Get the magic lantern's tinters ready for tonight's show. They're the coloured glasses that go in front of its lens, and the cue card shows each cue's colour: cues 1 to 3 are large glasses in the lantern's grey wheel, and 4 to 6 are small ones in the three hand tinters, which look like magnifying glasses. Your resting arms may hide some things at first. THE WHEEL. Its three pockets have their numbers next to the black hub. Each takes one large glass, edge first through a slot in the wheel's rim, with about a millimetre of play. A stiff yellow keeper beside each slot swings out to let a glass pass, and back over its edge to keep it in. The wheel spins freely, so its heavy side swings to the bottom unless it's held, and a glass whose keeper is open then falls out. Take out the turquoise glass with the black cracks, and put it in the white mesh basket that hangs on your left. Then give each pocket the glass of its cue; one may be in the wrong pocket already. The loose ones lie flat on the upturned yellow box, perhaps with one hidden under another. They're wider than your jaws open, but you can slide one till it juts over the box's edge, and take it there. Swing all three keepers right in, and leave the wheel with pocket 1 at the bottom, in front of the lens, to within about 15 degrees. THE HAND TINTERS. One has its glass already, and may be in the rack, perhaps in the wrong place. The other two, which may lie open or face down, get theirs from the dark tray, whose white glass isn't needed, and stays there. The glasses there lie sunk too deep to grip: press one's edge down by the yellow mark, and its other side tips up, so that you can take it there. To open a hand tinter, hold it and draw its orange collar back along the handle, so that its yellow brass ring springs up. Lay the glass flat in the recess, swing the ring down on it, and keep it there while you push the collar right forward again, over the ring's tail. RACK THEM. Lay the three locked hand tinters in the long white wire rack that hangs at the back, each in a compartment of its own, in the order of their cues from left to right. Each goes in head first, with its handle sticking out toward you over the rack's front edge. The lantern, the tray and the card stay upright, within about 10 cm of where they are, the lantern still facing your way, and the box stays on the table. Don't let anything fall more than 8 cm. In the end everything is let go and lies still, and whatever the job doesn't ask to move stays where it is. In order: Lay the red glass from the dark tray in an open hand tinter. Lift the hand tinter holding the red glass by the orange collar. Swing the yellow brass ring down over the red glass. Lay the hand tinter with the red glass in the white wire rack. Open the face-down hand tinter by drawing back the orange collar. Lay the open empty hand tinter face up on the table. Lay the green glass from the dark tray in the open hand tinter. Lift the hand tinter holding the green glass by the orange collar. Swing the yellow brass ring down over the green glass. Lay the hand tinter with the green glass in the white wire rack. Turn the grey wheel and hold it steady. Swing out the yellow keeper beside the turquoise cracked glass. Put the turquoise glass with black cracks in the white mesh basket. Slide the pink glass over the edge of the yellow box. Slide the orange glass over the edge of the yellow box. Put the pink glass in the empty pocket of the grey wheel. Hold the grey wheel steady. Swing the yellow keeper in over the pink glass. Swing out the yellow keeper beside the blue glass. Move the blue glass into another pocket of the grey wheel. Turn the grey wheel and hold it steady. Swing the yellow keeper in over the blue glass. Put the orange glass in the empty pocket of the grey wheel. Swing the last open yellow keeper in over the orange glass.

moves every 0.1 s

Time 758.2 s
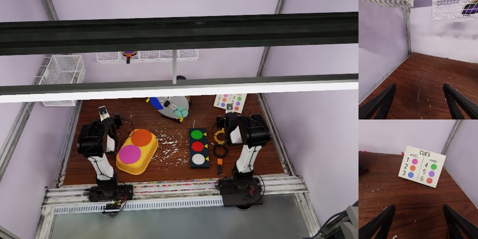C550 R571772489515538591599486489092 L403758479463515592593498538092

R492500502496499502494 L508500498498502498500
R484500504492498504494 L517500496496504496500
R480498506489497505491 L523500494495506494495
R476495508488497507494 L526500493495506492495
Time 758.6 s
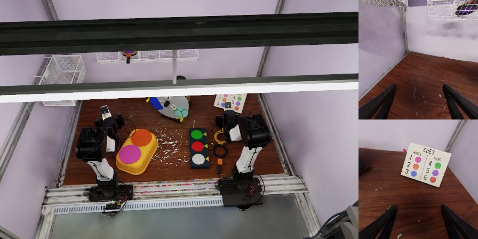C550 R568772491513544589599487492083 L408756478467517593594497534089

R476499505486497508491 L525506491493505491495
R476504502484497508494 L525510491491505491500
R475506496482497508490 L528509489490506490495
R475505492481497509493 L531508488489507490500
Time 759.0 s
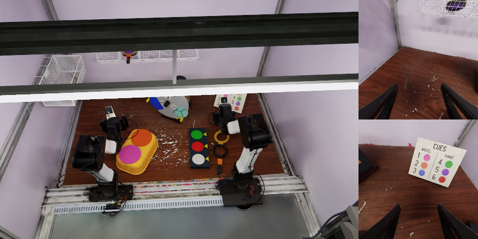C550 R563772493508554584600492496073 L416757476475524594596492528084

R475503489481497509489 L534505489489508489494
R475502487481497509493 L536504490489508488495
R475502481480497510488 L536502491489508487494
R474501476479497510491 L537502490489508487500
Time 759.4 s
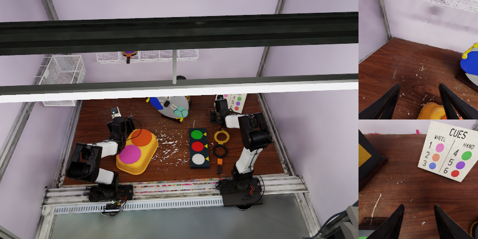C550 R554773490499570572600500501056 L428759472489537592597483518076

R474501471478497511487 L537501489489508487494
R474500470477497511491 L538501489489508488495
R474499466477496511486 L537499489489508488494
R474499463476496511491 L537498489490508487500
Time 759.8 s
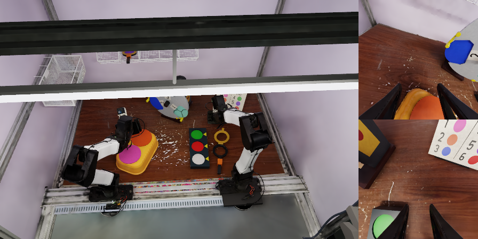C550 R548773484490582556599510503039 L440760468503547588596474511069

R474500460475496511486 L537497489490508487494
R474499459475496511491 L538496489491508487500
R471498444471495513480 L550495485488511484490
R469500428466494515485 L562494482485513480492
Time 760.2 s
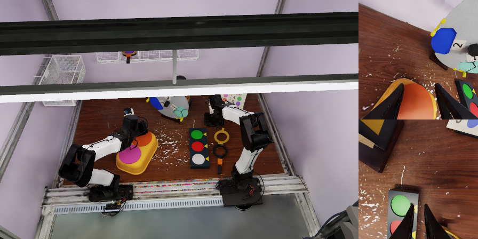C550 R540773473478591536598521505017 L454760464519555582593463504059

R471500413463494515480 L572495479482516478489
R474496407464494515487 L574498477480516477493
R483494431474496511500 L574502476480517477489
R492497453482498507500 L575502475480517476492
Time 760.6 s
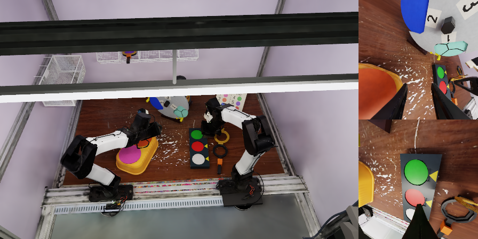C550 R533772453465593509594535504000 L476761457544562565583445496045

R497499474488500503500 L575504476480517476489
R499500483492501502500 L577503478482517475492
R499499486494501501500 L578504480483516474489
R500499488495501501500 L579506481485516473493
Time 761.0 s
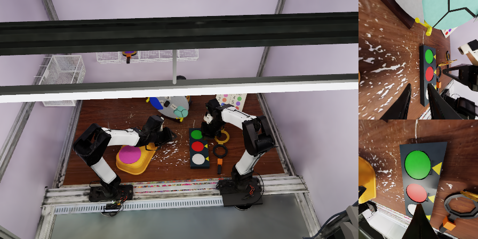C550 R532772450463593504593537502000 L497769449565564541571430498032

R500499490496500500500 L579507482485516473490
R500499493 L579506484486517472493
R499500496 L558493491492512477500
L537481498498507482500
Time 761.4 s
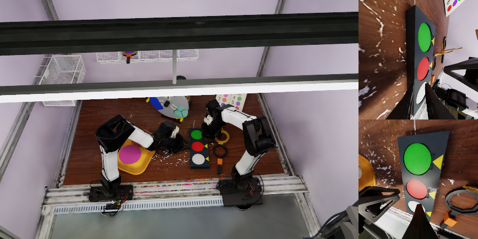C550 R532772447463593501593537501000 L515778443579557521558418502024

L520473502502503487500
L514476504503502491500
L511482503502501494500
L509484502502501495500
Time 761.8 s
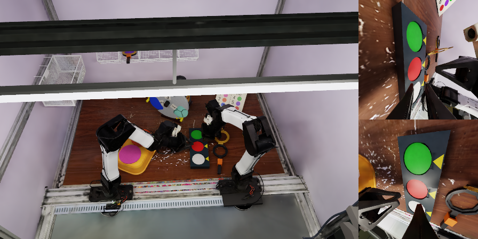C550 R532772447463593501593537501000 L518774443583551521552415501024

L508487502501501496500
L505492500
L502495500
L500498499
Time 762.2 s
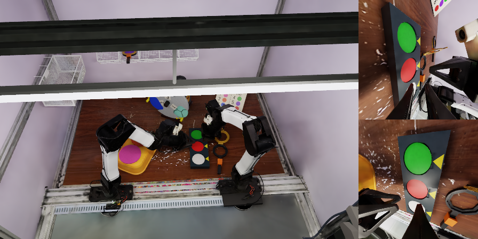C550 R532772447463593501593537501000 L519772444585549521550413500024

hold
hold
R500510500500501500500 L498504502
R500521500500502500500 L497508505
R500528500 L497513506
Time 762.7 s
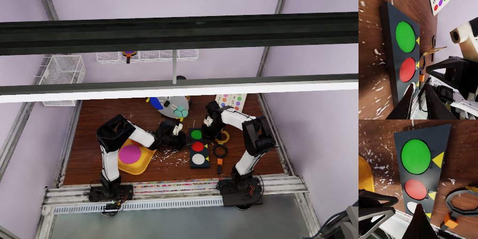C550 R532775446463593501593537500000 L520771443586548520549413500024

R498529503501503500500 L496518506500501501500
R497525507 L496520505
R497522508 L495519505
R498520508 L495514504
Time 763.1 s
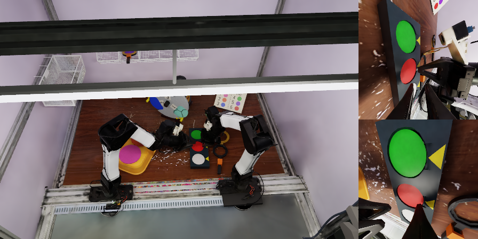C550 R532782446463593501593537499000 L520773444586547519548412499024

R499520507 L495513504
R499516506 L495513504
R499511505 L494513504
R500507505 L500515503
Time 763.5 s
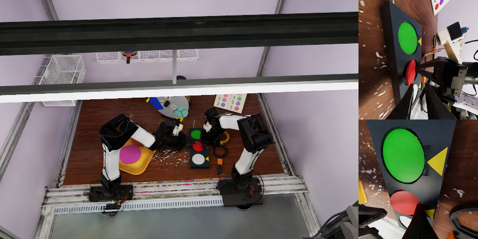C550 R532785447463593502593537499000 L520774445586548519549413499024

R500506503 L506514501
R501506502 L507510500
R501506501 L509505502
R501505500 L511501503
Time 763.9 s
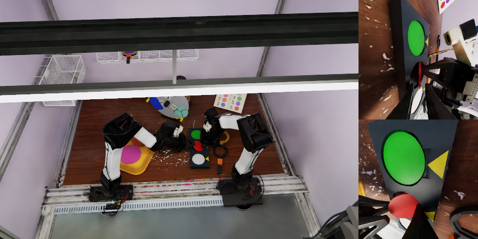C550 R531785447463593503593537499000 L520779445585549519550413500024

R502504500 L512501503
R501504500 L512504502
R501504500 L511505501
R501504500 L511504501
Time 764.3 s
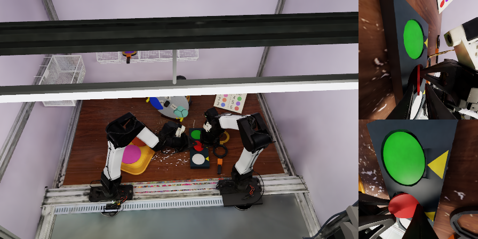C550 R531785447463593503593537499000 L523780446585549518550413499024

R501504500 L509503501
R501504500 L507501501
R501504500 L505501500
R501504500 L504501499
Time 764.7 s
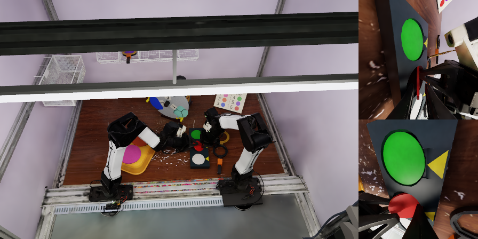C550 R531785447463593503593537499000 L524780446586548518549413498024

R501504500 L504501499
R502504500 L504501499500499500476
R501504500 L504501499500499500476
R501504500 L503500499500499500492
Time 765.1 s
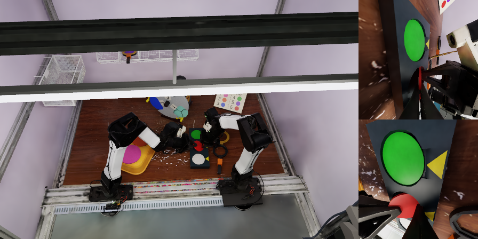C550 R531785447463593503593537498000 L524781447585549519550413500003

R501504500 L503498499
R501504500 L503498499
R501504500 L503498499
R501504500 L503498498
R501504500 L503498499
R501504500 L503498498
R501504500 L503498498
R501504500 L503498499
R501504500 L503498499
R501504500 L503498498
R501504500 L503498499
R502491500 L503498498
R504478500 L503498498
R505471500500501499514 L498489498
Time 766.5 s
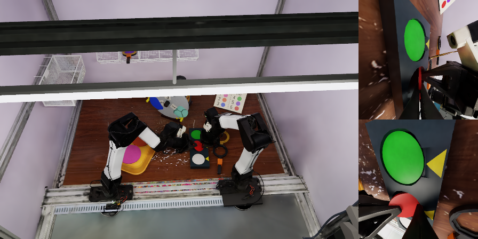C550 R532784447463593502593537498002 L524781447585549520550413500004

R506464501502501499505 L493480498
R510470496506502496506 L490464497
R514479489509504493500 L487448497
R519488485512506490511 L486446495500498501497
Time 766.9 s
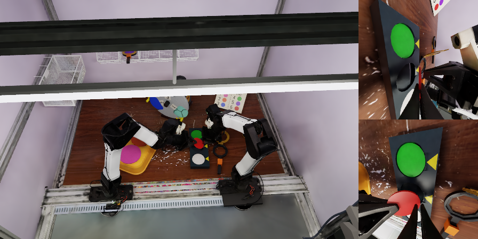C550 R533776446466593510594534499009 L523772446585548520549413499003

R521495481512507488507 L486455492498496504497
R524500483513508487511 L487460493498494504497
R524500487514509487507 L487462493497492505497
R530499484521512485518 L479455487494486509497
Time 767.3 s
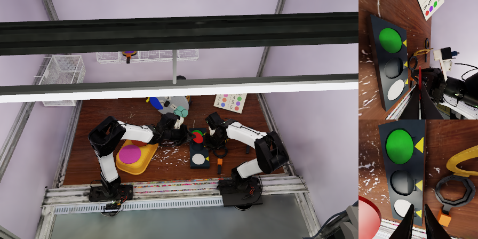C550 R539777438478595522597523499025 L521758444584549524550414501003

R535497482527515482515 L472445483491479513497
R535497484526515483515 L470446483491478513497
R534495491523517484508 L469455487491479513497
R534496495520518485511 L466476491490479515497
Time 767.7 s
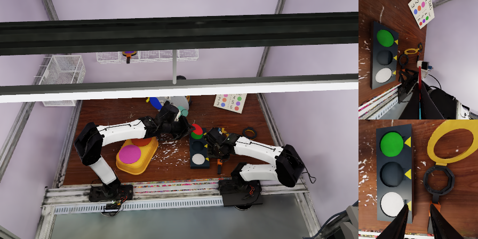C550 R544777431491589545599511497045 L518735439577553535553416512003

R534497493519517486508 L466489491488480517497
R529496498515514490500 L462475485488477518497
R524494503511512493500 L458454482489474517497
R517492507508510497500 L462463487492479514497
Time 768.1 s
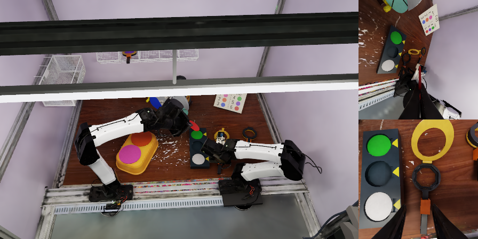C550 R550778428504584554599502489050 L515720434565563542556422529003

R513493505505506497500 L466491494494484513497
R510494504504504498500 L469524500493489515497
R509495504503503498500 L475528500494493513497
R506496503503502498500 L482519500496496509497
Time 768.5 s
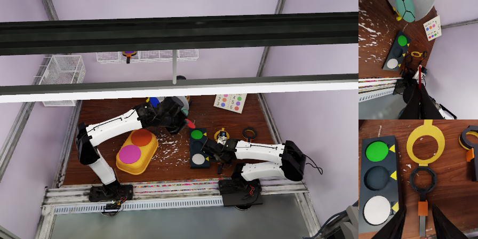C550 R551777429506582557599502486050 L510718433557569545558428537003

R504497502 L485514501498497506497
R502498501 L488511501499498505497
L492506500499499503497
L495499500
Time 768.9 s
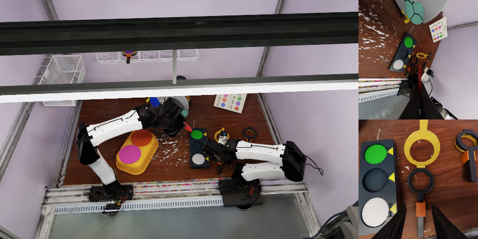C550 R552777429507581558599501485050 L507723433552573544562432539003

L497496501
L499495501
L499495501
L500496501
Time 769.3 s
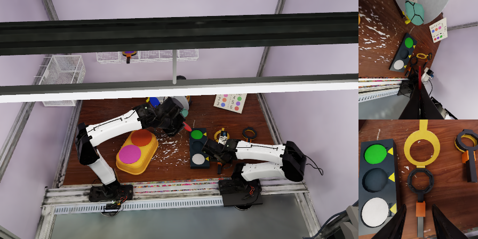C550 R552777429508581558599501485050 L507722433552573545562432539004

L501497501
L501498500
L502499500
L502499500
L502499500
L501499500
hold
L501499500
hold
R501509495
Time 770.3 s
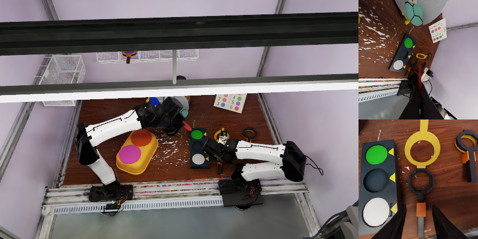C550 R552776430507581558599502485050 L507722433552573545561432539004

R501516491499501500500
R503522489
R505521491
R505518495
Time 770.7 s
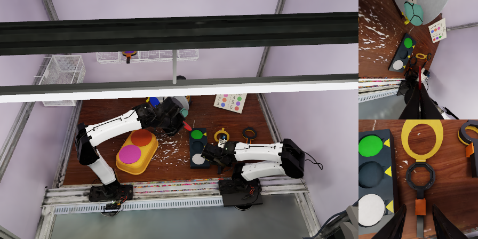C550 R552781427508582557599501485050 L507722433552572545561431539004

R502516497
R502516497
R503514497
R503513499
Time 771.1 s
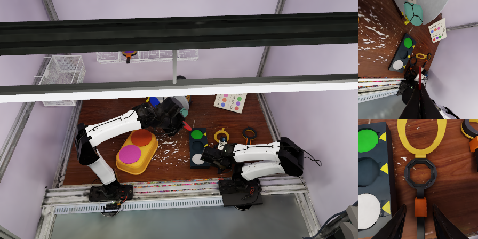C550 R552784426507582556599502484050 L507722433552572545561431539004

R503513500
R503514500
R503513500
R503510500
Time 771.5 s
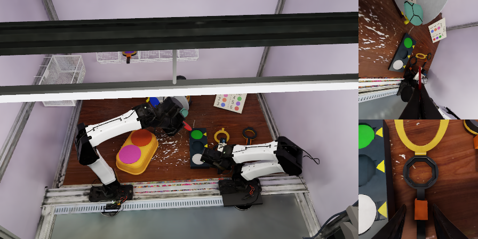C550 R552786426507582556599502484050 L507722433552572545561431539004

R503508500
R503506500
R504506499
R505506499
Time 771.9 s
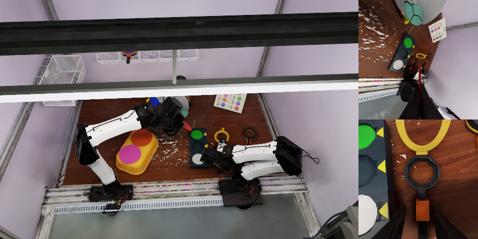C550 R551787426507582557599503484050 L507722433552572545561431539004

R505506499
R505505499
R502502500
hold
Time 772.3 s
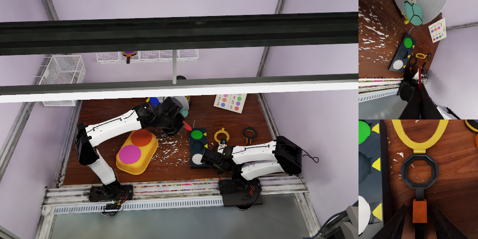C550 R553788426508582557599502484050 L507722433552572545561431539004

hold
hold
R501500500500501500460
R501500500500501500460
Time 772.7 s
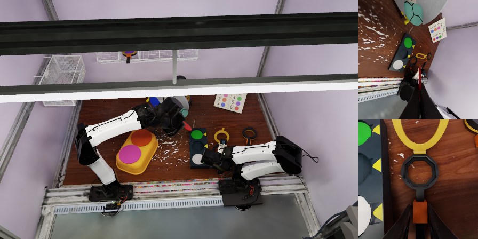C550 R553788426508582557599502484028 L507722433552572545561431539004

R501500500500501500468
R500500499500500500478
R500500499500500500478
R500500500500500500478
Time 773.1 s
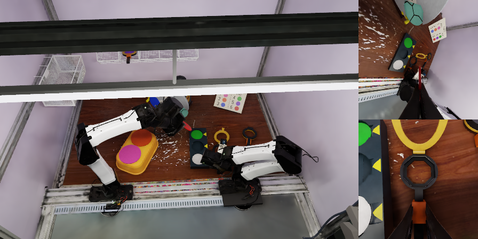C550 R552788426508581558599502483023 L507722433552572545561431539004

R500500500
hold
R501490501 L500500500
R502479502 L501500500
R503467508
R501458514
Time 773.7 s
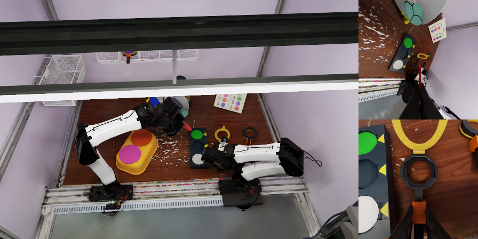C550 R553782427507581558598504482023 L507722433552572545561431539004

R498458514498495501490
R493462510497490501490
R477458503495478507490
R462452498495469513490
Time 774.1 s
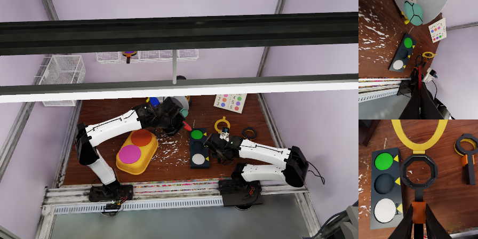C550 R552772431503581558599507485023 L507722433552572545561431539004

R450443496496461519490
R443439494496457522490
R439437493497454524490
R434436492497452526490
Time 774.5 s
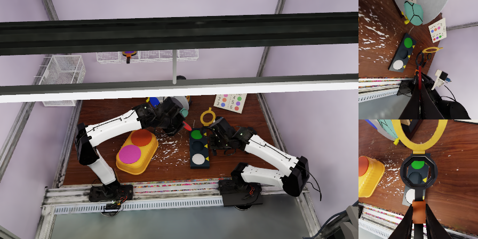C550 R538753432466581549594529518023 L507722433552572545561431539004

R447452492499462521490 L510510510
R461466492502473516490 L520520519
R475477492504482511490 L528529525
R483481496504488509490 L531535526
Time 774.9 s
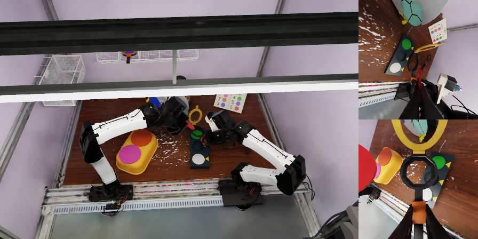C550 R530748430451579537586537535023 L512727438551573545561432540004

R486481499505491508490 L527531520
R487481500505493508490 L523524517
R489482502505495507490 L515514511
R492485503504497506490 L509508507
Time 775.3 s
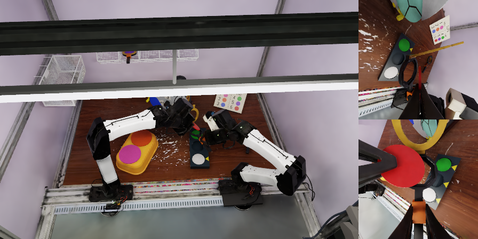C550 R528745430445576535582540541023 L517733443552573545561432540004

R495491503502499503490 L505505503
R498497501 L503505502
L502507501
L501507501
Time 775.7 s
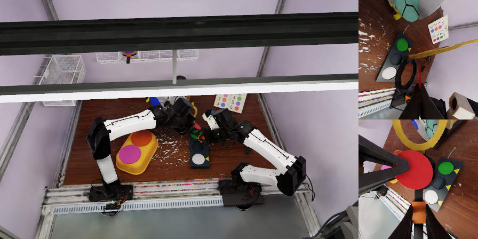C550 R526743430442573536580542543023 L518733443553572545560431539004

L500507501
L500504500
hold
hold
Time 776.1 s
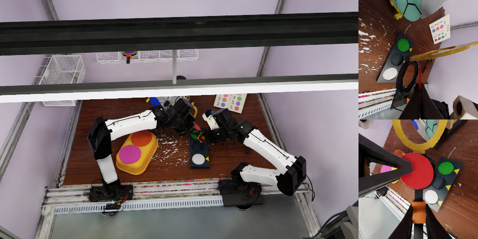C550 R526743430442573536580542543023 L518735444552572545561431539004

hold
L498501502500499500497
L496502503
L496503503
L497503503
L499503501
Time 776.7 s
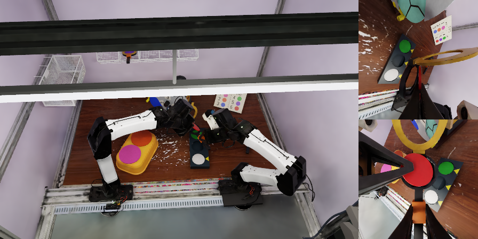C550 R526743430442573536580542543023 L517737444551573545562432540004

L500504501
L500502500
L499500500
L498499500
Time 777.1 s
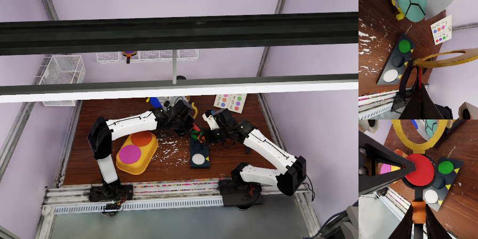C550 R527743430443574536580542543023 L518738445552572545561431540004

L498499500
L498499500
L498499500
L498499500
L498499500
L498499499
L498499499
L498499499
L498499499
L498499499
L498499499
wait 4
L499500500500499500514
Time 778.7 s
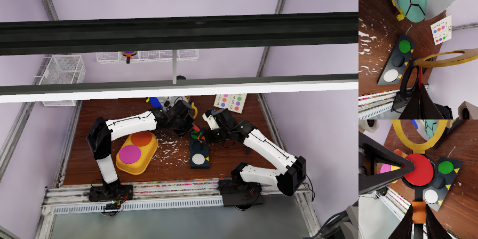C550 R527743430443574536580542543023 L518738444552572545561431540004

L499500500500499500508
L500500500500499500505
L501498501
L497488496
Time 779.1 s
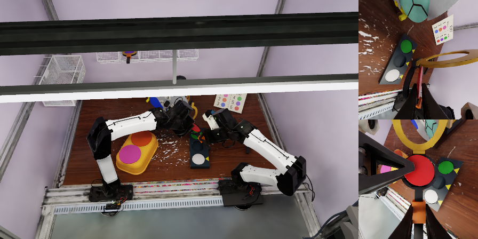C550 R527743430443574536580542543023 L517738444551573545562432540011

L493480491
L489474488
L489471489502500498500
L490476495502501496508
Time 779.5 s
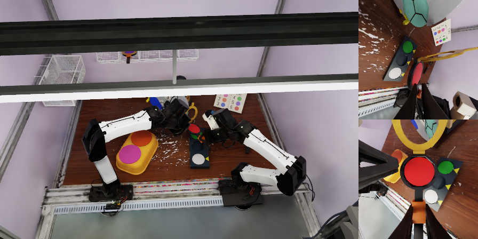C550 R527743430443574536580542543023 L512733442551573546561432541013

L490481501503502494508
L482491517506506488532
L475500531508510483527
L471502542512513477540
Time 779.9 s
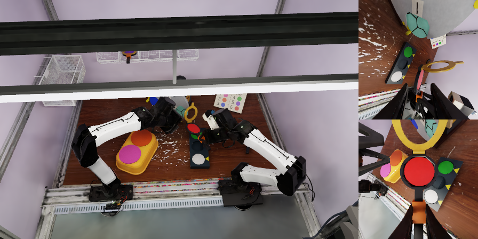C550 R527743430443574536580542543023 L501734448557567548555426539051

L478493544516518472531
L497483527515518476519
L513476511513516482500
L523472498511514488500
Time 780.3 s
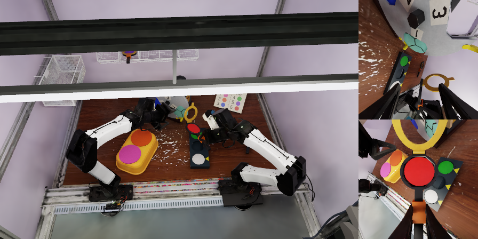C550 R527743430443574536580542543023 L493735459570553549543415530075

L519478496508511492500
L514486497506508495500
L512488497505506496500
L509491499504504496500
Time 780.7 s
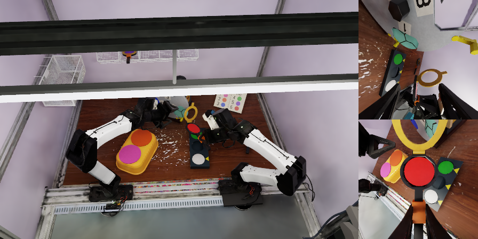C550 R527743430443574536580542543023 L496732458575547547541412523075

L506495499502502498500
L503498500
hold
L500502501
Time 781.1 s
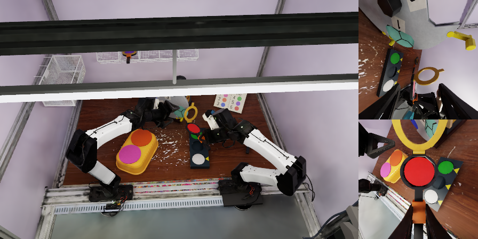C550 R527743430443574536580542543023 L497730457577545546540411521075

L499502501
L499502501
L499502501
L499502501
L499502501
L499502501
L499502501
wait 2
L510508509499501500500
L521515516
L523515518499502499500
L523505513
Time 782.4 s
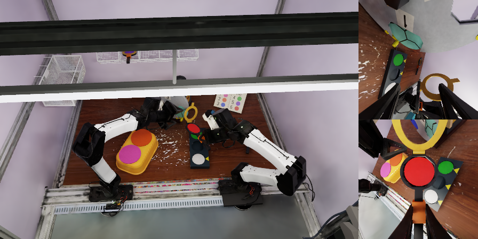C550 R527743430443574536580542543023 L501739461575550543543413525075

L521494510504500496500
L523486497505499495500
L523488486504499496500
L521492474502499497488
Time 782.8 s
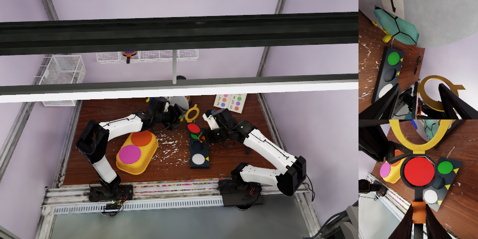C550 R527743430443574536581541542023 L509739458577548542542412522073

L518496467502498497488
L511498471501497498493
L507500472501497498476
L505498478501496497476
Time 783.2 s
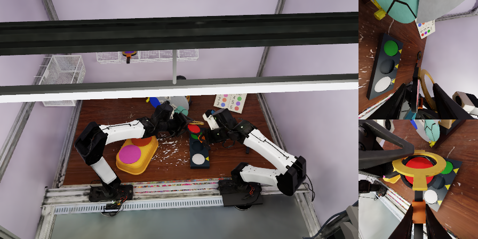C550 R527743430443574536581541542023 L514740448578547542542412521047

L504500478501497497486
L502500483501497498500
L499497492501497498500
L497494498501497497500
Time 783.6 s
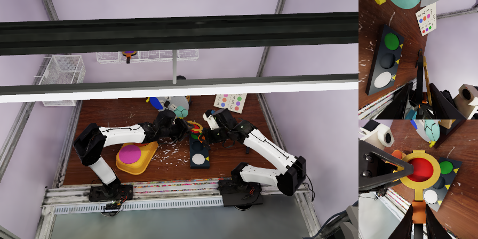C550 R527743430443574536581541542023 L516742443577548542542412522040

L496495500501497497460
L496496499501498498460
L496497499501498498482
L496498499501499499488
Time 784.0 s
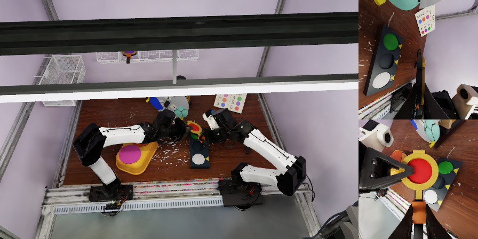C550 R527743430443574536581542542023 L516741443577546543541411522012

L496498499501499499488
L496498499501499499488
R498500504 L496498498
R496500507 L496498499
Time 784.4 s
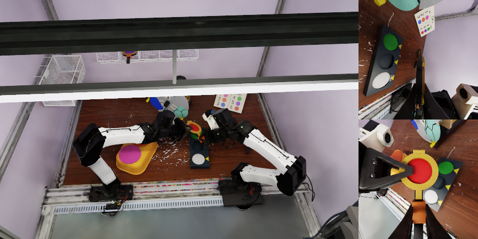C550 R526743430443574536580542543023 L516741443577546544540411522012

R495500509 L497499499
R497499509 L499498499
R498499510
R498499510 L501498499
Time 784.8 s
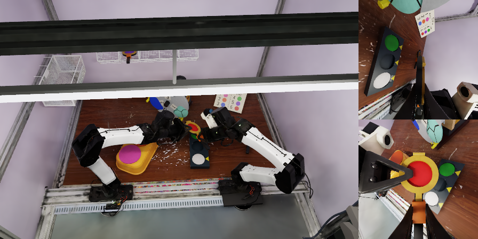C550 R525743432442574535580542544023 L515741443577546545540411522012

R497499511 L501499499
R497499512
R499500509
R500500507
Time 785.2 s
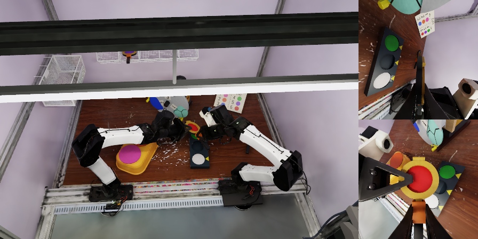C550 R524743434442574535580542544023 L515741443577546545540411522012

R501501504
R501502504 L501499499
R502502504 L501499499
R502502504 L501499499
R502501503 L501499499
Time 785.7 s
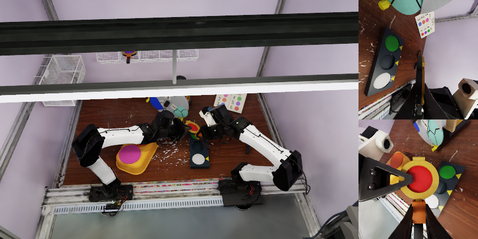C550 R523743434442574535579542544023 L515741443577546545540411522012

R501501502 L501499499
R501501502 L501499499
R501500502 L501499499
R501500502 L501499499
R501500502 L501499499
R501500502 L501499499
R501500502 L501499499
R501500502 L501499499
R501500502 L501499498
L501500498
hold
R502500499 L501500498500500500533
R503500497 L501500498499500500533
R502500496 L500500499499499500525
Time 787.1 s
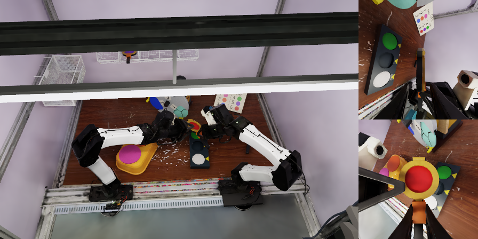C550 R525743436445574538583542538023 L516740441579545542541411519043

R498501491501495500490 L497501505498496500500
R496501489501493500490 L482495500498495500500
R496501489501492500490 L468487492498495500500
R496502488500491500490 L462483491501494500500
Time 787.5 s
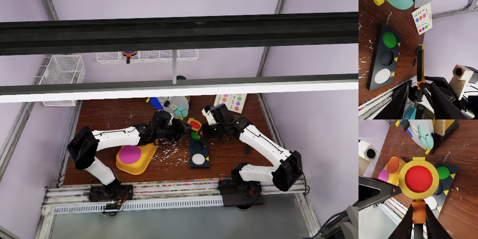C550 R525743437445574540583542537023 L512736438580542543539409518044

R496502488500491499490 L464484495504493500500
R490486506504501501490 L470490510510490502500
R484470525508511503490 L474495521516487503500
R479454543512520505490 L475489532525484502500
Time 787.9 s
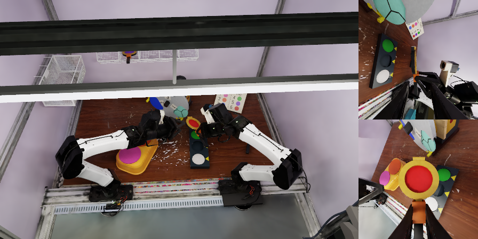C550 R523739439446572543584541536023 L504729438579534551536407508044

R477442556515527508490 L476476539533482499500
R480441561516531508490 L476464543538481497500
R483441560516533508490 L476455545541481495500
R484439560516534509490 L476451544543481494500
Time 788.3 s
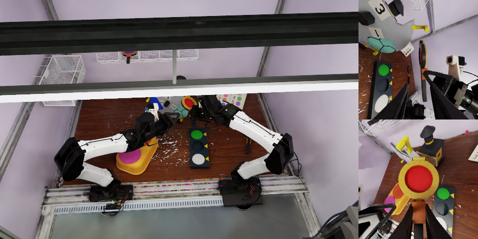C550 R514723456457562565589542519023 L498721448571511570534408480044

R485440560516534509490 L477452543543481493500
R487442559516534509490 L478454540543482494500
R488443558516535508490 L477451537544483493500
R489443556516535508490 L481459524533487494500
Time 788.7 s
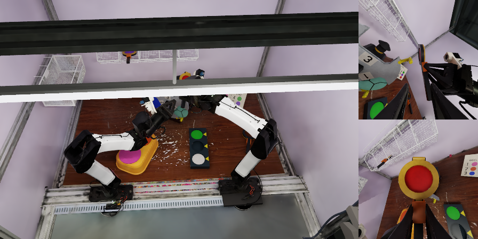C550 R507705475475548584588548499023 L494712461559480578537420452044

R489443555516534508490 L486470510522492494500
R498463535511525505490 L498474510512496496500
R505483516506516501490 L508480519506498497500
R510498501502509498490 L517486530
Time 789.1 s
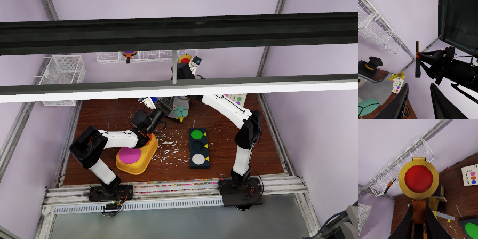C550 R504693487492537593583555486023 L494703464555466576535427442044

R507500499501506498490 L520488535
R504501498500504498490 L513494526
R502501498500503498490 L507501517
R501502498 L502507510497499502500
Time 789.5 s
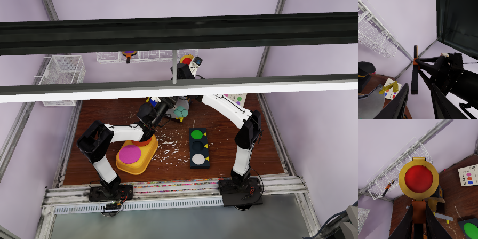C550 R505693487495536593582554483023 L497699470554463576534427440044

L501508510497499502500
R500502500 L501507510497499501460
R499502501 L501506508498499501460
R498502501 L501505505498500500477
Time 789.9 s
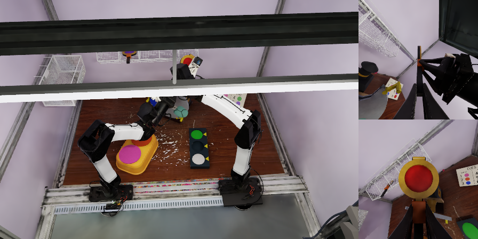C550 R506693487497536593583553482023 L497700472553465577536427442012

R498502500 L502503502499500500488
R498501500 L501502502499500500488
R497501500 L501502501499500500488
R497501500 L501502501
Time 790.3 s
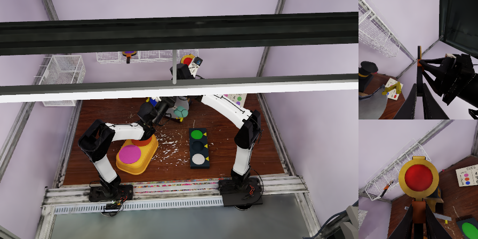C550 R506693487498536593583553482023 L497700472553465577536426442012

R497501500 L500502500
R498501500 L499505494
R498500500 L497508488
R498500500 L496508489
L495507490
R501497499 L498504491
R502496499 L499503491
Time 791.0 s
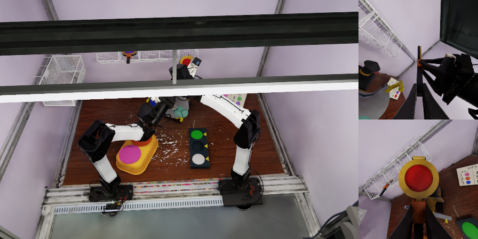C550 R505695487497537593583552482023 L496702472552466578536426443012

R502496499 L499503491
R502496499 L499503491
R502496500 L499502493
R504496501 L501502494
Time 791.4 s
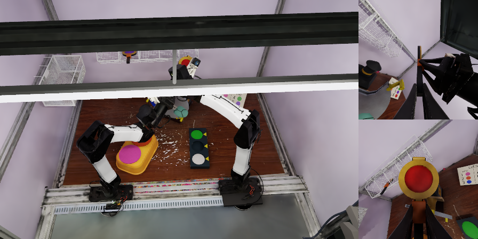C550 R504695486496537593584552483023 L495702471551466579536426444012

R504496501 L502502496
R504496501 L503502497
R504495501 L503501497
R504495501 L503501497
R504496501501501501514 L503501497
R504496501501501501511 L503501497
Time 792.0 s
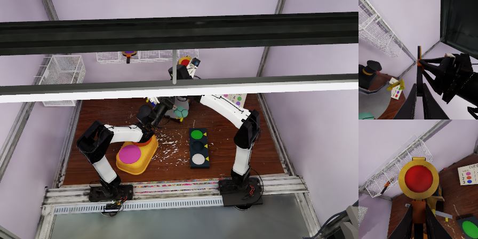C550 R504694486495537593583553483029 L496703470552466579537426444012

R504496501501501501510 L503501497
L501496499
R496504499 L501496500
R496505500 L500496500
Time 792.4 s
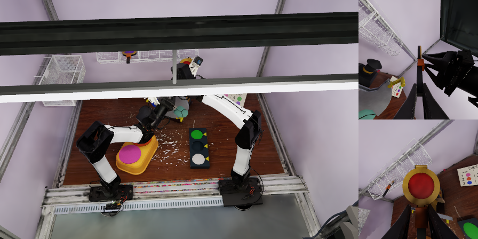C550 R506692486496535593582554483034 L496703470553467578537426443012

R497505500499500498533 L501496500
R498505501499500498533 L500496500
R498506501499500498517 L498494501
R499507500498500497500 L495491503502498497490
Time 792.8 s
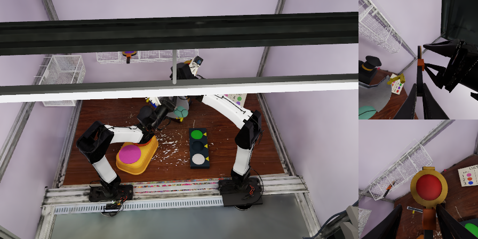C550 R506692487496535594582555483066 L498705469556469577537426443012

R499507500498500497500 L494491503502498497490
R499507500498500497500 L494491503502498497490
R499507500498500497500 L495491502502498497490
R499506500 L496491501502499497490
R499504500 L496492501502499497490
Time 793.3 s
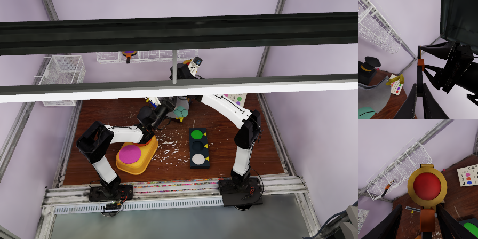C550 R506693487497536593583554482066 L497704469555468577537427443012

L497494502
R505490494 L497495501
R510481489 L498497501
R510477478 L499501502
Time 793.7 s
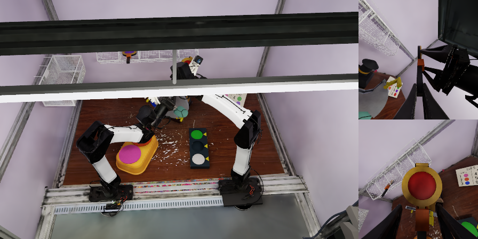C550 R507691486497536593583553482066 L497702469554465576535427442012

R509478469 L500503502
R510487463 L481500515490494494490
R516489462499501501500 L463496527481488486490
R528501471497502501500 L449493536474483480490
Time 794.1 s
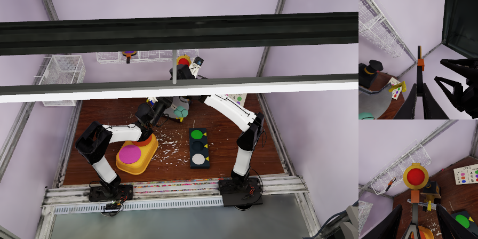C550 R507687476495537593584552484066 L491700474546468583533419451012

R536516478495502499500 L443491538470481477490
R546538483492502496500 L445497538467482476490
R551550485490500494500 L447506538464483477490
R555555487489499495500 L452517538464485479490
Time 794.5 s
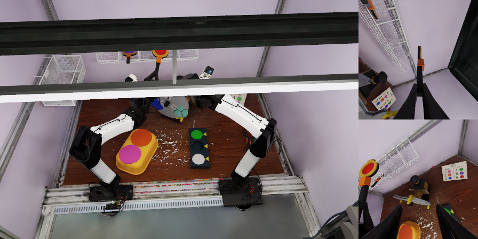C550 R522699470501545589587544477066 L472690487521480596515404477012

R553553487489498496500 L456523537464486481490
R548551487489496497494 L469530537469490486490
R545552487489495496494 L482537540472494491490
R544553487489495496495 L494548547476498497490
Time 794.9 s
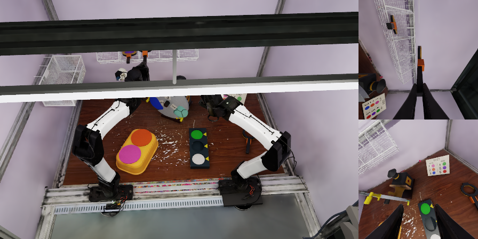C550 R541717465506556582589534470060 L460688499507499600499400499012

R543554487490494496500 L501551552478501500490
R543554487490493496500 L504540536484503501490
R542554488490492495500 L506527517489503501490
R541553489490492495500 L507516502494503501490
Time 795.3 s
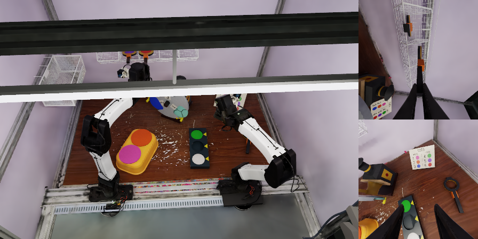C550 R560735460512566574591523465059 L459698510506513599499401513012

R539554490490491495500 L506507499497503500490
R539554490491490495495 L505506499497502501490
R539554491491489495495 L505506499497502501490
R538552492492488494495 L504505499
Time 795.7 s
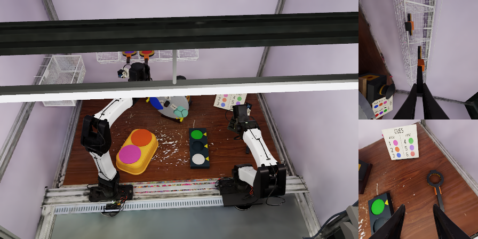C550 R578754455518576562591511460054 L459698510507515599499401515012

R537551494492487494500 L503504500
R538551495493487494500 L502504500
R540551497494487493500 L501503501
R523532502498487495500
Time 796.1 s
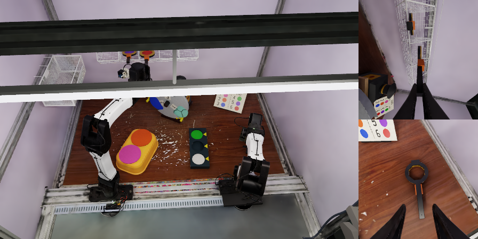C550 R594772449522584550592499460053 L460699510508516598499401516012

R507513508503487497500
R495496513507488498500
R495494511508492499500
R495497507505495500500
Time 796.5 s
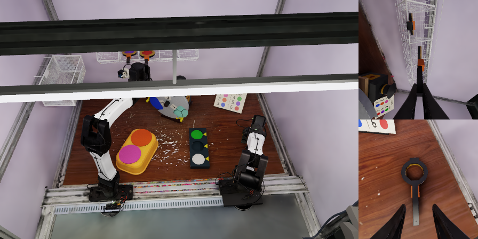C550 R596774450521583551594497467053 L460699510508516598499401516012

R496498505505496501500
R496500503503498501500
R497501501
R498501500
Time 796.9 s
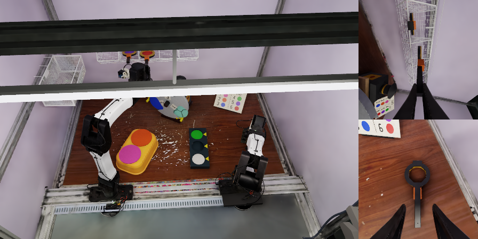C550 R595774452519581555595498470053 L460700510508516598499401516012

hold
hold
hold
L500503512499500499490
L500507525496500499490
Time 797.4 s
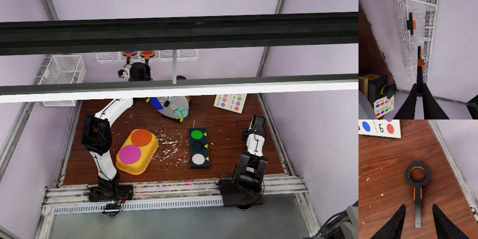C550 R594774452519581555596498470053 L460699512508516598499401516012

L500511533494500499490
L498516532493500500490
L495517524492500500490
L495514518494500500490
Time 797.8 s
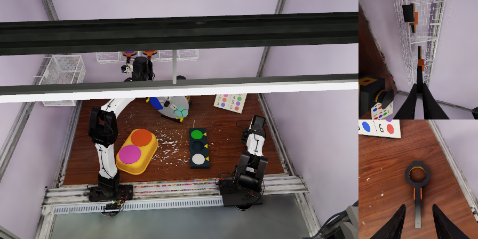C550 R594774452519581556595498470053 L462703522508521597499402521012

L495510515495500500490
L496509513496500500490
L495509512496500500490
L495509508496499500490
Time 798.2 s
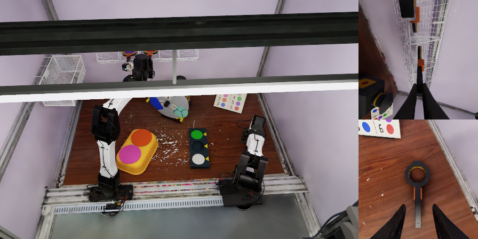C550 R594774452519581556595499470053 L462704526509523597499403523012

L494509507497499500490
L494509507
L494510508
L493509509
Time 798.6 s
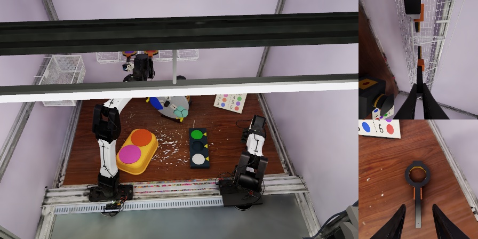C550 R594774452519581555595499470053 L462706528510525596499403525012

L494506507
L494502504
L494500502
L494499502
L494499502
L494499502
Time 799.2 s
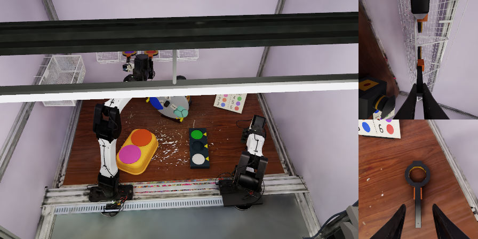C550 R594774452519581555595499470053 L462707529510526596499403526012

L495499502
L497499501
hold
hold
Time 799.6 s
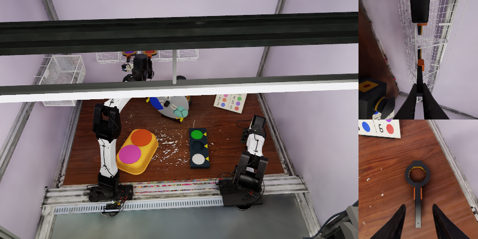C550 R594774452519581555595499470053 L461707529509526596499403526012

hold
R501513508500499501500 L501499500500500500522
R502525516 L501499501500500500522
R502523517501498500500 L500499501500500500519
R503519520503498499500 L500505500
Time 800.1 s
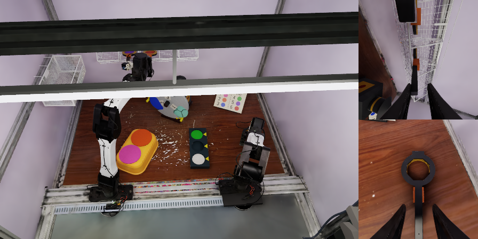C550 R594783452516585550596499470053 L461705529509523597498403523033

R505511523507498498500 L500510499
R505510522508499498500 L500502486
R503512516506499498500 L500495474
R502506514506499498500 L500491468
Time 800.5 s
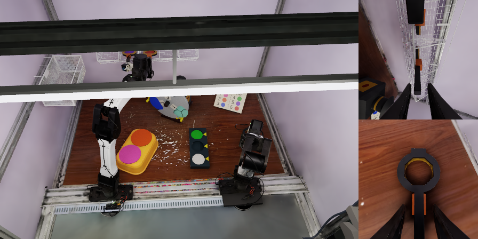C550 R595789455517584551596499471053 L460706528509525596498403526034

R502500513506499498500 L498481457499500501500
R502496512506499499500 L500474451501501500500
R502497508504500499500 L500482461
R501498506503500500500 L503493461501504500500
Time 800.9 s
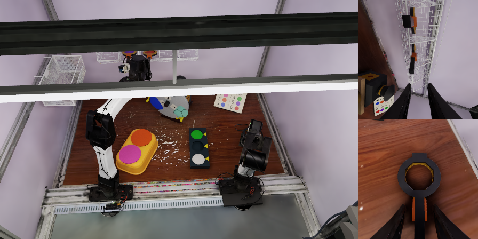C550 R595789456518582554596498471053 L460698516510522597497403523034

R500498505 L505506459500507501500
R500499505 L507513461499508501500
R500499504 L511505458502510500500
R500499503 L513498456506512499500
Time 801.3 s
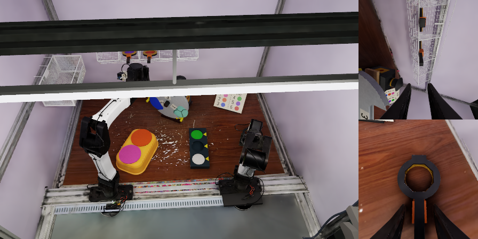C550 R596788457518582555596499471053 L460704506515525596499403525034

R499499502 L515501451507513500500
L513498461506511500500
R499500501500499500460 L513498462506511500506
R499500500500499500460 L513501461506512500506
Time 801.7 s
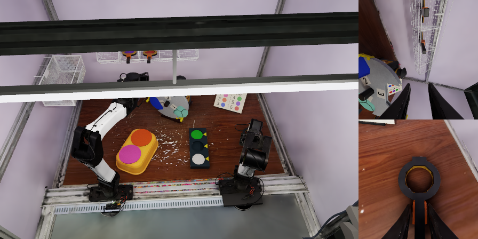C550 R596788458518581556596499471028 L463705494525521595500402521038

R499500500500499500467 L514508453506514500500
R500500500500499500479 L512503462505511500500
R500500500500499500479 L512501461506512499500
R500500500500499500479 L513502460506512500500
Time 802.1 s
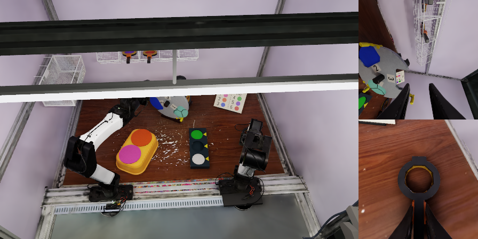C550 R595788458517581556596500471023 L465708482535517592500402518039

L514510452505514500500
L512506462505511500500
L511505462505511500505
L511507460505512500505
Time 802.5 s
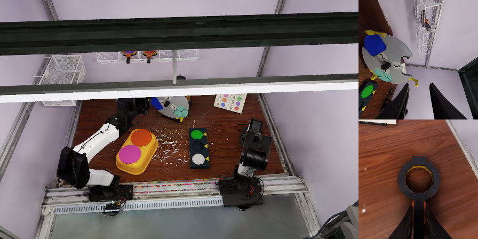C550 R595788458517581556596500472023 L468710471544513589501401514042

L512513453505513501500
L510509462504511501500
L510508462505511500500
L511511461505511500500
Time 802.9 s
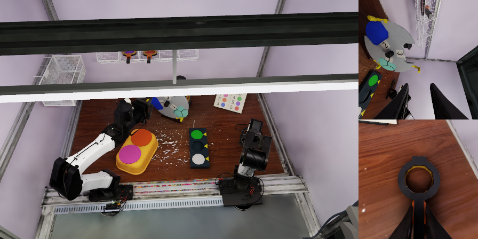C550 R595788458517581556596499472023 L470712459553508584501400510043

L512517454504513501500
L509512463504510501500
L508510464504510501500
L508515462503510502500
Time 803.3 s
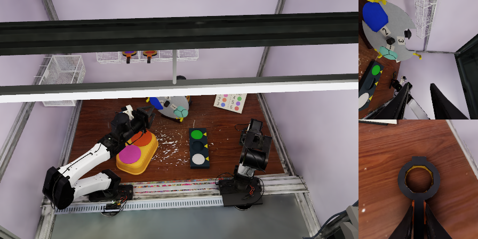C550 R595788458517581556596499472023 L473714447563503578499400505043

L509520458503511502500
L506518466502508502500
L504518473501506503506
L502517477501504503506
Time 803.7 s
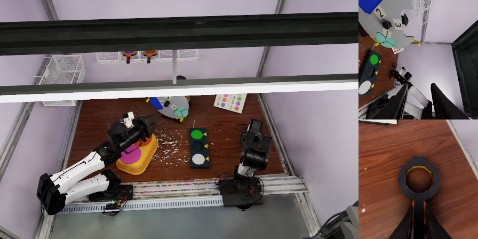C550 R595788458517581556596499472023 L475714435571497570496400500047

L503521479500504504500
L502520482500503504500
L501518486500502504500
L500517488500502504500
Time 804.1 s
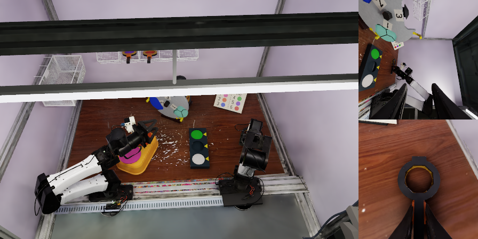C550 R595788458517581556596499472023 L477716429574497567496400499049

L500516489500502504500
L500516490500501504500
L501516490500502504500
L501517490500502504500
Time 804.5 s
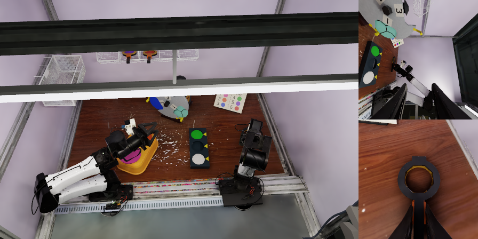C550 R595788458517581556596499472023 L477717426576496565496400499049

L500515493500501504500
L500514495500500504500
L499513497500500504500
L499513498500500504500
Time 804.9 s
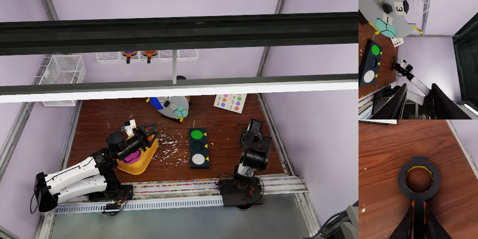C550 R595788458517581556596499472023 L477717425576496565496400499049

L499513498500500504500
L499513498500500504500
L500511499500500504500
L500507499
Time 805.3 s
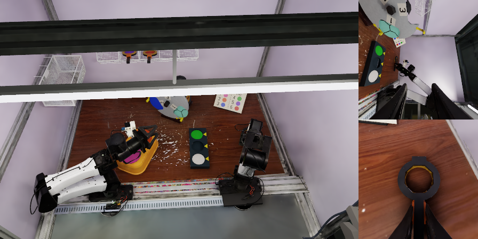C550 R595788458517581556596499472023 L477720425576498565499400499049

L500503499
hold
hold
hold
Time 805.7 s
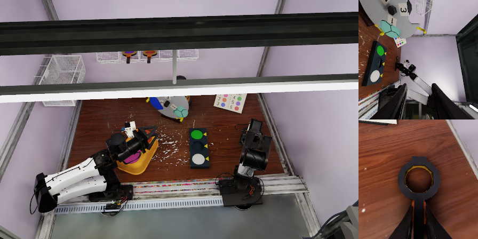C550 R595788458517581556596499472023 L477721425576499565500400498049

hold
R499487499 L512507500
R499474499 L524514500
R495467496500500503490 L534520500
R492464495502500505490 L534518503501498497500
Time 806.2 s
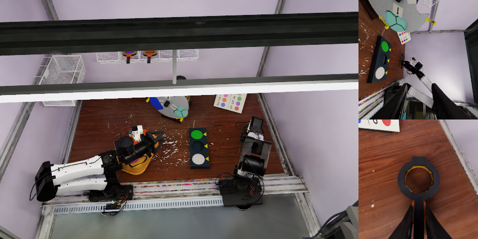C550 R595782458516581557596500473023 L485730423578506562507400501049

R475468482501499515490 L519500505502496493500
R458472470500497524490 L506484505504496490500
R442468465501495533490 L498476505504496489500
R433466465501494537490 L497478503503497491500
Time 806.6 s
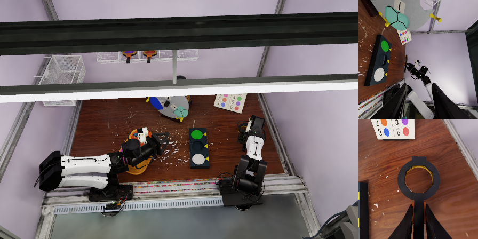C550 R585772451500579561595518476023 L489732424577503564504400500049

R425466470501493540490 L499488502502498495500
R421465474500493542490 L500492501501499497500
R417464480500492543490 L500493501
R420459485501494542490 L500496500
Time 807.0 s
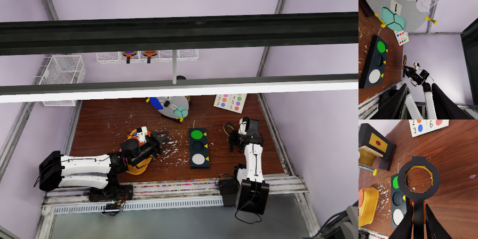C550 R562762444467571563585551487023 L489730425576500565501400499049

R423457490501496541490 L501498500
R427454494501498541490
R430453500502500541490
R433455505502502540490 L500498500
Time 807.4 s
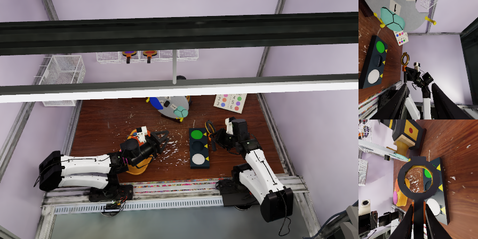C550 R537752439437554556562578495023 L489729425576499565500400499049

R434452513503504540490
R435446521505506540490
R446448527506507535490
R457449527507507532490
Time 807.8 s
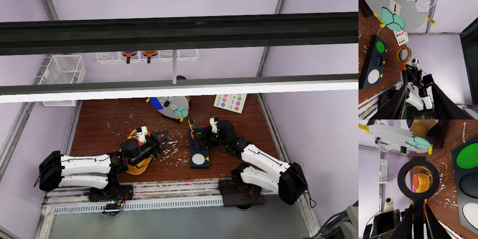C550 R516747441423537552538592492023 L489729425576499565500400499049

R465447525509506529490
R467449520510504527490
R466450515510502526490
R466451515509501525490
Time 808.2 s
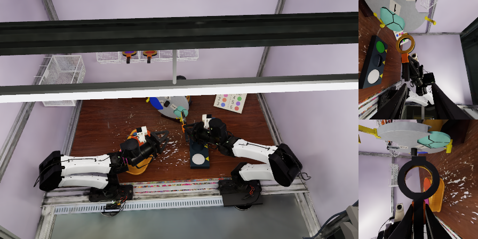C550 R506743446419523554523597492023 L489729425576499565500400499049

R467450515509501525490
R466446515510501526490
R476446510510501523490
R487449506510501519490
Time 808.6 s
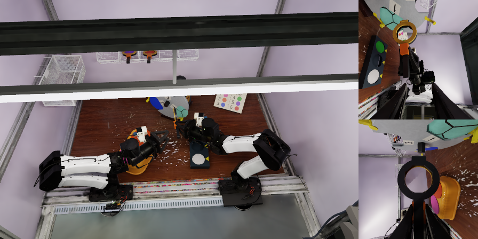C550 R497740450417514554512599493023 L489729425576499565500400499049

R497455503509502515490
R498463502508501511490
R498469501506501509490
R498471501506500508490
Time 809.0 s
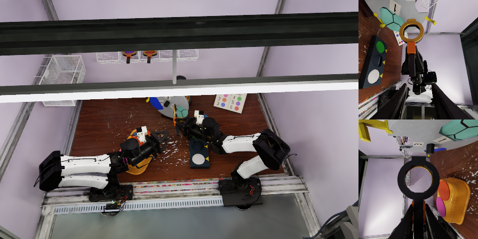C550 R496734451417505556504600497023 L489729425576500565500400499049

R498475500505500507490
R500483500504500505490
R500491499502500503490
R500497499
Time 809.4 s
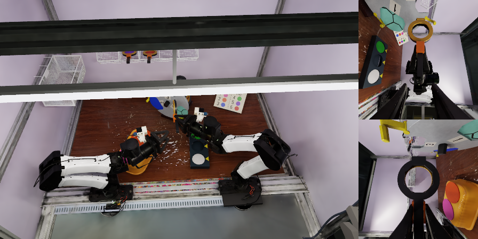C550 R496729451417498556498600501023 L489729425576500565500400499049

R500501500
hold
R500502500
R500502500
R500502500
R500502500
R500502500
R500502500
R500502500
R500502500
R500502500
R500502500
R500502500
R500502500
hold
R500502500 L507499506
R500503500 L514499513
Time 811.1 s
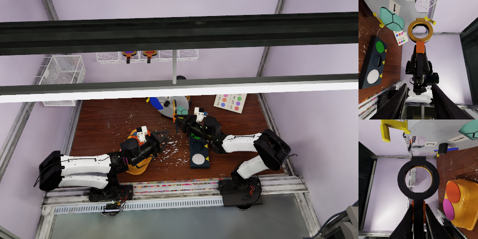C550 R496729451417498556498600501023 L489729425576500565501400499049

R500502500 L519497518
R500503500 L521497519
R500502500 L521491516502502496500
R500502500 L519485514502502494500
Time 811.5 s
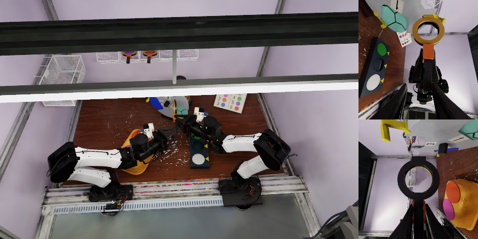C550 R496729451417498556498600501023 L496732432575505566505400501049

R500502500 L514485511503502494500
R500502500 L507488505502502495500
R500502500 L502492501502502496500
R500502500 L501494500501501497500
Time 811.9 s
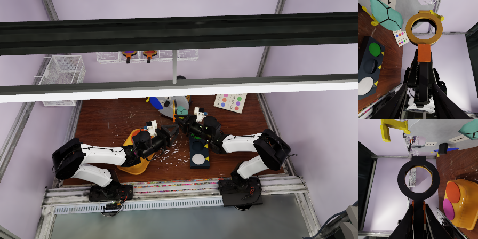C550 R496729451417498556498600501023 L499730434576502565503400500049

R500502500 L500495500
R500502500 L500496501501500498460
R500502500 L500496501501500498460
R500502500 L500497501501500498469
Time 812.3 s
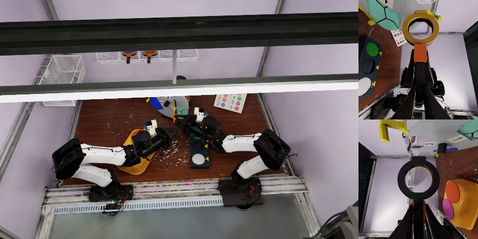C550 R496729451417498556498600501023 L499729434576501565501400499016

L500500500500500499485
L500500500500500499485
L500500500500500499485
hold
hold
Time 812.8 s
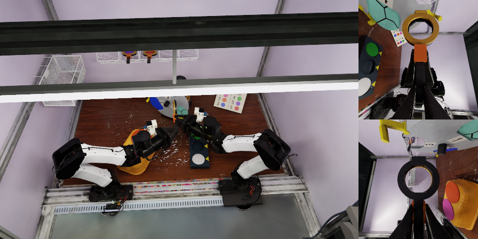C550 R496729451417498556499600501023 L499729434576500565501400499016

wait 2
R500500494
R501500490
R501500487
R500500488
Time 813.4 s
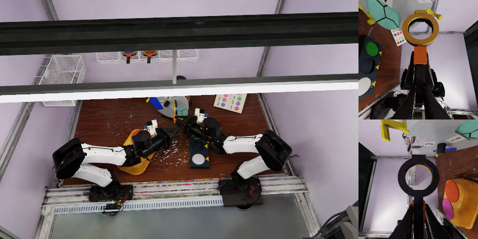C550 R496729449418498557498600501023 L500729434576500564501400499016

R500500489
R500500489
R500500487
R500499487
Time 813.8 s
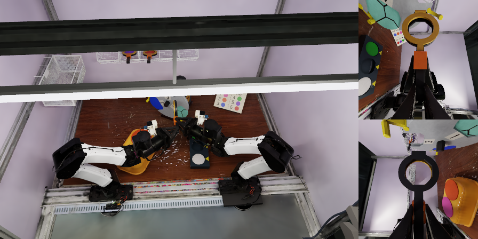C550 R496729447418498557499600501023 L499729434577500564501400499016

R500499489
R500499492
R499499493 L499499501
R498499494 L498499502
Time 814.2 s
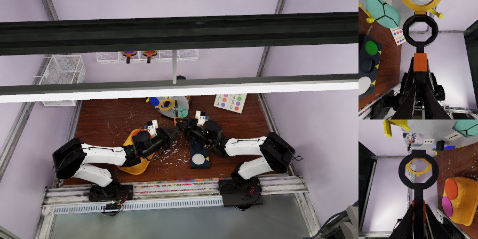C550 R497729446419499558499600501023 L500729433577500563501400499016

R498499494 L498499502
R498499494 L498499502
R498499494 L498499502
R498499494 L498499502
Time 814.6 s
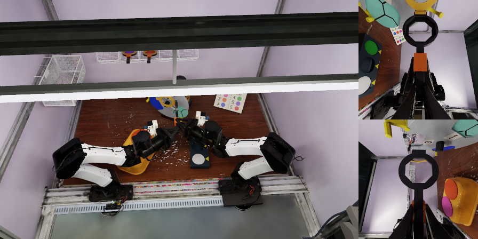C550 R497729446419499558499600501023 L500729433578500563501400499016

R498499495 L498499502
R497500495 L498499502
R497499495 L498499503
R497499495500497500533 L498499502
R497499495500497500533 L498499502
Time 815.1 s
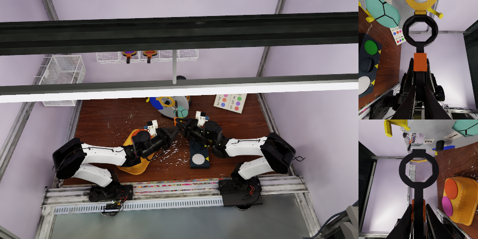C550 R496729444418498557498600501041 L499729434576499565500400500016

R498500496500497500528 L498500502
R503502505 L502502498501502502490
R504502508499503499500 L503502496501504503490
R504502507499503499500 L504502496501504503490
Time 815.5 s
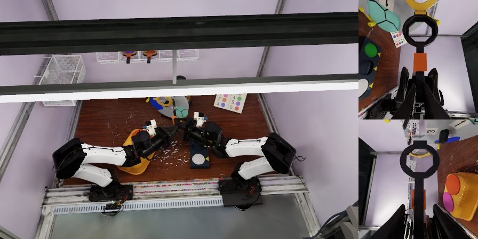C550 R495729442416498553498600501055 L498728435574499567498400500016

R504502507499503499500 L503503497501503503490
R503502505499503499500 L503503497501503503490
R502502503 L502503498500502502490
R520503493 L502502499
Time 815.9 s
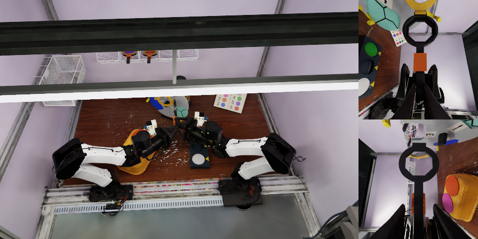C550 R496729443416498555499600501055 L499729434576500565500400499016

R538502482 L501501499
R551502482502505495500
R551506488502507489500
R539517500501510480495 L504503490500501507490
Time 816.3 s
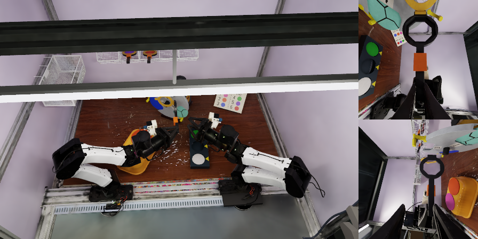C550 R513721438420491560494600508054 L499729434576501565502400500016

R531527508500511475495 L508506481499501513490
R525527511499511473493 L511508474498501519490
R527516512502511475500 L511510473498500522490
R540507516505515470491 L514520475498500530490
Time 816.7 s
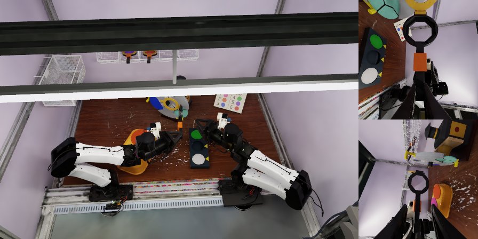C550 R522727441428508569517598507045 L504729424579512560516401500016

R552504520507519464493 L517530475499500537490
R562503523506520458489 L525536483501502543490
R565507522504519454492 L530541490502504547490
R567511522498516452488 L533543502504506549490
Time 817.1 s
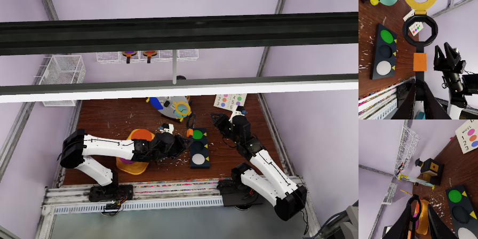C550 R543724450455523586552586504031 L516734419573540555550413497016

R565514521494513450492 L534542506505508550490
R565512521488509451488 L536543510506512549490
R564509520485506452492 L537546512507515549490
R565506520481503454488 L538552517508518547490
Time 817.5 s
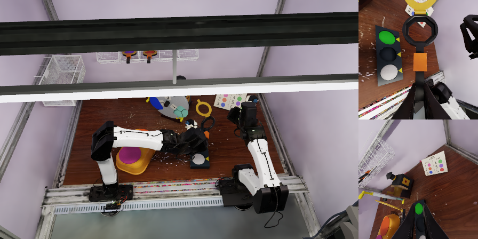C550 R567726459491547588583553480016 L534743422557565551580442484016

R566504520479501456492 L537556524509520544490
R567502520475500459487 L534558532510522537490
R568500520473500461492 L532558536511524532490
R546500512481498472500 L532556539511526527490
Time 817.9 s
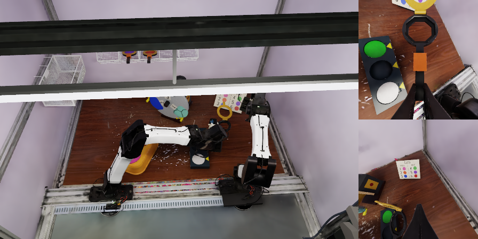C550 R589726468517567573593512467000 L548759432543577547589473462016

R524502502488497483500 L536553539511527524490
R506500493494496491500 L535550535510526520490
R502496495498497495500 L532549530509524518490
R502494498500499496500 L519544518506517515490
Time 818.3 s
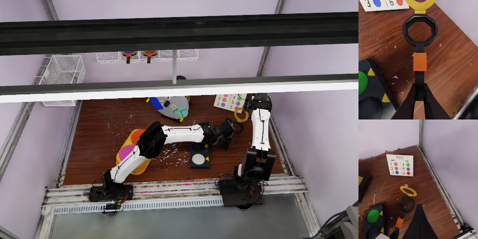C550 R592728468521571567595501469000 L561773444542580544580491440016

R502493499 L510540509504511511490
R501494499 L500538502502506508490
R500496500 L499537501501503505490
L499536501501501504490
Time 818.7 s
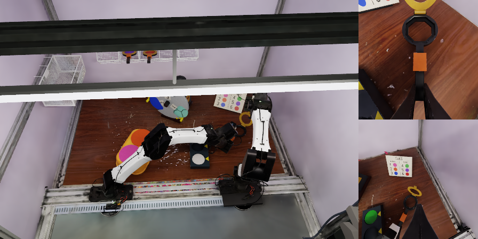C550 R593727467523570568595499469000 L563779446542580542574497433016

L497539501500499504490
L496536501500498504490
L495529501500498504490
L495523501500498503490
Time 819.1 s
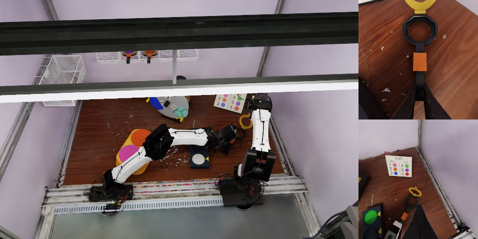C550 R593727467523570568595499469000 L563783446541581542574497433016

L495520501500498503490
L495521501500498503490
L494520501500498504490
L494519501500498504490
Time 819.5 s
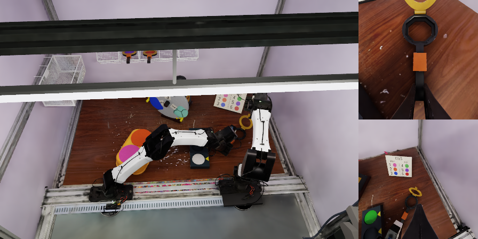C550 R593727467523570568595499469000 L563786445541581542574498433016

L494515501500498503490
L496508501
L499500502
L499499501
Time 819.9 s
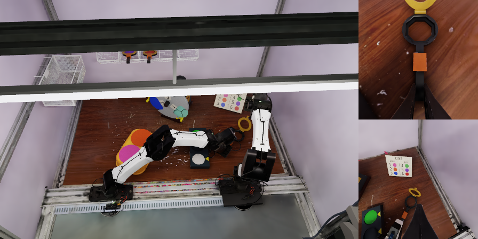C550 R593727467523570568595499469000 L562789446539582543574499433016

hold
hold
hold
hold
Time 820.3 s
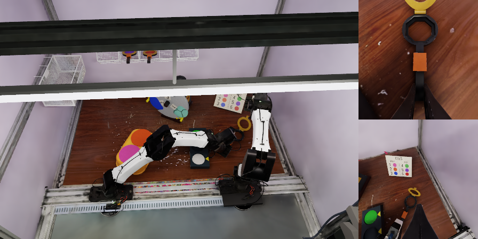C550 R593727467523570568595499469000 L562789446539582543575499434016

hold
L499501500
L499503500
L500502500499500501535
L500502500499500500535
L500502500499500500527
hold
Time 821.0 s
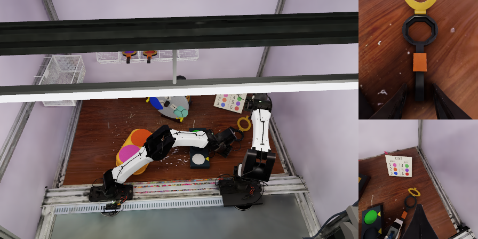C550 R593727467523570568595499469000 L562789446538582543575499434049

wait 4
L496484492500501501500
L491468486
L485456485504505502500
L479445488508509503500
L478440496517517503500
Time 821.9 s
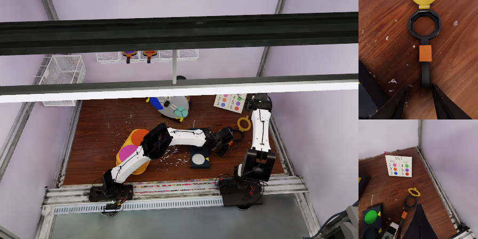C550 R593727467523570568595499469000 L557786444535584542574503433049

L479441505523524504500
L480451510528530506494
L483458515531533506494
R479515501493495505500 L484462518533535506493
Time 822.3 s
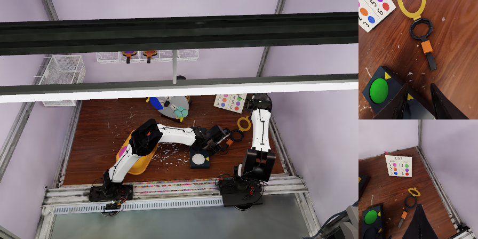C550 R593727468523570568595499469000 L547778445540578548550526417044

R458531501486490510500 L485462520534536505500
R441544500480487514500 L488460519535537504495
R438549495477487516500 L491459517535538503500
R439549492476489516500 L492460515535538502495
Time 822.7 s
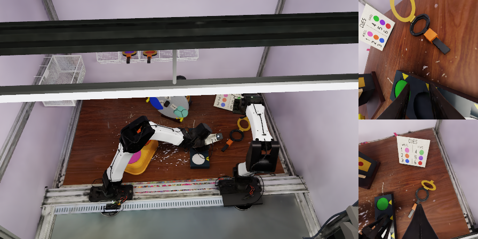C550 R576739470505583556598506482000 L537777451548570553516552416038

R439549490476489517500 L492461514534539502500
R438550490475489517500 L492462513534539502495
R437549490475489517500 L492462511535540502500
R437549489475488517500 L492465509535541503495
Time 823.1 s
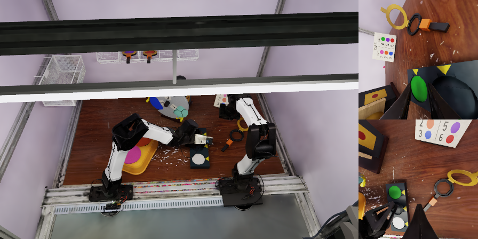C550 R557755469486593533598517492000 L529776457559562551484571432032

R436546490476488517500 L492468507535541503500
R435543492477488518500 L491472506536542503495
R434539495478488518500 L490476504536542504500
R453524496485491514500 L489480502536542504495
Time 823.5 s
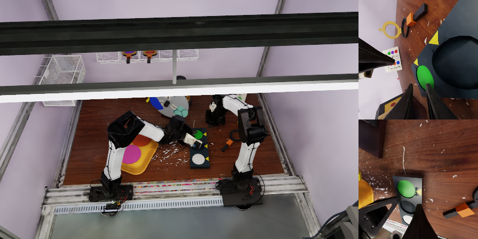C550 R538772468470595507595530498000 L521777463570556544458582462026

R472509496492495510500 L490483501536543504500
R488496495497498506500 L497482496527533501500
R493494496499499504500 L504483491519524499500
R495495495499499503500 L508486486511516498500
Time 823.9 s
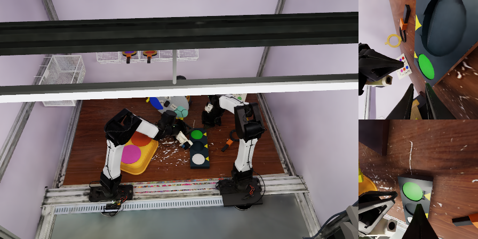C550 R534773468465594503594535498000 L517775467578551537448585493024

R496496495498499502500 L509488486506511497500
R497496495 L507490488504508497500
R498496495 L506490489503506497500
R499498496 L505491491502505497500
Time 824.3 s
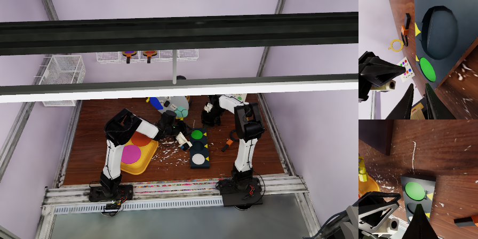C550 R533772468463593503593537499000 L518775465581549533448586499024

R500499496 L504491493501503498500
R501499497 L503491496
R501499499 L501491499
L500493500
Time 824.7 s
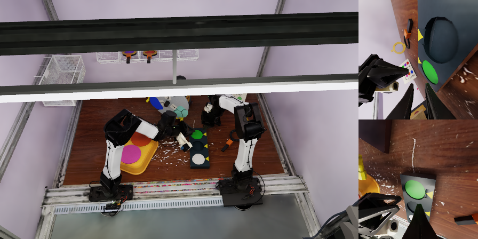C550 R533772467463593501593537498000 L519773464582547531450586501024

L500496501
hold
L499502501
L499502501
L499502501
L499502500
L499502501
L499502501
L499502500
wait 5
R498511499 L498506501
R496522499 L497511501
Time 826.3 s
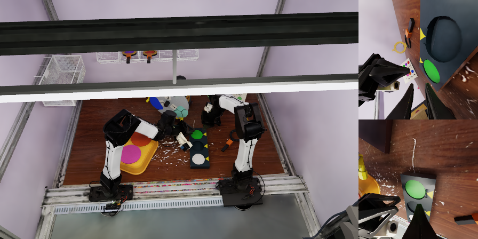C550 R533772468463593502593537499000 L519773464582547532450587501024

R495529497 L496514501
R496534496499501500500 L496517503
R497533498 L497514504
R499532499 L499512503
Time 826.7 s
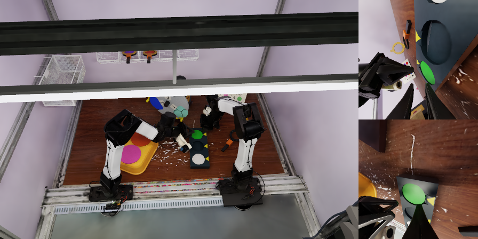C550 R532778467463593503593537500000 L519775463582548532450586500024

R499531499 L499508503
R499530498 L500507503
R499525497 L499507503
R500520496 L499508503
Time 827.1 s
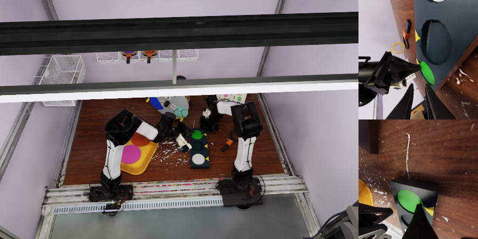C550 R532783468462593504593538499000 L519776463582547532450587501024

R500516495 L504510503501501500500
R501515494497500499500 L508510503
R501515493496500499500 L509506502
R501515492496500499500 L511500504
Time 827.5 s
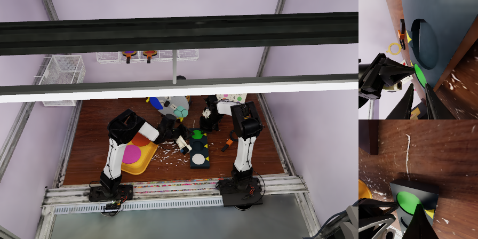C550 R532784468462593505593538500000 L519780463582548531449586500024

R501513493496500499500 L512498506
R501509495 L513499506
R501504498 L513501505
R501504498 L513502503
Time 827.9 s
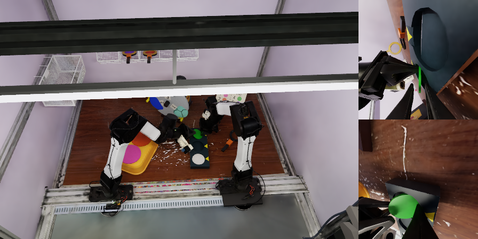C550 R531785467462593503593538499000 L521780465582547532450587501024

R501504498 L513503503
R501504498 L511503502
R502504498 L509502501
R502504498 L506502500
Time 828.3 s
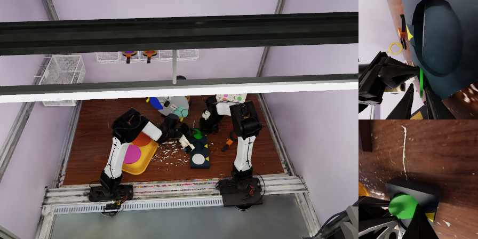C550 R531785467462593503593538499000 L523781466583546532451587502024

R501504498 L506502499
R501504498 L505502499
R501504498 L505502499499500501476
R502504498 L504502499499500501476
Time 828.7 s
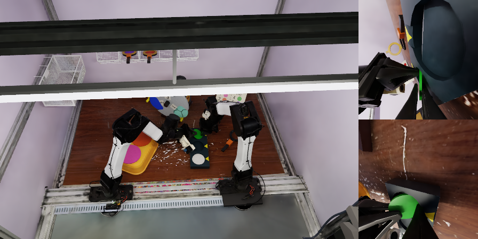C550 R531785467462593503593538499000 L523782466582547532450587501006

R501504498 L503500500499500501491
R501504498 L504497500
R501504498 L504497500
R501504498 L503497500
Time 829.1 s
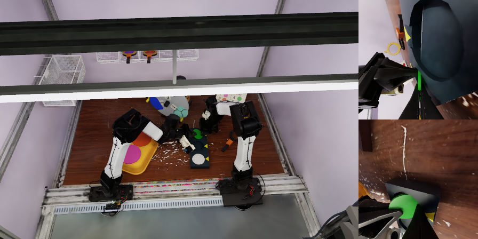C550 R531785467462593503593538499000 L523782466582548532450586500003

R501504498 L503497500
R502504498 L503497500
R501504498 L503497500
R501504498 L503497500
R502504498 L503497500
R502504498 L503497500
R501504498 L503497500
R501504498 L503497500
R503490499 L503497500
R505477499 L503497500
R507469499500502498514 L498488499
R508462501502503498505 L493480498
R515465499507508494506 L490465497
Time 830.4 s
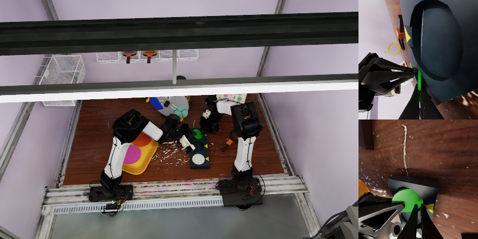C550 R532782466464593501593536497006 L523782466581549532449586500003

R522471495510513490500 L488451496
R533479490514522485515 L489441492494496496497
R540486486517527481511 L490439489487492494497
R545488488520532478516 L490452487476485492497
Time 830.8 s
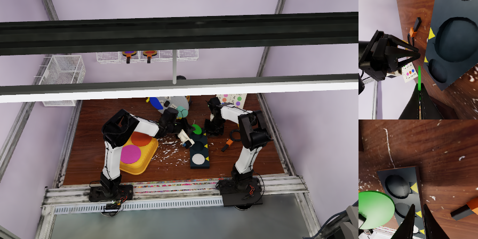C550 R541778458480597514596522483021 L521767464581548532451587492003

R547486495523534477511 L490464487469479490497
R549485498525536477517 L490473486464476489497
R551486497525537476511 L490476486462474489497
R553485496525537476516 L489474488462472488497
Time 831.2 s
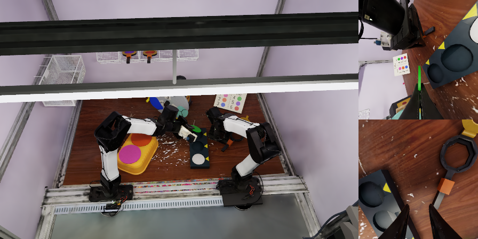C550 R554779453510594532590505457042 L519762459578554532463581454003

R554484495526538476511 L490470489462471487497
R541483500521529482506 L491467489463470485497
R527483503516519489500 L491466489464469485497
R516483506511511494500 L490467488464468485497
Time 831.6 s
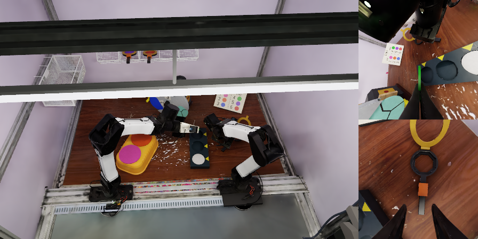C550 R563778451533585540578499437050 L517756454574558534489560421003

R511486505508506496500 L490467489465468485497
R508488504506503497500 L489467489466467485497
R507488503505502497500 L489467490466467485497
R505490502504502498500 L489468489467466484497
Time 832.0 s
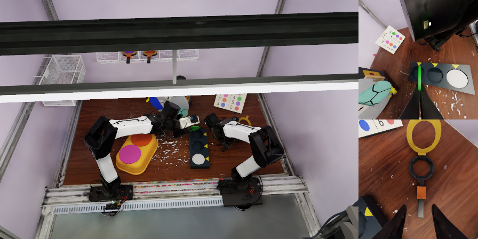C550 R565776452537583543575501434050 L516750450570563535521529407003

R503493502503501499500 L488467489467466484497
R501497501 L488468488468465483497
L488467489469465483497
L488467489470464483497
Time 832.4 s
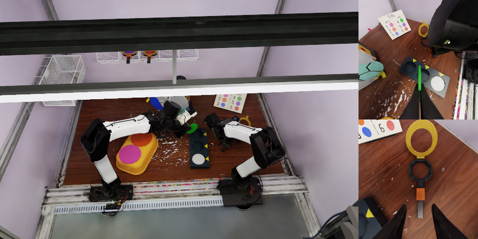C550 R565775452538581544575501434050 L514745446566566536551495414004

L487467489470463483497
L487466489471463483497
L486467489471462483497
L485468489472462482497
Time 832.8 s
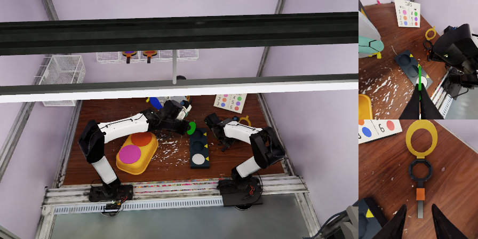C550 R565775452538581544575501434050 L513738441562569538574465442004

L484469489473461482497
L484469489474461482497
L484468490474460482497
L484468490475460481497
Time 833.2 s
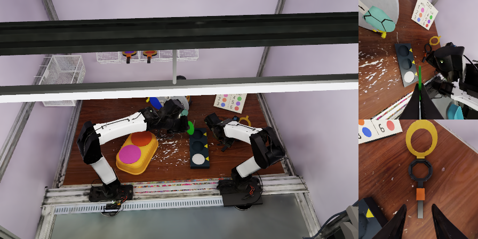C550 R565775452538581544575501434050 L512732437558571540581443483003

L482469490475459481497
L481470489476459482497
L481470490476459482497
L483477494483470487497
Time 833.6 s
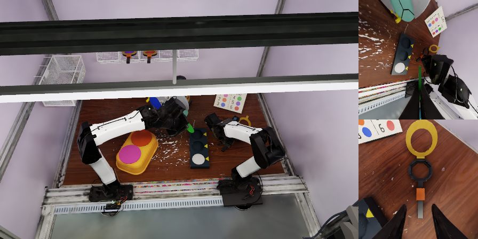C550 R565775452538581544575501434050 L510724433554573542569433527004

L484485499490480492497
L486493501496488496497
L488493502500493498497
L491491502502496498497
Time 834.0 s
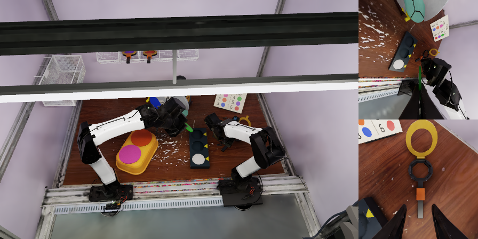C550 R565775452538581544575501434050 L509724433552574543563433540004

L491490502502497498497
L492491501502498498497
L494493501
L497498501
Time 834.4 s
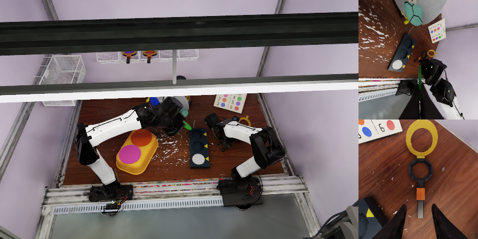C550 R565775452538582544575501434050 L507721433553572546560431540004

L499502501
L500504501
L500504501
L500504501
L501504500
L501504500
L501503500
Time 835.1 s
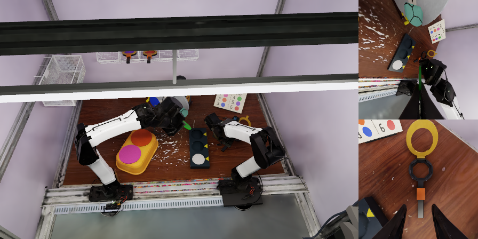C550 R565775452537582544575501434050 L507721433552572546560431540004

L501502500
L501502500
L501502500
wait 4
R506510504
R511518507499501500500
R514524508
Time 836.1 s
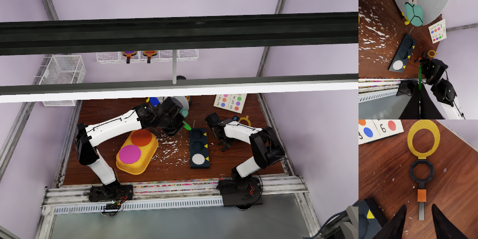C550 R566776454537582544575502434050 L507722433552572546561431540004

R512523505
R508522504499501500500
R506519504
R507521503
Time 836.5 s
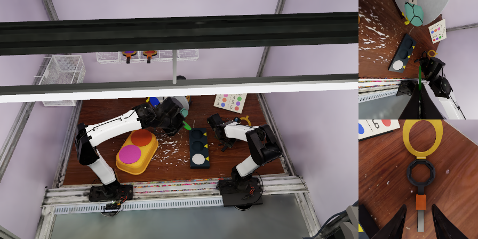C550 R568781455537582544575501434050 L507722433552572546561431540004

R507519501
R506518501
R505517500
R505518498
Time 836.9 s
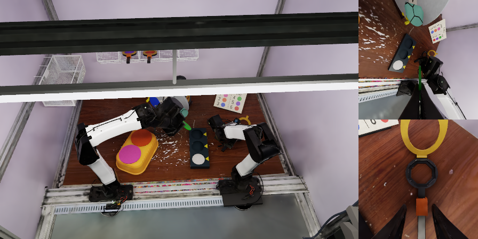C550 R569784456537582544575502434050 L507722433552572546561431540004

R505518497
R505515497
R505512497
R505510497
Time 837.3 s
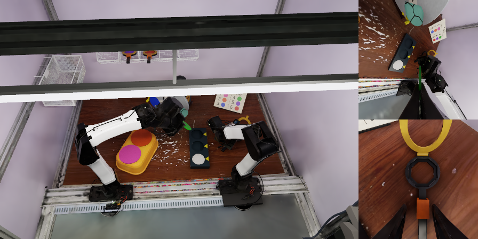C550 R568786457537582545575502434050 L507722433552572545561431540004

R506509496
R506509495498502499500
R505508495
R503505498
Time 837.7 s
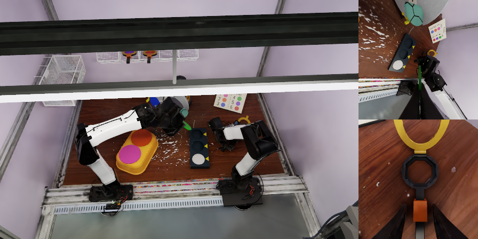C550 R570788456538582543574501433050 L507722433552572545561431540004

R502502499
hold
hold
hold
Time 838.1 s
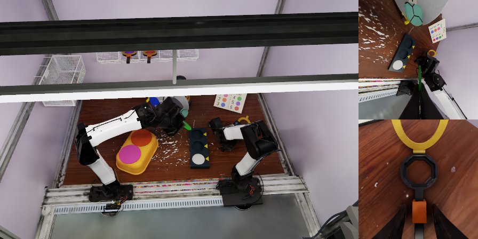C550 R570788456538582543574501433050 L507722433552572545561431540004

R500499500500500500460
R500499500500500500460
R500499500500500500470
R500499500500500500479
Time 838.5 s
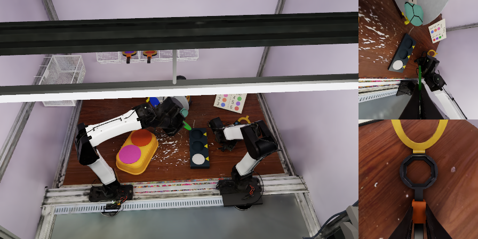C550 R570788456538582543574501433023 L507722433552572545561431540004

R500499500500500500479
R500499500500500500478
R498486499
R495473497500499500490
R489463495501494502490
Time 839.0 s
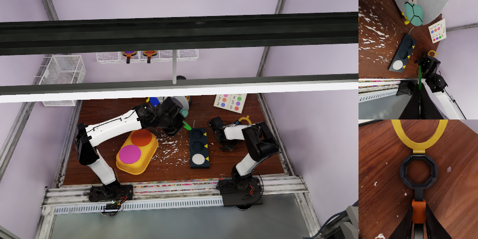C550 R570785455538582542574500433023 L507722433552572545561431540004

R483460494502489504490
R470461484501478508490
R460461475500468510490
R452459471500460512490
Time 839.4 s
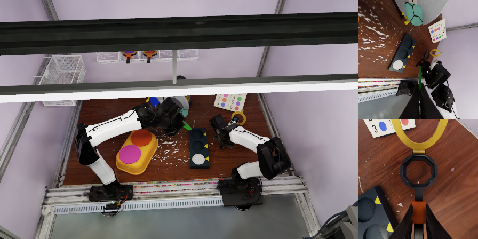C550 R561772450519583553586512450023 L507722433552572545561431540004

R449458469500457512490
R448459469499455512490
R446459468499454512490
R445457467500454513490
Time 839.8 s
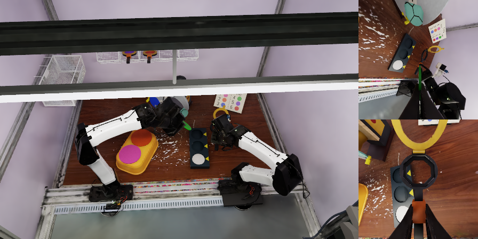C550 R546760442485582555596525489023 L507722433552572545561431540004

R443455466501453514490
R443454465502453515490
R443452465503453516490
R458464474503465513490 L510511510
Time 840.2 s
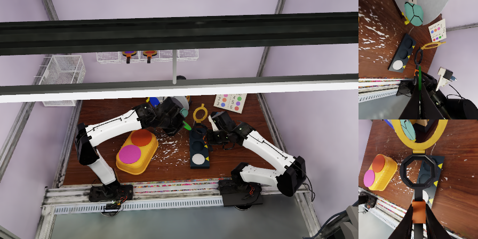C550 R532748433454578542588537529023 L507722433552572545561431540004

R472474484503477509490 L520521519
R484484491502487506490 L527529525
R489486495503492505490 L528530526
R490485498503494505490 L524521522
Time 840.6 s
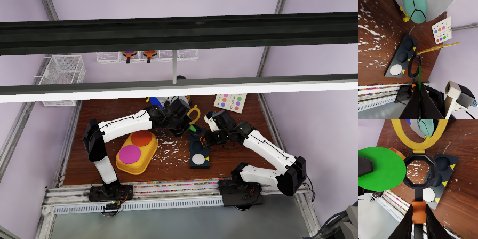C550 R529746430447577536583540538023 L514732440550575544563434541004

R491485499504495505490 L521514518502501497497
R492487500503496504490 L514505512502501497497
R494491501503498503490 L508500508502500497497
R496495502 L503498505
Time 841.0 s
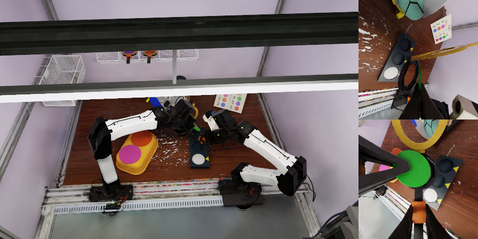C550 R527744429444575535581541542023 L519735443552573545561432540004

R497496502 L500498503
R499497503 L499499503
R499498502 L499498503
R500499502 L499497502
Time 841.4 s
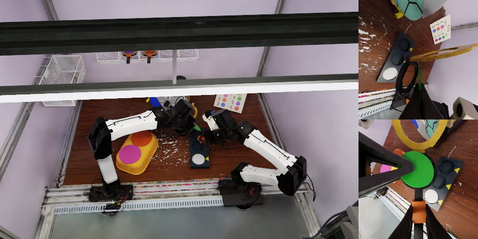C550 R526743429443574536580541543023 L519736443552573545561432540004

L499498501
L499498500
L499498500
L499498500
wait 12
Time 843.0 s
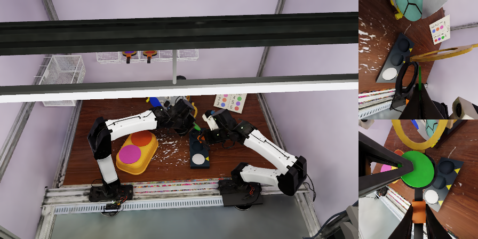C550 R526743429442573536580542543023 L519735444552572545561431540004

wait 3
L498502501
L497504502
L497506502
L499505501
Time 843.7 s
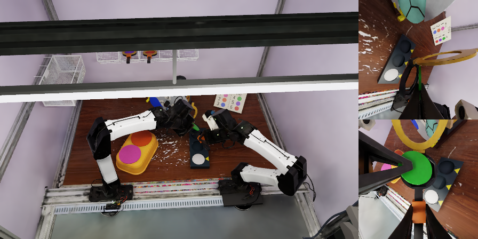C550 R526743429442573536580542543023 L517737444551573546561432540004

L502505500
L503506500
L503504500
L502503500
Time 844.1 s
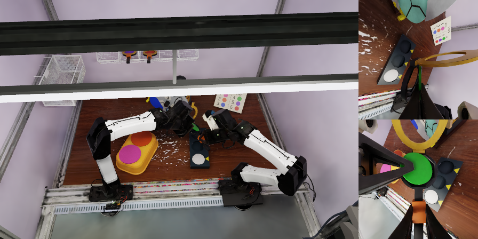C550 R526743429443574536580541543023 L517738444552572546560431540004

L502503499
L502503499
L501503499
L501503499
L501503499
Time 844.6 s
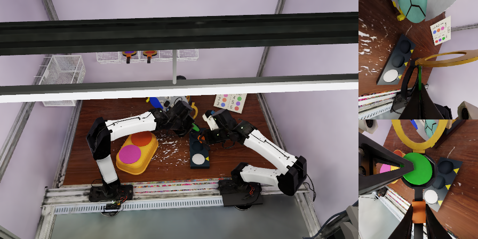C550 R527743430443574537581541542023 L517738444552572546560431540004

L501502499
L501502499
L501502499
L501502499
L501502499
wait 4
L501502500500501501497
L501502500
L501502500500501501514
L501502501500501501508
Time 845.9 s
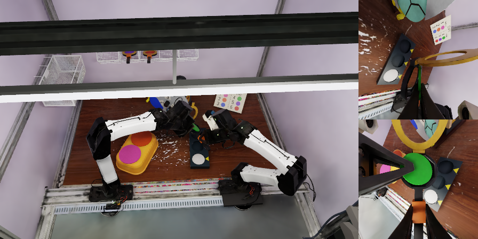C550 R527743430443574537581541542023 L518738444553572545561431539010

L501502501500500501505
L500502502
L500501502
hold
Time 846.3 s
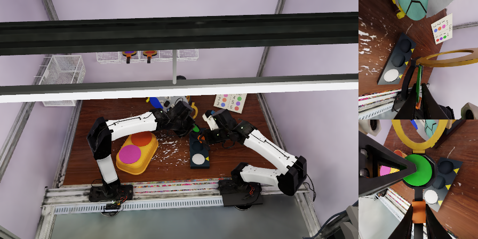C550 R526743430443574537581541542023 L518739444552573545561431539011

L500498501
L500498501
L500498502
L495489496
L491480491
L487474489501500499500
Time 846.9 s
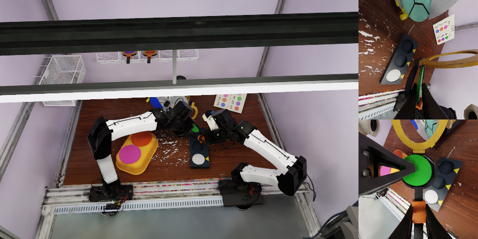C550 R526743429443574536580542543023 L516739443550574544563434540011

L485467488502500497500
L483468493503501494508
L483473499503502492508
L476483515506505486532
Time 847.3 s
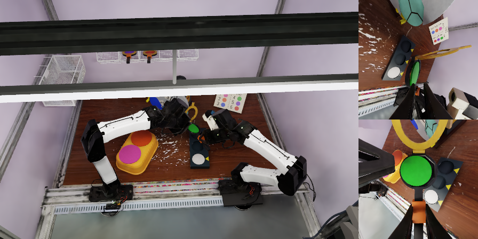C550 R526743429443574536580542543023 L512732442554571546560430538025

L468495528508509481528
L463499539511512476540
L470490541515517471531
L491480524515517475519
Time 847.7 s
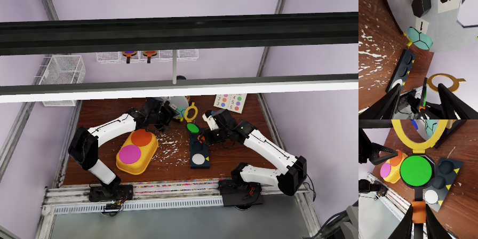C550 R526743429443574536580542543023 L494739457563560548549420536074

L508473507514516481500
L518470493512514487500
L514475492509510490500
L508482492506506493500
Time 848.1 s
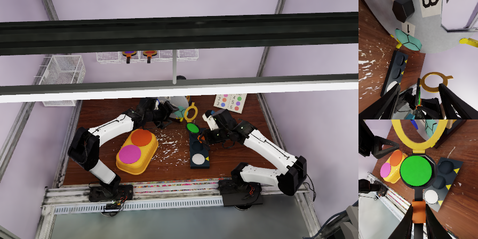C550 R526743429443574536580542543023 L496735459573550546543413525076

L506486492504505495500
L504489494503503496500
L503493496502502498500
L501499498
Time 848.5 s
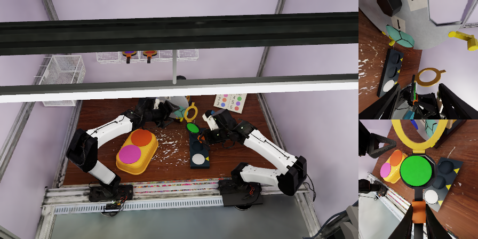C550 R526743429443574536580542543023 L497731458577545545540411521076

L500502499
L499503500
hold
hold
hold
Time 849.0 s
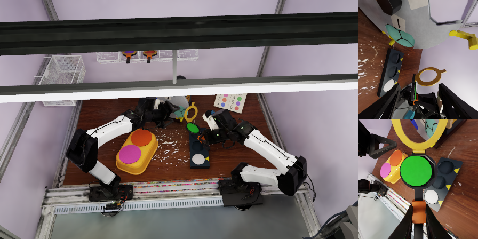C550 R526743429443574536580542543023 L498731457577545545540411520076

R500500500503500493490 L501500490494505511480
R500500500507500487490 L501499480489510522480
R500499500510501482490 L502496474485514531468
R503498503511503479490 L498502470483515536478
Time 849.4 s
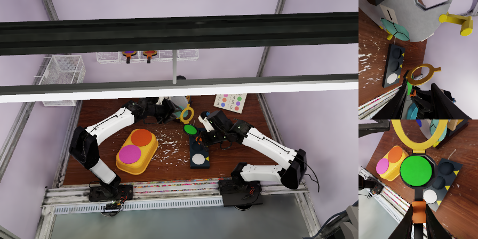C550 R524743428449577538582530549023 L501724453574557535554418519041

R508498506509506484490 L491518465479515542468
R511498507506507490490 L484528461476515546479
R512500506503507494490 L483529466478512541482
R510498503502505497490 L482528470482509534492
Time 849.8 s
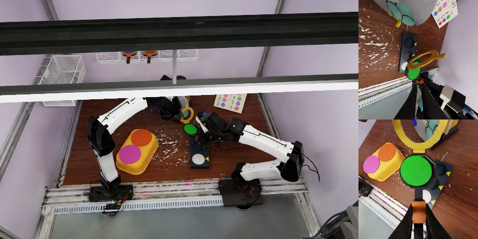C550 R524744429458580543586519548023 L504725446555582514580443519009

R507498501501504498490 L488530478486505525500
R506497500501503498490 L499529487490502518500
R504497500 L512529497494500512500
R503498500 L521529503496499508500
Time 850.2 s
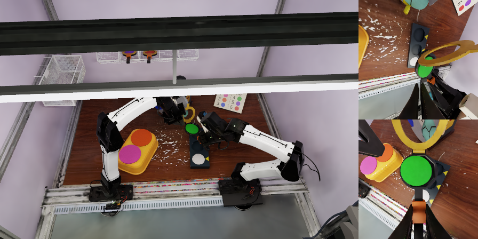C550 R526744429461580545587517546023 L506731442543590504588457518006

L515521505498498506500
L508512506499497504500
L501504506500496503500
L499501505500496502500
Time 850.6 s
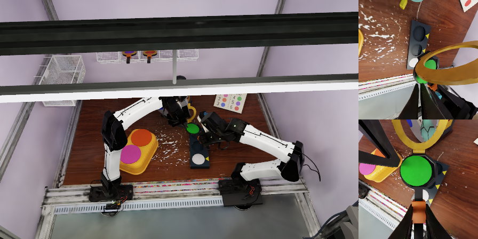C550 R526743429461580545588516545023 L510736442541591503590460518006

L499502504500497503500
L498502504499497503500
L498503503499498503500
L497506500498498503500
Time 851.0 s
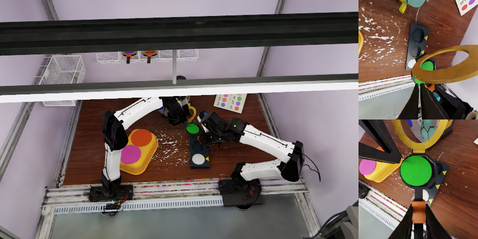C550 R526743429461580545588516545023 L510735443540591505589460519006

L496506499498499503500
L497504499
L498503499
L499502500
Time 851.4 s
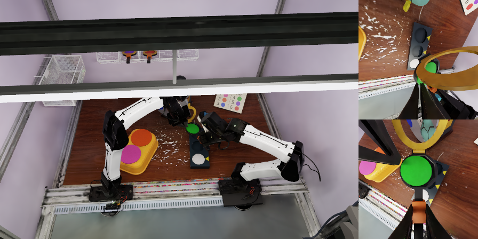C550 R526743429461580545588516545023 L510736443538592504590462520006

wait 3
L499505501
R499500500 L498509501
L498513501
L498512502
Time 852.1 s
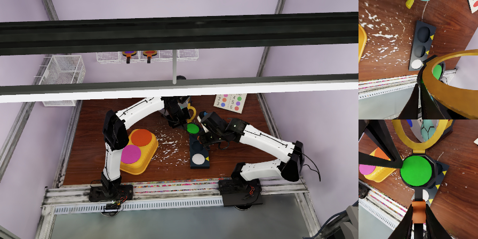C550 R526744429462580545588516545023 L509741442536593502591464521006

L500504503
L500498503502500497500
R498497501 L502496503503500497500
R497497501 L504496502502500498500
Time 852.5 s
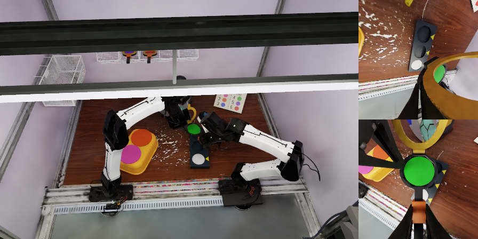C550 R527744429463581545588515545023 L510742442537593502591464521006

R498497501 L506497502502500498500
R498497501 L507497503
R498497501 L506497504
R498497501 L506497504
R498497501 L503489504502500498500
R498497501 L500481505502499498500
R498498500 L493476503502499498500
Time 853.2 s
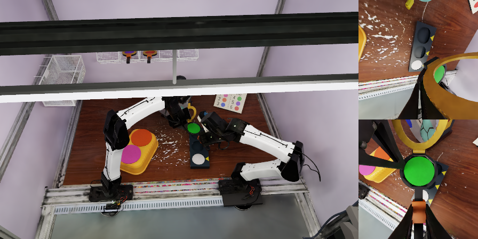C550 R526743430461580546588516545023 L509740443536593503591464521006

L488474501501500497500
R501504498 L470470495501500497500
R502505498 L452463491
R504505499495500504490 L458468497505497488517
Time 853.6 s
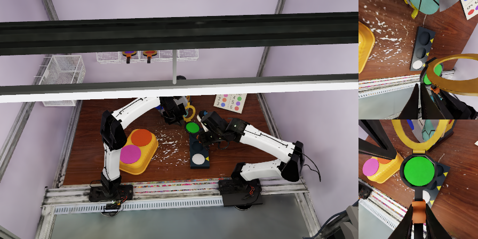C550 R525742430459579546587518546023 L505735445537593504590463522006

R504504500491500511490 L473478504510493479517
R505504500489499517490 L492493511513491473528
R503506498489498519490 L508496523516490468519
R498508494491495514490 L515491531519488464528
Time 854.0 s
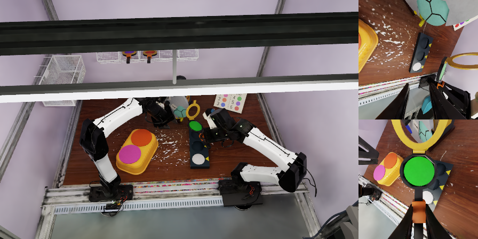C550 R528742432449575542585536539023 L494737445552584517579446528044

R494507492494493508490 L517484536521487461518
R493505493497494504490 L516477536523486460528
R496505495499496501490 L516472537524486459518
R499507497 L514468529520491468510
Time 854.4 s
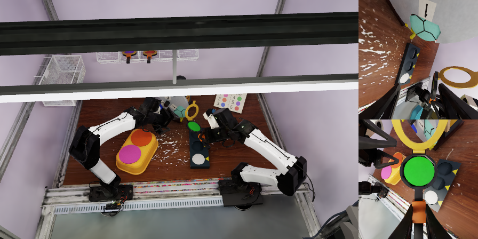C550 R527741430443573538581542541023 L496742453568563536556422530075

R500508498 L512464520516495477500
R500507498 L510461513513499484500
R500504499 L506469507509500488500
L502477502507501492500
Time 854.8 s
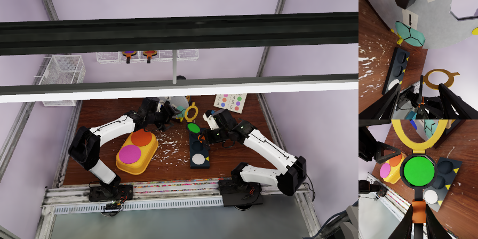C550 R527743430443574536581542542023 L498737457574551544544414525075

L501481500505501493500
L500486499504501495500
L499492499502501497500
hold
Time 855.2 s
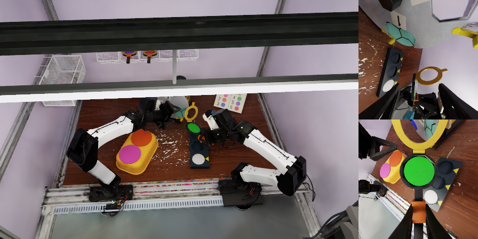C550 R527743430443574537581542542023 L499732457577545545540411521075

L499503500
L500503499
L500502500
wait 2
L504504506
L508506511
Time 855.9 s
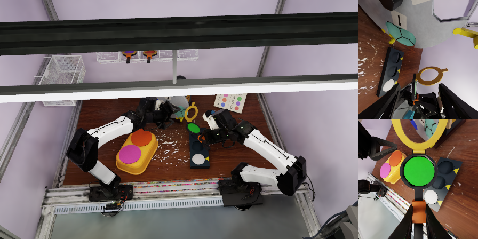C550 R527743430443574536581542542023 L499733457577545545540411521075

L517511517
L525513520501500501500
L526505514
L523496506504500499500
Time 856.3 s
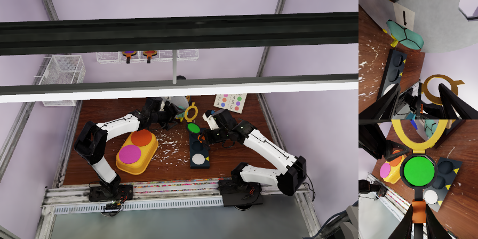C550 R527743430443574536581542542023 L503740461576549543542413524075

L523490489504500498500
L524490478503499497500
L524494469502498498485
L520499464502498498485
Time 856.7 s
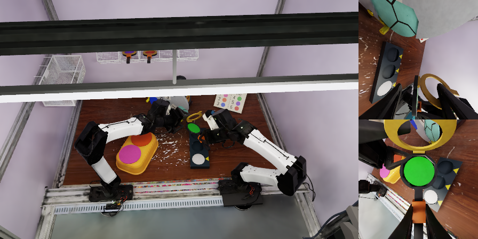C550 R527743430443574536581541542023 L511739453578547542542412521065

L511500475501497499491
L508502480501496499479
L507502483501496499479
L507504480501497499489
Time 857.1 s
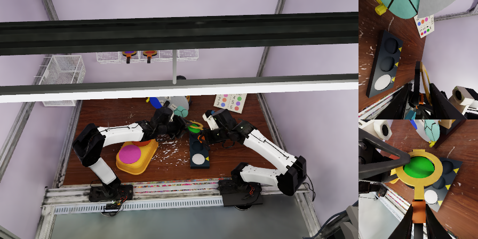C550 R527743430443574536581541542023 L514741445578546543541411521041

L505503485
L502499494501497500500
L500497499501497500500
L500497500501497500460
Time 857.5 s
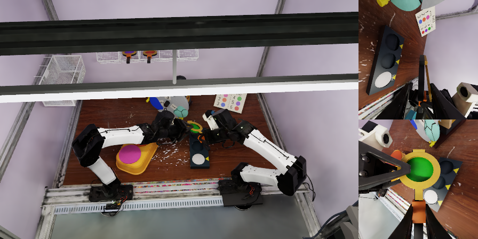C550 R527743430443574536581541542023 L515742442577546543541411521030

L500498499501498499460
L500498499501498500481
L499500499500498500488
L499500499500498500488
L499500499500499500488
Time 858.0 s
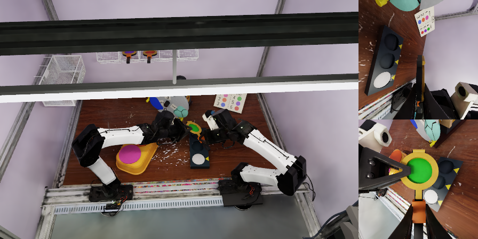C550 R526744430443574536581541542023 L515741442578545544540411521012

R498499504
R496499508
R495498510
R495497509
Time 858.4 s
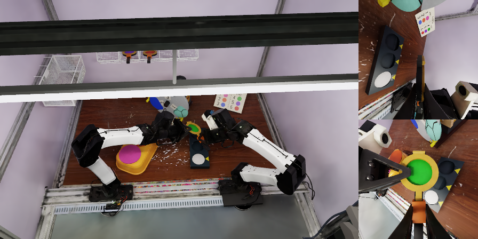C550 R526744430443574535580542543023 L515741442577546544540411521012

R496496510
R496495510
R496495512
R495495512
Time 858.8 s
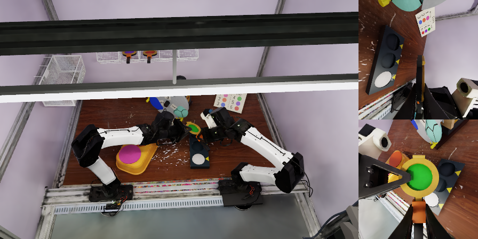C550 R524744433443574535580542543023 L515742442577546544540411522012

R497495509 L501498501
R498495507 L501498501
R499495506 L501498500
R499495505 L501498500
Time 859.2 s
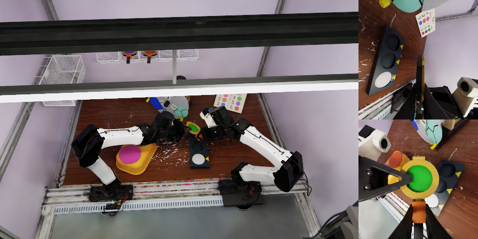C550 R524744433443574535580542543023 L514742442577546545540411522012

R499495505 L501498500
R499495505 L501498500
R499495505 L501498500
R499495504 L502498499
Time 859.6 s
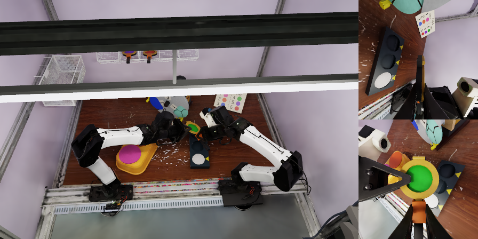C550 R524744434443574535580541543023 L514741442577546545540411522012

R499496503 L502499499
R499496503 L502499498
R499496503 L502499498
R500496501 L502499498500501500532
R500497499 L502499498500501500532
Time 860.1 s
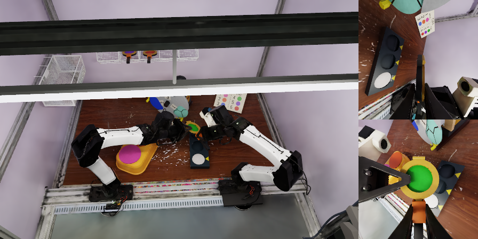C550 R524744434443574535580541543023 L515741442577545545540411522030

R500497498 L502500498500501500525
R501500496
R502500496 L489495495
R502500496 L478489488
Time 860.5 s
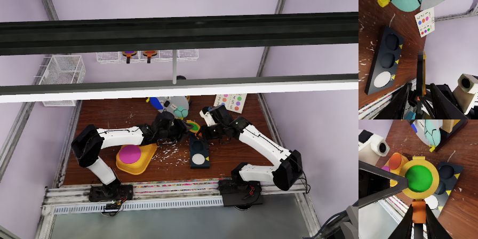C550 R524744435443574536581541542023 L514740441577545545540411521043

R502500495 L468484482
R502500495 L461487479
R497485513501510503490 L471503485498500504500
R491471530501521506490 L482518491496500507500
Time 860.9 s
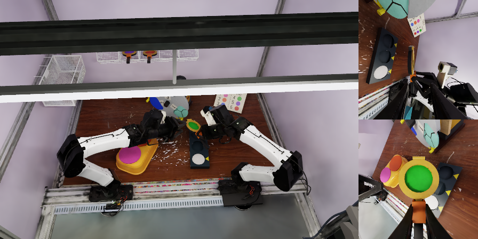C550 R524741436444573539582542539023 L506729436580538547534408517043

R486458546502530509490 L491526497495500508500
R484451554504535511490 L494527498496500507500
R486452557504538512490 L495523499496500506500
R489452556504539512490 L495522499497500505500
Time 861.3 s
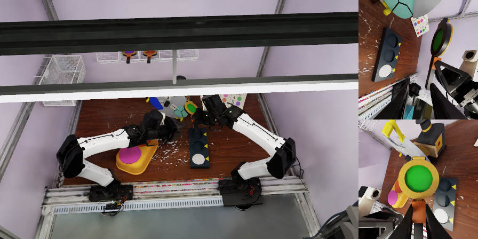C550 R518729450451568555586548517023 L505731436579541546537409519043

R490450557505541512490 L492504510510493504500
R491451557505541512490 L489484521523486502500
R492453556504541511490 L488464531535480500500
R495456555504542511490 L487448536542478497500
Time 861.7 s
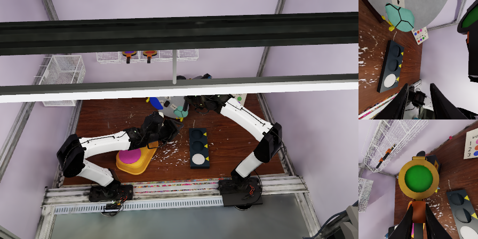C550 R511708470468557576577562486023 L503733440571538559542409507043

R498459552503542509490 L484441539545476496500
R500463549501542508490 L481438540547474495500
R506482530499530503490 L481438539547474495500
R512501512497519498490 L480438538547474495500
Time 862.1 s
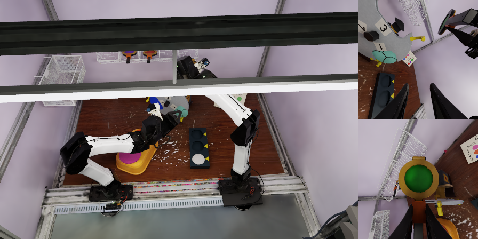C550 R506693486488550586559573466023 L500721451557507582544413477043

R517516496495510494490 L478434535547474495500
R513514496496506494490 L476430533549474493500
R508510497498504494490 L482436530537481493500
R507509498498503494490 L490442527525488492500
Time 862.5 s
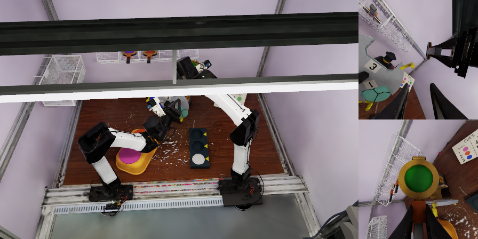C550 R509695486494552585558572461023 L498712464540476589553427457043

R505508498498502495490 L497442526516495491500
R502507499499501496490 L503450526511498492500
R500505499 L506472518506501497500
R499505500 L507488509503502499500
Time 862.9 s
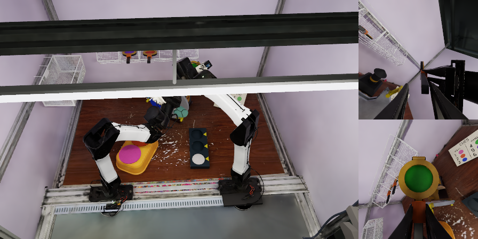C550 R510696485497553585559569459023 L497699472533464587549428451043

R499504501 L506495502
R499502501 L505495501
L504495501501501500460
L503494501501501500460
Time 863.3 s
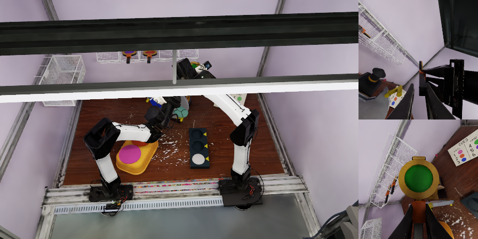C550 R510697485498553585560569459023 L499699472535464586549429450017

L502494501501501499478
L499498502500499500488
L499498502500499500488
L499498501500499500488
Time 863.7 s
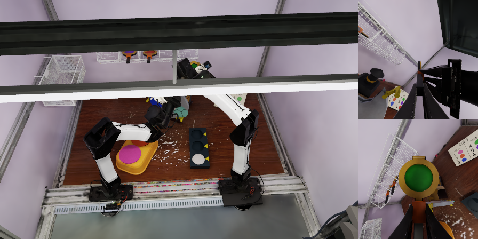C550 R510697485498553585560569459023 L499699472536463586549429450012

L499498501
hold
L496499495
L492500489
L492501489
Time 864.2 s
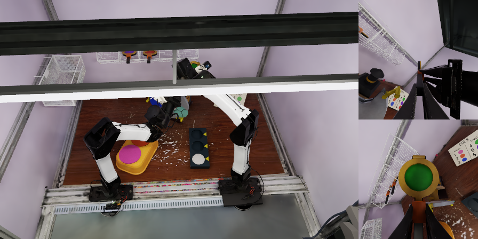C550 R510697485498553585560569459023 L499698472535464586549429450012

L492501489
L493501491
L494501492
L494501492
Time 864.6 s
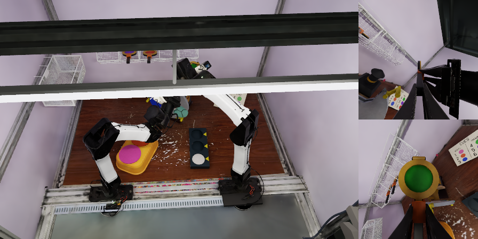C550 R510696485497553585560569459023 L498698471535464586549429450012

L494501492
L495501494
R503500501 L497501496
R505499502 L499500497
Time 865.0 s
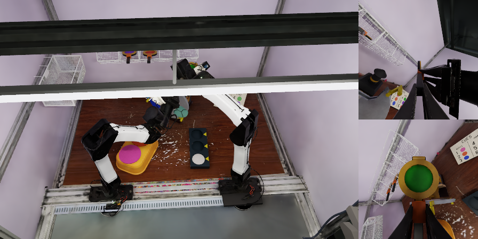C550 R508697484495553585560569460023 L497699470534464587550429451012

R505499502 L499500498
R505499502 L499500498
R505499502500501499514 L499500498
R505500502500501499511 L499500498
R505499502500501499510 L500500498
R498499498 L500494498501501497490
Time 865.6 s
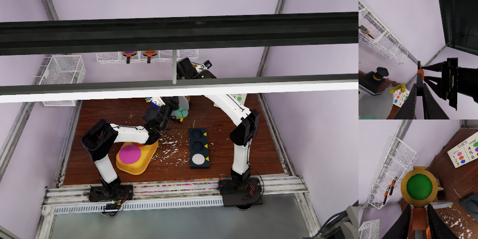C550 R511697486499553585561567459034 L497701470535465587551429452012

R493499495 L500491498501501497490
R494498496500499503500 L500491499501501497490
R494499496500499503533 L500492499501501497490
R495498497500500503533 L501493499
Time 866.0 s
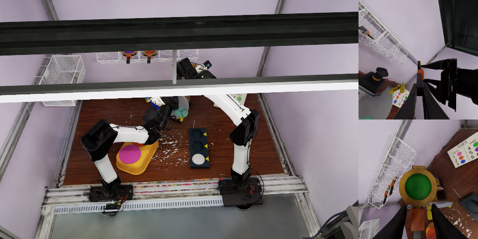C550 R511697486498553585562567459058 L496700470534465587551429451012

R496499498500500503517 L501494499
R498499499 L501494499
L501495499
L501497499
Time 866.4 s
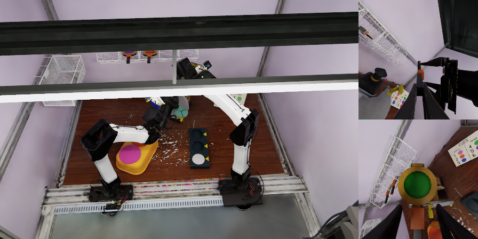C550 R510696485498553585560569459066 L496699470534464587549428451013

hold
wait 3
R507493496
R515484493
R515478483
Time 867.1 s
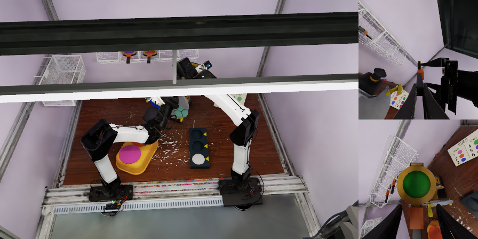C550 R511695484497553584560569459066 L497699470534464587549428451013

R514472474
R512477468499496497500 L474499508497494495490
R510485465497493493500 L447498515493488489490
R513501476494488486500 L425499519490484485490
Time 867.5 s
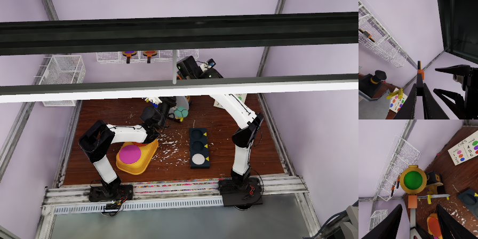C550 R512687475492553584562569462066 L489695471527462588545424453013

R515512488492482481500 L413506523487480483490
R514523496491474475492 L416515524484481483490
R512531500490468472492 L422523525482482484490
R509534501491462472491 L424528526480483485490
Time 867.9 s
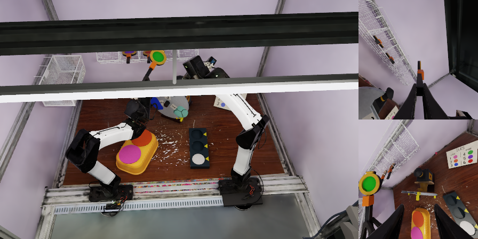C550 R517693474486562577581552473058 L461689477500466594535412468013

R505533500492457473495 L424529526480483485490
R503531500495454476492 L425527526480483484490
R500528500499451480495 L425521525481484483490
R499527500503450484493 L425517523482484482490
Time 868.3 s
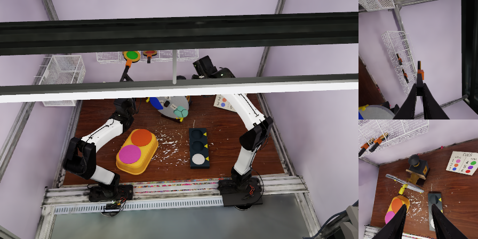C550 R521704474475574562596529504048 L435691484477481595523404486013

R498524501506449487495 L424517522482484481490
R496522502510448490492 L432519522482486482490
R495520503514447493495 L439523524482488483490
R495521503518448496493 L458532532482493487490
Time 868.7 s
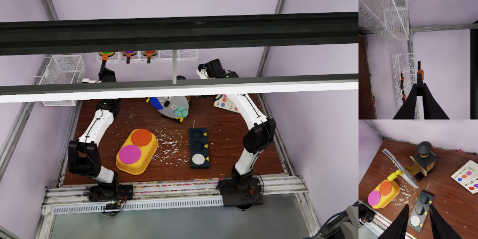C550 R524715474459577549587517545039 L412687489458494590507400497013

R496519503521448499495 L472539537482496490490
R496516503525449502492 L486542547483499494490
R495514504527449504495 L491539555484500496490
R493505502522461505500 L493530541488500498490
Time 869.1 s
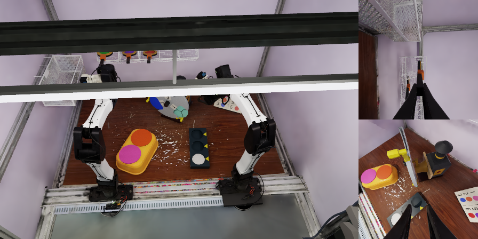C550 R527724475441571539560507579031 L408695504457509590500400510013

R491497500517474505500 L493523522492499499490
R490494500511484504500 L493516505495498499490
R493497500506491503500 L492509501497498500490
R496498500503494503500 L492509501497498500490
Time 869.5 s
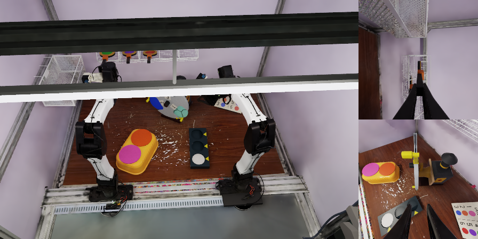C550 R525723475435566537548499588031 L408697507458512590500401513013

R497499500502496503500 L492509501497498500490
R498500500501497502500 L493508501497498500490
L496508501
L498506502
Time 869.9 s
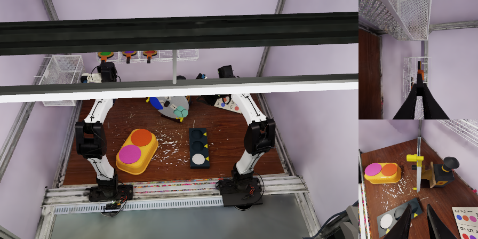C550 R524722475432564535544498590031 L407698507457513589500401515013

R501502501 L499505502
R501502501 L499504502
R501502500 L500502501
R501502500
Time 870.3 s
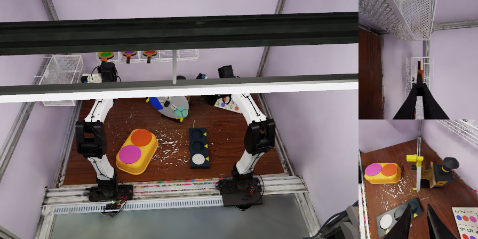C550 R524722475431564535544498590031 L406700507457515589500401516013

hold
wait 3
L499503512498499500490
L499507525496499500490
L499511533494500500490
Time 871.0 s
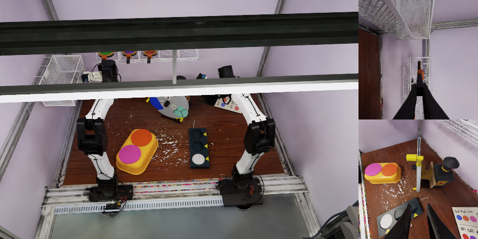C550 R524722475431564535544498590031 L406700512456515589499401517013

L499515531493500500490
L499515523493500499490
L499510518495500499490
L499508514496500499490
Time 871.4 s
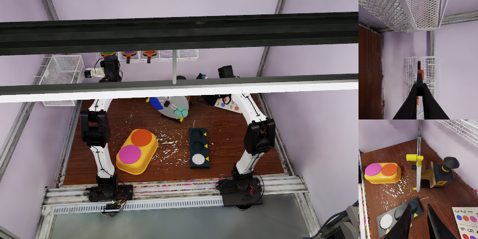C550 R524722475431564535544498590031 L406703520456520587499403522013

L499507513497500500490
L499508511497501500490
L499508508497501500490
L499507506
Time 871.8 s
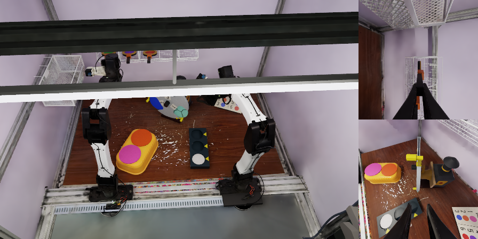C550 R524722475432564535544498590031 L406705524456522587499403524013

L499507507
L500507508
L500508509
L500506507
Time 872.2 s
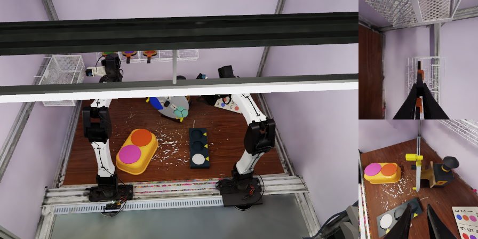C550 R524722475432564536545498590031 L406707526456524586499403526013

L500502504
L500499502
L500498502
L501498502
L501498502
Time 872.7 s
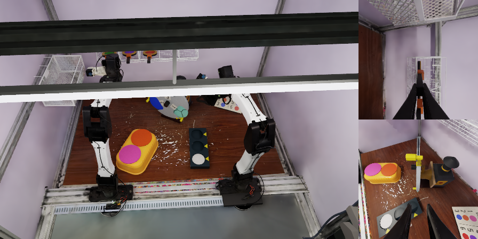C550 R524722475432564536545498589031 L406708526456524586499403526013

L500499502
hold
hold
hold
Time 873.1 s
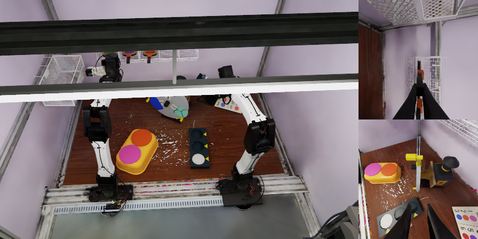C550 R524723475432564535545498589031 L406708527457524587499403526013

hold
hold
hold
hold
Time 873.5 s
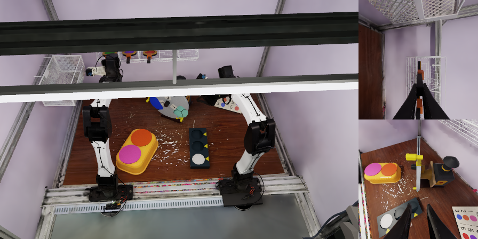C550 R524723475432564535545498589031 L406707527457524587499403526013

hold
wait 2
L500500500500500500522
L500500500500500500522
L500500500500500500519
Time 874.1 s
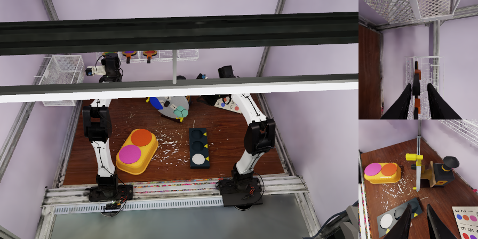C550 R524723475432564535545498589031 L406706527457522587499403524033

L500504499
L509498484
L518489470497500500500
L523485460497500502500
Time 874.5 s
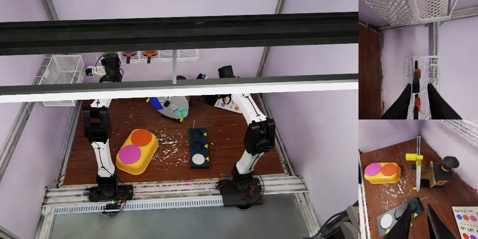C550 R524723475432564535545498589031 L407705525457522587499403524034

L525480454498501504500
L525490458499503510500
L524505464498504517500
L530523470498507527500
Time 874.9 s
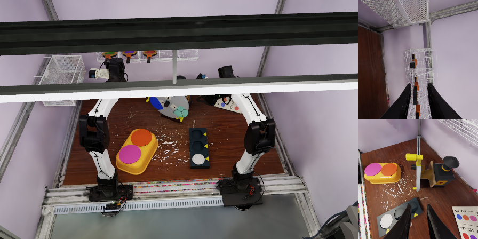C550 R524723475432564535545498589031 L416702513459518590510403524034

L536528474500510534500
L540523473503513539505
L541512473507514541505
L541503472510515542500
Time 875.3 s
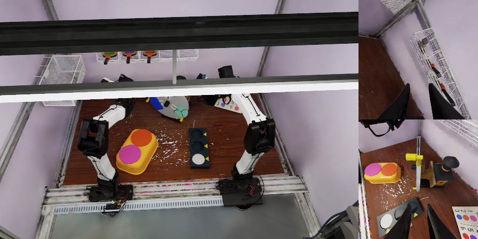C550 R524723475432564535545498589031 L429718505468509594548415524038

L542501471512516542500
L542503470511516543500
L544506470511517543500
L546507470510518543505
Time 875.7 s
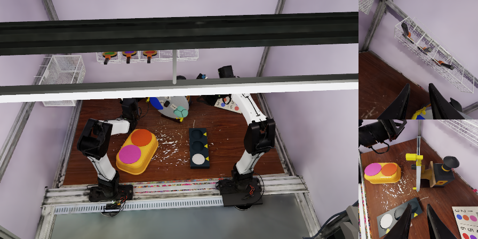C550 R524723475432564535545498589031 L441724497485493599580441508039

L547512471509518543505
L549520472507518543505
L549526472506518544500
L549529471505518544500
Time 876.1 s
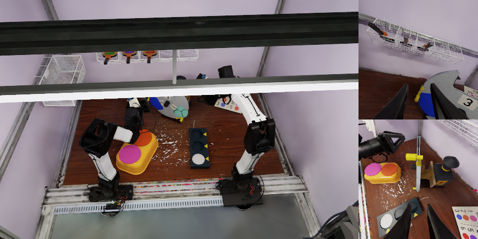C550 R524723475432564535545498589031 L454731490507486599597478491044

L549529470506518544500
L549530469505518544500
L549532469505518544500
L548534468504518545505
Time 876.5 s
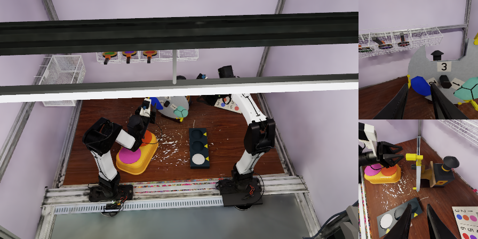C550 R524723475432564535545498589031 L468739482529489595594520474045

L547537468504518545505
L533531476502513533500
L518525484499508521500
L507521491497504512500
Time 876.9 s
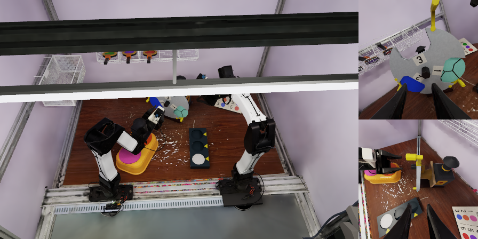C550 R524723475432564535545498589031 L476743477541495591581548466049

L504518492497503507500
L503516492496503505500
L503515492496503503500
L503512493496502502500
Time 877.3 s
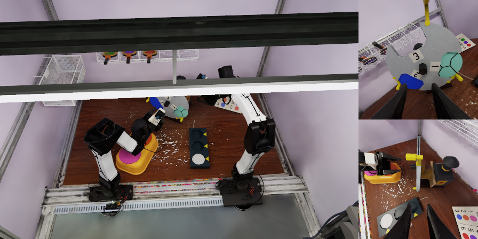C550 R524723475432564535545498589031 L477746476543498590578551464049

L503507495
L501503498
L499500499
hold
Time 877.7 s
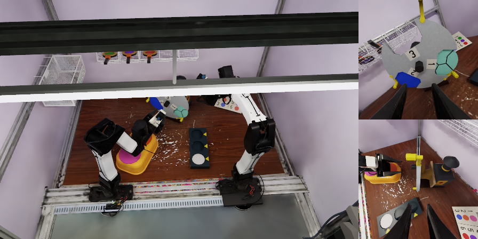C550 R524723475432564535545498589031 L477748475544500590577551462049

L499498500
L499497501
L499497500
L499497500
L499497500
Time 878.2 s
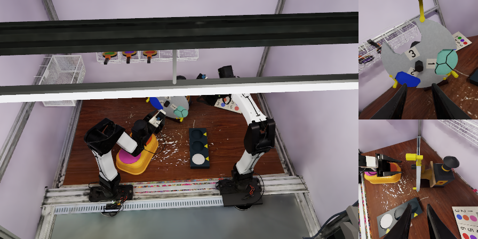C550 R524723475432564535545498589031 L477748475544501590577551462049

L499497500
L499497500
L499497500
L499498501
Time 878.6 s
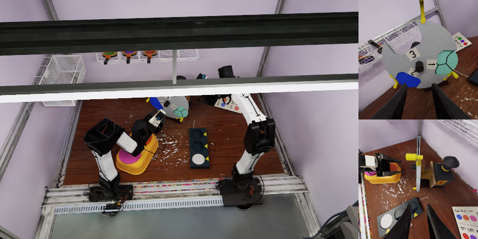C550 R524723475432564535545498589031 L477748475544500590578550462049

L500499501
L500500501
hold
L502500507508499515500
L504500514515499530500
L506500519521498542500
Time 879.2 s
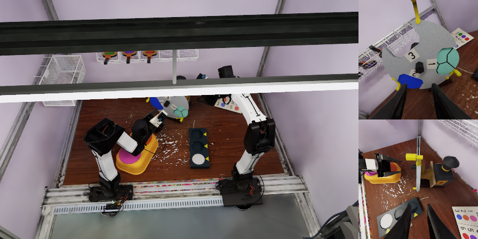C550 R524723475432564535545498589031 L478747476544500590570563466049

L509501523523498548500
L509502523524498552500
L509503523525498554500
L509503524523499551500
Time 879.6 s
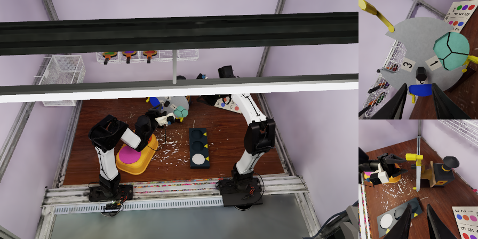C550 R524723475432564535545498589031 L481746482543499590533593486049

L510505525521499547500
L511505525514500533500
L512505525509500521500
L508506518504500512500
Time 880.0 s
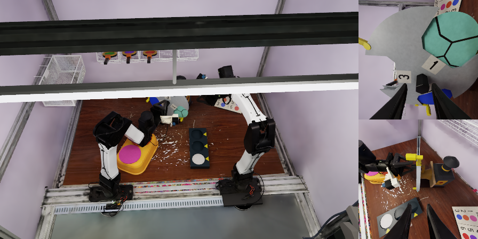C550 R524723475432564535545498589031 L484746489543498590504600500049

L504506512502500507500
L501506507500500504500
L501506506
L501505506
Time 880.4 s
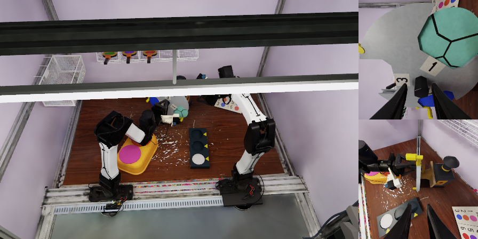C550 R524723475432564535545498589031 L484747490543499590500600501049

L501504506
L501504505
L501503503
hold
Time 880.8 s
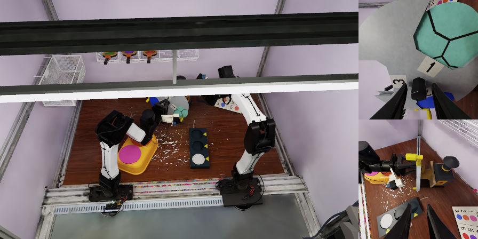C550 R524723475432564535545498589031 L484748491543500590499600500049

hold
hold
hold
L499500500500500500460
L499500500500500500460
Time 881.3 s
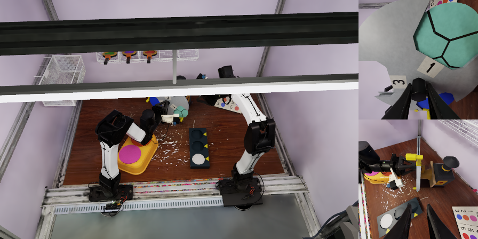C550 R524723475432564535545498589031 L484748491543500590499600501027

L499500499500500500469
L500501499500500500477
L500501499500500500476
L499501499500500500476
L499501499494501487490
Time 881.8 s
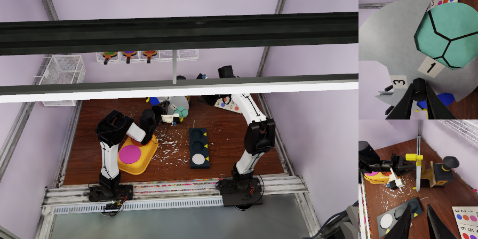C550 R524723475432564535545498589031 L484748491543500590500600501024

L500501499487501473490
R494505502499500498500 L500500499482501461490
R488509503498499496500 L499500499478501454490
R484513505497500495500 L499500499477501451490
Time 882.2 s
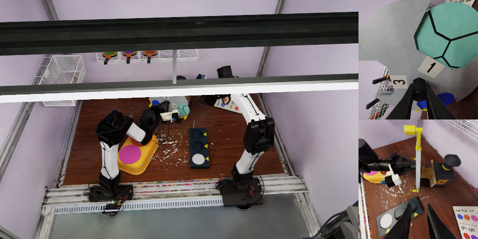C550 R523725476433566534544499590031 L485748491543500590531594485024

R481512506498500494500 L500500499476502450490
R487502505500501496500 L499500499476501449490
R493494506503501498500 L499499499476501448490
R497491505503501500500 L499499500482501462490
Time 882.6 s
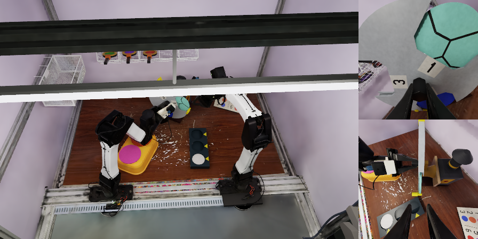C550 R520729476436570531544500590031 L485748491544500590568565467024

R498491504503501500500 L499499500489500475490
R497492503 L499499500494500487490
R497492503 L499499500497500492490
R497493502 L499499500498500495490
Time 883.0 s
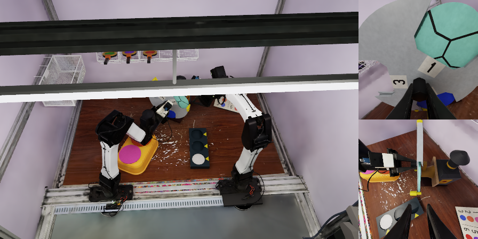C550 R520728477436570532545499589031 L485748491544500590576553463024

R497495501 L499498500499500497490
R498497501
R499498501
hold
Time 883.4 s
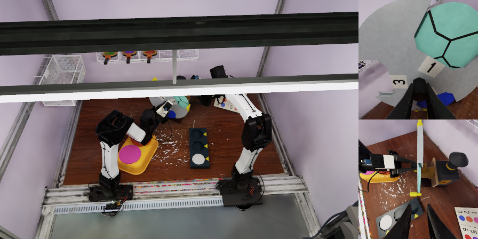C550 R520727477436570533545499589031 L485748491544500590577552463024

L499499500
L498498500
L499499500
hold
R490510505499500497500 L499499500
R480520510497500494500
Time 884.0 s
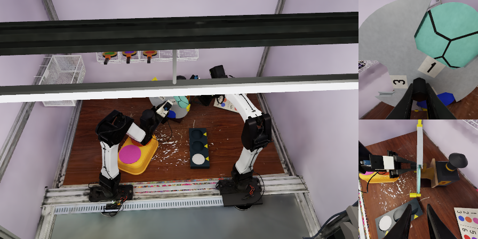C550 R518728478437570533544498590031 L485748491544500590577552463024

R478523511497500493500 L498499500
R479523512497501495500 L499499500
R482519513499502497500
R486512511 L499499500
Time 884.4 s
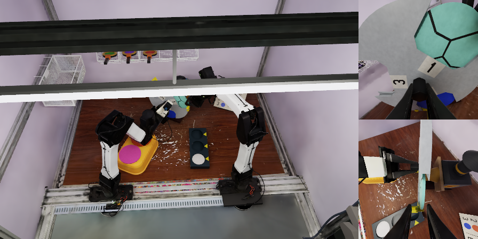C550 R510735481440575529543499590031 L485748491544500590577552463024

R491510508 L499499500
R501510504 L499499500
R508513501
R514518496499502500500
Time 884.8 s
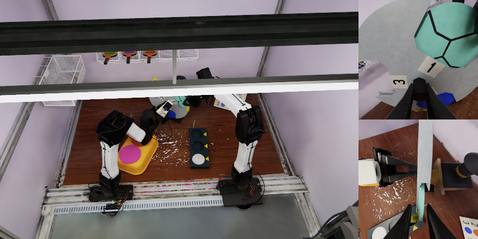C550 R509738482440574531543498590031 L485748491544500590577552463024

R519517492 L499499500
R521512491503501505500 L499499500
R525516489503501508500 L499499500499500497490
R523524489504500511500 L499499500499500497490
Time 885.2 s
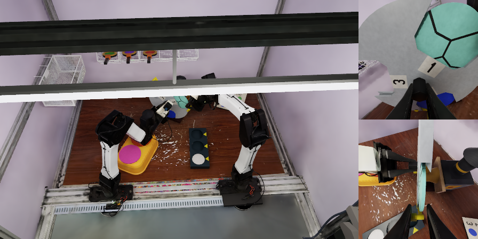C550 R513740480435567535545497589031 L485748491544500590576554463024

R519530491504500511500 L499499500499500496490
R516535493503499509500 L499499500499500496490
R514538494502499508500 L499499500498500495490
R509525495502499505500 L499498500498500495490
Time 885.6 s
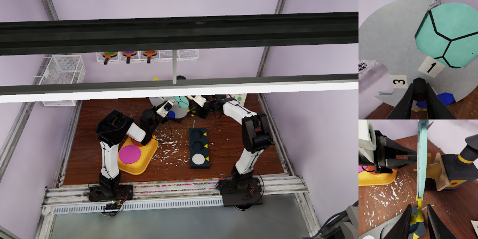C550 R516748479427557537544498590031 L485748491544500590575556464024

R507515496501500503500 L499499500498500495490
R507514496 L499499500497500494490
R508515495497501498500 L499499500498500494490
R516501491496501498500 L499499500498500494490
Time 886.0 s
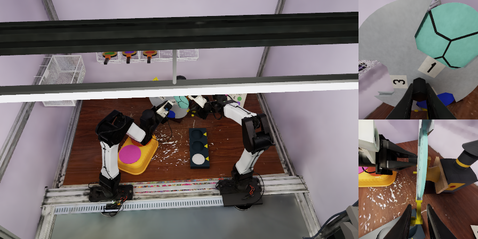C550 R516748479425554539543496590031 L485748491544500590575555464024

R523487487496501498500 L499499500498500494490
R521474487497501500500 L499499500498500494490
R514462487499500502500 L499499500498500495490
R500447491502498507500 L499499500499500497490
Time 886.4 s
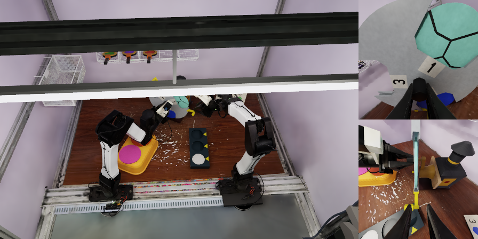C550 R522741478427555540547497588031 L485748491544500590577552463024

R493437494504497511500 L499499500
R494451495503497509500 L499499500
R496470493501498507500 L499499500
R499488492498498504500
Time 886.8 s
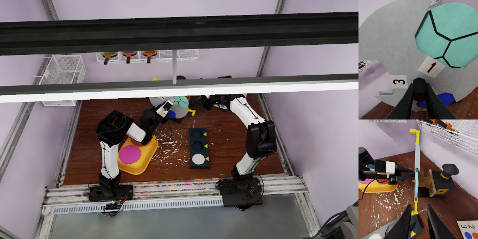C550 R520728478423548542545496589031 L485748491544500590577552463024

R500494492498498503500
R500494493498498502500 L498499500
R500494494
R501493496
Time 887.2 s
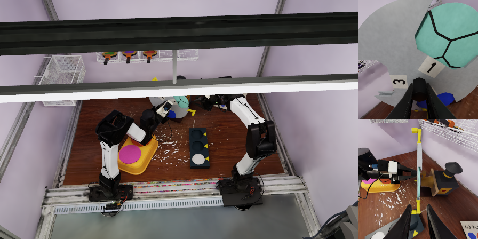C550 R520729477422548539544499590031 L485748491544500590577552463024

R501492498 L499499500
R500493499
R500496500 L498499500
L499499500
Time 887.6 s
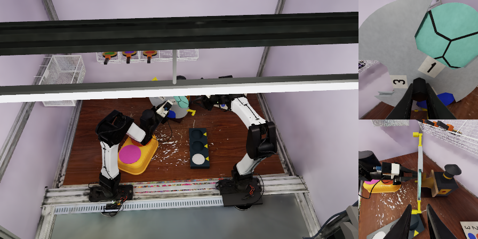C550 R520727476421547539544499590031 L485748491544500590577552463024

L499498500
hold
R489507506
R480512510
R475516515501501500500
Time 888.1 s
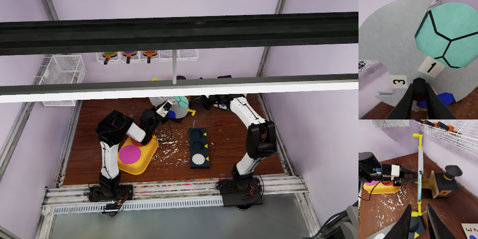C550 R517727477420546539543500590031 L485748491544500590577552463024

R479517514 L499499500
R483516515502503499500
R486515513502503499500 L498499500
R485518512
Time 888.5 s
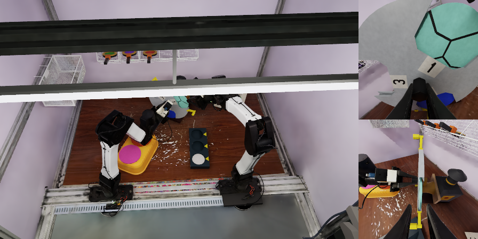C550 R512728480420545540543498590031 L485748491544500590577552463024

R487520511
R489519510
R492517507
R492516507 L499499500
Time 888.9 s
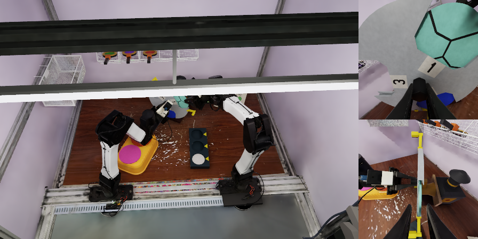C550 R510730482420545540544498590031 L485748491544500590577552463024

R491516507 L499499500
R490518507
R490517506 L498499500
R493514505 L499499500
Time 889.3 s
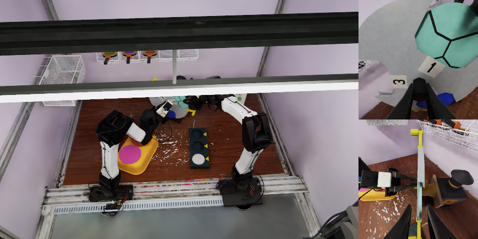C550 R508732483420545540544499590031 L485748491544500590577552463024

R495512505
R496512504 L498499500
R496512504 L499499500
R496513504500501498470
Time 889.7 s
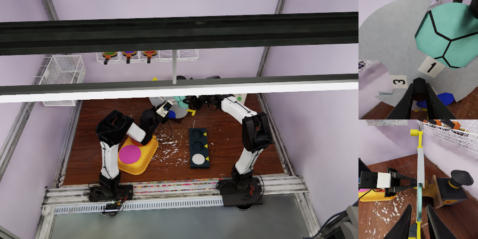C550 R508732483420545540544498590031 L485748491544500590577552463024

R496513504500501498470 L499499500
R497512502499501499488
R498511501 L499499500
R498511501
R498511501 L498499500
R498511501
R498511501
R498511501
R498512501 L499499500
R498511501
R498512501 L499499500
R498511501
R498511501
R506505498 L499499500
R514499495 L499499500
R520494492
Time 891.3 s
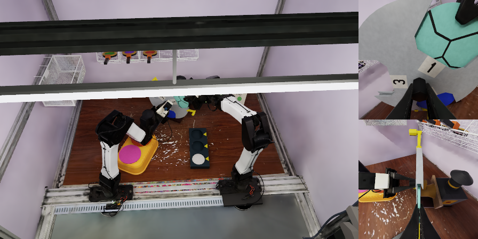C550 R508732483420545541545499589004 L485748491544500590577552463024

R524488487
R533482481 L499498500
R539479478
R545475475
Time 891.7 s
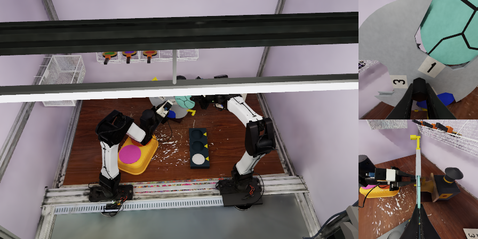C550 R517727479421545541546500589004 L485748491544500590577552463024

R547474474
R543473473497500500498
R536474471493501503498 L499499500
R516482469483503510498 L499499500500500498522
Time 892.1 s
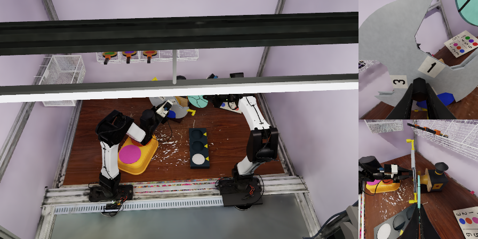C550 R531719474423546544551504586004 L485748491544500590577552463025

R500490468474504515498 L498499500500500498522
R491495471466508520498 L499498500500500498520
R489497473462511523497
R488498474459513525498 L496498487
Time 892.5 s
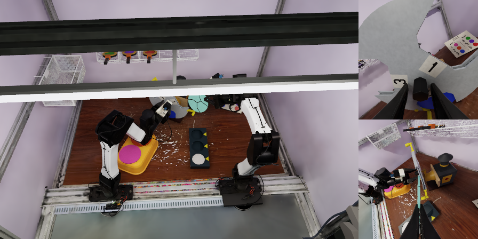C550 R531719468420545539556536574004 L485748491544500590577551463045

R487497474458514525498 L492499475
R487493478459515526498 L492496466501502502500
R487492480460515526497 L495486464503504504500
R488492481460515526498 L508470455506511512500
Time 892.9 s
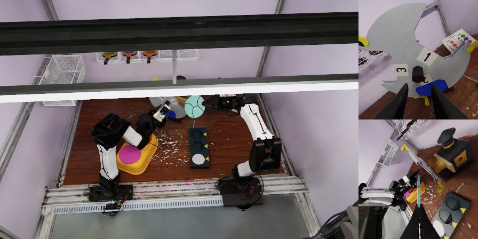C550 R528719462416541535553574542004 L482748483545502589575553461045

R488492482461515526498 L517468445507516521500
R488496483461516525498 L523472435506521529500
R489500483461516525498 L525480432505523534500
R489509485461516525498 L524494432503523538500
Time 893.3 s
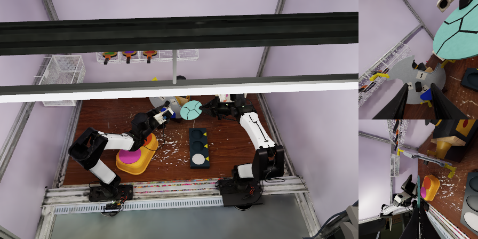C550 R524721456413535534537593500004 L488731465561501579556570456045

R491517488462517525498 L524502433502523541500
R491525490462518524498 L523500434502522542500
R491527492463519524497 L521496435503522542500
R494513498476515518497 L510504455502515532500
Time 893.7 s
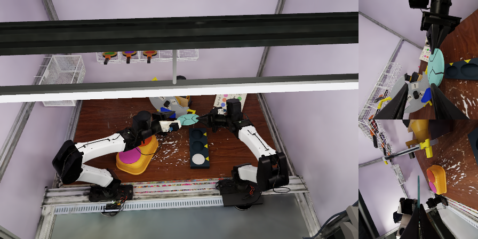C550 R521734450411531534514589456004 L498722444576518562519585452045

R498498504489510512497 L499516476500507524500
R500486509500507507498 L492526491498501517500
R501487506504504504498 L493519496499499511500
R501491504504502502497 L495509498500499506500
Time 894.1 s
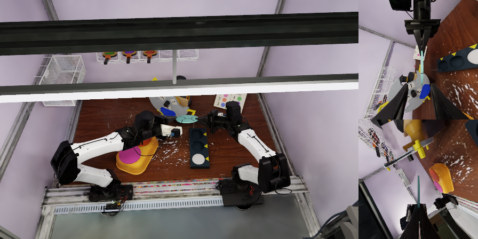C550 R521733451412527538504585448004 L497727441575531559504586450045

R501493502504501501498 L497503498501499503500
R500496501503501501497 L498501498
R501498501 L499499498
R500500500 L499497498
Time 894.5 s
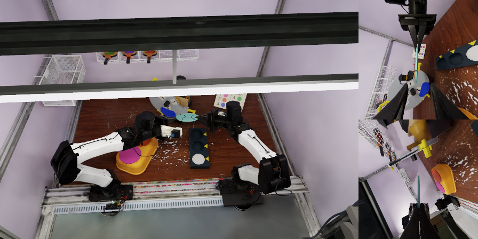C550 R521731452412525540502587451004 L496728441573533560502587450045

L500497498
R500502499 L500498498
hold
hold
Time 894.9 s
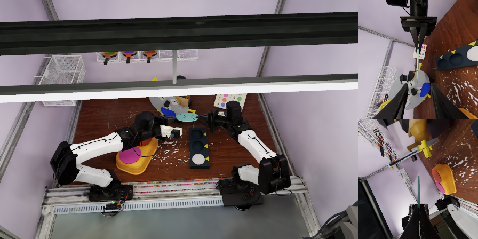C550 R521731452412525540502587451004 L496727440573532560502587451045

hold
L506503508500500500494
L511505515500500500494
L513506518
L514502518
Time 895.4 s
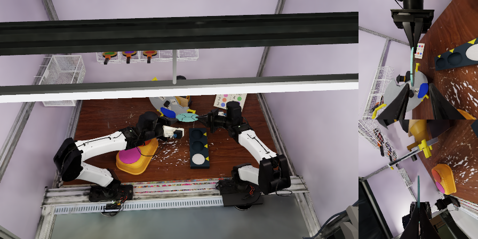C550 R521731452412525540502587451004 L498732443572536559499586449040

L513493517502501497500
L513488516503501495500
L513487514503501495500
R498500496500497500497 L513487511503502495500
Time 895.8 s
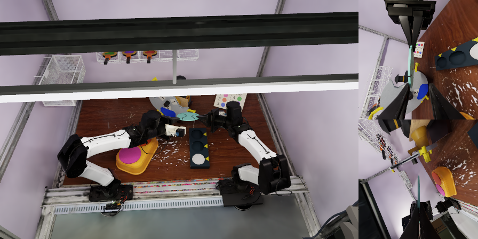C550 R522732454414526544501587451004 L500734446571537560499586449040

R496499494500495501497 L514486510503502495500
R495498493500495501497 L515487510503502495500
R495497492500494501497 L516487511503502495500
R498499497500497500497 L513490509502502496500
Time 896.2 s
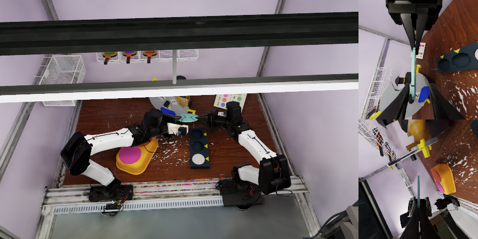C550 R521732451411525539503587450004 L503734448572535560500586449040

L509490507502502496500
R501499503 L507490505502502497500
R502499504 L505490505502501497500
R502499504 L505491505502501497500
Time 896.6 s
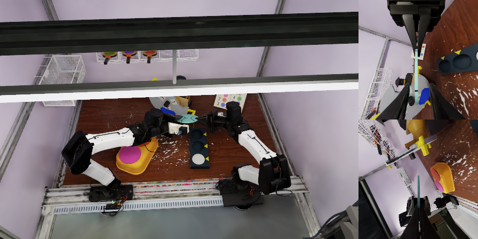C550 R520732451411525538504587450004 L504733448573534560501586450040

R502498504 L504491505
R501498504 L504492505
R501497504 L503494504
R501497503 L502496503
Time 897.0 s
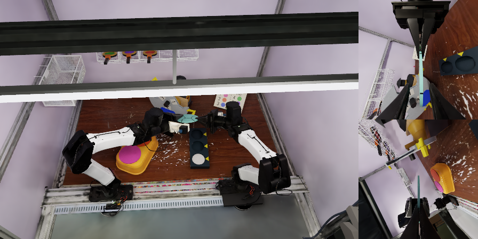C550 R520732451411526539504587450004 L505731449574532560502587451040

R501498502 L501498502
hold
hold
hold
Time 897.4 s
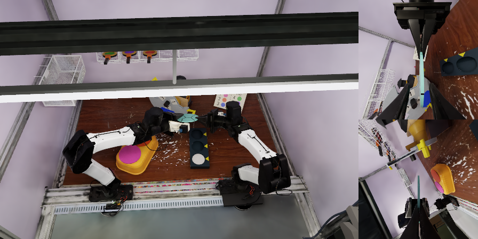C550 R521732452412526539503587450004 L505731450574531560503587451040

hold
L499501500499500501460
L499501499499500501460
L499501499499500501483
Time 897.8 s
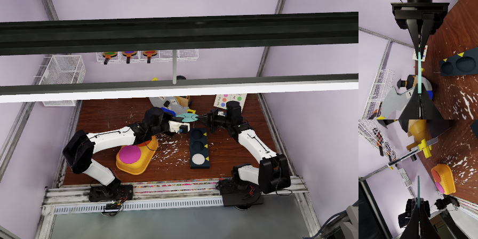C550 R521731452412525540503587451004 L505731449574532559502587451004

hold
hold
hold
R500501499500500500533
R500501499500499500533
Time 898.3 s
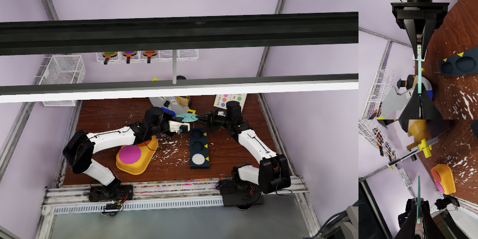C550 R521731452412525540503587451024 L505731449574532559502587450004

R500501499500499500523
hold
R518497491 L500498500
R536492484 L500498500
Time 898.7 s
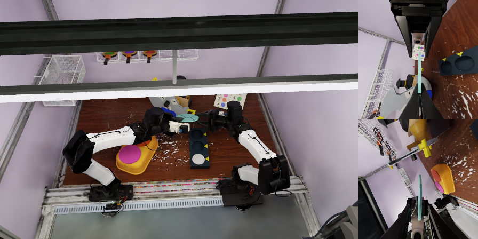C550 R524731452412525541503587452036 L505732449574533559501586450004

R532493485 L500498500
R514495485498497500500 L500498500
R474509481493492496500 L478485506500495499497
R451516481489492491500 L456472512500490498497
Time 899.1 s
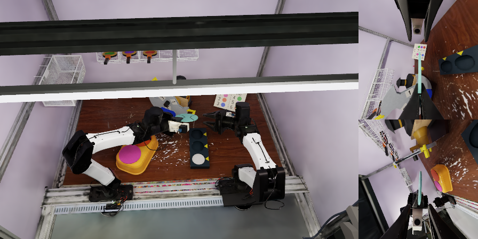C550 R526729446411526538506588453036 L502731451572533561502586450004

R435520482488493487492 L438460516500486498497
R438521492487499484492 L434455516500485498497
R442522499490504482490 L436463513498487499497
R442519502493506481495 L437475512495488501497
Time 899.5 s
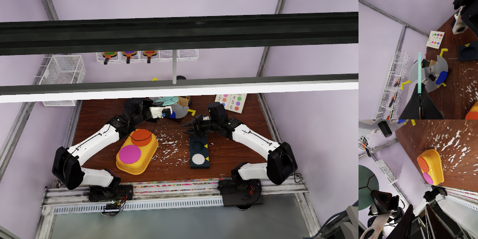C550 R502737438413545519528578445025 L479712459560525576518589457004

R441518500496505480493 L438483512493489502497
R441518500498504480495 L439483511493489502497
R441522498500503478492 L440482510494490501497
R442526496501501477495 L440482509495491501497
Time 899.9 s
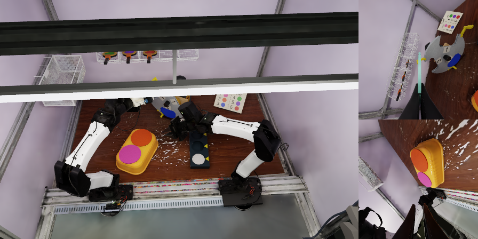C550 R479741435422561514546571446016 L455701465543526586527588460004

R442527494503500476494 L441483510495491500497
R444527492505499476500 L442482511495492500497
R445529490508497475495 L444483513494492499497
R447531489511496474500 L445485515494492499497
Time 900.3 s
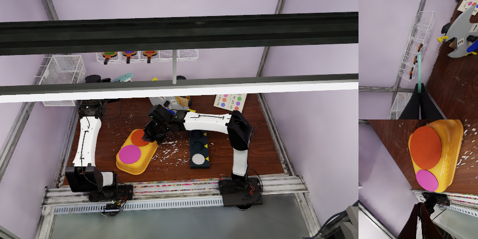C550 R455746431434574512562563454007 L431690471527526593535587466004

R448533489513494474492 L445486516494492498497
R451535489515493473495 L445485516494492498497
R475530494511496478500 L443485518495492497497
R499525499507499482500 L442485518495491497497
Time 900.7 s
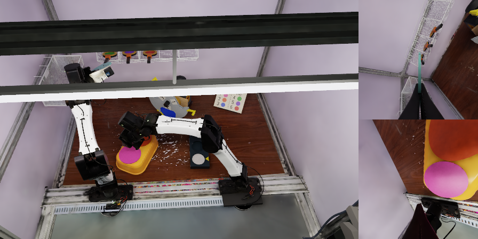C550 R436751426444582516575557467000 L409681477511526596541587472004

R519520504504502486500 L440488519495491497497
R515513506503503490500 L439489519495490496497
R510510506503503493500 L436492520495489496497
R508509506502502494500 L434494521495488495497
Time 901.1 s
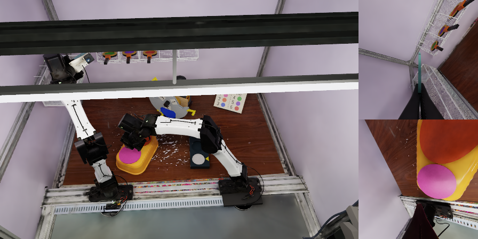C550 R439753426450585518579553468000 L386672483495526596545587479004

R506508505502502496500 L437499520495488494497
R503508503501501497500 L440503520494488493497
R501508501 L455516516491490490497
R501507501 L467526513489491489497
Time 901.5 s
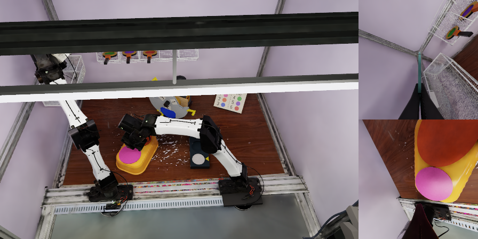C550 R440754427453586519580551468000 L367668489484527595550585484004

R500504500 L483545511484493485497
L492555511481495482497
L497567512479496480497
L499577513477496478497
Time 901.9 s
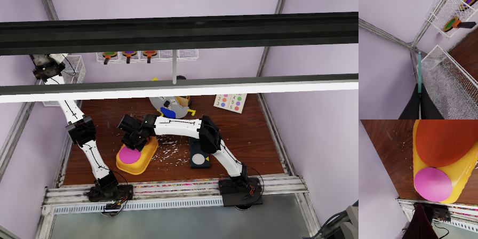C550 R440755427454586519580550468000 L363678491482542589561576477004

L502574512480497481497
L502567511485498486497
L502561510490499490497
L502548508495500495497
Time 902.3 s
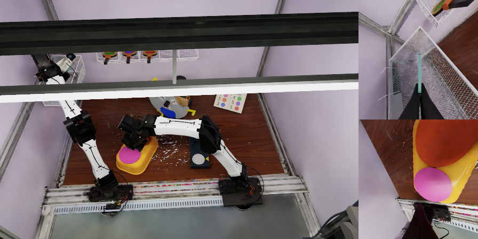C550 R440755427454586519580550468000 L362701494487559579572560466004

L505518505
L506498503504501502497
L506498503
L507501503
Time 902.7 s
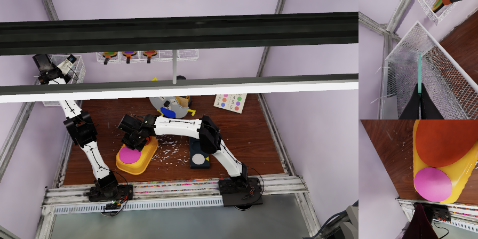C550 R440755427454586519580550468000 L362702495486557581571562468004

L507503502
L508503501
L507502501
L504500500
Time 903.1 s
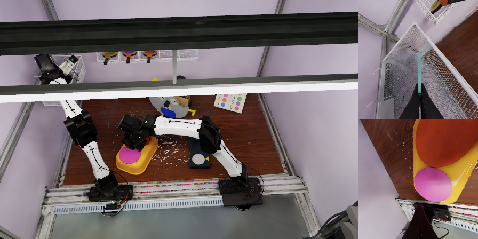C550 R440755427454586519580550468000 L363703495487558581572562467004

L502499500
hold
hold
hold
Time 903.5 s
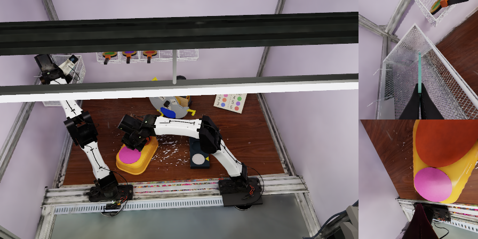C550 R440755427454586519580550468000 L363703495487557581571562468004

R485513510501501503500 L501501500500501499521
R470527520502503506500 L501501500500501499521
R459537526503503508500 L501501500500501499516
R456541528503503509500
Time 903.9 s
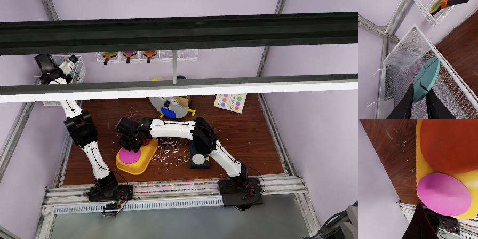C550 R433764431452585521578553467000 L364703495488557581572562467024

R467528521503502508500 L501493487
R476512513503501508500 L502485475
R484503508503501507500 L504477470501500501500
R489505506502501506500 L502471469503500503500
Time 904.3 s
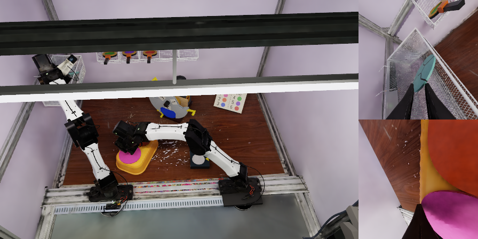C550 R427770435447582523575557467000 L365698490488556582572562469024

R493508504502501503500 L501459476508502509500
R497511503 L499450482513504513500
R499509502 L497439485517505518500
R500509503 L496430486520505521500
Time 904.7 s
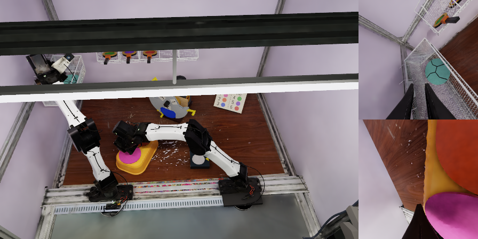C550 R425770435445580523573560467000 L365684484485543589564573475024

R501510502 L497446491516504517500
R501510502 L498466496510503511500
R501510502 L497486500504501506500
R501507502 L494497502501500503500
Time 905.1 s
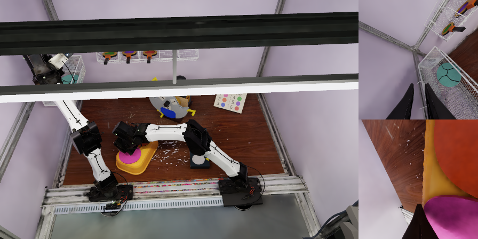C550 R425772435446581524574559467000 L366673482484531594555582482024

R501504502 L493500502
L493500502
L493501501
L494502502
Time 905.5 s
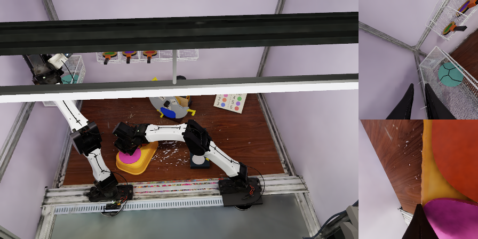C550 R425773436446581524574559467000 L365672482483530594553583483024

L495503502
L496504503
L497504502
L499502500
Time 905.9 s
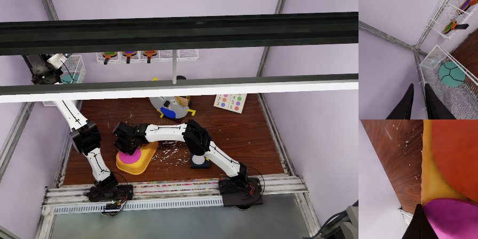C550 R425773436446581524574559467000 L364673483483530594553583483024

hold
hold
R503500498 L526501501502504496506
R505500497 L551501503504509493506
R509500495 L571500502506512491509
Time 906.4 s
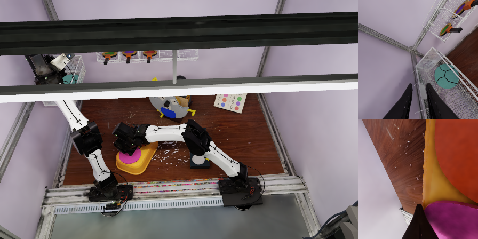C550 R425774436445579525573561468000 L371676484488532594556580480030

R516499491 L582490501509513491506
R519495490498499498500 L578486498510512491508
R519490490 L572490499510510490506
R518490490 L559504501508508490507
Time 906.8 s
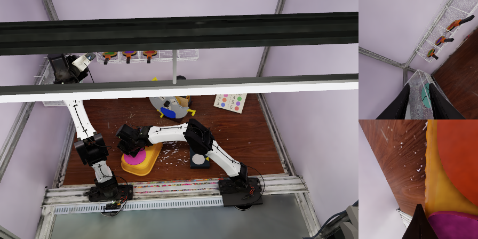C550 R429776435446580525573560467000 L397674484506524597559577477040

R517490488 L549516503506506490500
R517491488 L535527503506503492500
R517491487 L529532502506502493500
R517491486 L524542501507501495500
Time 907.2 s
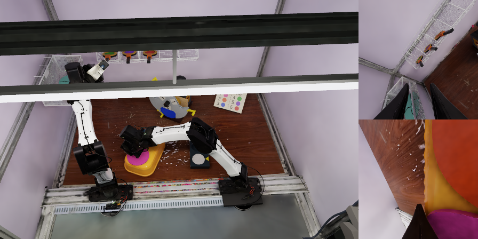C550 R433775434446580525573560467000 L410688484515523596564572473043

R517492486 L522546501508502496500
R513492487 L521549502508502497506
R508492489 L521548503509502497506
R505492490 L521547503510502497505
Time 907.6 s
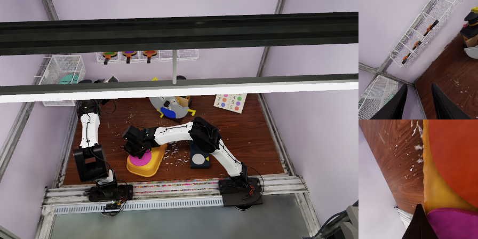C550 R436775433445580525573560468000 L417711485519523595566569470048

R505492490 L521547502511502497500
R505492490 L514522501511500498500
R505492490 L508498501511499499500
R504492491 L503481502510499500500
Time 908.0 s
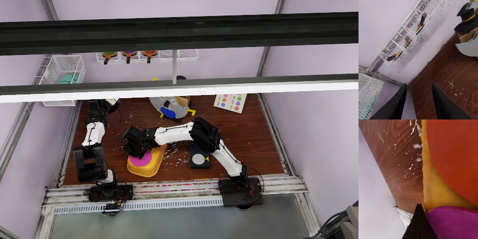C550 R437775431446581525574559468000 L420723485521518596566570472050

R503492494 L502485501507499500500
R501493498 L503493499503499499500
R499494500 L503496499
R498495501 L503497499
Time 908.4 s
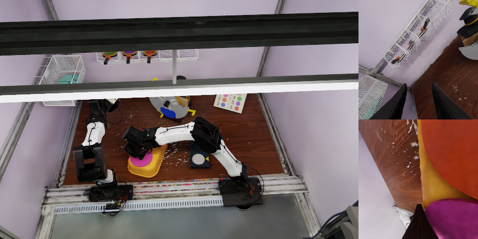C550 R438774430447582524575558467000 L421720485521514597566571475050

R497496501 L502499498
R497496501 L501500498
R497496501
R497496501 L500503499
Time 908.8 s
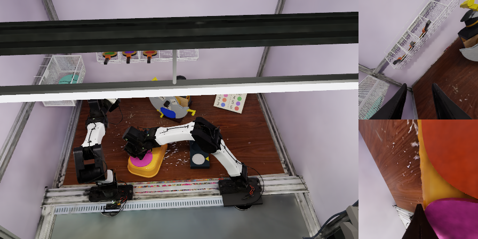C550 R438774430447582524575558467000 L421719485520513597567570476050

R497497501 L500504500
R497497501 L500503500
R497498501
R497498502
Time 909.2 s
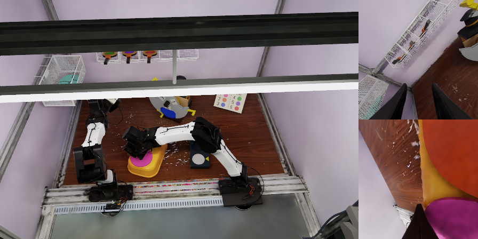C550 R438774430447581523574558467000 L421720485520514597567570476050

R498498502
R498498502
R499499501
hold
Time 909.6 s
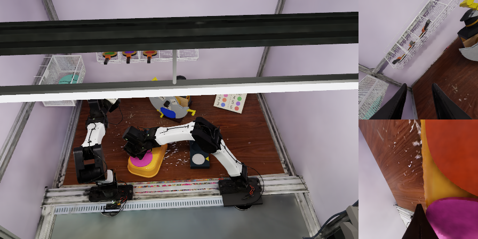C550 R437774430446581524574559467000 L421720485520514597567570476050

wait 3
R501492501
R501483501
R504481503500504500500
R506482505500508500500
R517489512500518499500
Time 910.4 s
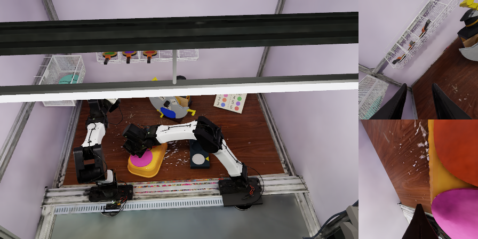C550 R437768431445580525571560464000 L421720485520514597567570476050

R525496520500527498500
R526503520500527497500
R525509517500524496500
R521516512500517495500
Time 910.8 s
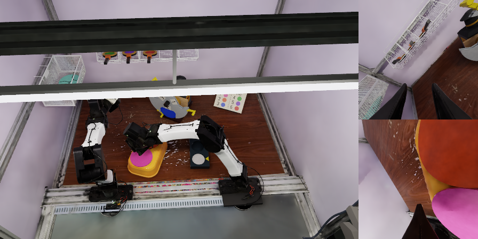C550 R441766435450579536560562449000 L421720485520514597567570476050

R517519508500511495500
R514522505501507495500
R510523504501504495500
R507518504501503496500
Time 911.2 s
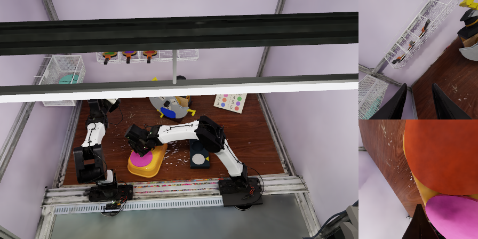C550 R444769436454580538558560445000 L421720485520514597567570476050

R505514504501502497500
R505514503501502496500
R506514502501502496500
R506514502501502496500
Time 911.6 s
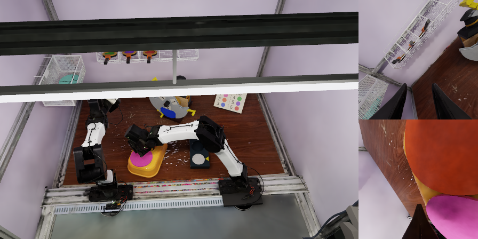C550 R443769436453580538558560445000 L421720485520514597567570476050

R506514503501502496500
R506513502501502496500
R504511501501501496500
R503511501501500497500
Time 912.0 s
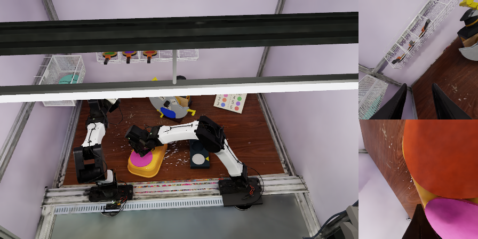C550 R444770437455580540557560445000 L421720485520514597567570476050

R502510500
R502509500
R500505500
hold
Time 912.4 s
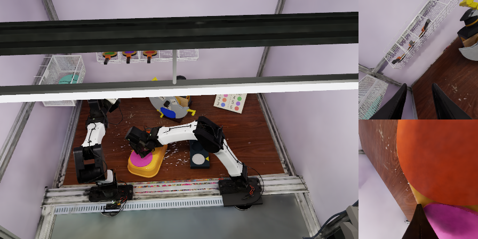C550 R445773437457581540558559444000 L421720485520514597567570476050

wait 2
R501500497
R503500495
R506500492
R510500488
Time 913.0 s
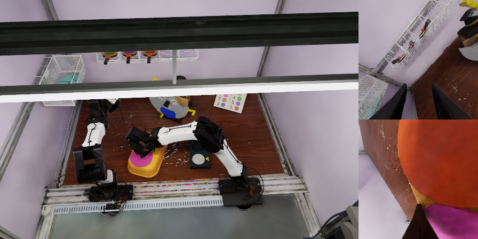C550 R445773437455579542557561445000 L421720485520514597567570476050

R513500485
R515500482498499497500
R514500483497499497500
R511500485497499497500
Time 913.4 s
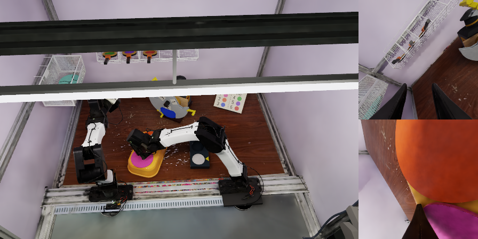C550 R446773436455578543557562446000 L421720485520514597567570476050

R509500488496499497500
R509500488496499497500
R508493490496499497500
R507485492496498497500
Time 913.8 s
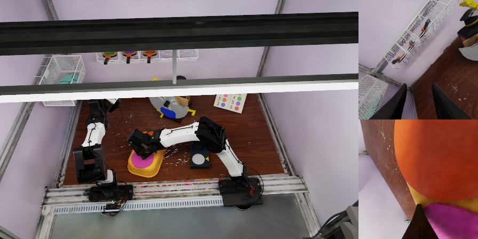C550 R447773435455579543557562445000 L421720485520514597567570476050

R503484490495493495500
R498483488495487494500
R492483483494477492500
R487485480493470490500
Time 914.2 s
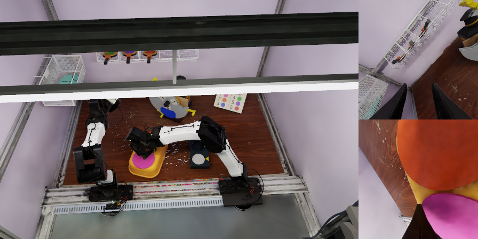C550 R447769431457584533567555450000 L421720485520514597567570476050

R484490477493465488500
R486498475492463485500
R495504482494472487500
R502504488495482491500
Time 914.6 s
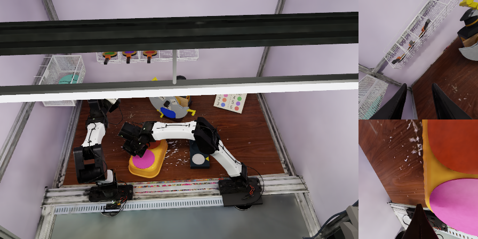C550 R441768425459590516584544470000 L421720485520514597567570476050

R507503494497490495500
R503499498498494498500
R499496501499496500500
R498496502
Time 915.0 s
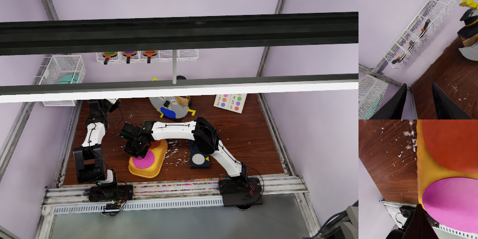C550 R443769423462592512588540474000 L421720485520514597567570476050

R497495503
R497496502
R498499500
hold
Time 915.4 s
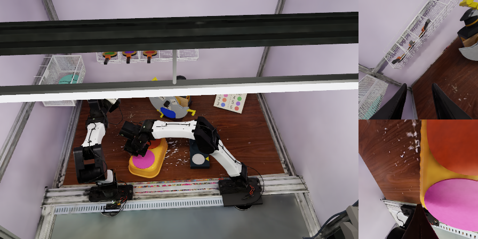C550 R443768424461591511588541475000 L421720485520514597567570476050

hold
R498504501499500498500
R498507502499499496500
R499509503498498495500
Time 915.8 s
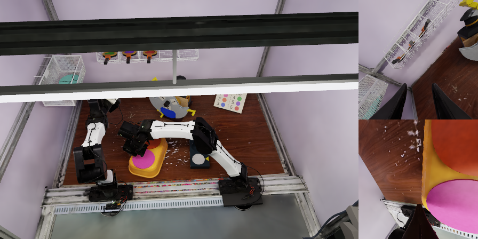C550 R441769424462592510589540476000 L421720485520514597567570476050

R504511502498498495500
R505511502499498495500
R505507501499499496500
R502506500
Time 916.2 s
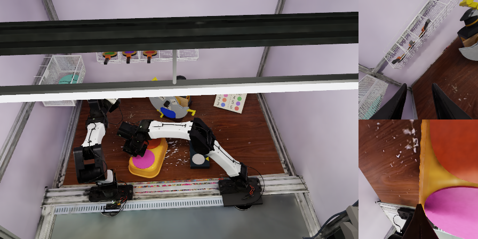C550 R441772425465594508591535477000 L421720485520514597567570476050

R502506500
R502505500
R502504500
R502503500
R502503500
R502503500
R502503500
R502503500
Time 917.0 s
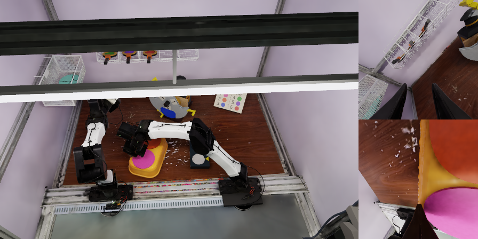C550 R442772425466594508591535477000 L421720485520514597567570476050

R502503500
R501502501
hold
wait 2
R503501500
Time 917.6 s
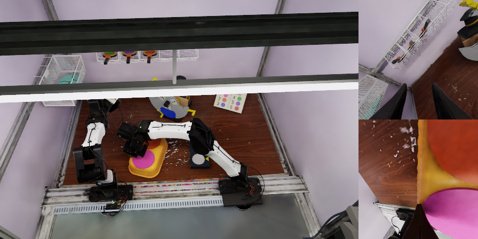C550 R442773425466594508591534477000 L421720485520514597567570476050

R506501499
R511501498
R515501497
R518500497
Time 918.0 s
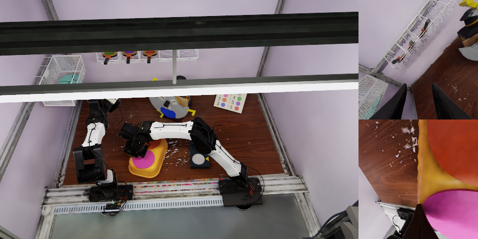C550 R442773425463592509590538477000 L421720485520514597567570476050

R521501496500500497500
R524501495499500496500
R524501495499500496500
R525501495499500495500
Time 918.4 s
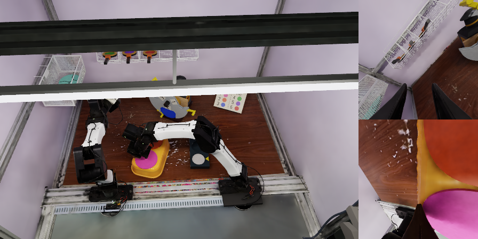C550 R446773424462592509589539477000 L421720485520514597567570476050

R525501495499500495500
R525501495499500495500
R526501494499500495500
R521501495499500495500
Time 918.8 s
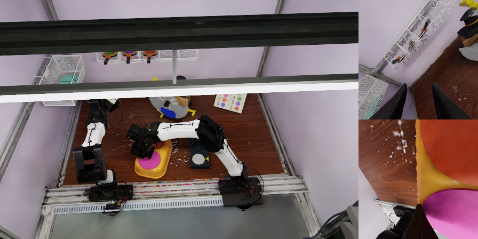C550 R450773423462592509589540477000 L421720485520514597567570476050

R517501496499500495500
R513501497499500495500
R513501497499500495500
R510493497499499495500
R508485498499500495500
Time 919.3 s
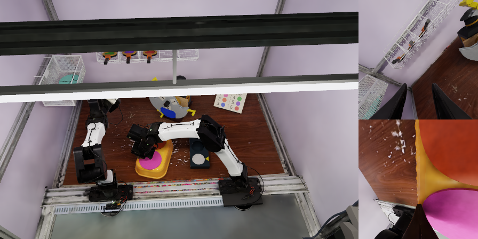C550 R451773423463592509590538477000 L421720485520514597567570476050

R507471498499500495500
R501457500
R500453501501499501514
R505458500501499502506
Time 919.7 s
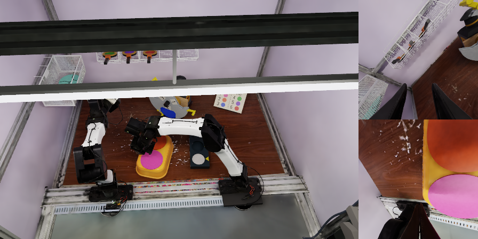C550 R451763423465593508590536477006 L421720485520514597567570476050

R519471497502498506508
R526470496503497513500
R539465495505495526523
R540460496507493539519
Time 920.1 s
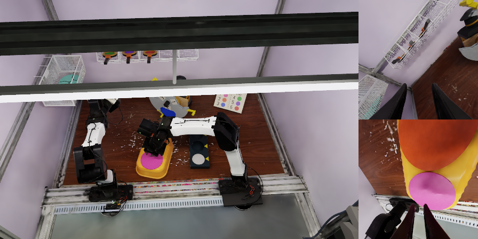C550 R468763420462592507590538479024 L421720485520514597567570476050

R541459497509491546528
R533456498511490551519
R517459499511489550521
R509465499511489547512
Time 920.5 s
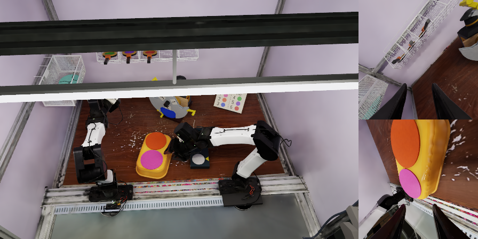C550 R489762418433573509572568485056 L421720485520514597567570476050

R498476500510489543514
R495485499510490540508
R489485500509491535507
R484479501509492532500
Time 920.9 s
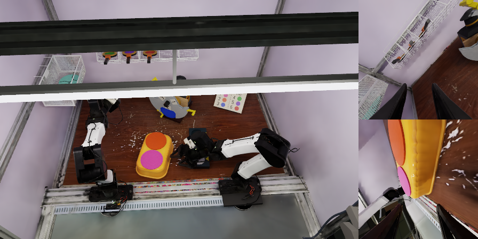C550 R495770417418557507556582488067 L421720485520514597567570476050

R480473503510493530500
R482476503510494528500
R486480502509495526506
R487481503508495526506
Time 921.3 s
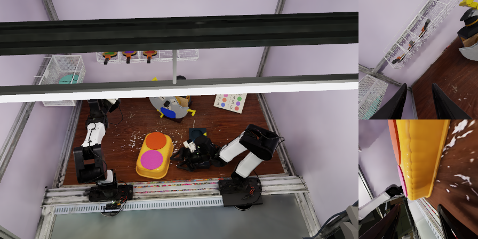C550 R494776417410544504543590493073 L421720485520514597567570476050

R486473504508496524500
R486466504507497520500
R490470501505498514500
R491472501504498512500
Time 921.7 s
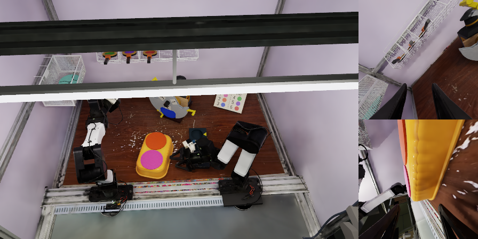C550 R493774418406534504534594496074 L421720485520514597567570476050

R492475501504499510500
R493478501503499509500
R494481501503499508500
R495485500502499506500
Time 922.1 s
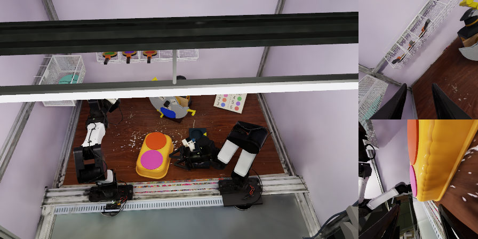C550 R491770418404528505528596498074 L421720485520514597567570476050

R496490500502499504500
R497494500
R498497501
hold
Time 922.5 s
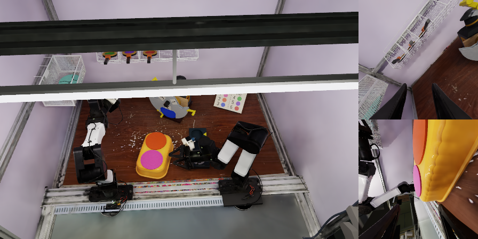C550 R491768418403526504526597499074 L421720485520514597567570476050

hold
hold
hold
hold
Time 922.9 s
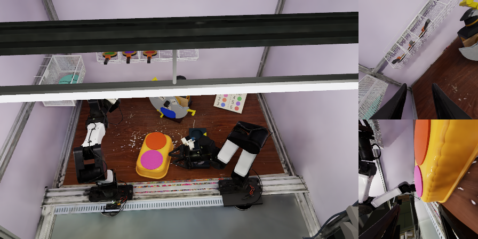C550 R490768418403525505525597500074 L421720485520514597567570476050

R500502500
R501503500
R501503500 L509513483489495498493
R501502500 L518525466477490495493
R500502499 L525535450467486493488
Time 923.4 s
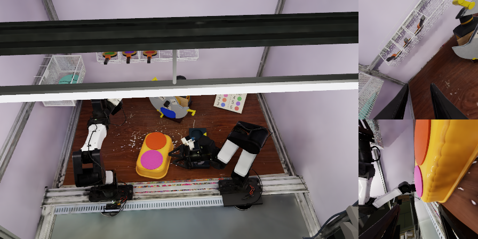C550 R490768418403525505525597500074 L426723480518524595569566470042

R500502499 L522541442462481492492
L515548442457478492488
L511551441455475492492
R497502501500499501495 L509552438455474493489
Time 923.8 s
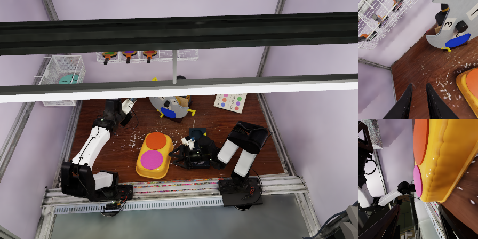C550 R491768418403526504526597499074 L438734464511557581577546457027

R494503500500498502495 L510550435455473494493
R491503500500497503492 L510549434455473495489
R489500499501496505494 L511546433456473495492
R488496500502496506492 L511542432458474495490
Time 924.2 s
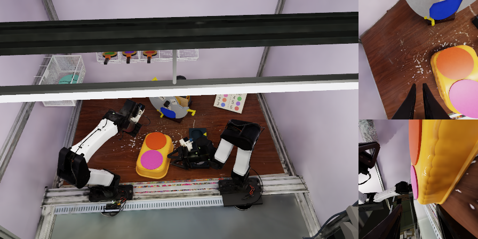C550 R488771419404526502526596499064 L446749446502587549587523457014

R488495500502496507494 L513539431458474495493
R492493499501497506500 L517536432459475494488
R495493499501498505500 L521533432458475493492
R498493499501499504500 L515520450470481495500
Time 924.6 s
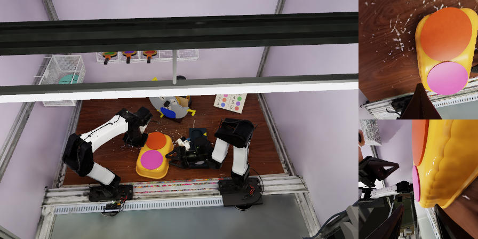C550 R486771419403523500523597501059 L453761429500599513595504470000

R499495499 L507509467481487497500
R499497499 L500501480490492499500
R499498499 L497499486494495500500
L496499489495498501500
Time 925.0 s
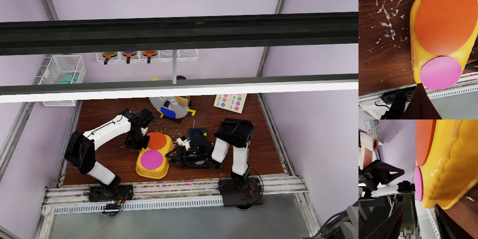C550 R486770419402521500521598502059 L454762425503600504598498478000

L496499490496499501500
L496499492497499501500
L497499494
L498499497
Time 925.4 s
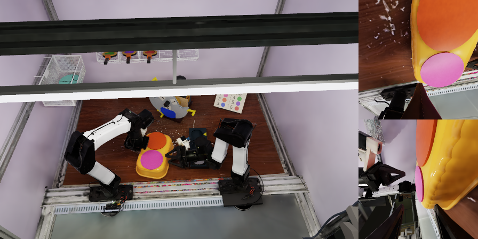C550 R486769419402520500520598501059 L454762423502600500598498480000

R501502499 L499499499
R501502499
R501502499
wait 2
L499509500
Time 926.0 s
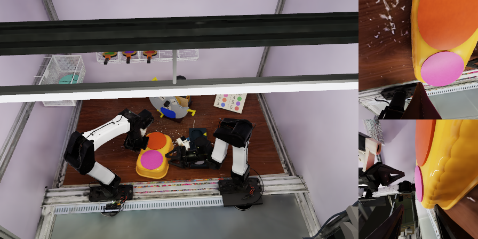C550 R486769419402520499520598501059 L453762422502600500598498480000

L498516500
L497520501
L499515504
L502512506
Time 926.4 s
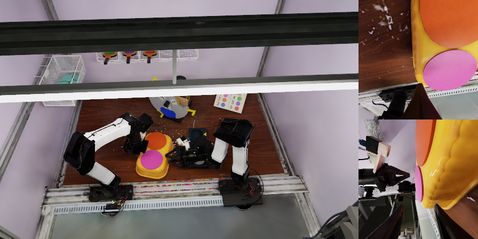C550 R486770419402520499520598501059 L452767421500600499598499479000

L502510507
L501511505
L501510505
L501511505
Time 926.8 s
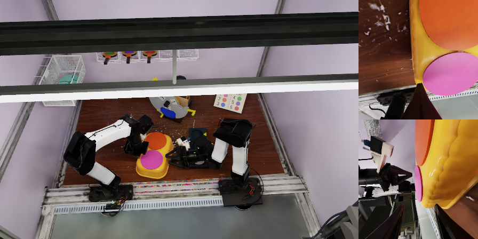C550 R486770419402521499521598501059 L452770421501600500598499479000

L501511505
L500510505
L500507505
L500504505
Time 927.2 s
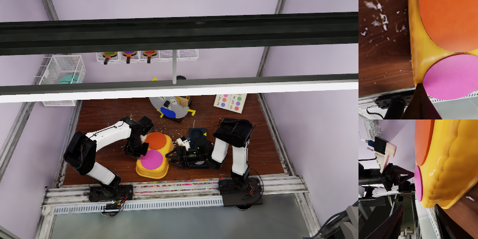C550 R486770419402521499521598501059 L453772421502600500598498479000

L500503505
L500503504
L499503503
L499503502
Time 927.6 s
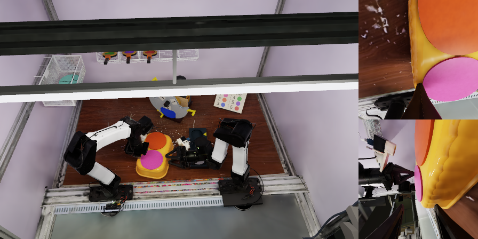C550 R486770419402521499521598501059 L453772422502600501598498479000

L499502501
hold
hold
hold
hold
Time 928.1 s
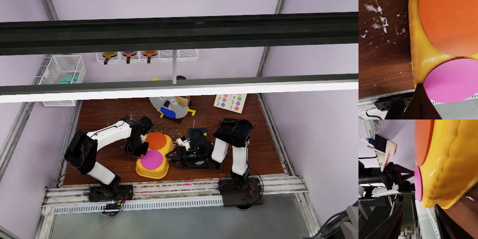C550 R486770419402521499521598501059 L453773422502600501598498479000

L500500500500500501530
L500500500500500501530
L500500500500500501540
L500499500500500500529
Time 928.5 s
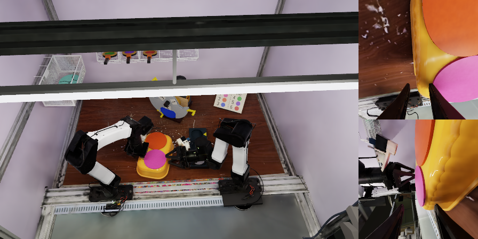C550 R486770419402521499521598501059 L452773422501600501598499479045

L501499500500500500520
L501499500500500500505
hold
hold
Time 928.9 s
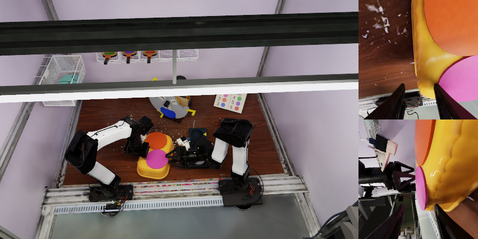C550 R486770419402521499521598501059 L452773422501600501598499479057

hold
L501499500500499499528
L501499500500499499528
L501499500500500499516
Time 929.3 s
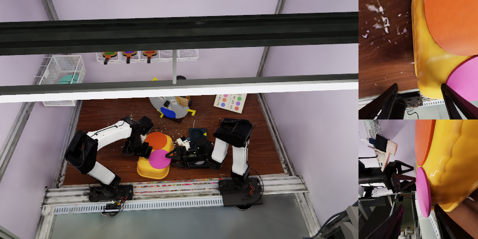C550 R486770419402521499521598501059 L452773422501600501598499479085

hold
hold
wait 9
L499489501
L499480501
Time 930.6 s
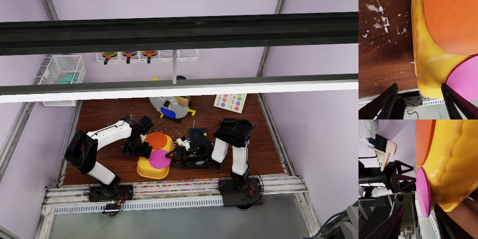C550 R486770419402521499521598501059 L453772422501600501598499479085

L499478505500500500494
L498482507500500501494
L498492519498500502472
L500498530498500503475
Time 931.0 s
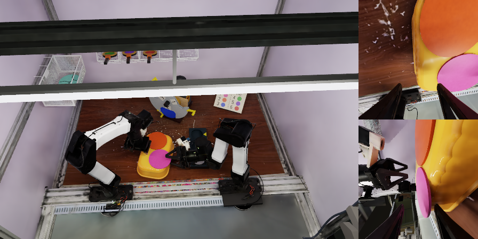C550 R486770419402521499521598501059 L454766427503600502598498480063

L500502528498500503486
L502503530499501502471
L503501532500502501472
L504501536500501501485
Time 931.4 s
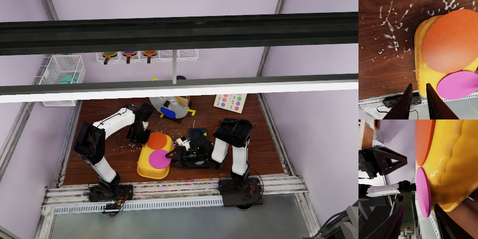C550 R486770419402521499521598501059 L455766437501600501598499481028

L502502525
L501503520500502501472
L501502517500502501472
L501502519500501501489
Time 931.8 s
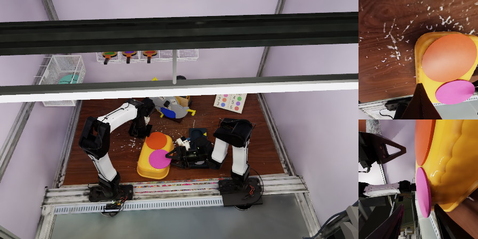C550 R486770419402521499521598501059 L456765443502600501598499479000

L500504517
L499504514
L499504512
L500503512
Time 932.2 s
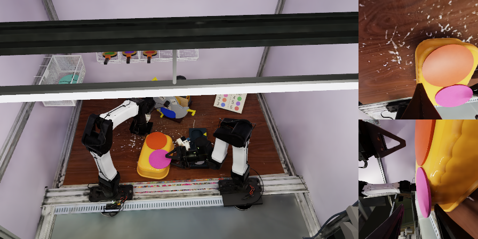C550 R486770419402521499521598501059 L456765447502600501598499479000

L500503512
L500504512
L498504508
L498505505
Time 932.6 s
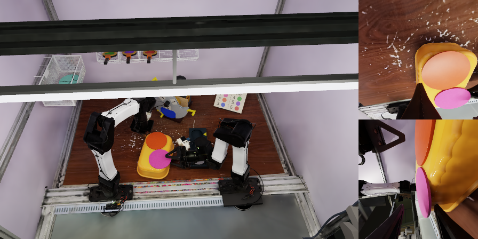C550 R486770419402521499521598501059 L457765450502600502598499479000

L497504503
L498504503
L498504503
L498504502
L498504501
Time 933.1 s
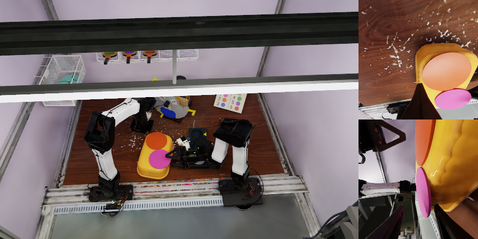C550 R486770419402521499521598501059 L457766450501600501598499479000

L498502501
hold
hold
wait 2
L501505496500494500500
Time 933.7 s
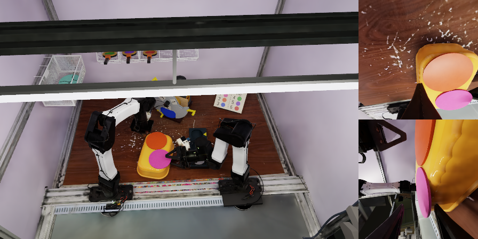C550 R486770419402521499521598501059 L457766450501600501598499479000

L502508493500490500500
L502511491500487500500
L501511490500489500500
L502509492500492500500
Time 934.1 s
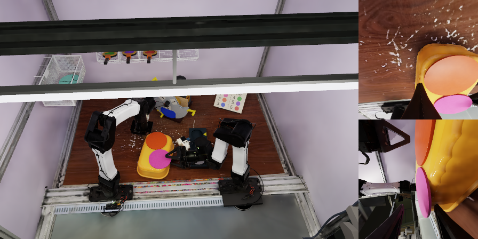C550 R486770419402521499521598501059 L456769449500600499599500489000

L504508494501494499500
L504506495502495499500
L503508495501497499500
L503508495
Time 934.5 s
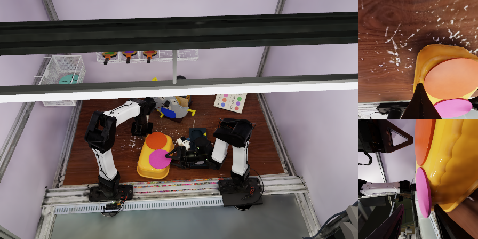C550 R486770419402521499521598501059 L456771449501600500600499493000

L503508496
L502507495
L502505495
L502503495
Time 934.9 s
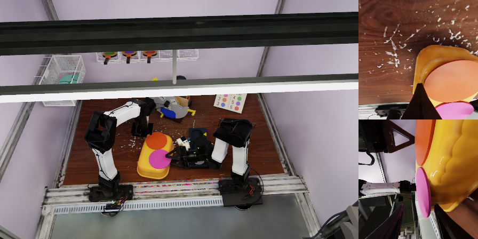C550 R486770419402521499521598501059 L457772449501600500600499494000

L502502495
L502502495
L502502495
L502500497
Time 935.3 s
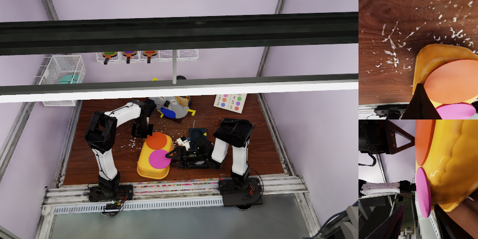C550 R486770419402521499521598501059 L457773448501600500600499494000

L501499499
L501499499
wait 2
L501498499
L501497500
L501498500
L500498500
L500498500500500500518
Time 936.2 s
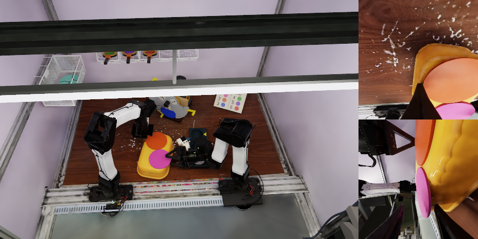C550 R486770419402521499521598501059 L457773448501600501600499494002

L500498500500500500518
L500498500500500500514
hold
hold
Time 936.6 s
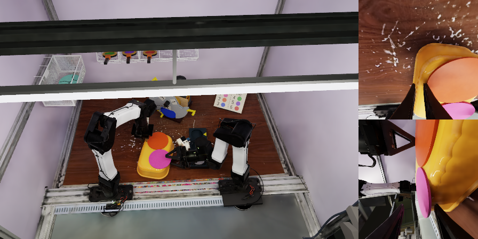C550 R486770419402521499521598501059 L457773448501600501600499494018

hold
L501499501500500500518
L501499501500500500518
L501499501501500499510
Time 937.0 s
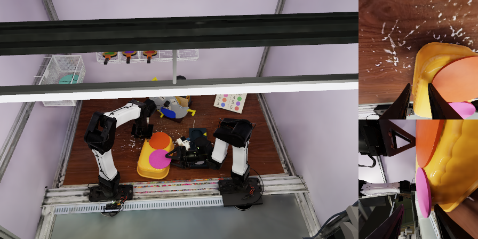C550 R486770419402521499521598501059 L457773447501600500600499494035

L501499502
L501499502
hold
hold
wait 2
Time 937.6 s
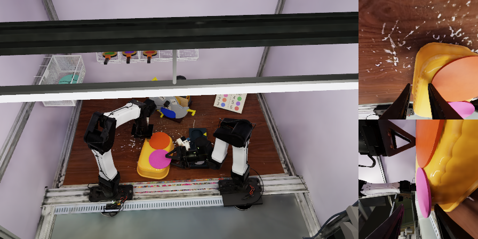C550 R486770419402521499521598501059 L457772447501600501600499494035

hold
hold
hold
hold
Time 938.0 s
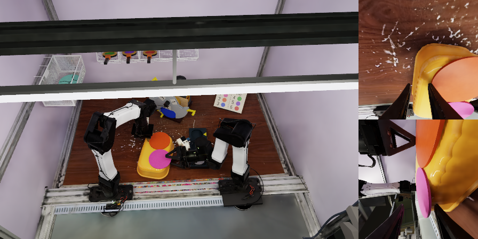C550 R486770419402521499521598501059 L457772448501600501600499494035

hold
L499500500499500501529
L499500500499500501529
L499500500499500501540
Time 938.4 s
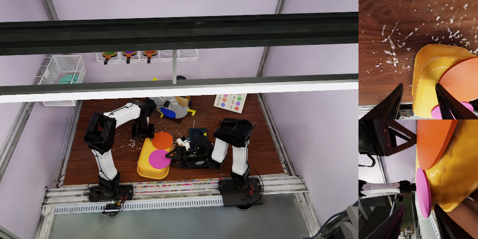C550 R486770419402521499521598501059 L457772448502600502600499494069

L499501499499500501528
L499501498499500501517
L499501498
L499501498
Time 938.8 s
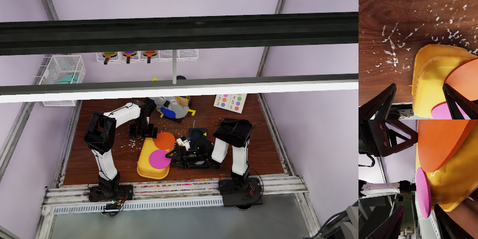C550 R486770419402521499521598501059 L457772448502600502600499494091

L499501498
hold
R500499500499504500500
R500498501499508500500
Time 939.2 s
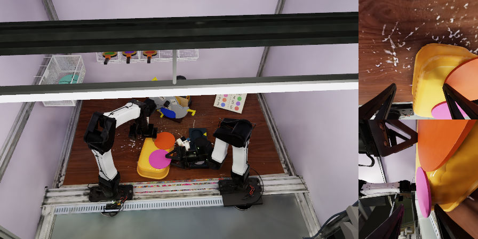C550 R486770418402521499521598501059 L457772448501600501600499494091

R500497502499512500500
R500494507499515501500
R500491510500513503500 L502501500
R500490511500510503500 L504501500
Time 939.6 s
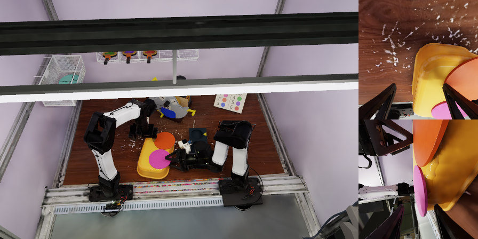C550 R486771417403523508523597499059 L457772448501600501600499494091

R500491509500507503500 L503501500
R500492506500505503500 L502501501
R500492504500503503500 L500490501
R500492503500502503500 L499477502501500500500
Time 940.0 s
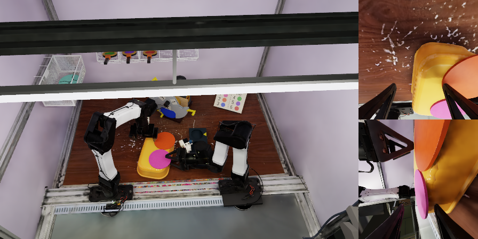C550 R486770419403522511522597498059 L458770448501600501600499494091

R500494502 L501474507508503500500
R500495501 L503477509515506501500
R500498500499501501460 L507480513525511502492
R500499500500500500460 L511482520534515501492
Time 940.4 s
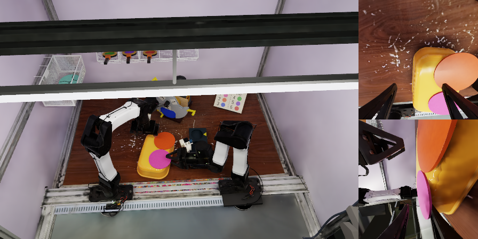C550 R486769419403521513520598498030 L460763449502599515599500487086

R500500500500500500460 L513485526540516501489
R500500500500500500481 L515484533543517501494
R500501500500500500495 L518480539546517500491
R500503499 L520476542547517499494
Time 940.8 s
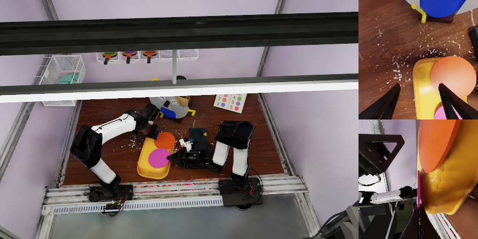C550 R486768419403520513519598498004 L463762453506588547595510470074

R500502499 L521473542548517498491
R500502500 L522469542550517498494
R500502500 L523465542551517497491
R500502500 L524460542552517496494
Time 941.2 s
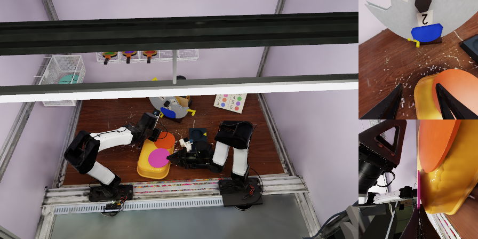C550 R486768419403520513519598498004 L467763460515568572589523460065

R500502500 L525453541553518495491
R500502500 L525449539554518495494
R500502500 L522452533548516495493
R500502500 L518453526544515494500
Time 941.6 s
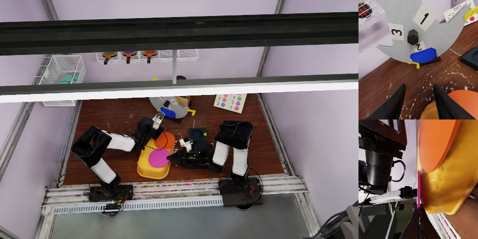C550 R486768419403520513519598498004 L473760470530535589580540456054

R500502500 L515452520540514494495
R500502500 L513451515538513493500
R500502500 L509455508530510494500
R500502500 L504464502522506495500
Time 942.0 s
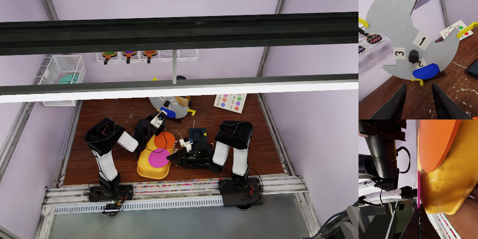C550 R486768419403520513519598498004 L478754476541512591577549459050

R500502499 L501469497515504495500
R500502500 L498477497511502496500
R500502500 L497485497508502497500
L497488497506501498500
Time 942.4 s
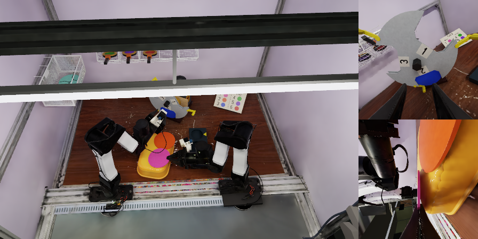C550 R486768419403519513519598498004 L478750476543504590577550461050

L497489498505501498500
L498491499504501498500
L498492499503500498500
L499495499
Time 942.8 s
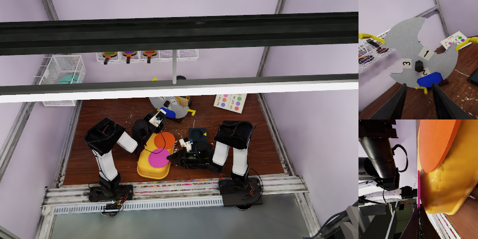C550 R486768419403519513519598498004 L478748475544501590578551462050

L500497500
hold
hold
hold
R502497500 L501500502503500506500
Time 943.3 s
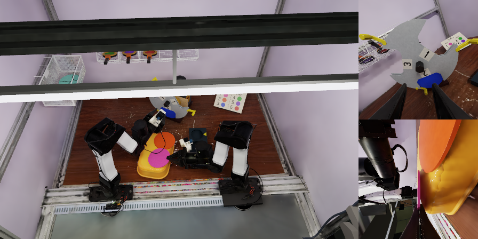C550 R486768419403519513519598498004 L477748475544500590577551463050

R504493500 L502500504505500512500
R506489500 L503500506508499517500
R508485501 L504500509509499519500
R514482499500500499498 L507499513513499527500
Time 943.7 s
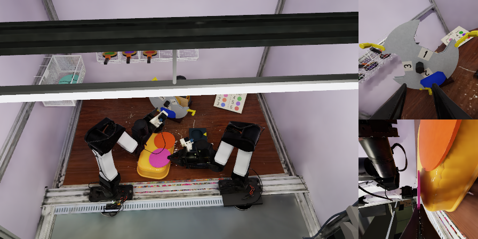C550 R487767419403522513522598497004 L478747476544499590569564467050

R520480498 L508501516515499534500
R521482499502499499498 L507503515514499533500
R519488498502499498498 L506505514512499530500
R516492498502498496498 L505507512510499527500
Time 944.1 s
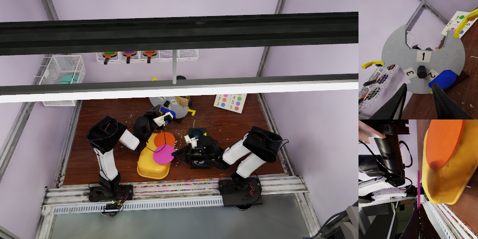C550 R493760419403522514522597496004 L479746479543498590548585479050

R516493497502498496498 L506507512509499525500
R513485500504498497497 L506507512509499524500
R510478502506498498497 L506507512509499524500
R506470505507497498497 L506507512508499524500
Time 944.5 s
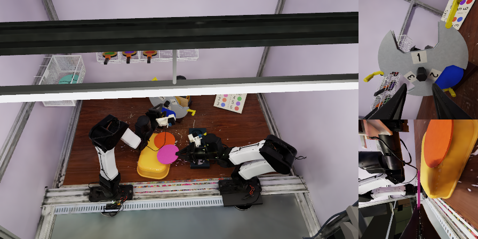C550 R497758419405527513527596497004 L480746481543498590528595489050

R504463506508497499498 L505506512508499523500
R506448509511496498497 L507505516509499525500
R509436511513495497497 L509507521510499527500
R512424513515495496497 L511509524507500522500
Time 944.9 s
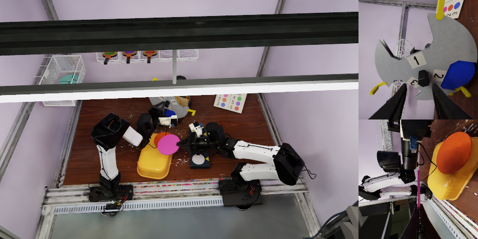C550 R498741424405528515529596505004 L482745485543497590507600500050

R513423511516494494497 L511509525503500515500
R515430508515493492497 L508509518500500508500
R516434507515492491497 L505509511499500505500
R518444512518492490497 L503510506498501503500
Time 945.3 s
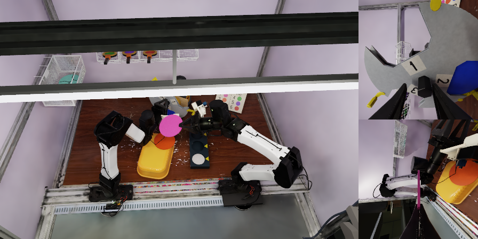C550 R501716431407531517534592519004 L484745489543497590499600504050

R520450514521491489497 L503510505498501502500
R525463521527489487497 L503510505497501502500
R528471525531488485498 L502510505497500502500
R531483531537486483497 L501507504498500501460
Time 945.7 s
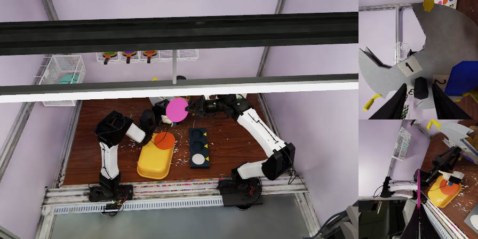C550 R509704443411541522546580539004 L484747490543499590497600502041

R531490532541484482497 L501503503499500501460
R532498535544482481497 L501501502500500500468
R531502537546481481497 L501501501500500500477
R530512537546481482498 L501501501500500500476
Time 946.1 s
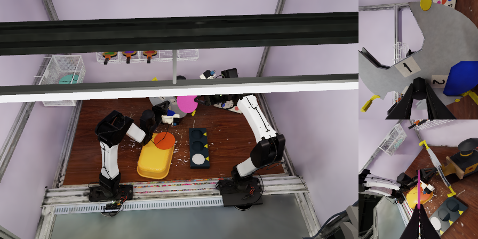C550 R519707456418550528555554564004 L484747490543500590497600502024

R528520537546481483498 L500501501500500500476
R524527535543482484497 L500501501
R520534536541483486497 L501501501
R508522528533486491497 L501501501499500498490
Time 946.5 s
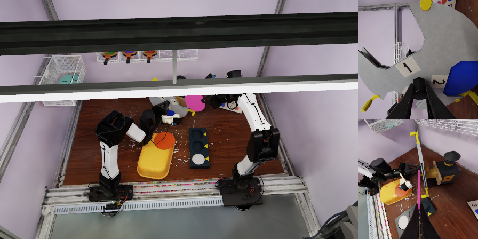C550 R529721469424556534551517584004 L484747490543500590497600502024

R498508521526489495497 L500501501498500497490
R488494515520492499497 L501501501498500497490
R484493514516495501497 L501501501498500497490
R482497511511497501497
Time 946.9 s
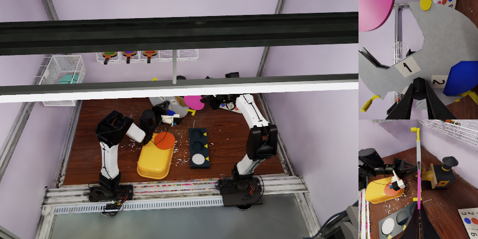C550 R527725473424554537545503589004 L484747490543500590498600501024

R484500510508498501497
R490496509507500502497
R495493507506501502497
R497491504505501503498
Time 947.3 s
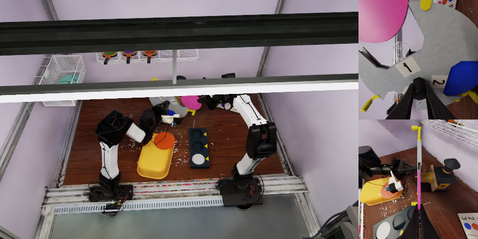C550 R524726475424553538545500589004 L484747490543500590498600501024

R497491502504500502497
R497491501504499502498
R497491501504499502497
R498492501504499502497
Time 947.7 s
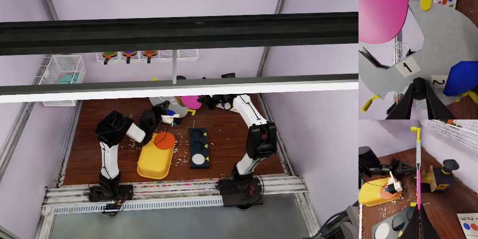C550 R524726476424552539545499589004 L484748490543500590498600501024

R498492500503499502497
R498494499
R499495498
R499496497
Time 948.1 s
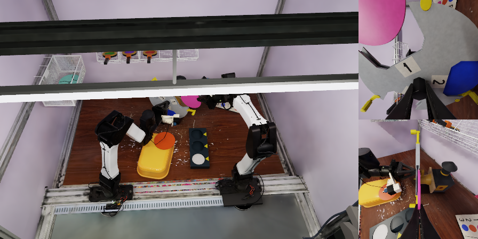C550 R524725476424551540545498589004 L484748490543500590498600501024

R499497497
R499497497
R500498498
hold
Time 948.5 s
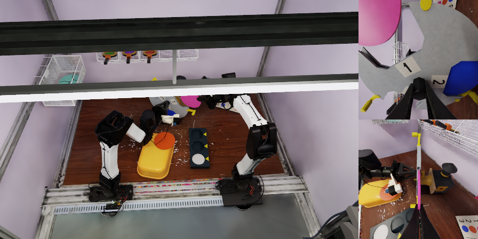C550 R523724476423550539544498590004 L484748490543500590498600501024

hold
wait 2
R499502500499501500497
R498503501497501501497
R497504501497501501497
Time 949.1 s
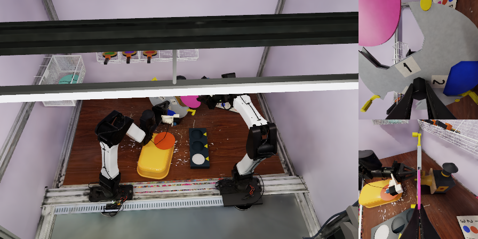C550 R523724475423550539545499590004 L484748490543500590498600501024

R496503502
R494504503
R494506504
R494507505
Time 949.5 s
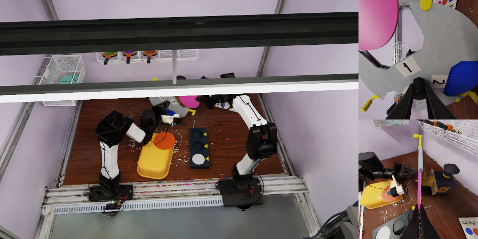C550 R522724475422549538544500590004 L484748490543500590498600501024

R495509507
R495509508
R494509509
R494511510
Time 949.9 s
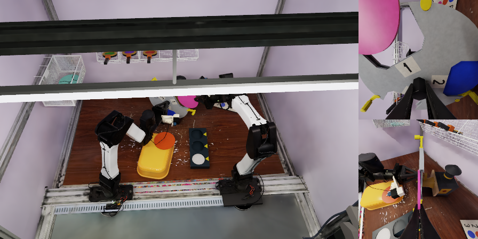C550 R520724475421549538543501590004 L484748490543500590499600501024

R494512510499502499497
R494514510498503498498
R494513511499503498497
R494513512499503498498
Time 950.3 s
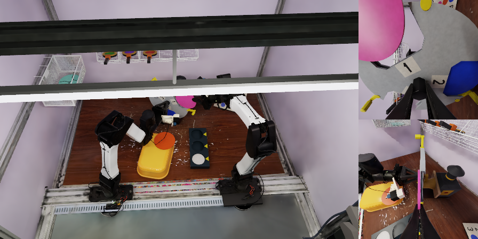C550 R517725476421548537543501590004 L484748490543500590499600501024

R494513512499503498497
R494514512499503498497
R494514512499503498497
R494514512499503498497
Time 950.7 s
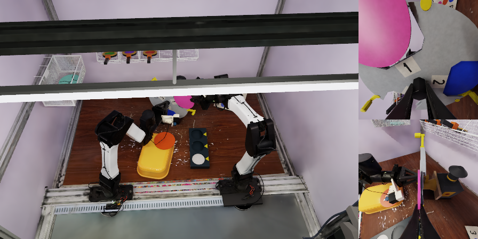C550 R515727477421548537543502590004 L484748490543500590499600501024

R494513512500503498497
R496512511500503498497
R496512511500503498497
R495512511500503498498
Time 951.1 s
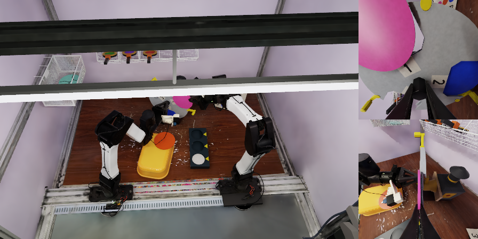C550 R513728478420548537543501590004 L484748490543500590499600501024

R494513511499503497497
R493514511499503497497
R494513512499503497497
R494512513500503498497
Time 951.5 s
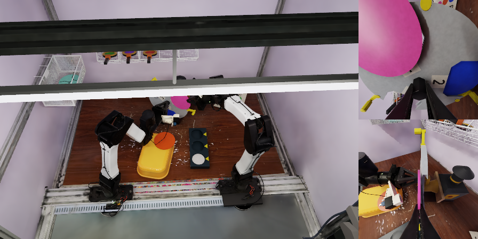C550 R511730479421549536543502590004 L484748490543500590499600501024

R494511513500503498497
R493510513501503498497
R493510512501503498497
R493510513501503498497
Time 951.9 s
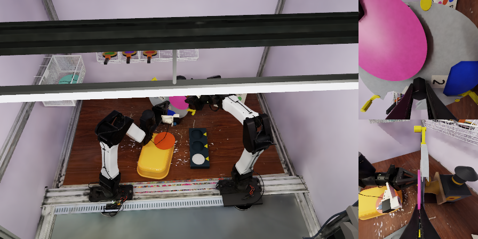C550 R509732480421549536543502590004 L484748490543500590499600501024

R494510513500503498497
R494511513500503498497
R496509512500503498497
R498505510501503499497
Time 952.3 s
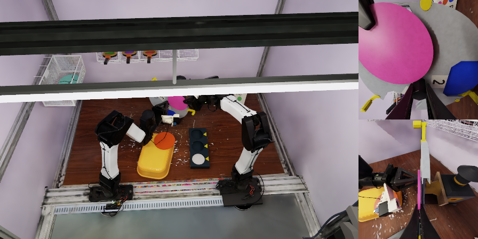C550 R507734481421550536543503590004 L484748490543500590499600501024

R499503510502503499497
R500503509502503499497
R500504509501503498497
R500505508501503498497
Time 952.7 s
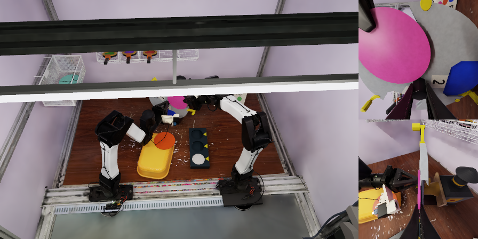C550 R507733481421549537544502590004 L484748490543500590499600501024

R500506507
R501504506
R500500500500500500497
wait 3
R510494497
R520489492500501500497
R528483487
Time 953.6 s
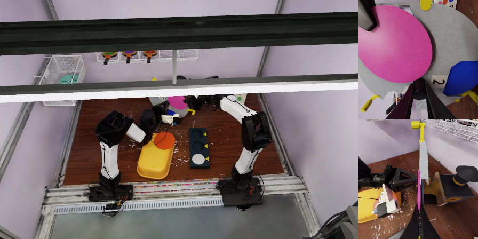C550 R508733481421549537544503590004 L484748490543500590499600501024

R533478482500501500497
R535477482
R534480482501501499498
R525487486
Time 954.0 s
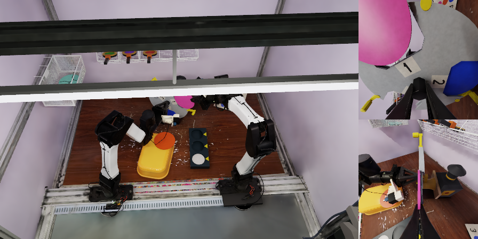C550 R517726476422549539545503589004 L484748490543500590499600501024

R521489489
R520490492
R522489494
R523487495
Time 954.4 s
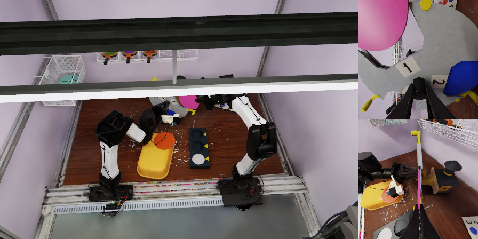C550 R522726475422550538546504589004 L484748490543500590499600501024

R519485495
R512486495503499499498
R505487492502497500498
R499490492502497500498
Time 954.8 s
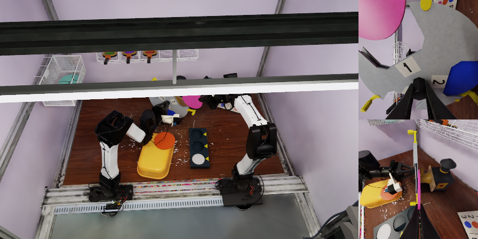C550 R526725476424551540548503588004 L484748490543500590499600501024

R496492494502497500498
R496492495502497500498
R496493497502498501497
R494495498502498501497
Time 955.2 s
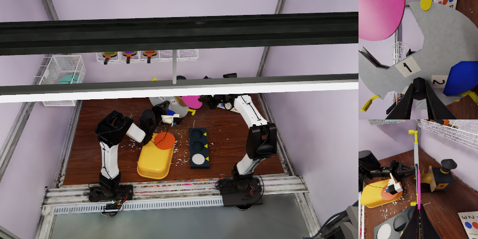C550 R525725475423551539547503588004 L484748490543500590499600501024

R493496500
R493498502
R495499502
R498501501
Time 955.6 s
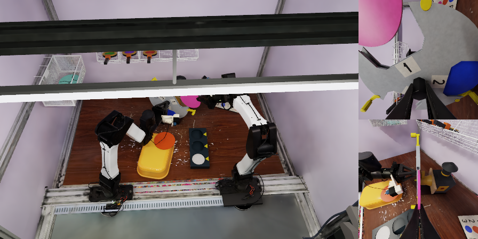C550 R523724476423550539546501589004 L484748490543500590499600501024

hold
hold
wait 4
R498502499
R497503500
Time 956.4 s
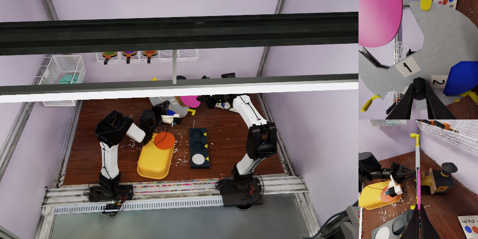C550 R523724476423549539546501589004 L484748490543500590499600501024

R496503500
R496504502
R496504503
R496504503
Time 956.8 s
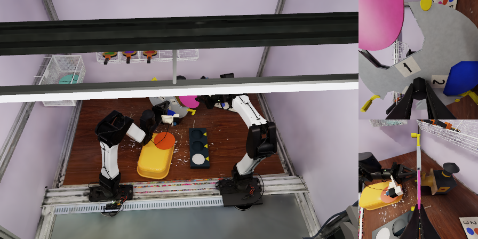C550 R522725476422550539545501589004 L484748490543500590499600501024

R497504503
R497504503
R496504503
R496504503
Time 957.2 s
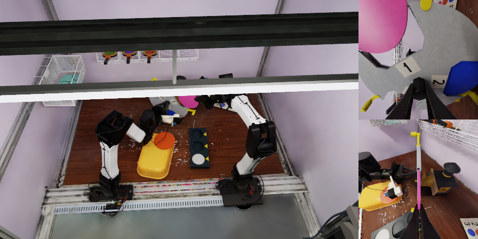C550 R520726477422550539545502589004 L484748490543500590499600501024

R496504503
R496504504
R497503503
R498502502
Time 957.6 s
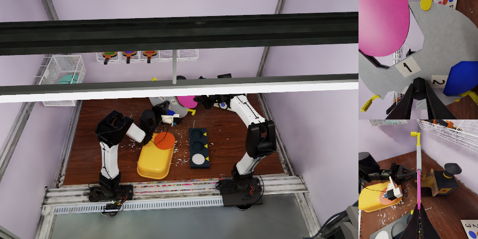C550 R519726477422549539545501589004 L484748490543500590499600501024

R500502501
R500502501
R500502501
R500502501
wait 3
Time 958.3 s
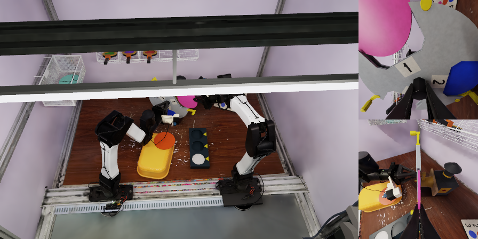C550 R519727477423550539546501589004 L484748490543500590499600501024

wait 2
R498501501
R497502501
R496503502
R496503502
R494504503
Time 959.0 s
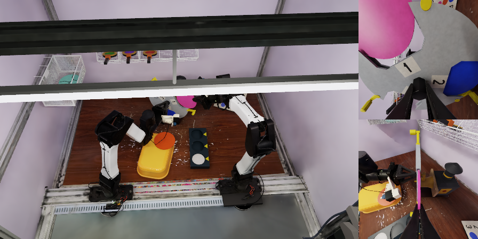C550 R518728478423550539546501589004 L484748490543500590499600501024

R493504503
R493505503
R493505503
R493505503
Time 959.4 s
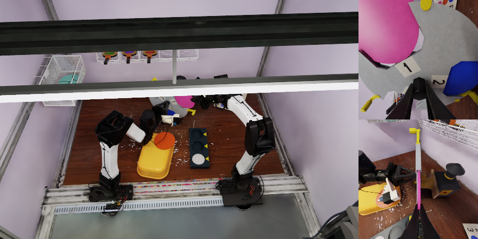C550 R516729479423550539546501589004 L484748490543500590499600501024

R492505503
R492505503
R492504503
R494503502
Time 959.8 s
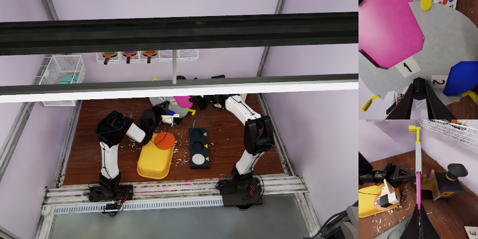C550 R514731480423550539546500589004 L484748490543500590499600501024

R494503502
R494503502
R493504503
R492505503
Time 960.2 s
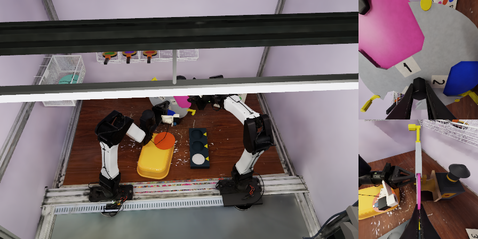C550 R512732481423550539546500589004 L484748490543500590499600501024

R492505503
R492505503
R492504503
R492504503
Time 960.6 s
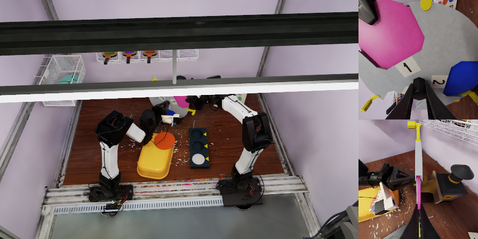C550 R510733482423550539546500589004 L484748490543500590499600501024

R492504503
R491504503
R493503503
R494502502
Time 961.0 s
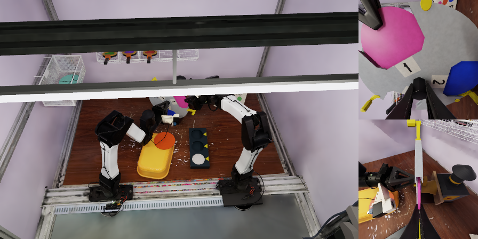C550 R509734483423550539546500589004 L484748490543500590499600501024

R500500500500500500498
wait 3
R500500500500500500527
R500500500500500500527
R500500500500500500519
hold
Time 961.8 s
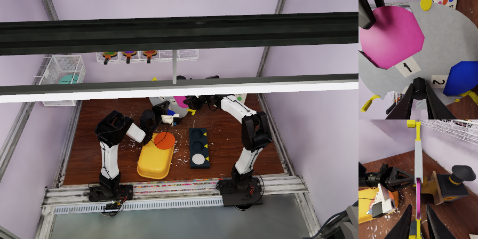C550 R508734483423550540546500589030 L484748490543500590499600501024

R513498494
R527496487501499499500
R533493484
R535494482503498500500
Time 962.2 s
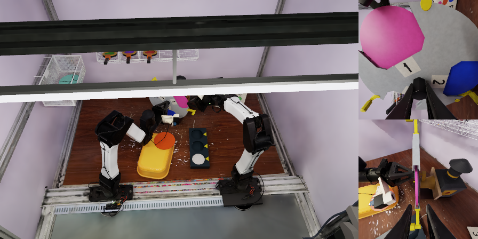C550 R515734481424550541547500588030 L484748490543500590499600501024

R530501480503497500500
R526519479501496500500
R524529481501496500500
R522530485502497500500
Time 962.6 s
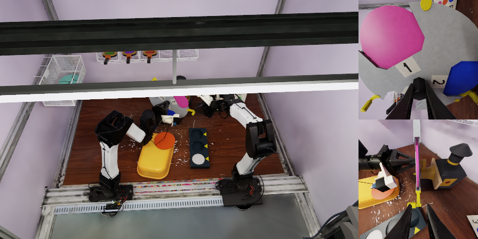C550 R523743476424553539547502588030 L484748490543500590499600501024

R518525490504497501500
R514520494507497502500
R503512499508496502500
R494508502507496502500
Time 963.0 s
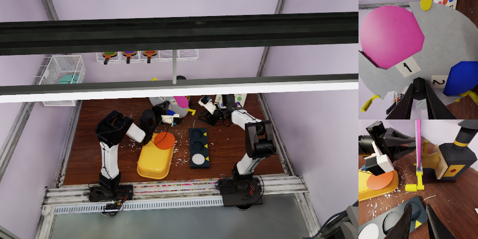C550 R527753473425553539547502588030 L484748490543500590499600501024

R484503509507497502500
R478508512505497501500
R480506509503498501500
R487500509
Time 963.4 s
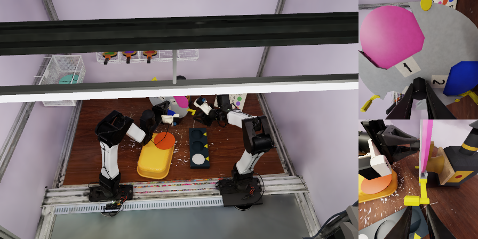C550 R521756475422551537543499590030 L484748490543500590499600501024

R492485509502502501500
R492477509
R490471510
R488470510
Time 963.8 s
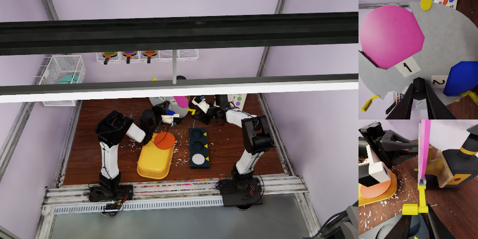C550 R519754477424552538545500589030 L484748490543500590500600501024

R482468513
R476468515504500502500
R475469515504500502500
R478472513502500502500
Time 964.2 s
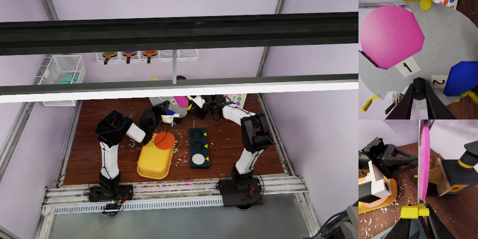C550 R513748480424552538544499590030 L484748490543500590500600500024

R486477510
R492481507502500502500
R494480506504500503500
R494480507505500503500
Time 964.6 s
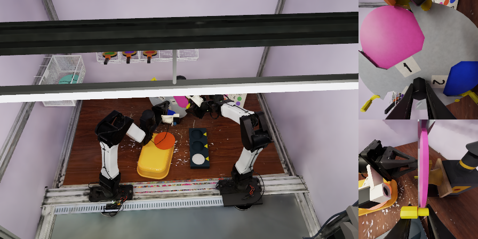C550 R512748480424553538545501589030 L484748490543500590501600500024

R494480507505500503500
R494480507505499503500
R505484502505499503500
R517489498506499504500
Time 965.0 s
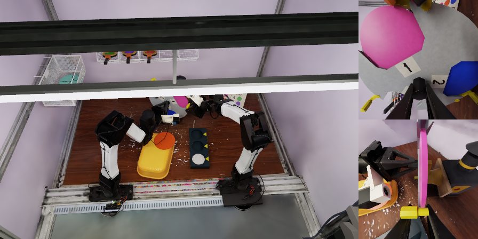C550 R512747480425554537545502589030 L484748490543500590502600499024

R522488495506499504500 L501501501501500503490
R524486491506499503500 L500501501501500503490
R526481485503498501500 L501501501
R526477481 L501501501
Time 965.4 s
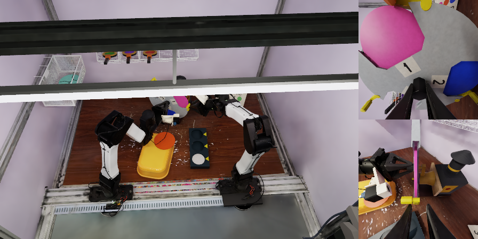C550 R517740480423549542547498588030 L484748490543500590500600500024

R523468481
R519462482498497499500
R513479483496498498500
R511500483493498497500
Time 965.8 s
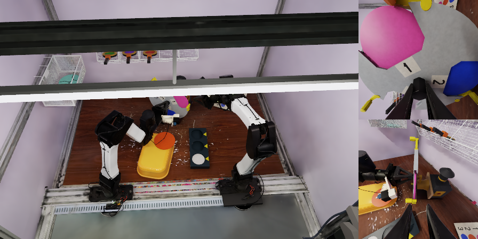C550 R521725479422544544545493589030 L484748490543500590499600501024

R510517485491499497500
R509519488491499497500
R509516490493499497500
R509515491494500497500
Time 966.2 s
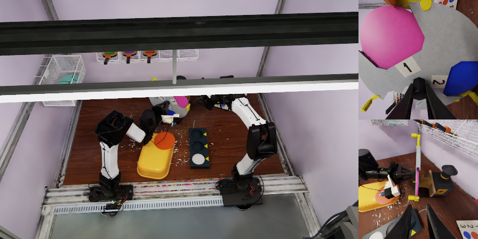C550 R522727477422547541545496589030 L484748490543500590499600501024

R507513492495500498500
R504510493496499499500
R502508494
R501505496
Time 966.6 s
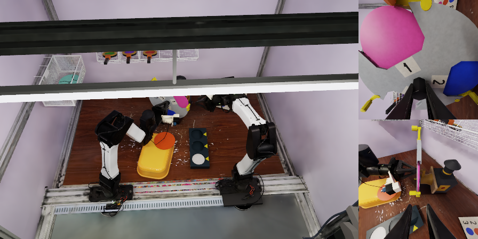C550 R523729476422550539544499590030 L484748490543500590499600501024

R500502498
hold
hold
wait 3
L501501501492500484490
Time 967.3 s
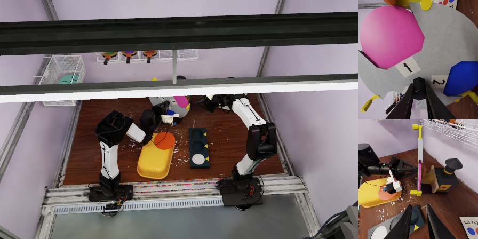C550 R523730475422550539544499590030 L484748490543500590500600500024

L500501501485501469490
L500501501479501455490
L500501501475501448490
L500500501474501445490
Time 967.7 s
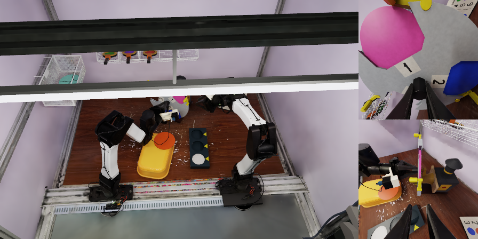C550 R523730475422550539544499590030 L485748490543500590536592483024

L500500501473501443490
L500500501473501442490
L500500501472501442490
L500500501472501442490
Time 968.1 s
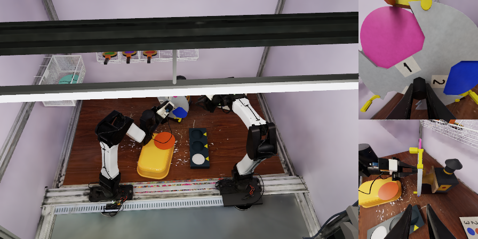C550 R523730475422550539544499590030 L485748490543500590576554464024

L500500501472501441490
L500500500472501441490
L499500500472501442490
R493501503497501492500 L499500500472501442490
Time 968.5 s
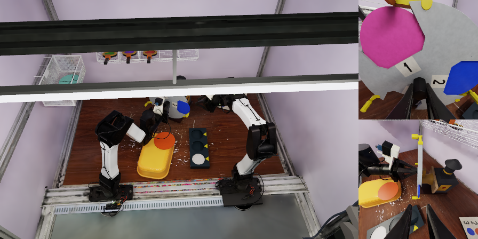C550 R523730475422550539544499590030 L485747490544500590590497456024

R486502506493501485500 L499500500473501442490
R481503511490501478500 L499500500480501458490
R479508510488501474500 L499500500487500473490
R481521509487502475500 L499500500493500486490
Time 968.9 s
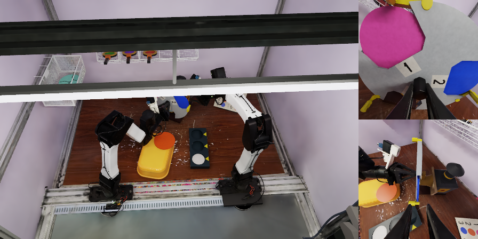C550 R515726480430562535543496590030 L486747490544500590580455461024

R481529508488503478500 L499500500497500493490
R486532506490503484500 L499500501498500496490
R489529505493503489500
R498523503496504493500
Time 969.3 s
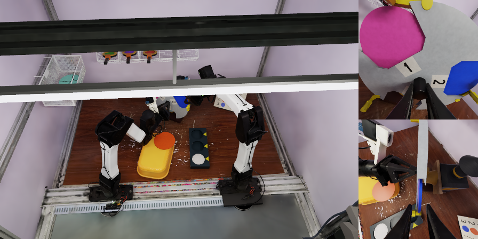C550 R510734482439574530543498590030 L486747490544500590578450462024

R503517502498503496500
R508517498498502497500
R513517495499502498500
R516513493502501502500
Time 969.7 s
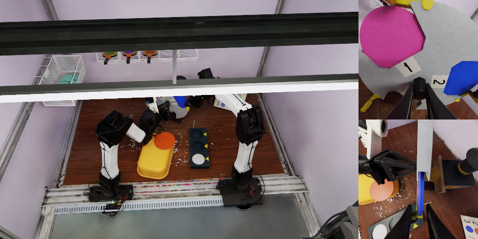C550 R511738482440574530543498590030 L486747490544500590578451462024

R521514491503501505500
R521522491503501508500
R517528493504500510500
R513534495504500509500
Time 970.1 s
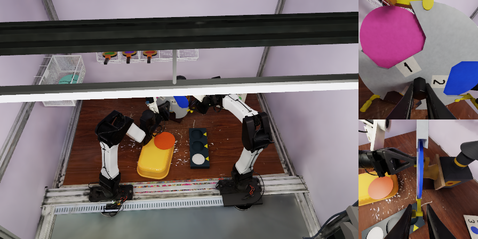C550 R517743478432565535545499589030 L486747490544500590579452462024

R510536496504499508500
R505523499503499505500
R503515500
R503515499498501497500 L499500500499500497490
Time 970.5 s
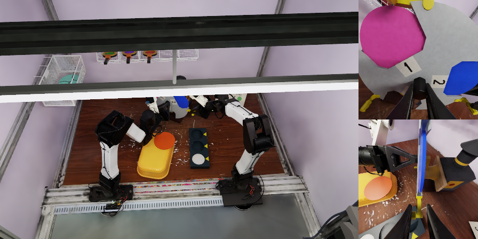C550 R518746478426556538543497590030 L486747490544500590579453461024

R505516499496502496500
R512502495496502496500
R518488491496502496500
R518474491497502498500
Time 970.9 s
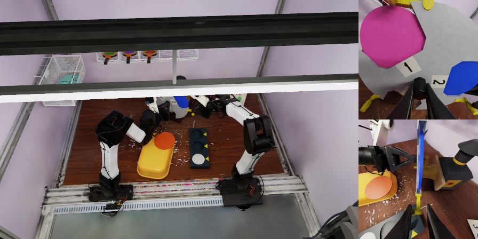C550 R520745478427557538544498590030 L486747490544500590578451462024

R512463493498501500500
R498447496502499505500
R490435498505498510500
R490449497504498509500
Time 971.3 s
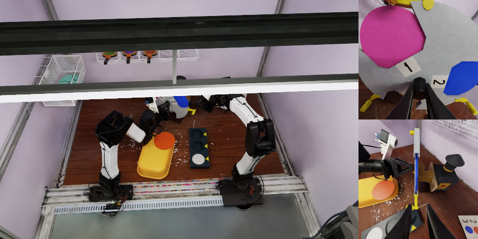C550 R521732478425553540545496589030 L486747490544500590577448462024

R492467495501498507500
R495484495499498504500
R496491496498499502500
R496490497
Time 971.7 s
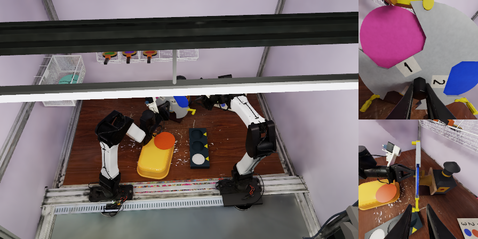C550 R521728477424551540545497589030 L486747490544500590577448463024

R496489498
R498490499
R498493499
R498497499
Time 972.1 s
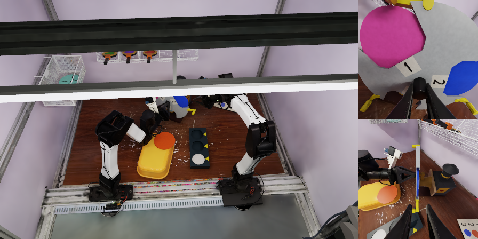C550 R521726477423550540545498589030 L486747490544500590577448463024

R499499499
hold
hold
R488505504500500501500
R479510508
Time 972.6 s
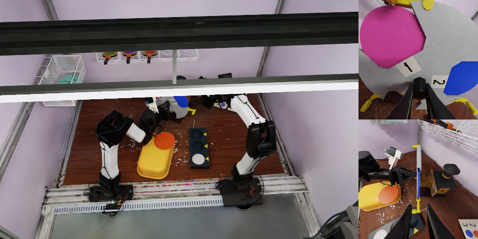C550 R519725477422549539544499590030 L486747490544500590577448463024

R474514512499500501500
R483516515
R488516517499504499500
R490512516501504499500
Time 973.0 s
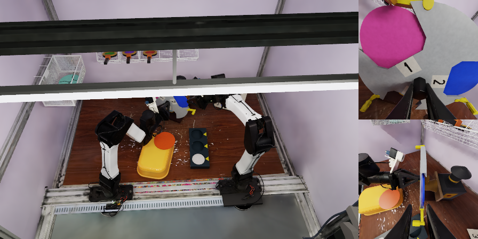C550 R512728478421549536543502590030 L486747490544500590577448463024

R488511515501504499500
R489512514501503499500
R492511514501503499500
R493509513502503499500
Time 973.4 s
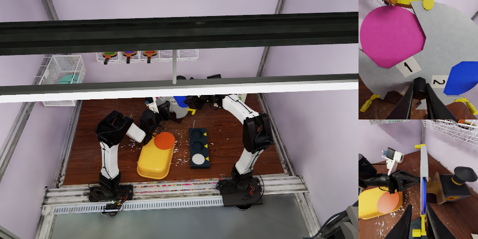C550 R509731480421550536543503590030 L486747490544500590577448463024

R494509513502503499500
R493509513502503499500
R493510513502503499500
R495508511502503499500
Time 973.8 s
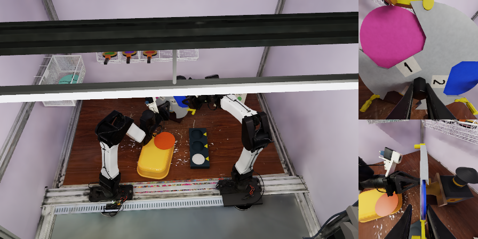C550 R507732481421549536543503590030 L486747490544500590577448463024

R498506510502503499500
R500505509502503499500
R500506509502503499500
R500506508502502498500
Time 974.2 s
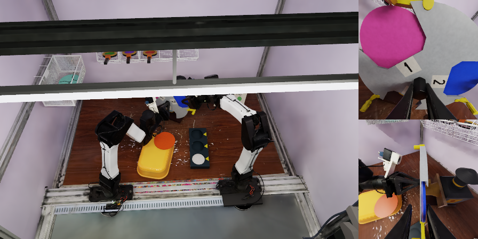C550 R506732482421549537544503590030 L486747490544500590577448463024

R500506508502502498500
R500507506
R500505504
R500502502
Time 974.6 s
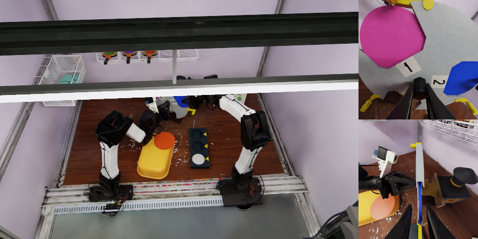C550 R506733483422549539545502589030 L486747490544500590577448463024

hold
R500502499
R500503499
R500503499
R500502499
R500502499
R500502499
R500502499
R500502499
R500502499
hold
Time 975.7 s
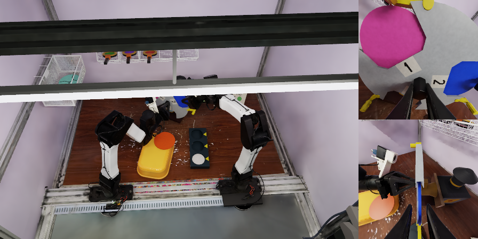C550 R506733484422550539546501589030 L486747490544500590577448463024

hold
hold
hold
R500500500499500500471
R501500500499500500471
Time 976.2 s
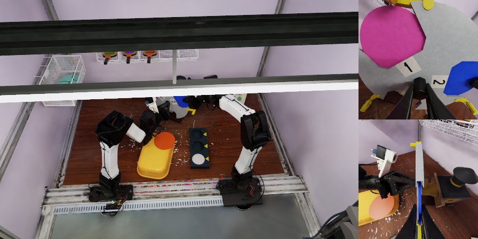C550 R506733484423550539546501589008 L486747490544500590577448463024

R501500500499500501489
hold
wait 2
L499500500501499503517
L499500500501499503517
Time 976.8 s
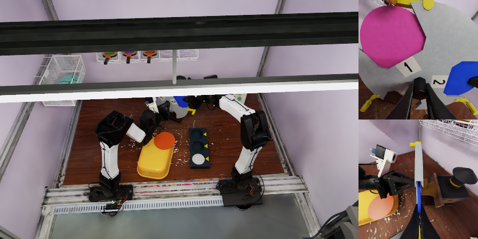C550 R506733484423550540546500589004 L485747490544500590577448463032

L499500500501499503515
hold
hold
hold
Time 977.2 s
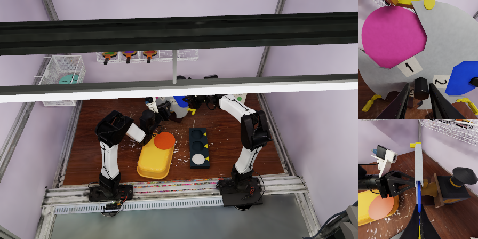C550 R506733484422549539545501589004 L485747490543500590578449463040

hold
hold
L501499499507500514500
L501499500513500527500
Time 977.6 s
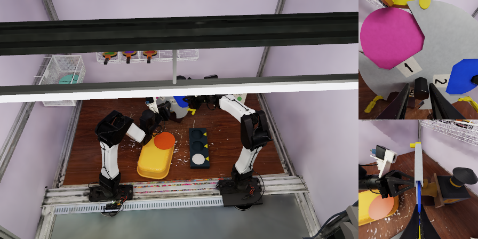C550 R507733484422549539545501589004 L485747490543500590581456461040

L500499500518499538500
L501499500521499543500
L501498500522499546500
L500498500523499547500
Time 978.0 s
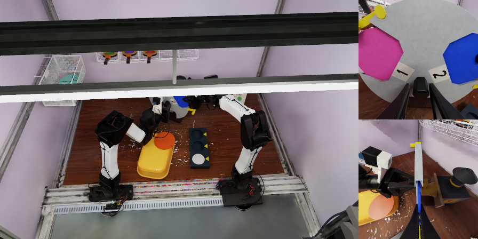C550 R507733484422549539545501589004 L485748490543501590590493457040

L500498500523499548500
L500498500524499548500
L500499500517499535500
L500498500511500521500
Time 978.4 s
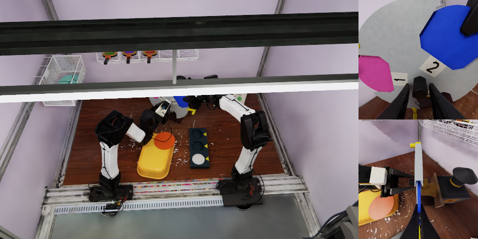C550 R507733484422549539545501589004 L485748490543501590581544461040

L501498500506500510460
L501498500503500504460
L501498499502500501477
L500498500502500501476
L500498500502500501476
L500498500
L501498500
L501498500
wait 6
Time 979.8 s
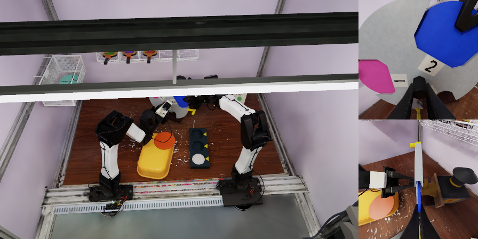C550 R507733484422549539545501589004 L485748490543501590578549462024

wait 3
R509494496
R519489492 L500498500
R526484487
R531478484
R538472480
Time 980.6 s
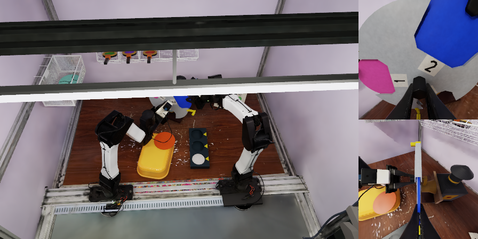C550 R512731482422550538545502589004 L485748490543500590577553463024

R542469478
R550464474 L500498500499500497490
R555460471 L500498500499500497490
R555457469504499498498 L500498500499500497490
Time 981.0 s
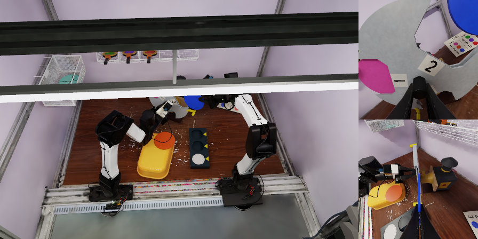C550 R528722474422550538549512586004 L485748490543500590576553463024

R550458472510496495498 L500498500499500497490
R533472481512494494498
R517485488512493493498
R505495495512493492498 L500498500493501483490
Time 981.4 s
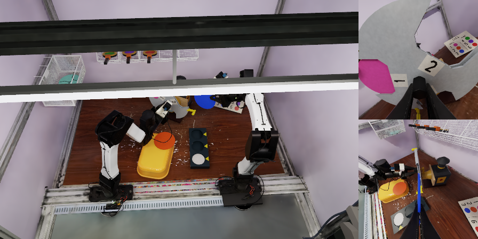C550 R538715468421549536550516585004 L485748490543500590578550462024

R503495500514494492498 L500499500486501468490
R503492505516495492497 L500498500480501456490
R503491507517496493497 L500498500477501450490
R503492508515496493498 L500498500475501447490
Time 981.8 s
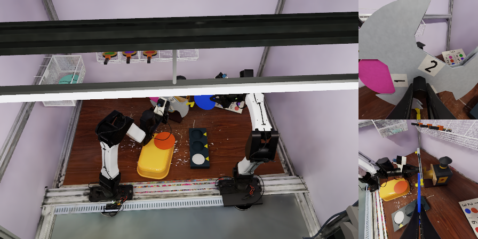C550 R538714467421550536547513587004 L485748490544500590590509457024

R503495507513497494498 L500498500474501445490
R503496506511498495498 L499498500474501444490
R503500505507499496498 L499498500474501444490
R502501503504500497498 L499498500474501444490
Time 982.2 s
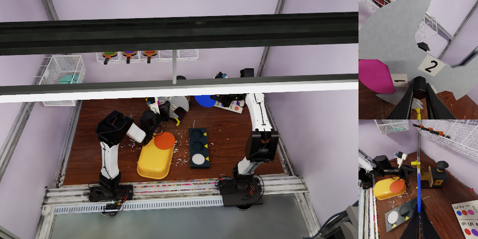C550 R538713468422550538546503589004 L486748490544500590579452462024

R501501501 L499498501474501444490
R491506504 L498498501474501444490
R481512507 L498499501474501445490
R473518511 L497499501474501445490
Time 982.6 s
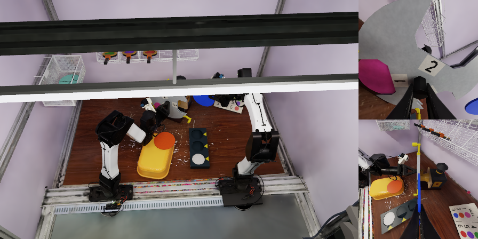C550 R535714469422550539544498590004 L486747489544500590540411480024

R473522514496501501497 L497499501474501445490
R478519517497503501498 L497500501481500460490
R481518518496503502497 L496500502488500476490
R483519516495504502497 L496501502494500488490
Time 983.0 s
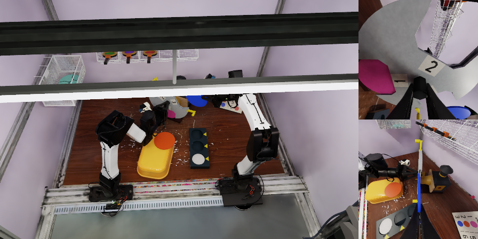C550 R528717472422549539543497590004 L486746490544499590505400497024

R484519515495503501497 L497501501497500495490
R486518511495503501497 L496501502
R489516510495503501498 L496501502
R491516508495503501497 L496501502
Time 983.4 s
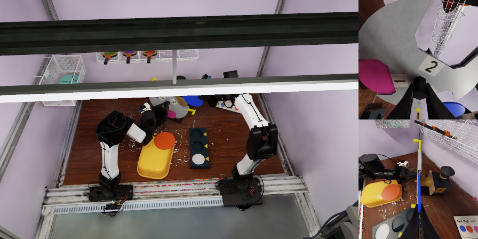C550 R524720475422549540544497590004 L486746490544499590499400499024

R492515508495502501497 L496501502
R491516507494502501498 L496501502
R491517506494502501498 L496501502
R493516504494502501498 L496501502
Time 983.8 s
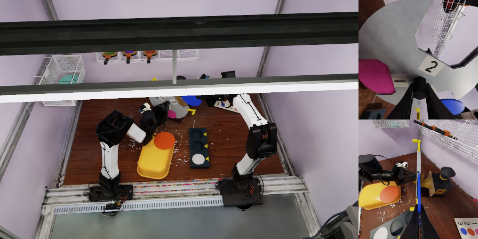C550 R522721476422548540544497590004 L486746490544499590499400500024

R495514503494502501498 L496501502
R497512503494502501497 L496501502
R497512503494501501498 L496501502
R497513502494501500498 L496501502
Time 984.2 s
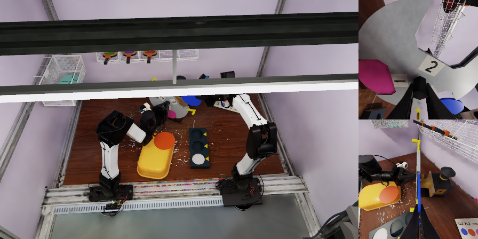C550 R522721477422548540545497589004 L486746490544499590499400500024

R497513502494501500498 L496501502
R498510501495501500498 L496501502
R499506500497501501498 L496501502
R500503500 L496501502
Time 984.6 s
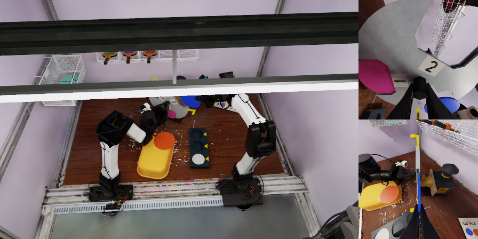C550 R521724477423550539546502589004 L486746490544499590499400500024

L496501502
L496501502
L496501502
L496501502
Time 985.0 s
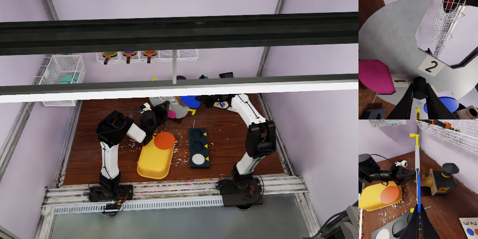C550 R521725477423550539546502589004 L486746490544499590499400500024

L496501502
R498500500 L496501502
R497501500 L496501502
R496502500 L496501502
R495503501 L496501502
R495503502 L496501502
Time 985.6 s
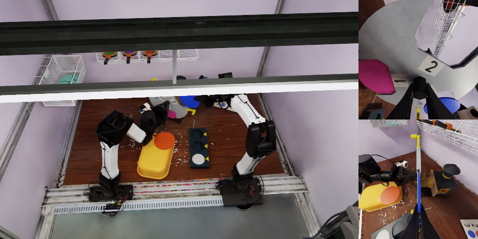C550 R520725477422549539545502589004 L486746490544499590499400500024

R496504503 L496501502
R496505503 L496501502
R496506504 L496501502
R496506503 L496501502
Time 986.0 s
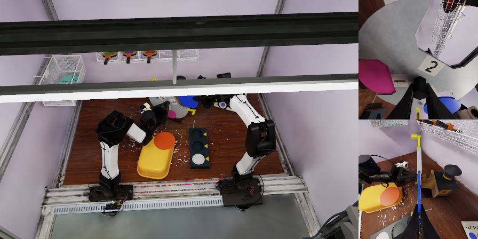C550 R518725477422549539545502589004 L486746490544499590499400500024

R496505504 L496501502
R497505503 L496501502
R498505502 L496501502
R499504502 L496501502
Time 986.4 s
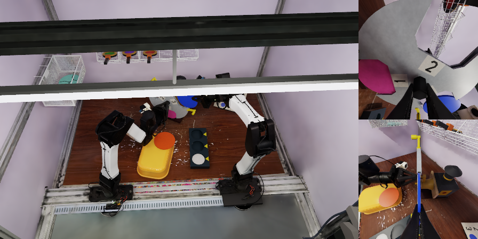C550 R517725478422549539545501589004 L486746490544499590499400500024

R500504501 L496501502
R500504501 L496501502
R500504501 L496501502
R500504501 L496501502
R500504501 L496501502
L496501502
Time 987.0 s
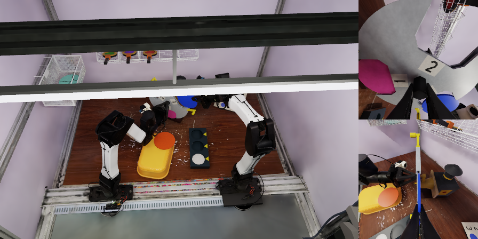C550 R517726479422550539546501589004 L486746490544499590499400500024

L496501502
L496501502
L496501502
R499501499 L496501502
R497501500 L496501502
R496502501 L496501502
R495502501 L496501502
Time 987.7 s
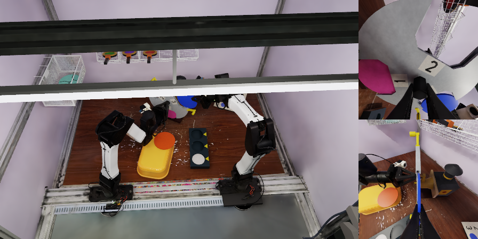C550 R517727479423550539546501589004 L486746490544499590499400500024

R493504502 L496501502
R492505503 L496501502
R491505503 L496501502
R491505503 L496501502
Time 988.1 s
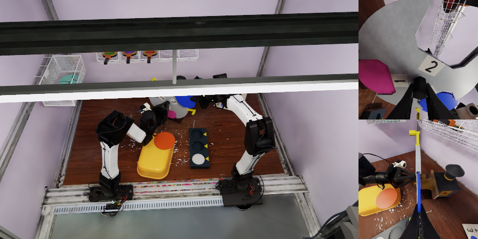C550 R515728480423550540546500589004 L486746490544499590499400500024

R490505503 L496501502
R490506504 L496501502
R491506503 L496501502
R492505503 L496501502
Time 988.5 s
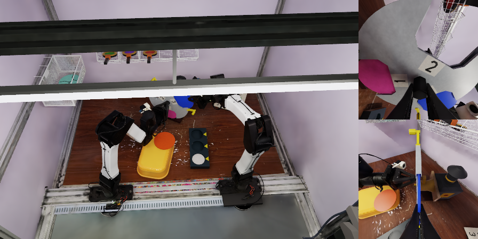C550 R513729481423550540546500589004 L486746490544499590499400500024

R492505503 L496501502
R491506503 L496501502
R491506503 L496501502
R491506503 L496501502
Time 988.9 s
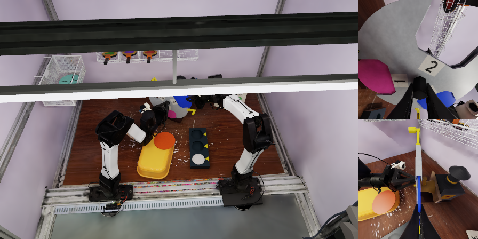C550 R510731482423550540546500589004 L486746490544499590499400500024

R490506503 L496501502
R490506503 L496501502
R490506503 L496501502
R490505503 L496501502
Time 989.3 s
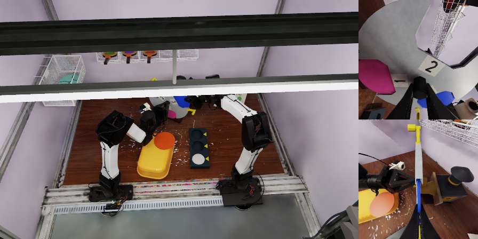C550 R508732483423550540546500589004 L486746490544499590499400500024

R490505503 L496501502
R490505503 L497501502
R491505503 L497501502
R494503502 L497501502
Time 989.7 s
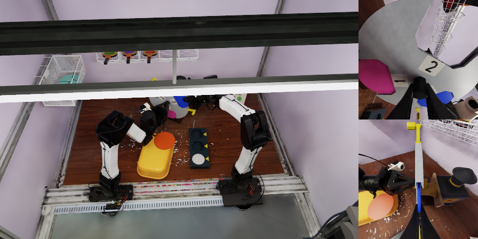C550 R506733484423550540546500589004 L486746490544499590499400499024

R495503501 L496501502
R495503501 L496501502
R495503501 L497501502
R495503501 L497501502
R495503501 L496501502
R495503501 L496501502
R495503501 L497501502
R497502501498500501527 L497501502
R499501501498500501527 L496501502
R499500500499499501519 L496501502
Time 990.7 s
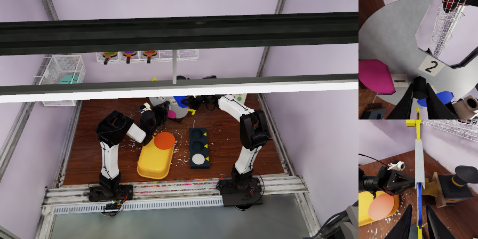C550 R506735484423550539546502589029 L486746490544499590499400499024

R501496501 L497501502
R515492494502499500500 L496501502
R528490488503499500500 L497501502
R539487481504499499500 L497501502
R542490480505498499500 L496501502
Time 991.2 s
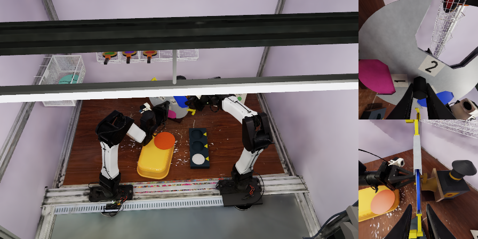C550 R512734481424551540547502588029 L486746490544499590499400499024

R538496479505497499500 L496501502
R531515480503496499500 L497501502
R528528481502496499500 L496501502
R523528484502496500500 L496501502
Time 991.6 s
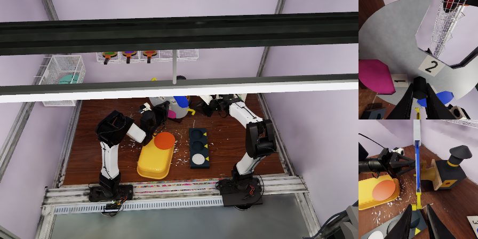C550 R522742476424553539547503588029 L486746490544499590499400499024

R520525489505496501500 L497501502
R517521493508496502500 L496501502
R512509496509497502500 L496501502
R502503500509497501500 L497501502
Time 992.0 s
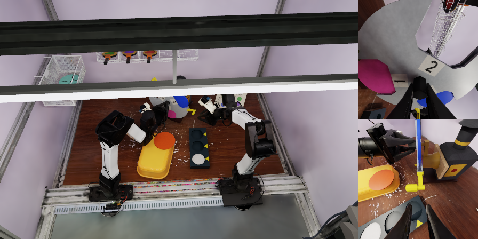C550 R527753473424554537547504588029 L486746490544499590499400499024

R494497505509497501500 L497501502
R485501509508497501500 L496501502
R479508511506498501500 L497501502
R481508511504499500500 L497501502
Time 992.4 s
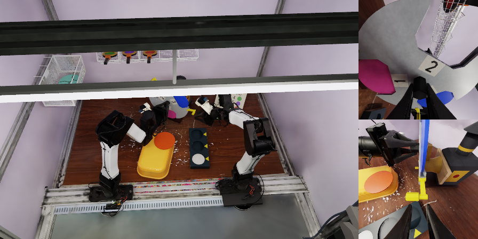C550 R522755474422551537543500590029 L486746490544499590499400499024

R489502511503501500500 L497501502
R494486511503502500500 L496501502
R494476510503502500500 L496501502
R491469511503501500500 L496501502
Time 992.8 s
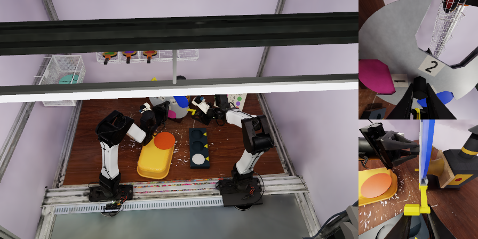C550 R519754476423551538544500590029 L486746490544499590499400500024

R489469511 L497501502
R483468513504500501500 L496501502
R477467515505500502500 L496501502
R477468515505500503500 L497501502
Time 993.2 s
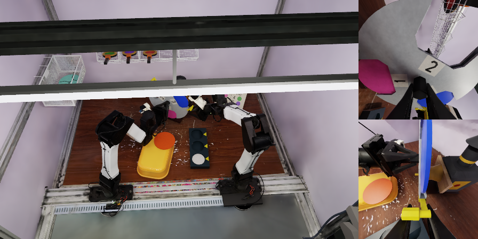C550 R514749478423552537544500590029 L486746490544499590498400500024

R479469515504501502500 L497501502
R487475512503501502500 L497501502
R492478509504501502500 L496501502
R495479508505500503500 L497501502500499503490
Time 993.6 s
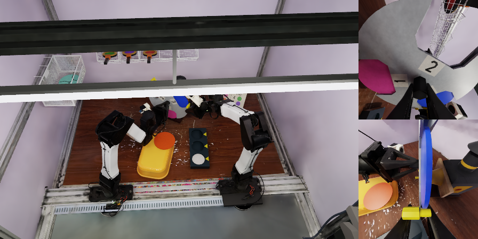C550 R511748480424554537545502589029 L486746490544499590497400500024

R495478508506500503500 L497501502500499503490
R495478508507499503500 L496501502500499503490
R495478508507499503500 L496501502500499503490
R507483504507499503500 L496501502501499504490
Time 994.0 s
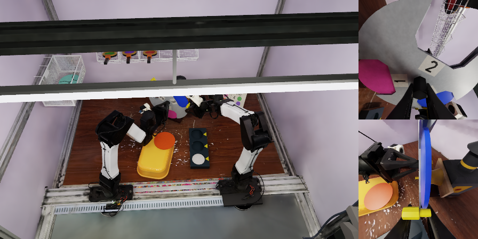C550 R511747480425554537545502589029 L486746490544499590496400501024

R518488499507500503500 L497501502501499505490
R523487496507499503500 L496501502501499505490
R525486491506499503500 L497501502501499505490
R526481486504498501500 L497502502501499504490
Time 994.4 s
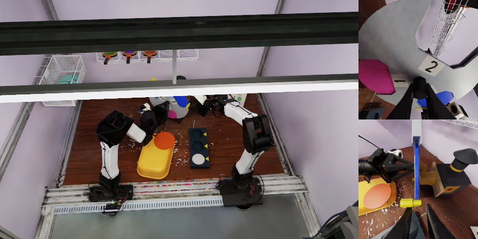C550 R516742481424550541547498588029 L486746490544499590496400501024

R527477481 L496501502501499504490
R523469480499497500500 L496501502501499504490
R519463482497497499500 L497501502501499503490
R513480483495497498500 L497501502500499503490
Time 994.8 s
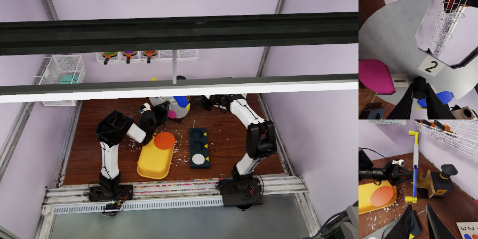C550 R520727479422545544546493589029 L486746490544499590498400500024

R510500484493498497500 L496501502500499503490
R510517484491499497500 L496501502
R509519486492499497500 L496501502
R509517488493499497500 L497501502
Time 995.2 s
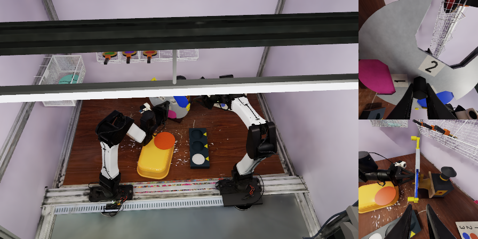C550 R521725478422546542545495589029 L486746490544499590498400500024

R509516489494500497500 L496501502
R507514490495500498500 L496501502
R505511492496500498500 L497501502
R502506495 L496501502
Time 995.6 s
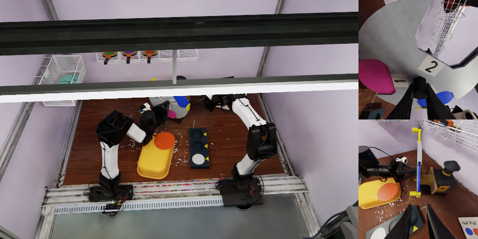C550 R523729475423549540545498590029 L486746490544499590498400500024

R501503499 L497501502
L497501502
L496501502
L496501502
R494503492512493498507 L496501502
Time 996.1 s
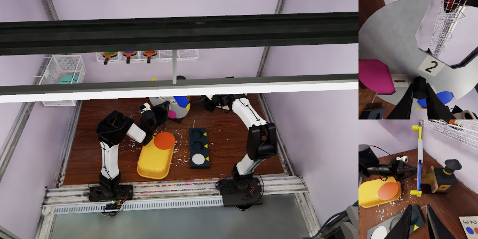C550 R523729475423550539544498590031 L486746490544499590498400500024

R488506483523486496507 L497501502
R484509476534481495510 L497501502
R480504477541478495507 L496501502
R478506479545476495511 L496501502507498518490
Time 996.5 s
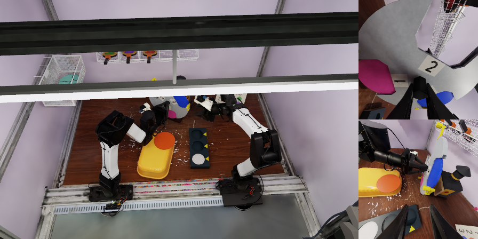C550 R520736466419546538528473592044 L486746490544499590499400499024

R478508482546476495507 L497501502515498533490
R478512482547476495510 L496501502521498546490
R479513481548476495507 L497501502524497552490
R479513480548476496511 L497501502526497556490
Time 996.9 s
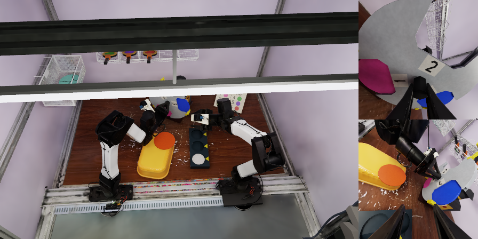C550 R515746458414538533504439579057 L486747489544500590536409482024

R479513480549476496507 L496500502527497557490
R478517480549476497510 L497500501527498558490
R478521480549476497507 L498499501528498558490
R478529480547477497510 L498499501528498559490
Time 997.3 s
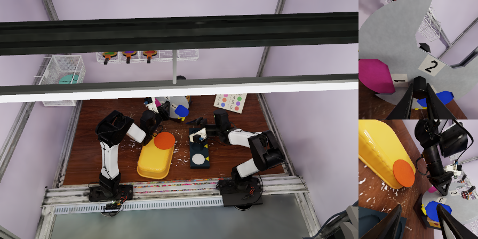C550 R510757450409532525483414548070 L486748490544500590576446463024

R478531481547478497506 L497499501528498559490
R476522488540483500500 L498498501528498559490
R474512495534487503500 L498498501528498558490
R471501504526493507492 L499498501528498558490
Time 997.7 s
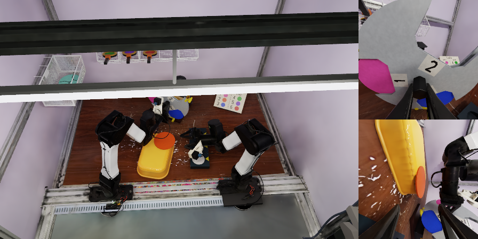C550 R504769444406530516473405517073 L485748490544500590590504456024

R470497508520497508493 L499498500528498558490
R468496510514500509489 L499498500521499543490
R467494513511502510492 L500498500513499528490
R474490514508503509495 L500498500507500515490
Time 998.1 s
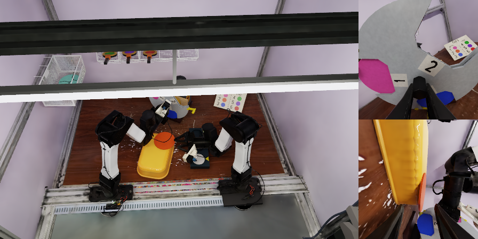C550 R497773444404525514476403506061 L485748490543500590581544461024

R484487513506504508500 L500498500504500508490
R491486511504504506500 L501498500502500505490
R494490508502503504500 L501498500502500503490
R494495506501503503500 L500499500
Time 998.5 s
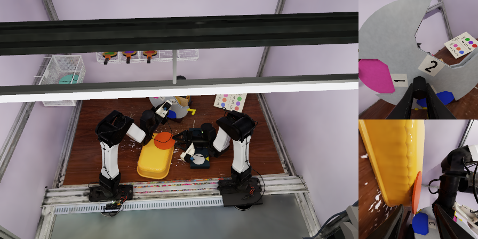C550 R494770446403519516481402501060 L485748490543500590579549462024

R495496506500503502500
R495498505
R497499503
hold
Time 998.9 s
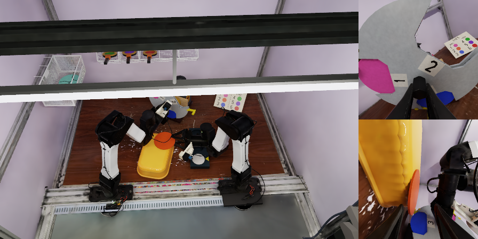C550 R493769447403517519483402502060 L485748490543500590578549462024

hold
hold
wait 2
R499501499
R497501498
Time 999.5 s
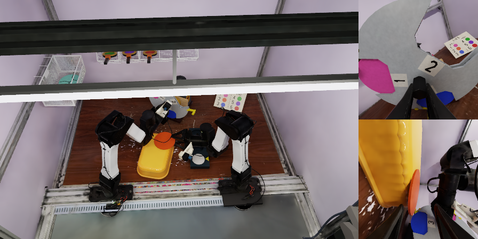C550 R493769447403517519483402502060 L485748490543500590578549462024

R496502498500499500493
R495501499500500500493
R497500500
R498498501
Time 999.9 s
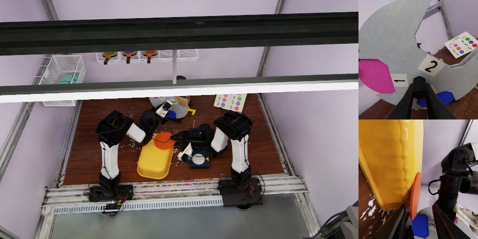C550 R491770446403518518482402502054 L485748490543500590578549462024

R499498502
R500498502
R500498501500500500460
R500498501500500500460
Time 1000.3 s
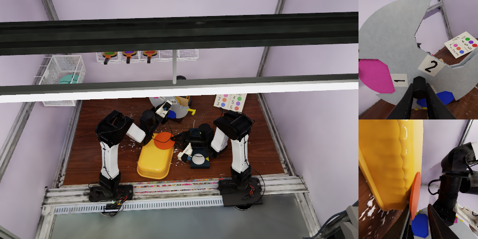C550 R491770446403518518482402502024 L485748490543500590578549462024

R500498501500500500466
R500498501500500500486
hold
R501503499
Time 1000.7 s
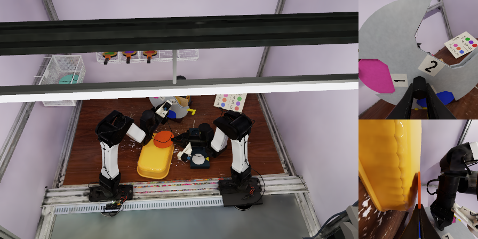C550 R491769447403517518483401501004 L485748490543500590578549462024

R501503499
R501503499
R501503499
R501503499
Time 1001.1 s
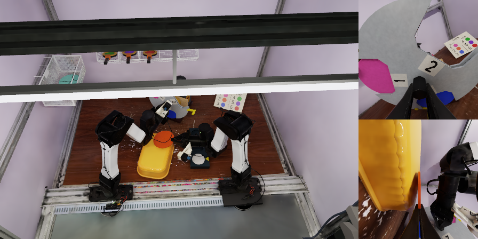C550 R491769447403517518483401501004 L485748490543500590578549462024

R501503499
R501503499
R501503500
R501503500
R501503500
R501503500
R501503500
R501503499
R501503499
R501503500
R501503500
R501503499
R500502499
R501502499
R501502499
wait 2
R505492499
R511484499
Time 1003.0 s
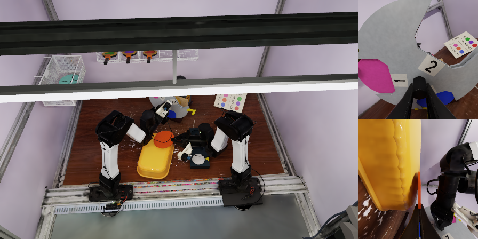C550 R492769446403518518482402503004 L485748490543500590578550462024

R518479497
R522476497501499499498
R521473497502499500498
R519472496503498501498
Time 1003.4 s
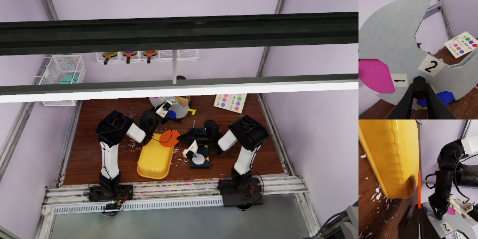C550 R499764446405523520478403509004 L485748490543500590578550462024

R518474495502498501498
R518477496500499501498
R522464498491503503498
R526452501482508505498
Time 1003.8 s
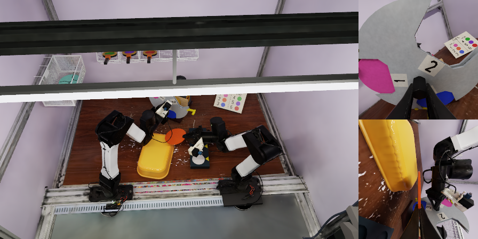C550 R507758445406526523477404517004 L485748490543500590578550462024

R529440504473513508498
R529433506467515509498
R529438507462516509498
R528445506459517509498
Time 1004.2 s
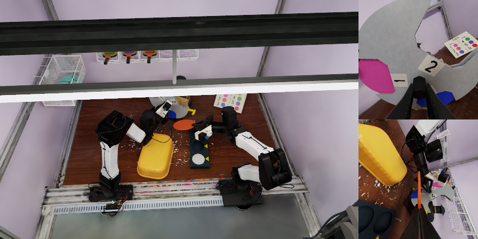C550 R518739449410528533491413548004 L485748490543500590578550462024

R525452508458517510497
R523455511458517510498
R520458517460518511498
R518460522461518511498
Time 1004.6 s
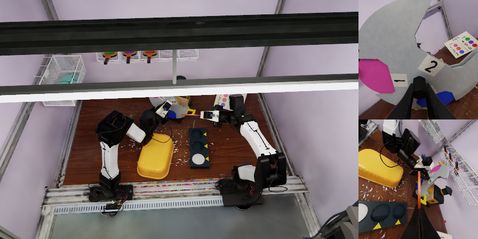C550 R526728454416538539511441580004 L485748490543500590578550462024

R516465526462519511497
R515466530463519511497
R512468531465519511498
R511469532467519510497
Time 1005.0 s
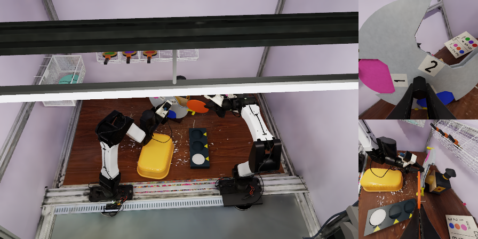C550 R532722464421548538532481593004 L485748490543500590578550462024

R504477526476515508497
R497483522484511506498
R489492518493507505498
R484494520500504504498
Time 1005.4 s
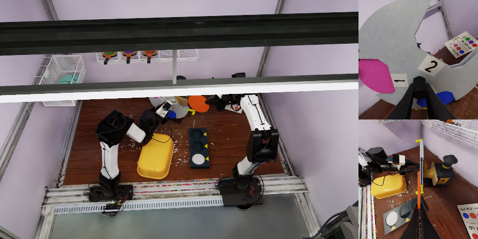C550 R532723468423554535544506589004 L485748490543500590578550462024

R479493521505502503497
R477494524509501503497
R481493523510501503498
R485491522511501503497
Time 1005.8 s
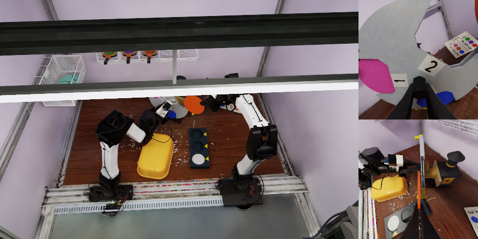C550 R527726470424556533545510589004 L485748490543500590578550463024

R488486520512500503497
R488486519512500503498
R487487518511499503497
R487488517511499503497
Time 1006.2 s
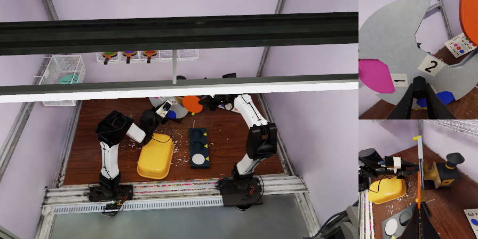C550 R525727472424555534546509588004 L485748490543500590578550463024

R489488516511499503497
R491487514511499503498
R493486513510499503498
R494486512510499502498
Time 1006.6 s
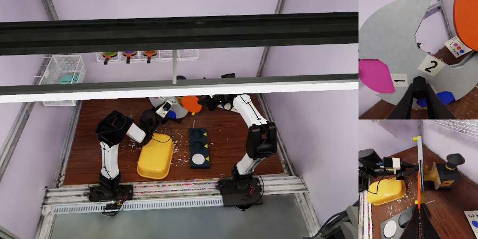C550 R524727473424555535546508588004 L485748490543500590578551463024

R494486512510499502498
R494486512510499502497
R494486512510499502498
R495486510509499503498
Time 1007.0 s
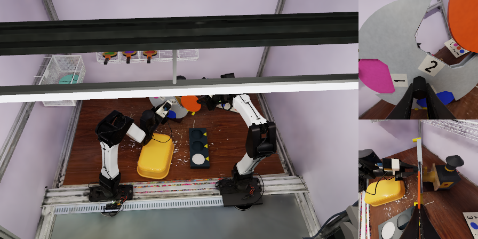C550 R523727474424554536546506589004 L485748490543500590578551463024

R497487508508500502498
R498489506506500502498
R499491505505500501498
R500492504504500501498
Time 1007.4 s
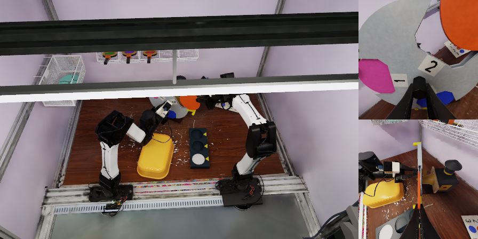C550 R522725475422551537545504589004 L485748490543500590578551463024

R501493504504500501498
R501494504503501500497
R501495503
R501499499
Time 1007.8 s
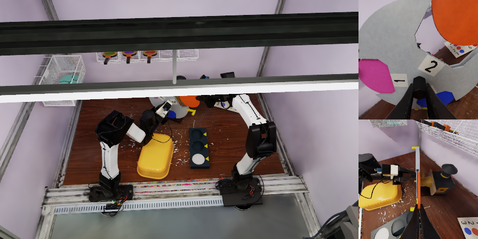C550 R522723477422549539545500589004 L485748490543500590578551463024

R502501497
R501502496
R501502496
R501502496
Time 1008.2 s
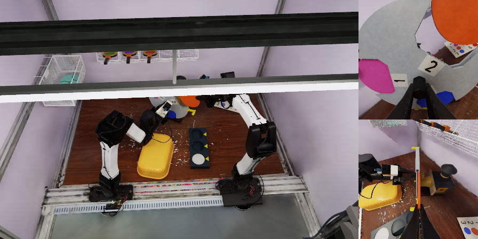C550 R522723477423549539546500589004 L485748490543500590578551463024

R501502496
R500502497
R500501498
hold
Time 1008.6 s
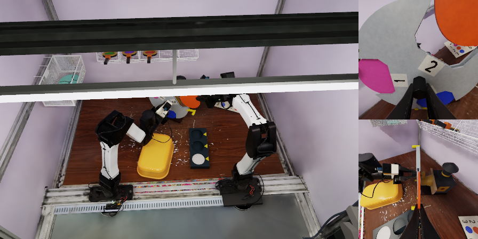C550 R522724476423550539546502589004 L485748490543500590578551463024

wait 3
R499500500
R498501501
R497502502
R497503503
R496504503
R495505503
R494505504
R493507503
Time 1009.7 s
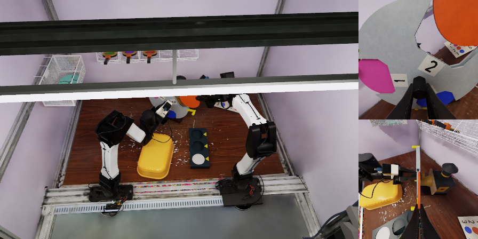C550 R522724476423550539546501589004 L485748490543500590578551463024

R493508504
R493509504
R493511504
R493512504
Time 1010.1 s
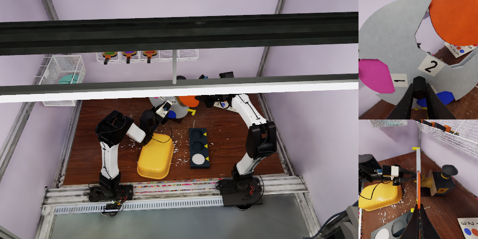C550 R521723477423549540545500589004 L485748490543500590578551463024

R493512504
R495513504
R496514503
R496514503
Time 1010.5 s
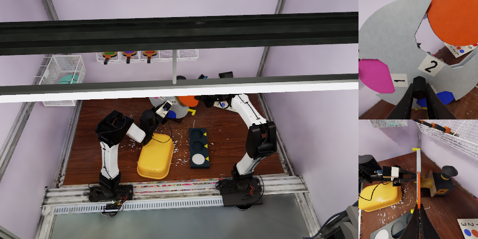C550 R520723477423549540545499589004 L485748490543500590578551463024

R496514503
R497512503
R498507502
hold
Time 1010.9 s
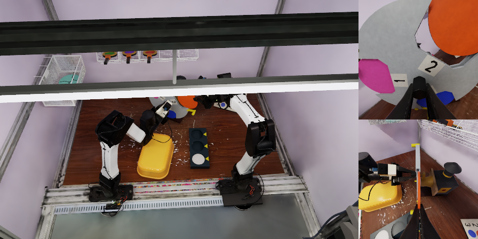C550 R519726478423551539546502589004 L485748490543500590578551463024

hold
hold
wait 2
R499501500500499501498
R497502500
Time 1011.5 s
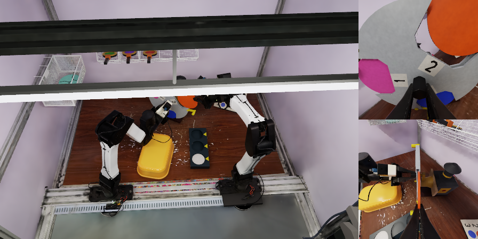C550 R519726478423550539546502589004 L485748490543500590578551463024

R495502501
R494502501
R493503502
R493505503
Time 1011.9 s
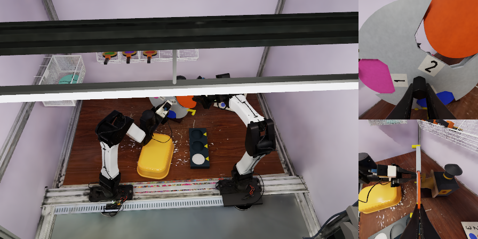C550 R518727478422549539545501589004 L485748490543500590578551463024

R492506503
R492507503
R492507503
R492507503
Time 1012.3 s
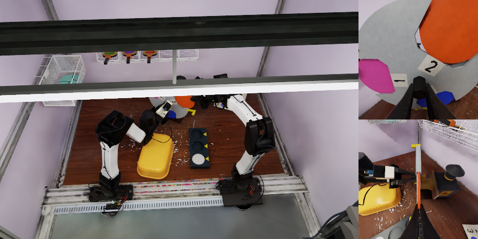C550 R515728480422549539545501589004 L485748490543500590578551463024

R491506503
R492506503
R492506503
R492506503
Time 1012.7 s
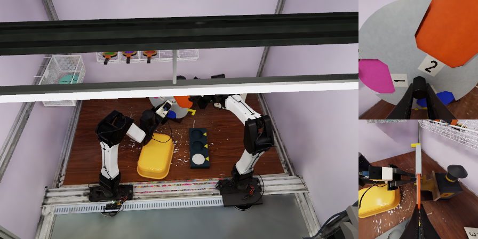C550 R513730481422549539545501589004 L485748490543500590578551463024

R492506503
R491506503
R491506503
R491506503
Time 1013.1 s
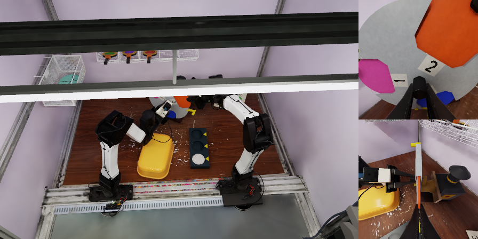C550 R511731482422550539545500589004 L485748490543500590578551463024

R491506503
R491506503
R491506503
R491506503
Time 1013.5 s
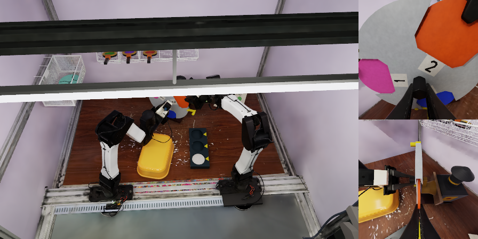C550 R509733483422550539545500589004 L485748490543500590578551463024

R492505502
R495504501
R495504501
R495504501
R495504501
R495504501
R495503501
R495504501
R495504501
R497503501499500501527
R498502501499500501527
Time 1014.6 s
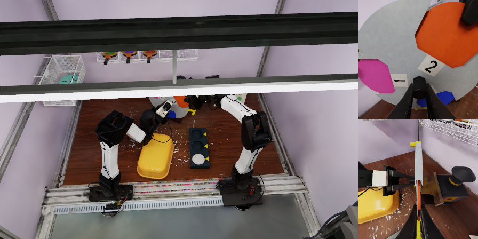C550 R508733483422549539545501589020 L485748490543500590578551463024

R499502501499500501519
R500503501
R514501494500500500500
R527499487501500499500
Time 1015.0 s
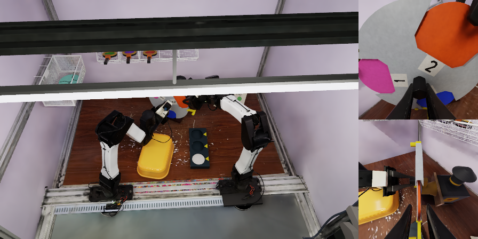C550 R509734483422549539545501589030 L485748490543500590578551463024

R534496483
R536495483504498499500
R531502482504497499500
R527522481501496498500
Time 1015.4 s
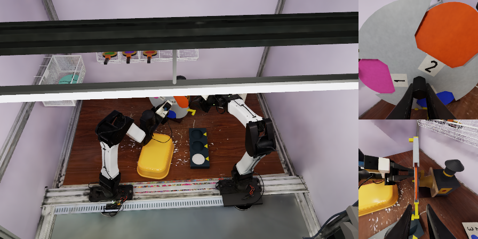C550 R519734479423549542547498588030 L485748490543500590578551463024

R525533482499496499500
R523533484500496499500
R518529489503497501500
R514524492506497501500
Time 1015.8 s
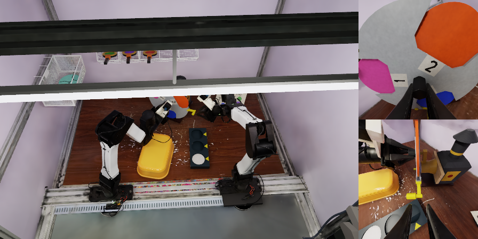C550 R526749474424553539547503588030 L485748490543500590578551463024

R503516498507496502500
R494509503507496501500
R484505510506497502500
R478510512504498501500
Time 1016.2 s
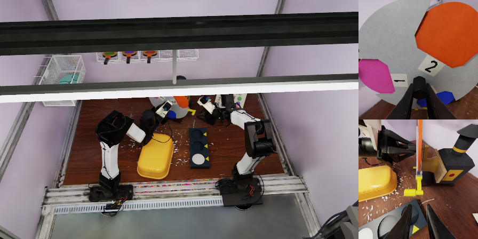C550 R524753475423550539545499589030 L485748490543500590578551463024

R480509509
R487503509
R493489509
R494480509
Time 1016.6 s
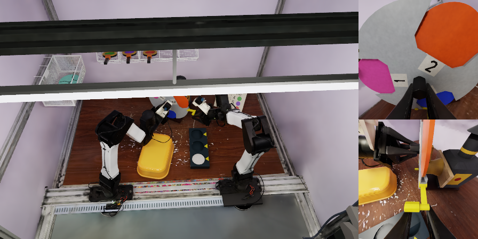C550 R520755476422550539544498590030 L485748490543500590578551463024

R490474510
R487470511
R480468513503500502500
R476469515503499503500
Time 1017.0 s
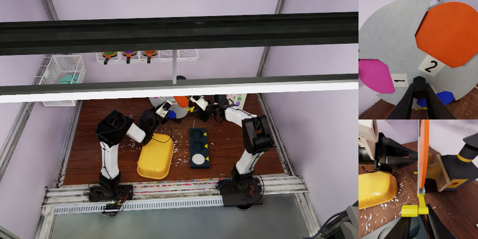C550 R516749478423551539545499590030 L485748490543500590578550462024

R476473514
R478475513
R486480510
R491482508
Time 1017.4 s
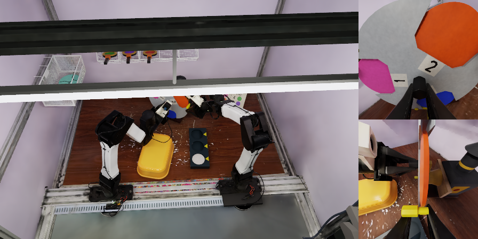C550 R512747480424553538545501589030 L485748490543500590579549462024

R492480507504500503500
R492480508505500503500
R492480508505499503500
R492479508506499503500
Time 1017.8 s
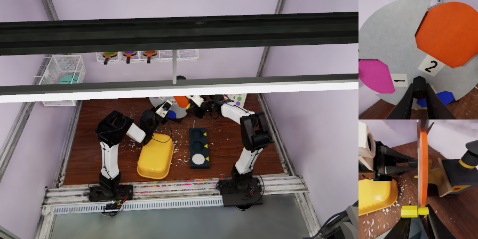C550 R512748480425554537546502589030 L485748490543500590578549462024

R503483503506499504500
R515487499507499504500
R520485496507499504500
R522483492506498504500
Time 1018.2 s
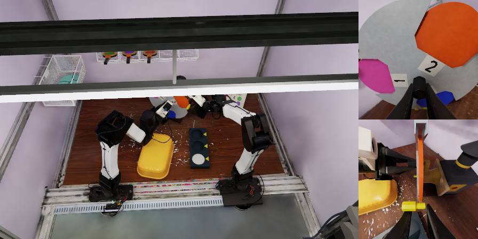C550 R515745480424551539546500589030 L485748490543500590577552463024

R524475489504498502500
R525471484502497501500 L500499500498500497490
R521462484 L500499500498500497490
R516454485 L501499500498500497490
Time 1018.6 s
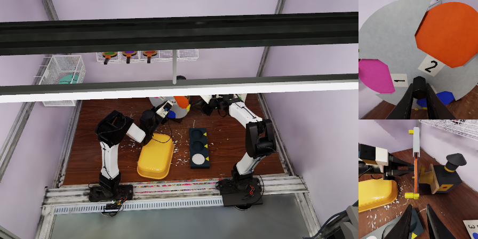C550 R521735479423548542546497589030 L485748490543500590576553464024

R510468487499497499500 L501500500498500497490
R508487487496498498500 L501499500498500497490
R508504488494499498500 L500500500498500497490
R507507491495499498500 L500499500498500497490
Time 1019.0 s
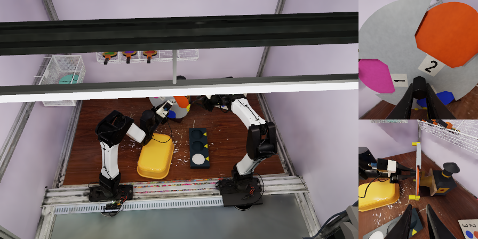C550 R521729477422548541545497589030 L485748490543500590577552463024

R506504494497499499500
R506502495
R505501496
R503499496
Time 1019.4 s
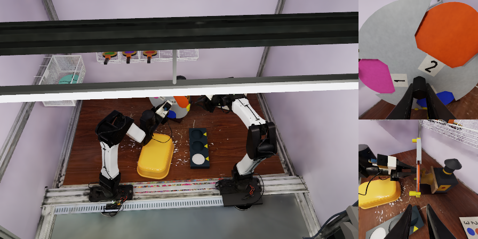C550 R523730476423550539545499589030 L485748490543500590578551463024

R501498498
R500496499
R500496500
R500497501
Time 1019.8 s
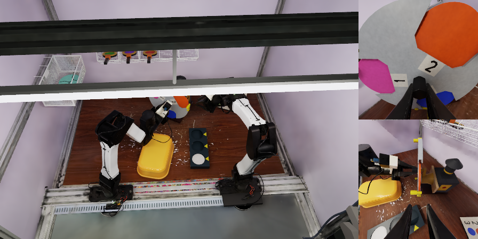C550 R523730475422550539544499590030 L485748490543500590578550463024

R500498501
hold
hold
R510491496501500500507 L500500500493501485490
R520483492501501500507 L500500500485501470490
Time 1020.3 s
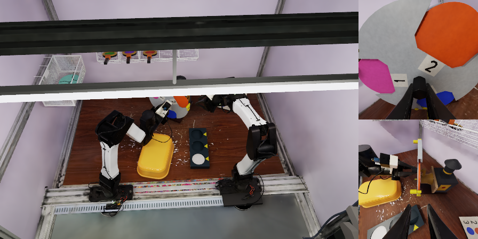C550 R524728475422549540545498589034 L485748490543500590581544461024

R528476486501500499511 L500500500479501457490
R529475481499499499507 L500500500476501450490
R528480478497497499511 L500499500475501447490
R527486476495497499508 L499499500474501445490
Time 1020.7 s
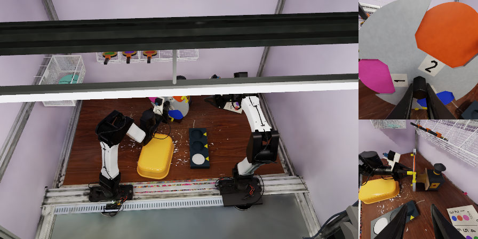C550 R535717473424547544547494588048 L486748490544500590590495457024

R516496480494496499500 L499499500474501444490
R505503483494496500500 L499500501473501444490
R498508488495496500500 L498499501473501444490
R497508492495497501500 L498500501473501444490
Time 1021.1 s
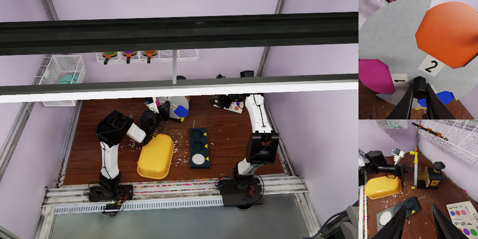C550 R539715470424549542546495589050 L486748490544500590576446463024

R497507494496498501500 L497500501473501444490
R497506495497498501500 L497500501473501444490
R498506497497499500500 L497501501473500444490
R499506498 L497501502473500445490
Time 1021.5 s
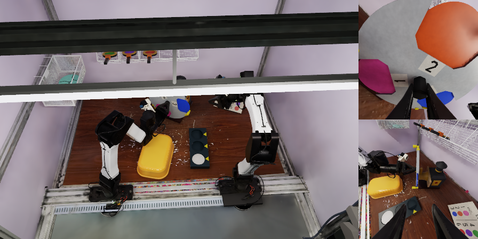C550 R539716468423549541545496589050 L486747490544500590528405486024

R499505499 L496501502481500460490
R500505500 L497502502488500476490
R500504500 L497502502494499488490
R500504501 L496502502497499495490
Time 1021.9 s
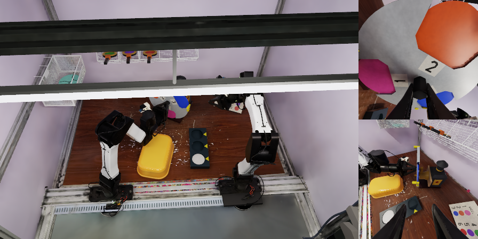C550 R538716468423549540545497589050 L486746490545500590501400499024

R500502501 L496502502498499498490
R500502501 L496502502
L496502502
L497503502
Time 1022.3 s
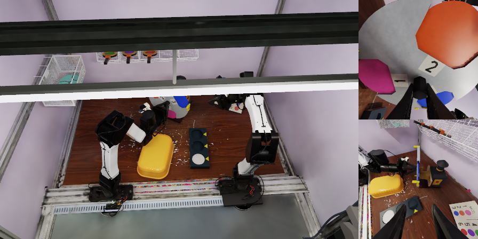C550 R538717468423550540545498589050 L486746490545500590499400500024

L497502502
L497502501
L498502501500499501525
L500501500500499501525
L500501500500499501521
L503506497
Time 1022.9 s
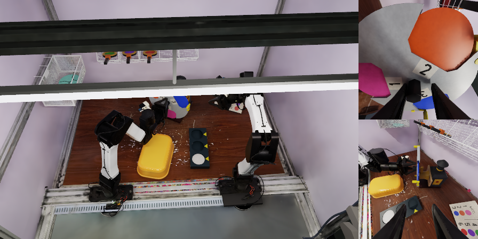C550 R538717468423550540545498589050 L485744491543497590498400497048

L504511496497500503500
L504512496497500503500
L499512487497500503500
L495512477497501503500
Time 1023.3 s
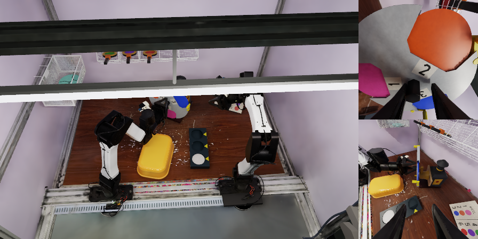C550 R539717468423550540545498589050 L484743490543497590498400497048

L490511469500500509500
L489510465503500515500
L492510468509500526500
L494513472512500534500
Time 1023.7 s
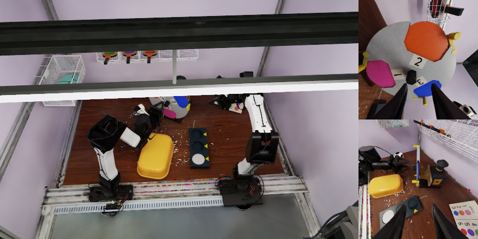C550 R539717468423550540545498589050 L480741481542495591509401491048

L495517474514500541500
L495518475514500544500
L495517474515500545500
L494516474516500546500
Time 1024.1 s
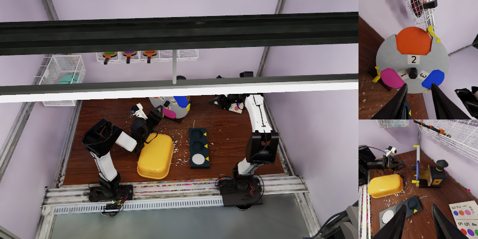C550 R539717468423550540545498589050 L477741475542495591544414475048

L498519480510500535500
L501520487505500524500
L504520492500501515500
L504521493498501510500
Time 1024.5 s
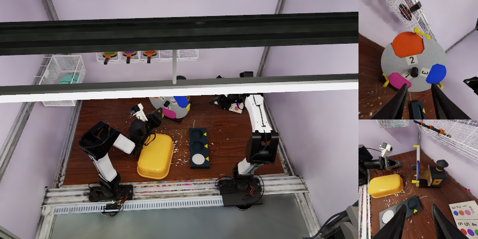C550 R539717468423550540545498589050 L475740473542494591560427468048

L504522493496502508500
L504522493496502507500
L503520494496502505500
L503516496496501504500
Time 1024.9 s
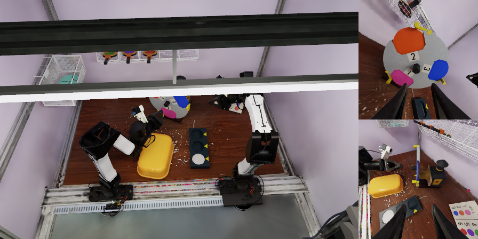C550 R539717468423550540545498589050 L476744471543497590563429468048

L502511499497501502500
L501507500
L500505500
L500503500
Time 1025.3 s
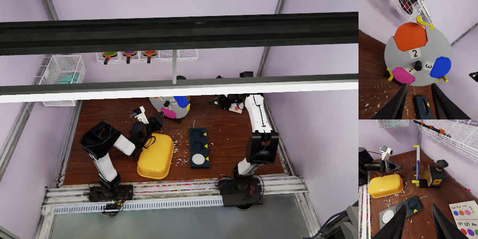C550 R539717468423550540545498589050 L476746471543499590564430469048

hold
hold
hold
hold
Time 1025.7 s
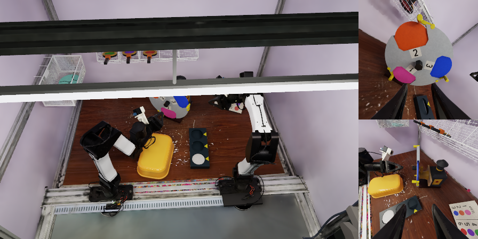C550 R539717468423550540545498589050 L476746471543500590564430469048

hold
hold
hold
hold
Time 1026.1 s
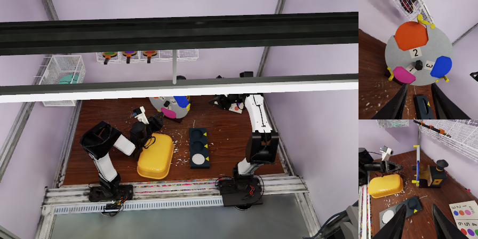C550 R539717468423550540545498589050 L476746471543500590564430469048

hold
hold
hold
hold
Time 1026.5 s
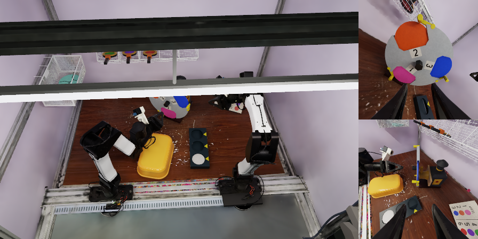C550 R539717468423550540545498589050 L476746471543500590564429469048

hold
hold
hold
hold
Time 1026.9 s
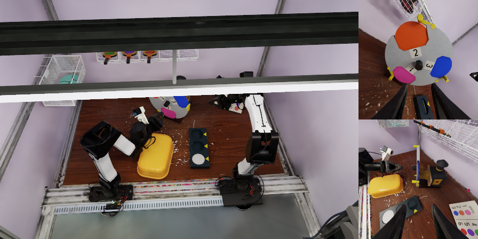C550 R539717468423550540545498589050 L476746471543500590564429469048

done
